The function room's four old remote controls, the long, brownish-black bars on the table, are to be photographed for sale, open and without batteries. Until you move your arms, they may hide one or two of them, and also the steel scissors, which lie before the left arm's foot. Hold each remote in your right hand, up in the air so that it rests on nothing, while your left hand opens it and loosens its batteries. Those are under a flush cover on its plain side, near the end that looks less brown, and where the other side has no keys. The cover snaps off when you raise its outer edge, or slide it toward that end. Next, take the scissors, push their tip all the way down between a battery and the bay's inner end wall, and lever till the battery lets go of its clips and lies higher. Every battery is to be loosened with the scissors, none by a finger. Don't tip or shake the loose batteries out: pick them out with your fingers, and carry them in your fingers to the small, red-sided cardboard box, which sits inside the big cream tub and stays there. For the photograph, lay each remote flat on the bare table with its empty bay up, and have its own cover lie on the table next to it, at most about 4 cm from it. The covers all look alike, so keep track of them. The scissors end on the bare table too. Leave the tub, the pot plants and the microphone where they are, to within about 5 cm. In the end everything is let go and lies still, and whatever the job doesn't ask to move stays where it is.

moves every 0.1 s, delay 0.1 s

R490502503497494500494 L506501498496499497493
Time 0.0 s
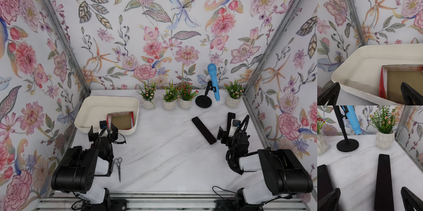C550 R598704375517533593599495484094 L424691372466508594592521532094

R479503507494487500494 L512501497491497494493
R471504510492482500492 L519500495486495490490
R466500513492479500494 L521502495482493488493
R462501511491478499492 L520513491476491487490
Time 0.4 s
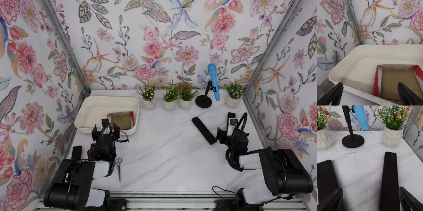C550 R594706377508538592600494494085 L429687372467513593594517531083

R460503510490477499494 L518524486471490487493
R460505508490476499492 L517528483469489487490
R461506508490476500494 L516525480469488487493
R461509507489476500500 L516521479471488487490
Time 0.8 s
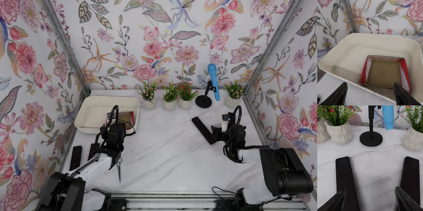C550 R584705381489545588599495515075 L439687372467537587594510532070

R460512506488475500500 L517520478471488487493
R462519504488477499500 L517521476471489488490
R464525502489478499500 L518520475471489488493
R474522499491484500500 L520517475472490487490
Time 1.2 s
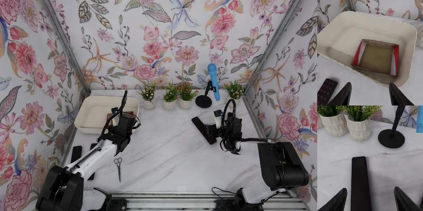C550 R574708385472553580593497535073 L447689370467561573593505538057

R484514497494490500500 L522515476472490486493
R491503498498494500500 L523513475472491486492
R493498500500496500500 L524512475472491486495
R494498501501496500500 L525511474472492486500
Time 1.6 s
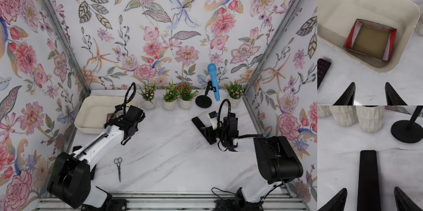C550 R570713384465559573590499543073 L455690367473579554590501544045

R494497502501497500500 L526510474472492486500
R495498502 L517509476478494491500
R497499501 L515507476480495492500
L514506477481495492500
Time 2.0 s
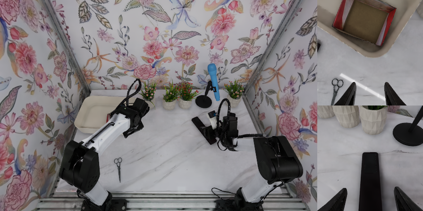C550 R569712385463558573589499546073 L463692365482592536587498550044

L516504480481495492500
R500502499 L511503484485496494500
L509504483486497496500
L507503483487497497500
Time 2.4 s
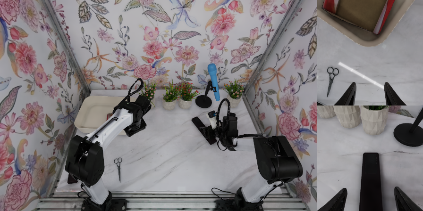C550 R569712385463558573589499546073 L468692363488596524585497553044

L508502486488497496500
L508502487488497496500
L508502487488497496500
L507502487488497497500
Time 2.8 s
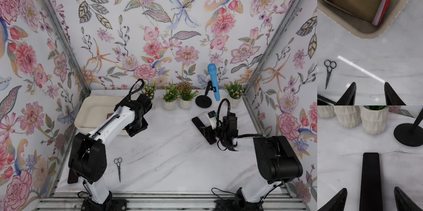C550 R569712385463558573589499546073 L471692361493598516584497555044

L504502487490498498500
L501501488492498500500
L498501489493498501500
L498501491494499501500
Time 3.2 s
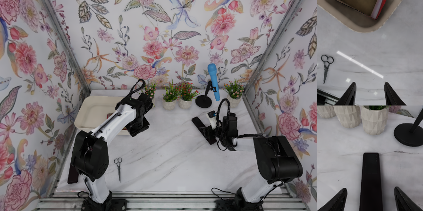C550 R569712385463558573589499546073 L473693360496599511583497556044

L498501491495499501500
L498501491495499501500
L498501493496499501500
L498501495497499501500
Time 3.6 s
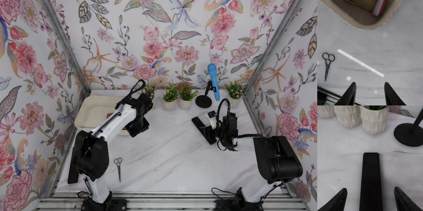C550 R569712385463558573589499546073 L473693359496600509583499556044

L499500497
hold
hold
hold
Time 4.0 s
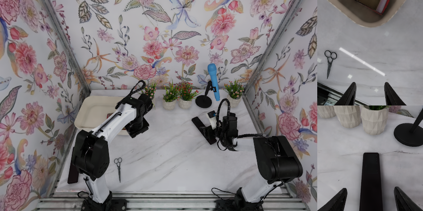C550 R569712385463558573589499546073 L472693358495600506582501557044

hold
R501503500501499501500
R502505500503499501500
R504507500505499501500
R505506500506499501500
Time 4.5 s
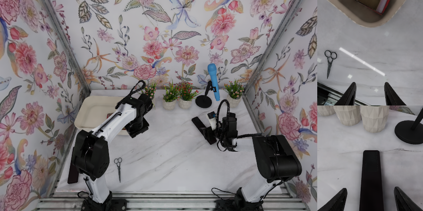C550 R569715384463559572589499546073 L472693358495600506582501557044

R503506503507498501500
R503507506507499501500
R501503507507498501500
R500502506505499501500
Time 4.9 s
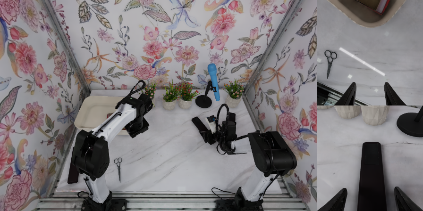C550 R569721382463559572589499546073 L472693358495600506582501557044

R501499505505499501500
R501501504504499501500
R501503502502499501500
R501503501
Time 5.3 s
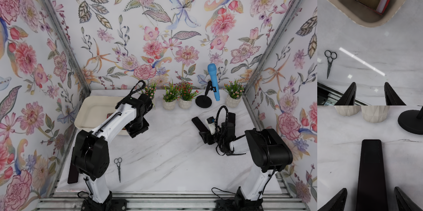C550 R569724383463558573589499546073 L472693358495600506582501557044

R501502501
R501503501502499501500
R501503501
R501500502
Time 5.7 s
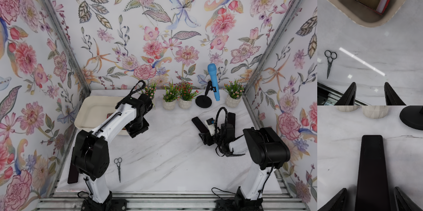C550 R569726382463558572589499546073 L472693358495600506582501557044

hold
hold
R502501500
R502501500
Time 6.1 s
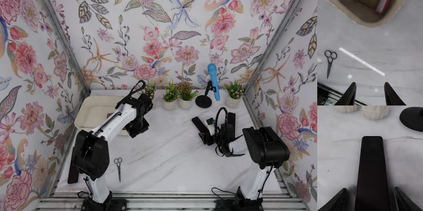C550 R569726383462557573588499547073 L472693358495600506582501557044

hold
hold
hold
hold
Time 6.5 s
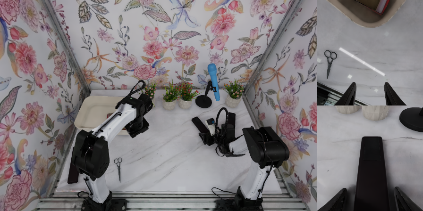C550 R569726383462556573588499547073 L472693358495600506582500557044

hold
R500500499499500500460
R500500499499500500460
R501501499499500500460
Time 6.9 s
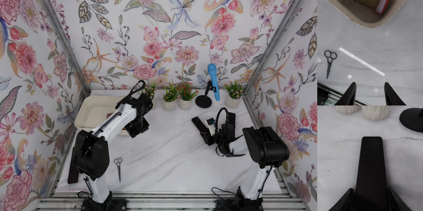C550 R569726383461556573588499547050 L472693358495600506582500557044

R500501499499500500460
R500501499499500500460
R500501499499500500460
hold
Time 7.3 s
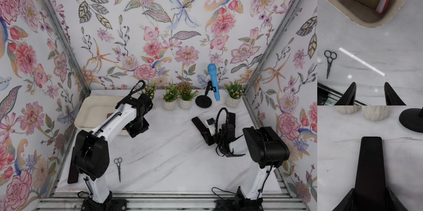C550 R570726383462556573588499547047 L472693358495600506582500557044

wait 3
R500490499
R500479499
R500471500
R499464503
R489461500504498501490
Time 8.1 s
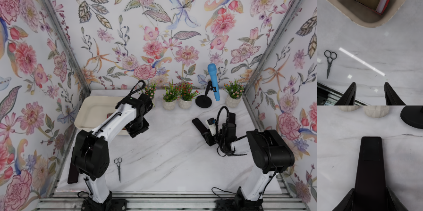C550 R570723379462562569588502547047 L472693358495600506582500557044

R478459496507497501490
R469459490508496501490
R473468492507497501490
R475474489506497502490
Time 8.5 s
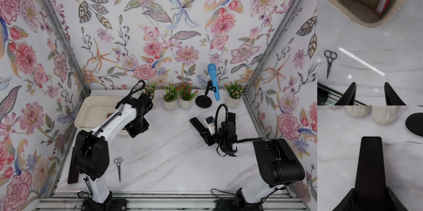C550 R564716376459561568586501551047 L472693358495600506582500557044

R475476489506498502490
R468473484507497503490
R473472491508497503490
R473473493509497504490 L507502496503499497500
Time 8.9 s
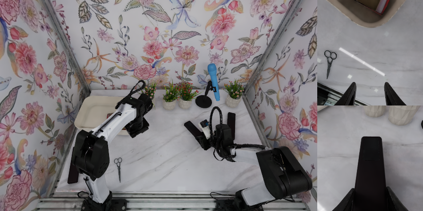C550 R555713368455562564582501557047 L472693358495600506582500557044

R472476491508497504490 L514504491505498493500
R465477485508496504490 L519505485507497490500
R471476491508497505490 L516500488507497491500
R472475493509498506490 L519497491509496489500
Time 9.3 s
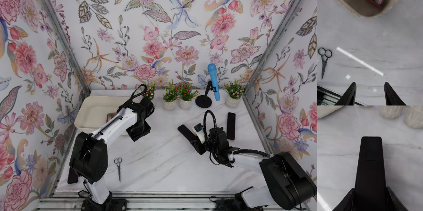C550 R546712361451562561578501563047 L475696355498600509582497557044

R470476492509497506490 L522498492509495488500
R463476487509495506490 L524502487509495486500
R469474493509496507490 L519499491507496489500
R470474494510499507490 L520498493508496488500
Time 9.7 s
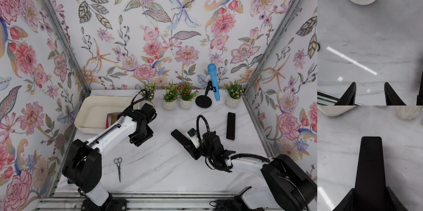C550 R537712354446562557573501568047 L480697350506599516580486559044

R468474491510499507490 L522499493509495487500
R461473486510498508490 L524502488509495486500
R469471494510499509490 L519499491507496488500
R471471495510502510490 L520497495508496487500
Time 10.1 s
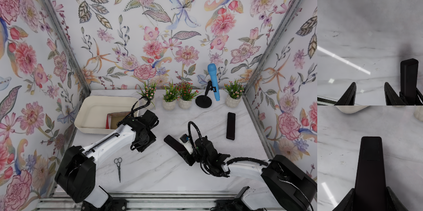C550 R528712346443563553568499574047 L485698346514596522576475560044

R470470495509503510490 L520497495508496487500
R467470491509503510490 L520499492508496488500
R469471493509503511490 L519498493507496489500
R474471500508505511490 L516497497507496490500
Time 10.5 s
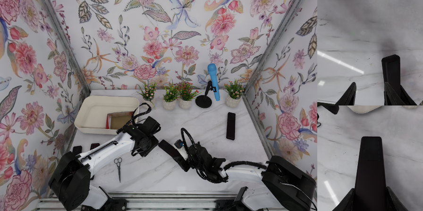C550 R521712340442563552566498575047 L491700343522593528572465560044

R476471503508506511490 L512497499506496492500
R477471505508505511490 L509496500506497493500
R477470506508505511490 L507496501505497494500
R478469507507505511490 L506496500505497495500
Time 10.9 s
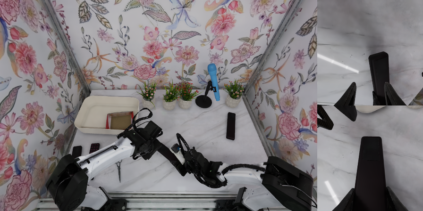C550 R518712336443563553566497575047 L494700341527591532568459560044

R477469507507504512490 L505496500505498495500
R478471506507504511490 L505497499505498495500
R479474505506504510490 L504497500505498496500
R480473506506503511490 L504496501504498496500
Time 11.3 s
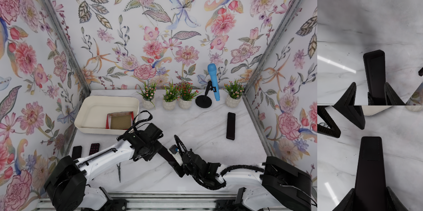C550 R516712334443562554567496574047 L496700340529589534566455560044

R482472509506503511490 L502496502504498497500
R484473510506503511490 L501496502503498498500
R484473510506503511490 L500497501503499498500
R484473510506503511490 L500497501503499498500
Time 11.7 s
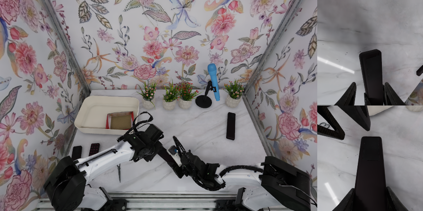C550 R515711334443562555567496574047 L497700340530588536565454560044

R484473510506503511490 L500497501
R485475509506502510490 L500498501
R488479507505502509490
R492486504503501506490
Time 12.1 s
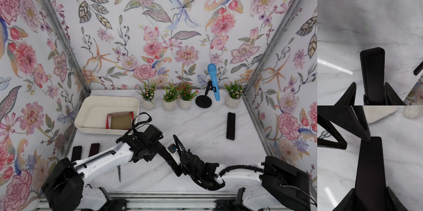C550 R513707335441557558569497573047 L497699341531587538564451559044

R496492502502500504490
R498496501
hold
hold
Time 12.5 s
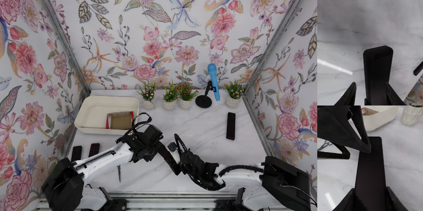C550 R511704336439553559569499572047 L497699341531587538564451559044

R501502499
R501502499
R501503499
R501502499
R501502499
R501502499
R501502499
R501502499
R501502499 L500503499
R501502499 L501506499500500501500
R501502499 L500509499
R502502499 L500509500
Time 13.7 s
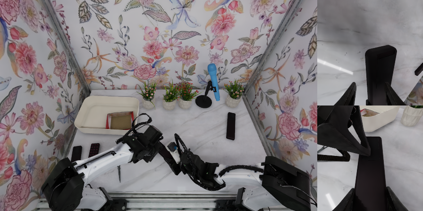C550 R511704336439552559569499572047 L496701340531587538564451559044

R502502499 L499510501
R501502499 L499510501
R501502499 L499510501
L498511501
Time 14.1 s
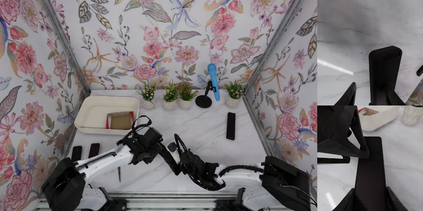C550 R511705336439553559569499572047 L496703340531587538564451559044

L498509501
R499497501 L498507500
R499497501 L497506500
R498497501 L497506500
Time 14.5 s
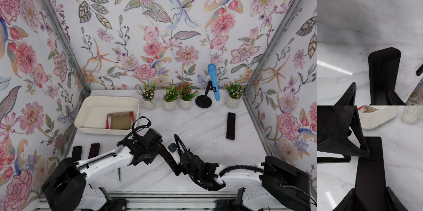C550 R512706336440554559569499572047 L497704340532586539564450558044

R498497501 L497505500
R498496502 L497505500
R499497502 L497505500
R498497501 L498505499
R498496501 L498505499
R498497501 L498505499
R498497501 L498505500
R498496501 L498504499
R498496501 L498503499
R498495501 L498502498
R498495501 L497503499
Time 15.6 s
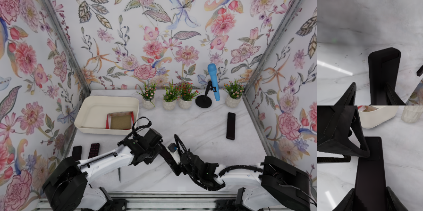C550 R512706336440554559569498572047 L497705340532586539564450558044

R498495501 L497502499
R498495501 L497502499
R498495501 L498502498
R498495501 L498502499
R498495501 L498502499
R498496501
R498496501
R498496501
R498496501
R498496501
R498496501
R498496501
R498496501
R498496501
R498496501 L497501501
R498496501 L495501503
R498496501 L494501504
R498496501 L492500506
R498496501 L491500507
R498496500 L490501507
R498497500 L489501507
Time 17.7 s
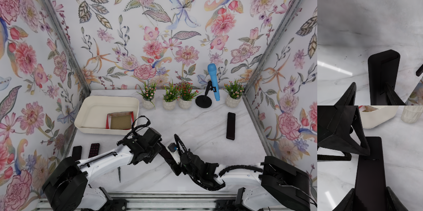C550 R512706336440554559569498572047 L496705341533586539564449558044

R498497500 L489501507
R498497500 L490501506
R498497500 L490501505
R499497500 L490501505
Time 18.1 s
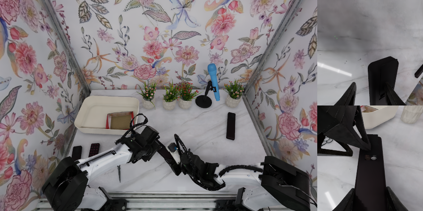C550 R512706336440554559569498572047 L494704343533586540563449558044

R499497500 L489501505
R499497500 L489501505
R499498500 L489501505
R499498500 L492501504
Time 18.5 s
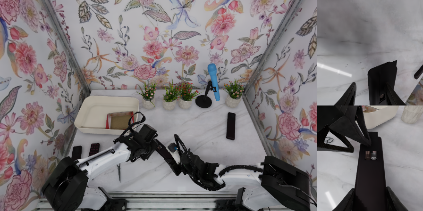C550 R512706336440554559569499572047 L492704345533586540563449558044

R499498501 L494501502
R499498501 L495501500
R499498501 L495501500
R499498501 L495501500
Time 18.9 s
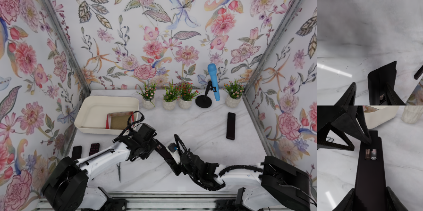C550 R511706336440554558569499572047 L492704346533586540563449558044

R499498501 L496501500
R500498501 L497501499
R500498501 L498501498
L499501498
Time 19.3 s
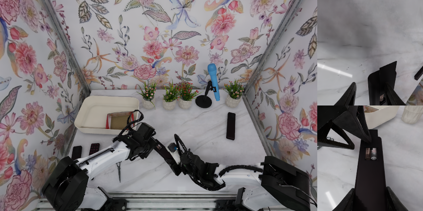C550 R511706336439554558569499573047 L491704346532586540564449558044

L499501498
R500498501 L499501498
R500498501 L499501498
R500498501 L499501498
R500498501 L499501498
R500498501 L499501498
R500498501 L499501498
R500498501 L499501498
R500498501 L499487498
L499473499
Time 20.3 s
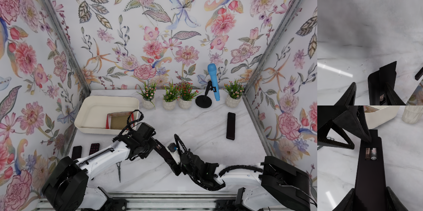C550 R511706336439554558569499573047 L491704346532586539564450559044

L500463499
R501503501 L501458499
R504510500498501496490 L503467500500500502500
R507516498497501494490 L506476502499500504500
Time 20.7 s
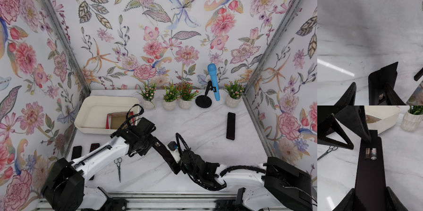C550 R509700337436548560569501573047 L489697346527589537565455561044

R510521497496501492490 L509483507498500508500
R511524496495501491490 L510487511497499510500
R510524496495500492490 L509486514497498514500
R508522495495499493490 L507485516497497515500
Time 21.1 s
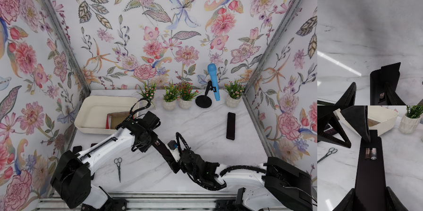C550 R509700338437547562570500572047 L488695347515595529570469565044

R507520494495499494490 L508483518498497516500
R506519493496498494490 L509483517498497516500
R505517494496498495490 L510482517499497516500
R505516494496499495490 L510482516499497516500
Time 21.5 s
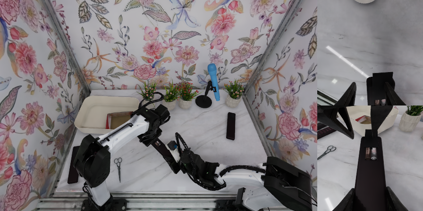C550 R510701337438549561570499572047 L488694352491598518572494569044

R504513495497499496490 L509486512502497509500
R503509496498499497490 L508491507504498503500
R502505498 L508495503506499498500
L513497506507500495500
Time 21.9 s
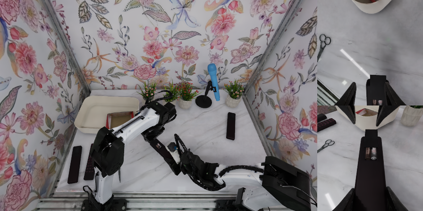C550 R511705336439553559569499572047 L487694354475596512571509570044

L516499508508500493500
L518500510508500492500
L520497512509500491500
L521495513510500491500
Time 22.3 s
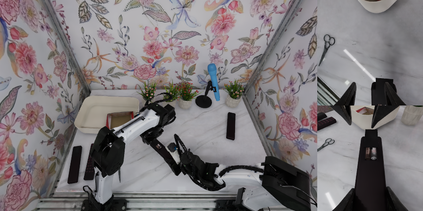C550 R511705336439553559569499572047 L485696352473596510570513570044

L522493513510500490500
L521493513510500491500
L521492513510500491500
L521492513510500491500
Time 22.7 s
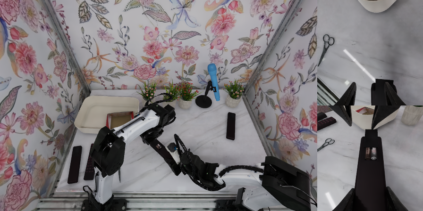C550 R511705336439553559569499572047 L485697352473596510570512570044

L519492512509500491500
L516492510508500492500
L511492508506500494500
L507492505504500495500
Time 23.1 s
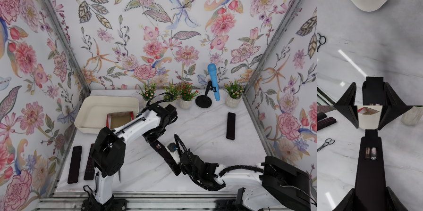C550 R511705336439553559569499572047 L489697355477596515570506571044

L504493502502500497500
L502495501
L501497500
hold
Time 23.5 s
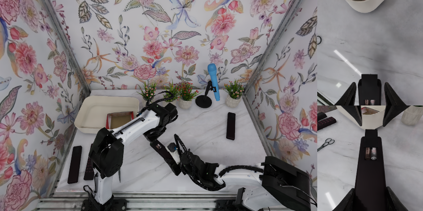C550 R511705336439553559569499572047 L490695356480596518570501571044

hold
hold
hold
L500501498
L499501498
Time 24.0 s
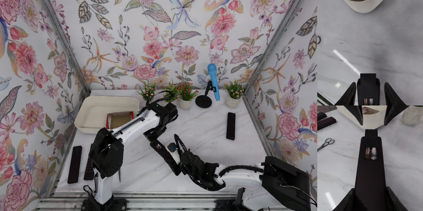C550 R511705336439553559569499572047 L490695356481596519570500571044

L499501498
L499501499
hold
hold
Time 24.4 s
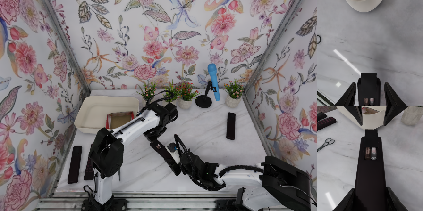C550 R511705336439553559569499572047 L490695356481596518570501571044

hold
L500506499
L500510498
L500513498500500499500
L500515498
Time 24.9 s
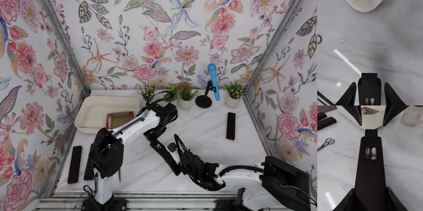C550 R511705336439553559569499572047 L490696355480596517570502571044

L501513499
L502511501
L502511502
L502509502
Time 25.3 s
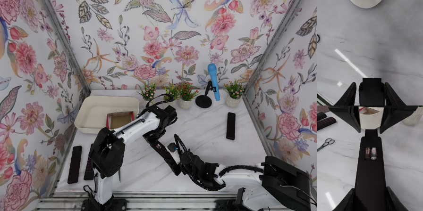C550 R511705336439553559569499572047 L489699354480597516570503571044

L502506502
L501504501
L501504501
L500504500
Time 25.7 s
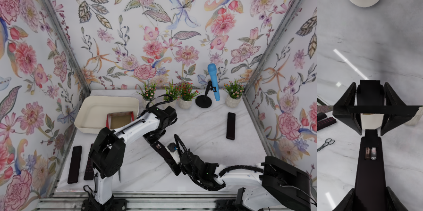C550 R511705336439553559569499572047 L490700355481597517570502571044

L500504500
L500502500
hold
hold
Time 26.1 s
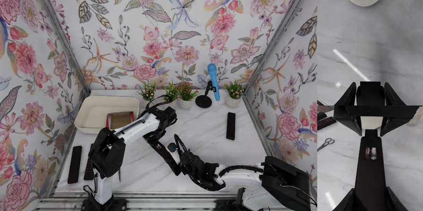C550 R511705336439553559569499572047 L490701355481597517570501571044

L500500500500499500495
L500500500500499500495
L500500500499499500495
R499498501 L500500500499499500495
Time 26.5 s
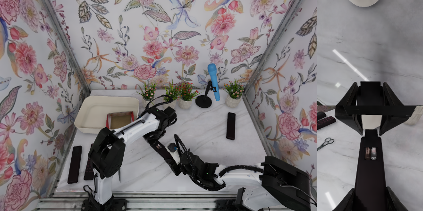C550 R511705336439553559569498572047 L490701355481597518570501571039

R499498501 L500500499499500500495
R499497500 L501500499499500499495
R498498500 L501500500499500499495
R498498500 L501500500500500499495
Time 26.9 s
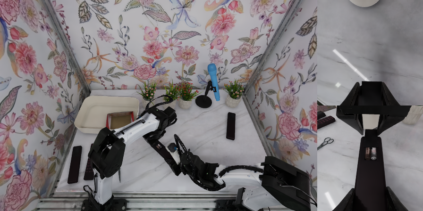C550 R511705336440554559569498572047 L490701355481597518570501571032

R498497500 L501500500500500500495
R498497500 L501500500500500500495
R499497501 L500500500500500500495
R499497501 L500500500500500500495
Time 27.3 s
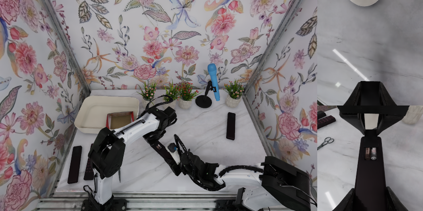C550 R511706336440554559569498572047 L490701355481597517570501571027

R499497501 L500500500500500500495
R498497500 L500500500500500500508
R498497500
R498497500
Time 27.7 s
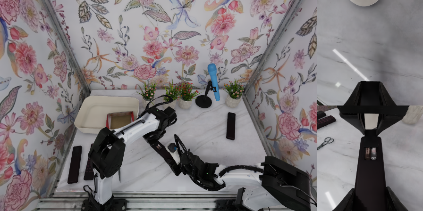C550 R511706336440554559569498572047 L490701355481597517570501571027

R499497501
R499497501
R499497501
R499498500
R499497500
R499498501
R499498501
R499498501
R499498500
R499498500
R499498500 L496495505
R499498500 L491490509
R509498494 L482488517
R519501486499501500490 L473488524
R534501482 L470500510500497501500
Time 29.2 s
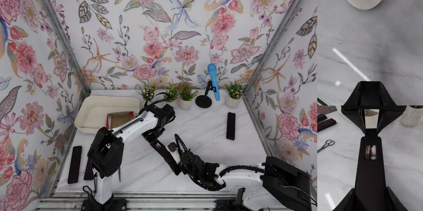C550 R512704336439552560569499572047 L488699357483597517569500572027

R543502481498501497490 L471513491499494501500
R541507484497501495490 L478518479499494501500
R545518483495500491490 L485520474500492500500
R550527483493500487490 L490519475502491498500
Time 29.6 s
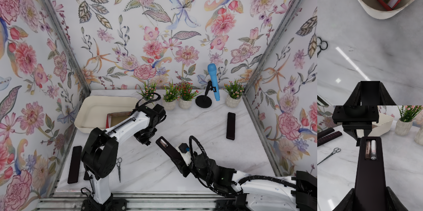C550 R519693332434542562569502572047 L478702354481597512565503576027

R554529481492500486490 L491521472502489498500
R540531483492499486490 L492525472502489498500
R526538486492498485490 L494526475503490498500
R515544488491498484490 L494526479503491498500
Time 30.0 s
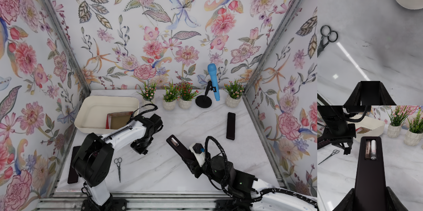C550 R531688330434539565571503570047 L475709344481598509557504582027

R513545490491498485490 L498525489503493498500
R512538492492499487490 L500522497503495498500
R511534492493499489490 L501520501503497499500
R509527494495499491490 L500519501
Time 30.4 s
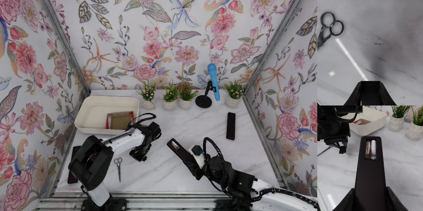C550 R532694328437546562570501571047 L473716339482598509552502586027

R506517496497500494490 L499517500
R503508498498500497490 L499517499
R501502500 L498518498
L497519497
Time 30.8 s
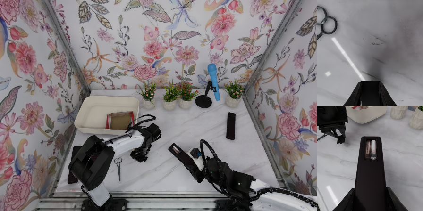C550 R534700327440554559570499572047 L474719340484598511551499586027

R500498501 L496519497499500503500
R499498501 L496518497499500503500
R499498501 L496515497499500503500
R499497500 L496512497499500503500
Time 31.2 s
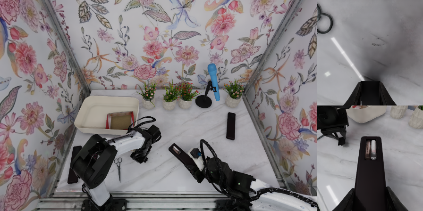C550 R534701327440554559570499572047 L474722340484598511551499586027

R499498500 L496510497499500503500
R499498500 L496510497498500503500
R499498500 L496508497499501503500
R499498500 L497504499
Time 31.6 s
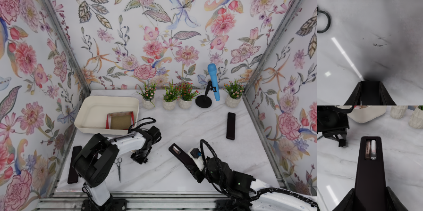C550 R534701327440554559570499572047 L474724339483598510550500586027

R499498500 L498501500
R499498500 L498499501
R499498500 L498499502
R499498501 L498499501
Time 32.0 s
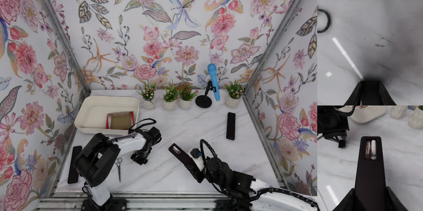C550 R534701327440554559570499572047 L474725339482598510551500586027

R500498501
R500498501
R499498500
hold
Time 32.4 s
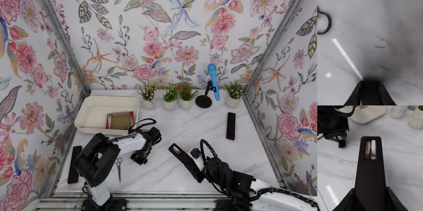C550 R534700327440554559570499572047 L473725339482598510551500586027

L500499500499500500515
L500499500499500500515
L500499500499500500509
hold
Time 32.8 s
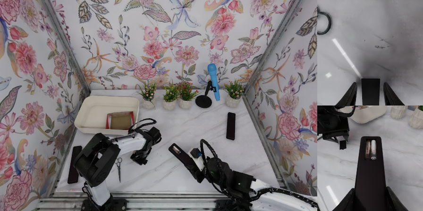C550 R534700327440554559570499572047 L473725339482598510551500586041

hold
hold
hold
hold
hold
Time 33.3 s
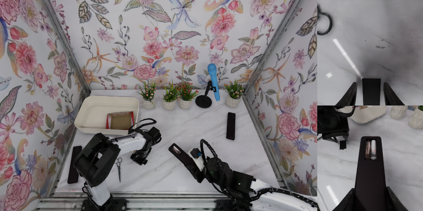C550 R534700327440554559570499572047 L473724339481598510551501586042

hold
hold
hold
L500492499
L500482499
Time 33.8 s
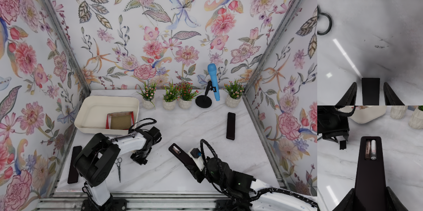C550 R534700327440554559570499572047 L473724339481598510551501586042

L501475500
L501471499
L495470495500504498500
L489470490498509497500
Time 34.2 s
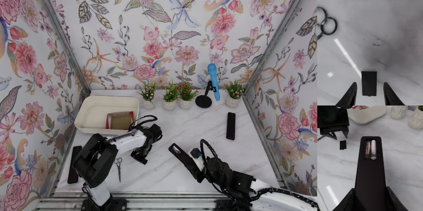C550 R534700327440553559570499572047 L474719340481598510551502586042

L482476485495514495495
L478482483493517494495
L475492479491521494495
L476499476490524494500
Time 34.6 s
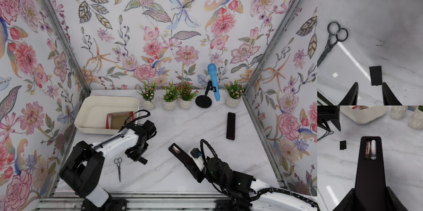C550 R534700327440553559570499572047 L469711337486599509561501579037

R494488508 L479502478490524494500
R489477516 L482502480491523493500
R487473517500500501490 L487502485494520493500
R488476517499500500490 L487502485494519493495
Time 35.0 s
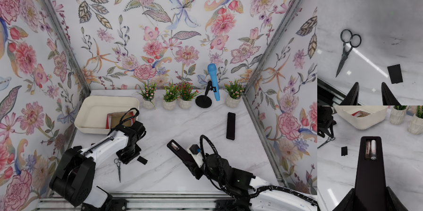C550 R531694331439551560571501571047 L461711332492600501576506565035

R490481515497499498490 L486502484495520493495
R491483513497499497490 L488502486495517494500
R490480514498499497490 L487504485495518494500
R491484512497498497490 L488505486495517493500
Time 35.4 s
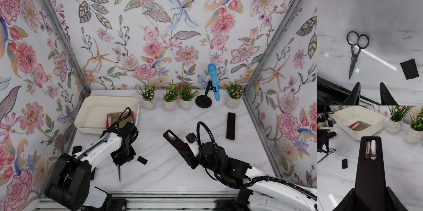C550 R526684337438549561572503570047 L456712328496600495586506551031

R492487512497498496490 L487506486496516493500
R497495507497499496490 L492503490498512495500
R497498504497498496490 L495503491499511495500
R499501503497498495490 L496504493499510495500
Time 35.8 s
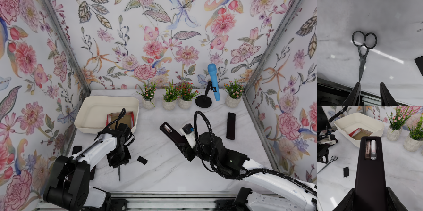C550 R523676342438549561571504570047 L452714325499600490592505539031

R498499505497499496490 L495505492498508496500
R498498504498499496490 L495505493499507496500
R499499503498499496490 L497505494499506496500
R500501502498499496490 L497505494499505496500
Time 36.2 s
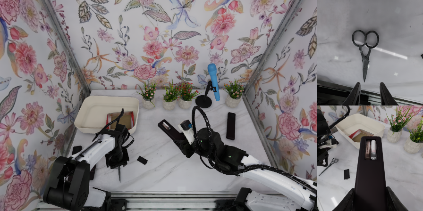C550 R521673344437550560571505570047 L450715324500599488595504531031

R501502502498499496490 L498504495500504497500
R501503502498499496490 L498504496500504497500
R501502502498499496490 L498505495500504497500
R501504501498499496490 L498504497500502497500
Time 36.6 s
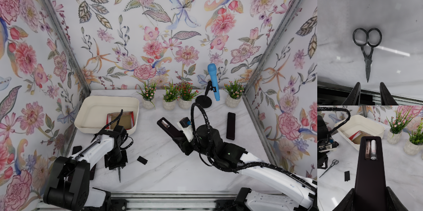C550 R520671346438550560571505570047 L449716323501599486596503526031

R502506499498499497490 L500503498501501497500
R503508498498499496490 L501502499
R504508498498499496490 L502502499
R504508498498499496490 L502502499
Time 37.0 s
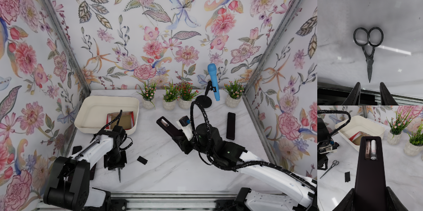C550 R519670346437550560571505570047 L448716322501599485597503524031

R504508499498499497490 L502502499
R502506499
R501504499 L501500502
R500503499 L501500503
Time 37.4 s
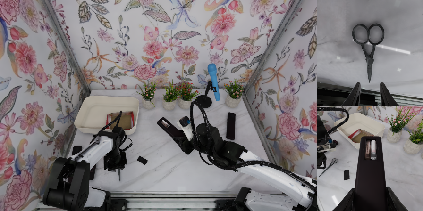C550 R520672346438552559571505570047 L449717321502599485597501525031

L500500502
hold
hold
hold
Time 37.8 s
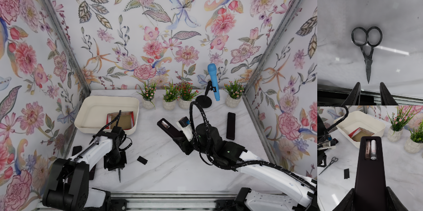C550 R520672346438553558571504571047 L449717322503599486597500525031

hold
L499508498
L498514497499501500500
L497517497499502500500
L498516500
L499513501
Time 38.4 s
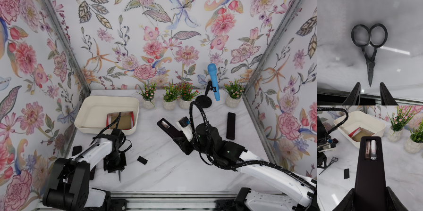C550 R520672346438553558571504571047 L448720320503599486597500524031

L500511502500501501495
L500511502500501501495
L500511501
L500512500
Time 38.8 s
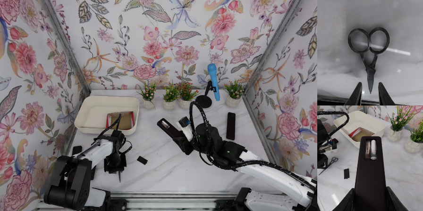C550 R520672346438553558571504571047 L448723321503599486597500523026

L500512501
L500509501
L500506501
L500503501
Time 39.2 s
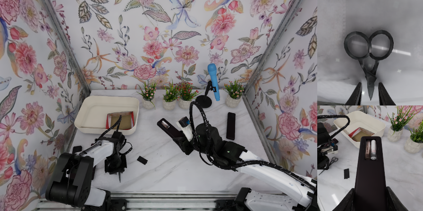C550 R520672346438553558571504571047 L448726321503599486597500523026

L500503500
L500503500
L500503500
L500503500
L500503500
L500503500
L499503501
L499503500
L500503501
L500503500
L500503500500500500474
L500503500500500500474
L498503499499500501491
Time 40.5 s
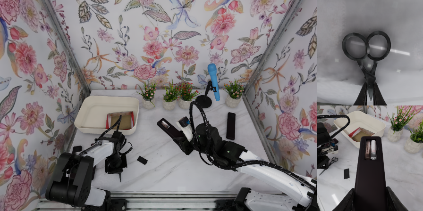C550 R520672346438553558571504571047 L449726321504599487597499524010

L498503499499500501491
L498503499499500501491
L498503499
L498503499
L498503499
L498503499
L498503499
L498503499
L498503499
L498503499
L498503499
L498503499
L498503499
L498503499
L498503499
L497488493496501502491
L496473487494501502491
L498464493496500502491
L500457503501500501491
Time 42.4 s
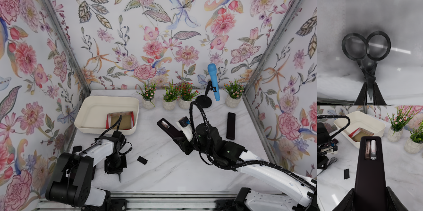C550 R520672346438553558571504571047 L448723320504599484597500523010

L506458508510503499491
L511459506515505498491
L516460505519507497491
L519459508521508496491
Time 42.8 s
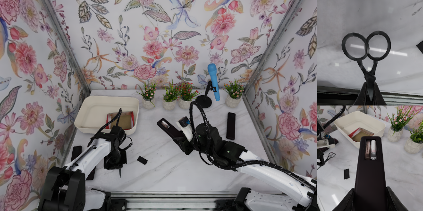C550 R520672346438553558571504571047 L451712323506600496598495519010

L519459512522507496491
L519459514523507496491
L520457516525506495491
L520456518526506494491
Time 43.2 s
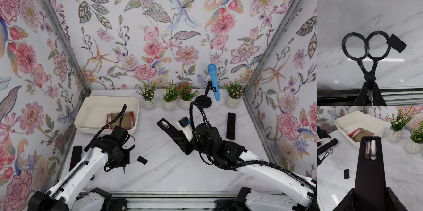C550 R520672346438553558571504571047 L458702325511598516599487506010

L521454520527506494491
L522452522528506493491
L524451523529507492491
L524449523530507492491
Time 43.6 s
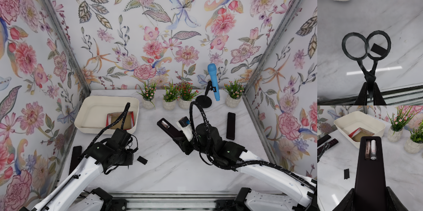C550 R520672346438553558571504571047 L464693328519592535598483492010

L525446523531507491491
L526443523532507490491
L527441523533508489491
L527440523533508489491
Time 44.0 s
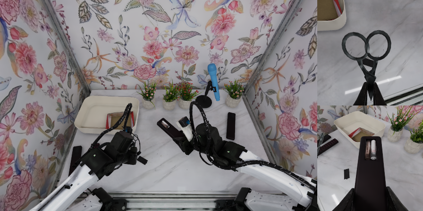C550 R520672346438553558571504571047 L472683331529580553595480478010

L527443522533508489491
L526446520533508489491
L526450517532509489491
L525451516532509489491
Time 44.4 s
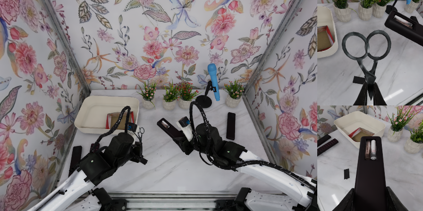C550 R520672346438553558571504571047 L480672335541561567591481462010

L526448515533509488491
L526446514533510487491
L526443512534510486491
L525440510534510485491
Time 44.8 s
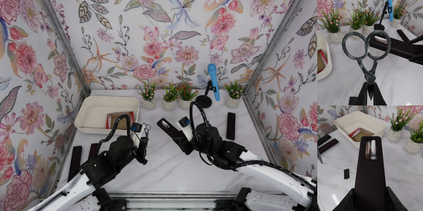C550 R520672346438553558571504571047 L487667339551542575585486449010

L526438507535511485491
L526437505535512485491
L526437503535513485491
L525438502535513485491
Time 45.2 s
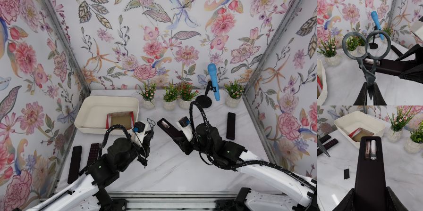C550 R520672346438553558571504571047 L493658342561518577579494439010

L522439501534512485491
L518438501534511484491
L516450503529508486491
L515462504524507488491
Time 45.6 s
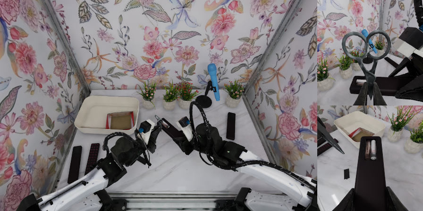C550 R520672346438553558571504571047 L502653346569498572572503431010

L511472502519505491491
L506476500514503492491
L503476498512503493491
L502479498509502494491
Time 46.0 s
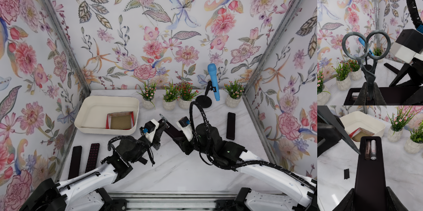C550 R520672346438553558571504571047 L506653348572490569570508429010

L502484498507502495491
L501487498506502496491
L501488498506502496491
L502488498506502496491
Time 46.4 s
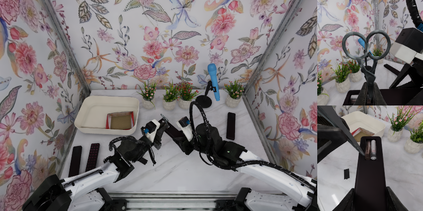C550 R520672346438553558571504571047 L507654349572489568569509428010

L502488499505501496491
L501485498506501496491
L500482497506501495491
L499480496506501495491
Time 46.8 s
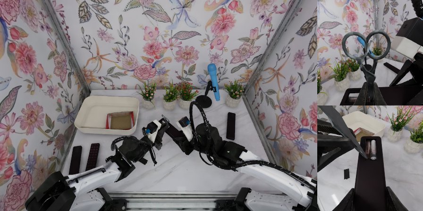C550 R520672346438553558571504571047 L508656350573490568569509428010

L499480496506501495491
L499481497506501495491
L498481497506501495491
L499483497505501496491
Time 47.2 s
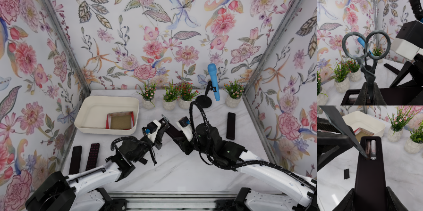C550 R520672346438553558571504571047 L508655350572488568569509428010

L499487497504501497491
L500490498503501498491
L500492498
L500495499
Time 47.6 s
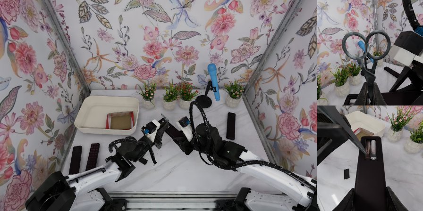C550 R520672346438553558571504571047 L508653349572484567569510428010

L499496499
L500497500
hold
hold
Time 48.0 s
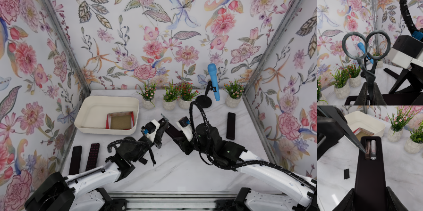C550 R520672346438553558571504571047 L508652349573483566568510428010

hold
L503504503
L505507506
L507509508
L508511509
L505508506
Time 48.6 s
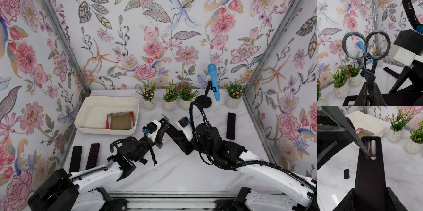C550 R520672346438553558571504571047 L509654350573484567568510428010

L502506503
L500506501
L500510501
L500513501
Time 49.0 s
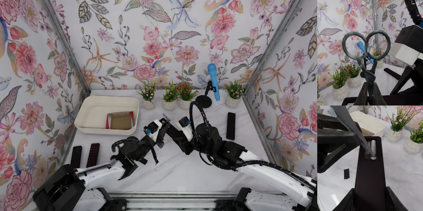C550 R520672346438553558571504571047 L510654351573482566568510428010

L499517501
L498519500
L498518500
L498519501497500502491
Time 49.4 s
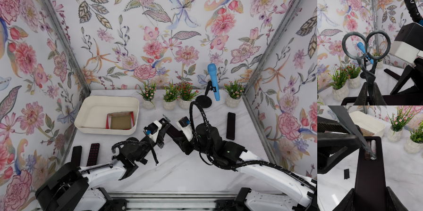C550 R520672346438553558571504571047 L510656351573481566568510428010

L498518502
L498517502
L498516501497500502491
L498514501
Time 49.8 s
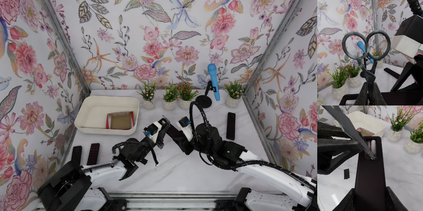C550 R520672346438553558571504571047 L510657351573481566568510428010

L498513501
L498513501
L498513501
L499512501
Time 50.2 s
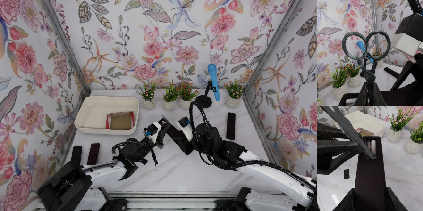C550 R520672346438553558571504571047 L510658351573481566568510428010

L500508501
L500505500
L500505500
L500505500
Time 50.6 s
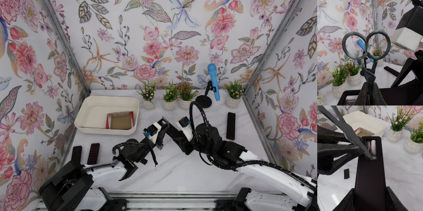C550 R520672346438553558571504571047 L510659351573482566568510428010

L500505500
L500505501
L500504501
L500504501
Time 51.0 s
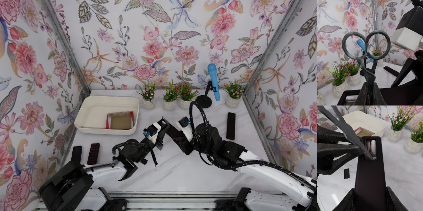C550 R520672346438553558570504571047 L510660351573482566568510427010

L500504501
L500504501
L500504501
L500504501
L500503501
L500503501
L500503500
L500503501
L500502501
L500502500
L500502500
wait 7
L502503498505499506491
L504504497510499511491
L505504496514499514491
L505504496515500516491
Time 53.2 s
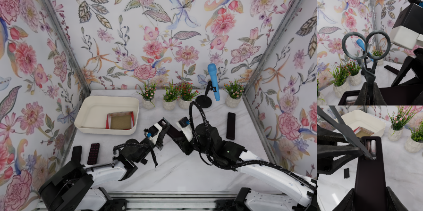C550 R520673346439554558570504571047 L510660351574483565568516428010

L505505495515501516491
L505505495515501516491
L505505496514501515491
L504505496513501515491
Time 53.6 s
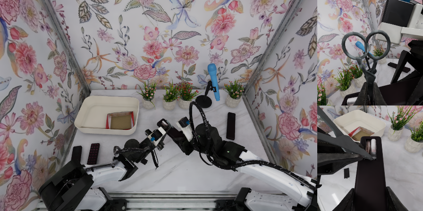C550 R520673346439554558570504571047 L511660349576483563564533431010

L503504497510500511491
L502503498507500508491
L501504500504500505491
L501504500502500504491
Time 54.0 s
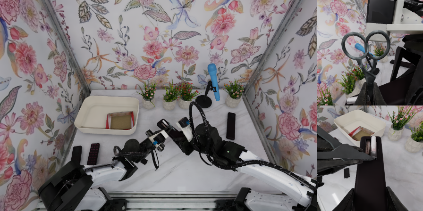C550 R520673346438554558570505571047 L512661348578484561561544434010

L501503500501500503491
L501502499
L501501500
hold
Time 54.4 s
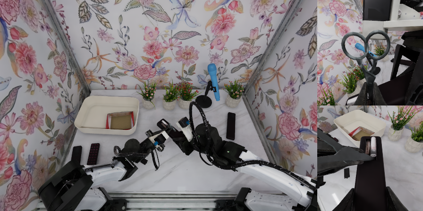C550 R520673346438554558570505571047 L512661349578485561560547435010

hold
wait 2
L502493499
L504486498
L506479496
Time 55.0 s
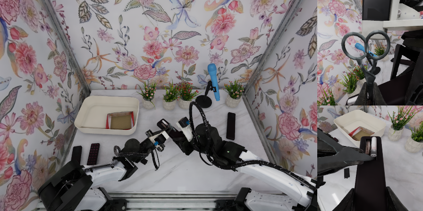C550 R520673346438554558570505571047 L512661349578486561560547435010

L508475495
L508472494502500498491
L508470493503502496491
L502471493500502490491
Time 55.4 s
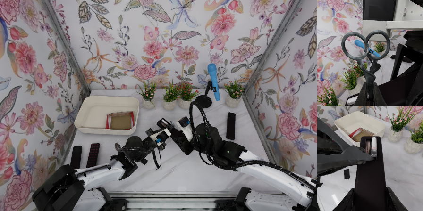C550 R520672346438553558570505571047 L512660349576492564559547435010

R501502499 L498471493496502484491
R501502499 L498472493497502484491
R502502499 L496472493495502482491
R502503499 L494474493495502481491
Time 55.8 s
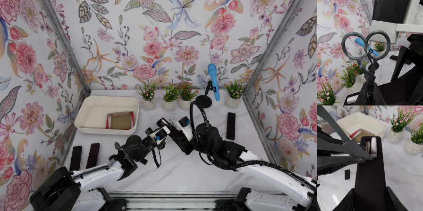C550 R520672346437552558570505571047 L512659350575493566562540433010

R502504499 L493474493495502481491
R502504500 L492475494494501481491
R502504500 L491475495494501480491
R503504501 L491475495494501480491
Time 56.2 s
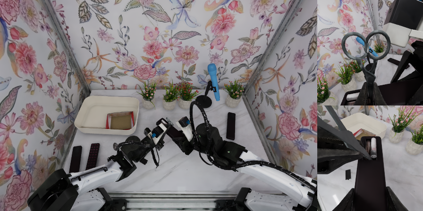C550 R519671346437552558569505572047 L510658349574492567567526430010

R503504501 L493476495497501483491
R502503501 L496476495500502487491
R502503501 L497476495503502489491
R502503500 L498476494505502491491
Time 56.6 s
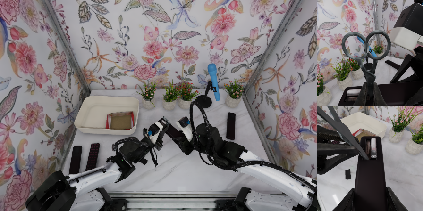C550 R520672346437552558570505572047 L509658349572492569569515429010

R501503500 L498476494506502491491
R501503500 L499476494506502492491
R501502500 L499476495506501492491
R500502499 L499476495506501492491
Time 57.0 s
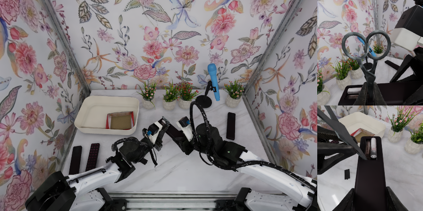C550 R520672346438552558570505571047 L508658349572492569569513429010

R500502499 L499478496506501493491
R500502499 L498481498506500495491
R499502498 L499487499504500497491
R499502498 L499492500503499498491
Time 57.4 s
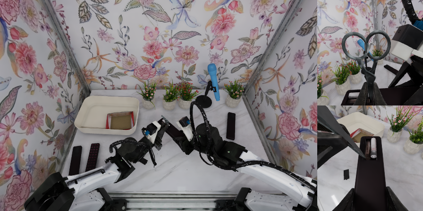C550 R520672346438552559571504570047 L508654348573486567569512428010

R499502498 L500496500
R499502498 L500498501
R499502498
R500502499 L500502502
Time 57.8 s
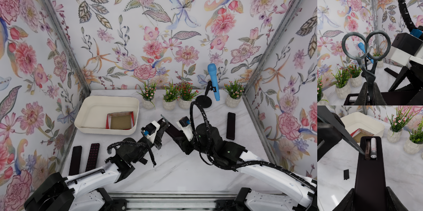C550 R520672346438552559571504570047 L508652348572482567569512428010

R500502499 L500502502
R500502499 L501502501
R500502499 L501502501
R500502499 L500502501
R500502499 L500502502
R500502499 L500502502
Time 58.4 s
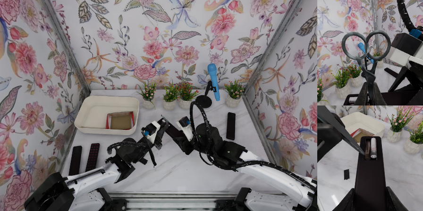C550 R520672346438552559571504571047 L508652348572482567569512429010

L500502502
R500502500 L502505503
L504508505
L503510504
L500506501
L498504499
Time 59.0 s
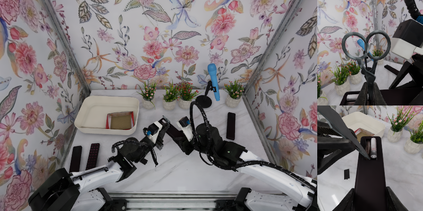C550 R520672346438553558571504571047 L510656349572486567569512429010

L497506498
L498508498
L497508499
L496508499
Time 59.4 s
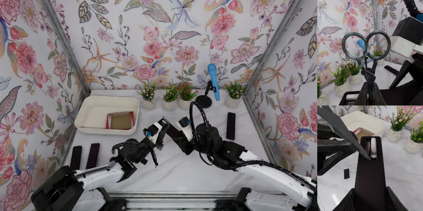C550 R520672346438553558571504571047 L509657349572484567569512429010

L496508499
L497510499
L497512499
L497511500
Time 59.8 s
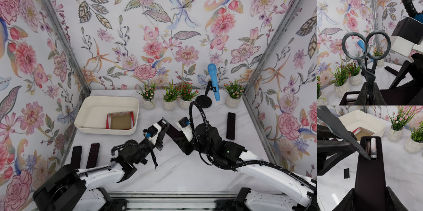C550 R520673346438554558570504571047 L509657349572482567569512429010

R500498500 L497511500
R500498500 L497508499
R500498501 L497506499
R500498500 L497506499
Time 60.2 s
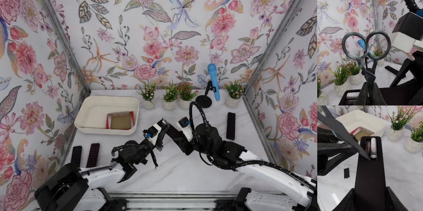C550 R520673346439554558570504571047 L509659349572482567570512429010

R500498500 L497506499
R500498500 L498504499
hold
R500498500
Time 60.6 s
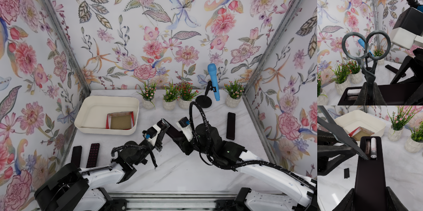C550 R520673346438554558570504571047 L508660349572483568570512429010

hold
hold
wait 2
L502502498504501505491
L503504497508501510491
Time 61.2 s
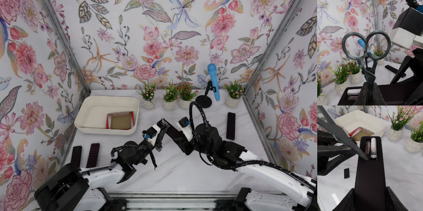C550 R520673346438553558570504571047 L508660349572483567569513429010

L504504496512501514491
L505505495514501516491
L505505495514501516491
L505506496514501516491
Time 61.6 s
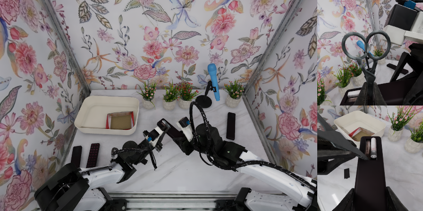C550 R520672346438553558570504571047 L509660348574483565567526430010

L505506496513501516491
L505507496512501515491
L504507497508500512491
L502507499504500509491
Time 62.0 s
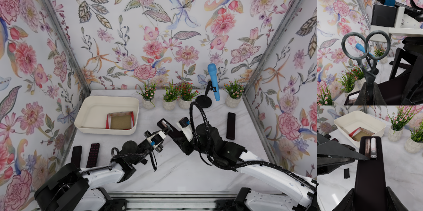C550 R520673346438553558570505571047 L510660347577483561562542434010

L501506500502500506491
L501505500500500504491
L502504499500500503491
L502504499
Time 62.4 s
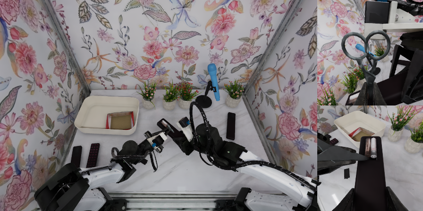C550 R520672346438553558570505571047 L510660347578484561560547435010

L501503499
L501503500
L501503500
L501503500
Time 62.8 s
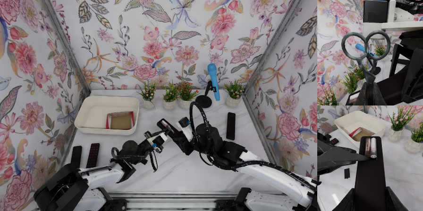C550 R520672346438553558570505571047 L510661347578485561560548436010

L501502500
L500503501
L500502501
L500502501
L500502501
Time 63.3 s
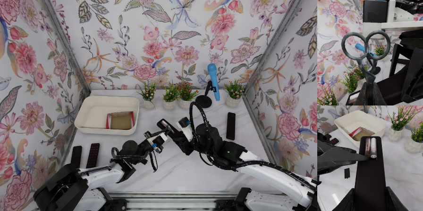C550 R520673345438553558570505571047 L510661347578485561559548435010

L500502501
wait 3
L502494500
L504487499
L506481496
L508475494
L507472493502501498491
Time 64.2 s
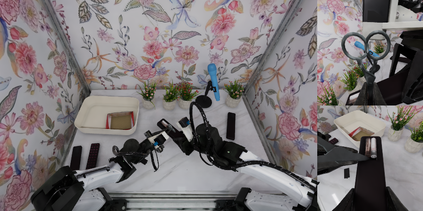C550 R520673346438553558570505571047 L511660347577490563559548435010

L506471493503502497491
L498469495498501491491
L492466495494500486491
L487460495489500480491
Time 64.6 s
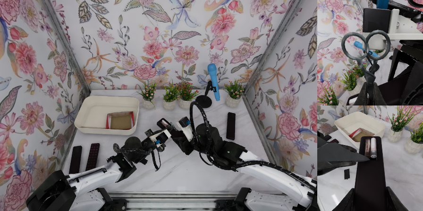C550 R520672346438552558570505571047 L512657346577493563559546433010

R500502499 L484456497487499476491
R501503499 L482455498485498475491
R501503499 L480457499484497475491
R501503499 L476471499482493480491
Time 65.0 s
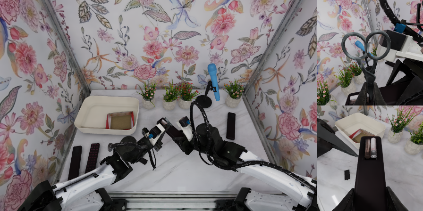C550 R520672346438552559570505571047 L508650345576491565565525428010

R501503499 L473484498480490486491
R501503499 L471497498478488492491
R501503499 L471505498477487496491
R501503499 L473509497477487498491
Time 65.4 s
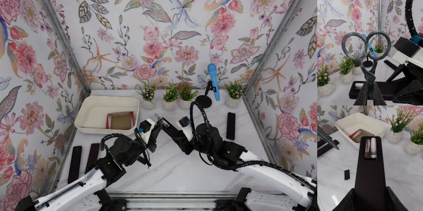C550 R520672346438552558570505571047 L499649343567502574574501433010

R501502499 L473512496477487499491
R495508500500500499490 L473513496477487500491
R489513501 L472512495478486500491
R484520503501500499490 L472511495478486500491
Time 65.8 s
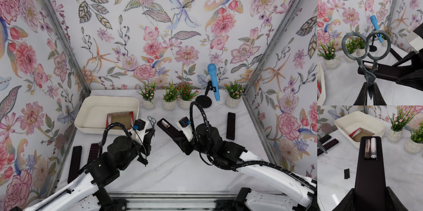C550 R520672346438553558570504571047 L493656342559522578581490442010

R480525504 L472512494478486500491
R480527504502501499490 L472512494478486499491
R480527504 L472512495479486499491
R480525505503502500490 L472516496479486500491
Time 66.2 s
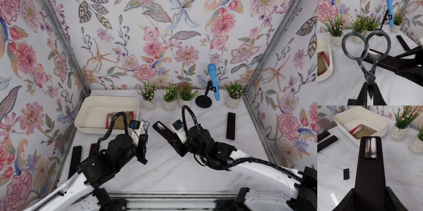C550 R514679346439555557569502572047 L485663338548545576588481456010

R480524506503502501490 L474519496479486500491
R481524506503502501490 L476522495478487499491
R481524505503502501490 L478524494478488499491
R481524504502502501490 L479524494479489499491
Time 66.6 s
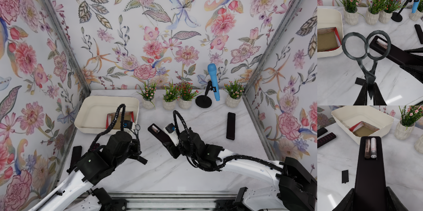C550 R508686348439555558569500572047 L474671336533565569594478475010

R481525504502502501490 L481522494480489498491
R482524504502502502490 L482522494480489498491
R483522504503502502490 L483521495480490498491
R488514503502502502490 L484521496481490498491
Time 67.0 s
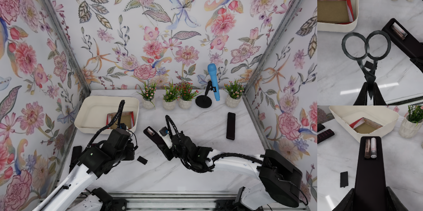C550 R502694348440555558569499572047 L466683333521582553597478495010

R494507502502502502490 L484521496481490498491
R498502502502502502490 L484522496481490499491
R499501501502502502490 L484523497482490499491
R499503500 L484524497482491499491
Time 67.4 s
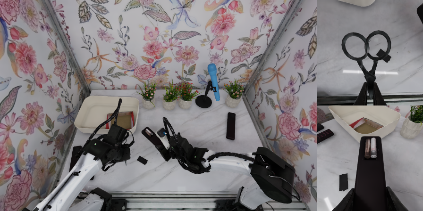C550 R500696349440554559569498572047 L458693330512594532598483513010

R500504500 L483525498482491500491
R500506499 L482527497481491500491
R501507499 L481529496480492501491
R502506499 L481530496480492501491
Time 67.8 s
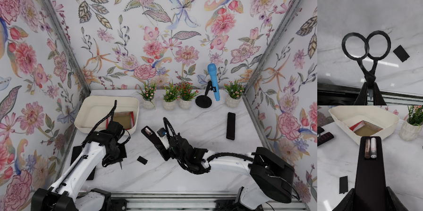C550 R499695349440552561570498571047 L451702328507599510595491529010

R501503499 L481531495480492501491
L486532497486494500491
L492530499492497500491
L496527501497499499491
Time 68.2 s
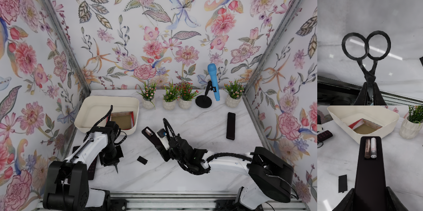C550 R500697349440553561570498571047 L445712325504599487592501539010

L498524505
L498517508
L500515508503499499491
L500513508503499499491
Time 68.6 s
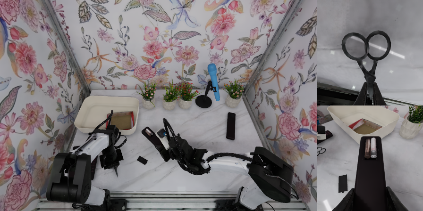C550 R500697349440553561570498571047 L444718324504599483592503539010

L500514506
L500514505
L500513506
L500513506503500499491
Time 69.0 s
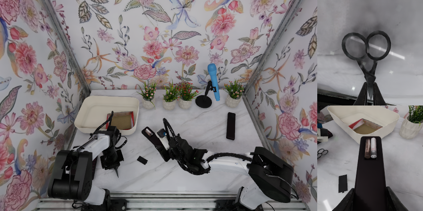C550 R500697349440553561570498571047 L444721325504599484592503539010

L500512506503500499491
L500509505
L500506506
L500505505
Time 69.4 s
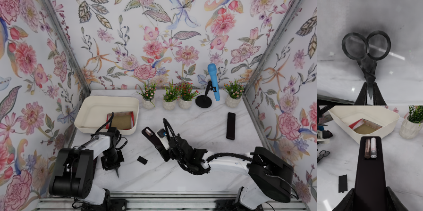C550 R500697349440553561570498571047 L444724325504599484592503539010

L500504504
L500504504
L500504503
L500503503
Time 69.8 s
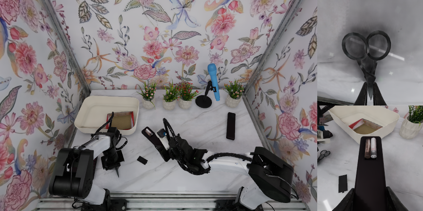C550 R500697349440553561570498571047 L444724325504599485592502539010

L500502502
hold
hold
hold
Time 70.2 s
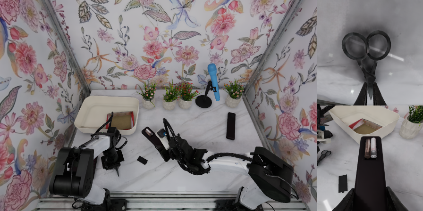C550 R500697349440553561570498571047 L444725326505599486592501539010

hold
hold
L500500499499500500519
L500500499500500500519
L500500499500500500515
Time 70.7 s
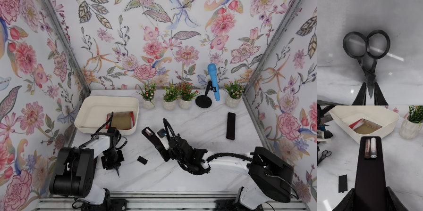C550 R500697349440553561570498571047 L444725326505599486592501539020

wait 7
L500488501
L500477501
L500469501
L500465502
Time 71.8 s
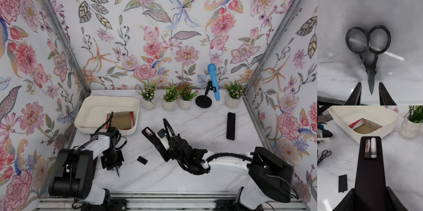C550 R500697349440553561570498571047 L444722326505599486592501539027

L506470504503506499500
L511474507507512499500
L516476511511517499508
L518475515513520499508
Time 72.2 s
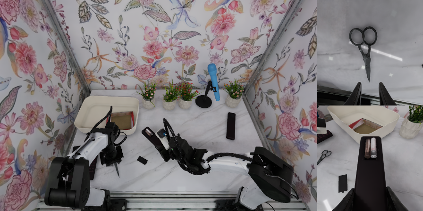C550 R500697349440553561570498571047 L445714328505600492594498534029

L518475519515521498508
L518475521516521498500
L518475521517522498506
L520474524518522498505
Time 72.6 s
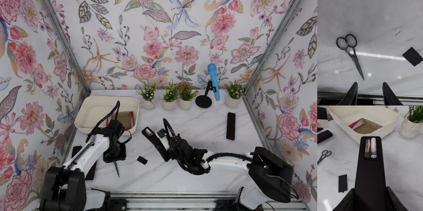C550 R500697349440553561570498571047 L450708331507600503599493514040

L521473527519522498507
L521473528520523498500
L522472529520523497506
L522471529521523497500
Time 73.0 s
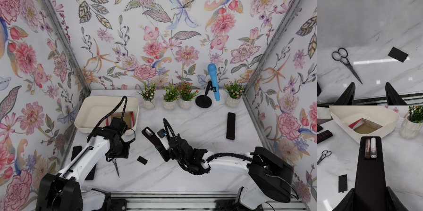C550 R500697349440553561570498571047 L455703336510598515599491492048

L524470530521523496506
L525469529522523496500
L526468530522524496506
L527467530523524496500
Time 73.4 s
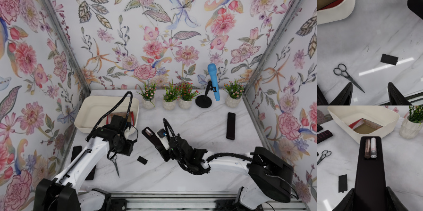C550 R500697349440553561570498571047 L460697341517595526595491470056

L528465531523524495500
L528464530523524495500
L528463530524524495500
L529462530524525494500
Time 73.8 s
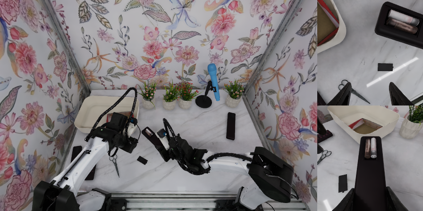C550 R500697349440553561570498571047 L465692347526590535586495450058

L535468529522522495500
L538473529519518495500
L538479527516514495500
L530483524513510496500
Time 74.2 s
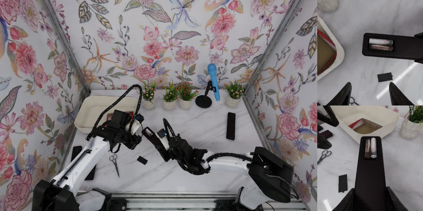C550 R500697349440553561570498571047 L472688352535584542575501434058

L525485521511506496500
L524485519509504496500
L523487519508503496500
L521487518507501496500
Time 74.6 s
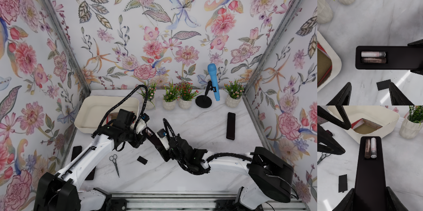C550 R500697349440553561570498571047 L478688354539582542571503429058

L518488518507500496500
L518487517507500497500
L517487518507499497500
L516487517507499497500
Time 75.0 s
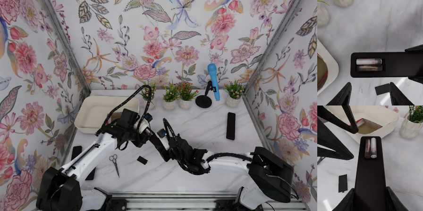C550 R500697349440553561570498571047 L481689355540582541569503428058

L513487516507499497500
L510486515507499497500
L509486515507499497500
L509486514507499497500
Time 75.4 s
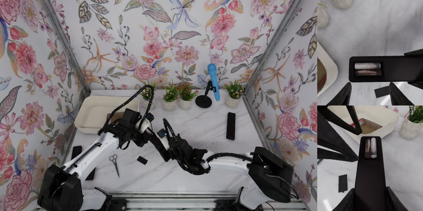C550 R500697349440553561570498571047 L483689356540581542569503428058

L509487514507499497500
L508488512506499498500
L505492508504499499500
L502496504
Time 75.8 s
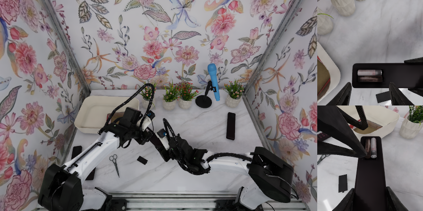C550 R500697349440553561570498571047 L485687359541578546570505429058

hold
hold
hold
hold
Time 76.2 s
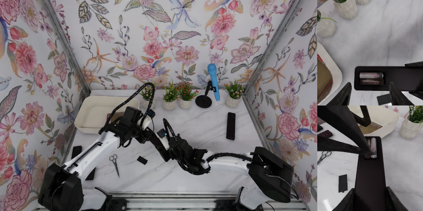C550 R500697349440553561570498571047 L485686360541578548571506429058

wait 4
L501506500499501499500
L502509500
L503512501
L502511499
L501512498
L501512497
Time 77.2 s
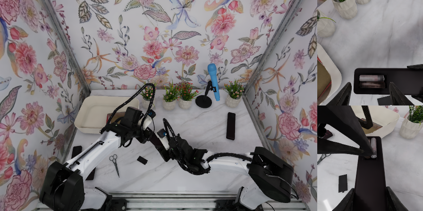C550 R500697349440553561570498571047 L485687361541578548571506429058

L501514498
L501515497
L501513497
L501509497
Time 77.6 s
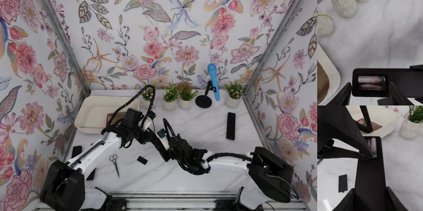C550 R500697349440553561570498571047 L485690361541578548571506429058

L501506498
L501506497
L500506497
L500506496
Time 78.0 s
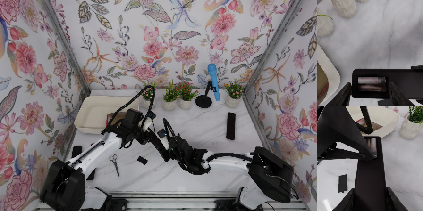C550 R500697349440553561570498571047 L485690361541577548571506429058

L500506496
L500504497
L500502498
L500501498
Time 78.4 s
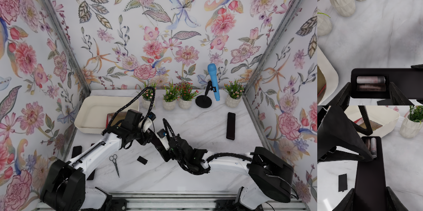C550 R500697349441553560570498571047 L486691361542577547570505429058

hold
hold
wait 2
L499501499500501500495
L499501499500501500495
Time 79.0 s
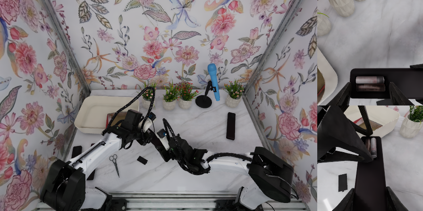C550 R500697349441553560570498571047 L486692360543577547570505429058

L499501499500500500492
L499501500500500501492
L498500500500500501492
L499500500500500501492
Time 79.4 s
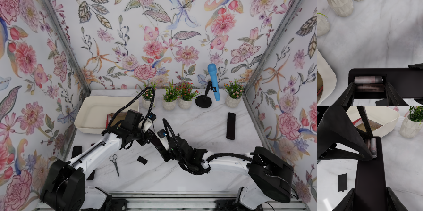C550 R500697349441553560570498571047 L486692360544577546569504428047

L498500500500500501492
L498500501500500501492
L498500500500500501495
L498500500500500501495
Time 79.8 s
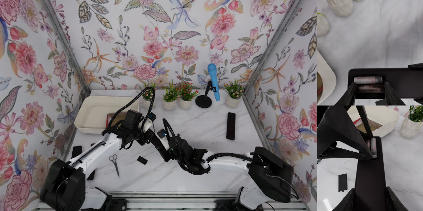C550 R500697349441553560570498571047 L486692360544577546569504428044

L498500500500499501506
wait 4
L499493500
L499486500
L501481500
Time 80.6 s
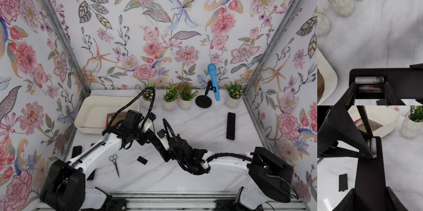C550 R500697349440553560570498571047 L486692360542578546570505428044

R502500502 L502477500
R503503501 L491480510499496499500
R504505500 L480482520497491499500
R504506499498501497490 L471485530495487500500
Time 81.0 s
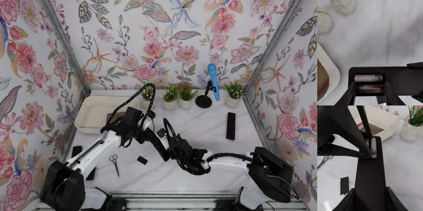C550 R499695349439550561570499572047 L483688360539580545571505430044

R504507499498501497490 L470490533493486500500
R504507499498500497490 L473494529493487500500
R504507498498500497490 L473497527493487500500
R503506498 L471498528493486500500
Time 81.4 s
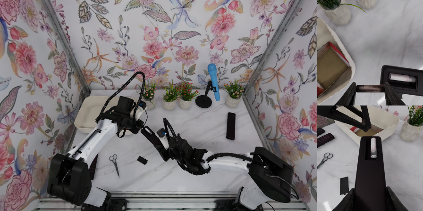C550 R499695349439551561570499571047 L473685370531584545581502441044

R502504498 L470498530493485500500
R501502499 L469502531493485500500
L470505530493485501500
L470509530493485501500
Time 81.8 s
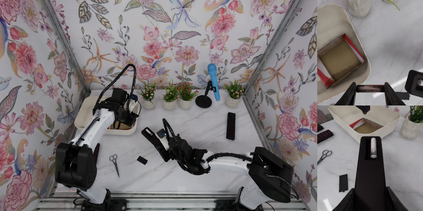C550 R500697349440553560570498571047 L462686378522588541589499454044

L469511530493484501500
L468513531493484501500
L468514531493484501500
L478509523496488500500
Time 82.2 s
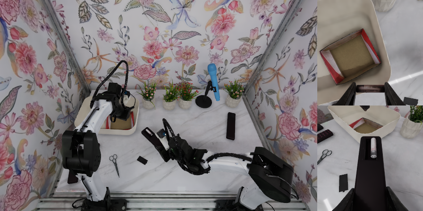C550 R500697349440553560570498571047 L451690387513592536595499469044

L478510522495488500500
L476511523495487500500
L471514531494485501500
L476513522495488501500
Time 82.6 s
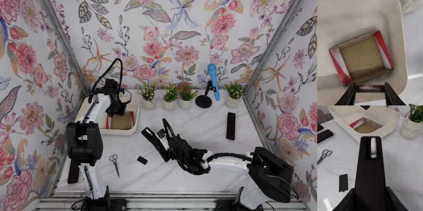C550 R500697349440553560570498571047 L444693394508595531598498480044

L479520518495489501500
L481525516495490500500
L479531522496488500500
L483526518497490500500
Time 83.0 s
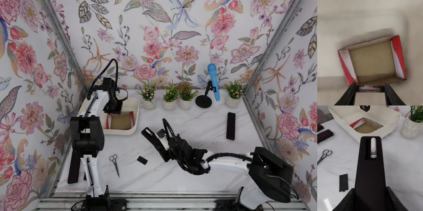C550 R499697349440553560570498572047 L437700399503597526600499490044

L489529512499493500500
L495527509501496500500
L498530510502497500500
L498532510502497500500
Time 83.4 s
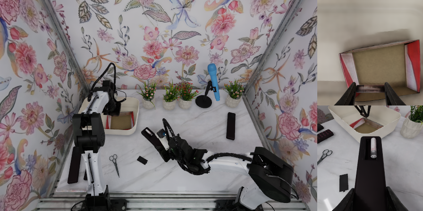C550 R499697349440553560570498572047 L433708401501598522600500496044

L498526510502497499500
L498522510503498499500
L499519510503498499500
L499519509503498499500
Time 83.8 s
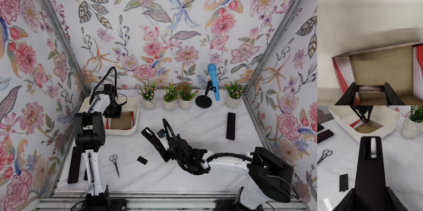C550 R499697349440553560570498572047 L433714401500598521600500497044

L499519508502498499500
L499519507
L499519507
L499519507
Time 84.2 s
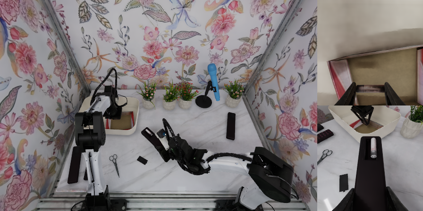C550 R499697349440553560570498572047 L433717402500598522600500497044

L499517507
L499514506
L499512506
L499510505
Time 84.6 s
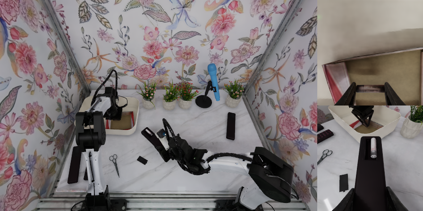C550 R499697349440553560570498572047 L433719402500597522600500497044

L499510505
L499510505
L499510505
L499508503
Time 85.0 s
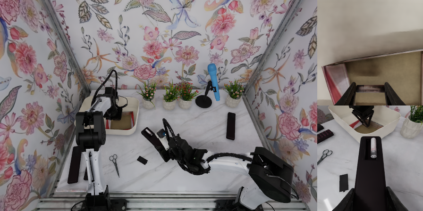C550 R499697349440553560570498572047 L433720403500597523600500497044

L500505502
L500501502
hold
hold
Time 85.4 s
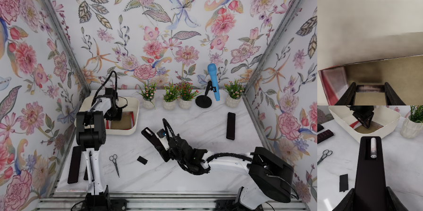C550 R499697349440553560570498572047 L432722403500597523600500499044

hold
L500499500500500500514
L500499500500500500513
L500499500500500500508
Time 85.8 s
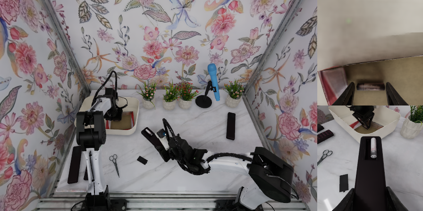C550 R499697349440553560570498572047 L432722403500597523600500499052

hold
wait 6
L500485500
L500471500
L500453501
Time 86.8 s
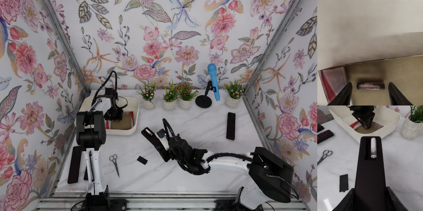C550 R499697349440553560570498572047 L432721403500597523600500499056

L501441500
L501435496
L501432492
L510447477501505499500
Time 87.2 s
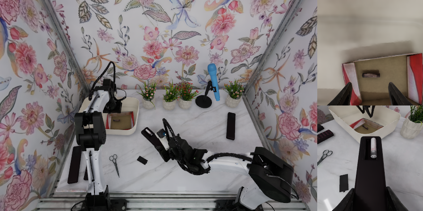C550 R499697349440553560570498572047 L432706407500597525600500499056

L520464464503511498500
L527479457503514498500
L532477465508517497500
L538473476514520496500
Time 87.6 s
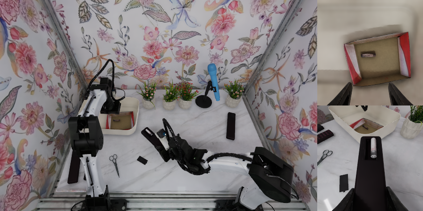C550 R499697349440553560570498572047 L435698395502597523600499494056

L537473478515520496500
L537472478516520496500
L537472478517520496500
L536475478515519496500
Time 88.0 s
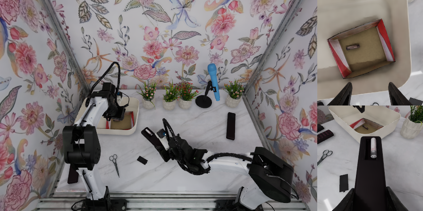C550 R499697349440553560570498572047 L444694386509595530597498477056

L537475477515520495500
L537475476515520495500
L536477475514519495500
L537476473515520495500
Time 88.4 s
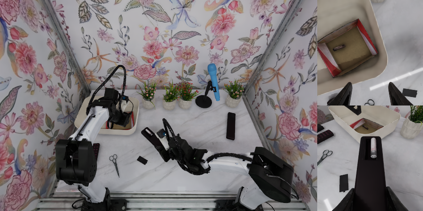C550 R499697349440553560570498572047 L453690376518591537592497462056

L537477473515520495500
L535478473514519495500
L536478472514520495500
L537479472514520495500
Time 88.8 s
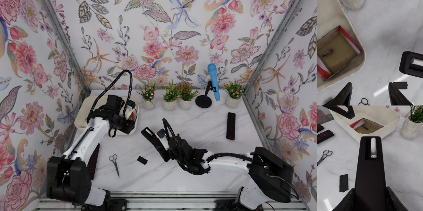C550 R499697349440553560570498572047 L462685367527587542585499447056

L537481471513519495500
L540487482512516496500
L540494493510513496500
L538499500508510496500
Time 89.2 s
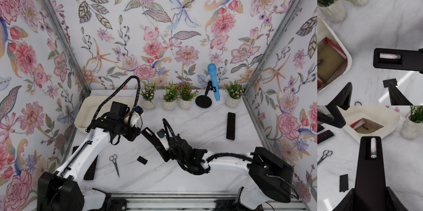C550 R499697349440553560570498572047 L473682359537582544575502433056

L531501503507506497500
L525502507506503497500
L520503508505501498500
L515502509505500498500
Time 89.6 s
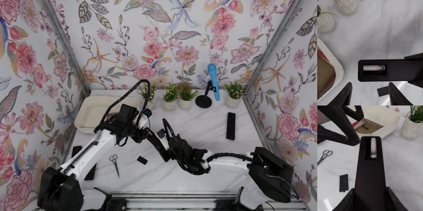C550 R499697349440553560570498572047 L482684358541580544570503428056

L513501508504500499500
L512501507504500499500
L512500506504501499500
L512499506504501498500
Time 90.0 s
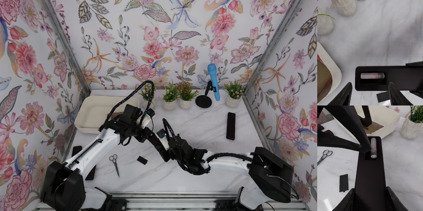C550 R499697349440553560570498572047 L484686360541580544570503429056

L512498506504501498500
L510497505504501498500
L508496504504501499500
L506494503504501499500
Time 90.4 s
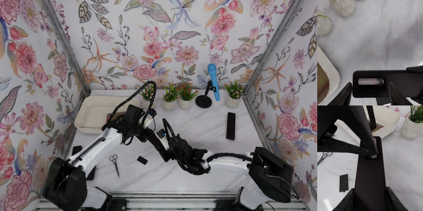C550 R499697349440553560570498572047 L486687361541580544570503429056

L506494503504501499500
L506494502504501498500
L506493502504501498500
L505494502503501499500
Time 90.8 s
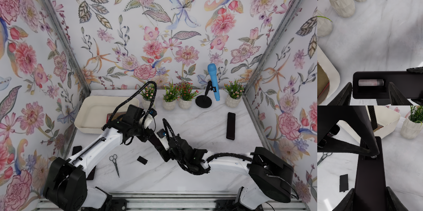C550 R499697349440553560570498572047 L487687362541579545570504429056

L503496501
L501497500
L500497500
L500498500
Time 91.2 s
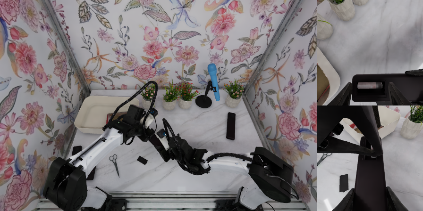C550 R499697349440553560570498572047 L488687362542578546569505428056

L500498500
L500498500
L500498500
L500498500
L500498499
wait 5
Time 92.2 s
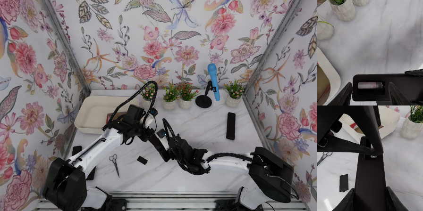C550 R499697349440553560570498572047 L488686362542578546569505428056

hold
L500504499502500501500
L500507498503500502500
L500509498503500502500
L498512499
L498512502
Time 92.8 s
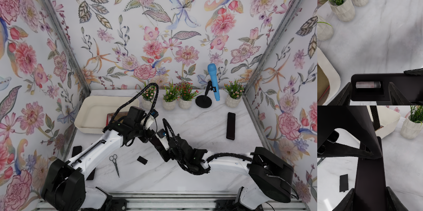C550 R499697349440553560570498572047 L488687361541578548569507428056

L498512502
L499512502
L499511502
L499509502
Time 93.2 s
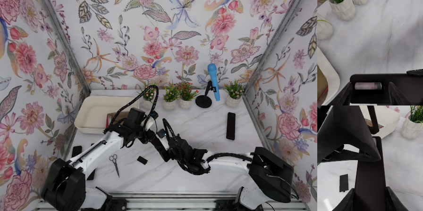C550 R499697349440553560570498572047 L488689361541577549569508428056

L499507502
L498508501
L498508500
L498508500
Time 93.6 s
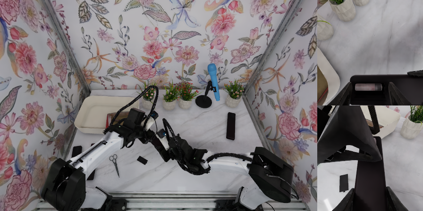C550 R499697349440553560570498572047 L488689362541577549569508429056

L499507500
L499505501
L500504501
L500504500
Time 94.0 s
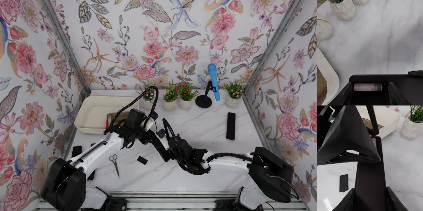C550 R499697349440553560570498572047 L488690361541577549569508428056

L500504500
L499503500
hold
hold
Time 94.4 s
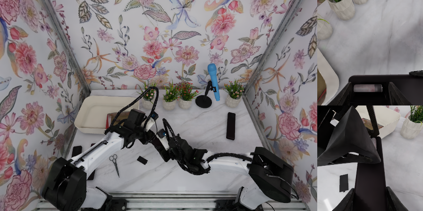C550 R499697349440553560570498572047 L488691362541577549569509428056

L499501499500500500495
L500501499500500500495
L499501499499500500492
L499501499499500500492
L499501499499500500492
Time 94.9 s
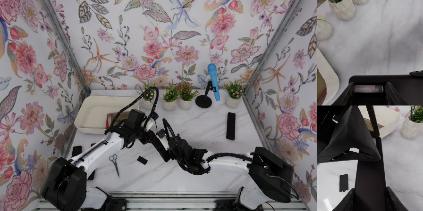C550 R499697349440553560570498572047 L488691362541577549569509428048

L500501498499500500492
L500500499499500500492
L500500499499500500495
L500500499499500500495
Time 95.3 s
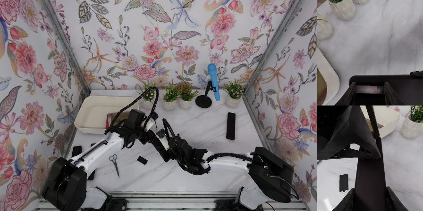C550 R499697349440553560570498572047 L488691362541577549569509428043

L500500499499500500506
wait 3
L500493499
L500486499
L501481500
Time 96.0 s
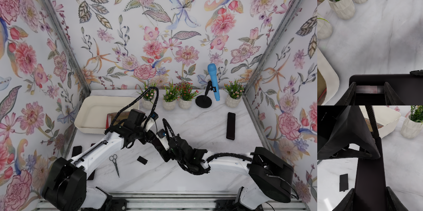C550 R499697349440553560570498572047 L488691361541578548569508428043

L502476502
R501502500 L493479512500496499500
R501502499 L484483521497491499500
R501502499 L474487530495486500500
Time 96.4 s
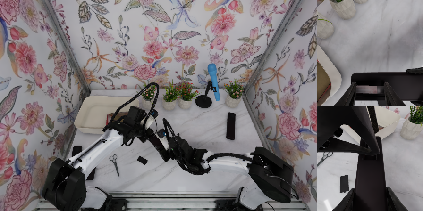C550 R499696349439552560570499572047 L486686362539579547570508429043

R501502500 L471490533493484501500
R502502500 L476492526493486500500
R505507490499498499490 L475494526493485501500
R508511481498495498490 L472496527493484501500
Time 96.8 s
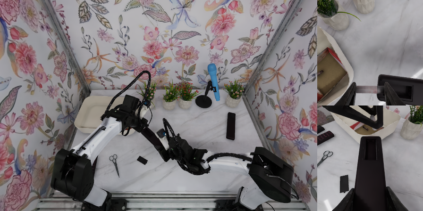C550 R499696349439552560570499572047 L478685372531584546580503440043

R511514477498494498490 L473497527493484501500
R511516470498492498490 L471501528493483502500
R510518463498490498490 L470505528493483502500
R510518463498489498490 L472506527494484503500
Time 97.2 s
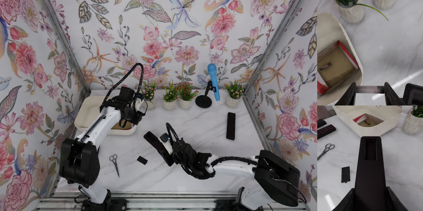C550 R504700343439554557567499574047 L470686381523588542588499453043

R511518462498488498490 L470510528493483503500
R511519462499488498490 L470511529493483503500
R511519462499488497490 L470511529494483503500
R510524465498489497490 L468513528493482503500
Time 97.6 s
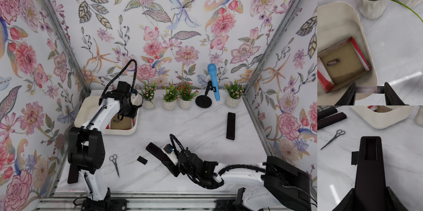C550 R508705331434557549559499580047 L461690390515592536594497467043

R509527469498490498490 L468513528493482504500
R509530472499491498490 L469512528493483504500
R505530480499493499490 L471519524493484504500
R501530488500495500490 L473526520493485503500
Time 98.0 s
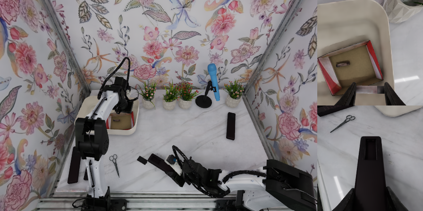C550 R511713322432559543552499585047 L453695400508595531599497483043

R499530493500497500490 L475532518493486503500
R499521495 L481523513496489503500
R498514496501498502490 L487524508499492503500
R497511497501498502490 L492523505501495503500
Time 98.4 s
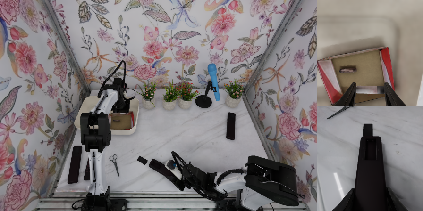C550 R512721320432561541551499586047 L447706404504597523600497495043

R499515496 L494526506502497503500
R501517495 L494526507502497502500
R502514495 L495519509503497502500
R503510495 L495517508503497502500
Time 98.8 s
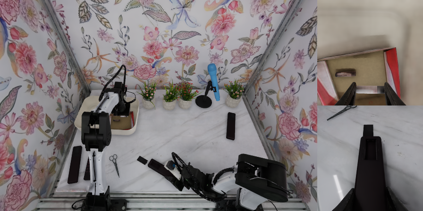C550 R511723321430559541551499586047 L446713404503598522600498497043

R503509494 L495515507503498502500
R504509494499498498490 L495515506502498502500
R505510494499498497490 L495515506502498502500
R505512494498498497490 L495515505502498502500
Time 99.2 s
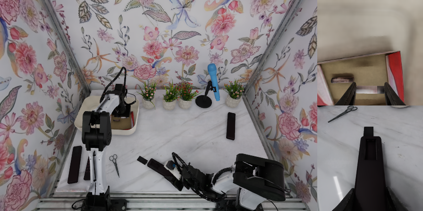C550 R510723321429557542550499586047 L446716404503597523600497497043

R505511495499498497490 L495515504502498502500
R503507496 L495514504502498502500
R502504497 L495513505502498502500
R501503498 L495510505502498502500
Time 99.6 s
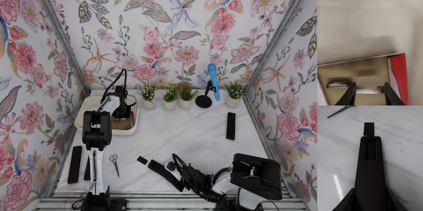C550 R511725320430558541550499587047 L446719404503597523600497497043

R502503498 L495507505501498502500
R502503499 L495505504501498502500
R502503499 L495505503501498502500
R502503499 L495503504501498502500
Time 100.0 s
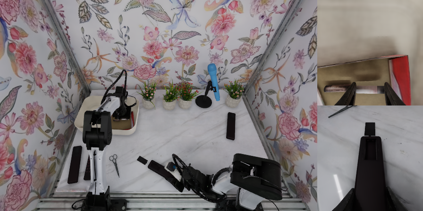C550 R511725320430558541549499587047 L446721404503597523600497497043

R502503499 L495502504502498502500
R502503499 L495502503501498502500
R502503499 L496502503
R502503499 L498502501
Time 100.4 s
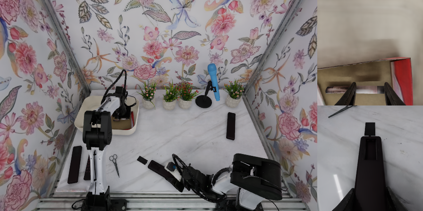C550 R511725320430558541549499587047 L445721405502597524600499498043

R502503499
R502503499
R502503499
R501503499
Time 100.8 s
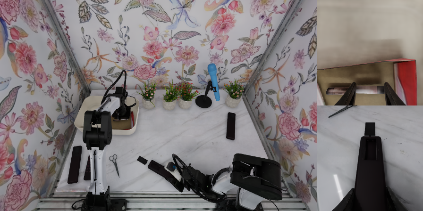C550 R511725320430558541549499587047 L445722405501597524600499499043

R501503499499500499514 L501499500501500500514
R501503499499500499511 L501499500501500500513
R501503499499500499510 L501499500500501500508
hold
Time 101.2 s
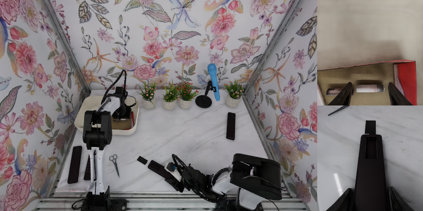C550 R511725319430559540549499587058 L445722406501597524600499499056

hold
hold
hold
hold
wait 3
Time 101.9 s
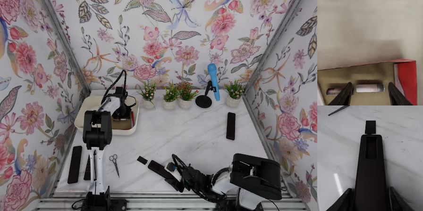C550 R511725319430559540549499587058 L445722405501597524600500499056

hold
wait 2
L501498501
R501490501 L500484501
R501481500 L500470501
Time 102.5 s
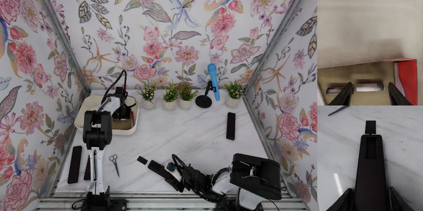C550 R511725319430559540549499587058 L445722405501597523600500499056

R501475500 L500457502
R497470502 L500449500
R494472503501500503500 L499455497
R505467512502505503500 L499449494
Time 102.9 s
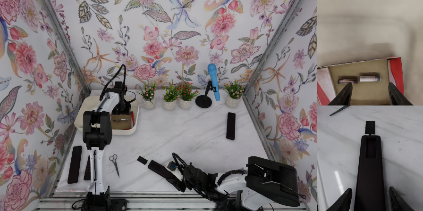C550 R513721319432562539549499587058 L445712407501597524600500499056

R517459521502510504500 L499442492
R526463529503514505500 L504453484499496500500
R532474534502516504500 L509472473497493500500
R535489532501516502500 L513493462494490499500
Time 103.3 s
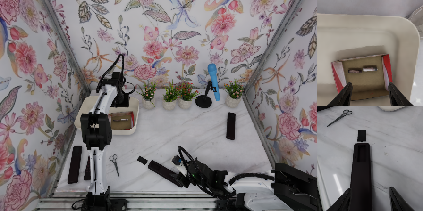C550 R518713323434560545555499583058 L445697408501596527600499499056

R527495522501512501500 L512497470495491499500
R526493521502511502505 L515493472498488499493
R526489525503512504505 L516489470499485500493
R532487531504515505500 L518488463499483500500
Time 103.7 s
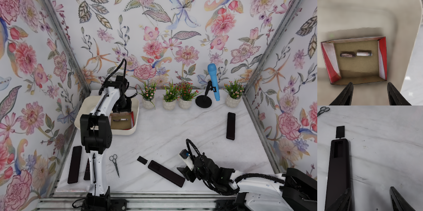C550 R529714330443564552567499575061 L450698397500598518600499507051

R523487524504511505500 L515487474501486500500
R521487522505510504500 L514488473501485499500
R524487524505510504500 L514491469500483499500
R530487529505512504500 L516493461498481500500
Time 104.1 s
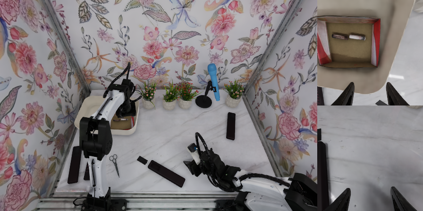C550 R539714337451564560577499564062 L456696387498599516598499518050

R523486524506509504500 L514492471499484500500
R521486523506508503505 L515491470500484500494
R523486525506509503505 L514493466499482500494
R530486530507512503500 L515494458497481500500
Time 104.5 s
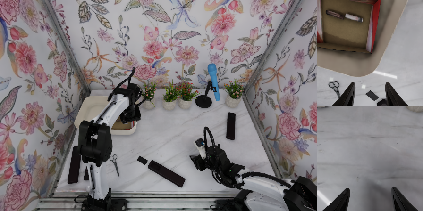C550 R549714344460564566585499553065 L463695378497599513595498531045

R522486525507509503500 L512493468498484500500
R521485526507509503500 L512493467498484500500
R523482529508509503500 L512495464497482500500
R528480536509512503500 L515496456496480500500
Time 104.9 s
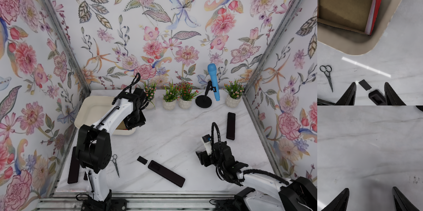C550 R559716349469566569591499541066 L469694368497599510590498543044

R520477533511509503500 L512495464497484500500
R518474535512509503500 L505495477498488501500
R523473538512510503500 L497496488499491501500
R531473543512513503500 L494498492499494501500
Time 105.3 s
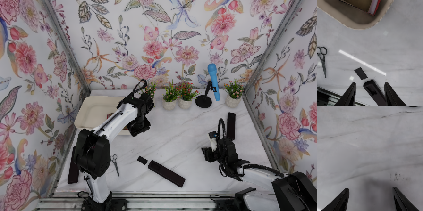C550 R568718355479567571596499529066 L474693360496600508585499553044

R522473537512509502500 L494498493499496501500
R521474536513508502505 L494498493499497501500
R525474538512510501505 L494498493499497501500
R533475542512513501500 L495498494
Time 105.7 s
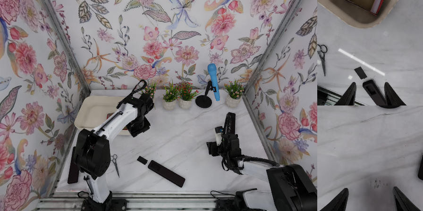C550 R577718361488567573599499517070 L474694359496600507584500555044

R525473536512510501500 L496498496
R526473536513510500500 L497499499
R530475537512512500500 L498500500
R539476542511515500500
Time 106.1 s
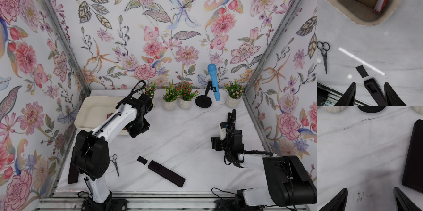C550 R586718368495566575600499507071 L473693358496600506583500556044

R531475536512513499500
R531474535512513499500
R534475535511514499500
R537476538511515499500
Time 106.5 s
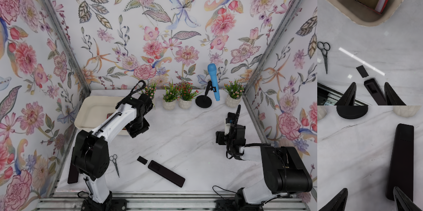C550 R595718376505566575600499494071 L473693358495600506582500557044

R535476534511514499500
R529480528510512499500
R525483525510511499500
R523484524510510499500
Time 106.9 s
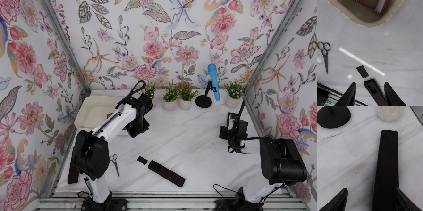C550 R603718382513565575599498484071 L472693358495600506582500557044

R521482523510509499500
R520480522511508499500
R518478521511507498500
R517479520511507498500
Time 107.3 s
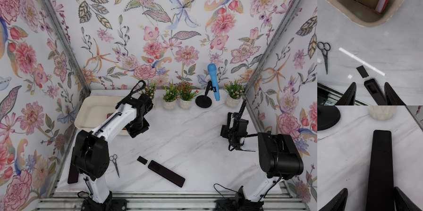C550 R606720384517566573598498479071 L472693358495600506582500557044

R517480520511506498500
R518480520511507498500
R516479519510506499500
R513477517511505499500
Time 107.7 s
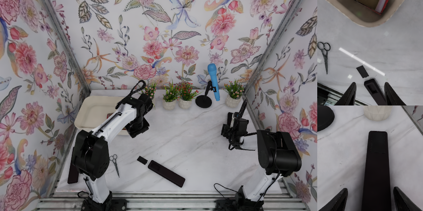C550 R609722386520565573597498476071 L472693358495600506582500557044

R511476516511504499500
R510478514510504498500
R510479514509504498500
R510479513509504498500
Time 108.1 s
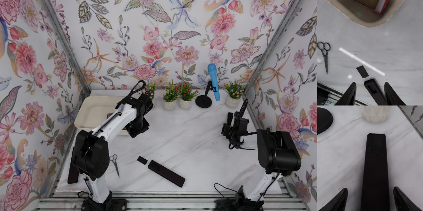C550 R609721387521564574597498474071 L472693358495600506582500557044

R509481512508503499500
R506485509506502499500
R503490505504501500500
R500494503
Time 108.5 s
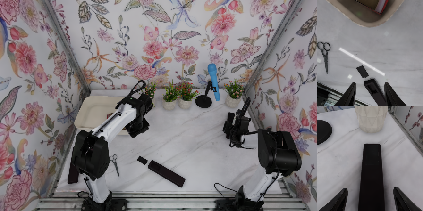C550 R612717390524560577596498472071 L472693358495600506582500557044

R499496501
R499497500
R499498500
R499498500
R499498500
R499498500
hold
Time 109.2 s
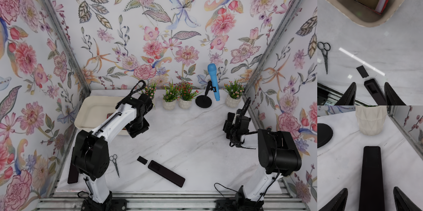C550 R612716390524559577596499471071 L472693358495600506582500557044

hold
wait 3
R502501501502500499500
R504500503505500498500
R504508503505500498500
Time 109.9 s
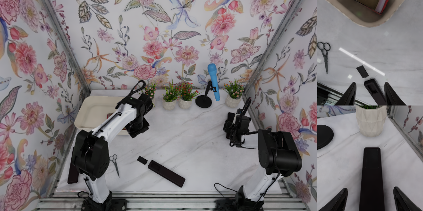C550 R612715391524557578596499471071 L472693358495600506582500557044

R503518500503500499500
R502524497
R501526494
R501522494497500500500
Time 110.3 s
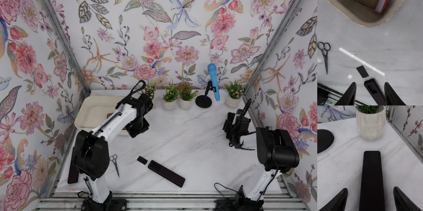C550 R613716392525553581596500471071 L472693358495600506582500557044

R501523493497500500500
R501524492496500500500
R501525492495500500500
R501524492495500500500
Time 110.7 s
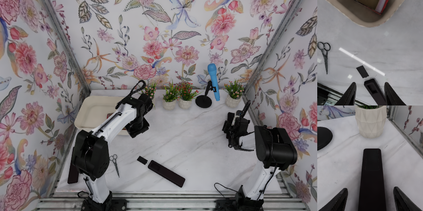C550 R613719392525553581596500471071 L472693358495600506582500557044

R501523492495500500500
R501522492496500500500
R501519492496500500500
R501517492497500500500
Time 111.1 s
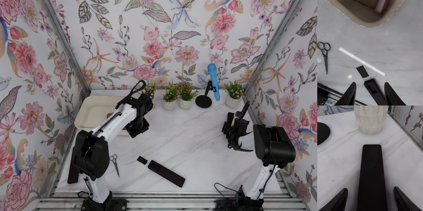C550 R613722392525555580596500471071 L472693358495600506582500557044

R501516492497500500500
R501516492496500500500
R501516492496500500500
R501517492496500500500
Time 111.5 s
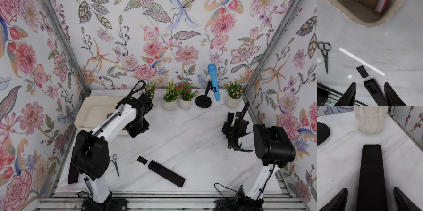C550 R613722392525554580596500471071 L472693358495600506582500557044

R500514493496500500500
R500508496
hold
hold
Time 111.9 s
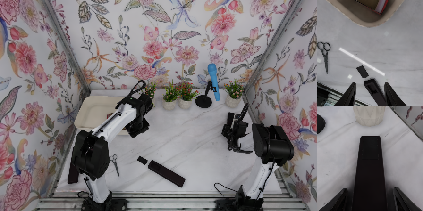C550 R613726390525557578596499470071 L472693358495600506582500557044

hold
R500500500500500499460
R500500500500500499460
R500500500500500499460
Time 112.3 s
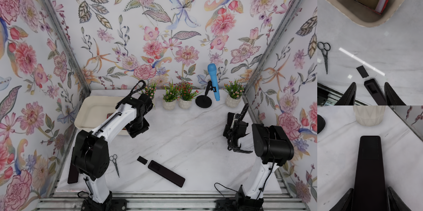C550 R613726390525557578596499471049 L472693358495600506582500557044

R500500500500500499460
R500500500500500500460
R500500500500500500460
hold
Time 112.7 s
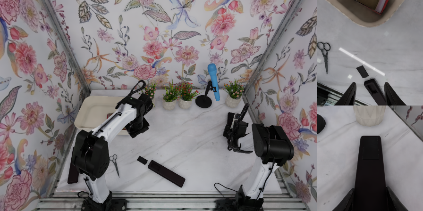C550 R613726390525557578596499471047 L472693358495600506582500557044

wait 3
R500489500
R500478500
R500470500
R500463501
R488463497503496500490
R475467492503492500490
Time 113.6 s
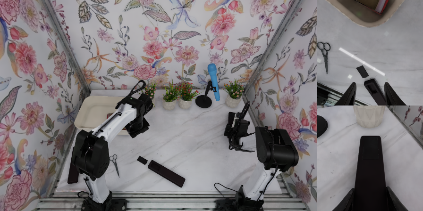C550 R613721388524559577596498471047 L472693358495600506582500557044

R466472487503489500490
R458477483502486500490
R457479482502486501490
R458478483503486501490
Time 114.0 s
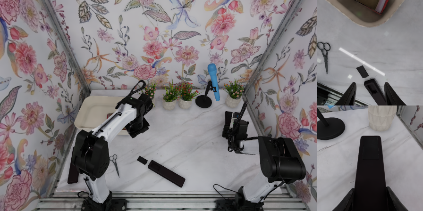C550 R604715383518558579598497480047 L472693358495600506582500557044

R457478484503486502490
R457480484503485502490
R457482483503485502490
R456485482502484502490
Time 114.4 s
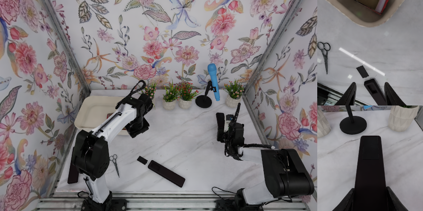C550 R591711377506558581600498494047 L472693358495600506582500557044

R455486482502483502490
R456487483503483502490
R455489482503483502490
R455490482503483502490
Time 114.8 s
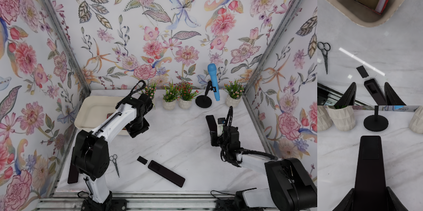C550 R577709371492558581599498511047 L472693358495600506582500557044

R456489484503483502490
R456488484503483502490
R455487483503483503490
R456488483503483503490
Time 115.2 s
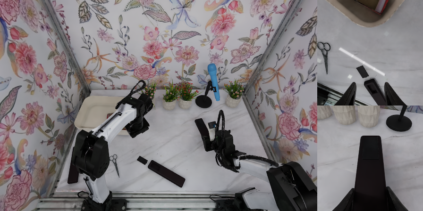C550 R564709366479558579596498528047 L472693358495600506582500557044

R456489482503483503490 L508502495503499496500
R456489482503483503490 L515504489506498493500
R456489482503483503490 L521505484507497490500
R456488483503483504490 L526500481509496487500
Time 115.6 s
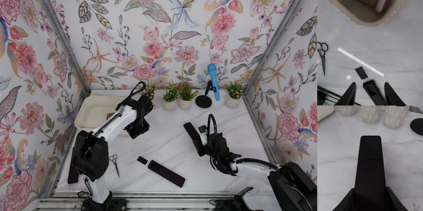C550 R550709360465558574590498544047 L473695357496600508582499558044

R455487483503483504490 L530496484511495484500
R454487484503483504490 L530497485511495484500
R453485483503484504490 L530498485511495484500
R452482484504486505490 L531499486511495484500
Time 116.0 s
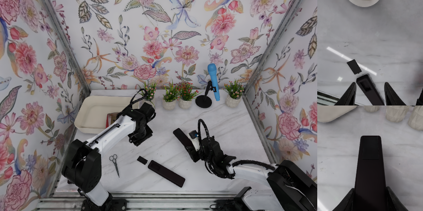C550 R538710352453559566581498559047 L480696351506598516579485559044

R451478485505488506490 L530499486510494483500
R455480483505492506490 L530498487510494483500
R460480484504496506490 L528498489510495484500
R467480487504499507490 L525497490509496486500
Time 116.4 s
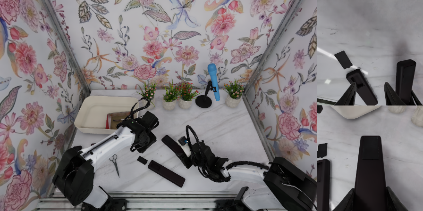C550 R525710344444559558570497571047 L487698345516595525574471561044

R472479493503502507490 L521496493508496487500
R477480496503503507490 L518495495507496489500
R480480498503504507490 L515495496506497491500
R483482498502504507490 L512495496505497492500
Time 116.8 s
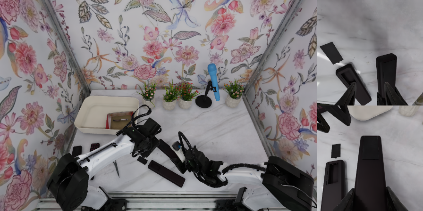C550 R518710338442559557568496573047 L492699343524592531569461561044

R484483499502504507490 L509496496505498493500
R485483500502503507490 L507496496505498494500
R485482500502503507490 L507497495505499495500
R484481500502503507490 L508496496505499495500
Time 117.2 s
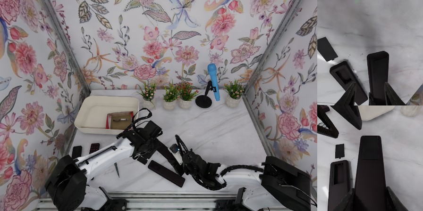C550 R516710336443559558569496573047 L495699342528590534566457561044

R483481500502502507490 L507497496504499495500
R486482501501502507490 L505496497504499496500
R489484503501502507490 L503496497503499496500
R491484504501502507490 L502496498503500497500
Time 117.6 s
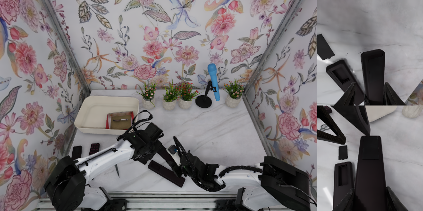C550 R514709335443558558569496572047 L496699341529589535565454561044

R491484504501502506490 L502496498503500497500
R490484504501502506490 L502496497503500497500
R490484504501502506490 L501497497502500498500
R492486503501501506490 L501497498
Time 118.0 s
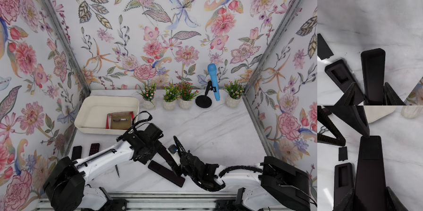C550 R513708335442557559570497572047 L496699341530588537564453561044

R495491501501501504490 L502498500
R498494501
R498495500
R498495501
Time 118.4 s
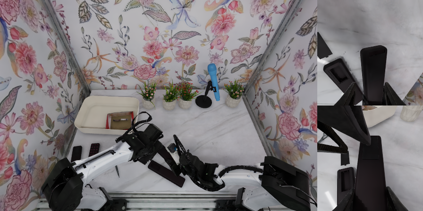C550 R512706336441555559570498571047 L497698341531587538563451560044

R499496501
R499496501
R499497500
R500498500
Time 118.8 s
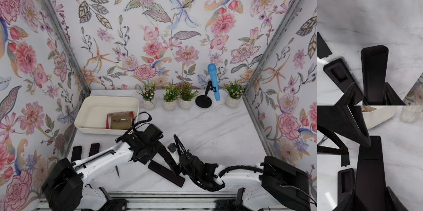C550 R512706336441554560571499571047 L497698341531587538563451560044

R500498500
hold
hold
hold
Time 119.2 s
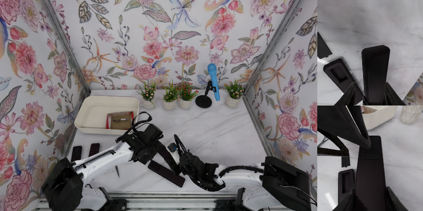C550 R511705336441554560571499571047 L497698341531587538563451560044

hold
L500506498
L501512498
L501513498
L501511500
L502509502
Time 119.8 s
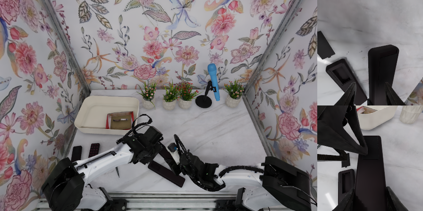C550 R511705336441554560571499571047 L496701339531588537564452560044

L501510502
L501510501
L500510501
L499511500
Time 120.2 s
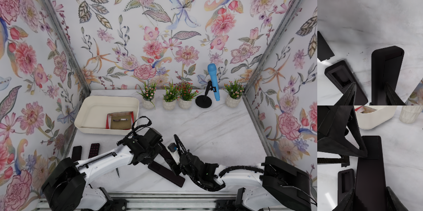C550 R512705336441554560571499571047 L496704339532587538563451560044

L498510500
R498498500 L497508500
R497497500 L497507500
R497497500 L497507499
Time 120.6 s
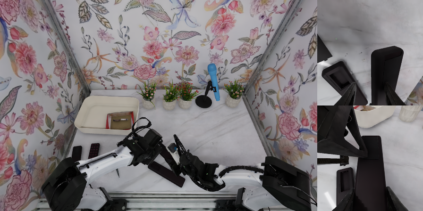C550 R512706336442555560571498570047 L497705339533586539563449559044

R497497500 L497507499
R497497500 L496507500
R497497500 L497507499
R498497500 L497507499
R498497500 L497507498
R498497500 L497506498
R497497500 L497506498
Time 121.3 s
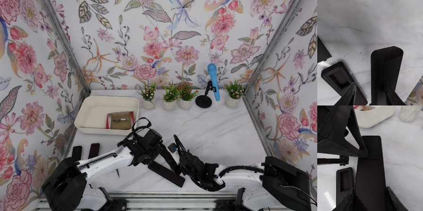C550 R512706336442555560571498570047 L497705339533586539563449559044

R497497500 L497505498
R497496501 L497505498
R497496501 L497504498
R497495501 L497503498
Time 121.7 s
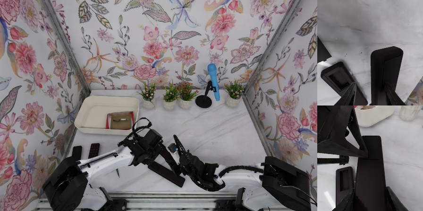C550 R513707336443556560571498570047 L497705339533586538563450559044

R497495501 L497503498
R497495501 L497502499
R497495501 L498502499
R497495501 L498502499
R497495501 L498502499
R497495501 L498502499
R497495501 L498502499
R497495501 L498502499
R497495501 L498502499
R497495501 L498502499
R497495501 L498502499
R497495501 L496502501
R497495501 L495502502
R497495501 L493502504
R497495501 L492501505
R497496501 L491501506
R497496501 L489501508
R497495501 L488501509
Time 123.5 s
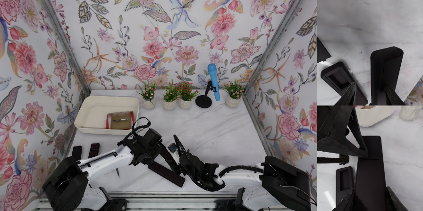C550 R513707336442556560571498570047 L497705340535586537563450559044

R497496501 L486501510501498503500
R497496501 L485501511501498503500
R498496501 L485501511502498504500
R498496501 L484501511502497504500
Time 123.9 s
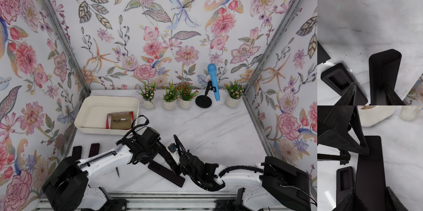C550 R512707335442556559571498571047 L496705341536586536563449558044

R498496502 L484501511501497504500
R499496502 L484501511501497504500
R499496502 L483501511501497504500
R499496502 L485502509501497504500
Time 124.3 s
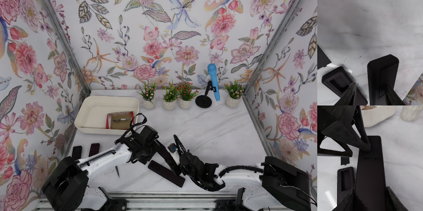C550 R512706335441555559570499571047 L495705343536586536563449558044

R499497502 L488502506501498504500
R499497502 L489502504500498504500
R499497501 L490502504500498504500
R499497501 L490502503500498504500
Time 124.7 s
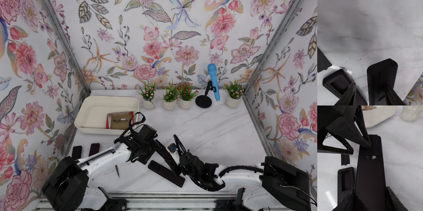C550 R512706335441555559570499571047 L494705344536586537563448558044

R499497501 L490502503500498504500
R499497501 L490502504500498504500
R499497501 L490502503500498504500
R499497501 L490502503500498504500
R499497501 L490502503500497504500
R499498501 L490502503500497504500
R499498501 L490502503500497504500
R499498501 L490502503500497504500
R499498501 L488502505500497504500
R499498501 L486502506500497504500
R499498501 L486502506500497504500
R499498501 L487503505500498504500
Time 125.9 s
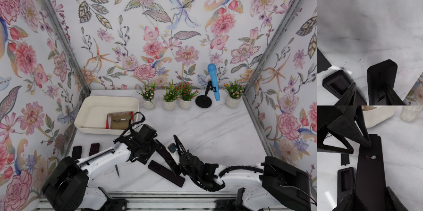C550 R512706335441555560571498571047 L494705344536585538563448558044

R499498501 L489503503499498504500
R499498501 L490503502499499504500
R499498501 L490503502499498504500
R499498501 L490503501499498504500
R499498501 L490503501499498504500
R499498501 L490503501499498504500
R499498501 L490503501499498504500
R499498501 L490503501499498504500
R499498501 L490503501499498504500
R499498501 L491503501499498504500
R499498501 L490503501499498504500
R499498501 L489503502499498504500
L488503504499498504500
R499498501 L489503503499498504500
L489503503499498504500
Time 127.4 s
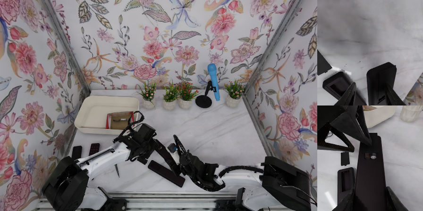C550 R512706335441555560571498571047 L493705345536585538563448558044

L489504502499498504500
L489504502499498504500
L489504502499498504500
L489504502499498504500
L489504502499498504500
L489504502499498504500
L489504502499498504500
L489504502499498504500
L489504502499498504500
L489504502499498504500
L489504502499498504500
L489490502499498504500
L489476502499498504500
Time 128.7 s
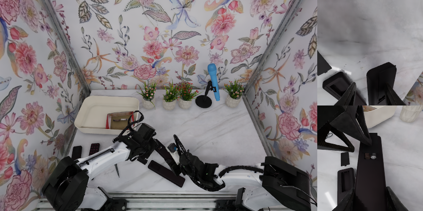C550 R512706336441555560571498571047 L493704345536585538563448558044

L489466502499498504500
R503504499 L491460501500499503500
R506509497498500497490 L494468502500499505500
R509514496497500494490 L497475503499499508500
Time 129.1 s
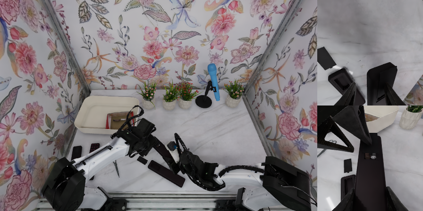C550 R509701337438549561570501571047 L490698346531588536563453561044

R511520496496500492490 L499482507497499511500
R512523496496501491490 L500487509496499515500
R511522496496501491490 L501487512495498517500
R510520496496500492490 L500485514496497519500
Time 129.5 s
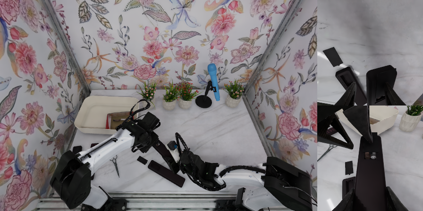C550 R509700337437548561570501571047 L490696348518594529568467565044

R509519496497500493490 L500483514495497519500
R508517496497500494490 L500482512495497519500
R508516497497500494490 L500481511495497519500
R508516497497500494490 L499481510495497520500
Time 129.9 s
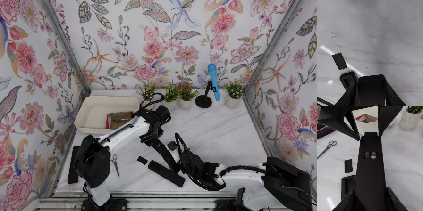C550 R509701337438550561570501571047 L490696353496598521572488569044

R507514497498500495490 L499486505497498513500
R505511497498500496490 L497490500499499507500
R503507499 L496493497
R501502500 L501494500503500499500
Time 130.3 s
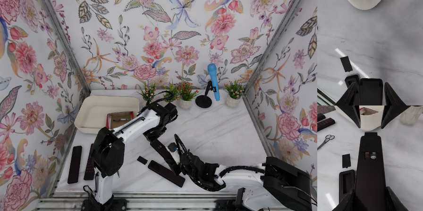C550 R511705336440554560570499571047 L490696355480597515571504570044

L503497501503500498500
L505498503504500497500
R499498501 L508495505505500495500
R499498501 L509492506506500495500
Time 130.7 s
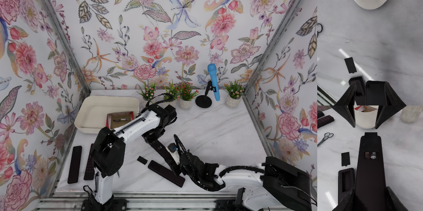C550 R512706335441555559570499571047 L488698353477596513570508571044

R498498501 L510489507506500495500
R498498501 L510488507506501494500
R499498501 L510488507506501494500
R499498501 L510488507505501494500
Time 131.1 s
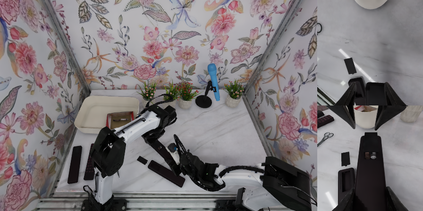C550 R512706335441555559570499571047 L488699354477596513570507571044

R498498500 L509488505505501495500
R498498500 L507488504504501496500
R499498501 L506488503503501496500
R499498501 L504489503503500497500
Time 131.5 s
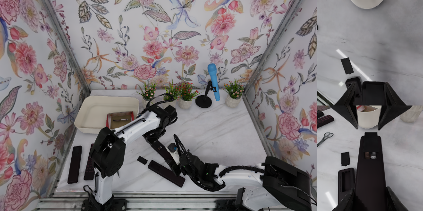C550 R512706335441555559570499571047 L489698354479596516571504571044

R499498501 L503493502
R498498501 L501498500
R499498501
R499498501
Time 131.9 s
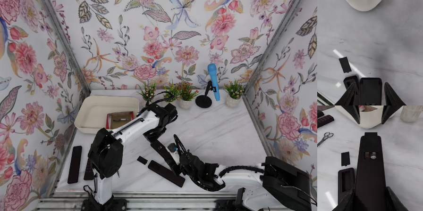C550 R512706335441555559570499571047 L490696355481597518571500571044

R499498501
R499497501
R499497500
R499498500
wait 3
L500506499
L500510499
L500513499499500499500
L499514498
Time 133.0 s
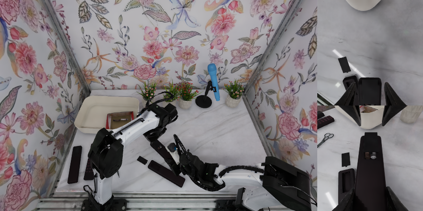C550 R511705336441554560570499571047 L490696355481597518571500571044

L500514499
L500513500
L500513500
L499512500
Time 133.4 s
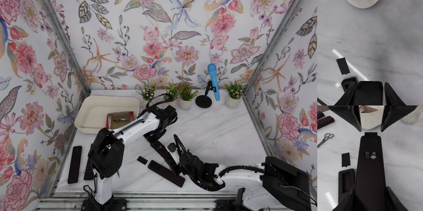C550 R511705336441554560570499571047 L490699355482597518571500571044

L499510499
L499508499
L499507499
L498506499
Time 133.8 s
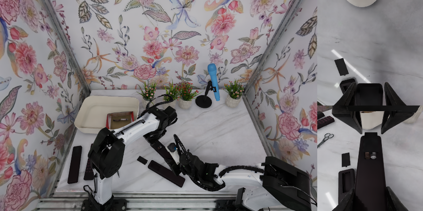C550 R511705336441554560570499571047 L490700355482597519571499571044

L498506498
L498506498
L499505498
L500504499
L500502500
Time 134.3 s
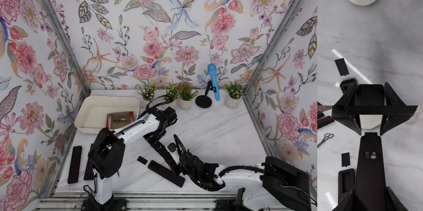C550 R511705336441554560570499571047 L490701355482597518571500571044

L500502500
L500502500
L500502500
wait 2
L500501500499500500495
L500501500499500500495
L500501499499500501495
R499498500 L500501499499500501495
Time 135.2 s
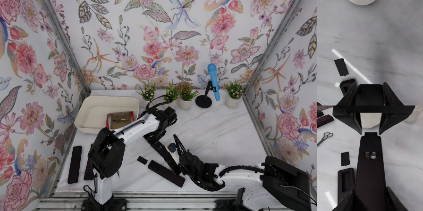C550 R512706336441555559571499571047 L490702355482597518571500571040

R499498500 L500501499499500501495
R498498500 L500501499499500500495
R498498500 L501501500499500500495
R498497501 L501500500500500500495
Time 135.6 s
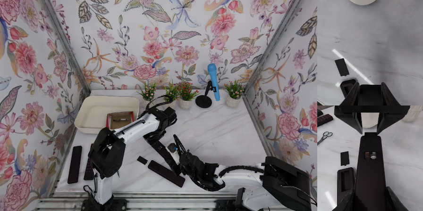C550 R512706336442555560571498571047 L490702355482597518571501571033

R498497500 L501500500500500500495
R498497501 L501499500500500500495
R498497501 L500499500500500500495
R499497501 L500499500500500500495
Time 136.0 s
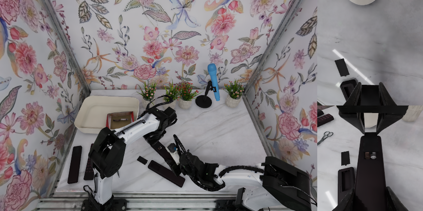C550 R512706335441555559570499571047 L490702355482597517571501570027

R499497501 L500499500500500500495
R499497501 L500499500500500500495
R499497501 L500499500500500500508
R499497501
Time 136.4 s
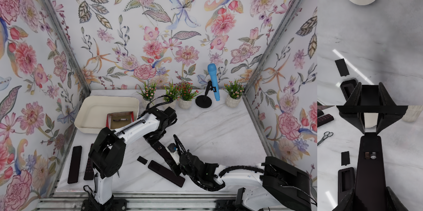C550 R512706335441555559570499571047 L490702355482597517571501570027

R499498501
R499498501
R499498501
R499498501
R499498501
R499498501
R499498501
R499498501
R499498501
R499498501
R499498501
R499498501 L495495505
L490490510
R509498494 L481489518
R519500486 L472490526500499500500
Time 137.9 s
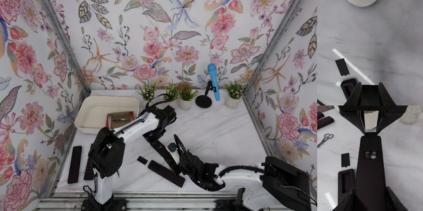C550 R511705336441553560571499571047 L490700356483597517571500570027

R534500481 L472507519500493501500
R543501479498499497490 L478522508499488501500
R541509483496499493490 L487528497499489501500
R545524482493499488490 L494533493499488500500
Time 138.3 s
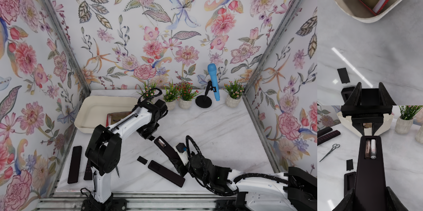C550 R517694333435542563571503571047 L482702361483598514565501576027

R550537480490498483490 L497532495501487499500
R553542477489497481490 L499531497502486498500
R542543479489497481490 L499524499502489499500
R527548482489496481490 L500522501503492499500
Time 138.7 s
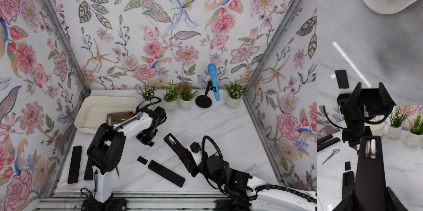C550 R529687331435536567572504569047 L481712358481598508557504582027

R517553483488496480490 L501520503504494499500
R514554485487496481490 L499521502503496500500
R513548487489497483490 L499520502502497500500
R512544488490497484490 L499515502502498500500
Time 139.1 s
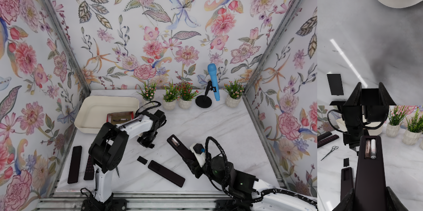C550 R531688330436539566572502569047 L481718357482598508552502585027

R512542488490497485490 L498512502502498501500
R511538489491497486490 L498511502502498501500
R510528491493498489490 L497512501
R507518494495499493490 L496512500
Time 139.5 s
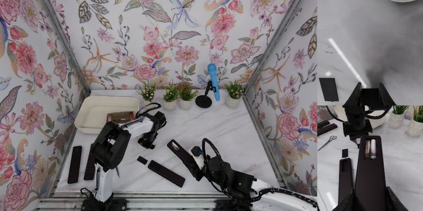C550 R533696328438549561570500571047 L481721358483598508551502586027

R505510497497500496490 L496512500
R503504499 L497509501
R502502500 L497506501
L497504500
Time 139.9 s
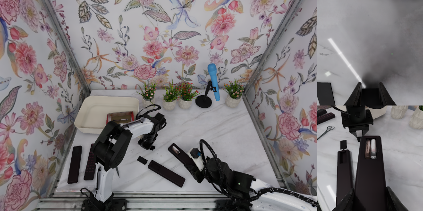C550 R534700327440554559570499572047 L481724358483598508551502586027

L496503500
R500498501 L496503499
R499498501 L496502500
R499498501 L497500501
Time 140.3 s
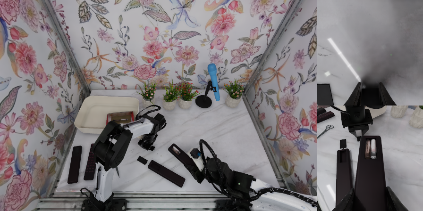C550 R534700327441555559570499572047 L481725358483598508551502586027

R499498500 L498499501
R499498500 L498499501
R499498501 L498499501
R499498501 L499499501
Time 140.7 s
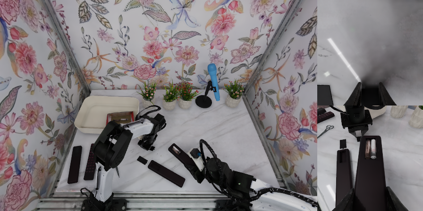C550 R534700327441555559570499572047 L481725358482598509550501586027

R499498500
hold
R500498501
R500498501
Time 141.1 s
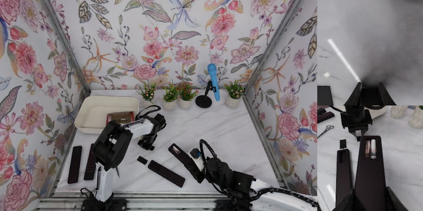C550 R534700327441555559570499572047 L481725358481598509550501586027

R500498501 L500500500500500500515
L500499500500500500515
L500499500500500500509
hold
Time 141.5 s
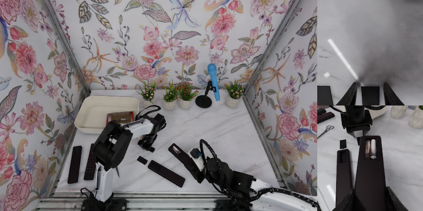C550 R534700327440554559570499572047 L481725358481598509550501586041

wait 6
L500490500
L500480500
L501473500
L501467502
L494462495500504498500
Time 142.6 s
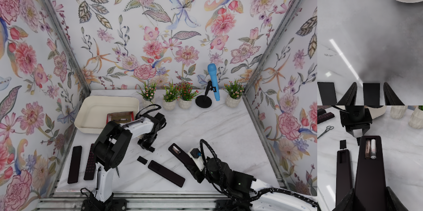C550 R534700327440554559570499571047 L480722358481598508550503586041

L486458488498507496500
L476463478496512495494
L469472471493515494494
L472486472491514495500
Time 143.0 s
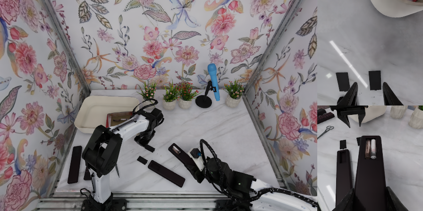C550 R534700327440554559570499571047 L477711355484598511556500583038

R494488508 L475494472491516493500
R488476516499500501490 L476499471491518492500
R486472518 L478500473492516492500
R484471517498499501490 L479499476494517490494
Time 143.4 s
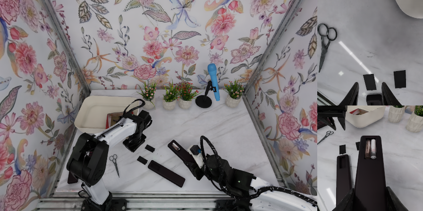C550 R533695330441552561572500570047 L466709346488599503565506575036

R484477514497497499490 L478501475493519489494
R486480512497497498490 L480502477494518490500
R486478514497497498490 L480503478495518490500
R487481513496497497490 L481505477495519490500
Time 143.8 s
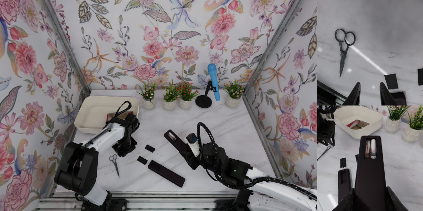C550 R528684337440550562573502569047 L457710339494600497575507566030

R488483512496497497490 L481506477495518490500
R489486509496497497490 L485507481496516490500
R492491506496497497490 L490507485497515491500
R493496504496497497490 L494507488498513492500
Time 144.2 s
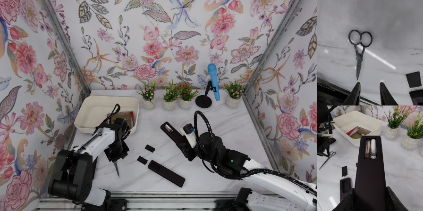C550 R524676343440550562573503568047 L448713332498600491583507555030

R495498503496497497490 L496506492499510493500
R495499502497497497490 L498504495500508493500
R496499501497497497490 L498504498501507493500
R496499501497497497490 L499503498502506494500
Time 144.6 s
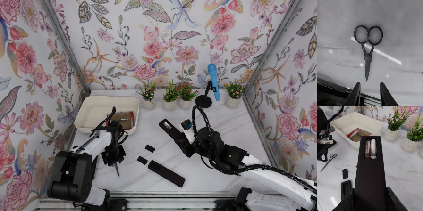C550 R522673345440551561573504568047 L445715328500599486588506547030

R496500501497498497490 L499503498502505494500
R496500502497498497490 L499503498502504494500
R497501501497498497490 L500503500502504494500
R498502500498498498490 L502501501503503495500
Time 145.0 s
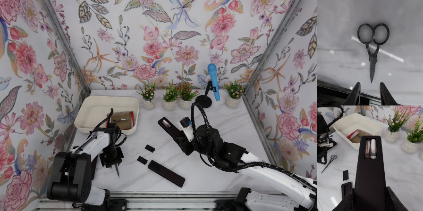C550 R521671346440552561573504568047 L443717326501599484590506543030

R499504498498498498490 L504500503503502495500
R499505498498497498490 L505499503503501495500
R499505498498497498490 L505499504503501496500
R499505498498497498490 L504499503503500496500
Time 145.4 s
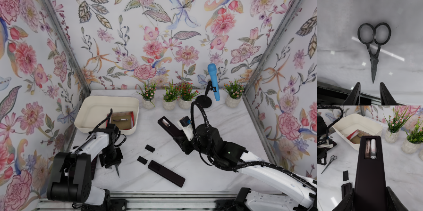C550 R521671346440552561573504568047 L443717326502599484591505541030

R499505498498498498490 L503499503502500497500
R499503498 L502499502501500497500
L502500501
hold
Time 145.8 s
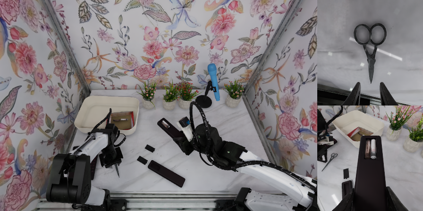C550 R521672346440554559572504570047 L444717326505599486591501541030

hold
hold
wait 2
L500507500
L500513500
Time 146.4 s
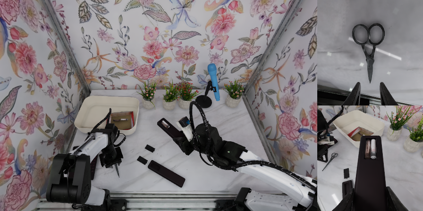C550 R520672346439554559571504570047 L444717326506599487591500541030

L499518499
L499518499
L500514501
L500511502501501501495
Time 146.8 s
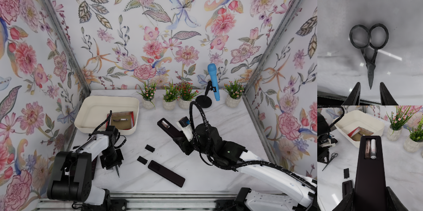C550 R520672346439554559571504570047 L444721326506599486591500541030

L500511502501501501495
L500512500
L499513499
L499512499
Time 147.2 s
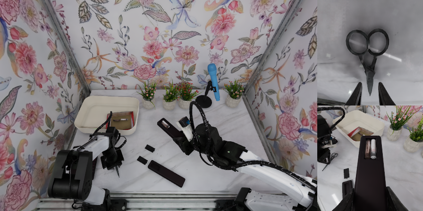C550 R520672346439554559571504570047 L444724326506599488591499541026

L499509499
L500506500
L500504500
L499504498
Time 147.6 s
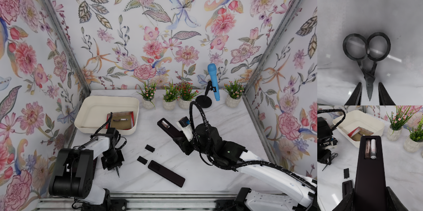C550 R520672346439554559571504570047 L444726327506599489591499541026

L499504498
L499503497
L499503497
L499503497
L499503498
L499503497
L500503497
L500503497
L499503497
L499503498498500500474
L499503498498500500474
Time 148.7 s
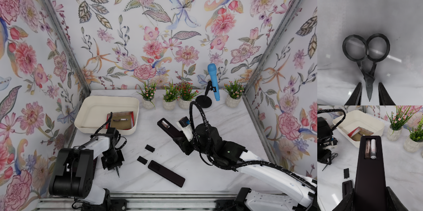C550 R520672346439554559571504570047 L444726327506599489591499541018

L499503497498500501491
L500503497498500501491
L499503497498500501491
L499503497
L499503497
L499503497
L499503497
L499503497
L499503497
L499503497
L499503497
L499503497
L499503497
L499503497
L499503497
L499503497
L498489491496500501491
L498474485493500501491
L499464492496500501491
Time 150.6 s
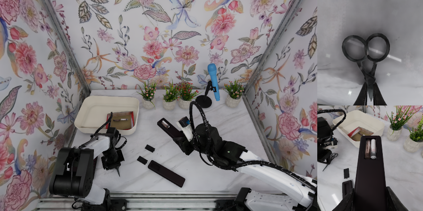C550 R520672346439554559571504570047 L444725326506599487591500541010

L500457504502499500491
L507456510512502499491
L514458507517506498491
L520459505520509498491
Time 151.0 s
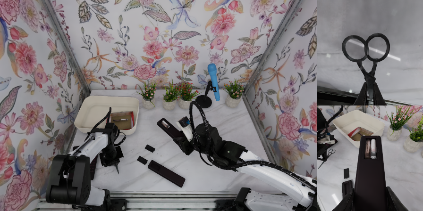C550 R520672346439554559571504570047 L445715328507599491592497539010

L522460507522509497491
L521461509523508497491
L521460512525507497491
L521458514526507497491
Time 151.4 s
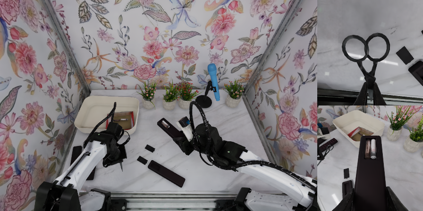C550 R520672346439554559571504570047 L453704329510599512596487525010

L521457516527507496491
L521455520529507496491
L523452522530507495491
L524449523531507494491
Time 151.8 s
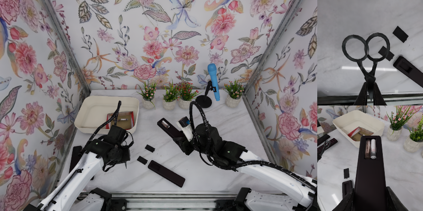C550 R520672346439554559571504570047 L459695330516594531598480510010

L525446523532507493491
L525444523533507493491
L526442523533508492491
L527441523533508491491
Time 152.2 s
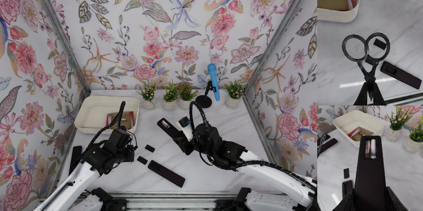C550 R520672346439554559571504570047 L467686332524583550597476493010

L527441522534508491491
L528442520534509490491
L527445518534509490491
L526450517534509491491
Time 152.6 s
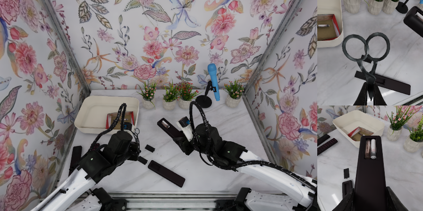C550 R520672346439554559571504570047 L475675336536567566593475475010

L527451515534509491491
L527447515534510489491
L526443514535510488491
L526440512536510487491
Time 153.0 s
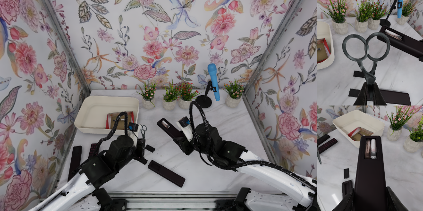C550 R520672346439554559571504570047 L483670338546549574588480458010

L528439509536511487491
L527438507536512487491
L527436506536512486491
L527436504536513486491
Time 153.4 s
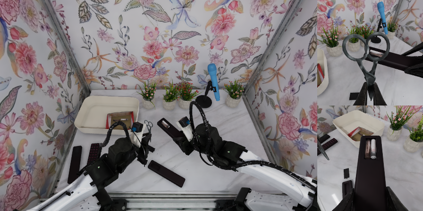C550 R520672346439554559571504570047 L490662342556526578582488445010

L526438502535514486491
L524436500536513486491
L521433498537513485491
L519442501533510485491
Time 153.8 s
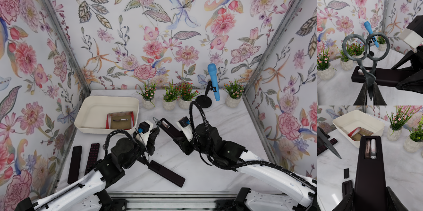C550 R520672346439554559571504570047 L500657344567506574574499433010

L517454503528508487491
L511463500522506489491
L505468498516504490491
L501470496513503491491
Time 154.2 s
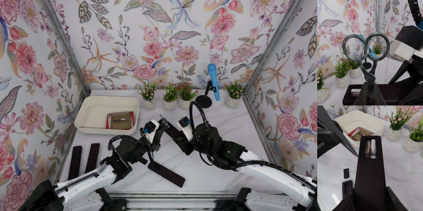C550 R520672346439554559571504570047 L506654348572492569569507428010

L500475497510502492491
L500482498508502494491
L500484498507501495491
L500484498507501495491
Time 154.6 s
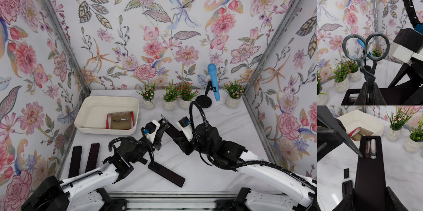C550 R520672346439554559571504570047 L508654348573489568569508428010

L500484499506501495491
L501484499506501495491
L500483498506501495491
L499481497506501495491
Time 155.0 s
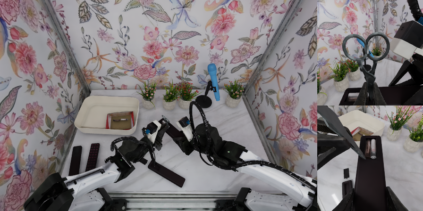C550 R520672346440554559571504570047 L508656349573490568569509428010

L499481496506501495491
L499481496506501495491
L498481496506501495491
L498481497506501495491
L498482497505501495491
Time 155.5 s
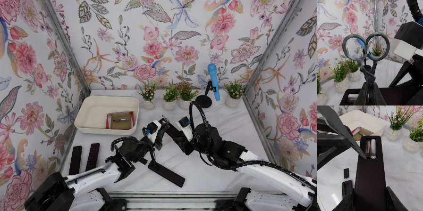C550 R520672346440554559571504570047 L509655349573489568569509428010

L499485497504501496491
L499489497503501497491
L499492498502501498491
L499494499
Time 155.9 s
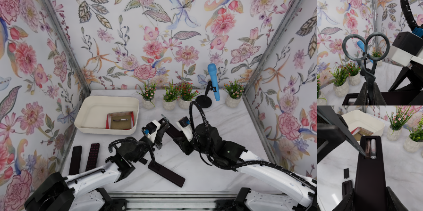C550 R520672346440554559571504570047 L508652348573484567568509427010

L499497499
hold
hold
hold
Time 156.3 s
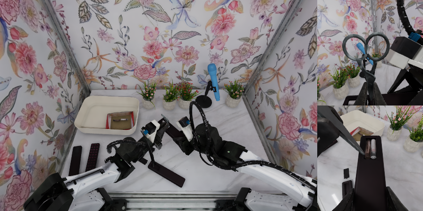C550 R520672346440554559571504570047 L508651348573483566568509427010

hold
L503503505
L507506508
L509509509
L510509509
L506504506
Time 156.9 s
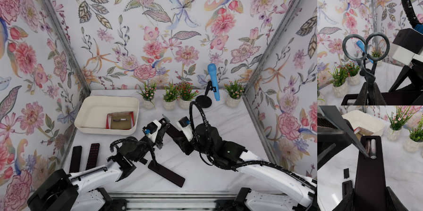C550 R520672346440554559571504570047 L510654349573485566568509427010

L503501503
L502503502
L502507501
L501510501
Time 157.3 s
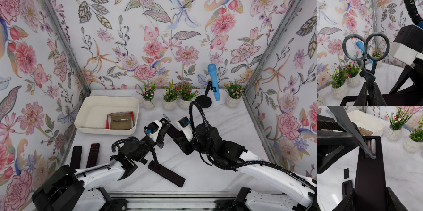C550 R520672346440554559571504570047 L511655350573483566568509427010

L500513501
L499514502
L499513502
L499515503
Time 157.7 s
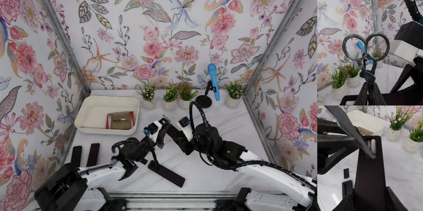C550 R520672346440554559571504570047 L510656351573482566568510427010

L498515502
L499514502
L500511501
L501508501
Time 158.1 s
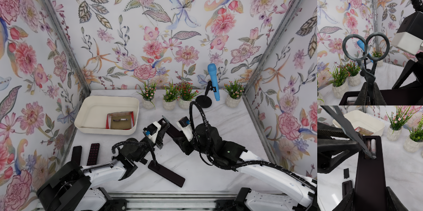C550 R520672346440554559571504570047 L510658351573482566568510428010

L501509501
L501509501
L501509501
L500505500
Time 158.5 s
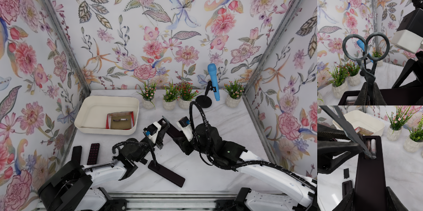C550 R520672346440554559571504570047 L510659351573482566568510427010

L500504500
L500504500
L500504500
L500504500
L500504500
L500504500
L500504501
L500504501
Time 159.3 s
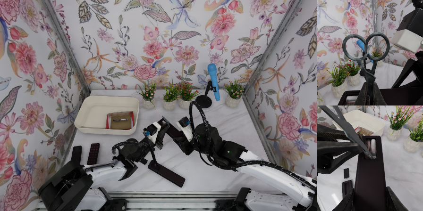C550 R520672346440554558571504570047 L510659351573482566568509427010

L500503501
L500503501
L500503501
L500503501
L500503501
L501503500
L500503501
L502504498505499506491
L504505496511499512491
L504505497510499511491
L505505496511499512491
L505505496512499513491
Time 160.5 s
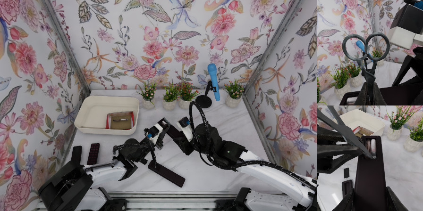C550 R521672345440554558571504570047 L510659350575482564567519428010

L506506495513500514491
L506506495514500515491
L506506495514500515491
L505506496513500515491
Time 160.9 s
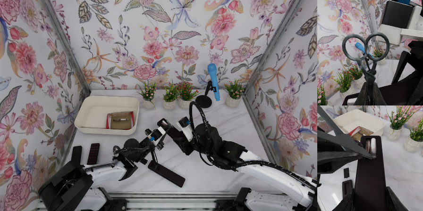C550 R521672345440554558571504570047 L511659349577482562564533430010

L504506497510500512491
L503506498506499509491
L502505499503499506491
L502505500501499504491
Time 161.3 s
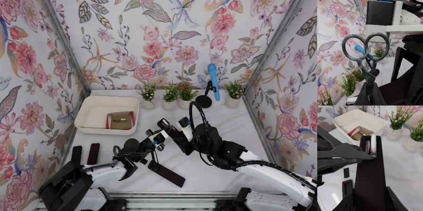C550 R521673345440555558571504570047 L512660348578484560560545434010

L502503499
L502503499
L501503500
L501502500
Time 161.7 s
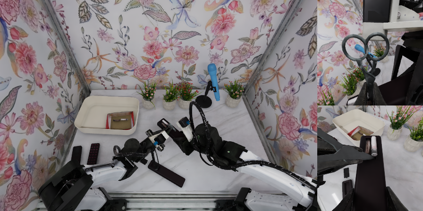C550 R521673345440555558571504570047 L512660349578484560559547435010

L501502500
L501502500
hold
hold
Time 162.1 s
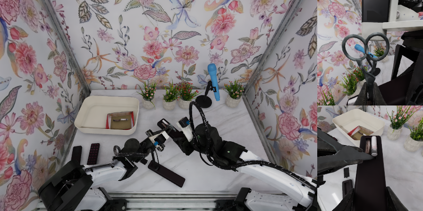C550 R521673345440555558571504570047 L512660348578485560559548435010

hold
R499498501 L502494500
R499498501 L503486498
L505480496
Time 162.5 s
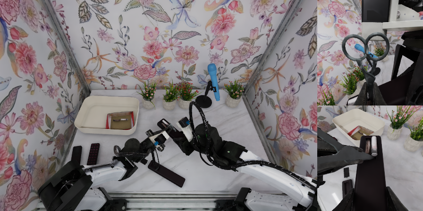C550 R521673345440555558571504570047 L512660349578486561559548435010

L507475494
L507473494502502498491
L508471493504503497491
L503472493500503490491
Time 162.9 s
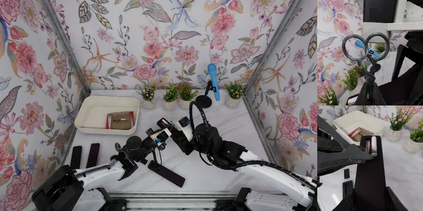C550 R520672346439553559571505570047 L513659349576492564560547435010

R501502499 L498472493496503484491
R501502499 L494472493493503480491
R501502499 L493472493492503479491
R502503499 L492474493494503480491
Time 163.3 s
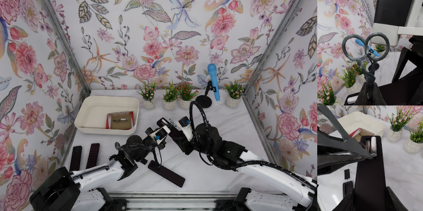C550 R520672346439553559571505570047 L512658350574493566564538433010

R502503499 L491476494494503480491
R502503500 L491476495494503480491
R503503500 L491476495494502480491
R502503500 L494476494497503484491
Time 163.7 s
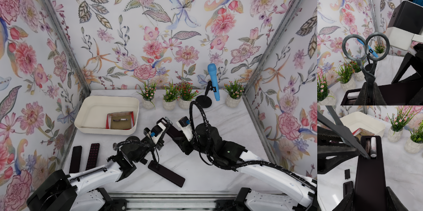C550 R520671346438553558571505570047 L509657350573492568568522430010

R502503500 L496476494501503487491
R502503499 L497476494504503490491
R502503500 L498476494505503491491
R502503500 L498476494506503491491
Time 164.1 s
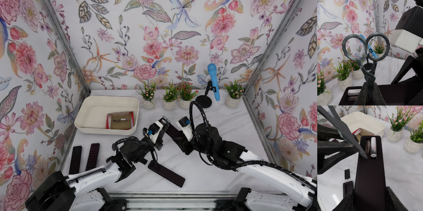C550 R520672346438553558571505570047 L509657350571492569570514430010

R502502500 L499476493506503491491
R501502499 L499476493507503492491
R501502499 L499477494507503493491
R501502499 L500479495507503494491
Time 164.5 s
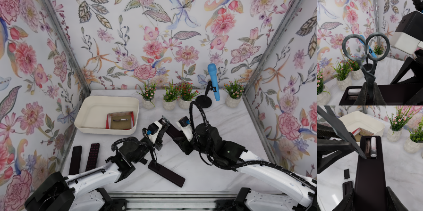C550 R520672346439553559571504570047 L508656349572490569570512429010

R500502499 L500483497505502495491
R500502498 L499489499504500497491
R500502498 L498494502502498498491
R500502498 L498497503
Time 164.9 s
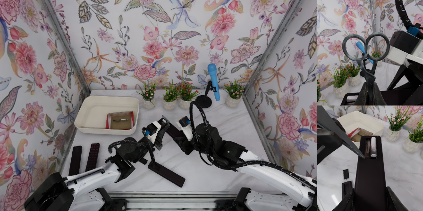C550 R520672346440553559572504569047 L509652347574484565567512427010

R500502498 L498499503
R500502498 L498501503
R500502498 L499502503
R500502499 L499502503
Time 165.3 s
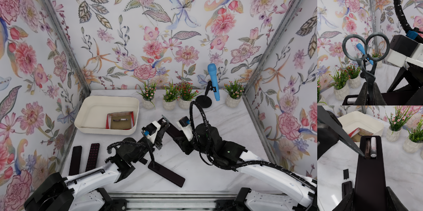C550 R520672346440553559572504569047 L509651347574482565568512427010

R500502499 L499502502
R500502499 L500502502
R500502499
hold
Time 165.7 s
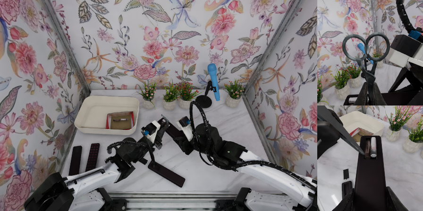C550 R520672346440553559572504570047 L508651348573482566569512428010

hold
hold
hold
hold
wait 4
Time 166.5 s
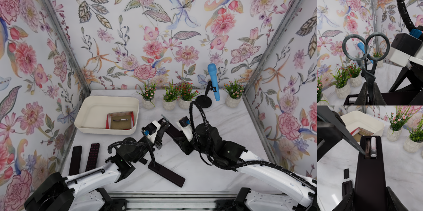C550 R520672346439554559572504570047 L508652348573483567569512428010

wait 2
L502503501
L504507503
L503509503
L501506500
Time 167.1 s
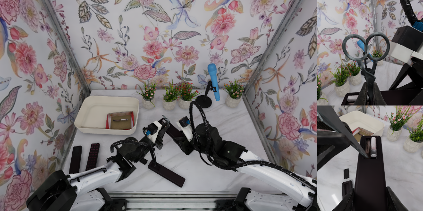C550 R520672346439554559572504570047 L509655349573486567568512428010

L498503497503501498491
L497506497502501498491
L497507497
L496508498
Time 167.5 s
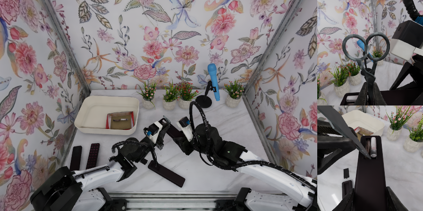C550 R521672346440554559572504570047 L510656349573484567569512428010

L495508498
L495509498
L496510498
L496509498
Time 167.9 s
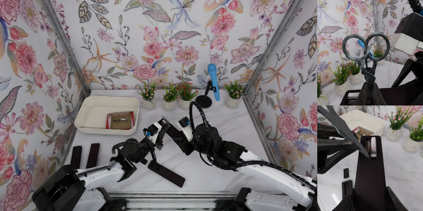C550 R521672346440554559572504570047 L509658350572484567569512429010

L497507497
L497506497
L496504497
L496504497
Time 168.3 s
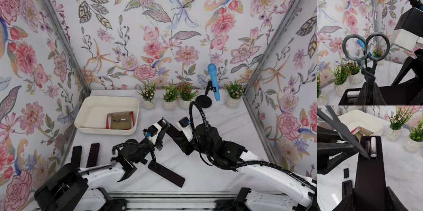C550 R521672346440554559572504570047 L509659350573484567569512428010

L497504497
L497503498
L498503499
L499503500
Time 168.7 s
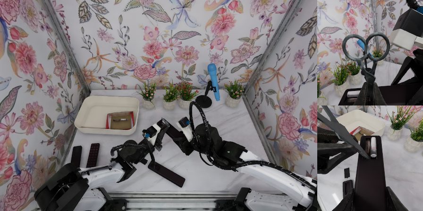C550 R520672345439554558571505570047 L508659349573482566568513428010

L499503500
L499503500
L500503500
L500503501
L500503501
L500503501
L500503501
L500503500
L500503500
L501504499504500505491
L502505498509500510491
L504505496512501513491
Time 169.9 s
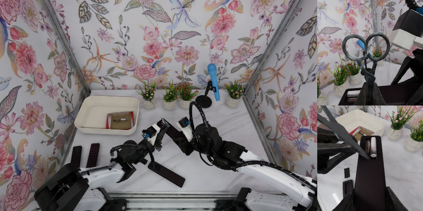C550 R520672345439554558571505570047 L508659349573482566568514428010

L504505496514500515491
L505505496515501516491
L505506496515500516491
L505506496515500516491
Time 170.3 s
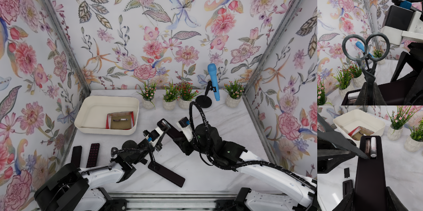C550 R520673345439554558571505570047 L509659348576483563565529430010

L504506497514500515491
L503506498510500512491
L502506499506500509491
L502506500503500506491
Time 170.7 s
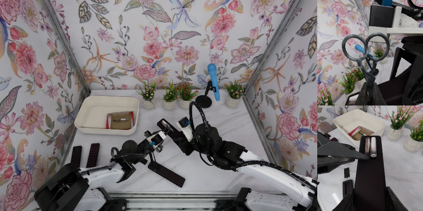C550 R520673345439554558571505570047 L510660347578483560561543433010

L501506501501500505491
L502503500501500503491
L502503500
L501503500
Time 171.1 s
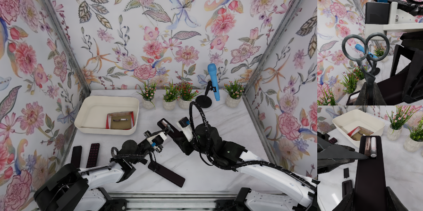C550 R521673345440554558571504570047 L510660347578484560560547435010

L501503500
L501503500
L501502500
R499498500 L501502500
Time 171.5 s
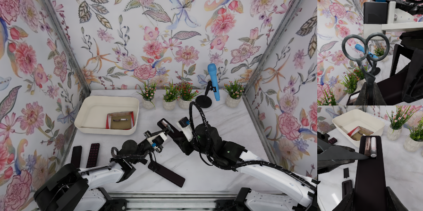C550 R521673346440554558572504570047 L510660347578485560559548435010

R499498500 L501502500
R499498500 L501502500
R499498500
R499498500
R499498500
R499498500
R499498500 L502494499
R499498500 L504487498
R499498500 L506481496
R499498500 L507475494
L507472494502501498491
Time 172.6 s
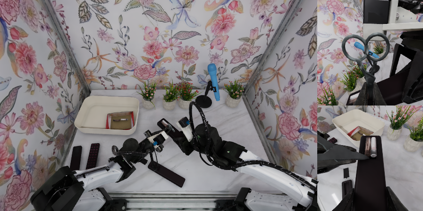C550 R520673346440554558572504570047 L511660347578490562559547434010

L507469493504502496491
L501465493500502490491
L494460493496502484491
L488454493491501478491
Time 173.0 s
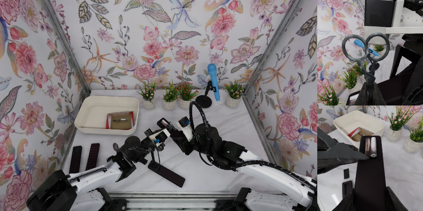C550 R520672346439553559571505570047 L511658347577494564559545433010

L485450494489500475491
R502502499 L482449496487499474491
R504504499 L480451497486498473491
R504504499 L477463497484494479491
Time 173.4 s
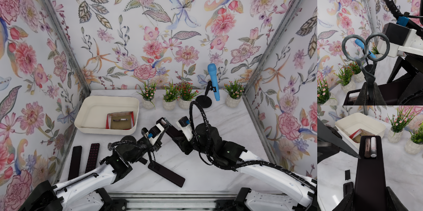C550 R519671346438552559571505571047 L508652345576493565565524427010

R503504499 L474477498482491485491
R503504498 L471489497481488491491
R502504498 L472497496480487494491
R502503499 L472502497480486497491
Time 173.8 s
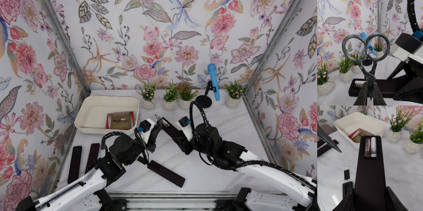C550 R520672346439553559571505570047 L500651344569502572572502431010

R501502499 L473504496480487498491
R495507500 L473504496480486498491
R489513501501499499490 L473503495480486498491
R484519502 L474503495480486498491
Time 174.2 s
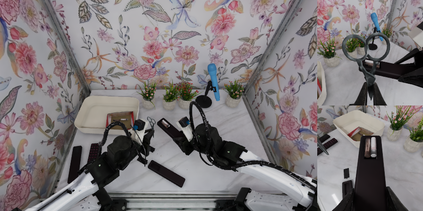C550 R520672346440554559572504570047 L492658342558524578581490442010

R479526503 L474503495481487498491
R478531503 L474504495481487498491
R478533503501500499490 L474505496481486498491
R478531503 L473508497481486498491
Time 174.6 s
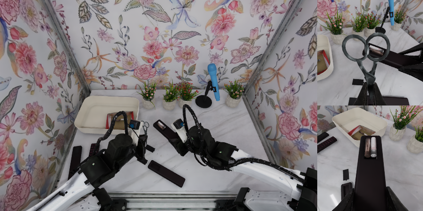C550 R515678347440555558571502571047 L484664339547546575588482456010

R478529503 L475511497482486498491
R479528504502500501490 L477516497481487498491
R479528503 L481518496481488498491
R479529502 L482517497482489497491
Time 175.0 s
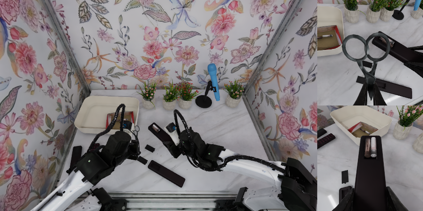C550 R508686348440555559570500571047 L472674336531569566595478478010

R479529502502500501490 L484516497482489497491
R481528502 L485516498483489497491
R482527501 L486516499483490497491
R488520500 L486517499484490497491
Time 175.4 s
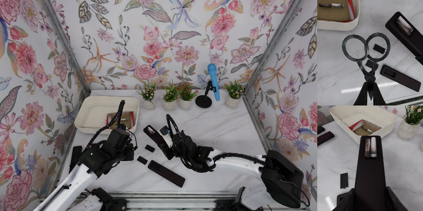C550 R502692349440554559570499572047 L465684333520583552598479495010

R494513499 L486517500484490497491
R498508499 L487517500484491497491
R499508499 L486519501484491498491
R500510498 L486521502484491499491
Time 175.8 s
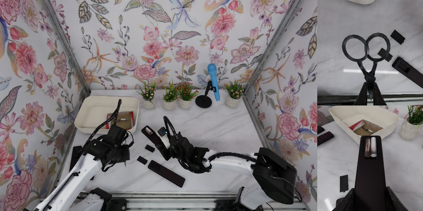C550 R500694349440553560570499572047 L457694329512595530598484513010

R500511497 L486522503484492499491
R500511497 L485524503484492500491
R500510497 L484525503484492500491
R500505498 L483526502484492501491
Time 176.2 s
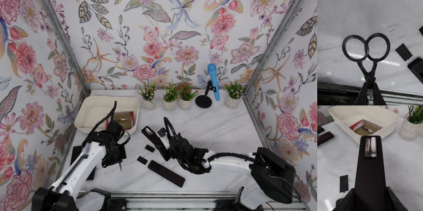C550 R500696349440553560570499571047 L451703327506600508595492529010

L482528502484492501491
L487529504490495500491
L493529506495497499491
L497526508
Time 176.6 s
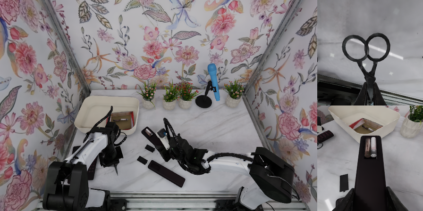C550 R500697349440553560570500571047 L445712324504599486592502538010

L499523512503500499491
L500517514505500499491
L501515515506500499491
L501513514506500499491
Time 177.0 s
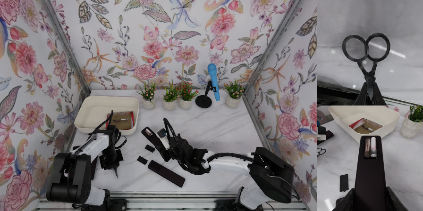C550 R500697349440553560570500571047 L444718323503598482592504539010

L501513513506500499491
L501513513506500499491
L500513513506500499491
L501513513505500499491
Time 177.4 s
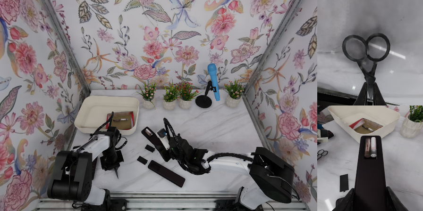C550 R500697349440553560570500571047 L444721323504598483592504539010

L501512513505500499491
L501509513505500499491
L501506512506500499491
L501504511505500499491
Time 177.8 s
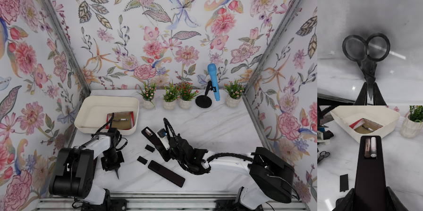C550 R500697349440553560570500571047 L444724324503598483592504539010

L500503510505500499491
L500503510505500499491
L501503510505500499491
L501502509504500499491
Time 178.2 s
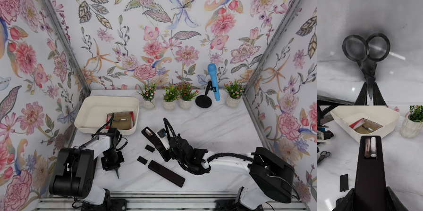C550 R500697349440553560570500571047 L444724325504599484592503539010

L500501507503500499491
L500500504
hold
hold
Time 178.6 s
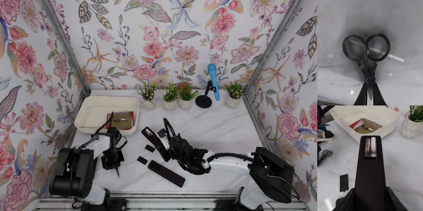C550 R500697349440553560570500571047 L444725327504599487592501539010

hold
hold
L500500500500500500519
L500500500500500500519
L500500500500500500515
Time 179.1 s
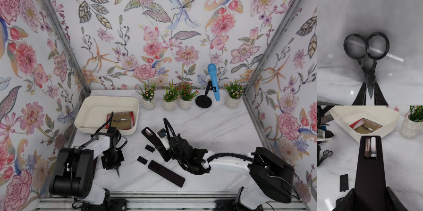C550 R500697349440553560570500571047 L444725327505599487592501539020

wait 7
L500489500
L500478500
L500469500
L500465501
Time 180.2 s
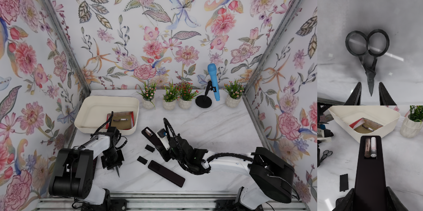C550 R500697349440553560570500571047 L444722327505599487592501539027

L506469503504506499500
L511473505507512499500
L516475509510518499508
L519474513513521498508
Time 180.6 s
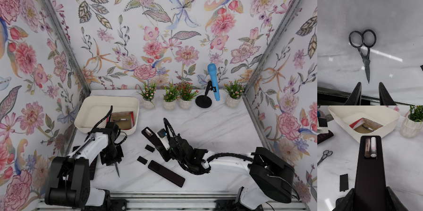C550 R500697349440553560570500571047 L445714329505600493594498534029

L519474517515521498508
L518475518516521498500
L519475520517521498506
L520474522518522498505
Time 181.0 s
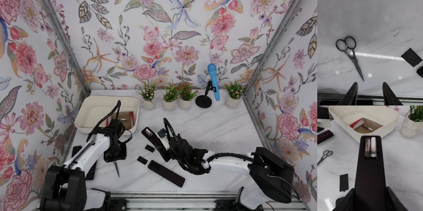C550 R500697349440553560570500571047 L451708332507600504599493513040

L520473525519522497507
L521472526520522497500
L522471527521522497506
L524470527521523497500
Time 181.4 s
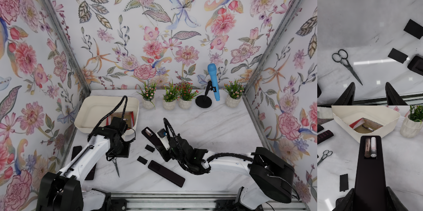C550 R500697349440553560570500571047 L456703337510598515599491491048

L524469527521523496506
L524468528522523496500
L525468528522523495506
L526467528522524495500
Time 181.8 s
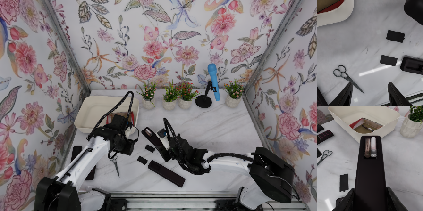C550 R500697349440553560570500571047 L461697342517595526595491469056

L527465528523524495500
L528464528523524495500
L529463527524524495500
L529462527524524494500
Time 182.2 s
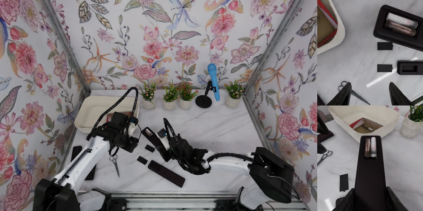C550 R500697349440553560570500571047 L467692348527589536584495447058

L534467528522521494500
L537473527519518495500
L537478525516514495500
L530483521513510496500
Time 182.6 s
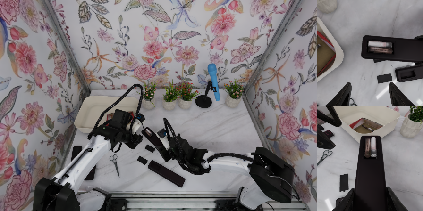C550 R500697349440553560570500571047 L474688352536584541575501434058

L525485519510506496500
L523485518509504496500
L522487517508502496500
L519487515508501496500
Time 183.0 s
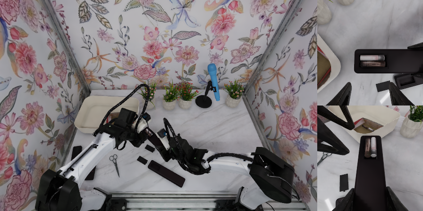C550 R500697349440553560570500571047 L479688355539582541570502429058

L517487515508500496500
L515487516507499497500
L515489516507499497500
L514489515507499497500
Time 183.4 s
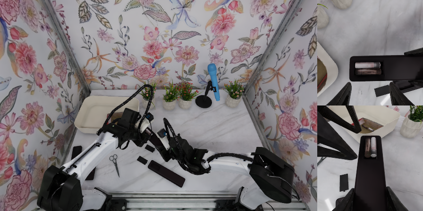C550 R500697349440553560570500571047 L483689356540582541569502428058

L512486514507499497500
L509486513507499497500
L508486512506499497500
L508486512506499497500
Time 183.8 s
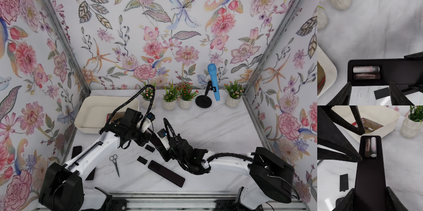C550 R500697349440553560570500571047 L484689357541581541569503427058

L508486512506499497500
L507488510506499498500
L504492507504499498500
L502496503
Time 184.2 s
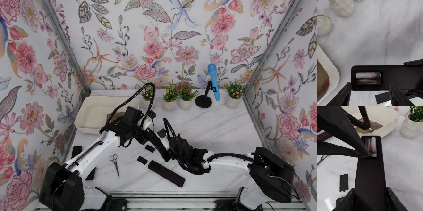C550 R500697349440553560570500571047 L486687359542579545569504428058

L500498501
hold
hold
hold
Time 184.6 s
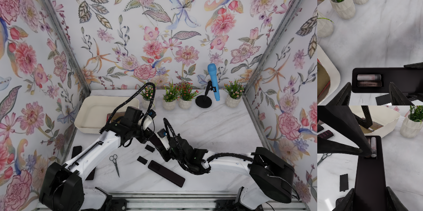C550 R500697349440553560570500571047 L486686360542578546570505429058

L499504500
L499508500
L499510500500500501500
L498514499
L497518498
L497520497498500502500
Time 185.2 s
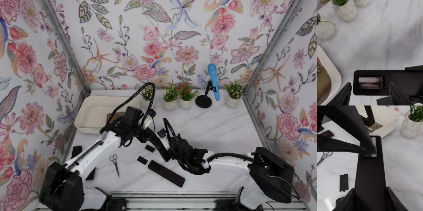C550 R500697349440553560570499571047 L486686361543577548570506429058

L497521497497500502500
L497518497498500502500
L498514497
L498512497
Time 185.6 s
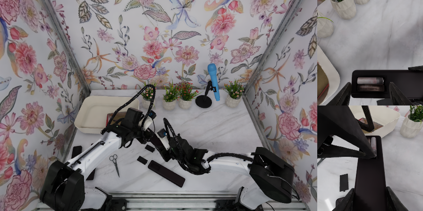C550 R500697349440553560570499571047 L486689361542577548570506429058

L498510496
L498511496497501501500
L498511495497501501500
L498510496497501501500
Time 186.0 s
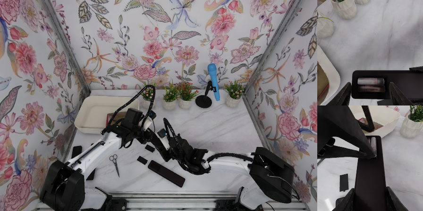C550 R500697349440553560570499571047 L486689361542577548570506429058

L499507496
L500503498
L500502498
L500502498
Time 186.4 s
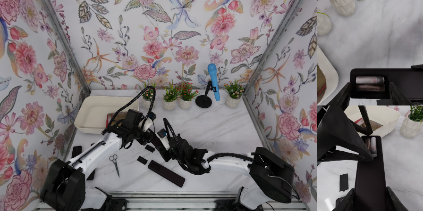C550 R500697349440554560570499571047 L486691360541578547570505429058

L500501498
L500501498
hold
hold
L500501499500500500495
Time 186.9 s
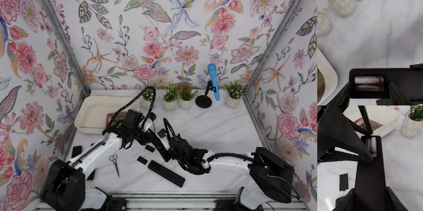C550 R500697349440554560570499571047 L486691360542578546569505428058

L499501499500500501495
L499500500500499501492
L498500500500499501492
L498500500500499501492
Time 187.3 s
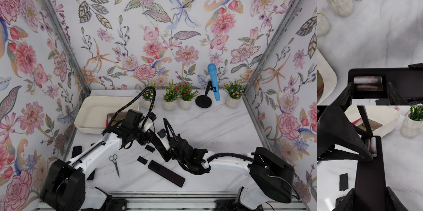C550 R500697349440554559570499571047 L486691360543578546569505428050

L499500500500499501492
L499500500500499501492
L499500500500499500492
L498500501500499500495
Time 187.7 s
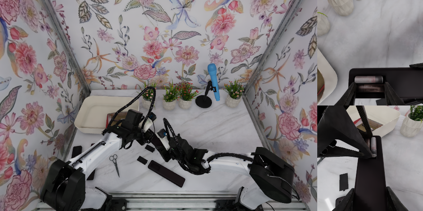C550 R500697349440554559570499571047 L486691360542578546569505428044

L499500500500500500495
L500500500500500500506
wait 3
L500493500
L500486500
L500481500
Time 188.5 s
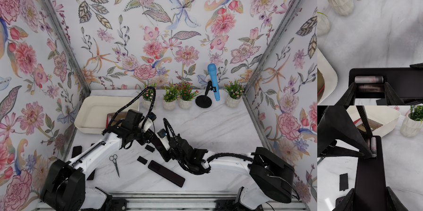C550 R500697348440554559570499571047 L486691360542578546569505428043

L501476500
R502502501 L490478510499495500500
R503504500 L479481519497491500500
R503505500 L469484528495486501500
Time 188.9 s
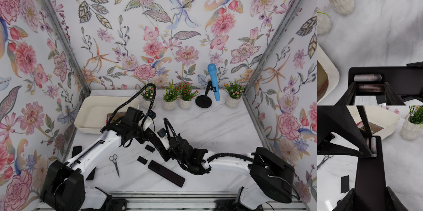C550 R499696349439552560570500571047 L484688360540580545571504429043

R503505499 L465489531493484501500
R502505499 L469493526492486501500
R502505499 L469495525492486501500
R502505499 L468496525492485501500
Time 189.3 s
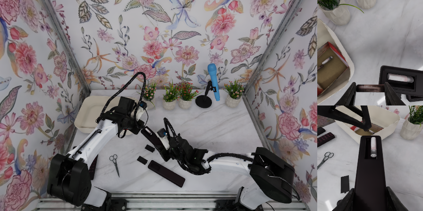C550 R499696349439552560570500571047 L473685369531584545581502441043

R502505499 L468497525493485501500
R502504499 L467500526493485501500
R502503500 L466504526492485502500
R501503500 L466506527492484502500
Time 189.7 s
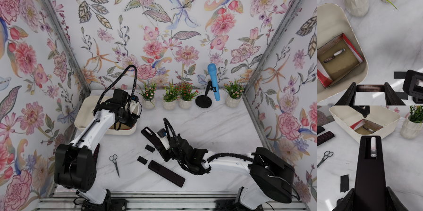C550 R500696349439553560570500571047 L463686377522588541589499454043

L466509527492484502500
L465511526493484502500
L465511527493484502500
L464512527493484502500
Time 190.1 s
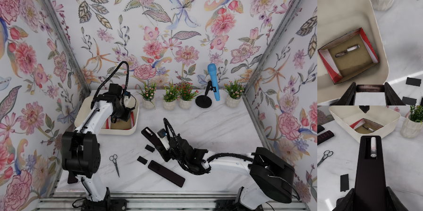C550 R500696348440553560570500571047 L452690386513592536595498469043

L464512527493484502500
L464514526493483502500
L475509517495488501500
L479515514495489501500
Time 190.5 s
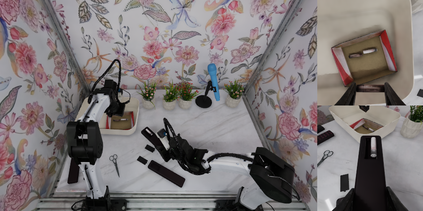C550 R500696348440553560570500571047 L442696394506595530599499484043

L480521513495490501500
L476528519495488501500
L480523514496490501500
L485525510498493501500
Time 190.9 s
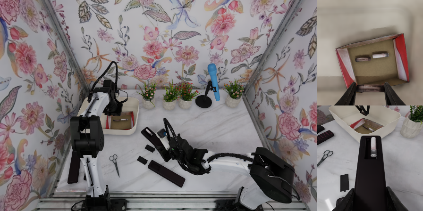C550 R500697348440553559570500571047 L436703398502597525600499493043

L492523507501496500500
L495526508502497500500
L495529506
L495522507
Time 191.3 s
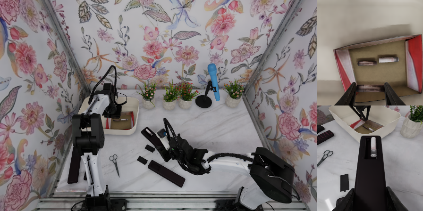C550 R500697348440553559570500571047 L434710398501597523600500497043

L495517508502498500500
L495515508502498500500
L495516507
L495517504
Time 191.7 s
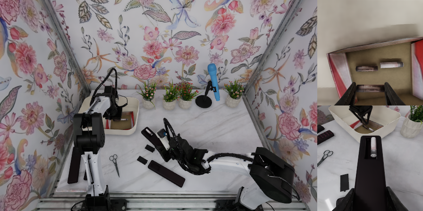C550 R500697348440553559570500571047 L434715399501597523600500497044

L495516504
L495514504
L496514504
L496513504
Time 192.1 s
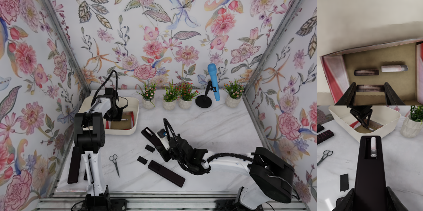C550 R500697348440553559570500571047 L434718399501597523600500497044

L496511503
L496508504
L496507503
L496506503
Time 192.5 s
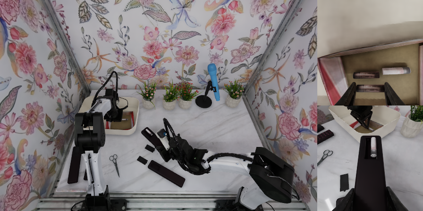C550 R500697348440553559570500571047 L434720400501597523600500497044

L496506503
L496506502
L497503501
L498500501
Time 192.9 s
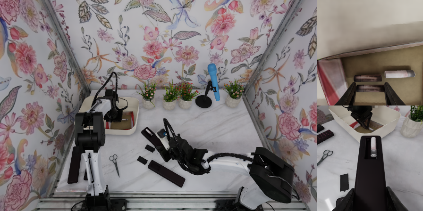C550 R500697348440553559570500571047 L433722400501597523600500498044

hold
hold
hold
hold
L500499500500500500514
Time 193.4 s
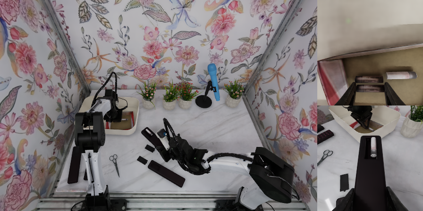C550 R500697348440553559570500571047 L433722400500597524600500499044

L500499500500500500513
L500499500500500500508
hold
hold
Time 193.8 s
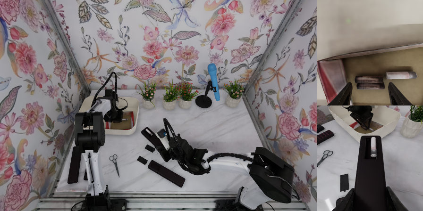C550 R500697348440553559570500571047 L433722400500597524600500499056

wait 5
L500485500
L500471500
L500453501
L500439501
L501431498
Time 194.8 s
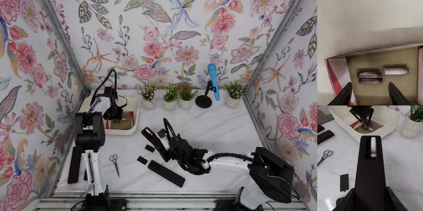C550 R500697348440553559570500571047 L433716401500597523600500499056

L501428493
L511442480503505499500
L521459467505510498500
L527474461505514498500
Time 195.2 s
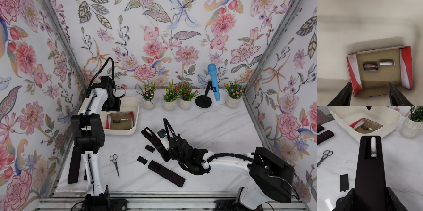C550 R500697348440553559570500571047 L433699401500597526600500498056

L533478468508517497500
L538478477512520496500
L537479479513519496500
L537476480514520495500
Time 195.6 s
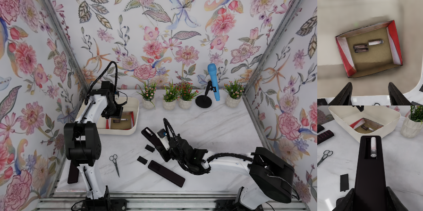C550 R500697348440553559570500571047 L440695388505596527599499486056

L538474480515520495500
L537476481515520495500
L538477478514520495500
L539478477514521495500
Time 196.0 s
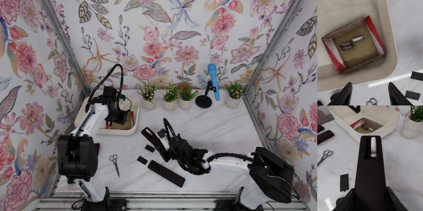C550 R500697348440553559570500571047 L448691379512593535595499470056

L537479478513520495500
L538479476514520494500
L538478475514520494500
L537480476513519494500
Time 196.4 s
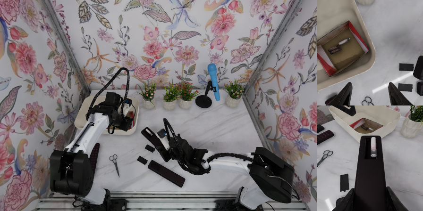C550 R500697348440553559570500571047 L457687370521589540589500454056

L539478476513520494500
L539479475513520494500
L537482474512520495500
L541488484511517495500
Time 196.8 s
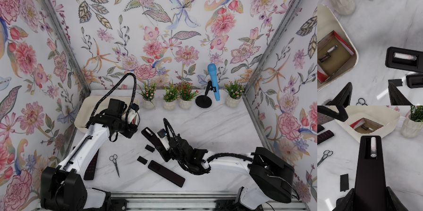C550 R500697348440553559570500571047 L467683361531584544580502440056

L542495495509513496500
L541500501508510496500
L533502504507507496500
L525503508505503497500
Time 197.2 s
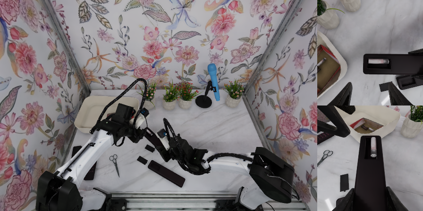C550 R500697348440553559570500571047 L478682357539581544571504430056

L520503510504501497500
L518502511504501498500
L516500509504501498500
L514499508504501498500
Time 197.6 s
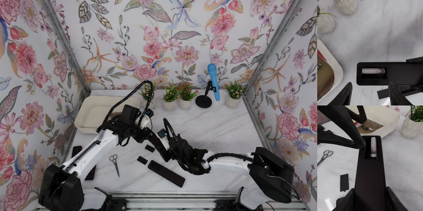C550 R500697348440553559570500571047 L483685359540580544570504429056

L514498507504501498500
L514498507504501498500
L515499507503501498500
L512497506503501498500
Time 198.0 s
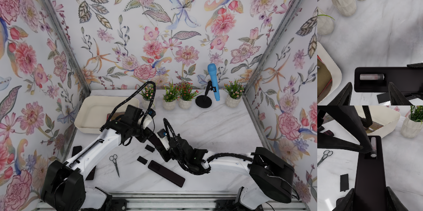C550 R500697348440553559570500571047 L485687360540580545570505429056

L510495505503501497500
L508492505504501497500
L508492504504502497500
L508492504504502497500
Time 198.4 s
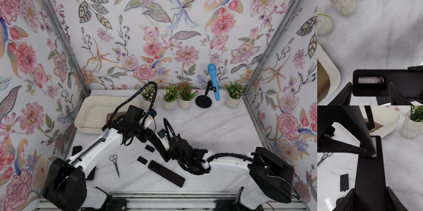C550 R500697348440553559570500571047 L486688361539580545571505429056

L508493503504502498500
L507494502503502498500
L506495501
L503496501
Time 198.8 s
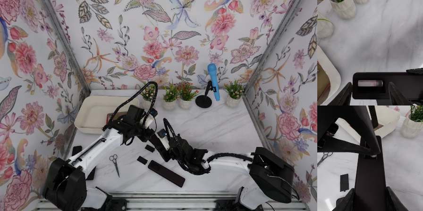C550 R500697348440553559570500571047 L487687362541579546570505429056

L502497500
L502498500
L501498500
L501498500
L501498500
L501498500
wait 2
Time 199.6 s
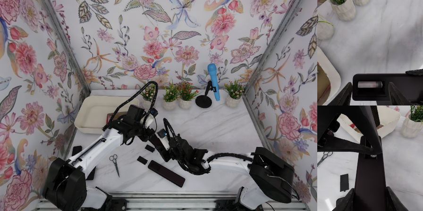C550 R500697348440553559570500571047 L488686362542578547570506429056

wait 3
L499505499
L498509499
L498512499
L497515499
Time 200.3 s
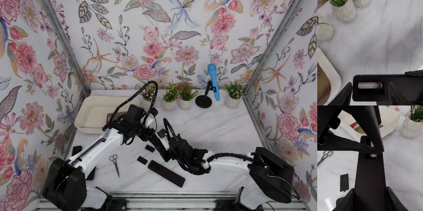C550 R500697348440553559570500571047 L488686362542577547570506428056

L497518498
L497518498
L498518498
L498516498
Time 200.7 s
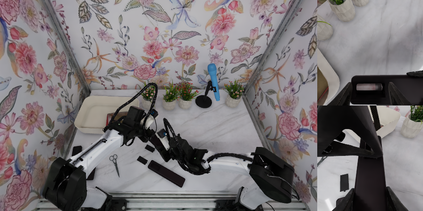C550 R500697348440553559570500571047 L488688362543577547570506428056

L498513499
L497512499
L497512498
L497512497497499502500
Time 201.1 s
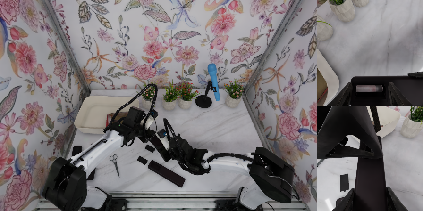C550 R500697348440553559570500571047 L488688362543576548570506428056

L497513497497499502500
L497511497
L497508498
L498503500
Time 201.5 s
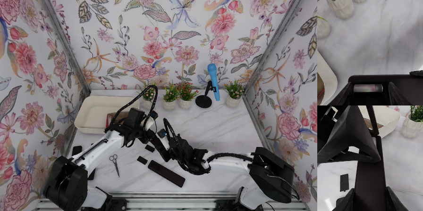C550 R500697348440553559570500571047 L488691362542578546569505428056

L498502500
L499502500
L499502500
L499502500
L498502500
L498501500
L498501500
hold
L499501500500500500495
L500501500500500500495
L500501499500500500492
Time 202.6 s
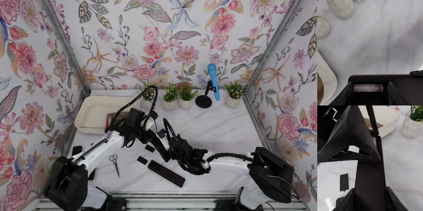C550 R500697348440553559570500571047 L488691362542578546570505428053

L500500499500500500492
L499500500500500500492
R500498500 L500500500500500500492
R500498500 L501499499500501500492
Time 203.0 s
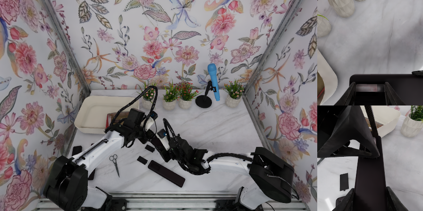C550 R500697348440554559570499571047 L487692362541578547570506429044

R500498500 L501499499500501499495
R500498500 L501499499500501500495
R500498500 L501499499500501500506
R500498500
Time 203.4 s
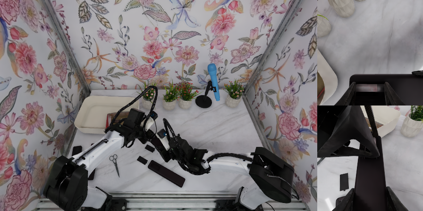C550 R500697348440554559570499571047 L488692362541578547570506429043

R499498500
R500498500
R500498501
R500498501
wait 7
R499498500 L500492500
R499498500 L500486500
L501481500
L501477501
L492479511499495499500
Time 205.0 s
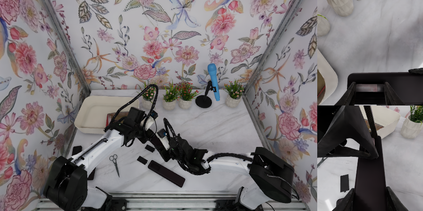C550 R499696349439552560570500571047 L487690361541580545569505428043

R502503499 L483482520497490500500
R502503499 L473486530495485501500
R502503499 L468493534492482502500
R501503499 L472498526493484502500
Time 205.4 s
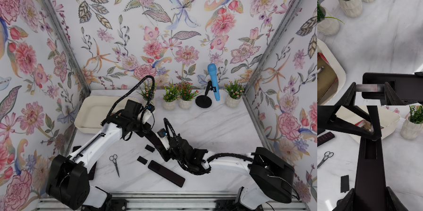C550 R499696349439552560570500571047 L483684367537581545575503434043

R511510494499497497490 L471500526492483502500
R520516488499494497490 L469501527492482503500
R523518486499492497490 L470500528493482503500
R525520484499489498490 L468504528493482503500
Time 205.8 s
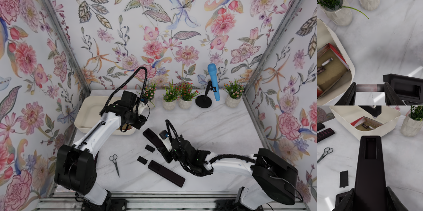C550 R504699347439554558569499573047 L475684375529586542584498445043

R524518483500487499490 L468508526493482504500
R526519480500485500490 L468510528493482504500
R524522480500484500490 L466514529493481504500
R521524480500484501490 L466515529493481504500
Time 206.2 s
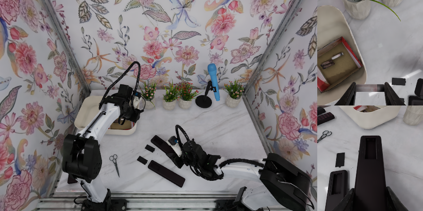C550 R515706342437557552563498578047 L467687383521590538591496459043

R518526480500484501490 L466515528493481504500
R510528484500487502490 L465516529493480505500
R502527489501489503490 L463517530492480505500
R496527492501492503490 L465517527492481505500
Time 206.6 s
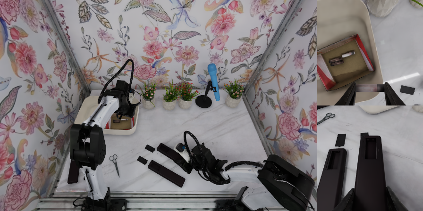C550 R522715338433559545555499584047 L458692392513593533597496474043

R496524495502494503490 L467524523493482505500
R495517497502495503490 L469531518493483505500
R495513499503496504490 L471536518493484505500
R496508499502497503490 L477539515495487504500
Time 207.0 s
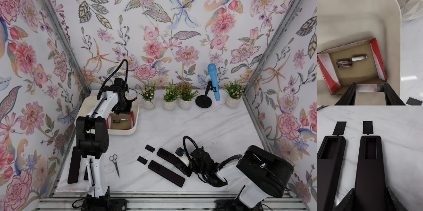C550 R522724337432560542552499586047 L451700399507596527599496489043

R498505497501497502490 L482537511498491504500
R499503497500497502490 L487532507501493503500
R500505496 L490529508502495503500
R501506495 L490523509502495503500
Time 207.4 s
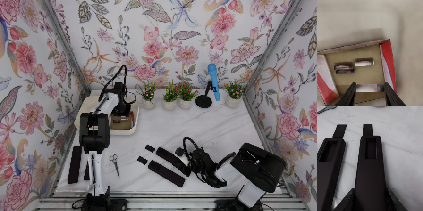C550 R521724338430556543551498586047 L448710400504597522600497495043

R501508493498497499490 L491520509502496503500
R501507494498498499490 L491519507502496503500
R501505496 L490520505502496503500
R500503498 L490520504501496503500
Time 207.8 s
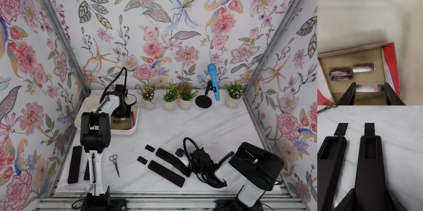C550 R521725337429557542550499587047 L448714401504597523600497496043

L490519505501496503500
L491518505501496503500
L491518505501496503500
L490517504501496503500
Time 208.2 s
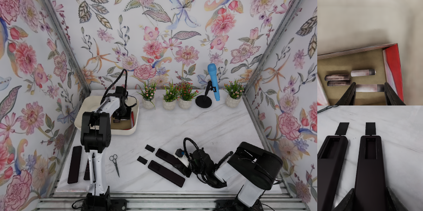C550 R521725336429557541549499587047 L448718401504597523600497496043

L490514503501496503500
L490511503500496503500
L491509503500496503500
L490508504501496503500
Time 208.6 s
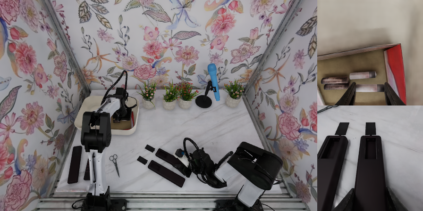C550 R521725336429557541549499587047 L448719401504597523600497496043

L490508504501496503500
L492507503501497503500
L494506501500498502500
L497504499
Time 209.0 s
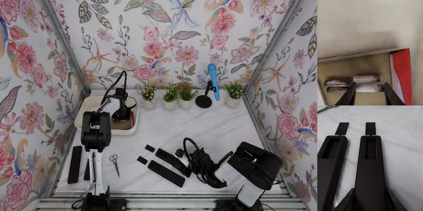C550 R521725336429557541549499587047 L446721402502597524600499498043

hold
hold
hold
hold
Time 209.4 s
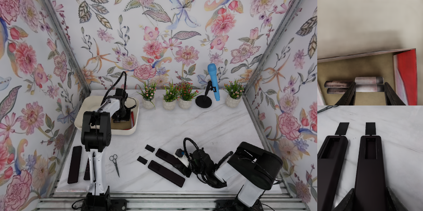C550 R521725336429557541549499587047 L445722402501597524600500499043

R501501500500500499514 L501499500500500500514
R501501500500500499511 L501499500500500500513
R501501500500500499510 L501499500500500500508
hold
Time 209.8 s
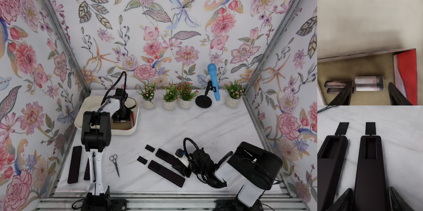C550 R521725336429557541549499587058 L445722402501597524600500499056

hold
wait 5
R501491499 L500485500
R501481499 L500471500
R500476500 L500456501
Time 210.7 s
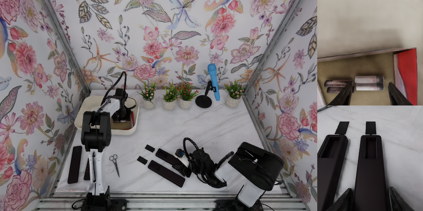C550 R522725336429558541549499587058 L445721402500597523600500499056

R498474501 L501446502
R499483501 L500450498
R500474503494502501500 L500444495
R498460507490503502500 L500437493
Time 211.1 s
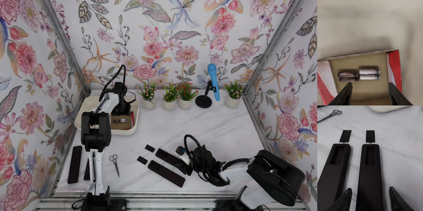C550 R522718336430558541549498587058 L445711404500597524600500499056

R495458513484505505500 L494444481499500500500
R495469514477507505500 L487459467498499500500
R499492507472506503500 L481477451494499500500
R499501502471505502500 L478482449494499500500
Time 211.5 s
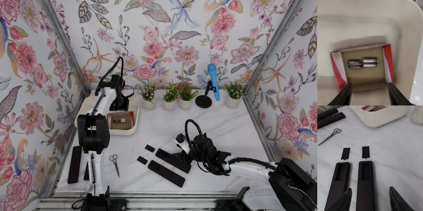C550 R520703344429559539555511583058 L443697397500598521600500501056

R498501501474505503500 L480482457497500500500
R496495503476505505500 L483480460498501499506
R495491505478505506500 L484480459498502499506
R494489507479505506500 L483481458498502499500
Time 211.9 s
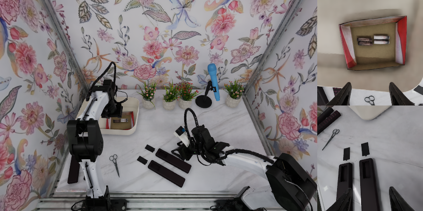C550 R520703345431566530559527576058 L437695386499599517600501503060

R493488507479505506500 L483483456498502499500
R493488507479505506500 L484485455498502499500
R494488507479505506500 L485486456497502498500
R494489507479505506505 L485491456497502498505
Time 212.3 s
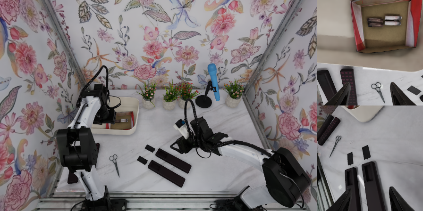C550 R519700349430568522562541567058 L430692373498599513600502504062

R494489507479505506505 L485496456497502498505
R494488507479505506500 L486500455497502498500
R494488507479506506500 L487503456497502498500
R494487507478506506500 L487506459498502498500
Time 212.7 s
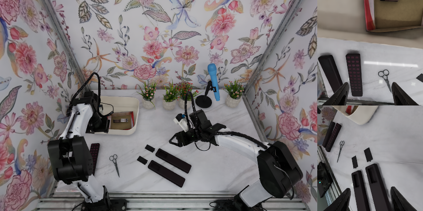C550 R518697353429569514564554555062 L423693360498600508600502506066

R494488507478506506500 L488509461498502498500
R494488507478505506500 L488512463499503498500
R495488507478505506500 L487513466500503498500
R495488507479505506500 L487513467500503498500
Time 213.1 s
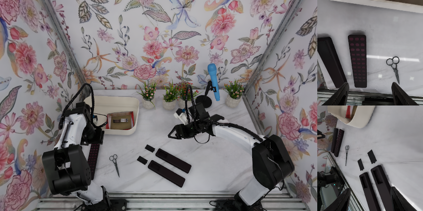C550 R517694357427568507565565540062 L418698346499600502600501508066

R495487507479506506505 L487515469501503499500
R494487507478506506505 L487517470501503499500
R494487507478506506500 L488518471501503499500
R494486509476506506500 L490524479502504500500
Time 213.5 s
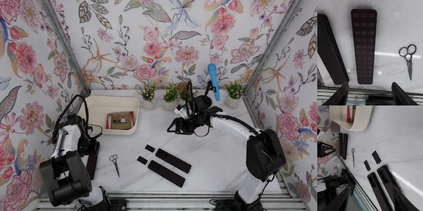C550 R516690361425566500564573524066 L413705334500600498600500509066

R494485509475506507500 L493529486502504500500
R495488506478505506500 L495523494503504501500
R495487506476506506500 L495511501504503501500
R495485507473507506500 L496503505504503501500
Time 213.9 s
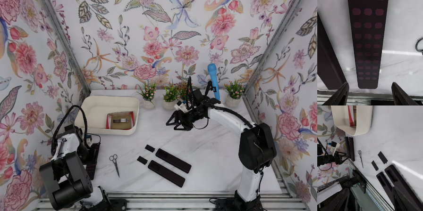C550 R515686366423563492562578507066 L411713327501600496600499508066

R495487506479506506500 L498500504503502501500
R496488505479506506500
R496489503478505505500
R494488508479505506500
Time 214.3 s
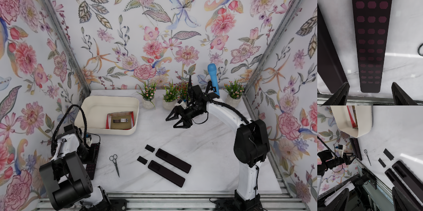C550 R514683369420558487560579489066 L410714329500600499600500507066

R496491505483504505500
R498493501484503504500
R497492501485503504500
R496491505486503505500
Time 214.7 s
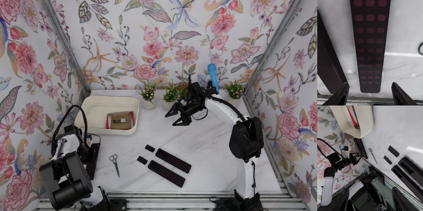C550 R513681371418555482557579477066 L410714329500600498600500506066

R497493505486504505500
R497493505485504504500
R498494504487503504500
R497495502490502504500
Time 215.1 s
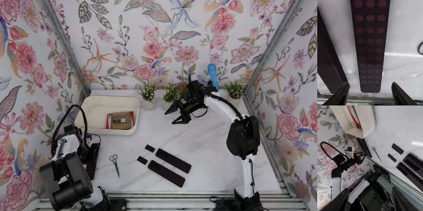C550 R512679373417552480555577468066 L410714329500600499600500506066

R499497500492502504500
R499498499493501503500
R498498500495501503500
R499499500495501503500
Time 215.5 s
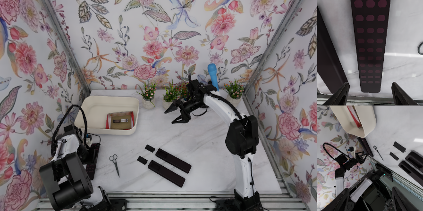C550 R512678373416550479554576464066 L410714329500600499600500506066

R498499501496501503500
R499499501497501503500
hold
hold
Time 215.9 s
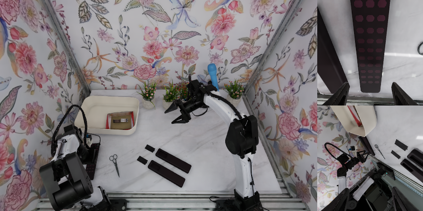C550 R512677373415548478553576461066 L410714329500600499600500506066

R499502501
R499503500
R500503500
R500503500
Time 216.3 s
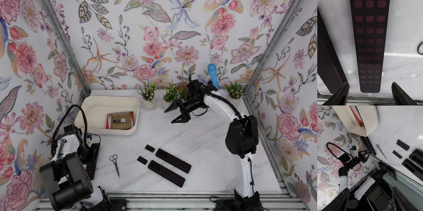C550 R512677373414547478551576461066 L411714329500600499600500506066

hold
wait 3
L500507499501501500500
L499514498502501499500
L499519499
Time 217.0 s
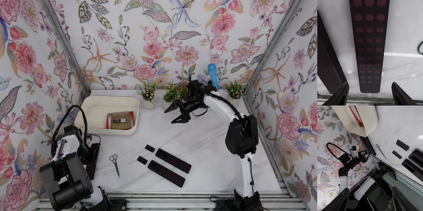C550 R512678373414547478551576461066 L411715328501600499600500506066

L497518503503501501500
L497516507503502501500
L497515507
L497514507
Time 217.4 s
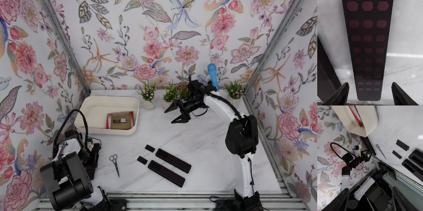C550 R512678373414547478551576461066 L411720326501600500600499506066

L498513505
L498513505
L498513504
L498512504
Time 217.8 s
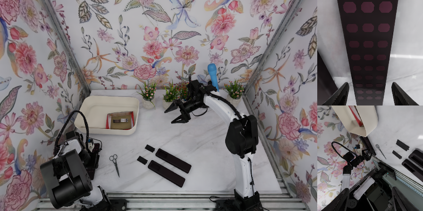C550 R512678373414547478551576461066 L411723327501600501600499506066

L498509504
L498506504
L499504503
L499504502
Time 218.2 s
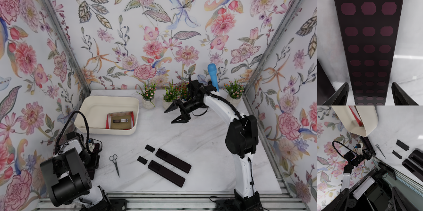C550 R512678373414547478551576461066 L410724328500600501600500506066

L500504501
L500504501
L500502501
hold
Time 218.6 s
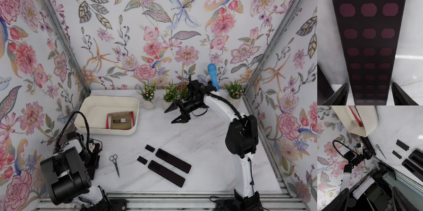C550 R512678373414547478551576461066 L410725328501600501600499505066

hold
hold
L500500500500500500460
L500500500500500500460
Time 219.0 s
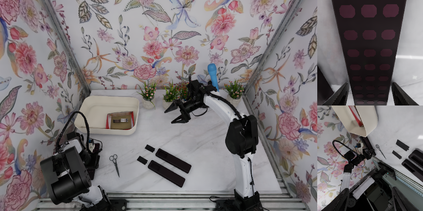C550 R512678373414547478552576461066 L410725328501600501600499505056

L500500500500500500460
L500500500500500500460
L500500500500500500460
hold
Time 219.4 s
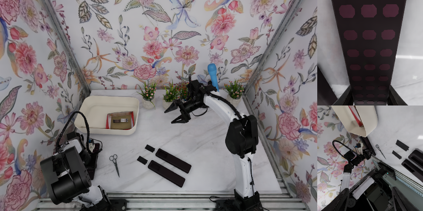C550 R512678373414547478552576461066 L410725328501600501600499505047

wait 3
L500486500
L500472500
L500462500
L499455502
L512458504507504502490
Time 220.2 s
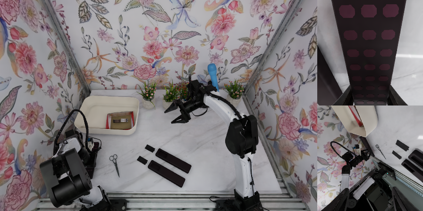C550 R512678373414547478552576461067 L410720328501600501600499505047

L525463505512509503490
L524474503510509502490
L528477506512510501490
L530479508513510501490
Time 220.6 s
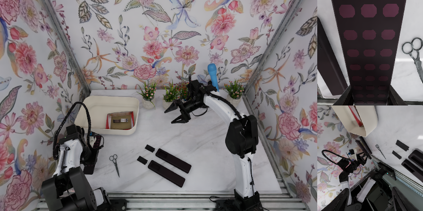C550 R512678373414547478552576461067 L415709331498599512600503497047

L524483506512508502490
L527478510515509502490
L528477512517509502490
L534476515520512503490
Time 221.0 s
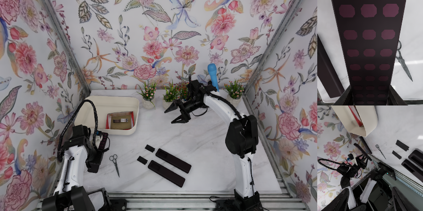C550 R512678373414547478552576461067 L424704332498597523599505485047

L535475518523513504490
L534477520524512504490
L532479523525511504490
L530479524526510504490
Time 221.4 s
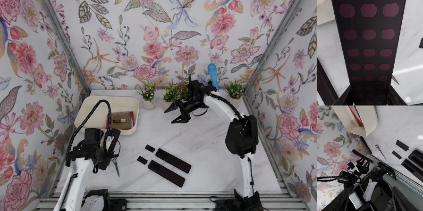C550 R512678373414547478552576461067 L437700334502591541594512468047

L529478527528510504490
L530475528529510504490
L531473530530509503490
L531470531531509503490
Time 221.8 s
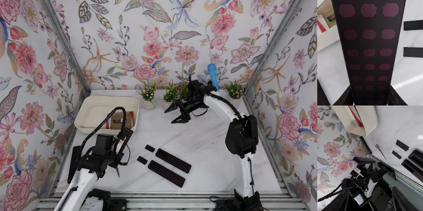C550 R512678373414547478552576461067 L449699337509583556586522454047

L531468532532509502490
L532466532533509501490
L534463532534510500490
L535460532534510500490
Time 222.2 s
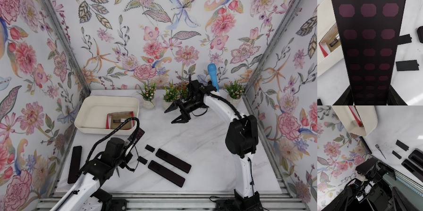C550 R512678373414547478552576461067 L459698341516571569576535446047

L536458532535511499490
L538456531535511498490
L539456530535512498490
L540453528535513497490
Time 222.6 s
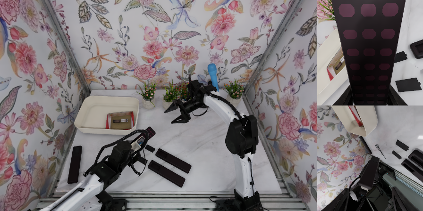C550 R512678373414547478552576461067 L470696346526556579565550443047

L541450527536513496490
R496499492 L542446526536514495490
R492498485 L542445523535514494490
R493495486 L531447518530510492490
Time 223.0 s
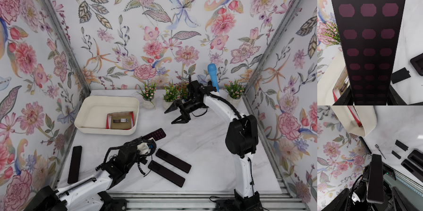C550 R512680372415547477552575459067 L481695352536542583553565445047

R488482484504500501500 L527448513527509491490
R487473485507500503500 L523451510524508491490
R488474485506500503500 L522457509521508492490
R490478488505501503500 L519461507518506492490
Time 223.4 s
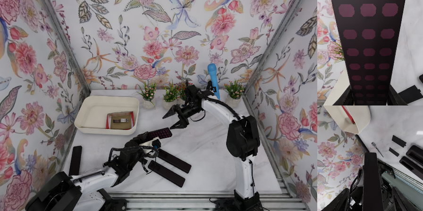C550 R509682367416548475554573458067 L488690356544529585547573451047

R492482491505501502500 L514463505515504492490
R493483492504502502500 L510463504513503491490
R493481493505501502500 L508465503512502491490
R493480493505501502500 L507468503510501491490
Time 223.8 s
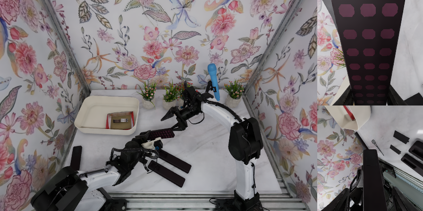C550 R507681363416548475554573458067 L491689356548524584545576453047

R493480493505501502500 L506470503510501492490
R494481492505501502500 L506471503509500492490
R495482494505501502500 L505474502508500493490
R496482497505501503500 L504478502506500494490
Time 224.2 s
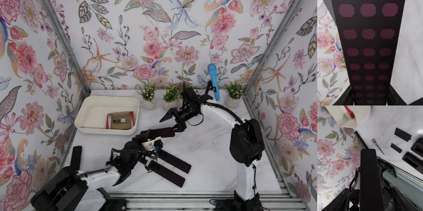C550 R505681361416548475554573458067 L492686356550519585547576455047

R497482500505501503500 L502483503505499496490
R498482500504501503500 L501487503503499497490
R498482499504501503500 L500491502502499498490
R498482499504501502500 L499495501
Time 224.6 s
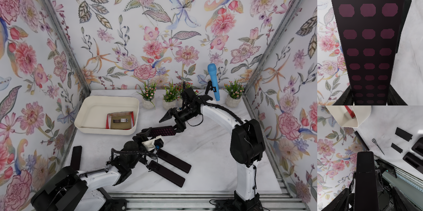C550 R505681361416548476554573458067 L493682357551514585549576458047

R499484499504501502500 L499499500
R499489499503500502500
R499496500
hold
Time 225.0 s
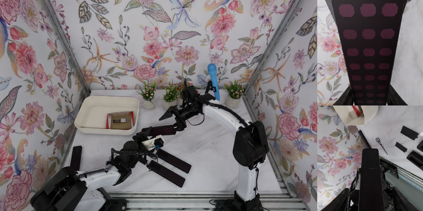C550 R505676361414547478552576461067 L493681357551513585550576459047

R500503500
R500503500
R500503500
R500503500
R500503500
R500503500
R500503500
R500502500
R500502500
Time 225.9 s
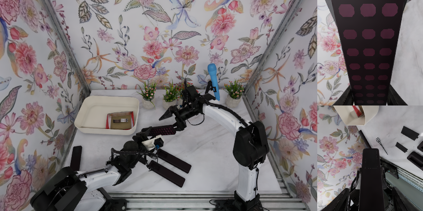C550 R505676361414547478552576461067 L493681357550513585550576459047

R500502500
R500502500
R500502500
R497502498500500501500
R494501495501501503500
R491499489501501503500
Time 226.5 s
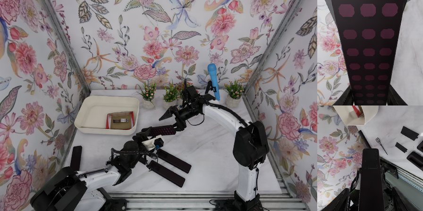C550 R505677360414547478552576461067 L493681357550513585550576459047

R489491486501501503500
R490479490504501504500
R492475492505501504500
R495479493504501503500
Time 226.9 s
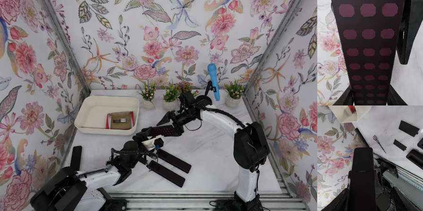C550 R502680356415546476552575459067 L493681357550513585550576459047

R496485492503501502500
R497487491
R497487492503501501500
R497486493503501501500
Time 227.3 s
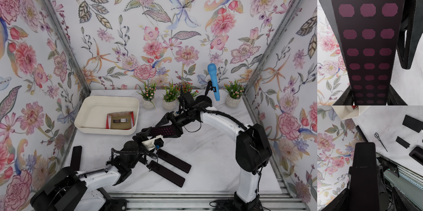C550 R500679353414545476551576460067 L493681357550514585550576459047

R497486493503501501500
R499487496503501501500
R500487499503502501500
R501487500503502501500
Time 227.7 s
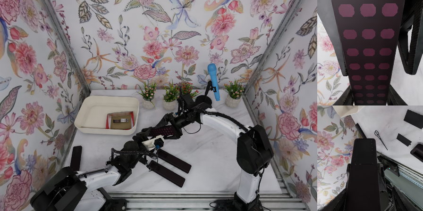C550 R499679351414545475552576460067 L493681357550514585550576458047

R501487500503502501500
R501487500503501501500
R500487500503501501500
R500488499503501501500
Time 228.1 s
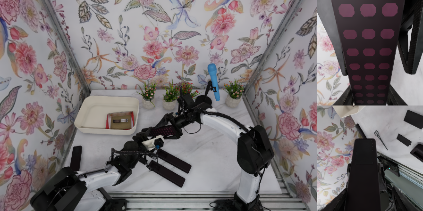C550 R499678351414545476551576460067 L493681357550513585550576459047

R500490499
R499493499 L499502500
R499498499 L499504500
L499505500
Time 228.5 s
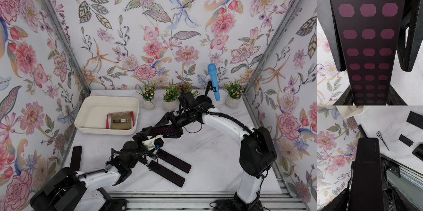C550 R500676351414546478550577461067 L493680357551511585551576459047

L499505500
L499505500
L499505500
L499504500
L499504500
L499504500
R499500499500499501460 L499504500
R499500499500499501460 L499504500
R500501499499500500460 L498502501
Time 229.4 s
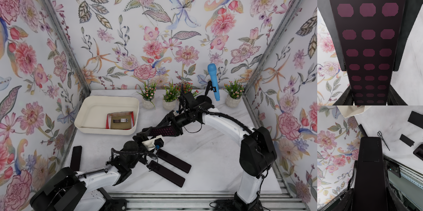C550 R500675351413545478550578462047 L493681357551513585550576458047

R500501499499500500460
R500501499499500500460
R500501499499500500460
hold
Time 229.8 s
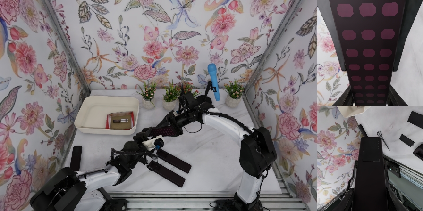C550 R500675351413545478550578462047 L493681357551513585550576458047

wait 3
L499500500500500500520
L499500500500500500520
L499500500500500500518
R502500502 L502500499
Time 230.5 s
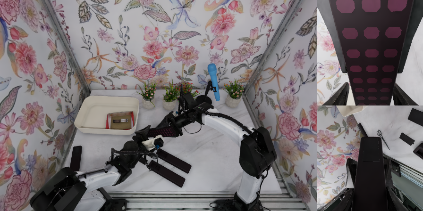C550 R499676350414545477550577461047 L492681357550513586550576459065

R503500505 L503500498
R503500505 L503499498
R502499503 L503499498
R501500503 L502499498
R501500503 L502499499
R501499503 L502500499
R501500502 L502500499
L502499499
L502499499
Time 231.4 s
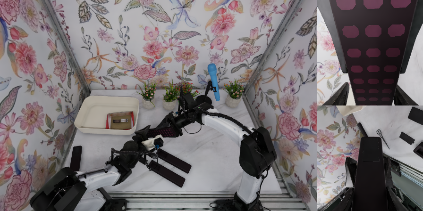C550 R499676350414545477550577461047 L492681357550513586550576459066

hold
L495498489
L488497478
L482497469
L479502466
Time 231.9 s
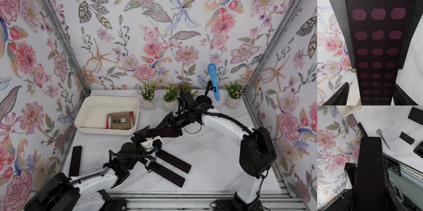C550 R499676350414545477550577461047 L491678353551510585551576460066

L479507470493495499500
L479515472488491498500
R501503500506499498490 L484521483482488495500
R502506498510498497490 L486527493478484493500
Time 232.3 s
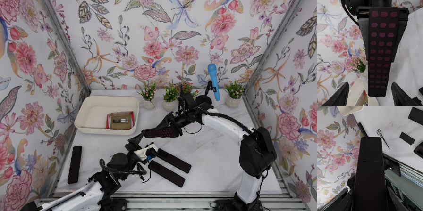C550 R499676350414545477550577462047 L487672342553505585557572460066

R503510495516497495490 L487526500476481491495
R505512492519496494490 L489516501477481489495
R506512490523496493490 L489506502480480486495
R504511489527494493490 L489504502480479485500
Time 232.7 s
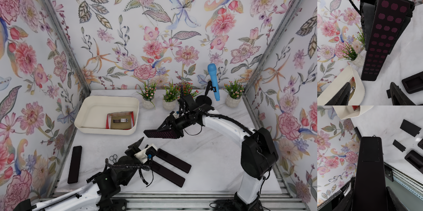C550 R501680350417552481555578472047 L486677339545520587567557453061

R503511491529494493490 L489507500480480485500
R503512494530494493490 L489508499480480485500
R503513496530495493490 L489508499481480485500
R503513497530495493490 L489508498481480486500
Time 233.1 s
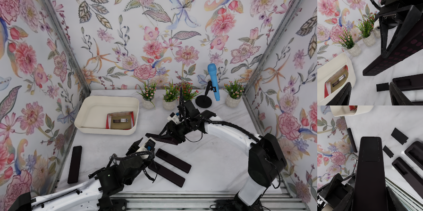C550 R503685346423562490563577495047 L486678339535531588581537455059

R503511498531495493490 L490506497481481486495
R502510500531495493490 L489506497482481486495
R502509501532495494490 L489506496482481486495
R502509502532495494490 L489508495482481487500
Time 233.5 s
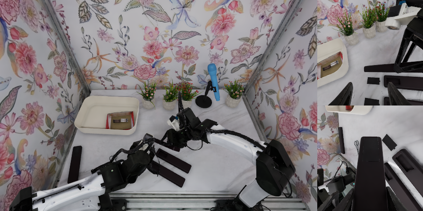C550 R505690342429570502569570518047 L486678338528542586591515462054

R502508502532496494490 L490507495482481487500
R501507503532496494490 L491507495481482487500
R501505504532496495490 L492507494481483487500
R501505505532496495490 L492508493481483487500
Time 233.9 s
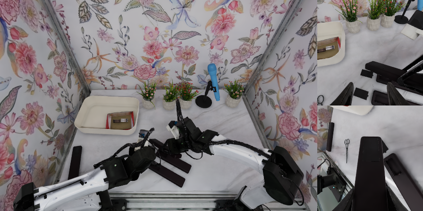C550 R508696339435574516573556540047 L486678337523553582597496476052

R501504505533496495490 L491508493481483487494
R500503505533497496490 L491508493480483487494
R499501505533497496490 L491507493480483487500
R499499506533497497490 L492507493480484487500
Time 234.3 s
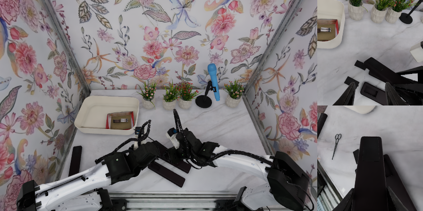C550 R510702336439574530573536558047 L487679336521564574597477492046

R499498508533497497490 L494509494480484488500
R499497508533498498490 L495510494480484488500
R498494508531498499490 L500514497480484488500
R497492507528499500490 L503516500480485487500
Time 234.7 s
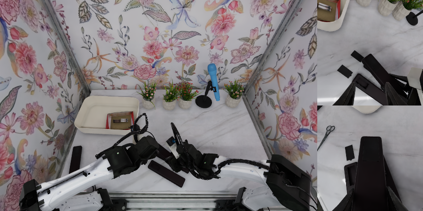C550 R512707334443569544570513570047 L487680335522573565592463511046

R496486510521501503490 L507518503480485487500
R495484511515502504490 L510518505481485487500
R495485511510503505490 L513517507481485486500
R495487508507503505490 L515516508482485485500
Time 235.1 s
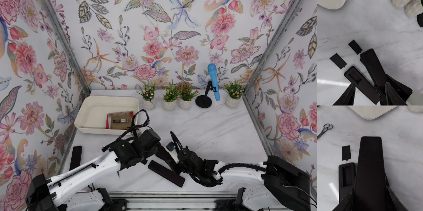C550 R512707335443563553568500574047 L490685337523582553583455532046

R496490506505503504490 L516516509483485484500
R497492504504503503490 L516515508484486485500
R498494503503502503490 L512510506488490489500
R499497502502501502490 L508509505492493492500
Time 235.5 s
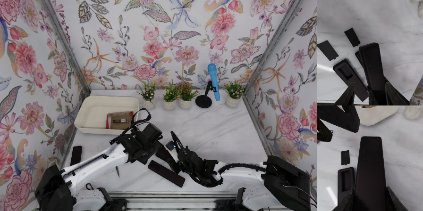C550 R511705336442559556569498573047 L494691339528586541571452551046

R500498501 L505509503496495495500
L502511503497496497500
L499515502497496500500
L496519501496496502500
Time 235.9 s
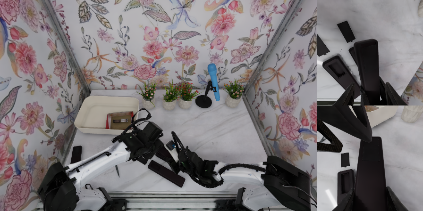C550 R511704337442557558569498572047 L498692340534585540565448555046

L495519500497497502500
L494519500497497502500
L494517500497497502500
L494513501497497502500
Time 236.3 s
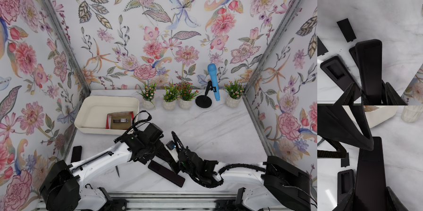C550 R511704337442557558570498572047 L498695340534586539564449557046

L493511500498498503500
L493510499498498503500
L492511499498498503500
L492510498497498503500
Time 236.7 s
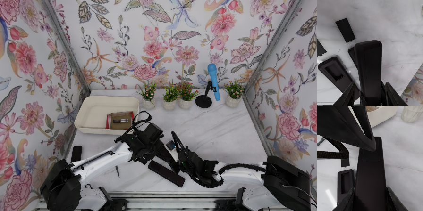C550 R511704337442557558570498572047 L499696341535585539563448558046

L493509498498498503500
L495506499498499502500
L496504498
L497503499
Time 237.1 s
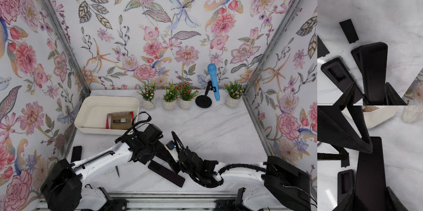C550 R511704337442557558570498572047 L497698341533586538563450559046

L498502498
L498501499
hold
hold
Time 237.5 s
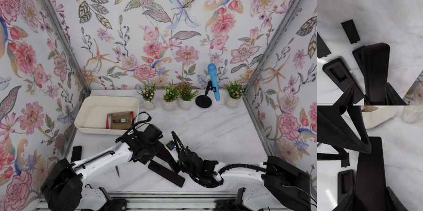C550 R511704337442557558570498572047 L497698340533587537563451559046

hold
hold
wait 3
L500506500500499499500
L500511499499498498500
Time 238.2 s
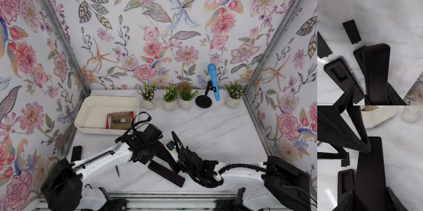C550 R511704337442558557569498572047 L497698340532587537564451560046

L501512500499498498500
L503509501500498497500
L505505503501499496500
L504505502502500496500
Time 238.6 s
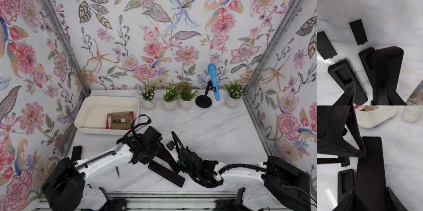C550 R511705337442558557569498572047 L495703339531588536563453562046

L504505502502500497500
R499499501 L502506501
R497497501 L501507501
R497496502 L500505501
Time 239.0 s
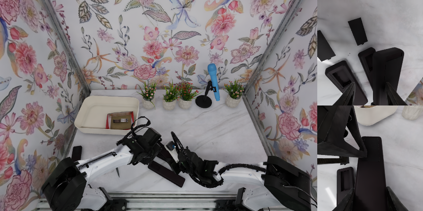C550 R512706336443559557569497572047 L496705339533587536562451562046

R496495502 L500504500
R496494502501500503490 L499503500
R496495502501500503490 L499503500
R496495502501500503490 L499503500
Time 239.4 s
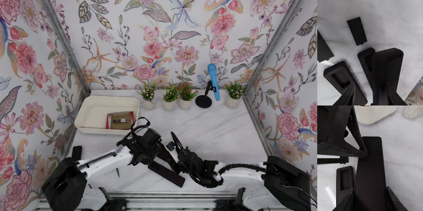C550 R512706336443560557569497572047 L496705339533587537561450561046

R496495502501500503490 L499503500
R496495502501500503490 L499503499
R496495502501500503490 L498502499
R496494502501500503490 L498502499
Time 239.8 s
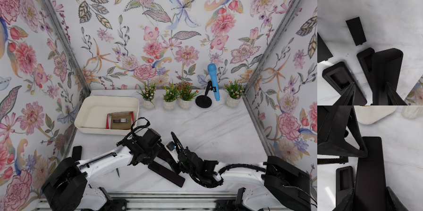C550 R512706336444560557570497572047 L496705340534586537561450561046

R496494502501500503490 L498502499
R496494502501500503490 L498502499
R496494502 L498502499
R496494502 L498502499
R497494502 L497502500
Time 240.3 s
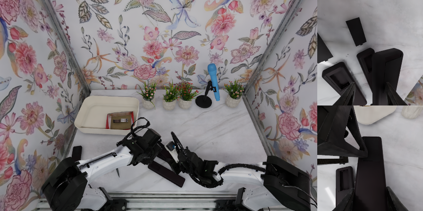C550 R512706337444560557570497572047 L496705340534586538561449561046

R497495501 L495502501
R497495501 L494502503
R497495500 L492502503
R497496500 L491503504
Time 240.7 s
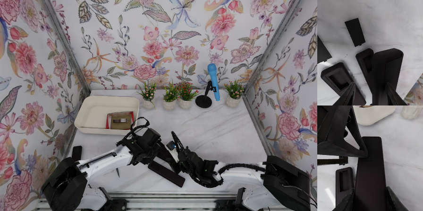C550 R512706337443559557570498571047 L496705340535586538560449561046

R497496500 L489503505
R497497499 L488503506
R498497499 L487504506499500503500
R498498499 L487504506500499503500
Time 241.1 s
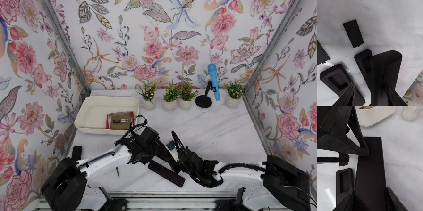C550 R512705337443558558570498571047 L496704341537585537560448561046

R498498499 L486504506500499504500
R499499499 L485504506499498504500
L484505507499498504500
L484505507499498505500
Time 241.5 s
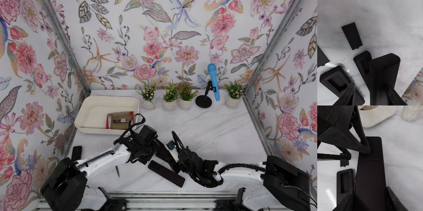C550 R511705337442558558570499571047 L495704343538585537560447560046

L484505507499498505500
L485505505499499505500
L486505505499499505500
L488505503499499505500
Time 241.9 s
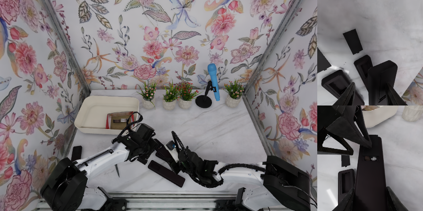C550 R511705337441558557569499572047 L493704345538584538559447560046

L490505502498499504500
L491505500498499504500
L492505500498499504500
L492505500498500504500
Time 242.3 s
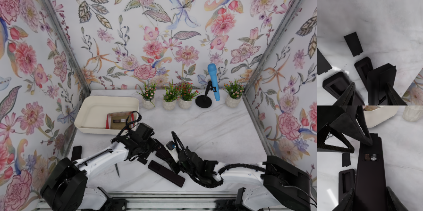C550 R510705337441558557569499572047 L492704346537584538559447560046

L492505500498500504500
R502500501 L493505499498500504500
L495505498498500503500
R501499502 L496504497498500503500
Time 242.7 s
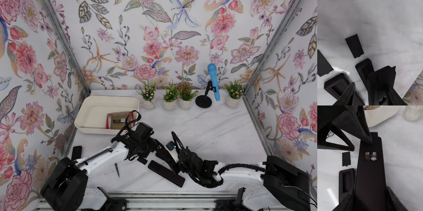C550 R511705336441558556569499573047 L491704346536585538560447560046

R501499502 L496504498
R501499502 L497503498
R501498502 L497503498
R501498503 L497502498
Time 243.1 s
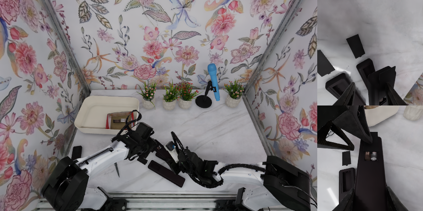C550 R511705336441558556569499573047 L491705346535586537561449560046

R501498503 L497502498
R501498503 L498502499
R501498503 L498501499
R500498502 L498502499
R500498502 L499501499
R500498502 L499501499
R500498502 L499501499
R500498502 L499501499
R500498502 L499501499
R500498502 L499501499
R500498501
R500498501
R500498501
R500498502 L499487499
R500498502 L499473499
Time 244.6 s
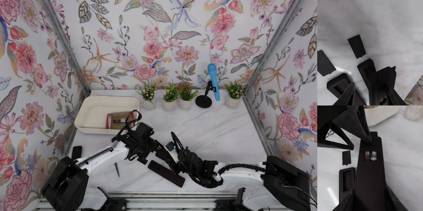C550 R511705336441559556568499573047 L490705346534586537561450561046

R500498502 L500463500
R503502501 L502457499
R505508499499501497490 L505466501500501499500
R507514497498501495490 L508474503499501501500
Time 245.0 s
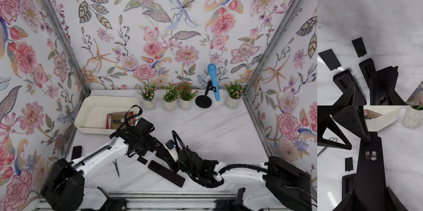C550 R509701337439553558569500573047 L487698346527589536563455564046

R507518495496500494490 L512479509498501504500
R506519493495499494490 L515481514497500506500
R505519492495498494490 L515482518497500509500
R504518492495497495490 L515482520498499511500
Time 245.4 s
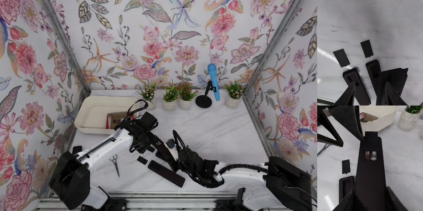C550 R509700338441552561571498571047 L485696346513595527567472568046

R503517492495497495490 L517481521498499511500
R503515492495497496490 L518481521498499511500
R503514493496498496490 L518481521498499510500
R503514494496498496490 L518481520498498510500
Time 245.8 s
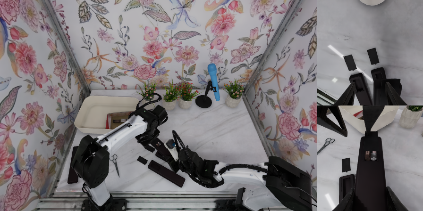C550 R509701338440554560570498571047 L485695351490598517570495571046

R504512495497499497490 L517487514501499503500
R504509497498499497490 L517492509503499497500
R503505498 L517496505505500493500
R501502499 L521499508506500490500
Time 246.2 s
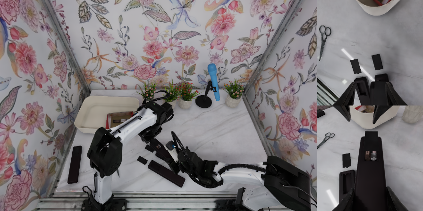C550 R510704336441557557569499572047 L484694353475596511569510572046

L524502509507500489500
L526503511507500487500
L528500513508500486500
L530497515509500486500
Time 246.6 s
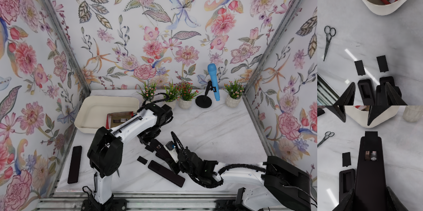C550 R510705336441558557569499572047 L482697352472596508568514572046

L530495516509500485500
L530494515509500485500
L530494515509501486500
L530494515509501486500
L528494514508501486500
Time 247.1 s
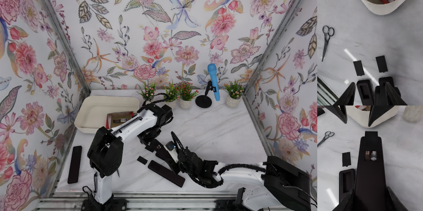C550 R510705336441558557569499572047 L482697352473596509569513572046

L524494513507500487500
L519493512507500490500
L514492510506500492500
L509492507505500495500
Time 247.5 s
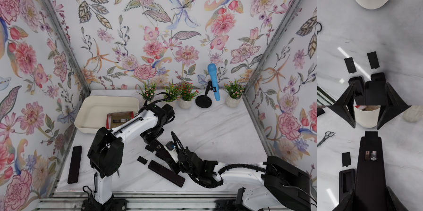C550 R510705336441558557569499572047 L487698354480597513570505572046

L504494504503500497500
L500496501
hold
L498501499
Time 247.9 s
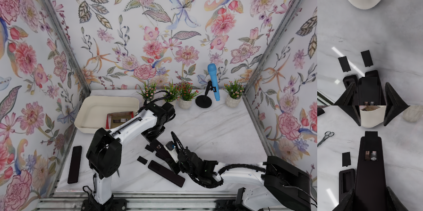C550 R510705336442558557569498572047 L489696356485597516570499572046

L498501499
L498501499
L498501499
L498501499
L498501499
L498501499
L498501499
L499501499
L498506499
L498510499
L498512499
L499511501
L500510502
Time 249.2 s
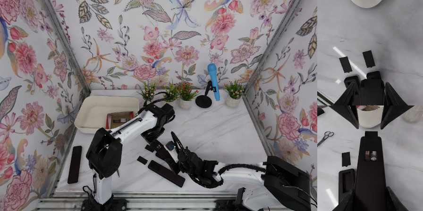C550 R510705336442558557569498572047 L489698355483597515570501572046

L501510503
L501512502
L501510503
L501508503
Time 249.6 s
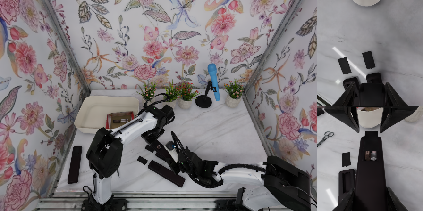C550 R510705336442558557569498572047 L489700355484597515570501572046

L501505503
L500504502
L500504501
L500504501
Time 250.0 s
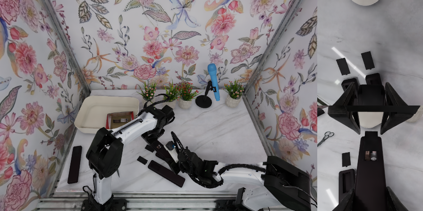C550 R510704336442558557569498572047 L489701355484597516570500572046

L500503501
L500503501
L499502501
L499502500
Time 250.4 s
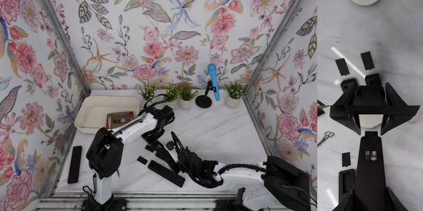C550 R510704336442558557569498572047 L489701355484597516570499572046

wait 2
L499501500499500501495
L499501500499500501495
L500501500499500501495
L500501500499500501495
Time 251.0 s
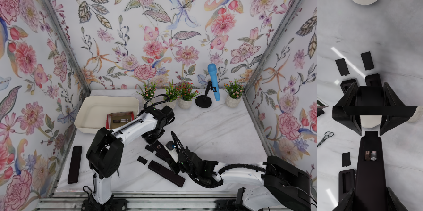C550 R510704336442558557569498572047 L489701355484597516570499572041

L500501500499500501495
L500501500499500501495
L500500501499500501495
L500500501500500500495
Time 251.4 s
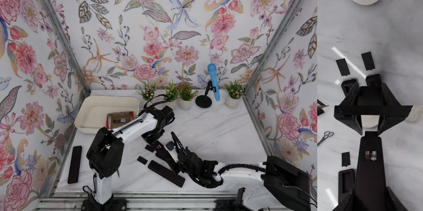C550 R511705336442558557569498572047 L489702355483597515570500572034

L501499501500500500495
L501499501501500499495
L501500500500500500495
L500500500500500500495
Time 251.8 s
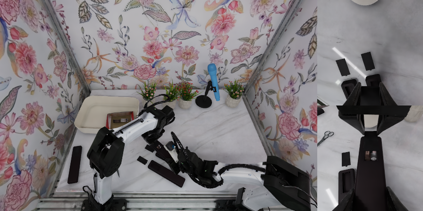C550 R510705336442558557569498572047 L489702355483597515570501572028

L500500500500500500495
L500500500500500500495
L500500500500500500495
L500500500500500500508
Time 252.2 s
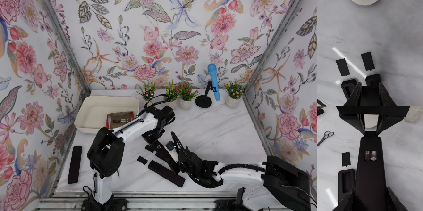C550 R510705336442558557569498572047 L489702355483597515570501572027

hold
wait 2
L495495505
L489490510
R509500493501501502490 L481489520500499500500
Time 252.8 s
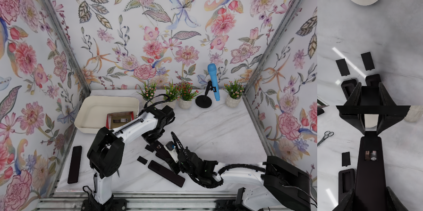C550 R510705336442558557569498572047 L489701356484597516570500572027

R518500486501501502490 L473492528
R530497484501502502490 L487506528499495500500
R533491486501502503490 L505520524497492501500
R533490489 L519528520497490500500
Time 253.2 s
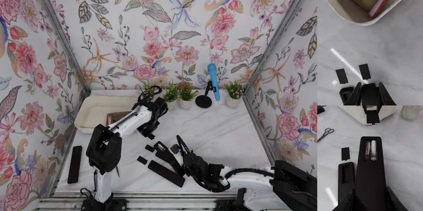C550 R516704333441556558569498572047 L483700365483597516566499575027

R539495489 L524531516498488500500
R543499488498501497490 L525529512499487499500
R544503486497500495490 L525526511500487498500
R531508487497498494490 L518518507500490498500
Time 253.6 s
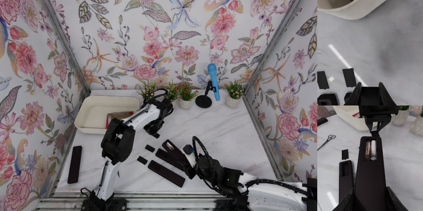C550 R527697330439550562571501570047 L490710371480597512558502581027

R518515489496497492490 L511518503500492498500
R509519492495497492490 L507518501500494498500
R506518493495497493490 L507520501500496498500
R505513495497498495490 L507522500500497498500
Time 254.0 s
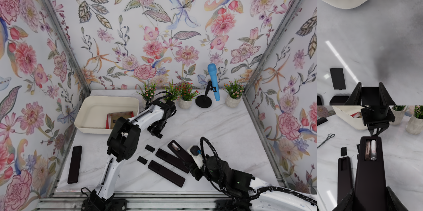C550 R532697329440551561571500570047 L493715373480597511552501585027

R504510496498498496490 L505520498
R503508496498498497490 L504518497
R503507497498499497490 L504516497
R502504498 L504516497
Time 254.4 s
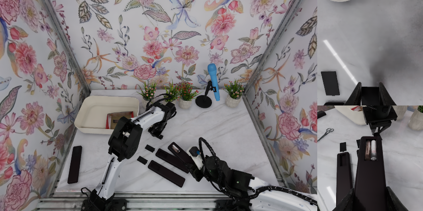C550 R533699328441554559570499571047 L493719374480597511551501586027

R501502499 L503517496
L503518496
L503516496
L503512496
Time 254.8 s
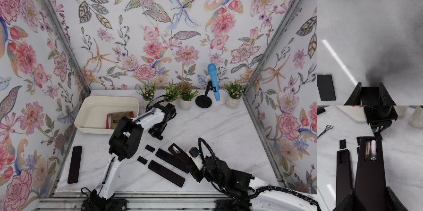C550 R534700327441556558570499572047 L494722374480597511551500586027

L503509496
L502507495
L502507495
L502507494
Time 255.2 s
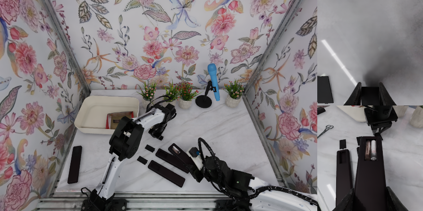C550 R534700327441556558570499572047 L494723374480597512551500586027

L502506495
L502505496
L501503499
hold
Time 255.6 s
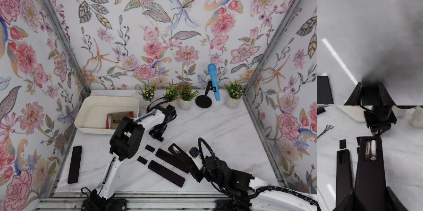C550 R534700327441556558570499572047 L494725373481598510551501586027

hold
hold
L499500500500500500515
L499500500500500500515
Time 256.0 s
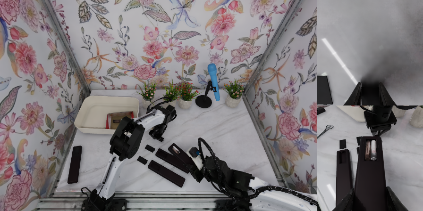C550 R534700327441556558570499572047 L495725373481598510551501586030

L499500500500500500509
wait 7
L500489500
L500479500
L500472500
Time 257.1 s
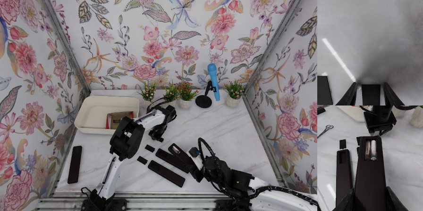C550 R534700327441556558570499572047 L494725373481598510551501586042

L501465501
L494458494499502499500
L486453487498505498500
L487458487499505498500
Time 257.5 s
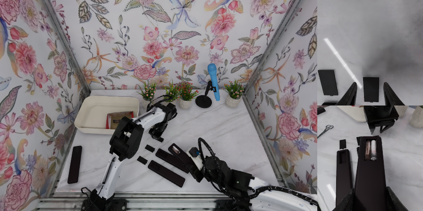C550 R534700327441556558570499572047 L494720372481598509551503586042

L480460482498507497495
L473466478497508496495
L469470473495510496500
L468474473496511495500
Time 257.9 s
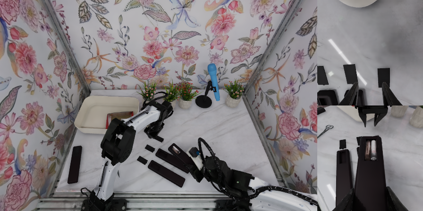C550 R534700327441556558570499572047 L488711366484598506556504583037

L469479473497513494500
L468486471496514493500
L480488483499511494500
R495490506 L481491485500512493495
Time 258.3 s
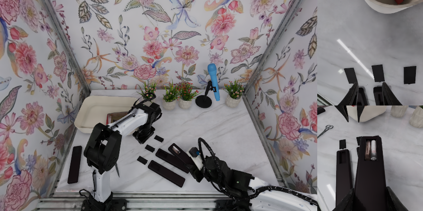C550 R534700327441556558570499571047 L477707356487599500564508576037

R490481512500500501490 L480493483500513493495
R486473518 L472495476498514492500
R489479512 L480492485500510493500
R490484510498498500490 L482493486501511493500
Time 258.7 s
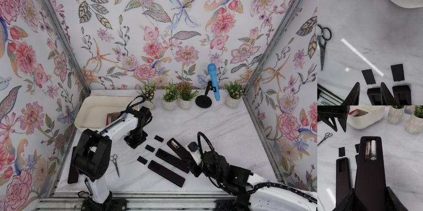C550 R531693332442554561572499569047 L468708348492600496572509569032

R490485509497497499490 L481496483500513493500
R487480513496498499490 L473498476499514493500
R489484509497497499490 L480495484500511494500
R489485508497497499490 L481498485501512494500
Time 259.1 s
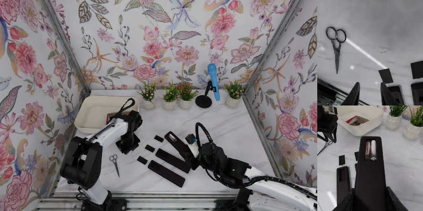C550 R528686337441553561573501569047 L460709341496600493578508562032

R489486508497497498490 L479502483500513494500
R488483511496498498490 L474506477499513494500
R490486508497498499490 L480502485500511494500
R492489507497498499490 L486503490502511494500
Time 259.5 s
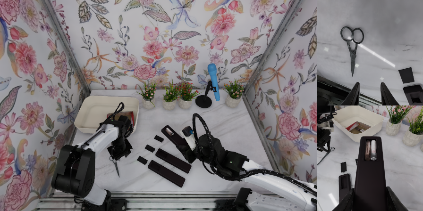C550 R524679342441553561573502569047 L452711333499599488583507555032

R493494504497497498490 L490505494502510495500
R493495505496497498490 L490506492502508496500
R493494504497497499490 L491504495502507496500
R495495503497498499490 L493502498503506496500
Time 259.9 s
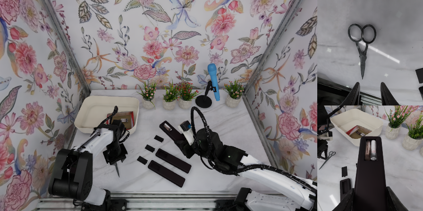C550 R522675344441553561573503569047 L448715328502599485588506548032

R495497501497498498490 L494501500504505497500
R496498501498498498490 L495500500504505497500
R496499501498498499490 L495500500504504497500
R496499501498498499490 L495500500503503497500
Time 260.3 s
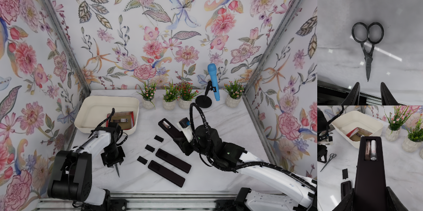C550 R521673346440553560573503569047 L445717326503599484590504544032

R496499502497498499490 L495500500503503498500
R496499501498498499490 L497498502503503498500
R497500500498498499490 L499497503504502498500
R498503498498498499490 L500496504504501498500
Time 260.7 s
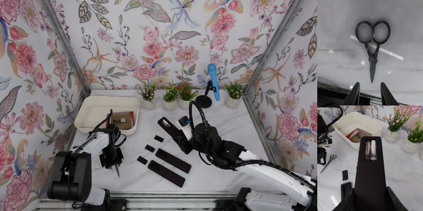C550 R520671347441553560573504569047 L444718325504599483591504542032

R498503498498498499490 L500496504504501499500
R498503498498498499490 L500495504504500499500
R498503498498498499490 L500495504504500499500
R498502499498498499490 L500496503503500499500
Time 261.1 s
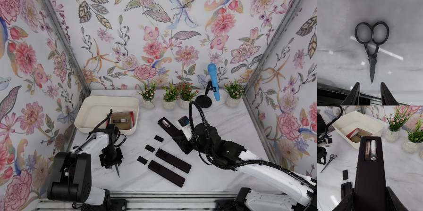C550 R520672347440554560572504569047 L444717326504599485591502542032

L500498502
hold
hold
hold
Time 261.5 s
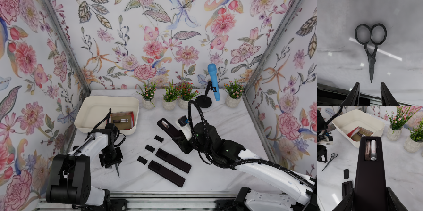C550 R520672346440555558572504570047 L444717326505599487591501542032

hold
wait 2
L501508501500500500494
L501514500500500500494
L501518499
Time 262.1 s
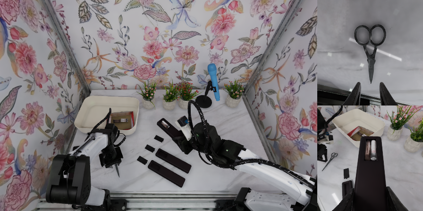C550 R520672346440555558571504570047 L444717326505599488591501542028

L501518499
L501514501
L501512501
L501512500
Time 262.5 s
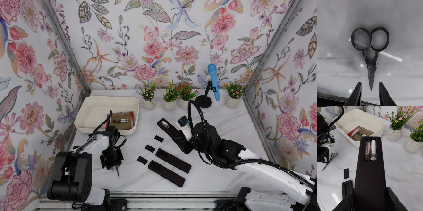C550 R520672346440555558571504570047 L444721326505599488591500542027

L501513499
L501513498
L501513498
L501510498
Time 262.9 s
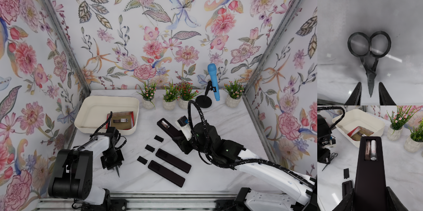C550 R520672346440555558571504570047 L444724327505599488591500542027

L501507499
L501504499
L501504498
L501504497
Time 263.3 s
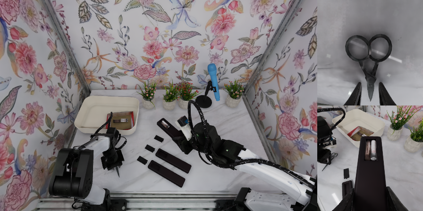C550 R520672346440555558571504570047 L444725327505599489591500542027

L501504497
L501503497
L501503497
L500503497
L500503497
L500503497
L500503497
L500503497
L500503497498501500473
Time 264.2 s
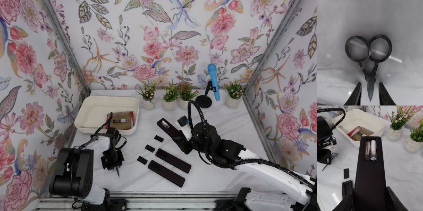C550 R520672346440555558571504570047 L444726327505599488591500542027

L500503497498500500473
L500500500500500500491
L500500500500500500491
L500500500500500500491
hold
L500486494497500500491
L499471488495500500491
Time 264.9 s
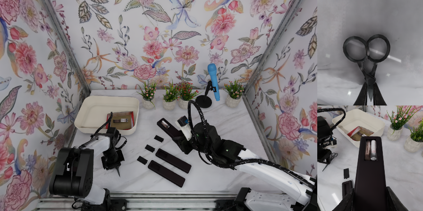C550 R520672346440555558571504570047 L444726327506599488591499542010

L500461495498500500491
L501456506503500500491
L508457509511503499491
L514460506516506498491
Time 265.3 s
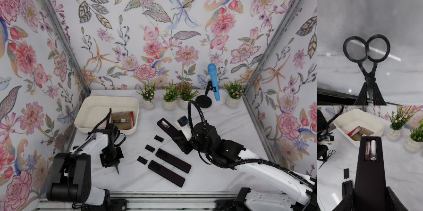C550 R520672346440555558571504570047 L444717328506599489591499542010

L520460504520508497491
L522460506522509497491
L522462508523509497491
L521462510524508497491
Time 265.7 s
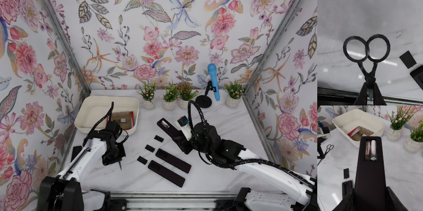C550 R520672346440555558571504570047 L451706330509599509594488531010

L521460513525508497491
L521459515526508497491
L521457518528508497491
L521454521531508497491
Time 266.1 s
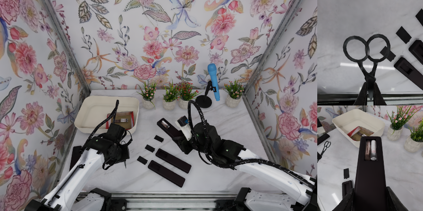C550 R520672346440555558571504570047 L458697330516595527597479516010

L522450523532507496491
L522448524533507495491
L523446524533507495491
L524444523534507494491
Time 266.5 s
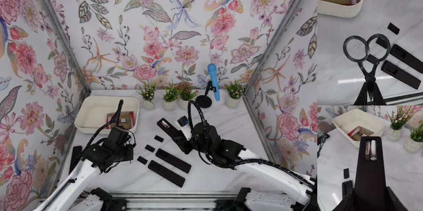C550 R520672346440555558571504570047 L466687332523585546597474498010

L525443522534508493491
L525442522535508492491
L524445521535508492491
L524449519534509493491
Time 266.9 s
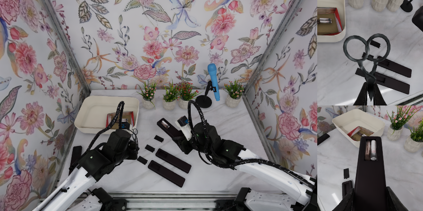C550 R520672346440555558571504570047 L474676336534570563594472480010

L524451517534509493491
L525450516535509492491
L526447514536509491491
L525444513536509490491
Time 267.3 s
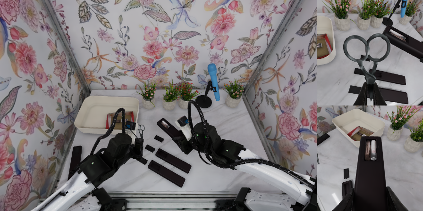C550 R520672346440555558571504570047 L482670338545552573589476462010

L525441512536509489491
L524439511536510488491
L524438508537510487491
L525438506537511487491
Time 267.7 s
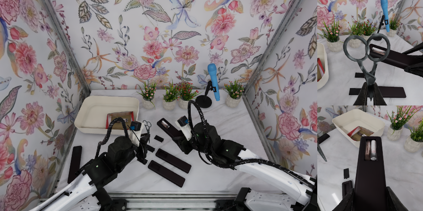C550 R520672346440555558571504570047 L489663341555530578583484447010

L525438503537512487491
L526437500537513488491
L523435499537513487491
L520434498537512486491
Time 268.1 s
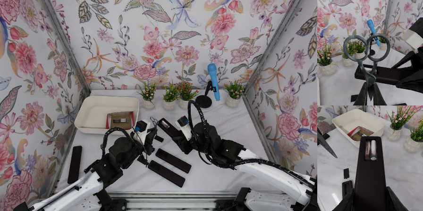C550 R520672346440555558571504570047 L497657344565509575576494435010

L517446501532509487491
L514460503526506489491
L509469502520504491491
L504474500516502492491
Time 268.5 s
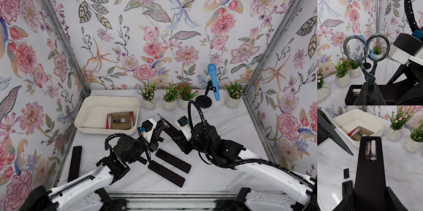C550 R520672346440555558571504570047 L505653347572493569569504428010

L501475498513501492491
L500479498510500493491
L500482498508500494491
L500483498508500495491
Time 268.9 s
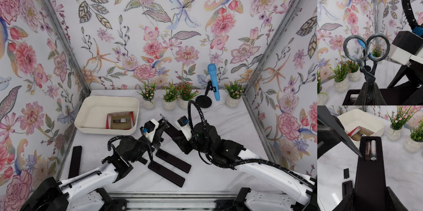C550 R520672346440555558571504570047 L507653348573489568568507427010

L499484499507500495491
L500485499507500495491
L500486499506500495491
L500484498506501495491
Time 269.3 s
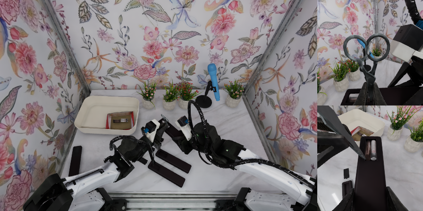C550 R520672346440555558571504570047 L508655349573490568568507427010

L498481497507500495491
L497478496507500495491
L498478496507500494491
L497478496507500495491
L497478497507500495491
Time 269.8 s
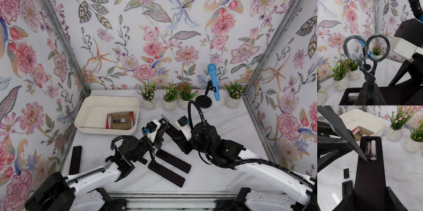C550 R520672346440555558571504570047 L508656350573490568568507427010

L497480497506500495491
L497483497505500496491
L498487497504500497491
L499492498503500498491
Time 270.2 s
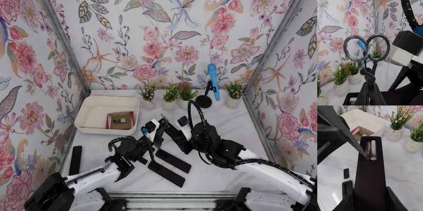C550 R520672346440555558571504570047 L507652349572484567569508428010

L500497500
hold
L501502501
L501503501
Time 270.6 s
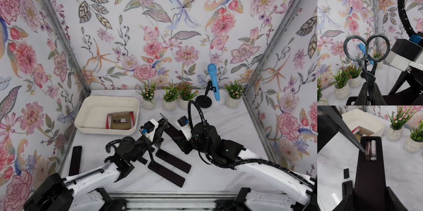C550 R520672346440555558571504570047 L507651349572482567569508428010

L501502501
L501502501
L501502500
L501502501
L501502501
L501502501
L504505503
L506508507
L507508508
L507503507
L504497503502500497491
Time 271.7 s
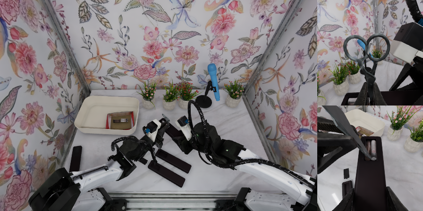C550 R520672346440555558571504570047 L509656351573487567568508428010

L501496500503500497491
L499496499503500496491
L499500499503500497491
L499503499
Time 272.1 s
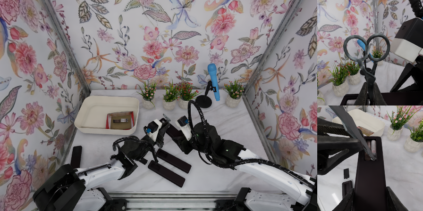C550 R520672346440555558571504570047 L510656352573484567569508428010

L498507498
L497507498
L497509498
L497510499
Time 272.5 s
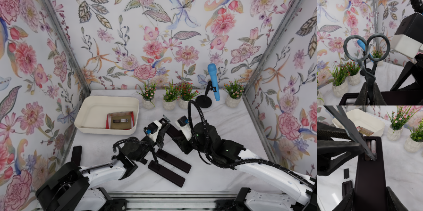C550 R520672346440555558571504570047 L510658352572483567569509428010

L498507498
L499506498
L499506498
L499506498
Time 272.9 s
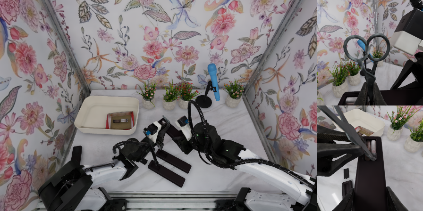C550 R520672346440555558571504570047 L510659352572482567569509428010

L499506498
L499505498
L499505498
L500505499
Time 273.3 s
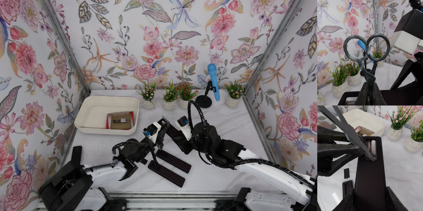C550 R519672346440555558571505570047 L510659351572481567569509428010

L500505499
L501505500
L501504500
L501504500
L501504500
L501504500
L501504500
L501503500
L501503500
L500503500
L500503500
L500503500
L500503500
L500503500
L500503500
L500502500
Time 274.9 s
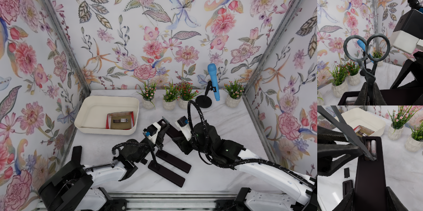C550 R520673346440556557571505570047 L510659351573482566568509428010

L500502500
L500502500
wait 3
R500498501
hold
L502502499504500505491
R500498501 L504503497509500511491
R500498501 L505504495513500514491
R500498501 L505504495515500516491
R500498501 L505505496515500516491
R500498500 L505505496515500516491
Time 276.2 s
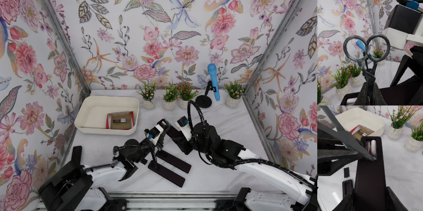C550 R520673346440556557571504570047 L510660350575482564567522429010

R500498501 L505505496515500516491
L504505496514500515491
L503505498511500512491
R500498500 L502504499507500509491
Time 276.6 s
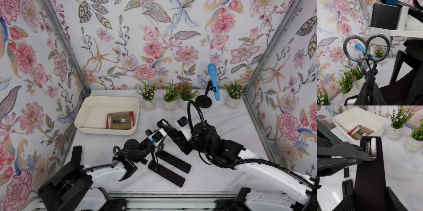C550 R520673346440556557571504570047 L512660349577483561563538432010

R500498500 L501504500504500506491
R499498500 L501503500502500504491
R499497500 L502502499
R499497500
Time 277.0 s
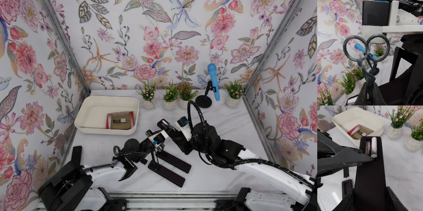C550 R520673346440556557571504570047 L512661348578485561560544434010

R499497500
R499497500
R499497500
R499497500
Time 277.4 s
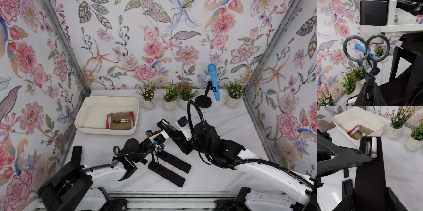C550 R520673346440556557571504570047 L512661348578485561560546434010

R499497500
R499497500
R499497500
R499497500 L502492499
R499498500 L503485499
R499497500 L505479497
L508475494
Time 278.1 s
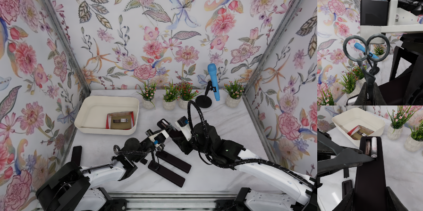C550 R520673346440555558571504570047 L512660349578487561560546434010

L508474493
R500504499 L508474493502502498491
R500505499 L502475494498502491491
R500505499 L498475494494502485491
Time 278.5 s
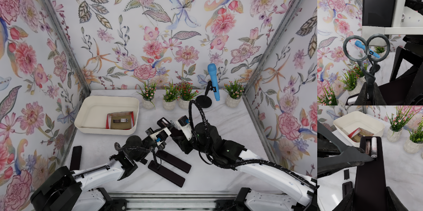C550 R520671346439554559571504570047 L512658349576492564560545434010

R500505499 L494475494492502481491
R500505499 L493476495491502480491
R500506499 L493477495493502481491
R501506500 L492478495493502481491
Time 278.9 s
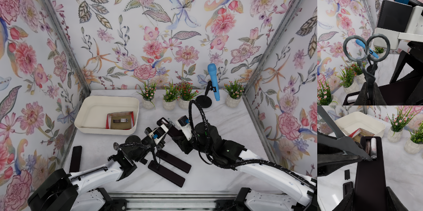C550 R519671346439553558571505571047 L511657349575491566565532431010

R501506500 L490478496493501481491
R501505500 L490478496493501481491
R502505500 L492478496496501484491
R502504500 L495478496500502487491
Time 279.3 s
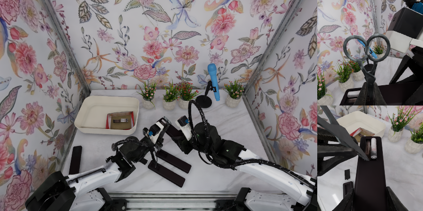C550 R519671346439554558571505571047 L509657349573491568569517429010

R502503499 L497478496502502490491
R502503499 L498477495504502491491
R502503499 L498477495505502491491
R501502500 L498476495506502492491
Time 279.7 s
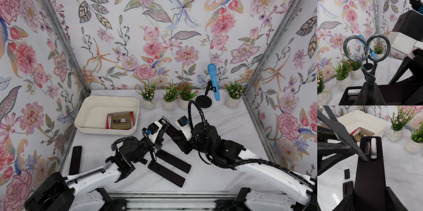C550 R519672346439554558571505570047 L508657349572492569569512429010

R501502500 L498476495506502492491
R501502499 L499477496506502493491
R501502499 L499480496506501494491
R500502499 L499483498505501495491
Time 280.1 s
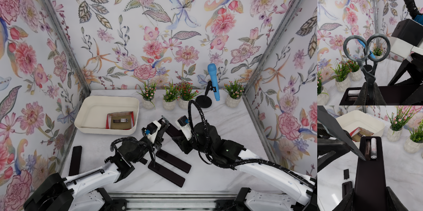C550 R520672346440554558571504570047 L508655349573489568569510428010

R500502498 L499487499504500496491
R500503498 L498492501503498498491
R500504497 L497496503502497499491
R500503498 L497499504501497500491
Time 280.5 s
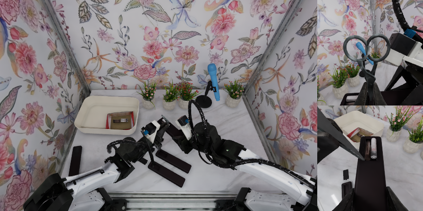C550 R520671347440554559572504570047 L508651347574483565567510426010

R500503497 L497501504500497501491
R500503498 L498502504499497501491
R500503498 L498503504
R500503498 L499503503
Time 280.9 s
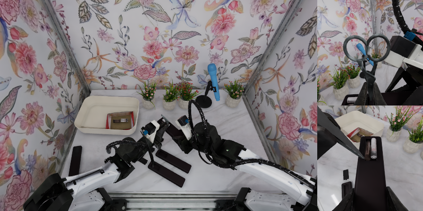C550 R520671347440554559572504570047 L508651348573482566568510427010

R500503498 L500503502
R500503498 L501503501
R501503499 L501502501
R501503499 L501502500
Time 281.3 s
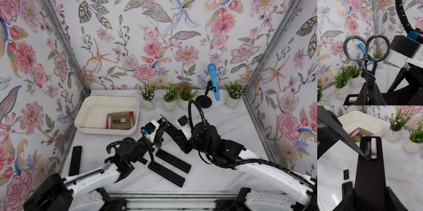C550 R519671347440554559571504570047 L508651348572482567569510428010

R501503499
R501502499
R501502500
hold
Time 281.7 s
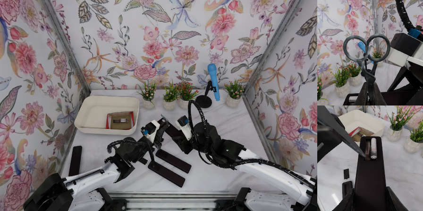C550 R520672346440555558571504570047 L508652348572484567569510428010

hold
L500498500
hold
L502501502
L504503504
L504506503
L502507502
L500505500
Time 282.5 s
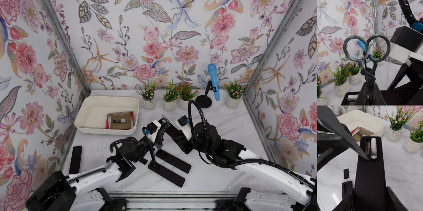C550 R520672346440555558571504570047 L509654349573486567569510428010

L499507499
L499509499
L498513499
L497513500
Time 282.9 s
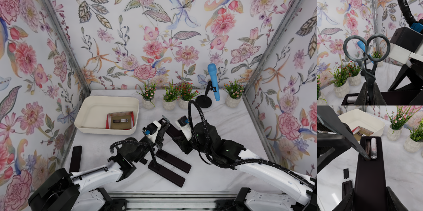C550 R520672346440555558571504570047 L509654349572483567569510428010

L497512500
L497512500
L497512500
L497512500
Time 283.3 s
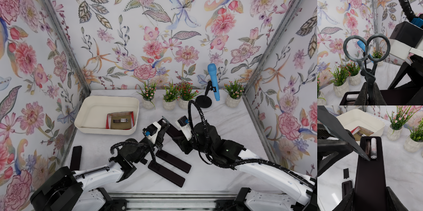C550 R520672346440555558571504570047 L509656349572483567569510428010

L497511500
L497511500
L497511500
L497511500
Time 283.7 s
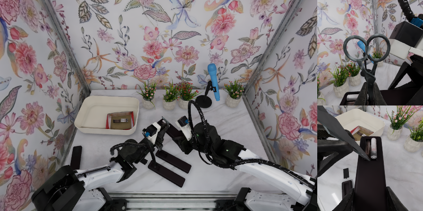C550 R520672346440555558571504570047 L509656349572482567569510428010

L497511500
L498510500
R500498501 L499508501
L500502500
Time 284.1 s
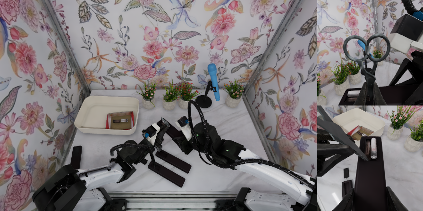C550 R520673346440555558571504570047 L508659349572483567569510428010

R499498501
R499498500
R499498500
R499498500
R499498500 L502501498505501504491
L503502496510501509491
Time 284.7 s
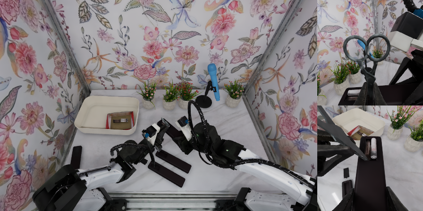C550 R520673346440555558571504570047 L508659349572483567569511428010

L504502495513501512491
L505503494515501514491
L505503494515501514491
L505504494515501515491
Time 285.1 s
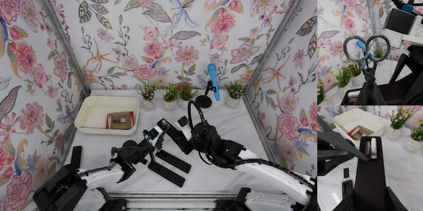C550 R520673346440555558571504570047 L509659348575483564567524429010

L505504494514501514491
L505505495513501514491
L504505496510501511491
L503505497506501508491
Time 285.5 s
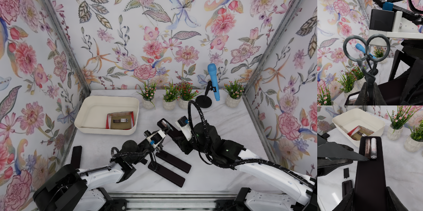C550 R520673346440555558571504570047 L510659347577483561562540433010

L502505499502500505491
L501505499501500503491
L501505500
L501505500
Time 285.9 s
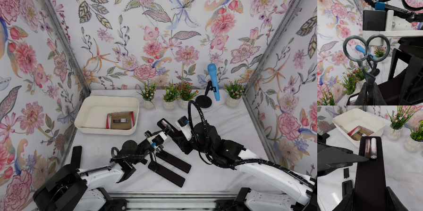C550 R520673346440555558571504570047 L511659346578483560560545434010

L501504500
L501504500
L500504500
L500504500
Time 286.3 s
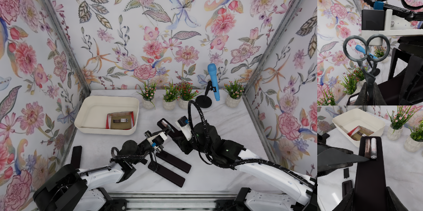C550 R520673346440555558571504570047 L511659346578484560560546435010

L500503500
L500503500
L500503500
L500503500
L500503500
L501502500
L501502500
L501502500
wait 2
L502494499
L503487498
R499498501 L505480497
R499497501 L507472494
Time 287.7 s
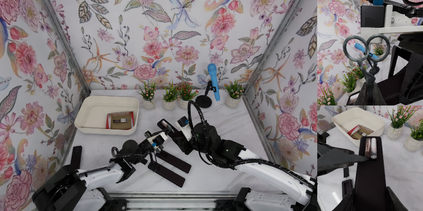C550 R520673346440556557571504570047 L510660347578487561559546434010

R499498501 L507468494
R499498501 L506467494503501497491
L499466496498500492491
L492464497493500486491
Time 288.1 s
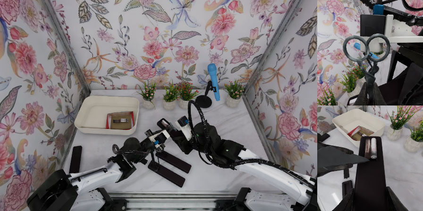C550 R520672346440555558571504570047 L512657346578491562559545433010

L487458496489499481491
L483455498486498477491
R502503499 L480453500485497476491
R502505498 L477453502484495475491
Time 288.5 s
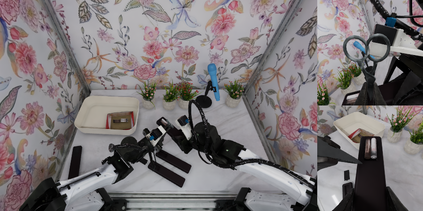C550 R519671347439553559571505570047 L509652344577490562562529427010

R502505498 L474466501482492481491
R502505498 L470478501481488487491
R503505499 L468491500480486493491
R503504499 L468499500479485497491
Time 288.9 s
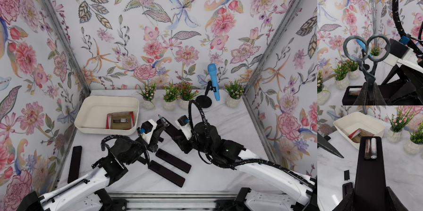C550 R519671347439553558571504570047 L503648343573495568568505427010

R502503499 L469505500478484499491
R501502499 L470507498478484500491
R495508500 L469508497479484501491
R489513501501499499490 L468507497479484501491
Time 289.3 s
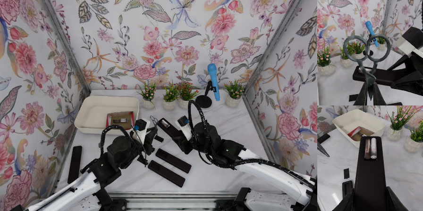C550 R520672346440555558571504570047 L495654342564515576577490437010

R484520503 L467506496480484501491
R480525503 L468506496480484501491
R480528502502500500490 L468506496480484501491
R480528503 L467506496480484501491
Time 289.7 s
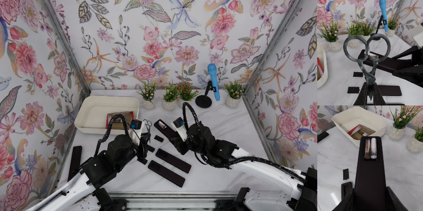C550 R515677347440556557571503571047 L488661339553538576585480451010

R480526503503501501490 L467510497481484501491
R480524504503501502490 L468514496481485501491
R480524504503501502490 L471520495480486502491
R481525504503501502490 L473520495480487502491
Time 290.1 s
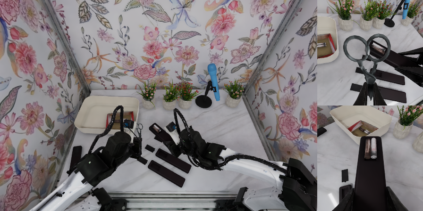C550 R509685348441556558570500571047 L478669337539558571592475470010

R481525504503501502490 L476518495481488501491
R481525503502501502490 L476517495482488500491
R482524503502501502490 L477516495482489500491
R483522502502501502490 L479516495483489500491
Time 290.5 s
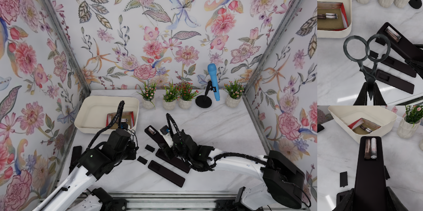C550 R503692349441556558570499572047 L469681334526578557596475490010

R489514501502501502490 L480516496483490501491
R494507501502501503490 L480517496483490501491
R497502501502501503490 L479518497483490501491
R499502500 L479518498484490501491
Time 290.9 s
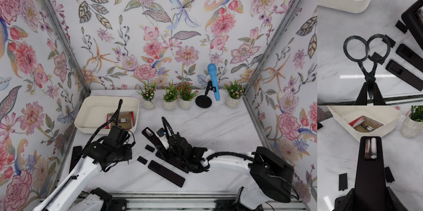C550 R500696349441555559570498572047 L461691331516591538597479509010

R500505499 L480519498483491502491
R501507498 L480521497483492503491
R501508498 L479523497482493503491
R501508498 L478523497483493503491
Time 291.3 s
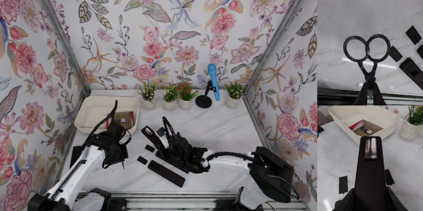C550 R499696350440553560570498571047 L454700329510598516596486526010

R501504499 L477525497482493504491
L477526496482493504491
L482528498487496503491
L488526500493498503491
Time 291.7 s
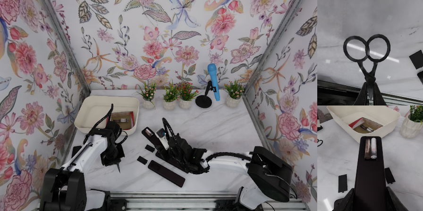C550 R499697349440553560570498571047 L447710327506600494592496538010

L493523503498500502491
L495519507
L495513510503501501491
L495510510504501501491
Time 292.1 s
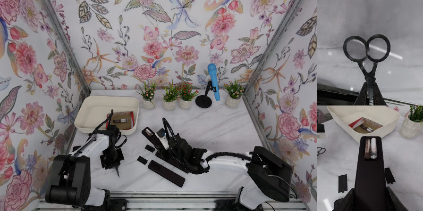C550 R499697349440553560570498571047 L445718324506599485591501541010

L496509510504501501491
L497509508504501501491
L497509507503502502491
L497509508503502502491
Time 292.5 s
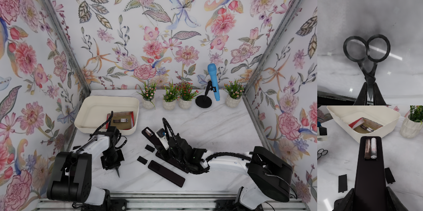C550 R499697349440553560570498571047 L445721325506599486591500541010

L497509508503502502491
L497508508504502501491
L497504507504502501491
L497501508504501502491
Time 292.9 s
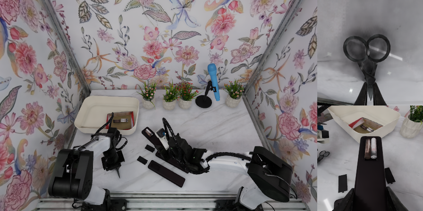C550 R499697349440553560570498571047 L445724325506599486591500541010

L497500508503501502491
L497499507503501502491
L497499506503502502491
L497499506502501501491
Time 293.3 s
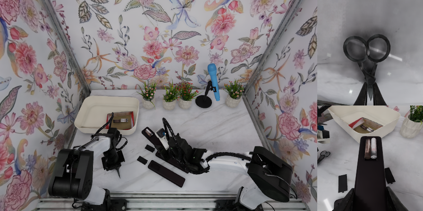C550 R499697349440553560570498571047 L445725326506599487591500541010

L497499505
L497499504
L498499503
L498499503
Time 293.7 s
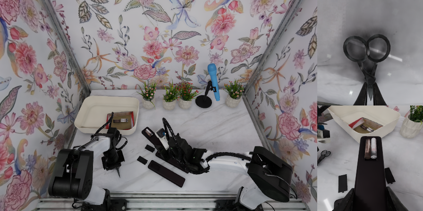C550 R499697349440553560570498571047 L445725326506599488592500540010

L499499502
L499499502
hold
hold
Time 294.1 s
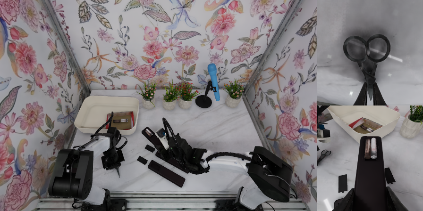C550 R499697349440553560570498571047 L444725327505599489592500540010

hold
hold
hold
L500500500500500500519
L500500500500500500519
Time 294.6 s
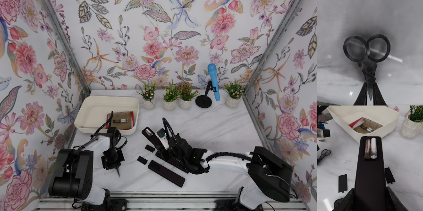C550 R500697349441554560570498571047 L444725327505599489592500540011

L500500500500500500515
hold
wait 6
L500489499
L500478499
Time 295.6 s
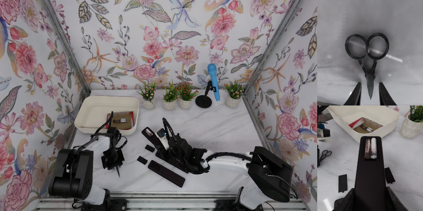C550 R500697349441554560570498571047 L444724327505599489592500540027

L500470499
L500467496
L505471497503507500500
L511476500506513500500
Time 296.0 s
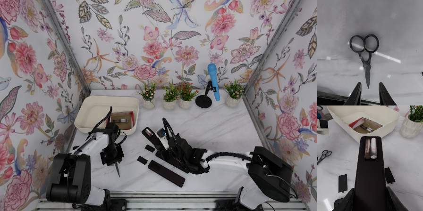C550 R500697349441554560570498571047 L445717330505600492592498540027

L515478504510518499508
L518478509512520499508
L518477513514521498508
L519477515515522498500
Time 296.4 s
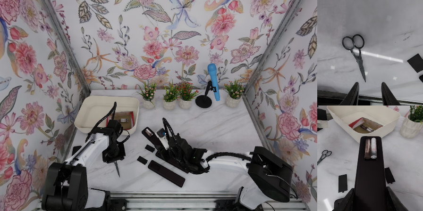C550 R500697349441554560570498571047 L449710332506600501597494524036

L519477516516522498506
L520477518517522498500
L521476520518522498507
L522476522518523497505
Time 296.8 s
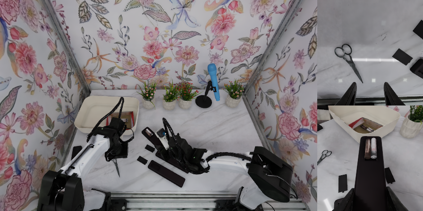C550 R500697349441554560570498571047 L453704335509599512600491503044

L522475523519523497506
L523474523519523497500
L524473523520524496506
L526472523520524496504
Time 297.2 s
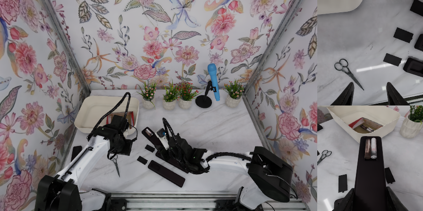C550 R500697349441554560570498571047 L458699341513596523598492480052

L527471523521524495506
L529470523521525494505
L529469523521525493500
L530467523521525493500
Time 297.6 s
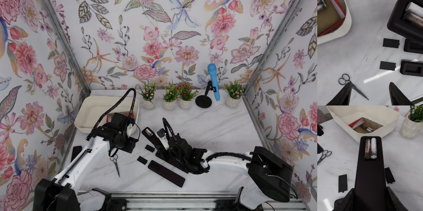C550 R500697349441554560570498571047 L463694346520592534591495460059

L531466523522526493500
L532465523522526493500
L537471523520523493500
L540477521517520494500
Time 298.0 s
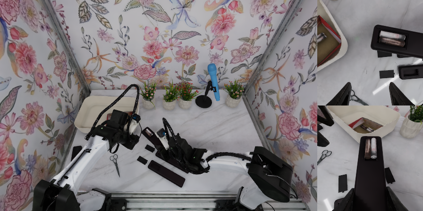C550 R500697349441554560570498571047 L468688351530586541581500441059

L540484520514516494500
L533488516510512495500
L528489514509508494500
L526488512508505494500
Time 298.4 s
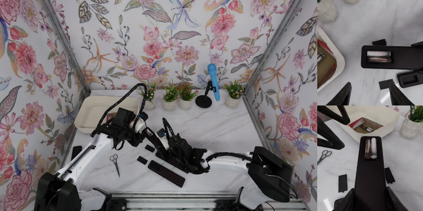C550 R500697349441554560570498571047 L476687355537582544572504431059

L524489511507504494500
L522491510505503495500
L519492511505502495500
L519491511505501495500
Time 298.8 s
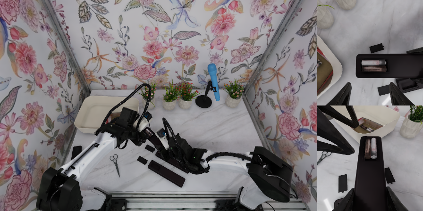C550 R500697349441554560570498571047 L480688357539581543570505429059

L518491510505501496500
L517491510505500496500
L514490509505500496500
L512489508505500496500
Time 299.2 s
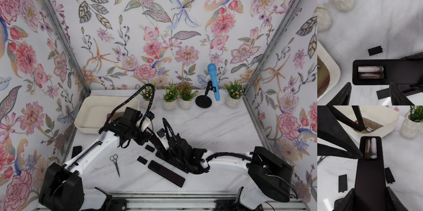C550 R500697349441554560570498571047 L483688358539581543569505428059

L510489507505500495500
L510489507505501495500
L510489506505501496500
L510490505505501496500
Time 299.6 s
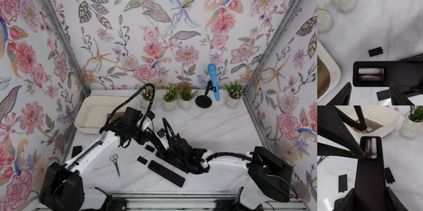C550 R500697349441554560570498571047 L484688359539581544570505429059

L509491504504501496500
L506493504503501497500
L503495502
L502497500
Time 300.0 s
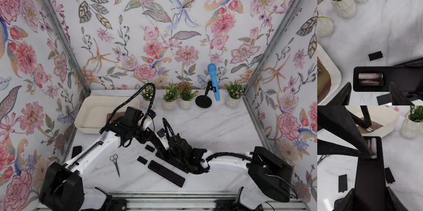C550 R500697349441554560570498571047 L485687360541578547570506429059

L502498499
L501498499
L501498499
L501498499
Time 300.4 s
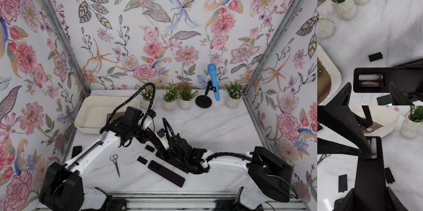C550 R500697349441554560570498571047 L486686360542578547570506428059

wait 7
L499505499
L499509499
L499512499
L499515499
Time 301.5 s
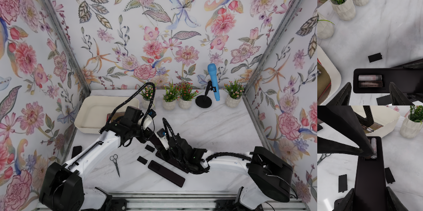C550 R500697349441554560570498571047 L486686360543577547569505428059

L499517499
L499517500
L499517500
L499515500
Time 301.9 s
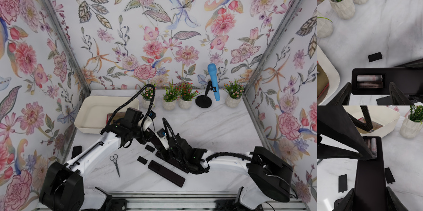C550 R500697349441554560570498571047 L486688360543577547569506428059

L499513500
L499510500
L499510500
L499510499
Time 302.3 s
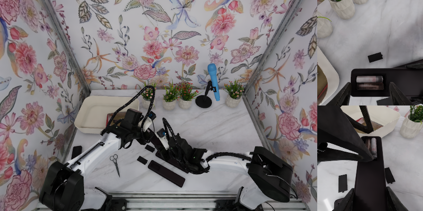C550 R500697349441554560570498571047 L486690360543577548569506428059

L499507500
L499505500
L500503500
hold
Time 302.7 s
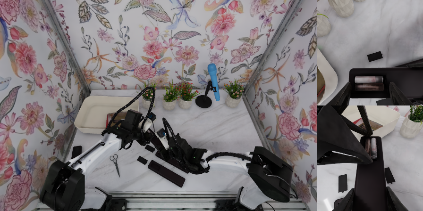C550 R500697349441554560570498571047 L486691360543577547569505428059

hold
L499502500
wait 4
L499501499500499500495
L499501499500499500495
L499501499500499501492
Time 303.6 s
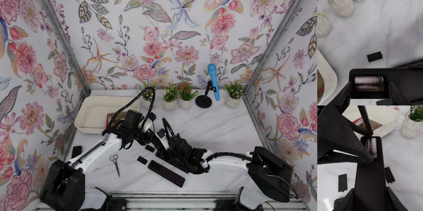C550 R500697349441554560570498571047 L486692360543577547569505428056

L498500500500499501492
L498500500500499501492
L498500500500499501492
L498499500500499500492
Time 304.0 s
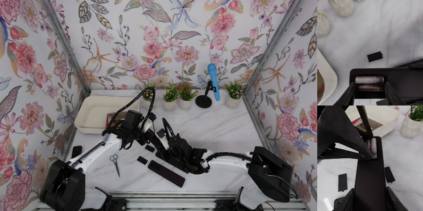C550 R500698349441554560570498571047 L486692360543577547569505428045

L499499499499500500492
L499499499499500500495
L500499499499500500495
L500499499499500500506
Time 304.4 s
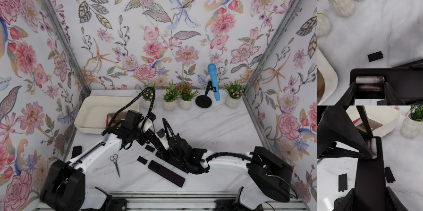C550 R500697349441554560570498571047 L486692360542577547569506428043

hold
hold
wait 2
L501492500
L501485500
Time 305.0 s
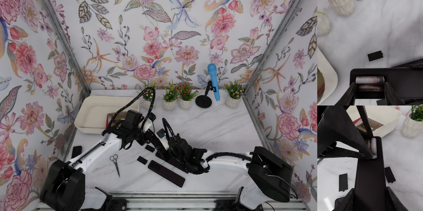C550 R499697349440554559570498572047 L486692360542578547569506428043

L501481500
L502479501
R502503500 L491482510500496499500
R502504499 L480485518498491500500
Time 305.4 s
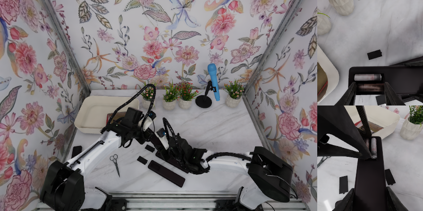C550 R499696350440552560570499571047 L485688359541580545569505428043

R502504499 L469488526496486500500
R501504499 L465493530493484501500
R501504499 L469496525493486501500
R501504499 L469499524493486502500
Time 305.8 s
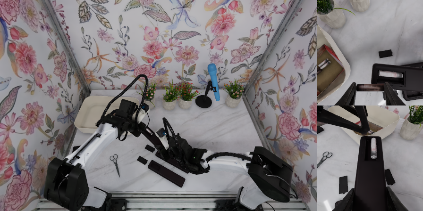C550 R499696350440552560570499571047 L476684367534582546579502438043

R501504499 L467500524493485502500
R501503499 L467501525493485502500
R501502499 L465505526493484503500
L464509526493484503500
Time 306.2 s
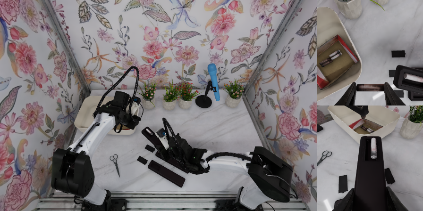C550 R499697349440553560570498571047 L466685374526587542587498451043

L465510525493484503500
L464513526493484503500
L463514526493484503500
L464515526493484503500
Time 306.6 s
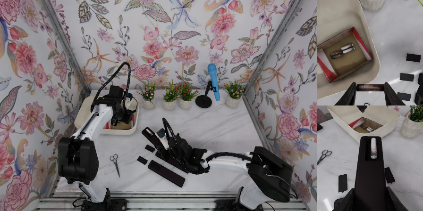C550 R500697349441554560570498571047 L456688381517591537594497465043

L463516526493484504500
L462517526493484504500
L463517525493484504500
L465524522494485504500
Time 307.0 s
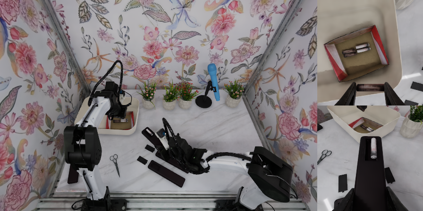C550 R500697349441554560570498571047 L446693389510594531598497480043

L468530519494486504500
L470535518494486503500
L477525515496490503500
L483527511499493503500
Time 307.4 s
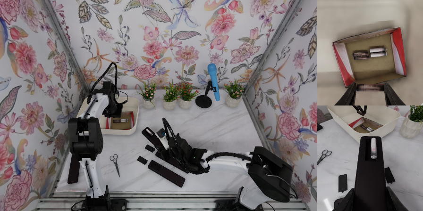C550 R500697349441554560570498571047 L437702395504597524600497493043

L489527507501496502500
L492531507502497502500
L492533507501497502500
L492526508502497502500
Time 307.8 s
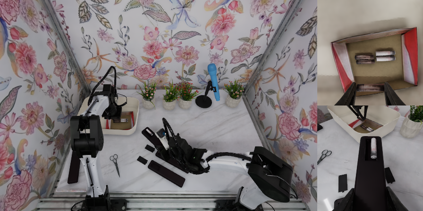C550 R500697349441554560570498571047 L436709395503597522600498497043

L492522508502498502500
L493519507503498502500
L493519506502498502500
L493520504
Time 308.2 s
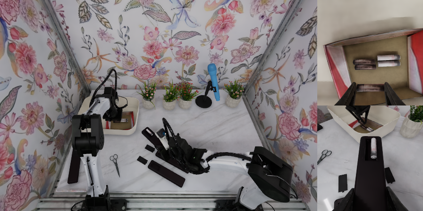C550 R500697349441554560570498571047 L435714396502597523600498497043

L493520504
L493519504
L493519503
L493517503
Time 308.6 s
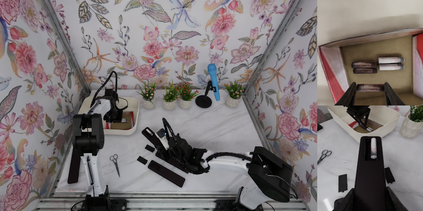C550 R500697349441554560570498571047 L435717396502597523600498498043

L494514503
L494512503
L494510503
L493510502
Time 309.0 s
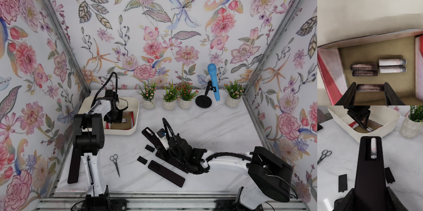C550 R500697349441554560570498571047 L435719396502597523600498498043

L494511502
L494511502
L494509501
L495505501
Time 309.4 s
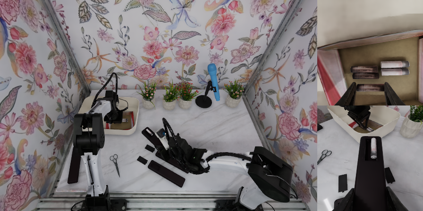C550 R500697349441554560570498571047 L435720397501597523600499498043

L497501501
hold
hold
hold
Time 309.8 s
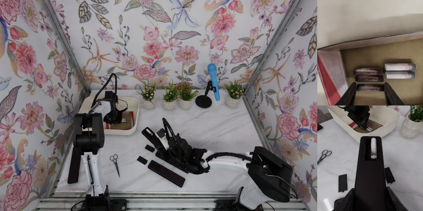C550 R500697349441554560570498571047 L433721397500597524600500499043

hold
L501499499500500499514
L501499500500500499513
L501499500500500499508
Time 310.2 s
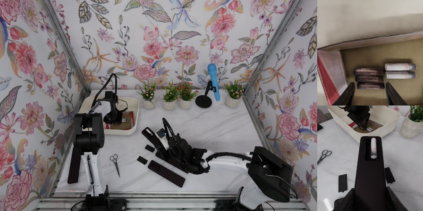C550 R500697349441554560570498571047 L433722397500597524600500499052

hold
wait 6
L500485500
L501470500
L501452501
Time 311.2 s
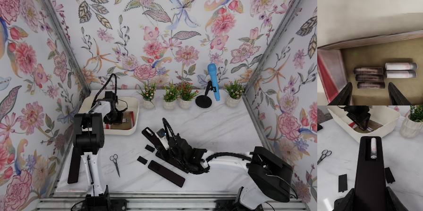C550 R500697349441554560570498571047 L433721396500597523600500500056

L501439502
L501430499
L501426495
L511441482503506499500
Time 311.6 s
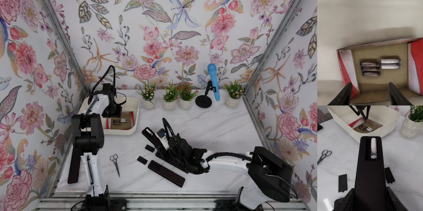C550 R500697349441554560570498571047 L433707399500597524600500500056

L522459469505512498500
L526475464505514498500
L532480467507518498500
L537479476512520497500
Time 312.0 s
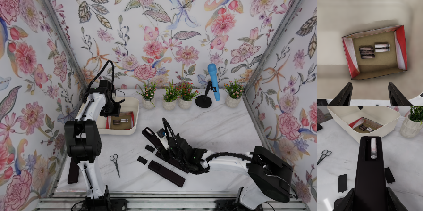C550 R500697349441554560570498571047 L436696390503597526600499494056

L534479481513519497500
L535476482515520496500
L535475483516520496500
L533478482514519497500
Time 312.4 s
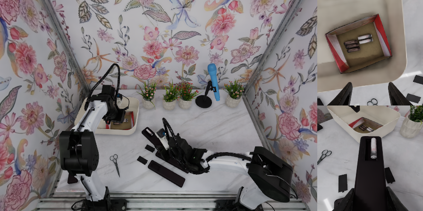C550 R500697349441554560570498571047 L445693381510594532597497477056

L535477481514520496500
L537477480515520496500
L534479480514519496500
L536478479514520496500
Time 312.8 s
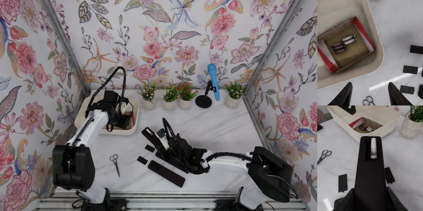C550 R500697349441554560570498571047 L454689373519591538592497461056

L536477479515520496500
L533480480513519496500
L535480477513520496505
L536479477514520496505
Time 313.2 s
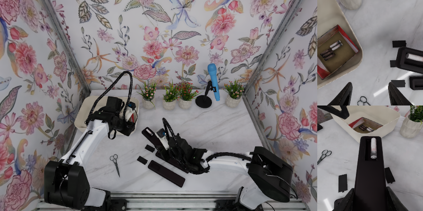C550 R500697349441554560570498571047 L463685365528586542584499446057

L535482477513519496500
L538488487512516496500
L539495498510512496500
L538500504508509497500
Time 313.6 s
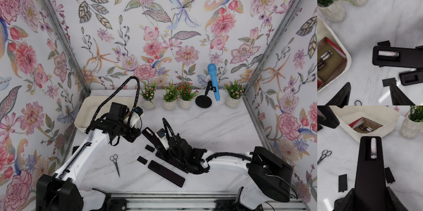C550 R500697349441554560570498571047 L472682358537582544574502433061

L532500506507506497500
L524501510506503498500
L519502511505501499500
L516502511505500499500
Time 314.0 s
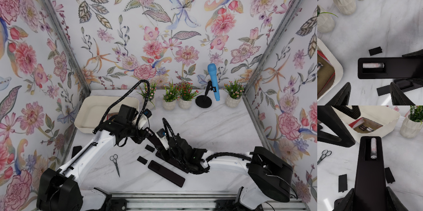C550 R500697349441554560570498571047 L481684358542580543569503428061

L514501510505500499500
L512500509505500499500
L512500509504500499500
L512501508503500499500
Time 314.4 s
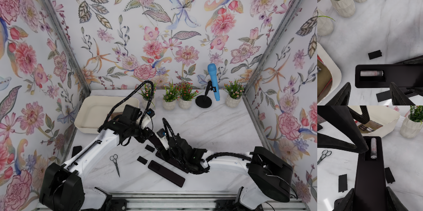C550 R500697349441554560570498571047 L485685360542579544569503428061

L512501508503500499500
L510498507504500499500
L508495506505501499500
L506494505505501499500
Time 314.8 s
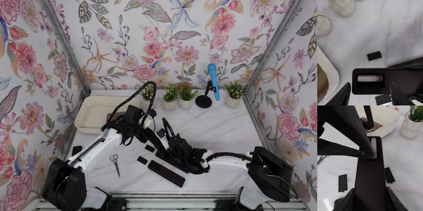C550 R500697349441554560570498571047 L486687360542580544570503428061

L506494504504501499500
L505495504504501499500
L505495504504501499500
L505495503504501499500
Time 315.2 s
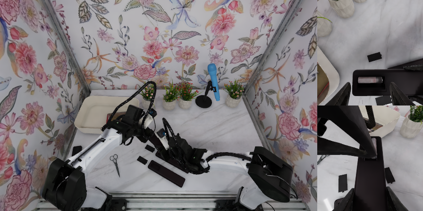C550 R500697349441554560570498571047 L487687361542579545570504428061

L503497502
L501498501
hold
hold
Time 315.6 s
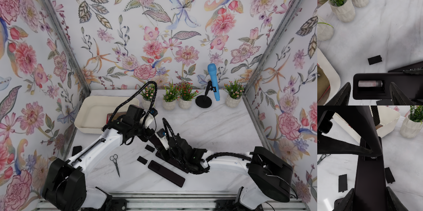C550 R500697349441554560570498571047 L488686362543577547569505428061

hold
hold
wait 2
L500504499
L500507499
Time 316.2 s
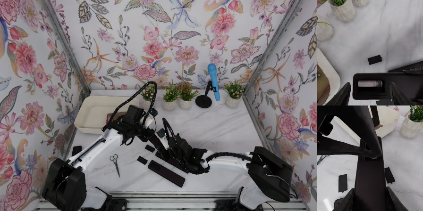C550 R500697349441554560570498571047 L488686362543577547569505428061

L500509499500499500500
L501507501
L502506502
L502506503
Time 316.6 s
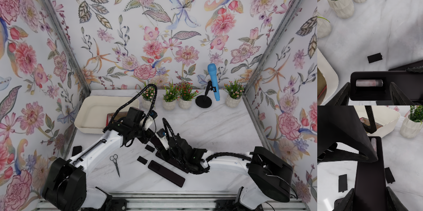C550 R500697349441554560570498571047 L487689361542578546569505428061

L502507502
L502506502
L502504502
L502502502
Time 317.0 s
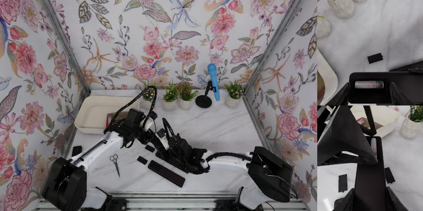C550 R500697349441554560570498571047 L487691361542577547569505428061

L501502502
L501502501
L501503501
L501503501
L501503500
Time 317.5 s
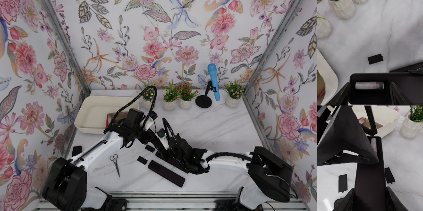C550 R500697349441554560570498571047 L488691362543577548570506428061

L501503500
hold
hold
L500501499499500500495
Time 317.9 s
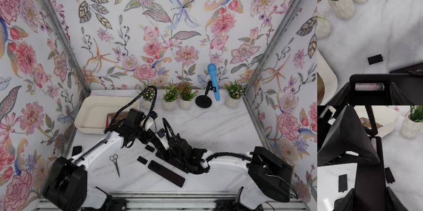C550 R500697349441554560570498571047 L488691362543577547570505429061

L499501499499500501495
L499501499499500501492
L499501499499500501492
L499501499499500501492
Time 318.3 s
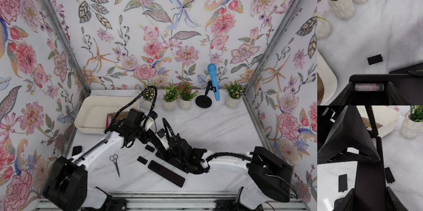C550 R500697349441554560570498571047 L488691362543577547570505429052

L499501500500500501492
L499500500500500501492
L500500499500501500492
L500499499500501500492
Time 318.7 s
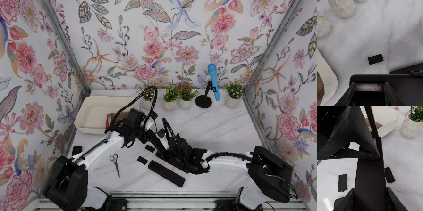C550 R500697349441554560570498571047 L488692362542577547570506429043

L500499499500501500495
L500499499500501500506
hold
hold
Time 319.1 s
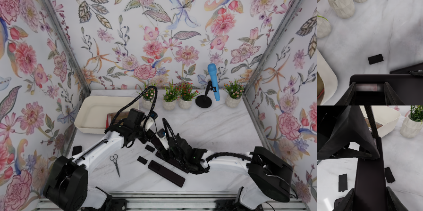C550 R500697349441554560570498571047 L488692362542577547570506429043

hold
hold
L500492499
L501485499
L501480499
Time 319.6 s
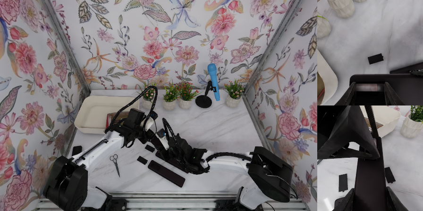C550 R499697349440554560570498571047 L488691362542578547570506428043

L501478500
R501503500 L492481509499495499500
R502503500 L484484517497490499500
R502503500 L474487527494485500500
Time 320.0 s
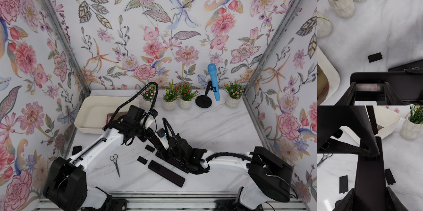C550 R499696349440553560570499571047 L487687362540580545570505429043

R502503500 L468492532491481501500
R502503500 L474498524492484501500
R513508501499498498490 L473501522492484502500
R524512502498495498490 L469502523491482502500
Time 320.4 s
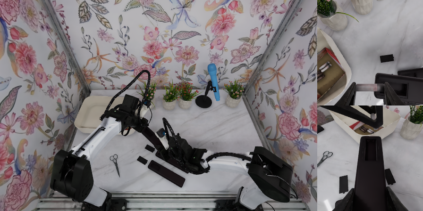C550 R499696349440553560570499572047 L479684371533583544580501440043

R526514500498494498490 L471501525493483502500
R530515501499492499490 L469505526493482503500
R528515498499488500490 L470510524493483503500
R529516497499487500490 L470511524493483503500
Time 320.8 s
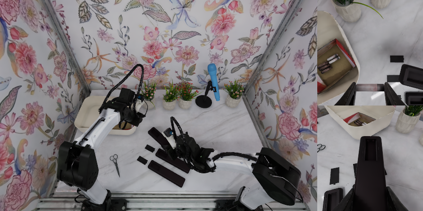C550 R509701351440555558569498573047 L471685378525588541588498452043

R531515498500486500490 L468513526493482503500
R529514496500484500490 L468514525493481503500
R530515495500483500490 L468514526493482504500
R528520494500483501490 L467517527492481504500
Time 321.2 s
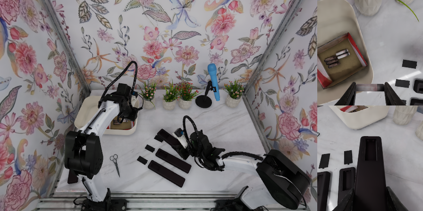C550 R523706354438557553564498577047 L463689385516592536594496467043

R525525492500483501490 L465518527492480504500
R520527490499483501490 L467518525492481504500
R509531490499486501490 L469524520493482504500
R501533488499488501490 L471530518493484504500
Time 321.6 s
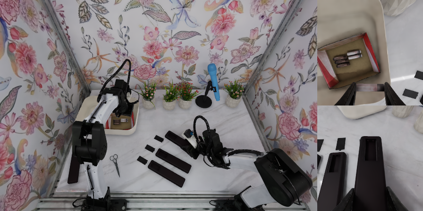C550 R533712355434558548558498582047 L454695394509595530598497482043

R497534488499490502490 L472536517493484504500
R496528490500492502490 L478540514496488503500
R496520493501494503490 L484538510498491503500
R497514495501495503490 L489533507501494502500
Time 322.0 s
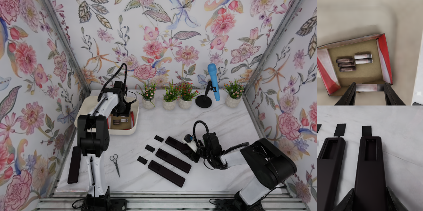C550 R534722353432559543553499585047 L448706397504597523600498494043

R497512495500496502490 L492530507502495502500
R498511493499496502490 L492524507502496502500
R499510492498496501490 L492521507502496502500
R499509490497496501490 L492519507502496502500
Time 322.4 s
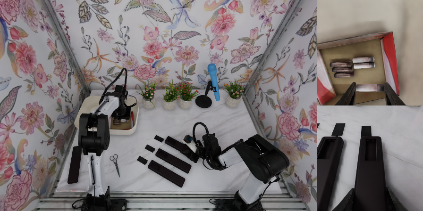C550 R533724355431557544552497585047 L448712397503597522600498495043

R500510490497496501490 L492520505502496502500
R500510489496497501490 L492520504501496502500
R500510489496497500490 L492520504501496502500
R500509490496497500490 L492518504501496502500
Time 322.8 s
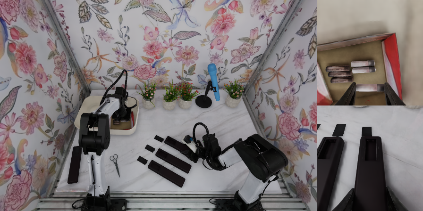C550 R533724354430556544551497586047 L448716398503597523600498496043

R500505494498498500490 L492518504501496502500
R500504496 L492517503501496502500
R501502498 L492515503501496502500
R501502499 L492512502501497503500
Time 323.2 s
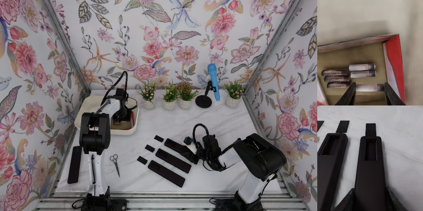C550 R533725352429557541549499587047 L448718398503597523600498496043

R501502499 L492510503500497503500
R501502499 L492510502500497502500
R501502499 L493509502500497502500
R501502499 L493508502500497502500
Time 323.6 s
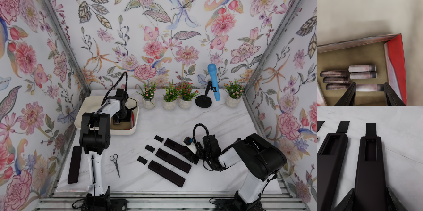C550 R533725352429557541549499587047 L448719398503597523600498496043

R501502499 L493507502500497502500
R501502499 L495505501
R501502499 L497503500
R501502499
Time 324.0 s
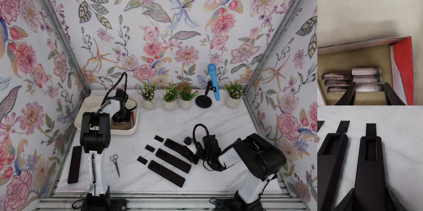C550 R533725352429557541549499587047 L446721399501597524600500498043

R501502499
R501502499
R501502499
R501502499499500500514 L501500500500500500514
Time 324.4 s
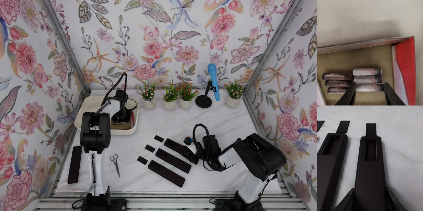C550 R533725352429557541549499587047 L446721399500597524600500499043

R501502499499500500511 L501500500500500500513
R501502499499500500510 L500500500500500500508
R500502499
hold
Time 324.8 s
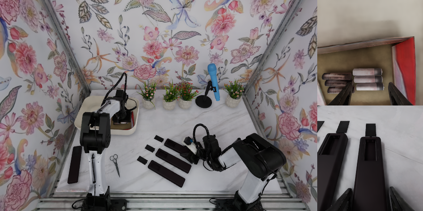C550 R533725352428556541549499587058 L446721399500597524600500499056

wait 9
R500492499 L500485500
R500482499 L501471500
R501476499 L500457500
R499470503 L501445502
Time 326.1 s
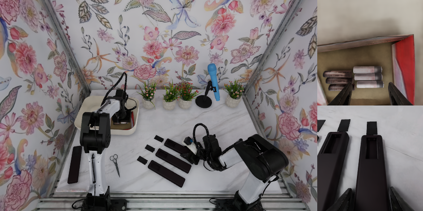C550 R533725351429559539549501587057 L446720399500597522600500499056

R497470507504500501500 L500447499
R492455506505500502500 L500440496
R488438504506501502500 L500432494
R478435500507502503500 L493441487500500500500
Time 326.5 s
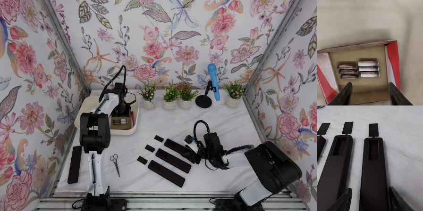C550 R534719350430561537549503587057 L446708401500597522600500499056

R471443495506503503500 L485456478498499500500
R470462489502504501500 L478473467494498500500
R472468489501506501506 L472479462492498501500
R470461493503508503506 L471479461493498501500
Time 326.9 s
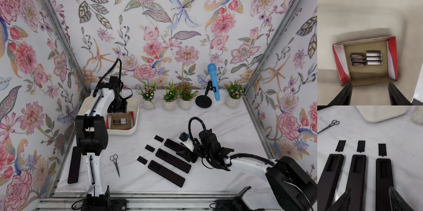C550 R524706345429560537546501589059 L441698397499598521600500502056

R468454496506508505500 L471477460493499501500
R467451498507509506500 L471475460494499501505
R468451498506509506500 L470474460494499501505
R468451497506509507500 L470476458494499501500
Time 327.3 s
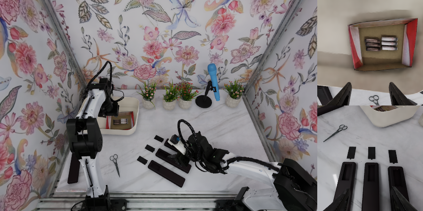C550 R514699339431562538548500588063 L431695387498599513600502506059

R477458501506508507500 L480480467495500501500
R477460500506508507507 L480482467495501501500
R475460499505508506507 L479483466494501501500
R466454494505507507500 L473483460493500501500
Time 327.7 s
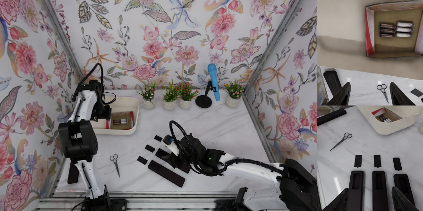C550 R506693335432561540550499586068 L423693379497600507600503508061

R473459498505507508500 L478482467495499501500
R475461499505507507500 L480485465495500501505
R475463497504508507500 L481489464494500501505
R467456493505507507500 L476492458493500500500
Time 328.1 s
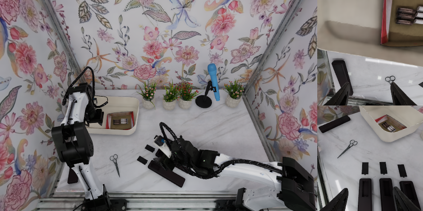C550 R498686332433560543552498585069 L414692370496600501599504511064

R474459496505506508500 L480491467495500501500
R486467503504506508500 L481493467495500501500
R496476508503506507500 L482496467495501501500
R497478507503505507500 L479500462494500501500
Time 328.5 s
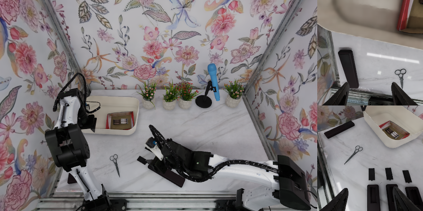C550 R491681328433560544553497585069 L406693361496600493599505514065

R495476507503504508500 L482497470496500501500
R494475507504504509500 L481498472497500502500
R494476507504503508500 L481499473497501502500
R495479505503502507500 L477503467496500502500
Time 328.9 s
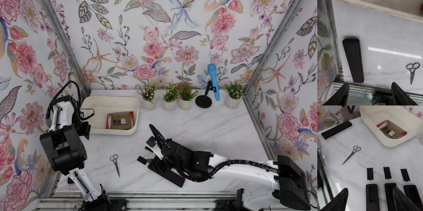C550 R491681329434559546555497583069 L400697352496599486598506516065

R496483503502501506500 L481499474497500502500
R498488501502500504500 L482502479498501502500
R499492499 L484504483499502502500
R500496499 L484507483499502502500
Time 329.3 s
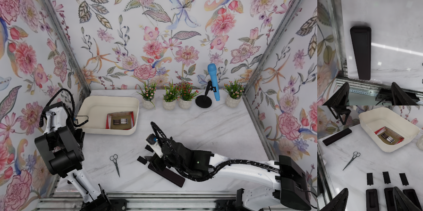C550 R490677330432555549557498582069 L393701344496598480598508518065

L484506484499501502500
L489501491
L494502496
L497504499
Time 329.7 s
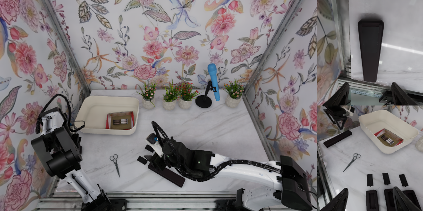C550 R490676330431554549557498582069 L388705339495598478598509519065

L498505499
L497505499
L497506498
L498507498
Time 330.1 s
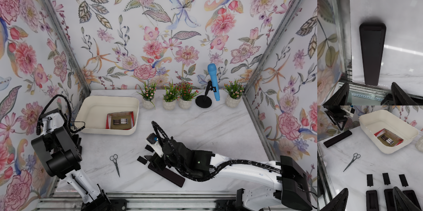C550 R490676330431554549557498582069 L387707340494598480598510518065

L498508498
L499507498
L499503497
L500501497
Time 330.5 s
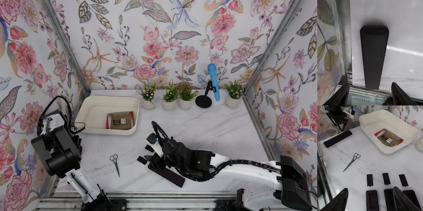C550 R490676330431554549557498582069 L386710340494598480598510518065

L501499497
L501499496
L502499496
L502499496
L502499496
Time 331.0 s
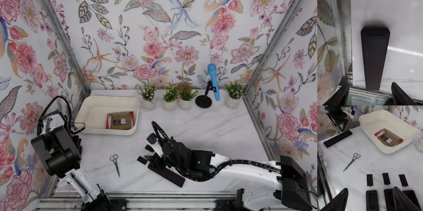C550 R490676330431554549557498582069 L386710340493598481598510518065

L502499496
L502499496
L502499497
L502499498
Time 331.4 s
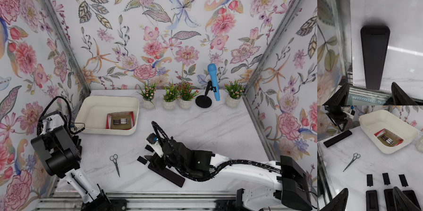C550 R490676330431554549557498582069 L386710340494598480598510517065

hold
hold
hold
hold
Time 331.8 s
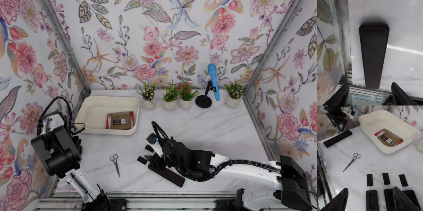C550 R490676330432554549557498582069 L387710339494598479598509517065

hold
L497511506501500502500
L495520510502500502500
L494524511503501502500
L495525510503500502500
L496521509503500503500
L496519509503500502500
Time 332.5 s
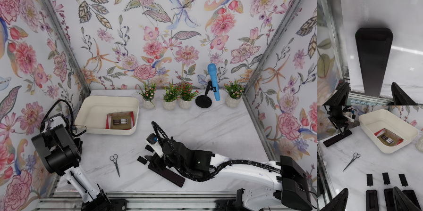C550 R490676330432554549557497582069 L386716339495597478598509517065

L497515508503500502500
L498513507503500502500
L499511505502501501500
L499511504
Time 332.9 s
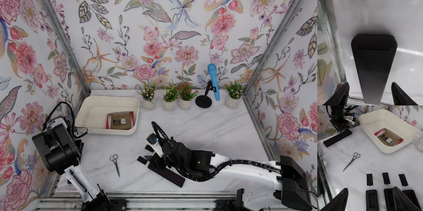C550 R490676330432554549557497582069 L386720340494597478598510517065

L500512504
L501512503501500500500
L500510504
L499507505
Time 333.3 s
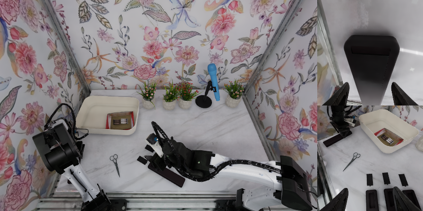C550 R490676330432554549557497582069 L387723339495597478598509517065

L499505505
L499503505
L500503505
L500503505
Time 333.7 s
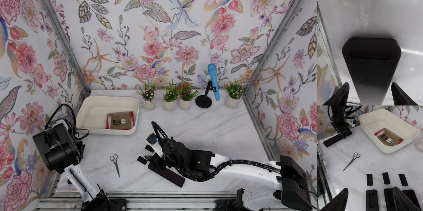C550 R490676330432554549557497582069 L386724339495597478598509517065

L500503504
L500503502
L500502501
L501501501
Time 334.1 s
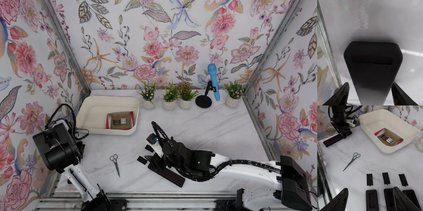C550 R490676330432554549557497582069 L386725340494598479598510517065

hold
hold
hold
L500499500499500500460
L500499500499500500460
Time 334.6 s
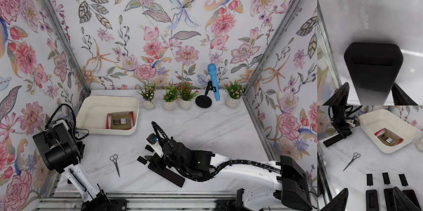C550 R490676330432554549557497582069 L386725340494598479598510517056

L500499500499500500460
L500499500499500500460
L500499500500500500460
hold
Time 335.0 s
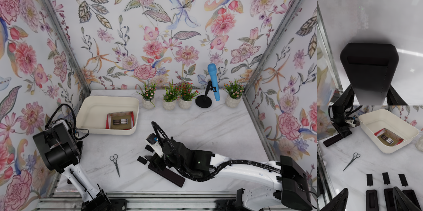C550 R490676330432554549557497582069 L386725340494598479598509517047

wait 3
L500488500
L500478500
L500469501
L500464501
L506457495
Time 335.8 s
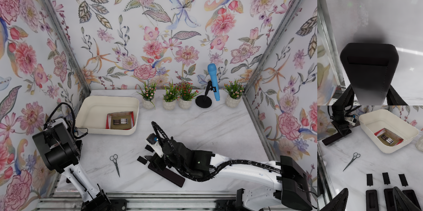C550 R490676330432554549557497582069 L386721340495597478598509517047

L512451489
L511459489
L521464492502496501490
L531471494501493501490
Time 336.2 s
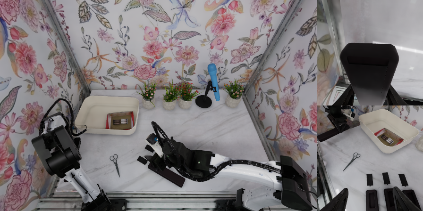C550 R490676330432554549557497582069 L388711338495597478598509517047

L537473495502491501490
L542477495502488501490
L545482494502485500490
L548487494502483499490
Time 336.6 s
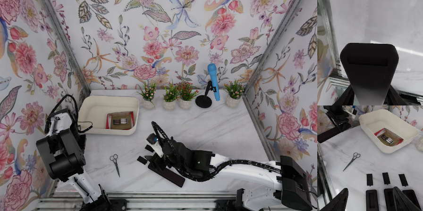C550 R490676330432554549557497582069 L399705338494597478597511523047

L550488495502482499490
L550488496502481499490
L549487497503480500490
L549488496503480500490
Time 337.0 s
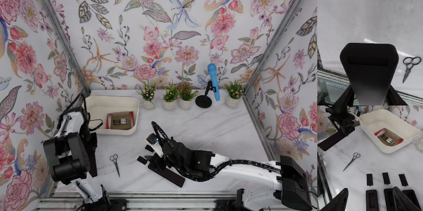C550 R490676330432554549557497582069 L414703339497597478593511534047

L548488495502480499490
L548488495502480499490
L532490494502484499490
L533490494502484499490
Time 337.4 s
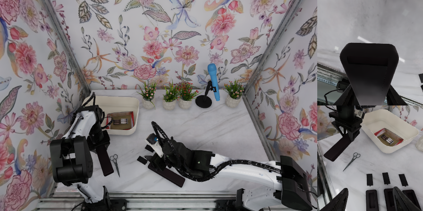C550 R490676330432554549557497582069 L429702340499598479588511547047

L536490495502484499490
L543490496501483499490
L548489497502483499490
L547488498502482499490
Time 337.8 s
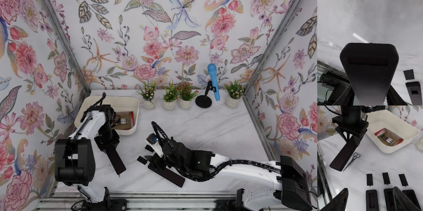C550 R490676330432554549557497582069 L440701340501598479582511557047

L546486500503481499490
L531487500503485498490
L531488500502484498490
L534489501501484498490
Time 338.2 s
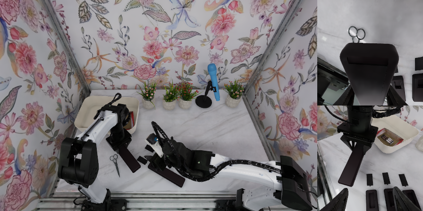C550 R490676330432554549557497582069 L454699340503598481574510566047

L540489502502484499490
R495507504 L545490502501484498490
R491513507 L542492501500484498490
R490514508 L530493502501486498490
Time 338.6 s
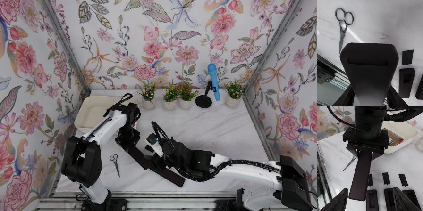C550 R490676330432554549557497582069 L466697341504599483566509574047

R486520509 L517494501501489498490
R485520511 L507495501501492498490
R485519512 L503495502501495498490
R487516511 L503495502501497498490
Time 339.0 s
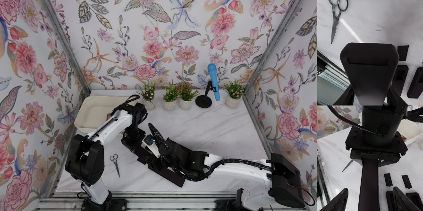C550 R487681332432555548557498582069 L471697340505598483560510580047

R488512510 L503495502501498498490
R489510509 L503495502501499498490
R490510509 L503496502
R491510509 L501497501
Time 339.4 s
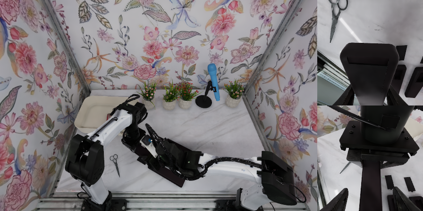C550 R484685333432555548557498582069 L472696341506599484558509581047

R491510509
R491510509
R492508508
R493505507
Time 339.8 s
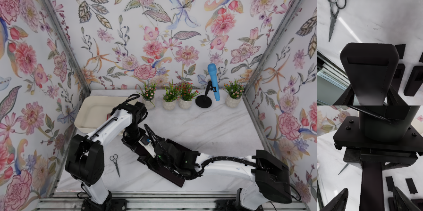C550 R483687334432555548557498582069 L473696341507598484558509581047

R494503506
R495502506
R495502506
R495503505
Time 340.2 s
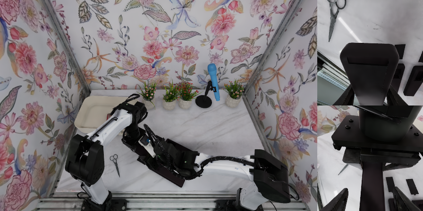C550 R483688335432555548557498582069 L473696341507598484558508581047

R496502504
R496498503
R497495502
R498495502
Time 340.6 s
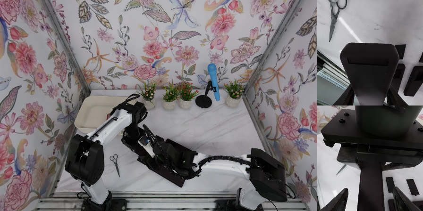C550 R482689336432555549557497582069 L472696341507598484558509581047

R499497501
hold
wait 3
R499501501499500503500
R498501502499500506500
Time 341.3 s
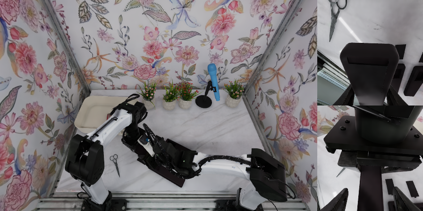C550 R481688336431554549557497582069 L472696341507598484558509581047

R498508503499500505500
R499518501499500503500
R501521499
R503521497
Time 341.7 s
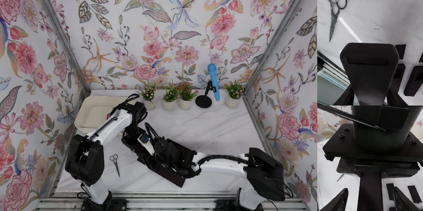C550 R480688337429550549556499583069 L472696341507598484558509581047

R504517497498501499500
R504517497
R505519497498501498500
R506521497497501497500
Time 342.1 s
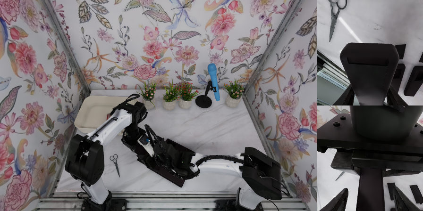C550 R480691337428550549556500583069 L472696341507598484558509581047

R506520496497501497500
R505520496497501498500
R506517496498501498500
R505515496498501498500
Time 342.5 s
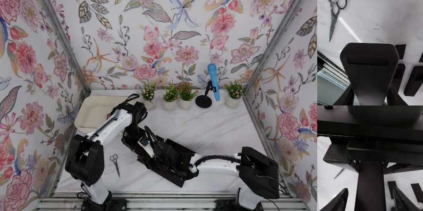C550 R480694337429551549556499583069 L472696341507598484558509581047

R505512497
R504510497
R505511497
R505511496
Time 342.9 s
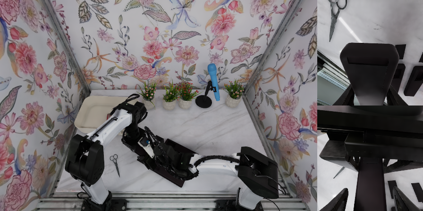C550 R480695337429551549556499583069 L472696341507598484558509581047

R504510497
R503506499
R502502500
hold
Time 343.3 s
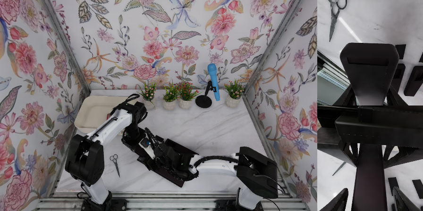C550 R481697337430553548557500582069 L472696341507598484558509581047

hold
hold
hold
hold
R500499501500500500460
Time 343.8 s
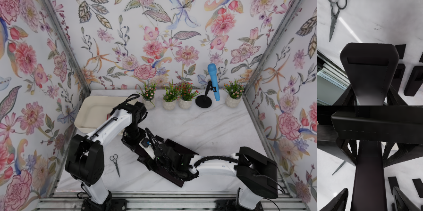C550 R482698337431553548557500582069 L472696341507598484558509581047

R500499500500500500460
R500499500500500500460
R500499500500500500460
R500499501500500500460
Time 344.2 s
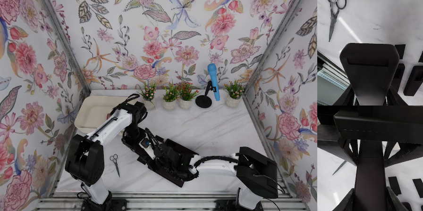C550 R482698337430553548557500582047 L472696341507598484558509581047

R500499501500500500460
hold
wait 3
L500500499500500500515
L500500499500500500515
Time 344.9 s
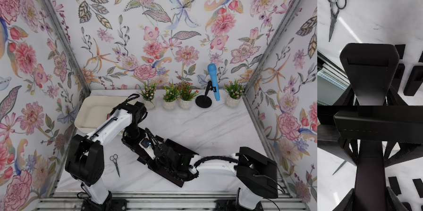C550 R482698337430553548557500582047 L472696341507598484558508581047

L500500499500500500514
R498497500
R498496500 L501503500
R498496500 L501503500
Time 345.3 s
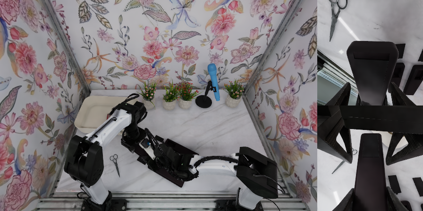C550 R482698336431555548557500582047 L472695341508599485558508581061

R498496501 L501503500
R498496501 L501503500
R498496500 L501503500
R498496500 L500503500
R498496501 L500503500
R498496501 L501503501
R498496501 L501503500
R498496500 L500503500
R498496501 L500503500
R498497501 L500502500
R499497501
R499497500
hold
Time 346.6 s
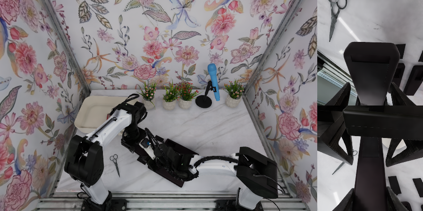C550 R482698336431554548557500582047 L472696341508599485558508581061

hold
L497489502
L494478504
L492469506
L488465506
R512503500500502500490 L495477501502501499500
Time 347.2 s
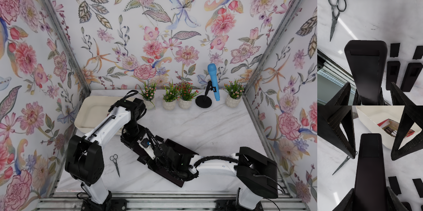C550 R482698337431554548557500582047 L472690343509599487558506581061

R525507499500504500490 L503489496504502498500
R538512498500506500490 L510497494508503497494
R547516499500508499490 L515497496512503495494
R540514502500508499490 L515493501514503494500
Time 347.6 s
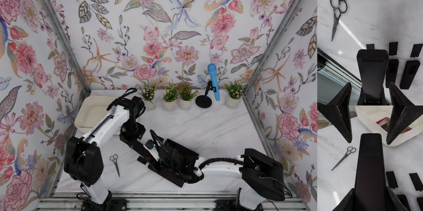C550 R488699335431553549558500581047 L472689343509599488560504580057

R540513502500509499490 L516492506516501494500
R541513502500509500490 L518493507517501493500
R538513502500509500490 L516494506515501494500
R539515502500509499490 L518494508517501494493
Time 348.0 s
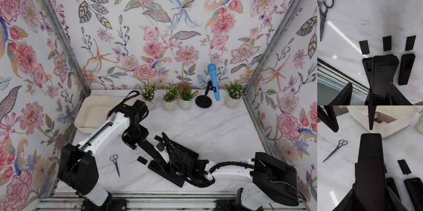C550 R500702335435553554564499577047 L477690341514599498563492578056

R538515502500508499490 L519494510519501493493
R530513501499507499490 L522495509520501493493
R519509501499505499490 L523493510522501492500
R509506501499503499490 L524491513523501491500
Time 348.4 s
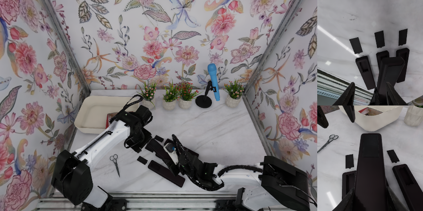C550 R509704335438553558568499573047 L482691340519598509565481573047

R508507500 L525491514523501490500
R508507500 L527493514523501490500
R508507500 L527495514522500490500
R508507500 L521493514519499491500
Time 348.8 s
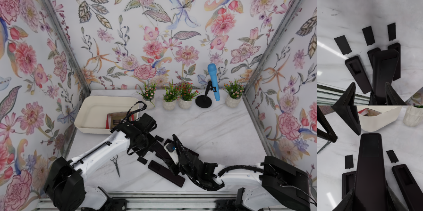C550 R509704335439553558569499573047 L489694339525594523567466566046

R506507500 L516492514515498492500
R504504500 L513492513512497494500
R501502500 L511494509510498495500
L510495507508498495500
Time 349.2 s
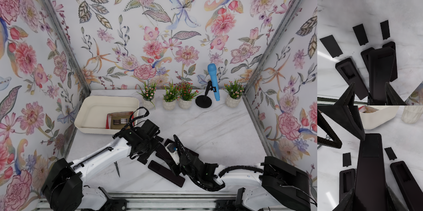C550 R511705335440554559570499572047 L493697340528591531566458563046

L508495506507498496500
L508495507507498496500
L508495506507498496500
L507496506507498496500
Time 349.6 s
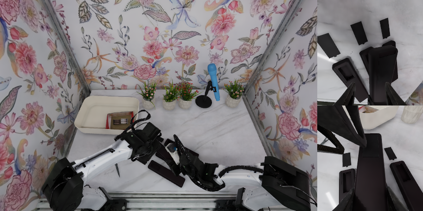C550 R511705335440554559570499572047 L494699339529590532565457562046

L506494506506498496500
L505491508506499496500
L505489508506499496500
L505489507506499497500
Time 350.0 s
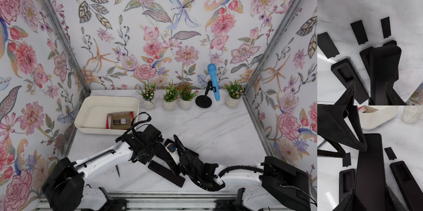C550 R511705335440554559570499572047 L495701339529590533565456562046

L504490507505499497500
L503490507505499497500
L503490506504499497500
L502492504504499498500
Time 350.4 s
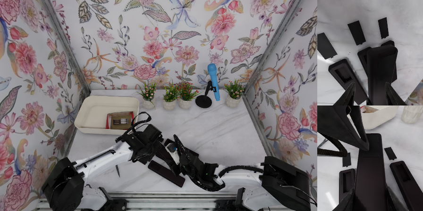C550 R511705335440554559570499572047 L495700340530589535564454561046

L501494503
L501497502
hold
hold
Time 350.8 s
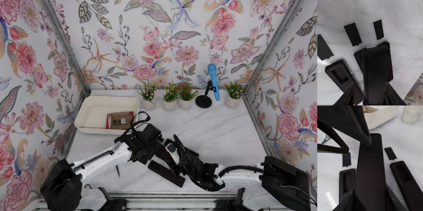C550 R511705335440554559570499572047 L495698341531587538563451560046

hold
L502506499500500501500
L502512498501500502500
L502514498
L499517499
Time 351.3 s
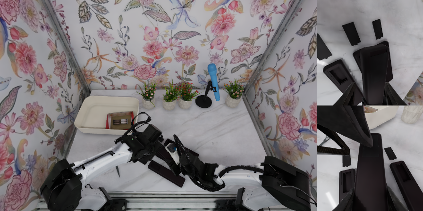C550 R511705335440554559570499572047 L496699341531586539563450559046

L498515500
L498516500
L497516500
L497516499
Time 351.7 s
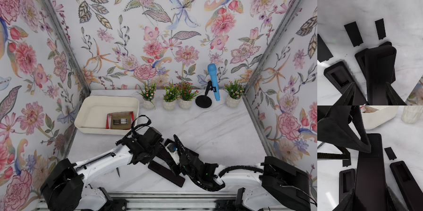C550 R511706335440554559570499572047 L496702340531586540563450559046

L497516499
L498513500
L498510500
L498509500
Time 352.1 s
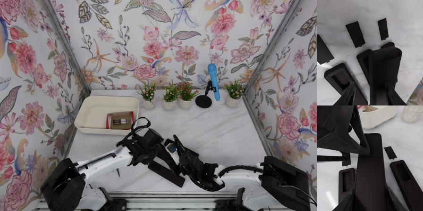C550 R511706335440555559570499572047 L496704340531586540563449559046

L497509500498500502500
L497509499498500503500
L497509499498500503500
L498508499498500502500
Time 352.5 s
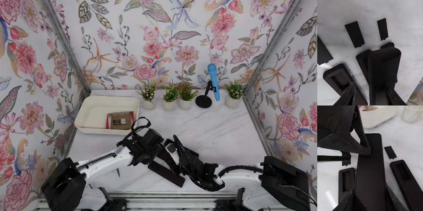C550 R511706335441555559570499572047 L496704340531586540563449559046

R499497500 L497506499
R498496501 L497505498
R498495501 L497504497
R498495501 L497504498
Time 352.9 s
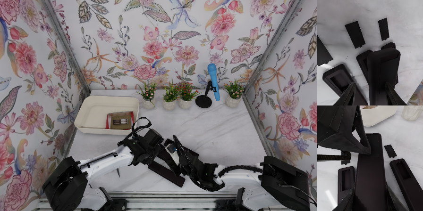C550 R512707335441556558570498572047 L496705340531586540563450559046

R498495501 L497503498
R498495501 L498503498
R498495501 L498503497
R498495501 L498503498
R498495501 L498503498
R498496501 L498503498
R498495501 L498502498
R498495501 L498502498
R498495501 L498501499
R498495501 L498501499
R498495501 L498501499
R498495501 L498501499
R498495501 L498501499
R498496501 L499501499
R498496501 L499501499
R498496501 L499501499
R498496501 L498501499
R498496501 L497501501
R498496501 L495501502
R498496501 L494501504
R498496501 L493500505
R498496501 L491500506
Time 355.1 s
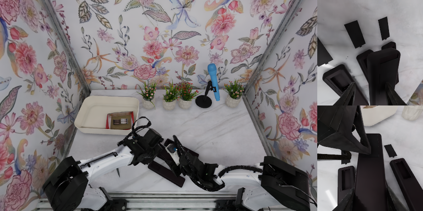C550 R512707335441556558570498572047 L496705340532586539564450558046

R498496501 L490500508
R498496501 L489500509501498502500
R498496501 L488500510501497502500
R498496501 L486500511501497503500
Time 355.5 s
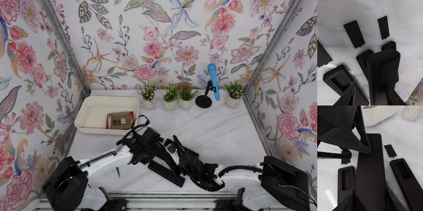C550 R512707335441556558570499572047 L496705341534586537565450557046

R498496501 L485500512502496503500
R499497501 L485500512502496503500
R499497501 L486500510501496503500
R499497501 L487501509501497503500
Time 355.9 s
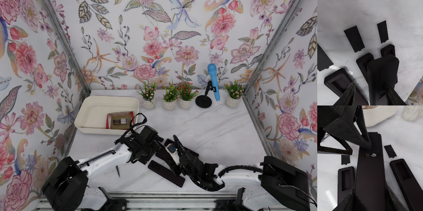C550 R512707335441556559570499572047 L494705343534586538564449558046

R499498500 L487500509501497503500
R499498501 L487501509501497503500
R499498501 L487501509501497503500
R500498501 L488501508501497504500
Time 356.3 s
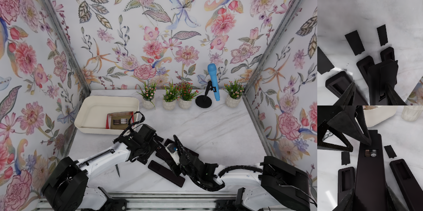C550 R512707335441555559570499572047 L492705344534586538564449558046

L490501506501497504500
L491501505500497503500
L491501505500497503500
L492501505500497503500
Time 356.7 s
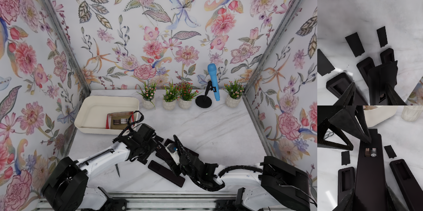C550 R512707335441555559570499572047 L492705345534586538564449557046

L492501504500497503500
L492502504500497503500
L493502503500497503500
L494502503500498503500
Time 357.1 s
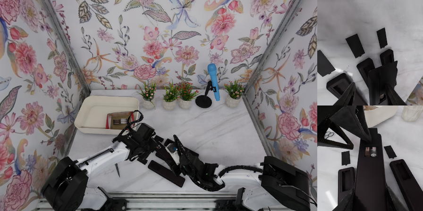C550 R511706335441555559570499572047 L491704346534586538564449558046

L494502502500498503500
L494502502500498503500
L495503501500498503500
L496503501
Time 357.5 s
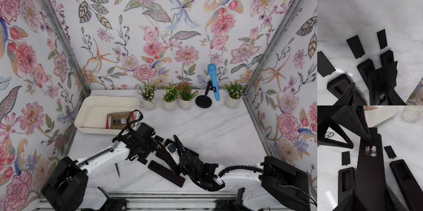C550 R511706335441555559570499572047 L491704346533586539564450558046

L497503500
L497502500
L497502499
L498502499
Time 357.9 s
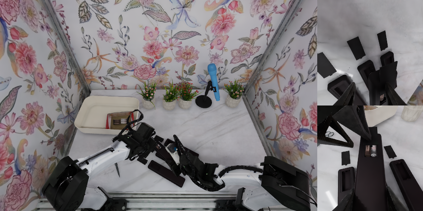C550 R512707335441555559570499572047 L490704346532586539564450558046

L498502499
L498502499
L498502499
L498502499
L498502499
L498502499
L498502499
L498488499
L498474499
L499465499
R501504500 L500460498
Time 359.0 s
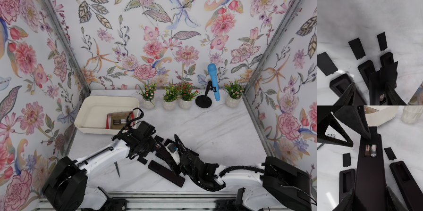C550 R511704336439553559570500572047 L489701347529588538565453560046

R503510499498500496490 L503468500500500501500
R505515497497500494490 L505476501499500503500
R508520496496500493490 L509482504497500506500
R509522495496500492490 L512485508496500509500
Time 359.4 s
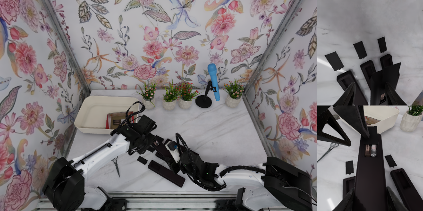C550 R509701337437548561570501572047 L486696347520591536567460563046

R509521495496500492490 L514485511495499511500
R508520495496500493490 L514484512495499512500
R507518495496500494490 L515483513495498513500
R506517496497499495490 L515482512496498513500
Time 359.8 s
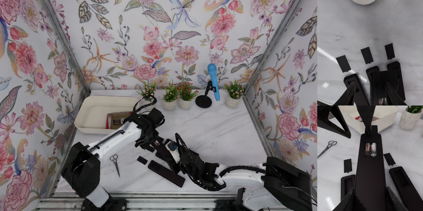C550 R510702337438550561570500571047 L486695351499596526571482568046

R506515496497499495490 L516482511496498512500
R506514496497499495490 L516482510495498512500
R504510495498499497490 L515488506498499506500
R502506497 L514493501
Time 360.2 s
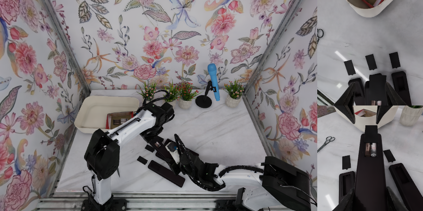C550 R511704336440552560570499571047 L486694356477596518571503571046

R501504498 L513497496502500495500
L517499499503500492500
L520501501504501491500
L522501503505501490500
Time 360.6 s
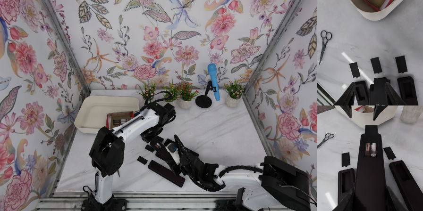C550 R511706336440554559570499571047 L484695355471594514569511571046

L524499504506501489500
L526496506506501488500
L526494507507501487500
L527493507507501487500
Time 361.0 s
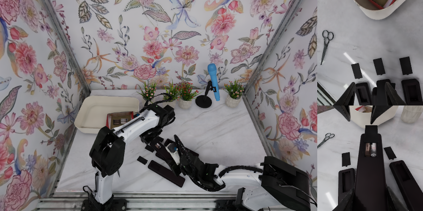C550 R511706335440554559570499571047 L483697354469594513569513571046

L527493507507501488500
L526492507506501488500
L524492506506501488500
L520491505505500489500
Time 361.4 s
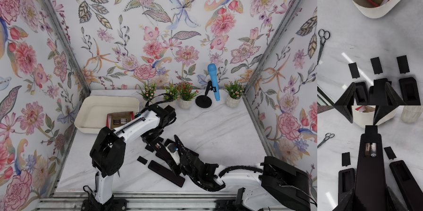C550 R511706335440554559570499571047 L485698354471595515570510571046

L514491505504500491500
L509491503503500494500
L504494502501500497500
L501498500
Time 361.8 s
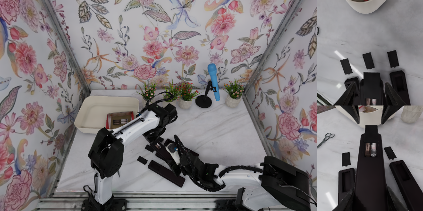C550 R511706335440554559570499571047 L489696356479596519570501571046

hold
L498501499
L498501499
L498501499
L498501499
L498501499
L498501499
L498501499
hold
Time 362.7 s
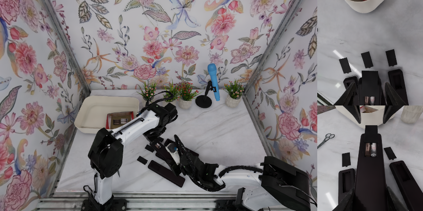C550 R511706335440554559570499571047 L490695356480596519570501571046

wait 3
L499506501
L499509501
L499512500
L500513500
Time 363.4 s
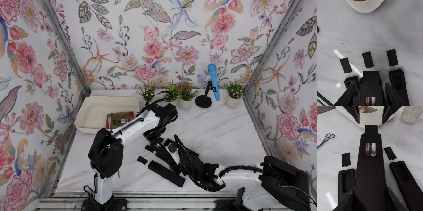C550 R511706335440554559570499571047 L489695355480596518570501571046

L500514501
L500514502
L500515502
L500515502
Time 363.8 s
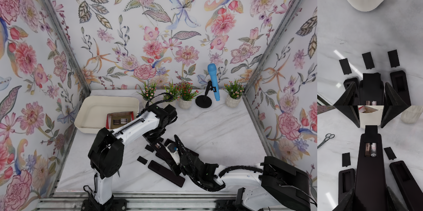C550 R511706335440554559570499571047 L489698355480596518570502571046

L500511502
L500510502
L500508501
L500508500
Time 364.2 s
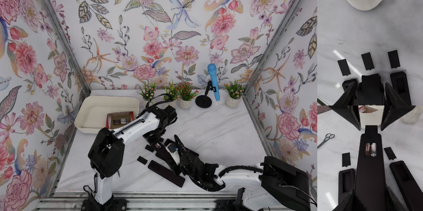C550 R511706335440554559570499571047 L489699355480596519570501571046

L500508500
L499508500
L499506501
L500504501
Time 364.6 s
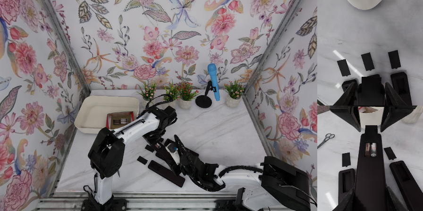C550 R511706335440554559570499571047 L489700355480596518570501571046

L500503501
L500503500
L499502500
hold
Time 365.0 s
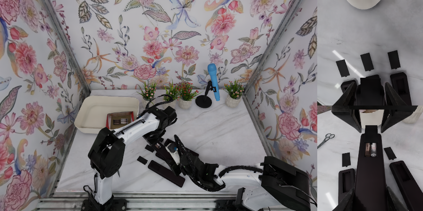C550 R511706335440554559570499571047 L489701356480596519570500571046

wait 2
L500500500500500501495
L500500500500500501495
L500500500500500501495
L500499500500500500495
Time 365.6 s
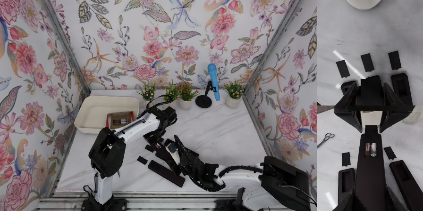C550 R511706335440554559570499571047 L489701356479596519571501571041

L500499500500500500495
L500499499500500500495
L500499499500500500495
L500499499500500500495
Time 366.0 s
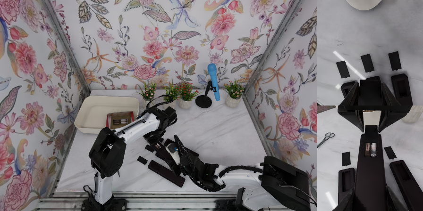C550 R511706335440554559570499572047 L489701356479596519571501571034

L500499499500500500495
L500499499500500500495
L500499499500499500495
L500499500500500499495
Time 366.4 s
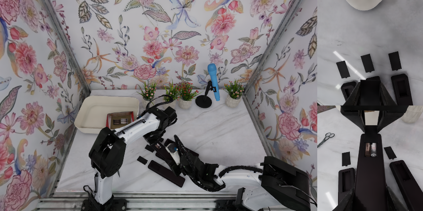C550 R511706335440554559570499572047 L489701356479596519571502571027

L500499500500500499495
L500499500500500500495
L501499499500500500508
hold
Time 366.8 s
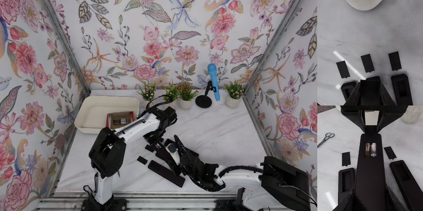C550 R511706335440554559570499572047 L489701356479596519571502571027

hold
hold
L495494504
L491489509
R509498493499500499490 L483486519
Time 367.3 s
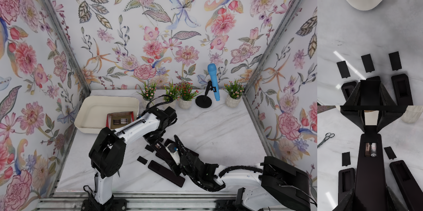C550 R511706335440554559570499572047 L489701356479596519571502571027

R519499485 L475486527
R533496482498500498490 L489497532501497498500
R543498480497500496490 L508507532501496496500
R541503483496500495490 L521514528501496496500
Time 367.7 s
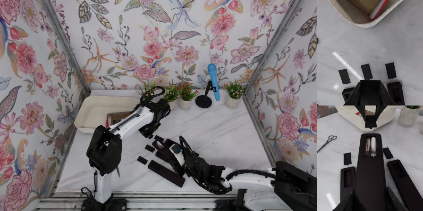C550 R516702333438551560570500571047 L483697364479596519568500573027

R542507483496500494490 L529519525501495495500
R546511483495499492490 L533518524502493493500
R549512481495498492490 L537517525504492492500
R535514484495497492490 L539518525504492492500
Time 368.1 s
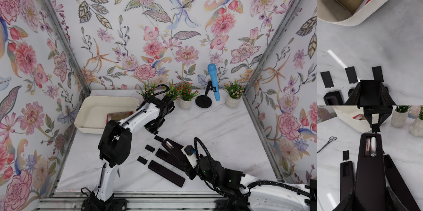C550 R528696330439548563572501570047 L491702372481596519564498576027

R520521486494496491490 L540519526504491492500
R509526488493496490490 L539518526504491492500
R507525490493497491490 L537522524503491493500
R505518492495497493490 L533524521502491493500
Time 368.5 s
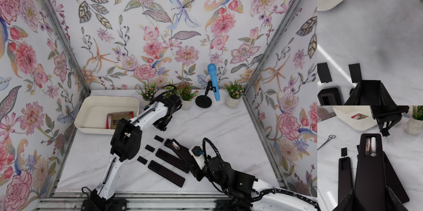C550 R534696328439550562572500570047 L502708381486597522558491581027

R504515493496497495490 L529524517501492494500
R503511494497498496490 L520526510500494496500
R503508496498499498490 L512525504500496497500
R502503499 L508523502500497498500
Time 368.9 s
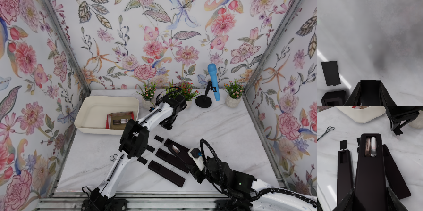C550 R535700326441555559570499571047 L510715386488597522552487584027

L508521503501498498500
L508519504
R499498501 L506520502
R499498501 L505520502
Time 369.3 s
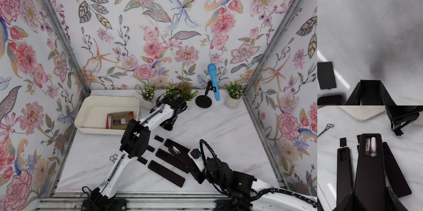C550 R535701326441556558570499572047 L511718386489597522551486585027

R499498501 L505520502
R499498501 L505520502
R499498501 L505520501
L504518501
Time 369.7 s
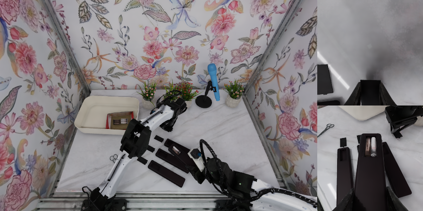C550 R535701326441556558570500572047 L511721386489597522551486585027

R499498501 L505513502
L505511502
L504511501
L504511501
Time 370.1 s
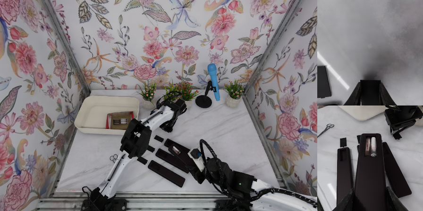C550 R535701326441556558570500572047 L511722386489597523551486585027

L504511501
L503510500
L502507499
L501502499
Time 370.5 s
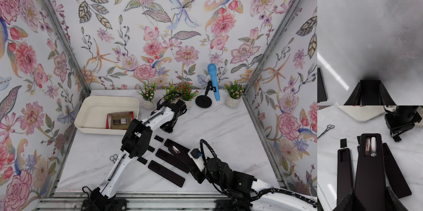C550 R535700326441555558570500572047 L512724386489597523550486585027

L501501500
hold
L501501500500500499515
L501501500500500499515
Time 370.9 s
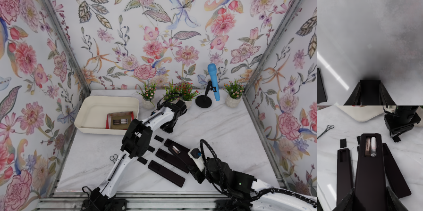C550 R535700326441555558570499571047 L512725387489597523550485585030

L500501498499500500509
L498502494497500501500
L498502494497500500500
L498503494497500500500
L498502495497500501500
L497502495497500501500
L497502495
L498502495
L498502495
L497502495
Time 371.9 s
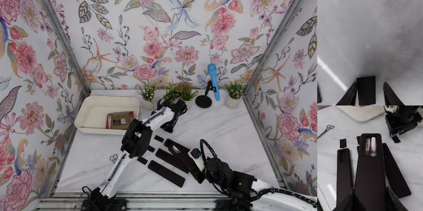C550 R535700326441555559570499571047 L512724388490596525550483585041

L498502496
L498502497
L498502498
L498502499
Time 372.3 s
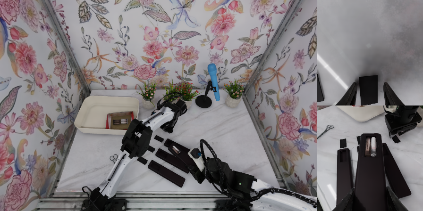C550 R535700326441555559570499571047 L512724387490597523550485585041

L498502499
L498501500
L498501501
L499501501
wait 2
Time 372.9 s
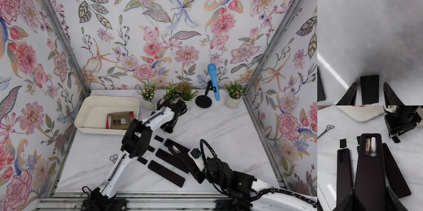C550 R535700326441555559570499571047 L512724386490597522550485585041

hold
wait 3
L500491501
L501482501
L501474502
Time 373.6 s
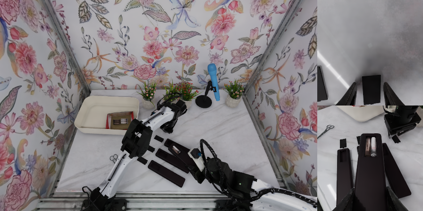C550 R535700326441555559570499571047 L512724385489597521550488585041

L503466505503500498500
L497456501504502497500
L491450495503503496500
L492453496504504496500
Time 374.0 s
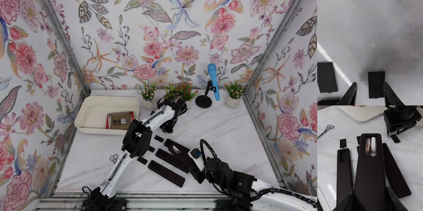C550 R535700326441555559570499571047 L510722383486598516551494586041

L489442496506505493500
L486437496507506492500
L481436493506507492500
L478443492506508491494
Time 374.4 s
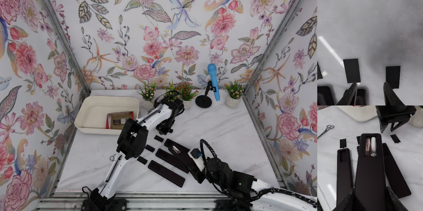C550 R535700326441555559570499571047 L505715376486598511555498584041

L474453487504510492494
L472461483504511492500
L485466495507509491500
L486471496508509490500
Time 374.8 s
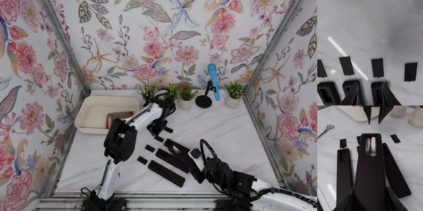C550 R535700326441555559570499571047 L494708367488599504560504580036

L485475496508510490500
L477478489506511491500
L485476498508508491500
L486476498509509490500
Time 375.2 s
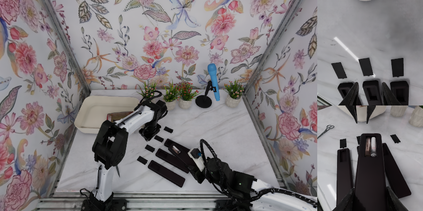C550 R535700326441555559570499571047 L485707359491600499566507575036

L484479495509510490500
L476482488507511491500
L484480497509509492500
R496491506 L484481498509509491494
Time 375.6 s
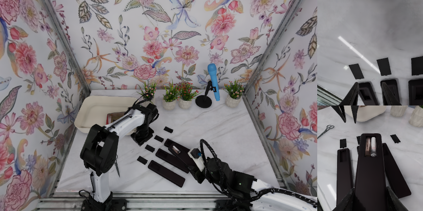C550 R535700326441555559570499571047 L477707352494600495572508569036

R491482512 L483484495508510491494
R487473517 L475487488507511492500
R490481511 L482485496508509493500
R491484509498498499490 L483486497509510493500
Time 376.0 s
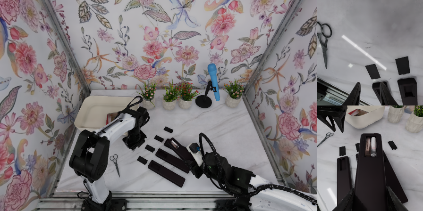C550 R532694331441554561572500569047 L468707345497600491576508564030

R491485509498497499490 L481490494508511493500
R488479513498498499490 L474494487506511493500
R491485508498497499490 L481491495508509494500
R491484508498497499490 L482495496509510494500
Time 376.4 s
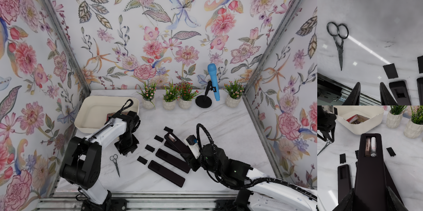C550 R529687336441554561572502569047 L460709338500599486581508558030

R491485509498497498490 L481500494508511494500
R490483512498498498490 L476504490507511494500
R491486508498497498490 L482501498509509495500
R493489506498497498490 L487501504510509495500
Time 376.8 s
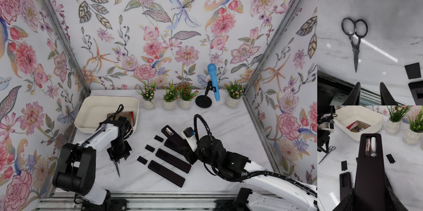C550 R525679341441553560573503569047 L451712329502598480585509551030

R495493504498497498490 L490501507511509496500
R495494504498498498490 L489502507511507496500
R495494504498498498490 L490501508512506496500
R496495503498498498490 L492500511512505497500
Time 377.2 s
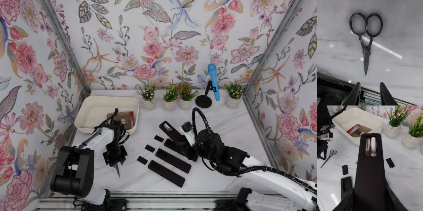C550 R523676343440554560572504569047 L448715325503597478588508547030

R497496502498498498490 L494498513512505497500
R498498501498498498490 L495498514512504498500
R498499500498498498490 L495498514512504498500
R498499501499498499490 L495498513512503498500
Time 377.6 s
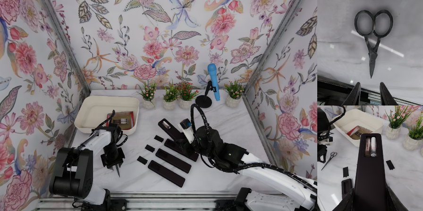C550 R522673344441554560572504569047 L445717323504597477590507544030

R498498501 L494498513512503498500
L496496515512502499500
L498495517513502499500
R499501499499498498490 L499494518513502499500
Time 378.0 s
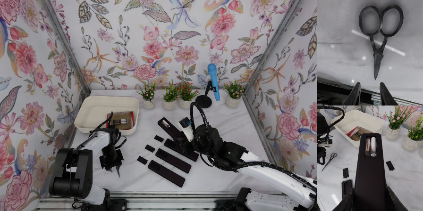C550 R521672345440554559573504569047 L444718322505597476590506542030

R500502498499498498490 L499493518513501499500
R500502499 L499493518512501499500
R500502499 L499493518512501499500
L499494515510501500500
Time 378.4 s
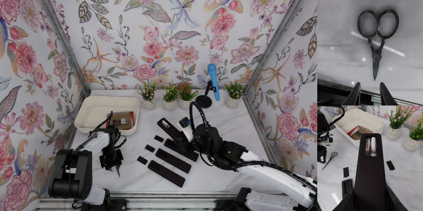C550 R521673345440555558572504570047 L444718323505598479591504542030

L499496510507500500500
L499498506504500500500
L499500503
hold
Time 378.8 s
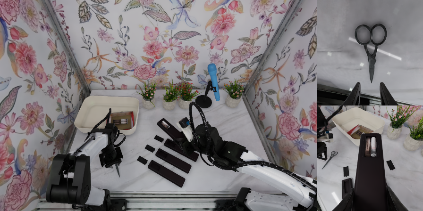C550 R521673345440556558571504570047 L444717326506599487591500541030

hold
hold
hold
L501508498
L501514498
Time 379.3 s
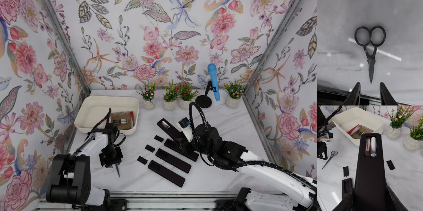C550 R521673345440556558571504570047 L444717327506599488591500541030

L502517498
L502516501499501500500
L502513502
L502512502499501500495
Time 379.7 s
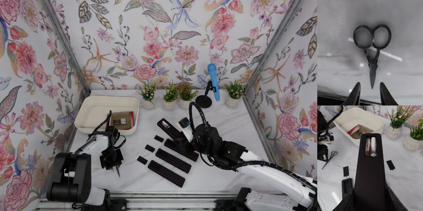C550 R521673345440556558571504570047 L444721326506599487591500541030

L502511501499500500495
L502512500
L502512500
L501512500
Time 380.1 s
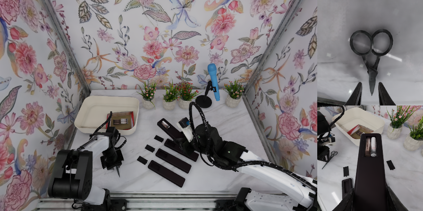C550 R521673345440556558571504570047 L444724326506599487591500541026

L501509500
L501506500
L502504500
L502503499
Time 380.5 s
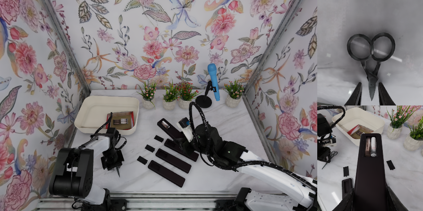C550 R521673345440556558571504570047 L444726326506599488591500541026

L501503498
L501503498
L501503498
L501503499
L501503499
L501503498
L501503498
L501503499
L501503498
L501503498499500501474
L501503498499500501474
L499503497499500501491
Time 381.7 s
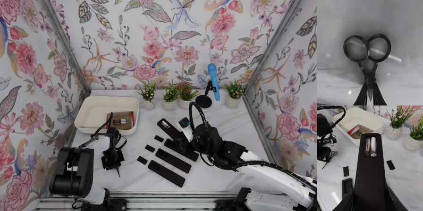C550 R521673345440556558571504570047 L444726327506599488591499541010

L500503497499500501490
L500503497499500501490
L500503497
L500503497
L500503497
L500503497
L500503497
L500503497
L500503497
L500503497
L500503497
L500503497
L500503497
L500503497
L500503497
L499488491496500501490
L499473486493500501490
L500464492496500501490
L501457504502500500490
L508457509511503499490
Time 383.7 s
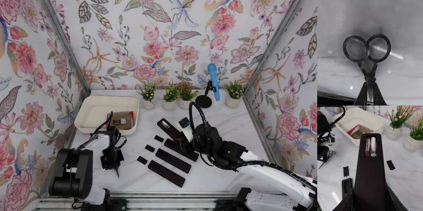C550 R521673345440556558571504570047 L444721326506599484591501541010

L514458506517506498490
L520459504521508498490
L521459506522509497490
L521462508522508497490
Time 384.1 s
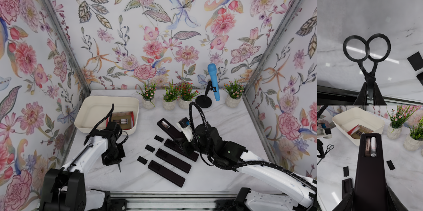C550 R521673345440556558571504570047 L449709329508600503594492533010

L520462510523508497490
L521460513525508497490
L521457516527508497490
L522455519529508496490
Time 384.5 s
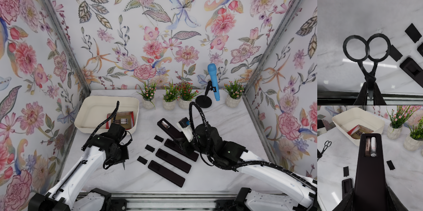C550 R521673345440556558571504570047 L456700329512597521597484519010

L522452521530508495490
L523449523531508494490
L524447523532508494490
L526445523533508493490
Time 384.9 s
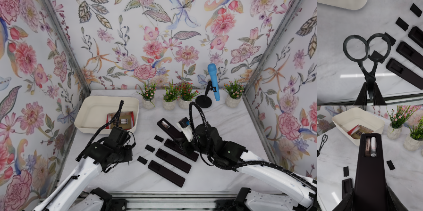C550 R521673345440556558571504570047 L463691331519589541597478503010

L527443522533509493490
L527442522533509492490
L527442521534509491491
L527444520534509491490
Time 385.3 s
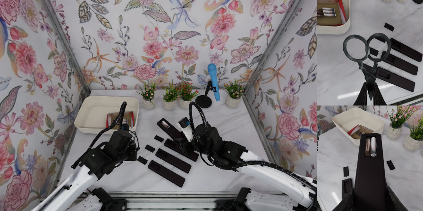C550 R521673345440556558571504570047 L471680334529576558596475485010

L527447518534510491490
L526451516534510491490
L526451515534510491491
L527448514535510490491
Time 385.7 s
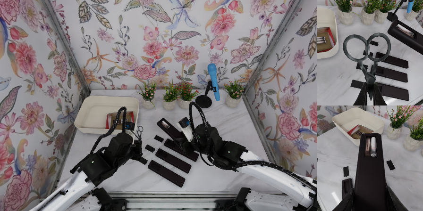C550 R521673345440556558571504570047 L480672338542555572591476465010

L527444513535510489491
L527442512535511488491
L526439510536511488491
L526438507536512487491
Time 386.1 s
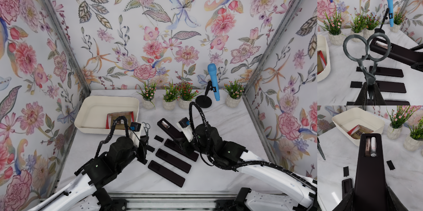C550 R521673345440556558571504570047 L487666340551538577586482452010

L528438504536513487491
L528438502536514487491
L527439500536514488491
L525437498537514487491
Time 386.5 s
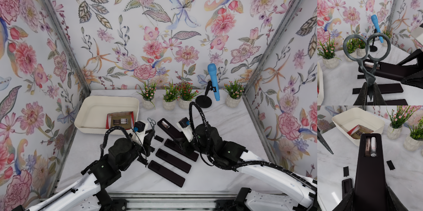C550 R521673345440556558571504570047 L495659343561515578579492439010

L522434497537513486491
L519444501533510486491
L516456503528507488491
L510466501521505490491
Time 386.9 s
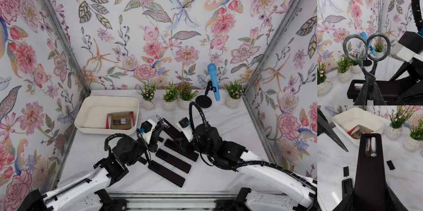C550 R521673345440556558571504570047 L504653346570496571571503430010

L505471498516504491491
L502471497513503492491
L501477498511502493491
L501482498509502495491
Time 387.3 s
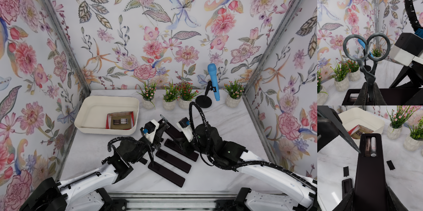C550 R521673345440556558571504570047 L507653348572489568569506428010

L500485498507502496491
L500484498507501496491
L500484499507501496491
L501486499506501496491
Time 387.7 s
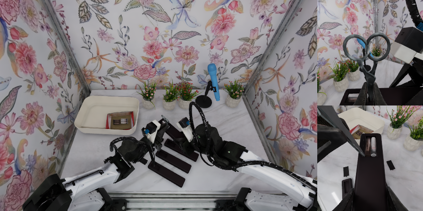C550 R521673345440556558571504570047 L508655348573490568569507428010

L500485498506501495491
L499483497506501495491
L498483497506501496491
L498483497506501496491
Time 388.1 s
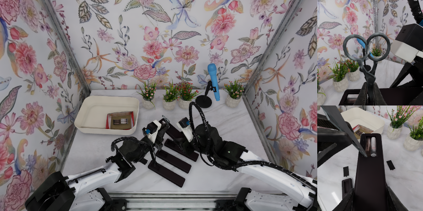C550 R521673345440556558571504570047 L509656349573489568569507428010

L498483497506501496491
L498483497506501496491
L498484497506501496491
L498486497505501497491
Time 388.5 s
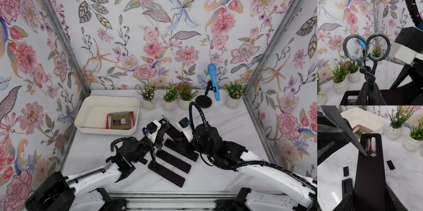C550 R521673345440556558571504570047 L509655349573487567568508428010

L498490498503500498491
L498494499
L498496499
L499497500
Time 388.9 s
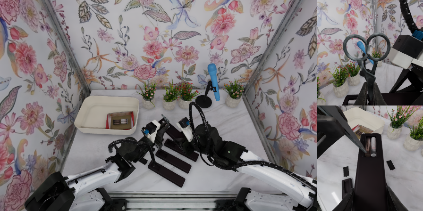C550 R521673345440556558571504570047 L509652348573484567568509427010

hold
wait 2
L503503503
L505506506
L507508508
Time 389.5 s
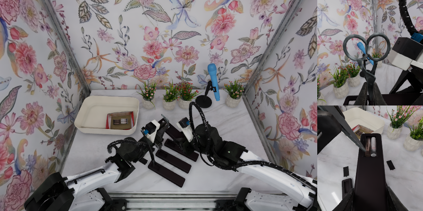C550 R521673345440556558571504570047 L509652348573483566568509427010

L509511509
L506509506
L503506504
L501506502
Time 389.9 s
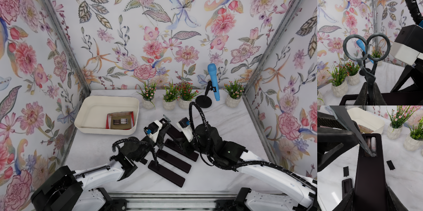C550 R521673345440556558571504570047 L510655350573484567568509427010

L501510501
L501512501
L500513502
L499512503
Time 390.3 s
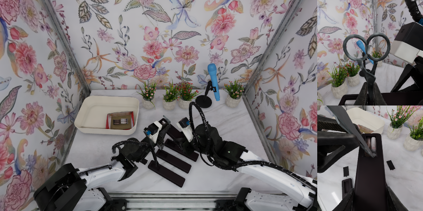C550 R521673345440556558571504570047 L510656350573482566568509427010

L499512503
L499514503
L499515503
L500513502
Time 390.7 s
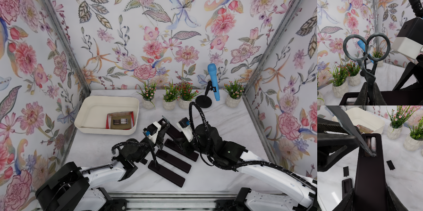C550 R521673345440556558571504570047 L509658351572482567569509428010

L501511502
L502508501
L502507501
L502508501
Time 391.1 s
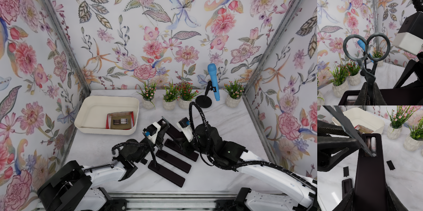C550 R521673345440556558571504570047 L509659351572481567569509428010

L502508501
L501507501
L501505501
L501505500
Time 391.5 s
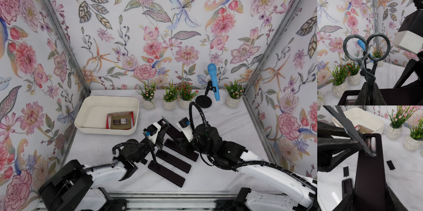C550 R521673345440556558571504570047 L510659351572482567569509428010

L501505500
L500505500
L500505500
L500505500
L500505500
L500504501
L500504501
L500503501
L500503501
L500503501
L500503501
L500503501
L500503501
L500503501
L500503501
L500503501
L500503501
L500502501
L500502501
L502503499505500505491
L504504496510500510491
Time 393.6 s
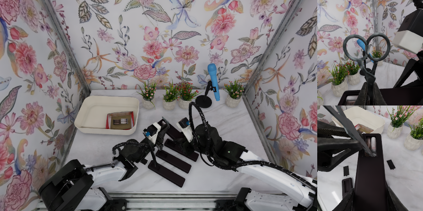C550 R521673345440556557571504570047 L510660351573482566568509427010

R500498500 L505504495514500513491
R499497500 L505503494516500515491
R499497500 L505503494516501515491
R500497501 L504504494516501515491
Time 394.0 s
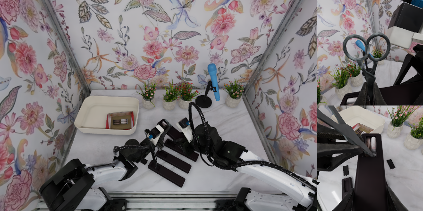C550 R521674345441557557571504570047 L511660350575483564566523429010

R500497501 L504504495515501514491
R500497501 L504505495514500514491
R499497500 L503504496511500511491
R499497500 L502504497507500508491
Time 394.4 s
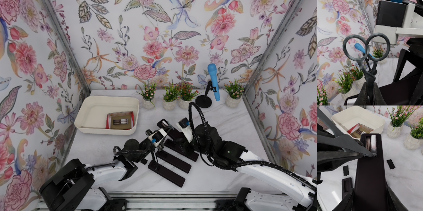C550 R521674345441557557571504570047 L512660349578483561562538432010

R500497500 L501504498504500505491
R500497501 L501504499502500504491
R500498500 L501502498
R500498500 L501502498
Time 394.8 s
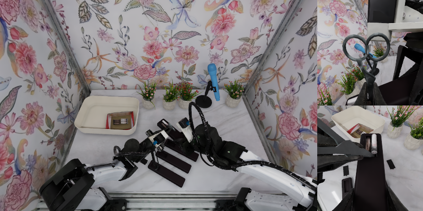C550 R521674345441557557571504570047 L512661349578484560560544434010

R500498500 L501501498
R500498500 L501501498
R500498500 L500501499
R500498500
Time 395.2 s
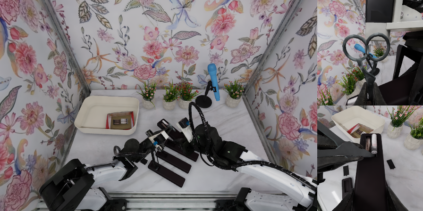C550 R521674345441557557571504570047 L512661349578484560560546434010

R500498500
R500498500
R500498500
R500498500
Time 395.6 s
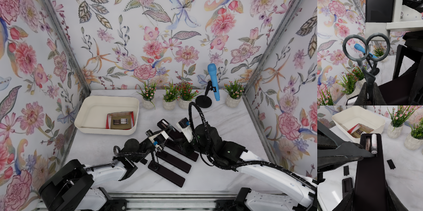C550 R521673345440556557571504570047 L512661348578484560560546434010

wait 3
L502494499
L503487498
L505480496
L508476496
R500501502 L508475496
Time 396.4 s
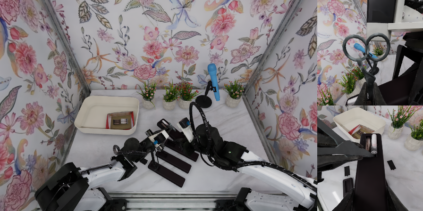C550 R521672344439555557571504571047 L512660348578487561559546433010

R500503502 L507474496502500497491
R500504502 L502475496498501492491
R499504501 L497474496495501486491
R499504501 L494474497492501482491
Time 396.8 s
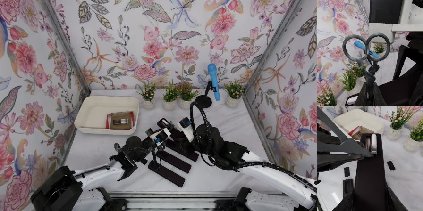C550 R521672344439555558571504570047 L512659349577491563560543433010

R499505501 L493475497491501481491
R500505501 L493476497492501481491
R501505501 L491476497493501481491
R502504501 L491475496493501481491
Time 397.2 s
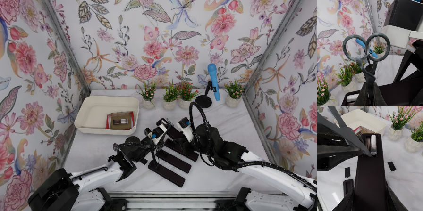C550 R520672344439554557570504571047 L510658349574491566566528430010

R503503501 L490474496494501481491
R503502501 L493474496497501484491
R503502500 L496474497501501487491
R502502500 L498475496503502490491
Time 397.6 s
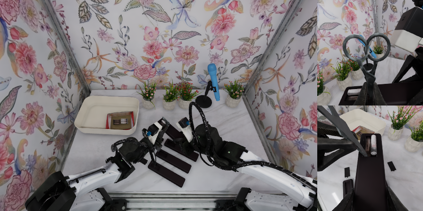C550 R520672345439555558571504571047 L508658349572491568569514429010

R502502500 L499475496505502491491
R502502500 L499475496505502492491
R502502499 L500474495506502492491
R501502499 L499474496506502493491
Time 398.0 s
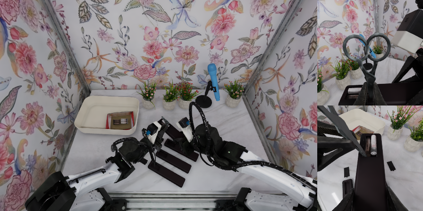C550 R521672345440555558571504570047 L508658349572491569569511429010

R501502499 L499475496507501493491
R501502499 L500476496507501494491
R501503499 L500480497506501495491
R501504498 L500485499504500496491
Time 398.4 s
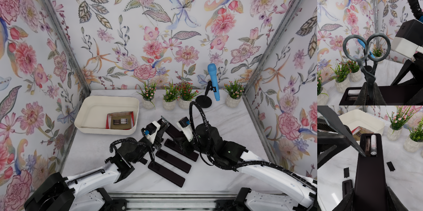C550 R521672345440554559571504570047 L508655349573487568569510428010

R500504497 L500489500503500497491
R499504496 L499493501
R499504496 L500497502
R499504496 L500500502
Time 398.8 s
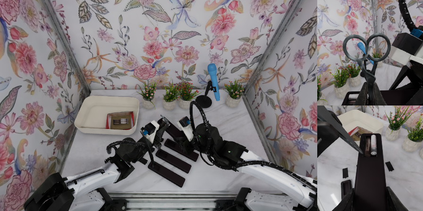C550 R521672346441554559572503569047 L508652348573482566568510428010

R499504496 L500501502
R499503496 L500503502
R500503497 L500503502
R500503498 L500504502
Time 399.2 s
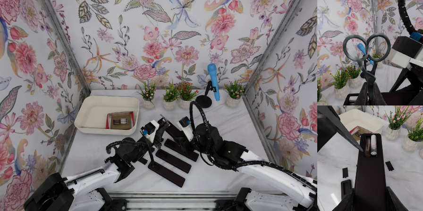C550 R521672346441555559572503569047 L508651348573482566568510428010

R500502498 L500504502
L500503501
L500503501
L500503501
L503508504
L505512506
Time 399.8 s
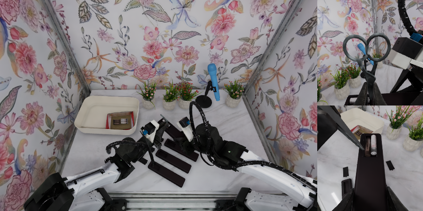C550 R521672345441555558572503570047 L508651348573482566568510428010

L504513505
L501507501
L498503498503500498491
L497506497
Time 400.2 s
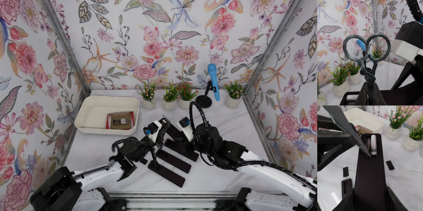C550 R521672345441555558572503570047 L510655350573484567568510428010

L497509497
L496511498
L496511498
L496510498
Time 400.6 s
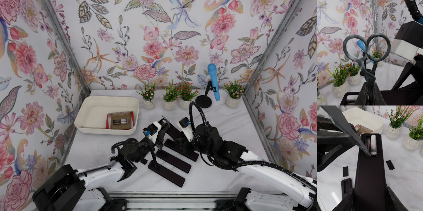C550 R521673345441556558572503570047 L510656350573483566568510428010

L496511499
L495511499
L496510499
L496509498
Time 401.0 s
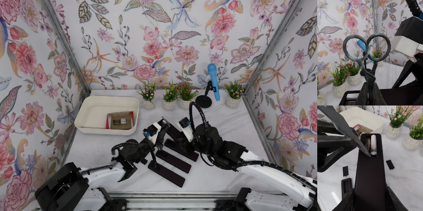C550 R522673345441556558572503570047 L509658350572482567569510428010

R499498501 L496507498
R499498501 L496507498
R499498501 L496507498
R499498501 L496507498
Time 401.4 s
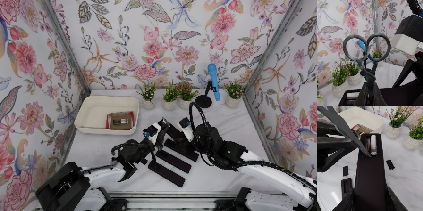C550 R522673345441556558572503570047 L509659350572482567569510428010

R499498501 L497506499
R499498501 L499503499
R499498501 L500502500
R499498501 L500502500
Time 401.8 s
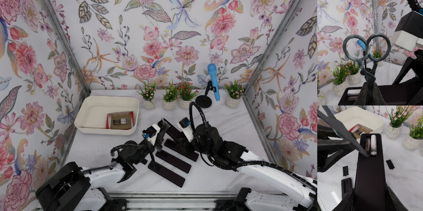C550 R522673345441556558572503570047 L509660349572482566569510428010

R499498501 L500502500
R499498501 L500502500
R499498501 L500502500
R499498501 L500502500
R499498501 L500502500
R499498501 L500502500
R499498501 L500502500
L500502500
R499498501 L502503499503500505491
R499498501 L503504497508500509491
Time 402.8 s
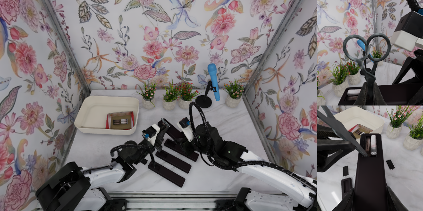C550 R522673345441556558572503570047 L509660349573482566568511428010

R499498501 L504505496512500513491
R499498501 L505505495513500515491
L505505495513501515491
L506506495514501515491
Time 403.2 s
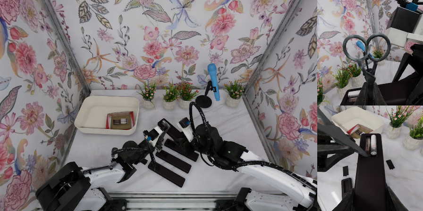C550 R522673345441556558572504570047 L509660348575482564567524429010

L505506495513501515491
L505507496512501515491
L504506497508500512491
R500498500 L503506498505500508491
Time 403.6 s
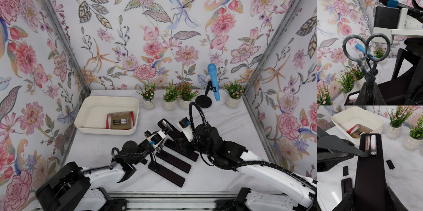C550 R522673345441556558572503570047 L510660347577482561562540433010

R500497500 L502505499502500505491
R500497500 L502504500500500503491
R500498500 L502504500
R500498500 L502504500
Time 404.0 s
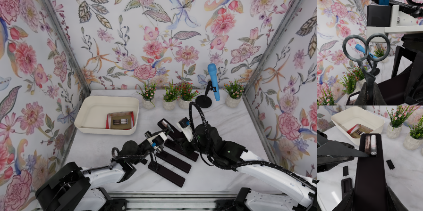C550 R521673345441556558572504570047 L511660347578483561561545435010

R500498500 L501504500
R500498500 L501503500
R500498500 L501503500
R500498500 L501502500
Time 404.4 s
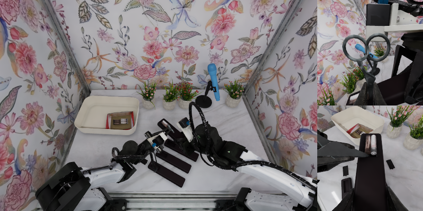C550 R522674345441557558572504570047 L511661347578484561560546435010

R499497500
R499497501
R499497501
R499497501 L502493498
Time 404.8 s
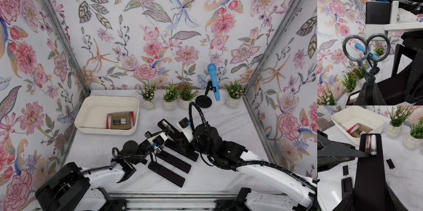C550 R522674345441557557571504570047 L511661347578485561560546434010

R499497501 L504486497
R499497501 L506480496
R500497501 L508474494
L509473494
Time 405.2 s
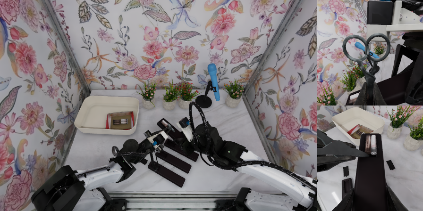C550 R521673345440556558571504570047 L511659347577488562560545434010

L507475494502501498491
R501503499 L500475496497501493491
R501504499 L493472496492500488491
R501505499 L487466497488500482491
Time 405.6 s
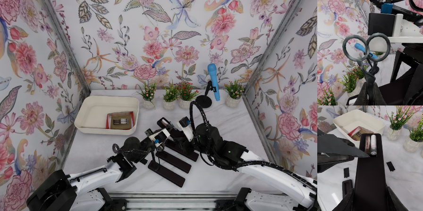C550 R521672345440554558571504570047 L512656346577489562560543433010

R502505499 L484462498485499478491
R503508498498500498490 L481461501484497477491
R503509498497500497490 L478461502483495477491
R503509497497500497490 L474474503481491482491
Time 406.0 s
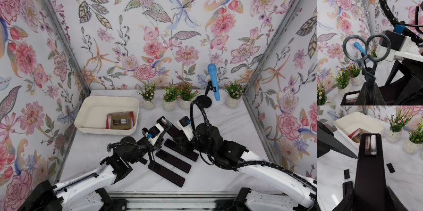C550 R520671346439553559571504570047 L509650344577489563564521426010

R502509497497499497490 L471487502480488488491
R502508497498500498490 L470501502478486494491
R502507498 L470508501477485498491
R501506498 L471512501477485500491
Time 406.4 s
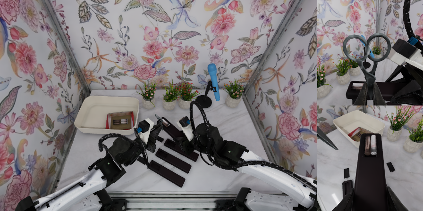C550 R521671345439554558571504570047 L501649343570498571571499430010

R502506499 L471514499477485502491
R496511499 L471515499477485502491
R491517500 L471515498477485502491
R485523502500500499490 L470514497478485502491
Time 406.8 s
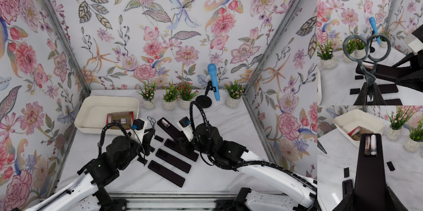C550 R521672345440555558571504570047 L493655341561520577579486441010

R480525504502499499490 L470514497478485502491
R478522505503500500490 L470513497479485502491
R478518507504501501490 L469513497479484503491
R477516507505501502490 L469517498479484503491
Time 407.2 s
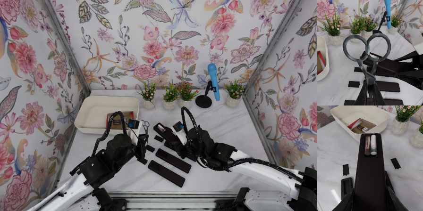C550 R516682345441559556570503571047 L485662338551543575586477455010

R478516508505501503490 L470520498479485503491
R478517507505501503490 L471525498479486503491
R478517507505501503490 L474527496479487503491
R478516507505501503490 L477525495479488502491
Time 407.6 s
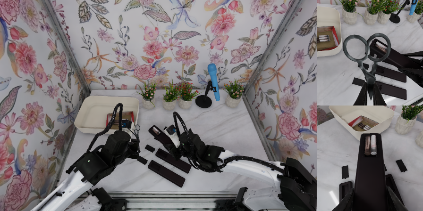C550 R510689346441558556570501572047 L475671336536564568593473476010

R478516507505501503490 L478523495480489501491
R479516506505501503490 L479523496480489501491
R480515505504501502490 L479523496481490501491
R486509504504501502490 L480523496481490501491
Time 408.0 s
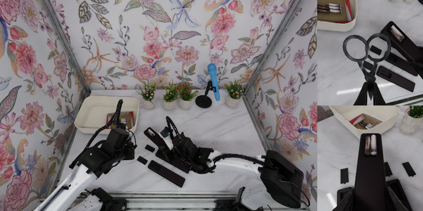C550 R503696347441557557569500572047 L466683333524582552597474496010

R492501504503502503490 L480522497481490502491
R495495505503502503490 L481523497481491502491
R496495504503502503490 L481523498481491502491
R497497503503501502490 L480524499482491502491
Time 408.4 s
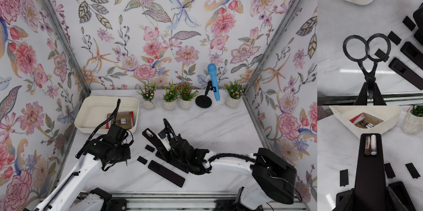C550 R502698347441557558569499572047 L459693330515594531597480514010

R497497502503501502490 L480525499482492503491
R497499501 L479526498482493503491
R499502500 L478527497481493503491
R500503500 L477529497480493504491
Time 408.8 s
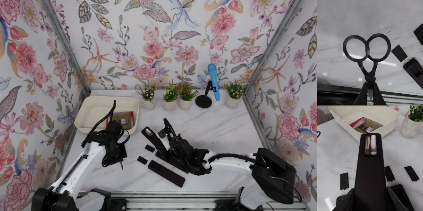C550 R500696348440554560570499571047 L452702328510599509594488531010

R502503500 L477530496480493504491
R502503499 L483531498486496503491
R501502499 L488529500492499502491
R501501500 L492527502497501502491
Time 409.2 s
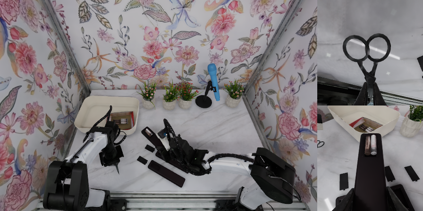C550 R501697348440554560570499571047 L445713325507599486591499541010

L494525504
L495518506501501502491
L495515507
L495514507
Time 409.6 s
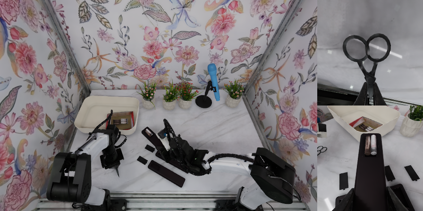C550 R501697348441554560570499571047 L445718325507598484591501541010

L495515505
L495514504
L495514505
L495513505
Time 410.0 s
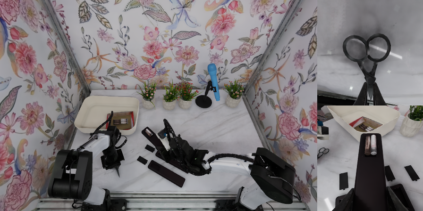C550 R501697348441554560570499571047 L445721325507598484591501541010

L495513504
L495510504
L495507504
L495505504
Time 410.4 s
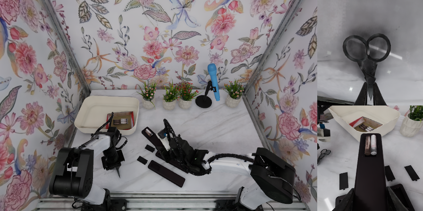C550 R501697348441554560570499571047 L445724325507599484591500541010

L495505503
L495504502
L495504502
L496504502
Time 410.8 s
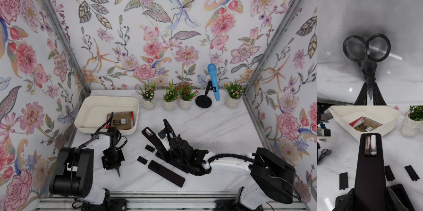C550 R501697348441554560570499571047 L445724326507599485591500541010

L497503501
L497501501
L497500500
hold
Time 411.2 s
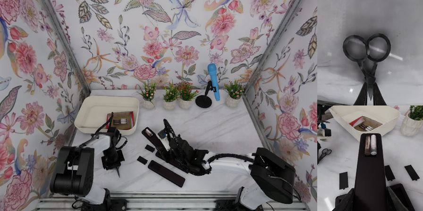C550 R501697348441554560570499571047 L444725326506599485591501540010

hold
hold
hold
L501500500500500499519
L501500500500500499519
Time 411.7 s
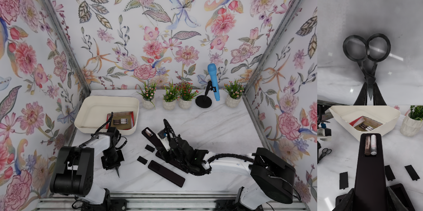C550 R501697348441554559570499571047 L444725326505599485592501540011

L501500500500500499515
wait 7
L500489500
L500478500
L501469500
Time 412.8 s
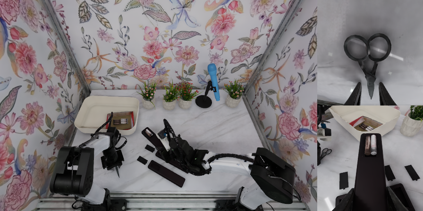C550 R501697348441554559570499571047 L444725326505599485592501540027

L501464502
L507468505504506499500
L512472506507512499500
L517474510511517499508
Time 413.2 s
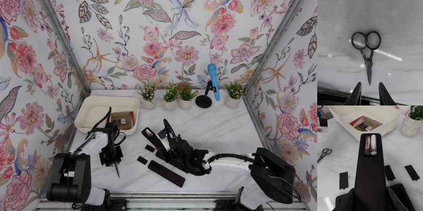C550 R501697348441554559570499571047 L444716328505599489592499539027

L519474514514521498508
L519474518516521498508
L519474520516521498500
L520474522517522498506
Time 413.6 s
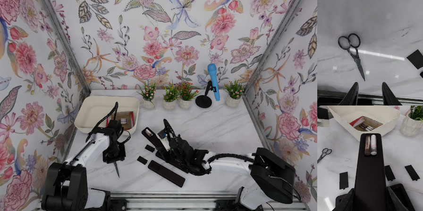C550 R501697348441554559570499571047 L449710331506600500598494520038

L520473525519522498505
L521473526520522498507
L521472527520523497500
L522471528521523497506
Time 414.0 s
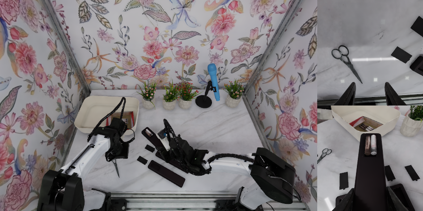C550 R501697348440554559570499571047 L454705335509599511600491498046

L523470528521523497500
L525468528522523496506
L526467528522524495500
L527466529522524495506
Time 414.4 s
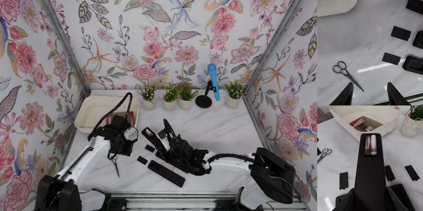C550 R501697348440554559570499571047 L459699340514596523597491476054

L528466529523524495500
L529465529523524495500
L529464528523525494500
L530461529524525494500
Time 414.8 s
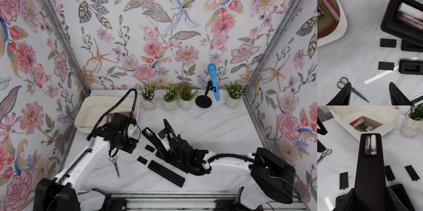C550 R501697348440554559570499571047 L464694346523592533589494455058

L531460529524525493500
L536466528522522494500
L539472527519518494500
L539478525516515495500
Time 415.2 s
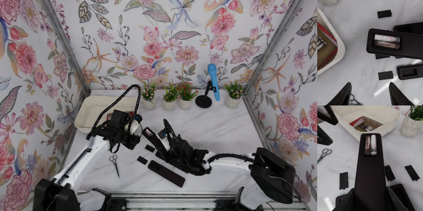C550 R501697348440554559570499571047 L471689352533585541578500437058

L531482522513510495500
L526483519511507495500
L524484518509504495500
L524486516508503496500
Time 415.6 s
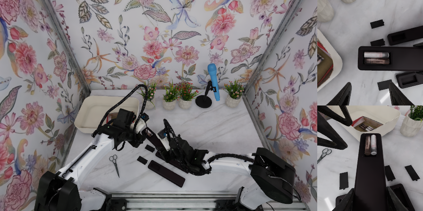C550 R501697348440554559570499571047 L477688355538582542572503430058

L522487516507502496500
L520486515507501496500
L517485516507500496500
L517485516507500496500
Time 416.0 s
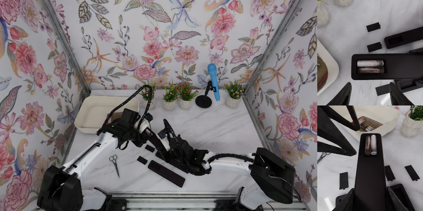C550 R501697348440554559570499571047 L481690356539582541569503428058

L517486516507499496500
L514485514507499496500
L512485513507499496500
L510484513507499497500
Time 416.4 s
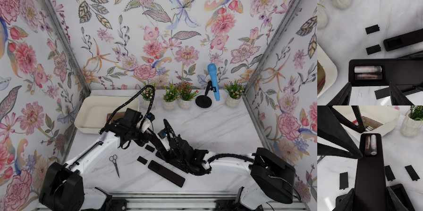C550 R501697348440554559570499571047 L483690357540582542569503428058

L509484512507500497500
L509485511506500497500
L510485511506500497500
L508487510505500497500
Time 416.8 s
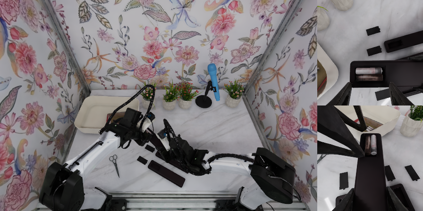C550 R501697348440554559570499571047 L484689358540581543569504428058

L506492507504500498500
L502497503
hold
hold
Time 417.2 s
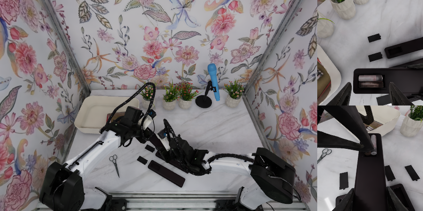C550 R501697348440554559570499571047 L486686360542578547570506428058

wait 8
L499505498
L499509498
L499511498
L499511499
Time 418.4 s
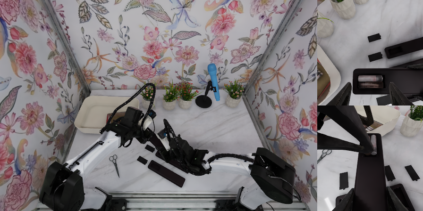C550 R501697348440554559570499571047 L486687360542578547570505428058

L499509500
L500509501
L499511501
L499508501
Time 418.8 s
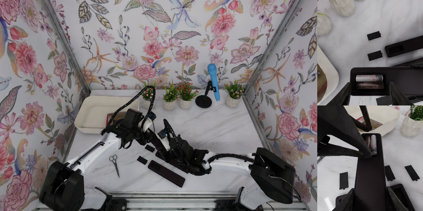C550 R501697348440554559570499571047 L486690359542578547570505428058

L500506501
L500504501
L499504501
L499504500
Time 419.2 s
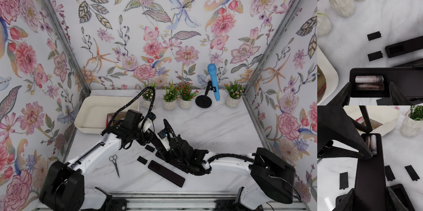C550 R501697348440554559570499571047 L486691360542577547570506428058

L499505500
L499504500
L499503500
L499502499
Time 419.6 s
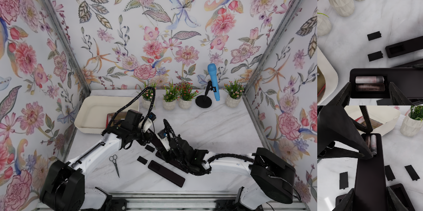C550 R501697348441554559570499571047 L486691360542577547570506428058

L500502499
L500502498
L500502499
L499502499
hold
L500501498
L500501498
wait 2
L500501499499500500495
L500501499499500500495
L500501499499500500492
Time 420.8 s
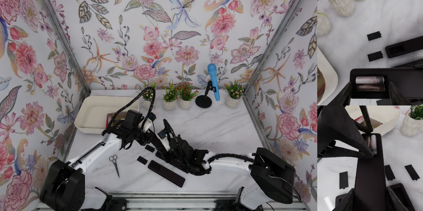C550 R501698348441555559570499571047 L486691360542577547570506428055

L499501499499500500492
L499501499499500500492
L499501499500500501492
L500501499500500500492
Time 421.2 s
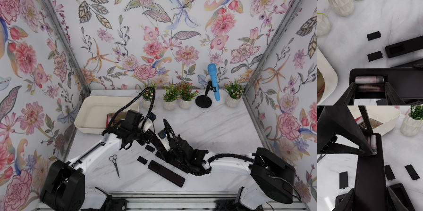C550 R501698348441555559570499571047 L486692360542578547569505428045

L500501499500500500492
L499501499499500500495
L500500499500500500495
L501500499500500500506
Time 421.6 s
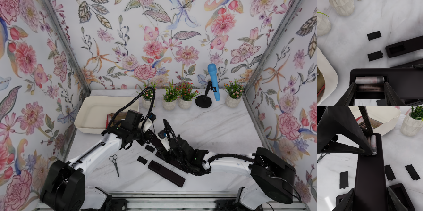C550 R501698348441555559570499572047 L486692360542578547570506428043

hold
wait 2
L499493500
L499486500
L500481500
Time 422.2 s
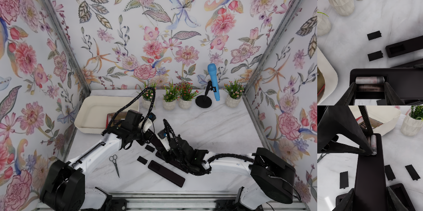C550 R501698348440555559570499572047 L486692360542578547570506428043

L501476500
L490477508498495500500
R501502500 L479479517497490500500
R502504499 L468482524495486501500
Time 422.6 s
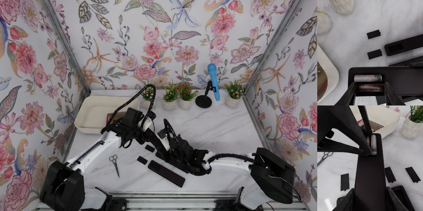C550 R500696348439552560570499572047 L484688360540580545571504429043

R503505498 L463486528493483501500
R502505498 L470488524494485501500
R502506498498500498490 L470489524494485501500
R502505498 L468490525494484502500
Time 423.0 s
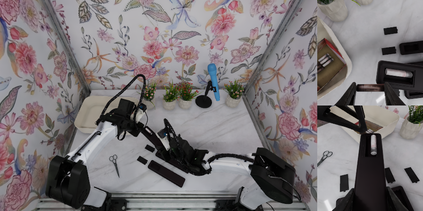C550 R500696348440552560570499571047 L473687366531585543581500441043

R502505498 L468491525495484502500
R502504498 L465495526495484502500
R501503499 L464499526495483503500
L465500526496484503500
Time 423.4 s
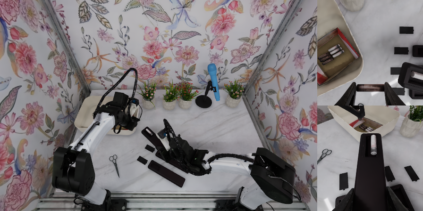C550 R501697348441554560570498571047 L464688373523589539589497454043

L465503527496483503500
L464505527495483503500
L464505528496483503500
L463506528496483504500
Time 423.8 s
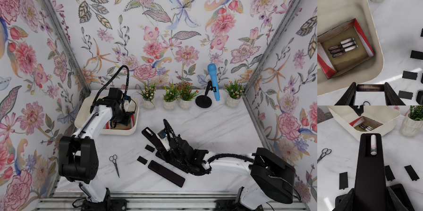C550 R501697348441554560570498571047 L453692379515593534595496468043

L462507527495482504500
L463506527495483504500
L465513525496484504500
L468520521496485504500
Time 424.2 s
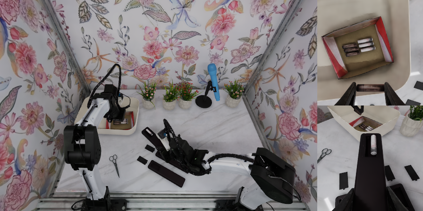C550 R501697348441554560570498571047 L443697387508596528599496484043

L470526520496486504500
L477516517499489504500
L483517515502492503500
L489516514504495503500
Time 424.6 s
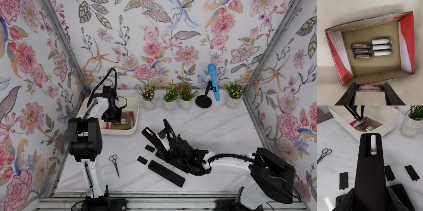C550 R501697348441554560570499571047 L437707389504598520600497495043

L491521514505496503500
L491524511503497503500
L491517511503497502500
L492511513504497502500
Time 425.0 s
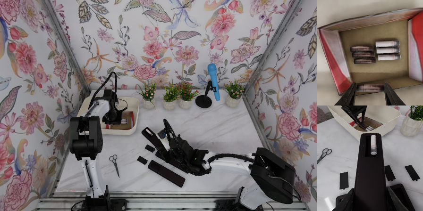C550 R501697348440554559570499571047 L436714389503598520600498497043

L492509513505497502500
L492510511504497502500
L493511509503497502500
L493510509503497502500
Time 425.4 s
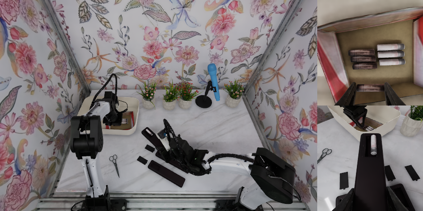C550 R501697348440554559570499571047 L436718390503598521600498497043

L492509509504498502500
L492509509504498502500
L493508509503498502500
L493504510503498502500
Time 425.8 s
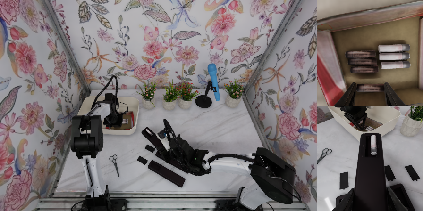C550 R501697348440554559570499571047 L436721390503598521600498497043

L493501509503498502500
L493500509503498502500
L493499508503498502500
L493499508503498502500
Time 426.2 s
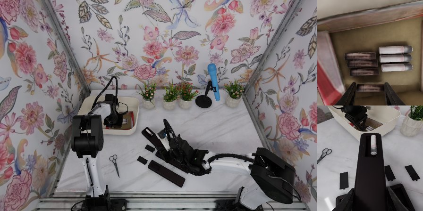C550 R501697348440554559570499571047 L435722391503598521600498497043

L494499507502498502500
L495500505
L497499504
L499497504
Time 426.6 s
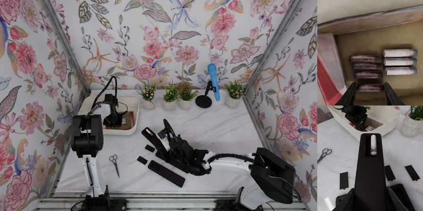C550 R501697348440554559570499571047 L434722391501598522600500499043

L500496504
L500496503
L500498502
hold
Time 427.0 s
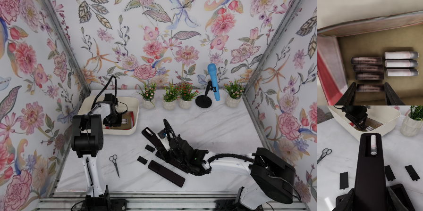C550 R501697348440554559570499571047 L434722392500597523600500499043

hold
L501499500501500500514
L501499500501500500513
L500499500500500500508
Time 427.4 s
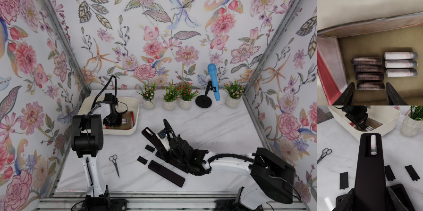C550 R501697348440554559570499571047 L434722393500597524600500499056

hold
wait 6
L501485499
L501471499
L500454500
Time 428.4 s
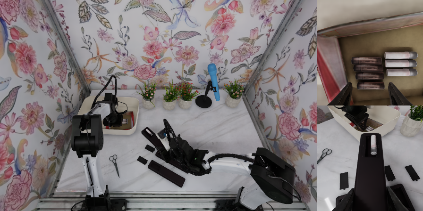C550 R501697348440554559570499571047 L434721393500597523600500499056

L501442499
L501433496
L501430494
L512448481502506499500
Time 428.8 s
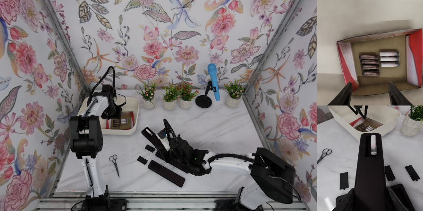C550 R501697348440554559570499571047 L434705396500597525600500499056

L522466468504512498500
L525483464504514498500
L532486468506517497500
L537485476510520496500
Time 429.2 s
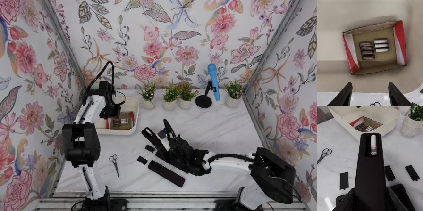C550 R501697348440554559570499571047 L436694387502596527600500493056

L534486482511519496500
L536483482513520495500
L537481482514520495500
L534484483512518495500
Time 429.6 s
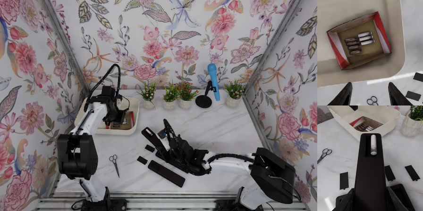C550 R501697348440554559570499571047 L445691378509594533597499477056

L536482482513520495500
L537483481514521494500
L534486481512519495500
L536484480512520495500
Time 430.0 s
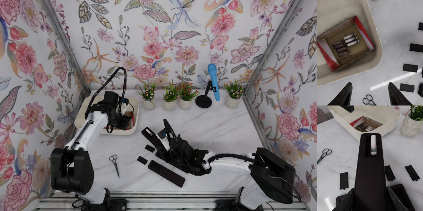C550 R501697348440554559570499571047 L454688371517591539592499461056

L538482480513520494500
L535486480512519495500
L536485478512520494505
L537484478513520494505
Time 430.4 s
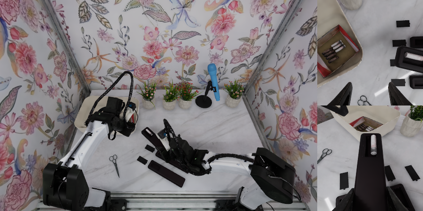C550 R501697348440554559570499571047 L463684364527586543584501446057

L535486480512519495500
L539493489510516495500
L540499499508512496500
L539505503507510496500
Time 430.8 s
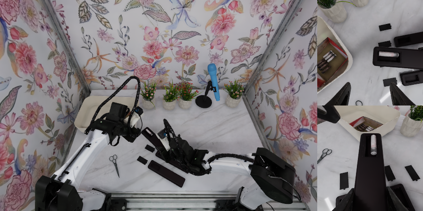C550 R501697348440554559570499571047 L472681358536582545575504434061

L533507505505507496500
L525508509504503497500
L520507511504501498500
L517506510504500498500
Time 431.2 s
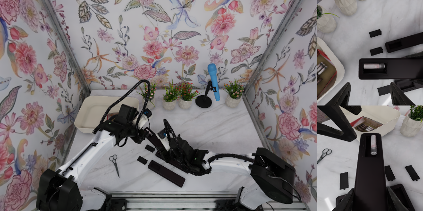C550 R501697348440554559570499571047 L481683358541580544570504428061

L514505509503500498500
L513504508503500498500
L512505507
L513504507503501498500
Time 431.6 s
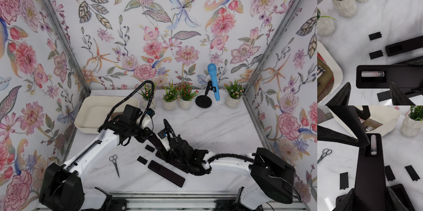C550 R501697348440554559570499571047 L484685360541579545570505429061

L513504507503501498500
L511503505502501498500
L509502504
L507500503502501498500
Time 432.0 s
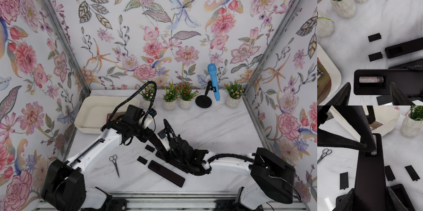C550 R501697348440554559570499571047 L486686361541579545570505429061

L507499503503501498500
L507499503503501498500
L507499503503501498500
L505500502
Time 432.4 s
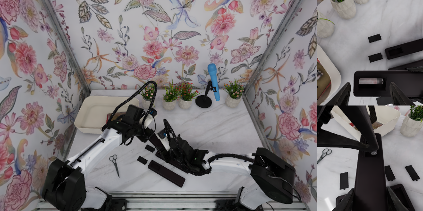C550 R501697348440554559570499571047 L487686361541579546570505429061

L503502501
L501502500
hold
hold
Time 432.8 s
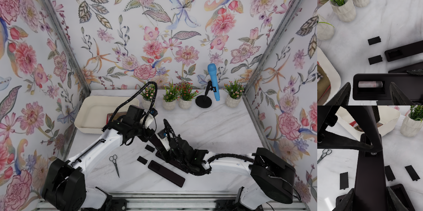C550 R501697348440554559570499571047 L488686362542577547570506429061

hold
L500506498
L500509498
L499510498499500501500
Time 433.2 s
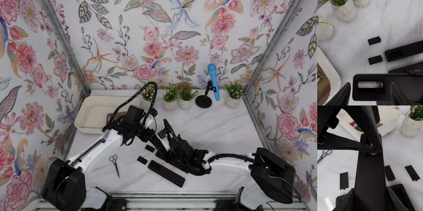C550 R501697348440554559570499571047 L488687362542577547570505429061

L500507500
L500506502
L500507502
L499508502
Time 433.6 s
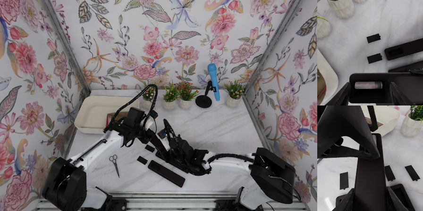C550 R501697348440554559570499571047 L488690361542578546570505428061

L499505502
L499502502
hold
hold
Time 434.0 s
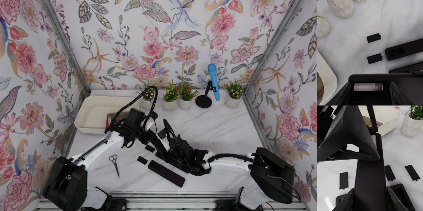C550 R501698348441554559570499571047 L488691361542578547570505428061

hold
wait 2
L499501500500500501495
L499501499500500501495
L499501499500500501492
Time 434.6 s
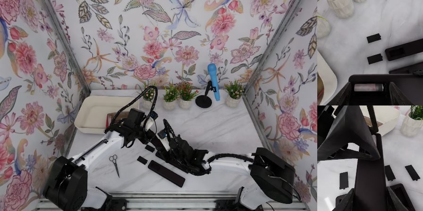C550 R501698348441554559570499571047 L488691362542578547570505428058

L499501500500500500492
L499501500500500500492
L500501499500500500492
L500501499500501500492
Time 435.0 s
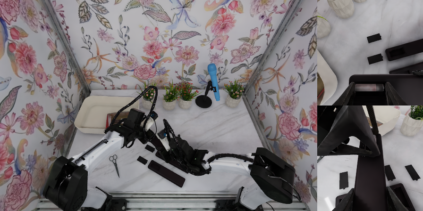C550 R501698348441554559570499571047 L488692362542578547570506429046

L501500498499501500492
L501500498499501500492
L501500498499501500495
L500500498499501500506
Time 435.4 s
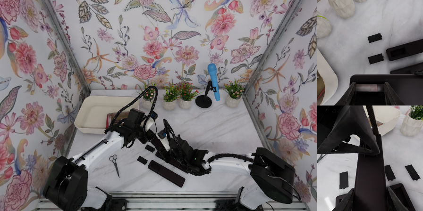C550 R501698348441554559570499571047 L488692362541578548570506429043

L500500498
L501500498
L501500498
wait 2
L501499498
L501499499
hold
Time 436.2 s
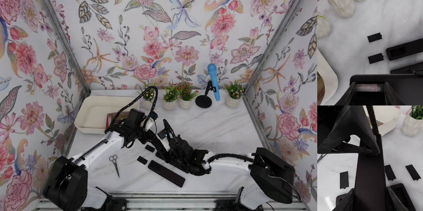C550 R501698347440555559570499572047 L487692362541578547570507429043

R500498501
R500498501
R500498501
R500498501
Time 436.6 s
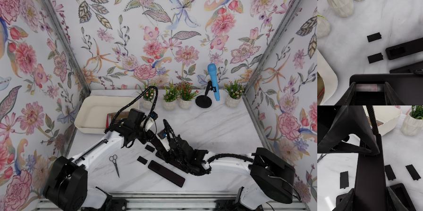C550 R501698347440555559570499572047 L488692361541578547569506428043

R500498501
R499498501
R499498501
R499498501 L498493502
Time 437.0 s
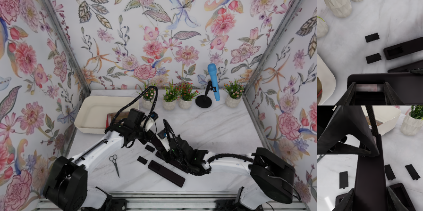C550 R501698348441555559570499571047 L488692361543578545568505427043

R499498501 L498486502
R499498500 L499481502
L500479502
R501502499 L491482509499494500500
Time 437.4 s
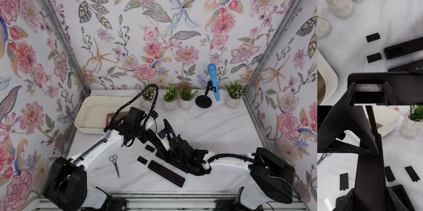C550 R500697348440553560570499571047 L488689361542579545569505428043

R502503499 L482486517497489501500
R502503498 L472488526495484501500
R501503498 L465491530492480502500
R501503498 L472494523494484502500
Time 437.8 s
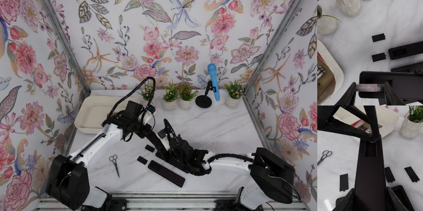C550 R500697348440553560570499571047 L483685366537582544575502434043

R514507503498497498490 L471496522494483503500
R527510508498495498490 L467499523493481504500
R527510508499495498490 L469499522494483504500
R530514507499493498490 L469502523495483504500
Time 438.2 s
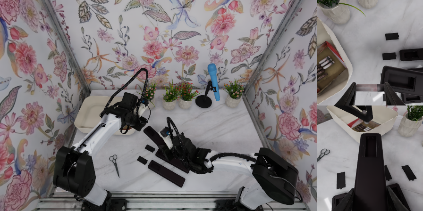C550 R505697351441554560571499571047 L475685373529586541584498446043

R528514505499490499490 L470506520495483504500
R533515505499488499490 L468507523494482504500
R536513508500488500490 L466510525494481504500
R533511507500487500490 L466510524494481505500
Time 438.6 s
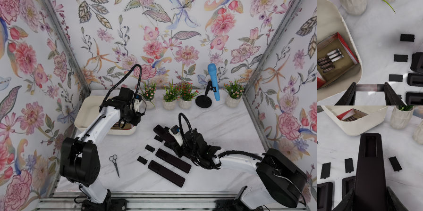C550 R518702356441557557569499572047 L468688379521590537591496459043

R530511505500485501490 L467511523495482505500
R518508499501486501490 L475507517497486504500
R519510498500486501490 L474508517497486504500
R522512498500485500490 L472509519496485505500
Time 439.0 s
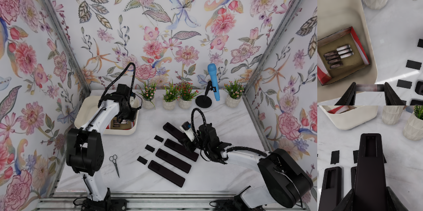C550 R530704361438557554565499576047 L460692384514594533596495472043

R530515502499485500490 L468511524495483505500
R523517498498488499490 L472509518496486505500
R519525495496487499490 L473517514496486505500
R519528495496485500490 L474523513496487505500
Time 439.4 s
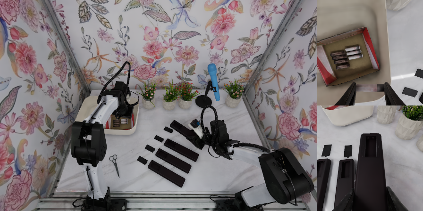C550 R541705366436556552561496579047 L454696390509596528599496484043

R526531499495486500490 L473531518496486505500
R520533499496489500490 L476536515497488505500
R505530494498489501490 L482534512500491504500
R496529490498489502490 L487528510503494504500
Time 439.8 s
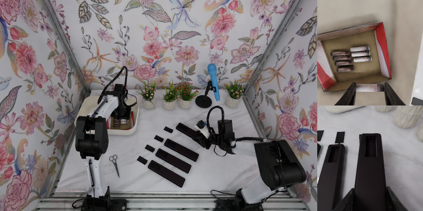C550 R551714368435559547557498582047 L449707393505598521600497494043

R495525491499491503490 L489526509504495504500
R495518491499493503490 L490519509504496504500
R496515491499495503490 L490517508503496504500
R496515490498495503490 L490515507503496504500
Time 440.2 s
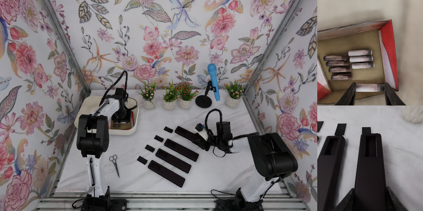C550 R550719368432559544553497585047 L449714393504598521600497496043

R497518488497496503490 L490515506503496504500
R497519487496496503490 L490516504502496503500
R498517487496496503490 L491515504502497503500
R497516488496496503490 L491514504502497503500
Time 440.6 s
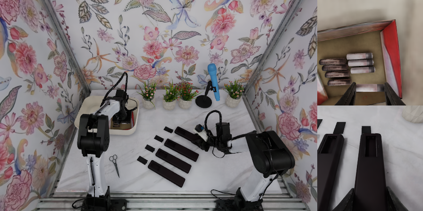C550 R550722369432558544552496585047 L449717394504598522600497496043

R497516488496496503490 L491514504502497503500
R497516487496496503490 L491513504502497503500
R497514486496496502490 L491510503502497503500
R497512486496496502490 L491507503502497503500
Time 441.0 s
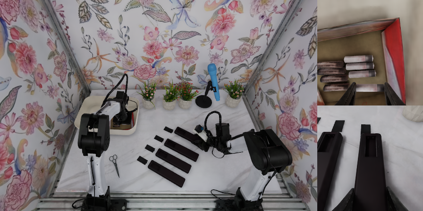C550 R550723369432558544552496585047 L449720394504597522600497496043

R497511486496496502490 L491505503502497503500
R497511486495497502490 L491505503502497503500
R497511486495497502490 L491505502501497504500
R498510488495497502490 L491504502501497503500
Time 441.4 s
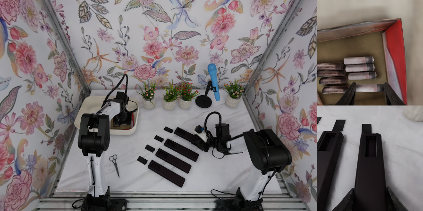C550 R550724368431558544551496586047 L448721394503597523600497497043

R498506492497498502490 L493502502501498503500
R499503496 L496501501
R500502497
R501502498
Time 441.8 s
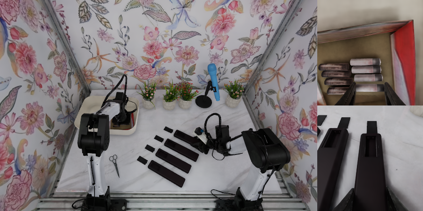C550 R549726366429557541549499587047 L446721395500597524600500499043

R501502499
R501502499
R501502500
R501502500
R501502499
R501502499
R501502500
R501502500
R501502500
R501502500499500499514 L501500499499500499514
R501502500499500499511 L500501499499500499513
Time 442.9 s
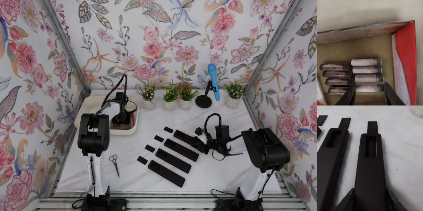C550 R549726366429557540549499587047 L446721395500597524600501499046

R501502500499500499510 L501500499499500499508
L501500500
hold
R501502499
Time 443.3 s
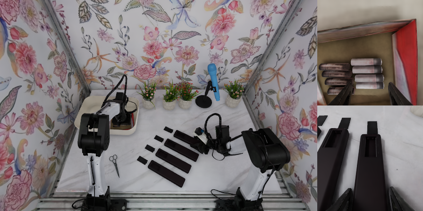C550 R549726366429557540549500587058 L446722395500597524600501499056

L500498501
L500497502
L500497503
L501497503
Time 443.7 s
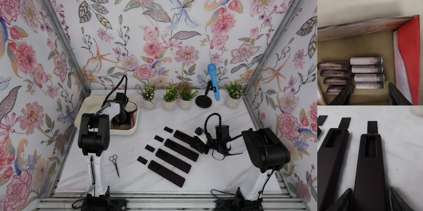C550 R549726366429557540549500587058 L446722394500597523600501499056

L501497502
L500499501
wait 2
R500492499 L500486500
R500482499 L500471500
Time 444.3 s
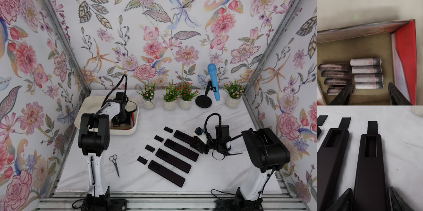C550 R549726366429558540549500587058 L446721395500597523600500499056

R500475500 L500458501
R499470502 L500449499
R497469506504499503500 L499453496
R502456508505499503500 L499446493
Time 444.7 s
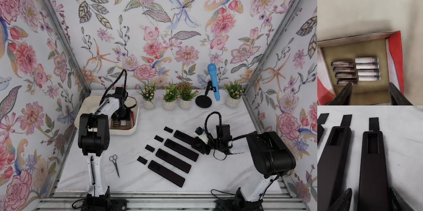C550 R550723363431562537550503587058 L446713397500597523600500499056

R509443508506499504500 L499439492
R519439509507499504519 L503449484501500500518
R525444506506498505519 L507464475501500500518
R523459500503496505510 L509480468499500501509
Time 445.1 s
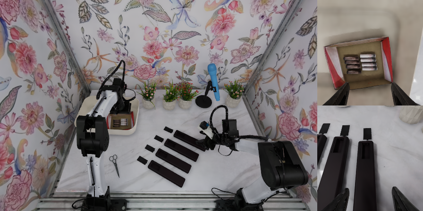C550 R556711366433562542552499585071 L447698397500597525600500499069

R524465495501495505518 L512488465499500501518
R521464495503494505517 L515490467500500501518
R519462497505494505509 L514488470501500501510
R511465498506494505500 L510486480503499501500
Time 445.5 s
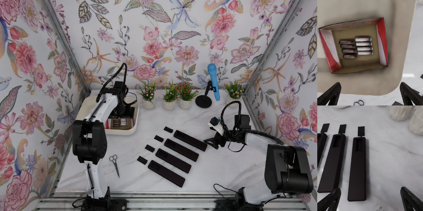C550 R568705366434563540553502585093 L450697386501598521600500499091

R501472498506494506500 L507486483504499501500
R494477499506495506500 L506489483503499501500
R492479502507496505500 L506490484503500502500
R493478505508497505500 L506489487504500502500
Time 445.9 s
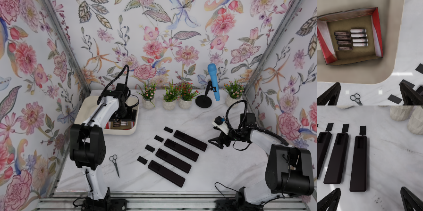C550 R571703364432564537551504586093 L453695381501598521600499499092

R494477506508498505500 L504490488504500502500
R494477507508498505500 L502491489503499502500
R495480506507498504500 L502491491504499502500
R496485506506499503500 L502491491504499502500
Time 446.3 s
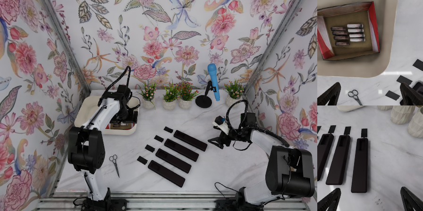C550 R570700364431561538550502587093 L455694378502598521600499499092

R498492504503499502500 L502492490503500502500
R499497503 L501491494504500502500
L499492496504500502500
L498493497503500502500
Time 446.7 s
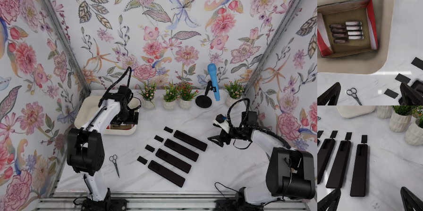C550 R569697366429558540549500587093 L456693376502598521600498499092

R501503500 L498493497503500502500
R501503500 L498493498503500502500
R501503500 L498493498503500502500
R501502500 L499494498503500502500
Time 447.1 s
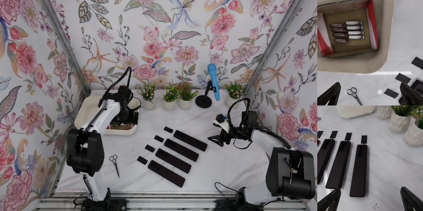C550 R569697366429558540548499587093 L456693376501598521600499499092

R501502500 L499496499
R500502500
R500503499
R500503499
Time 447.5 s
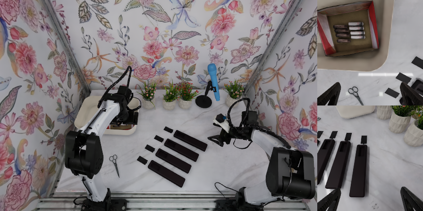C550 R569697366429558540548499587093 L456691375500597524600500499092

R501502499
R501502499
R500502499
hold
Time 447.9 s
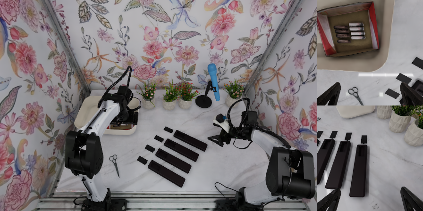C550 R569697366429558540548500587093 L456691375500597524600501499092

hold
hold
hold
hold
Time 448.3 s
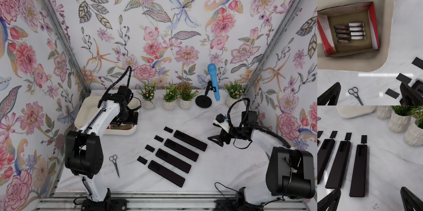C550 R569697366429558540548500587093 L456691375500597524600501499092

hold
hold
hold
hold
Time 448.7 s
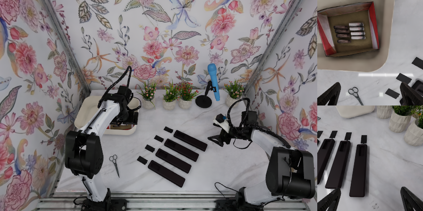C550 R569697366429558540549500587093 L456691375500597524600501499092

done
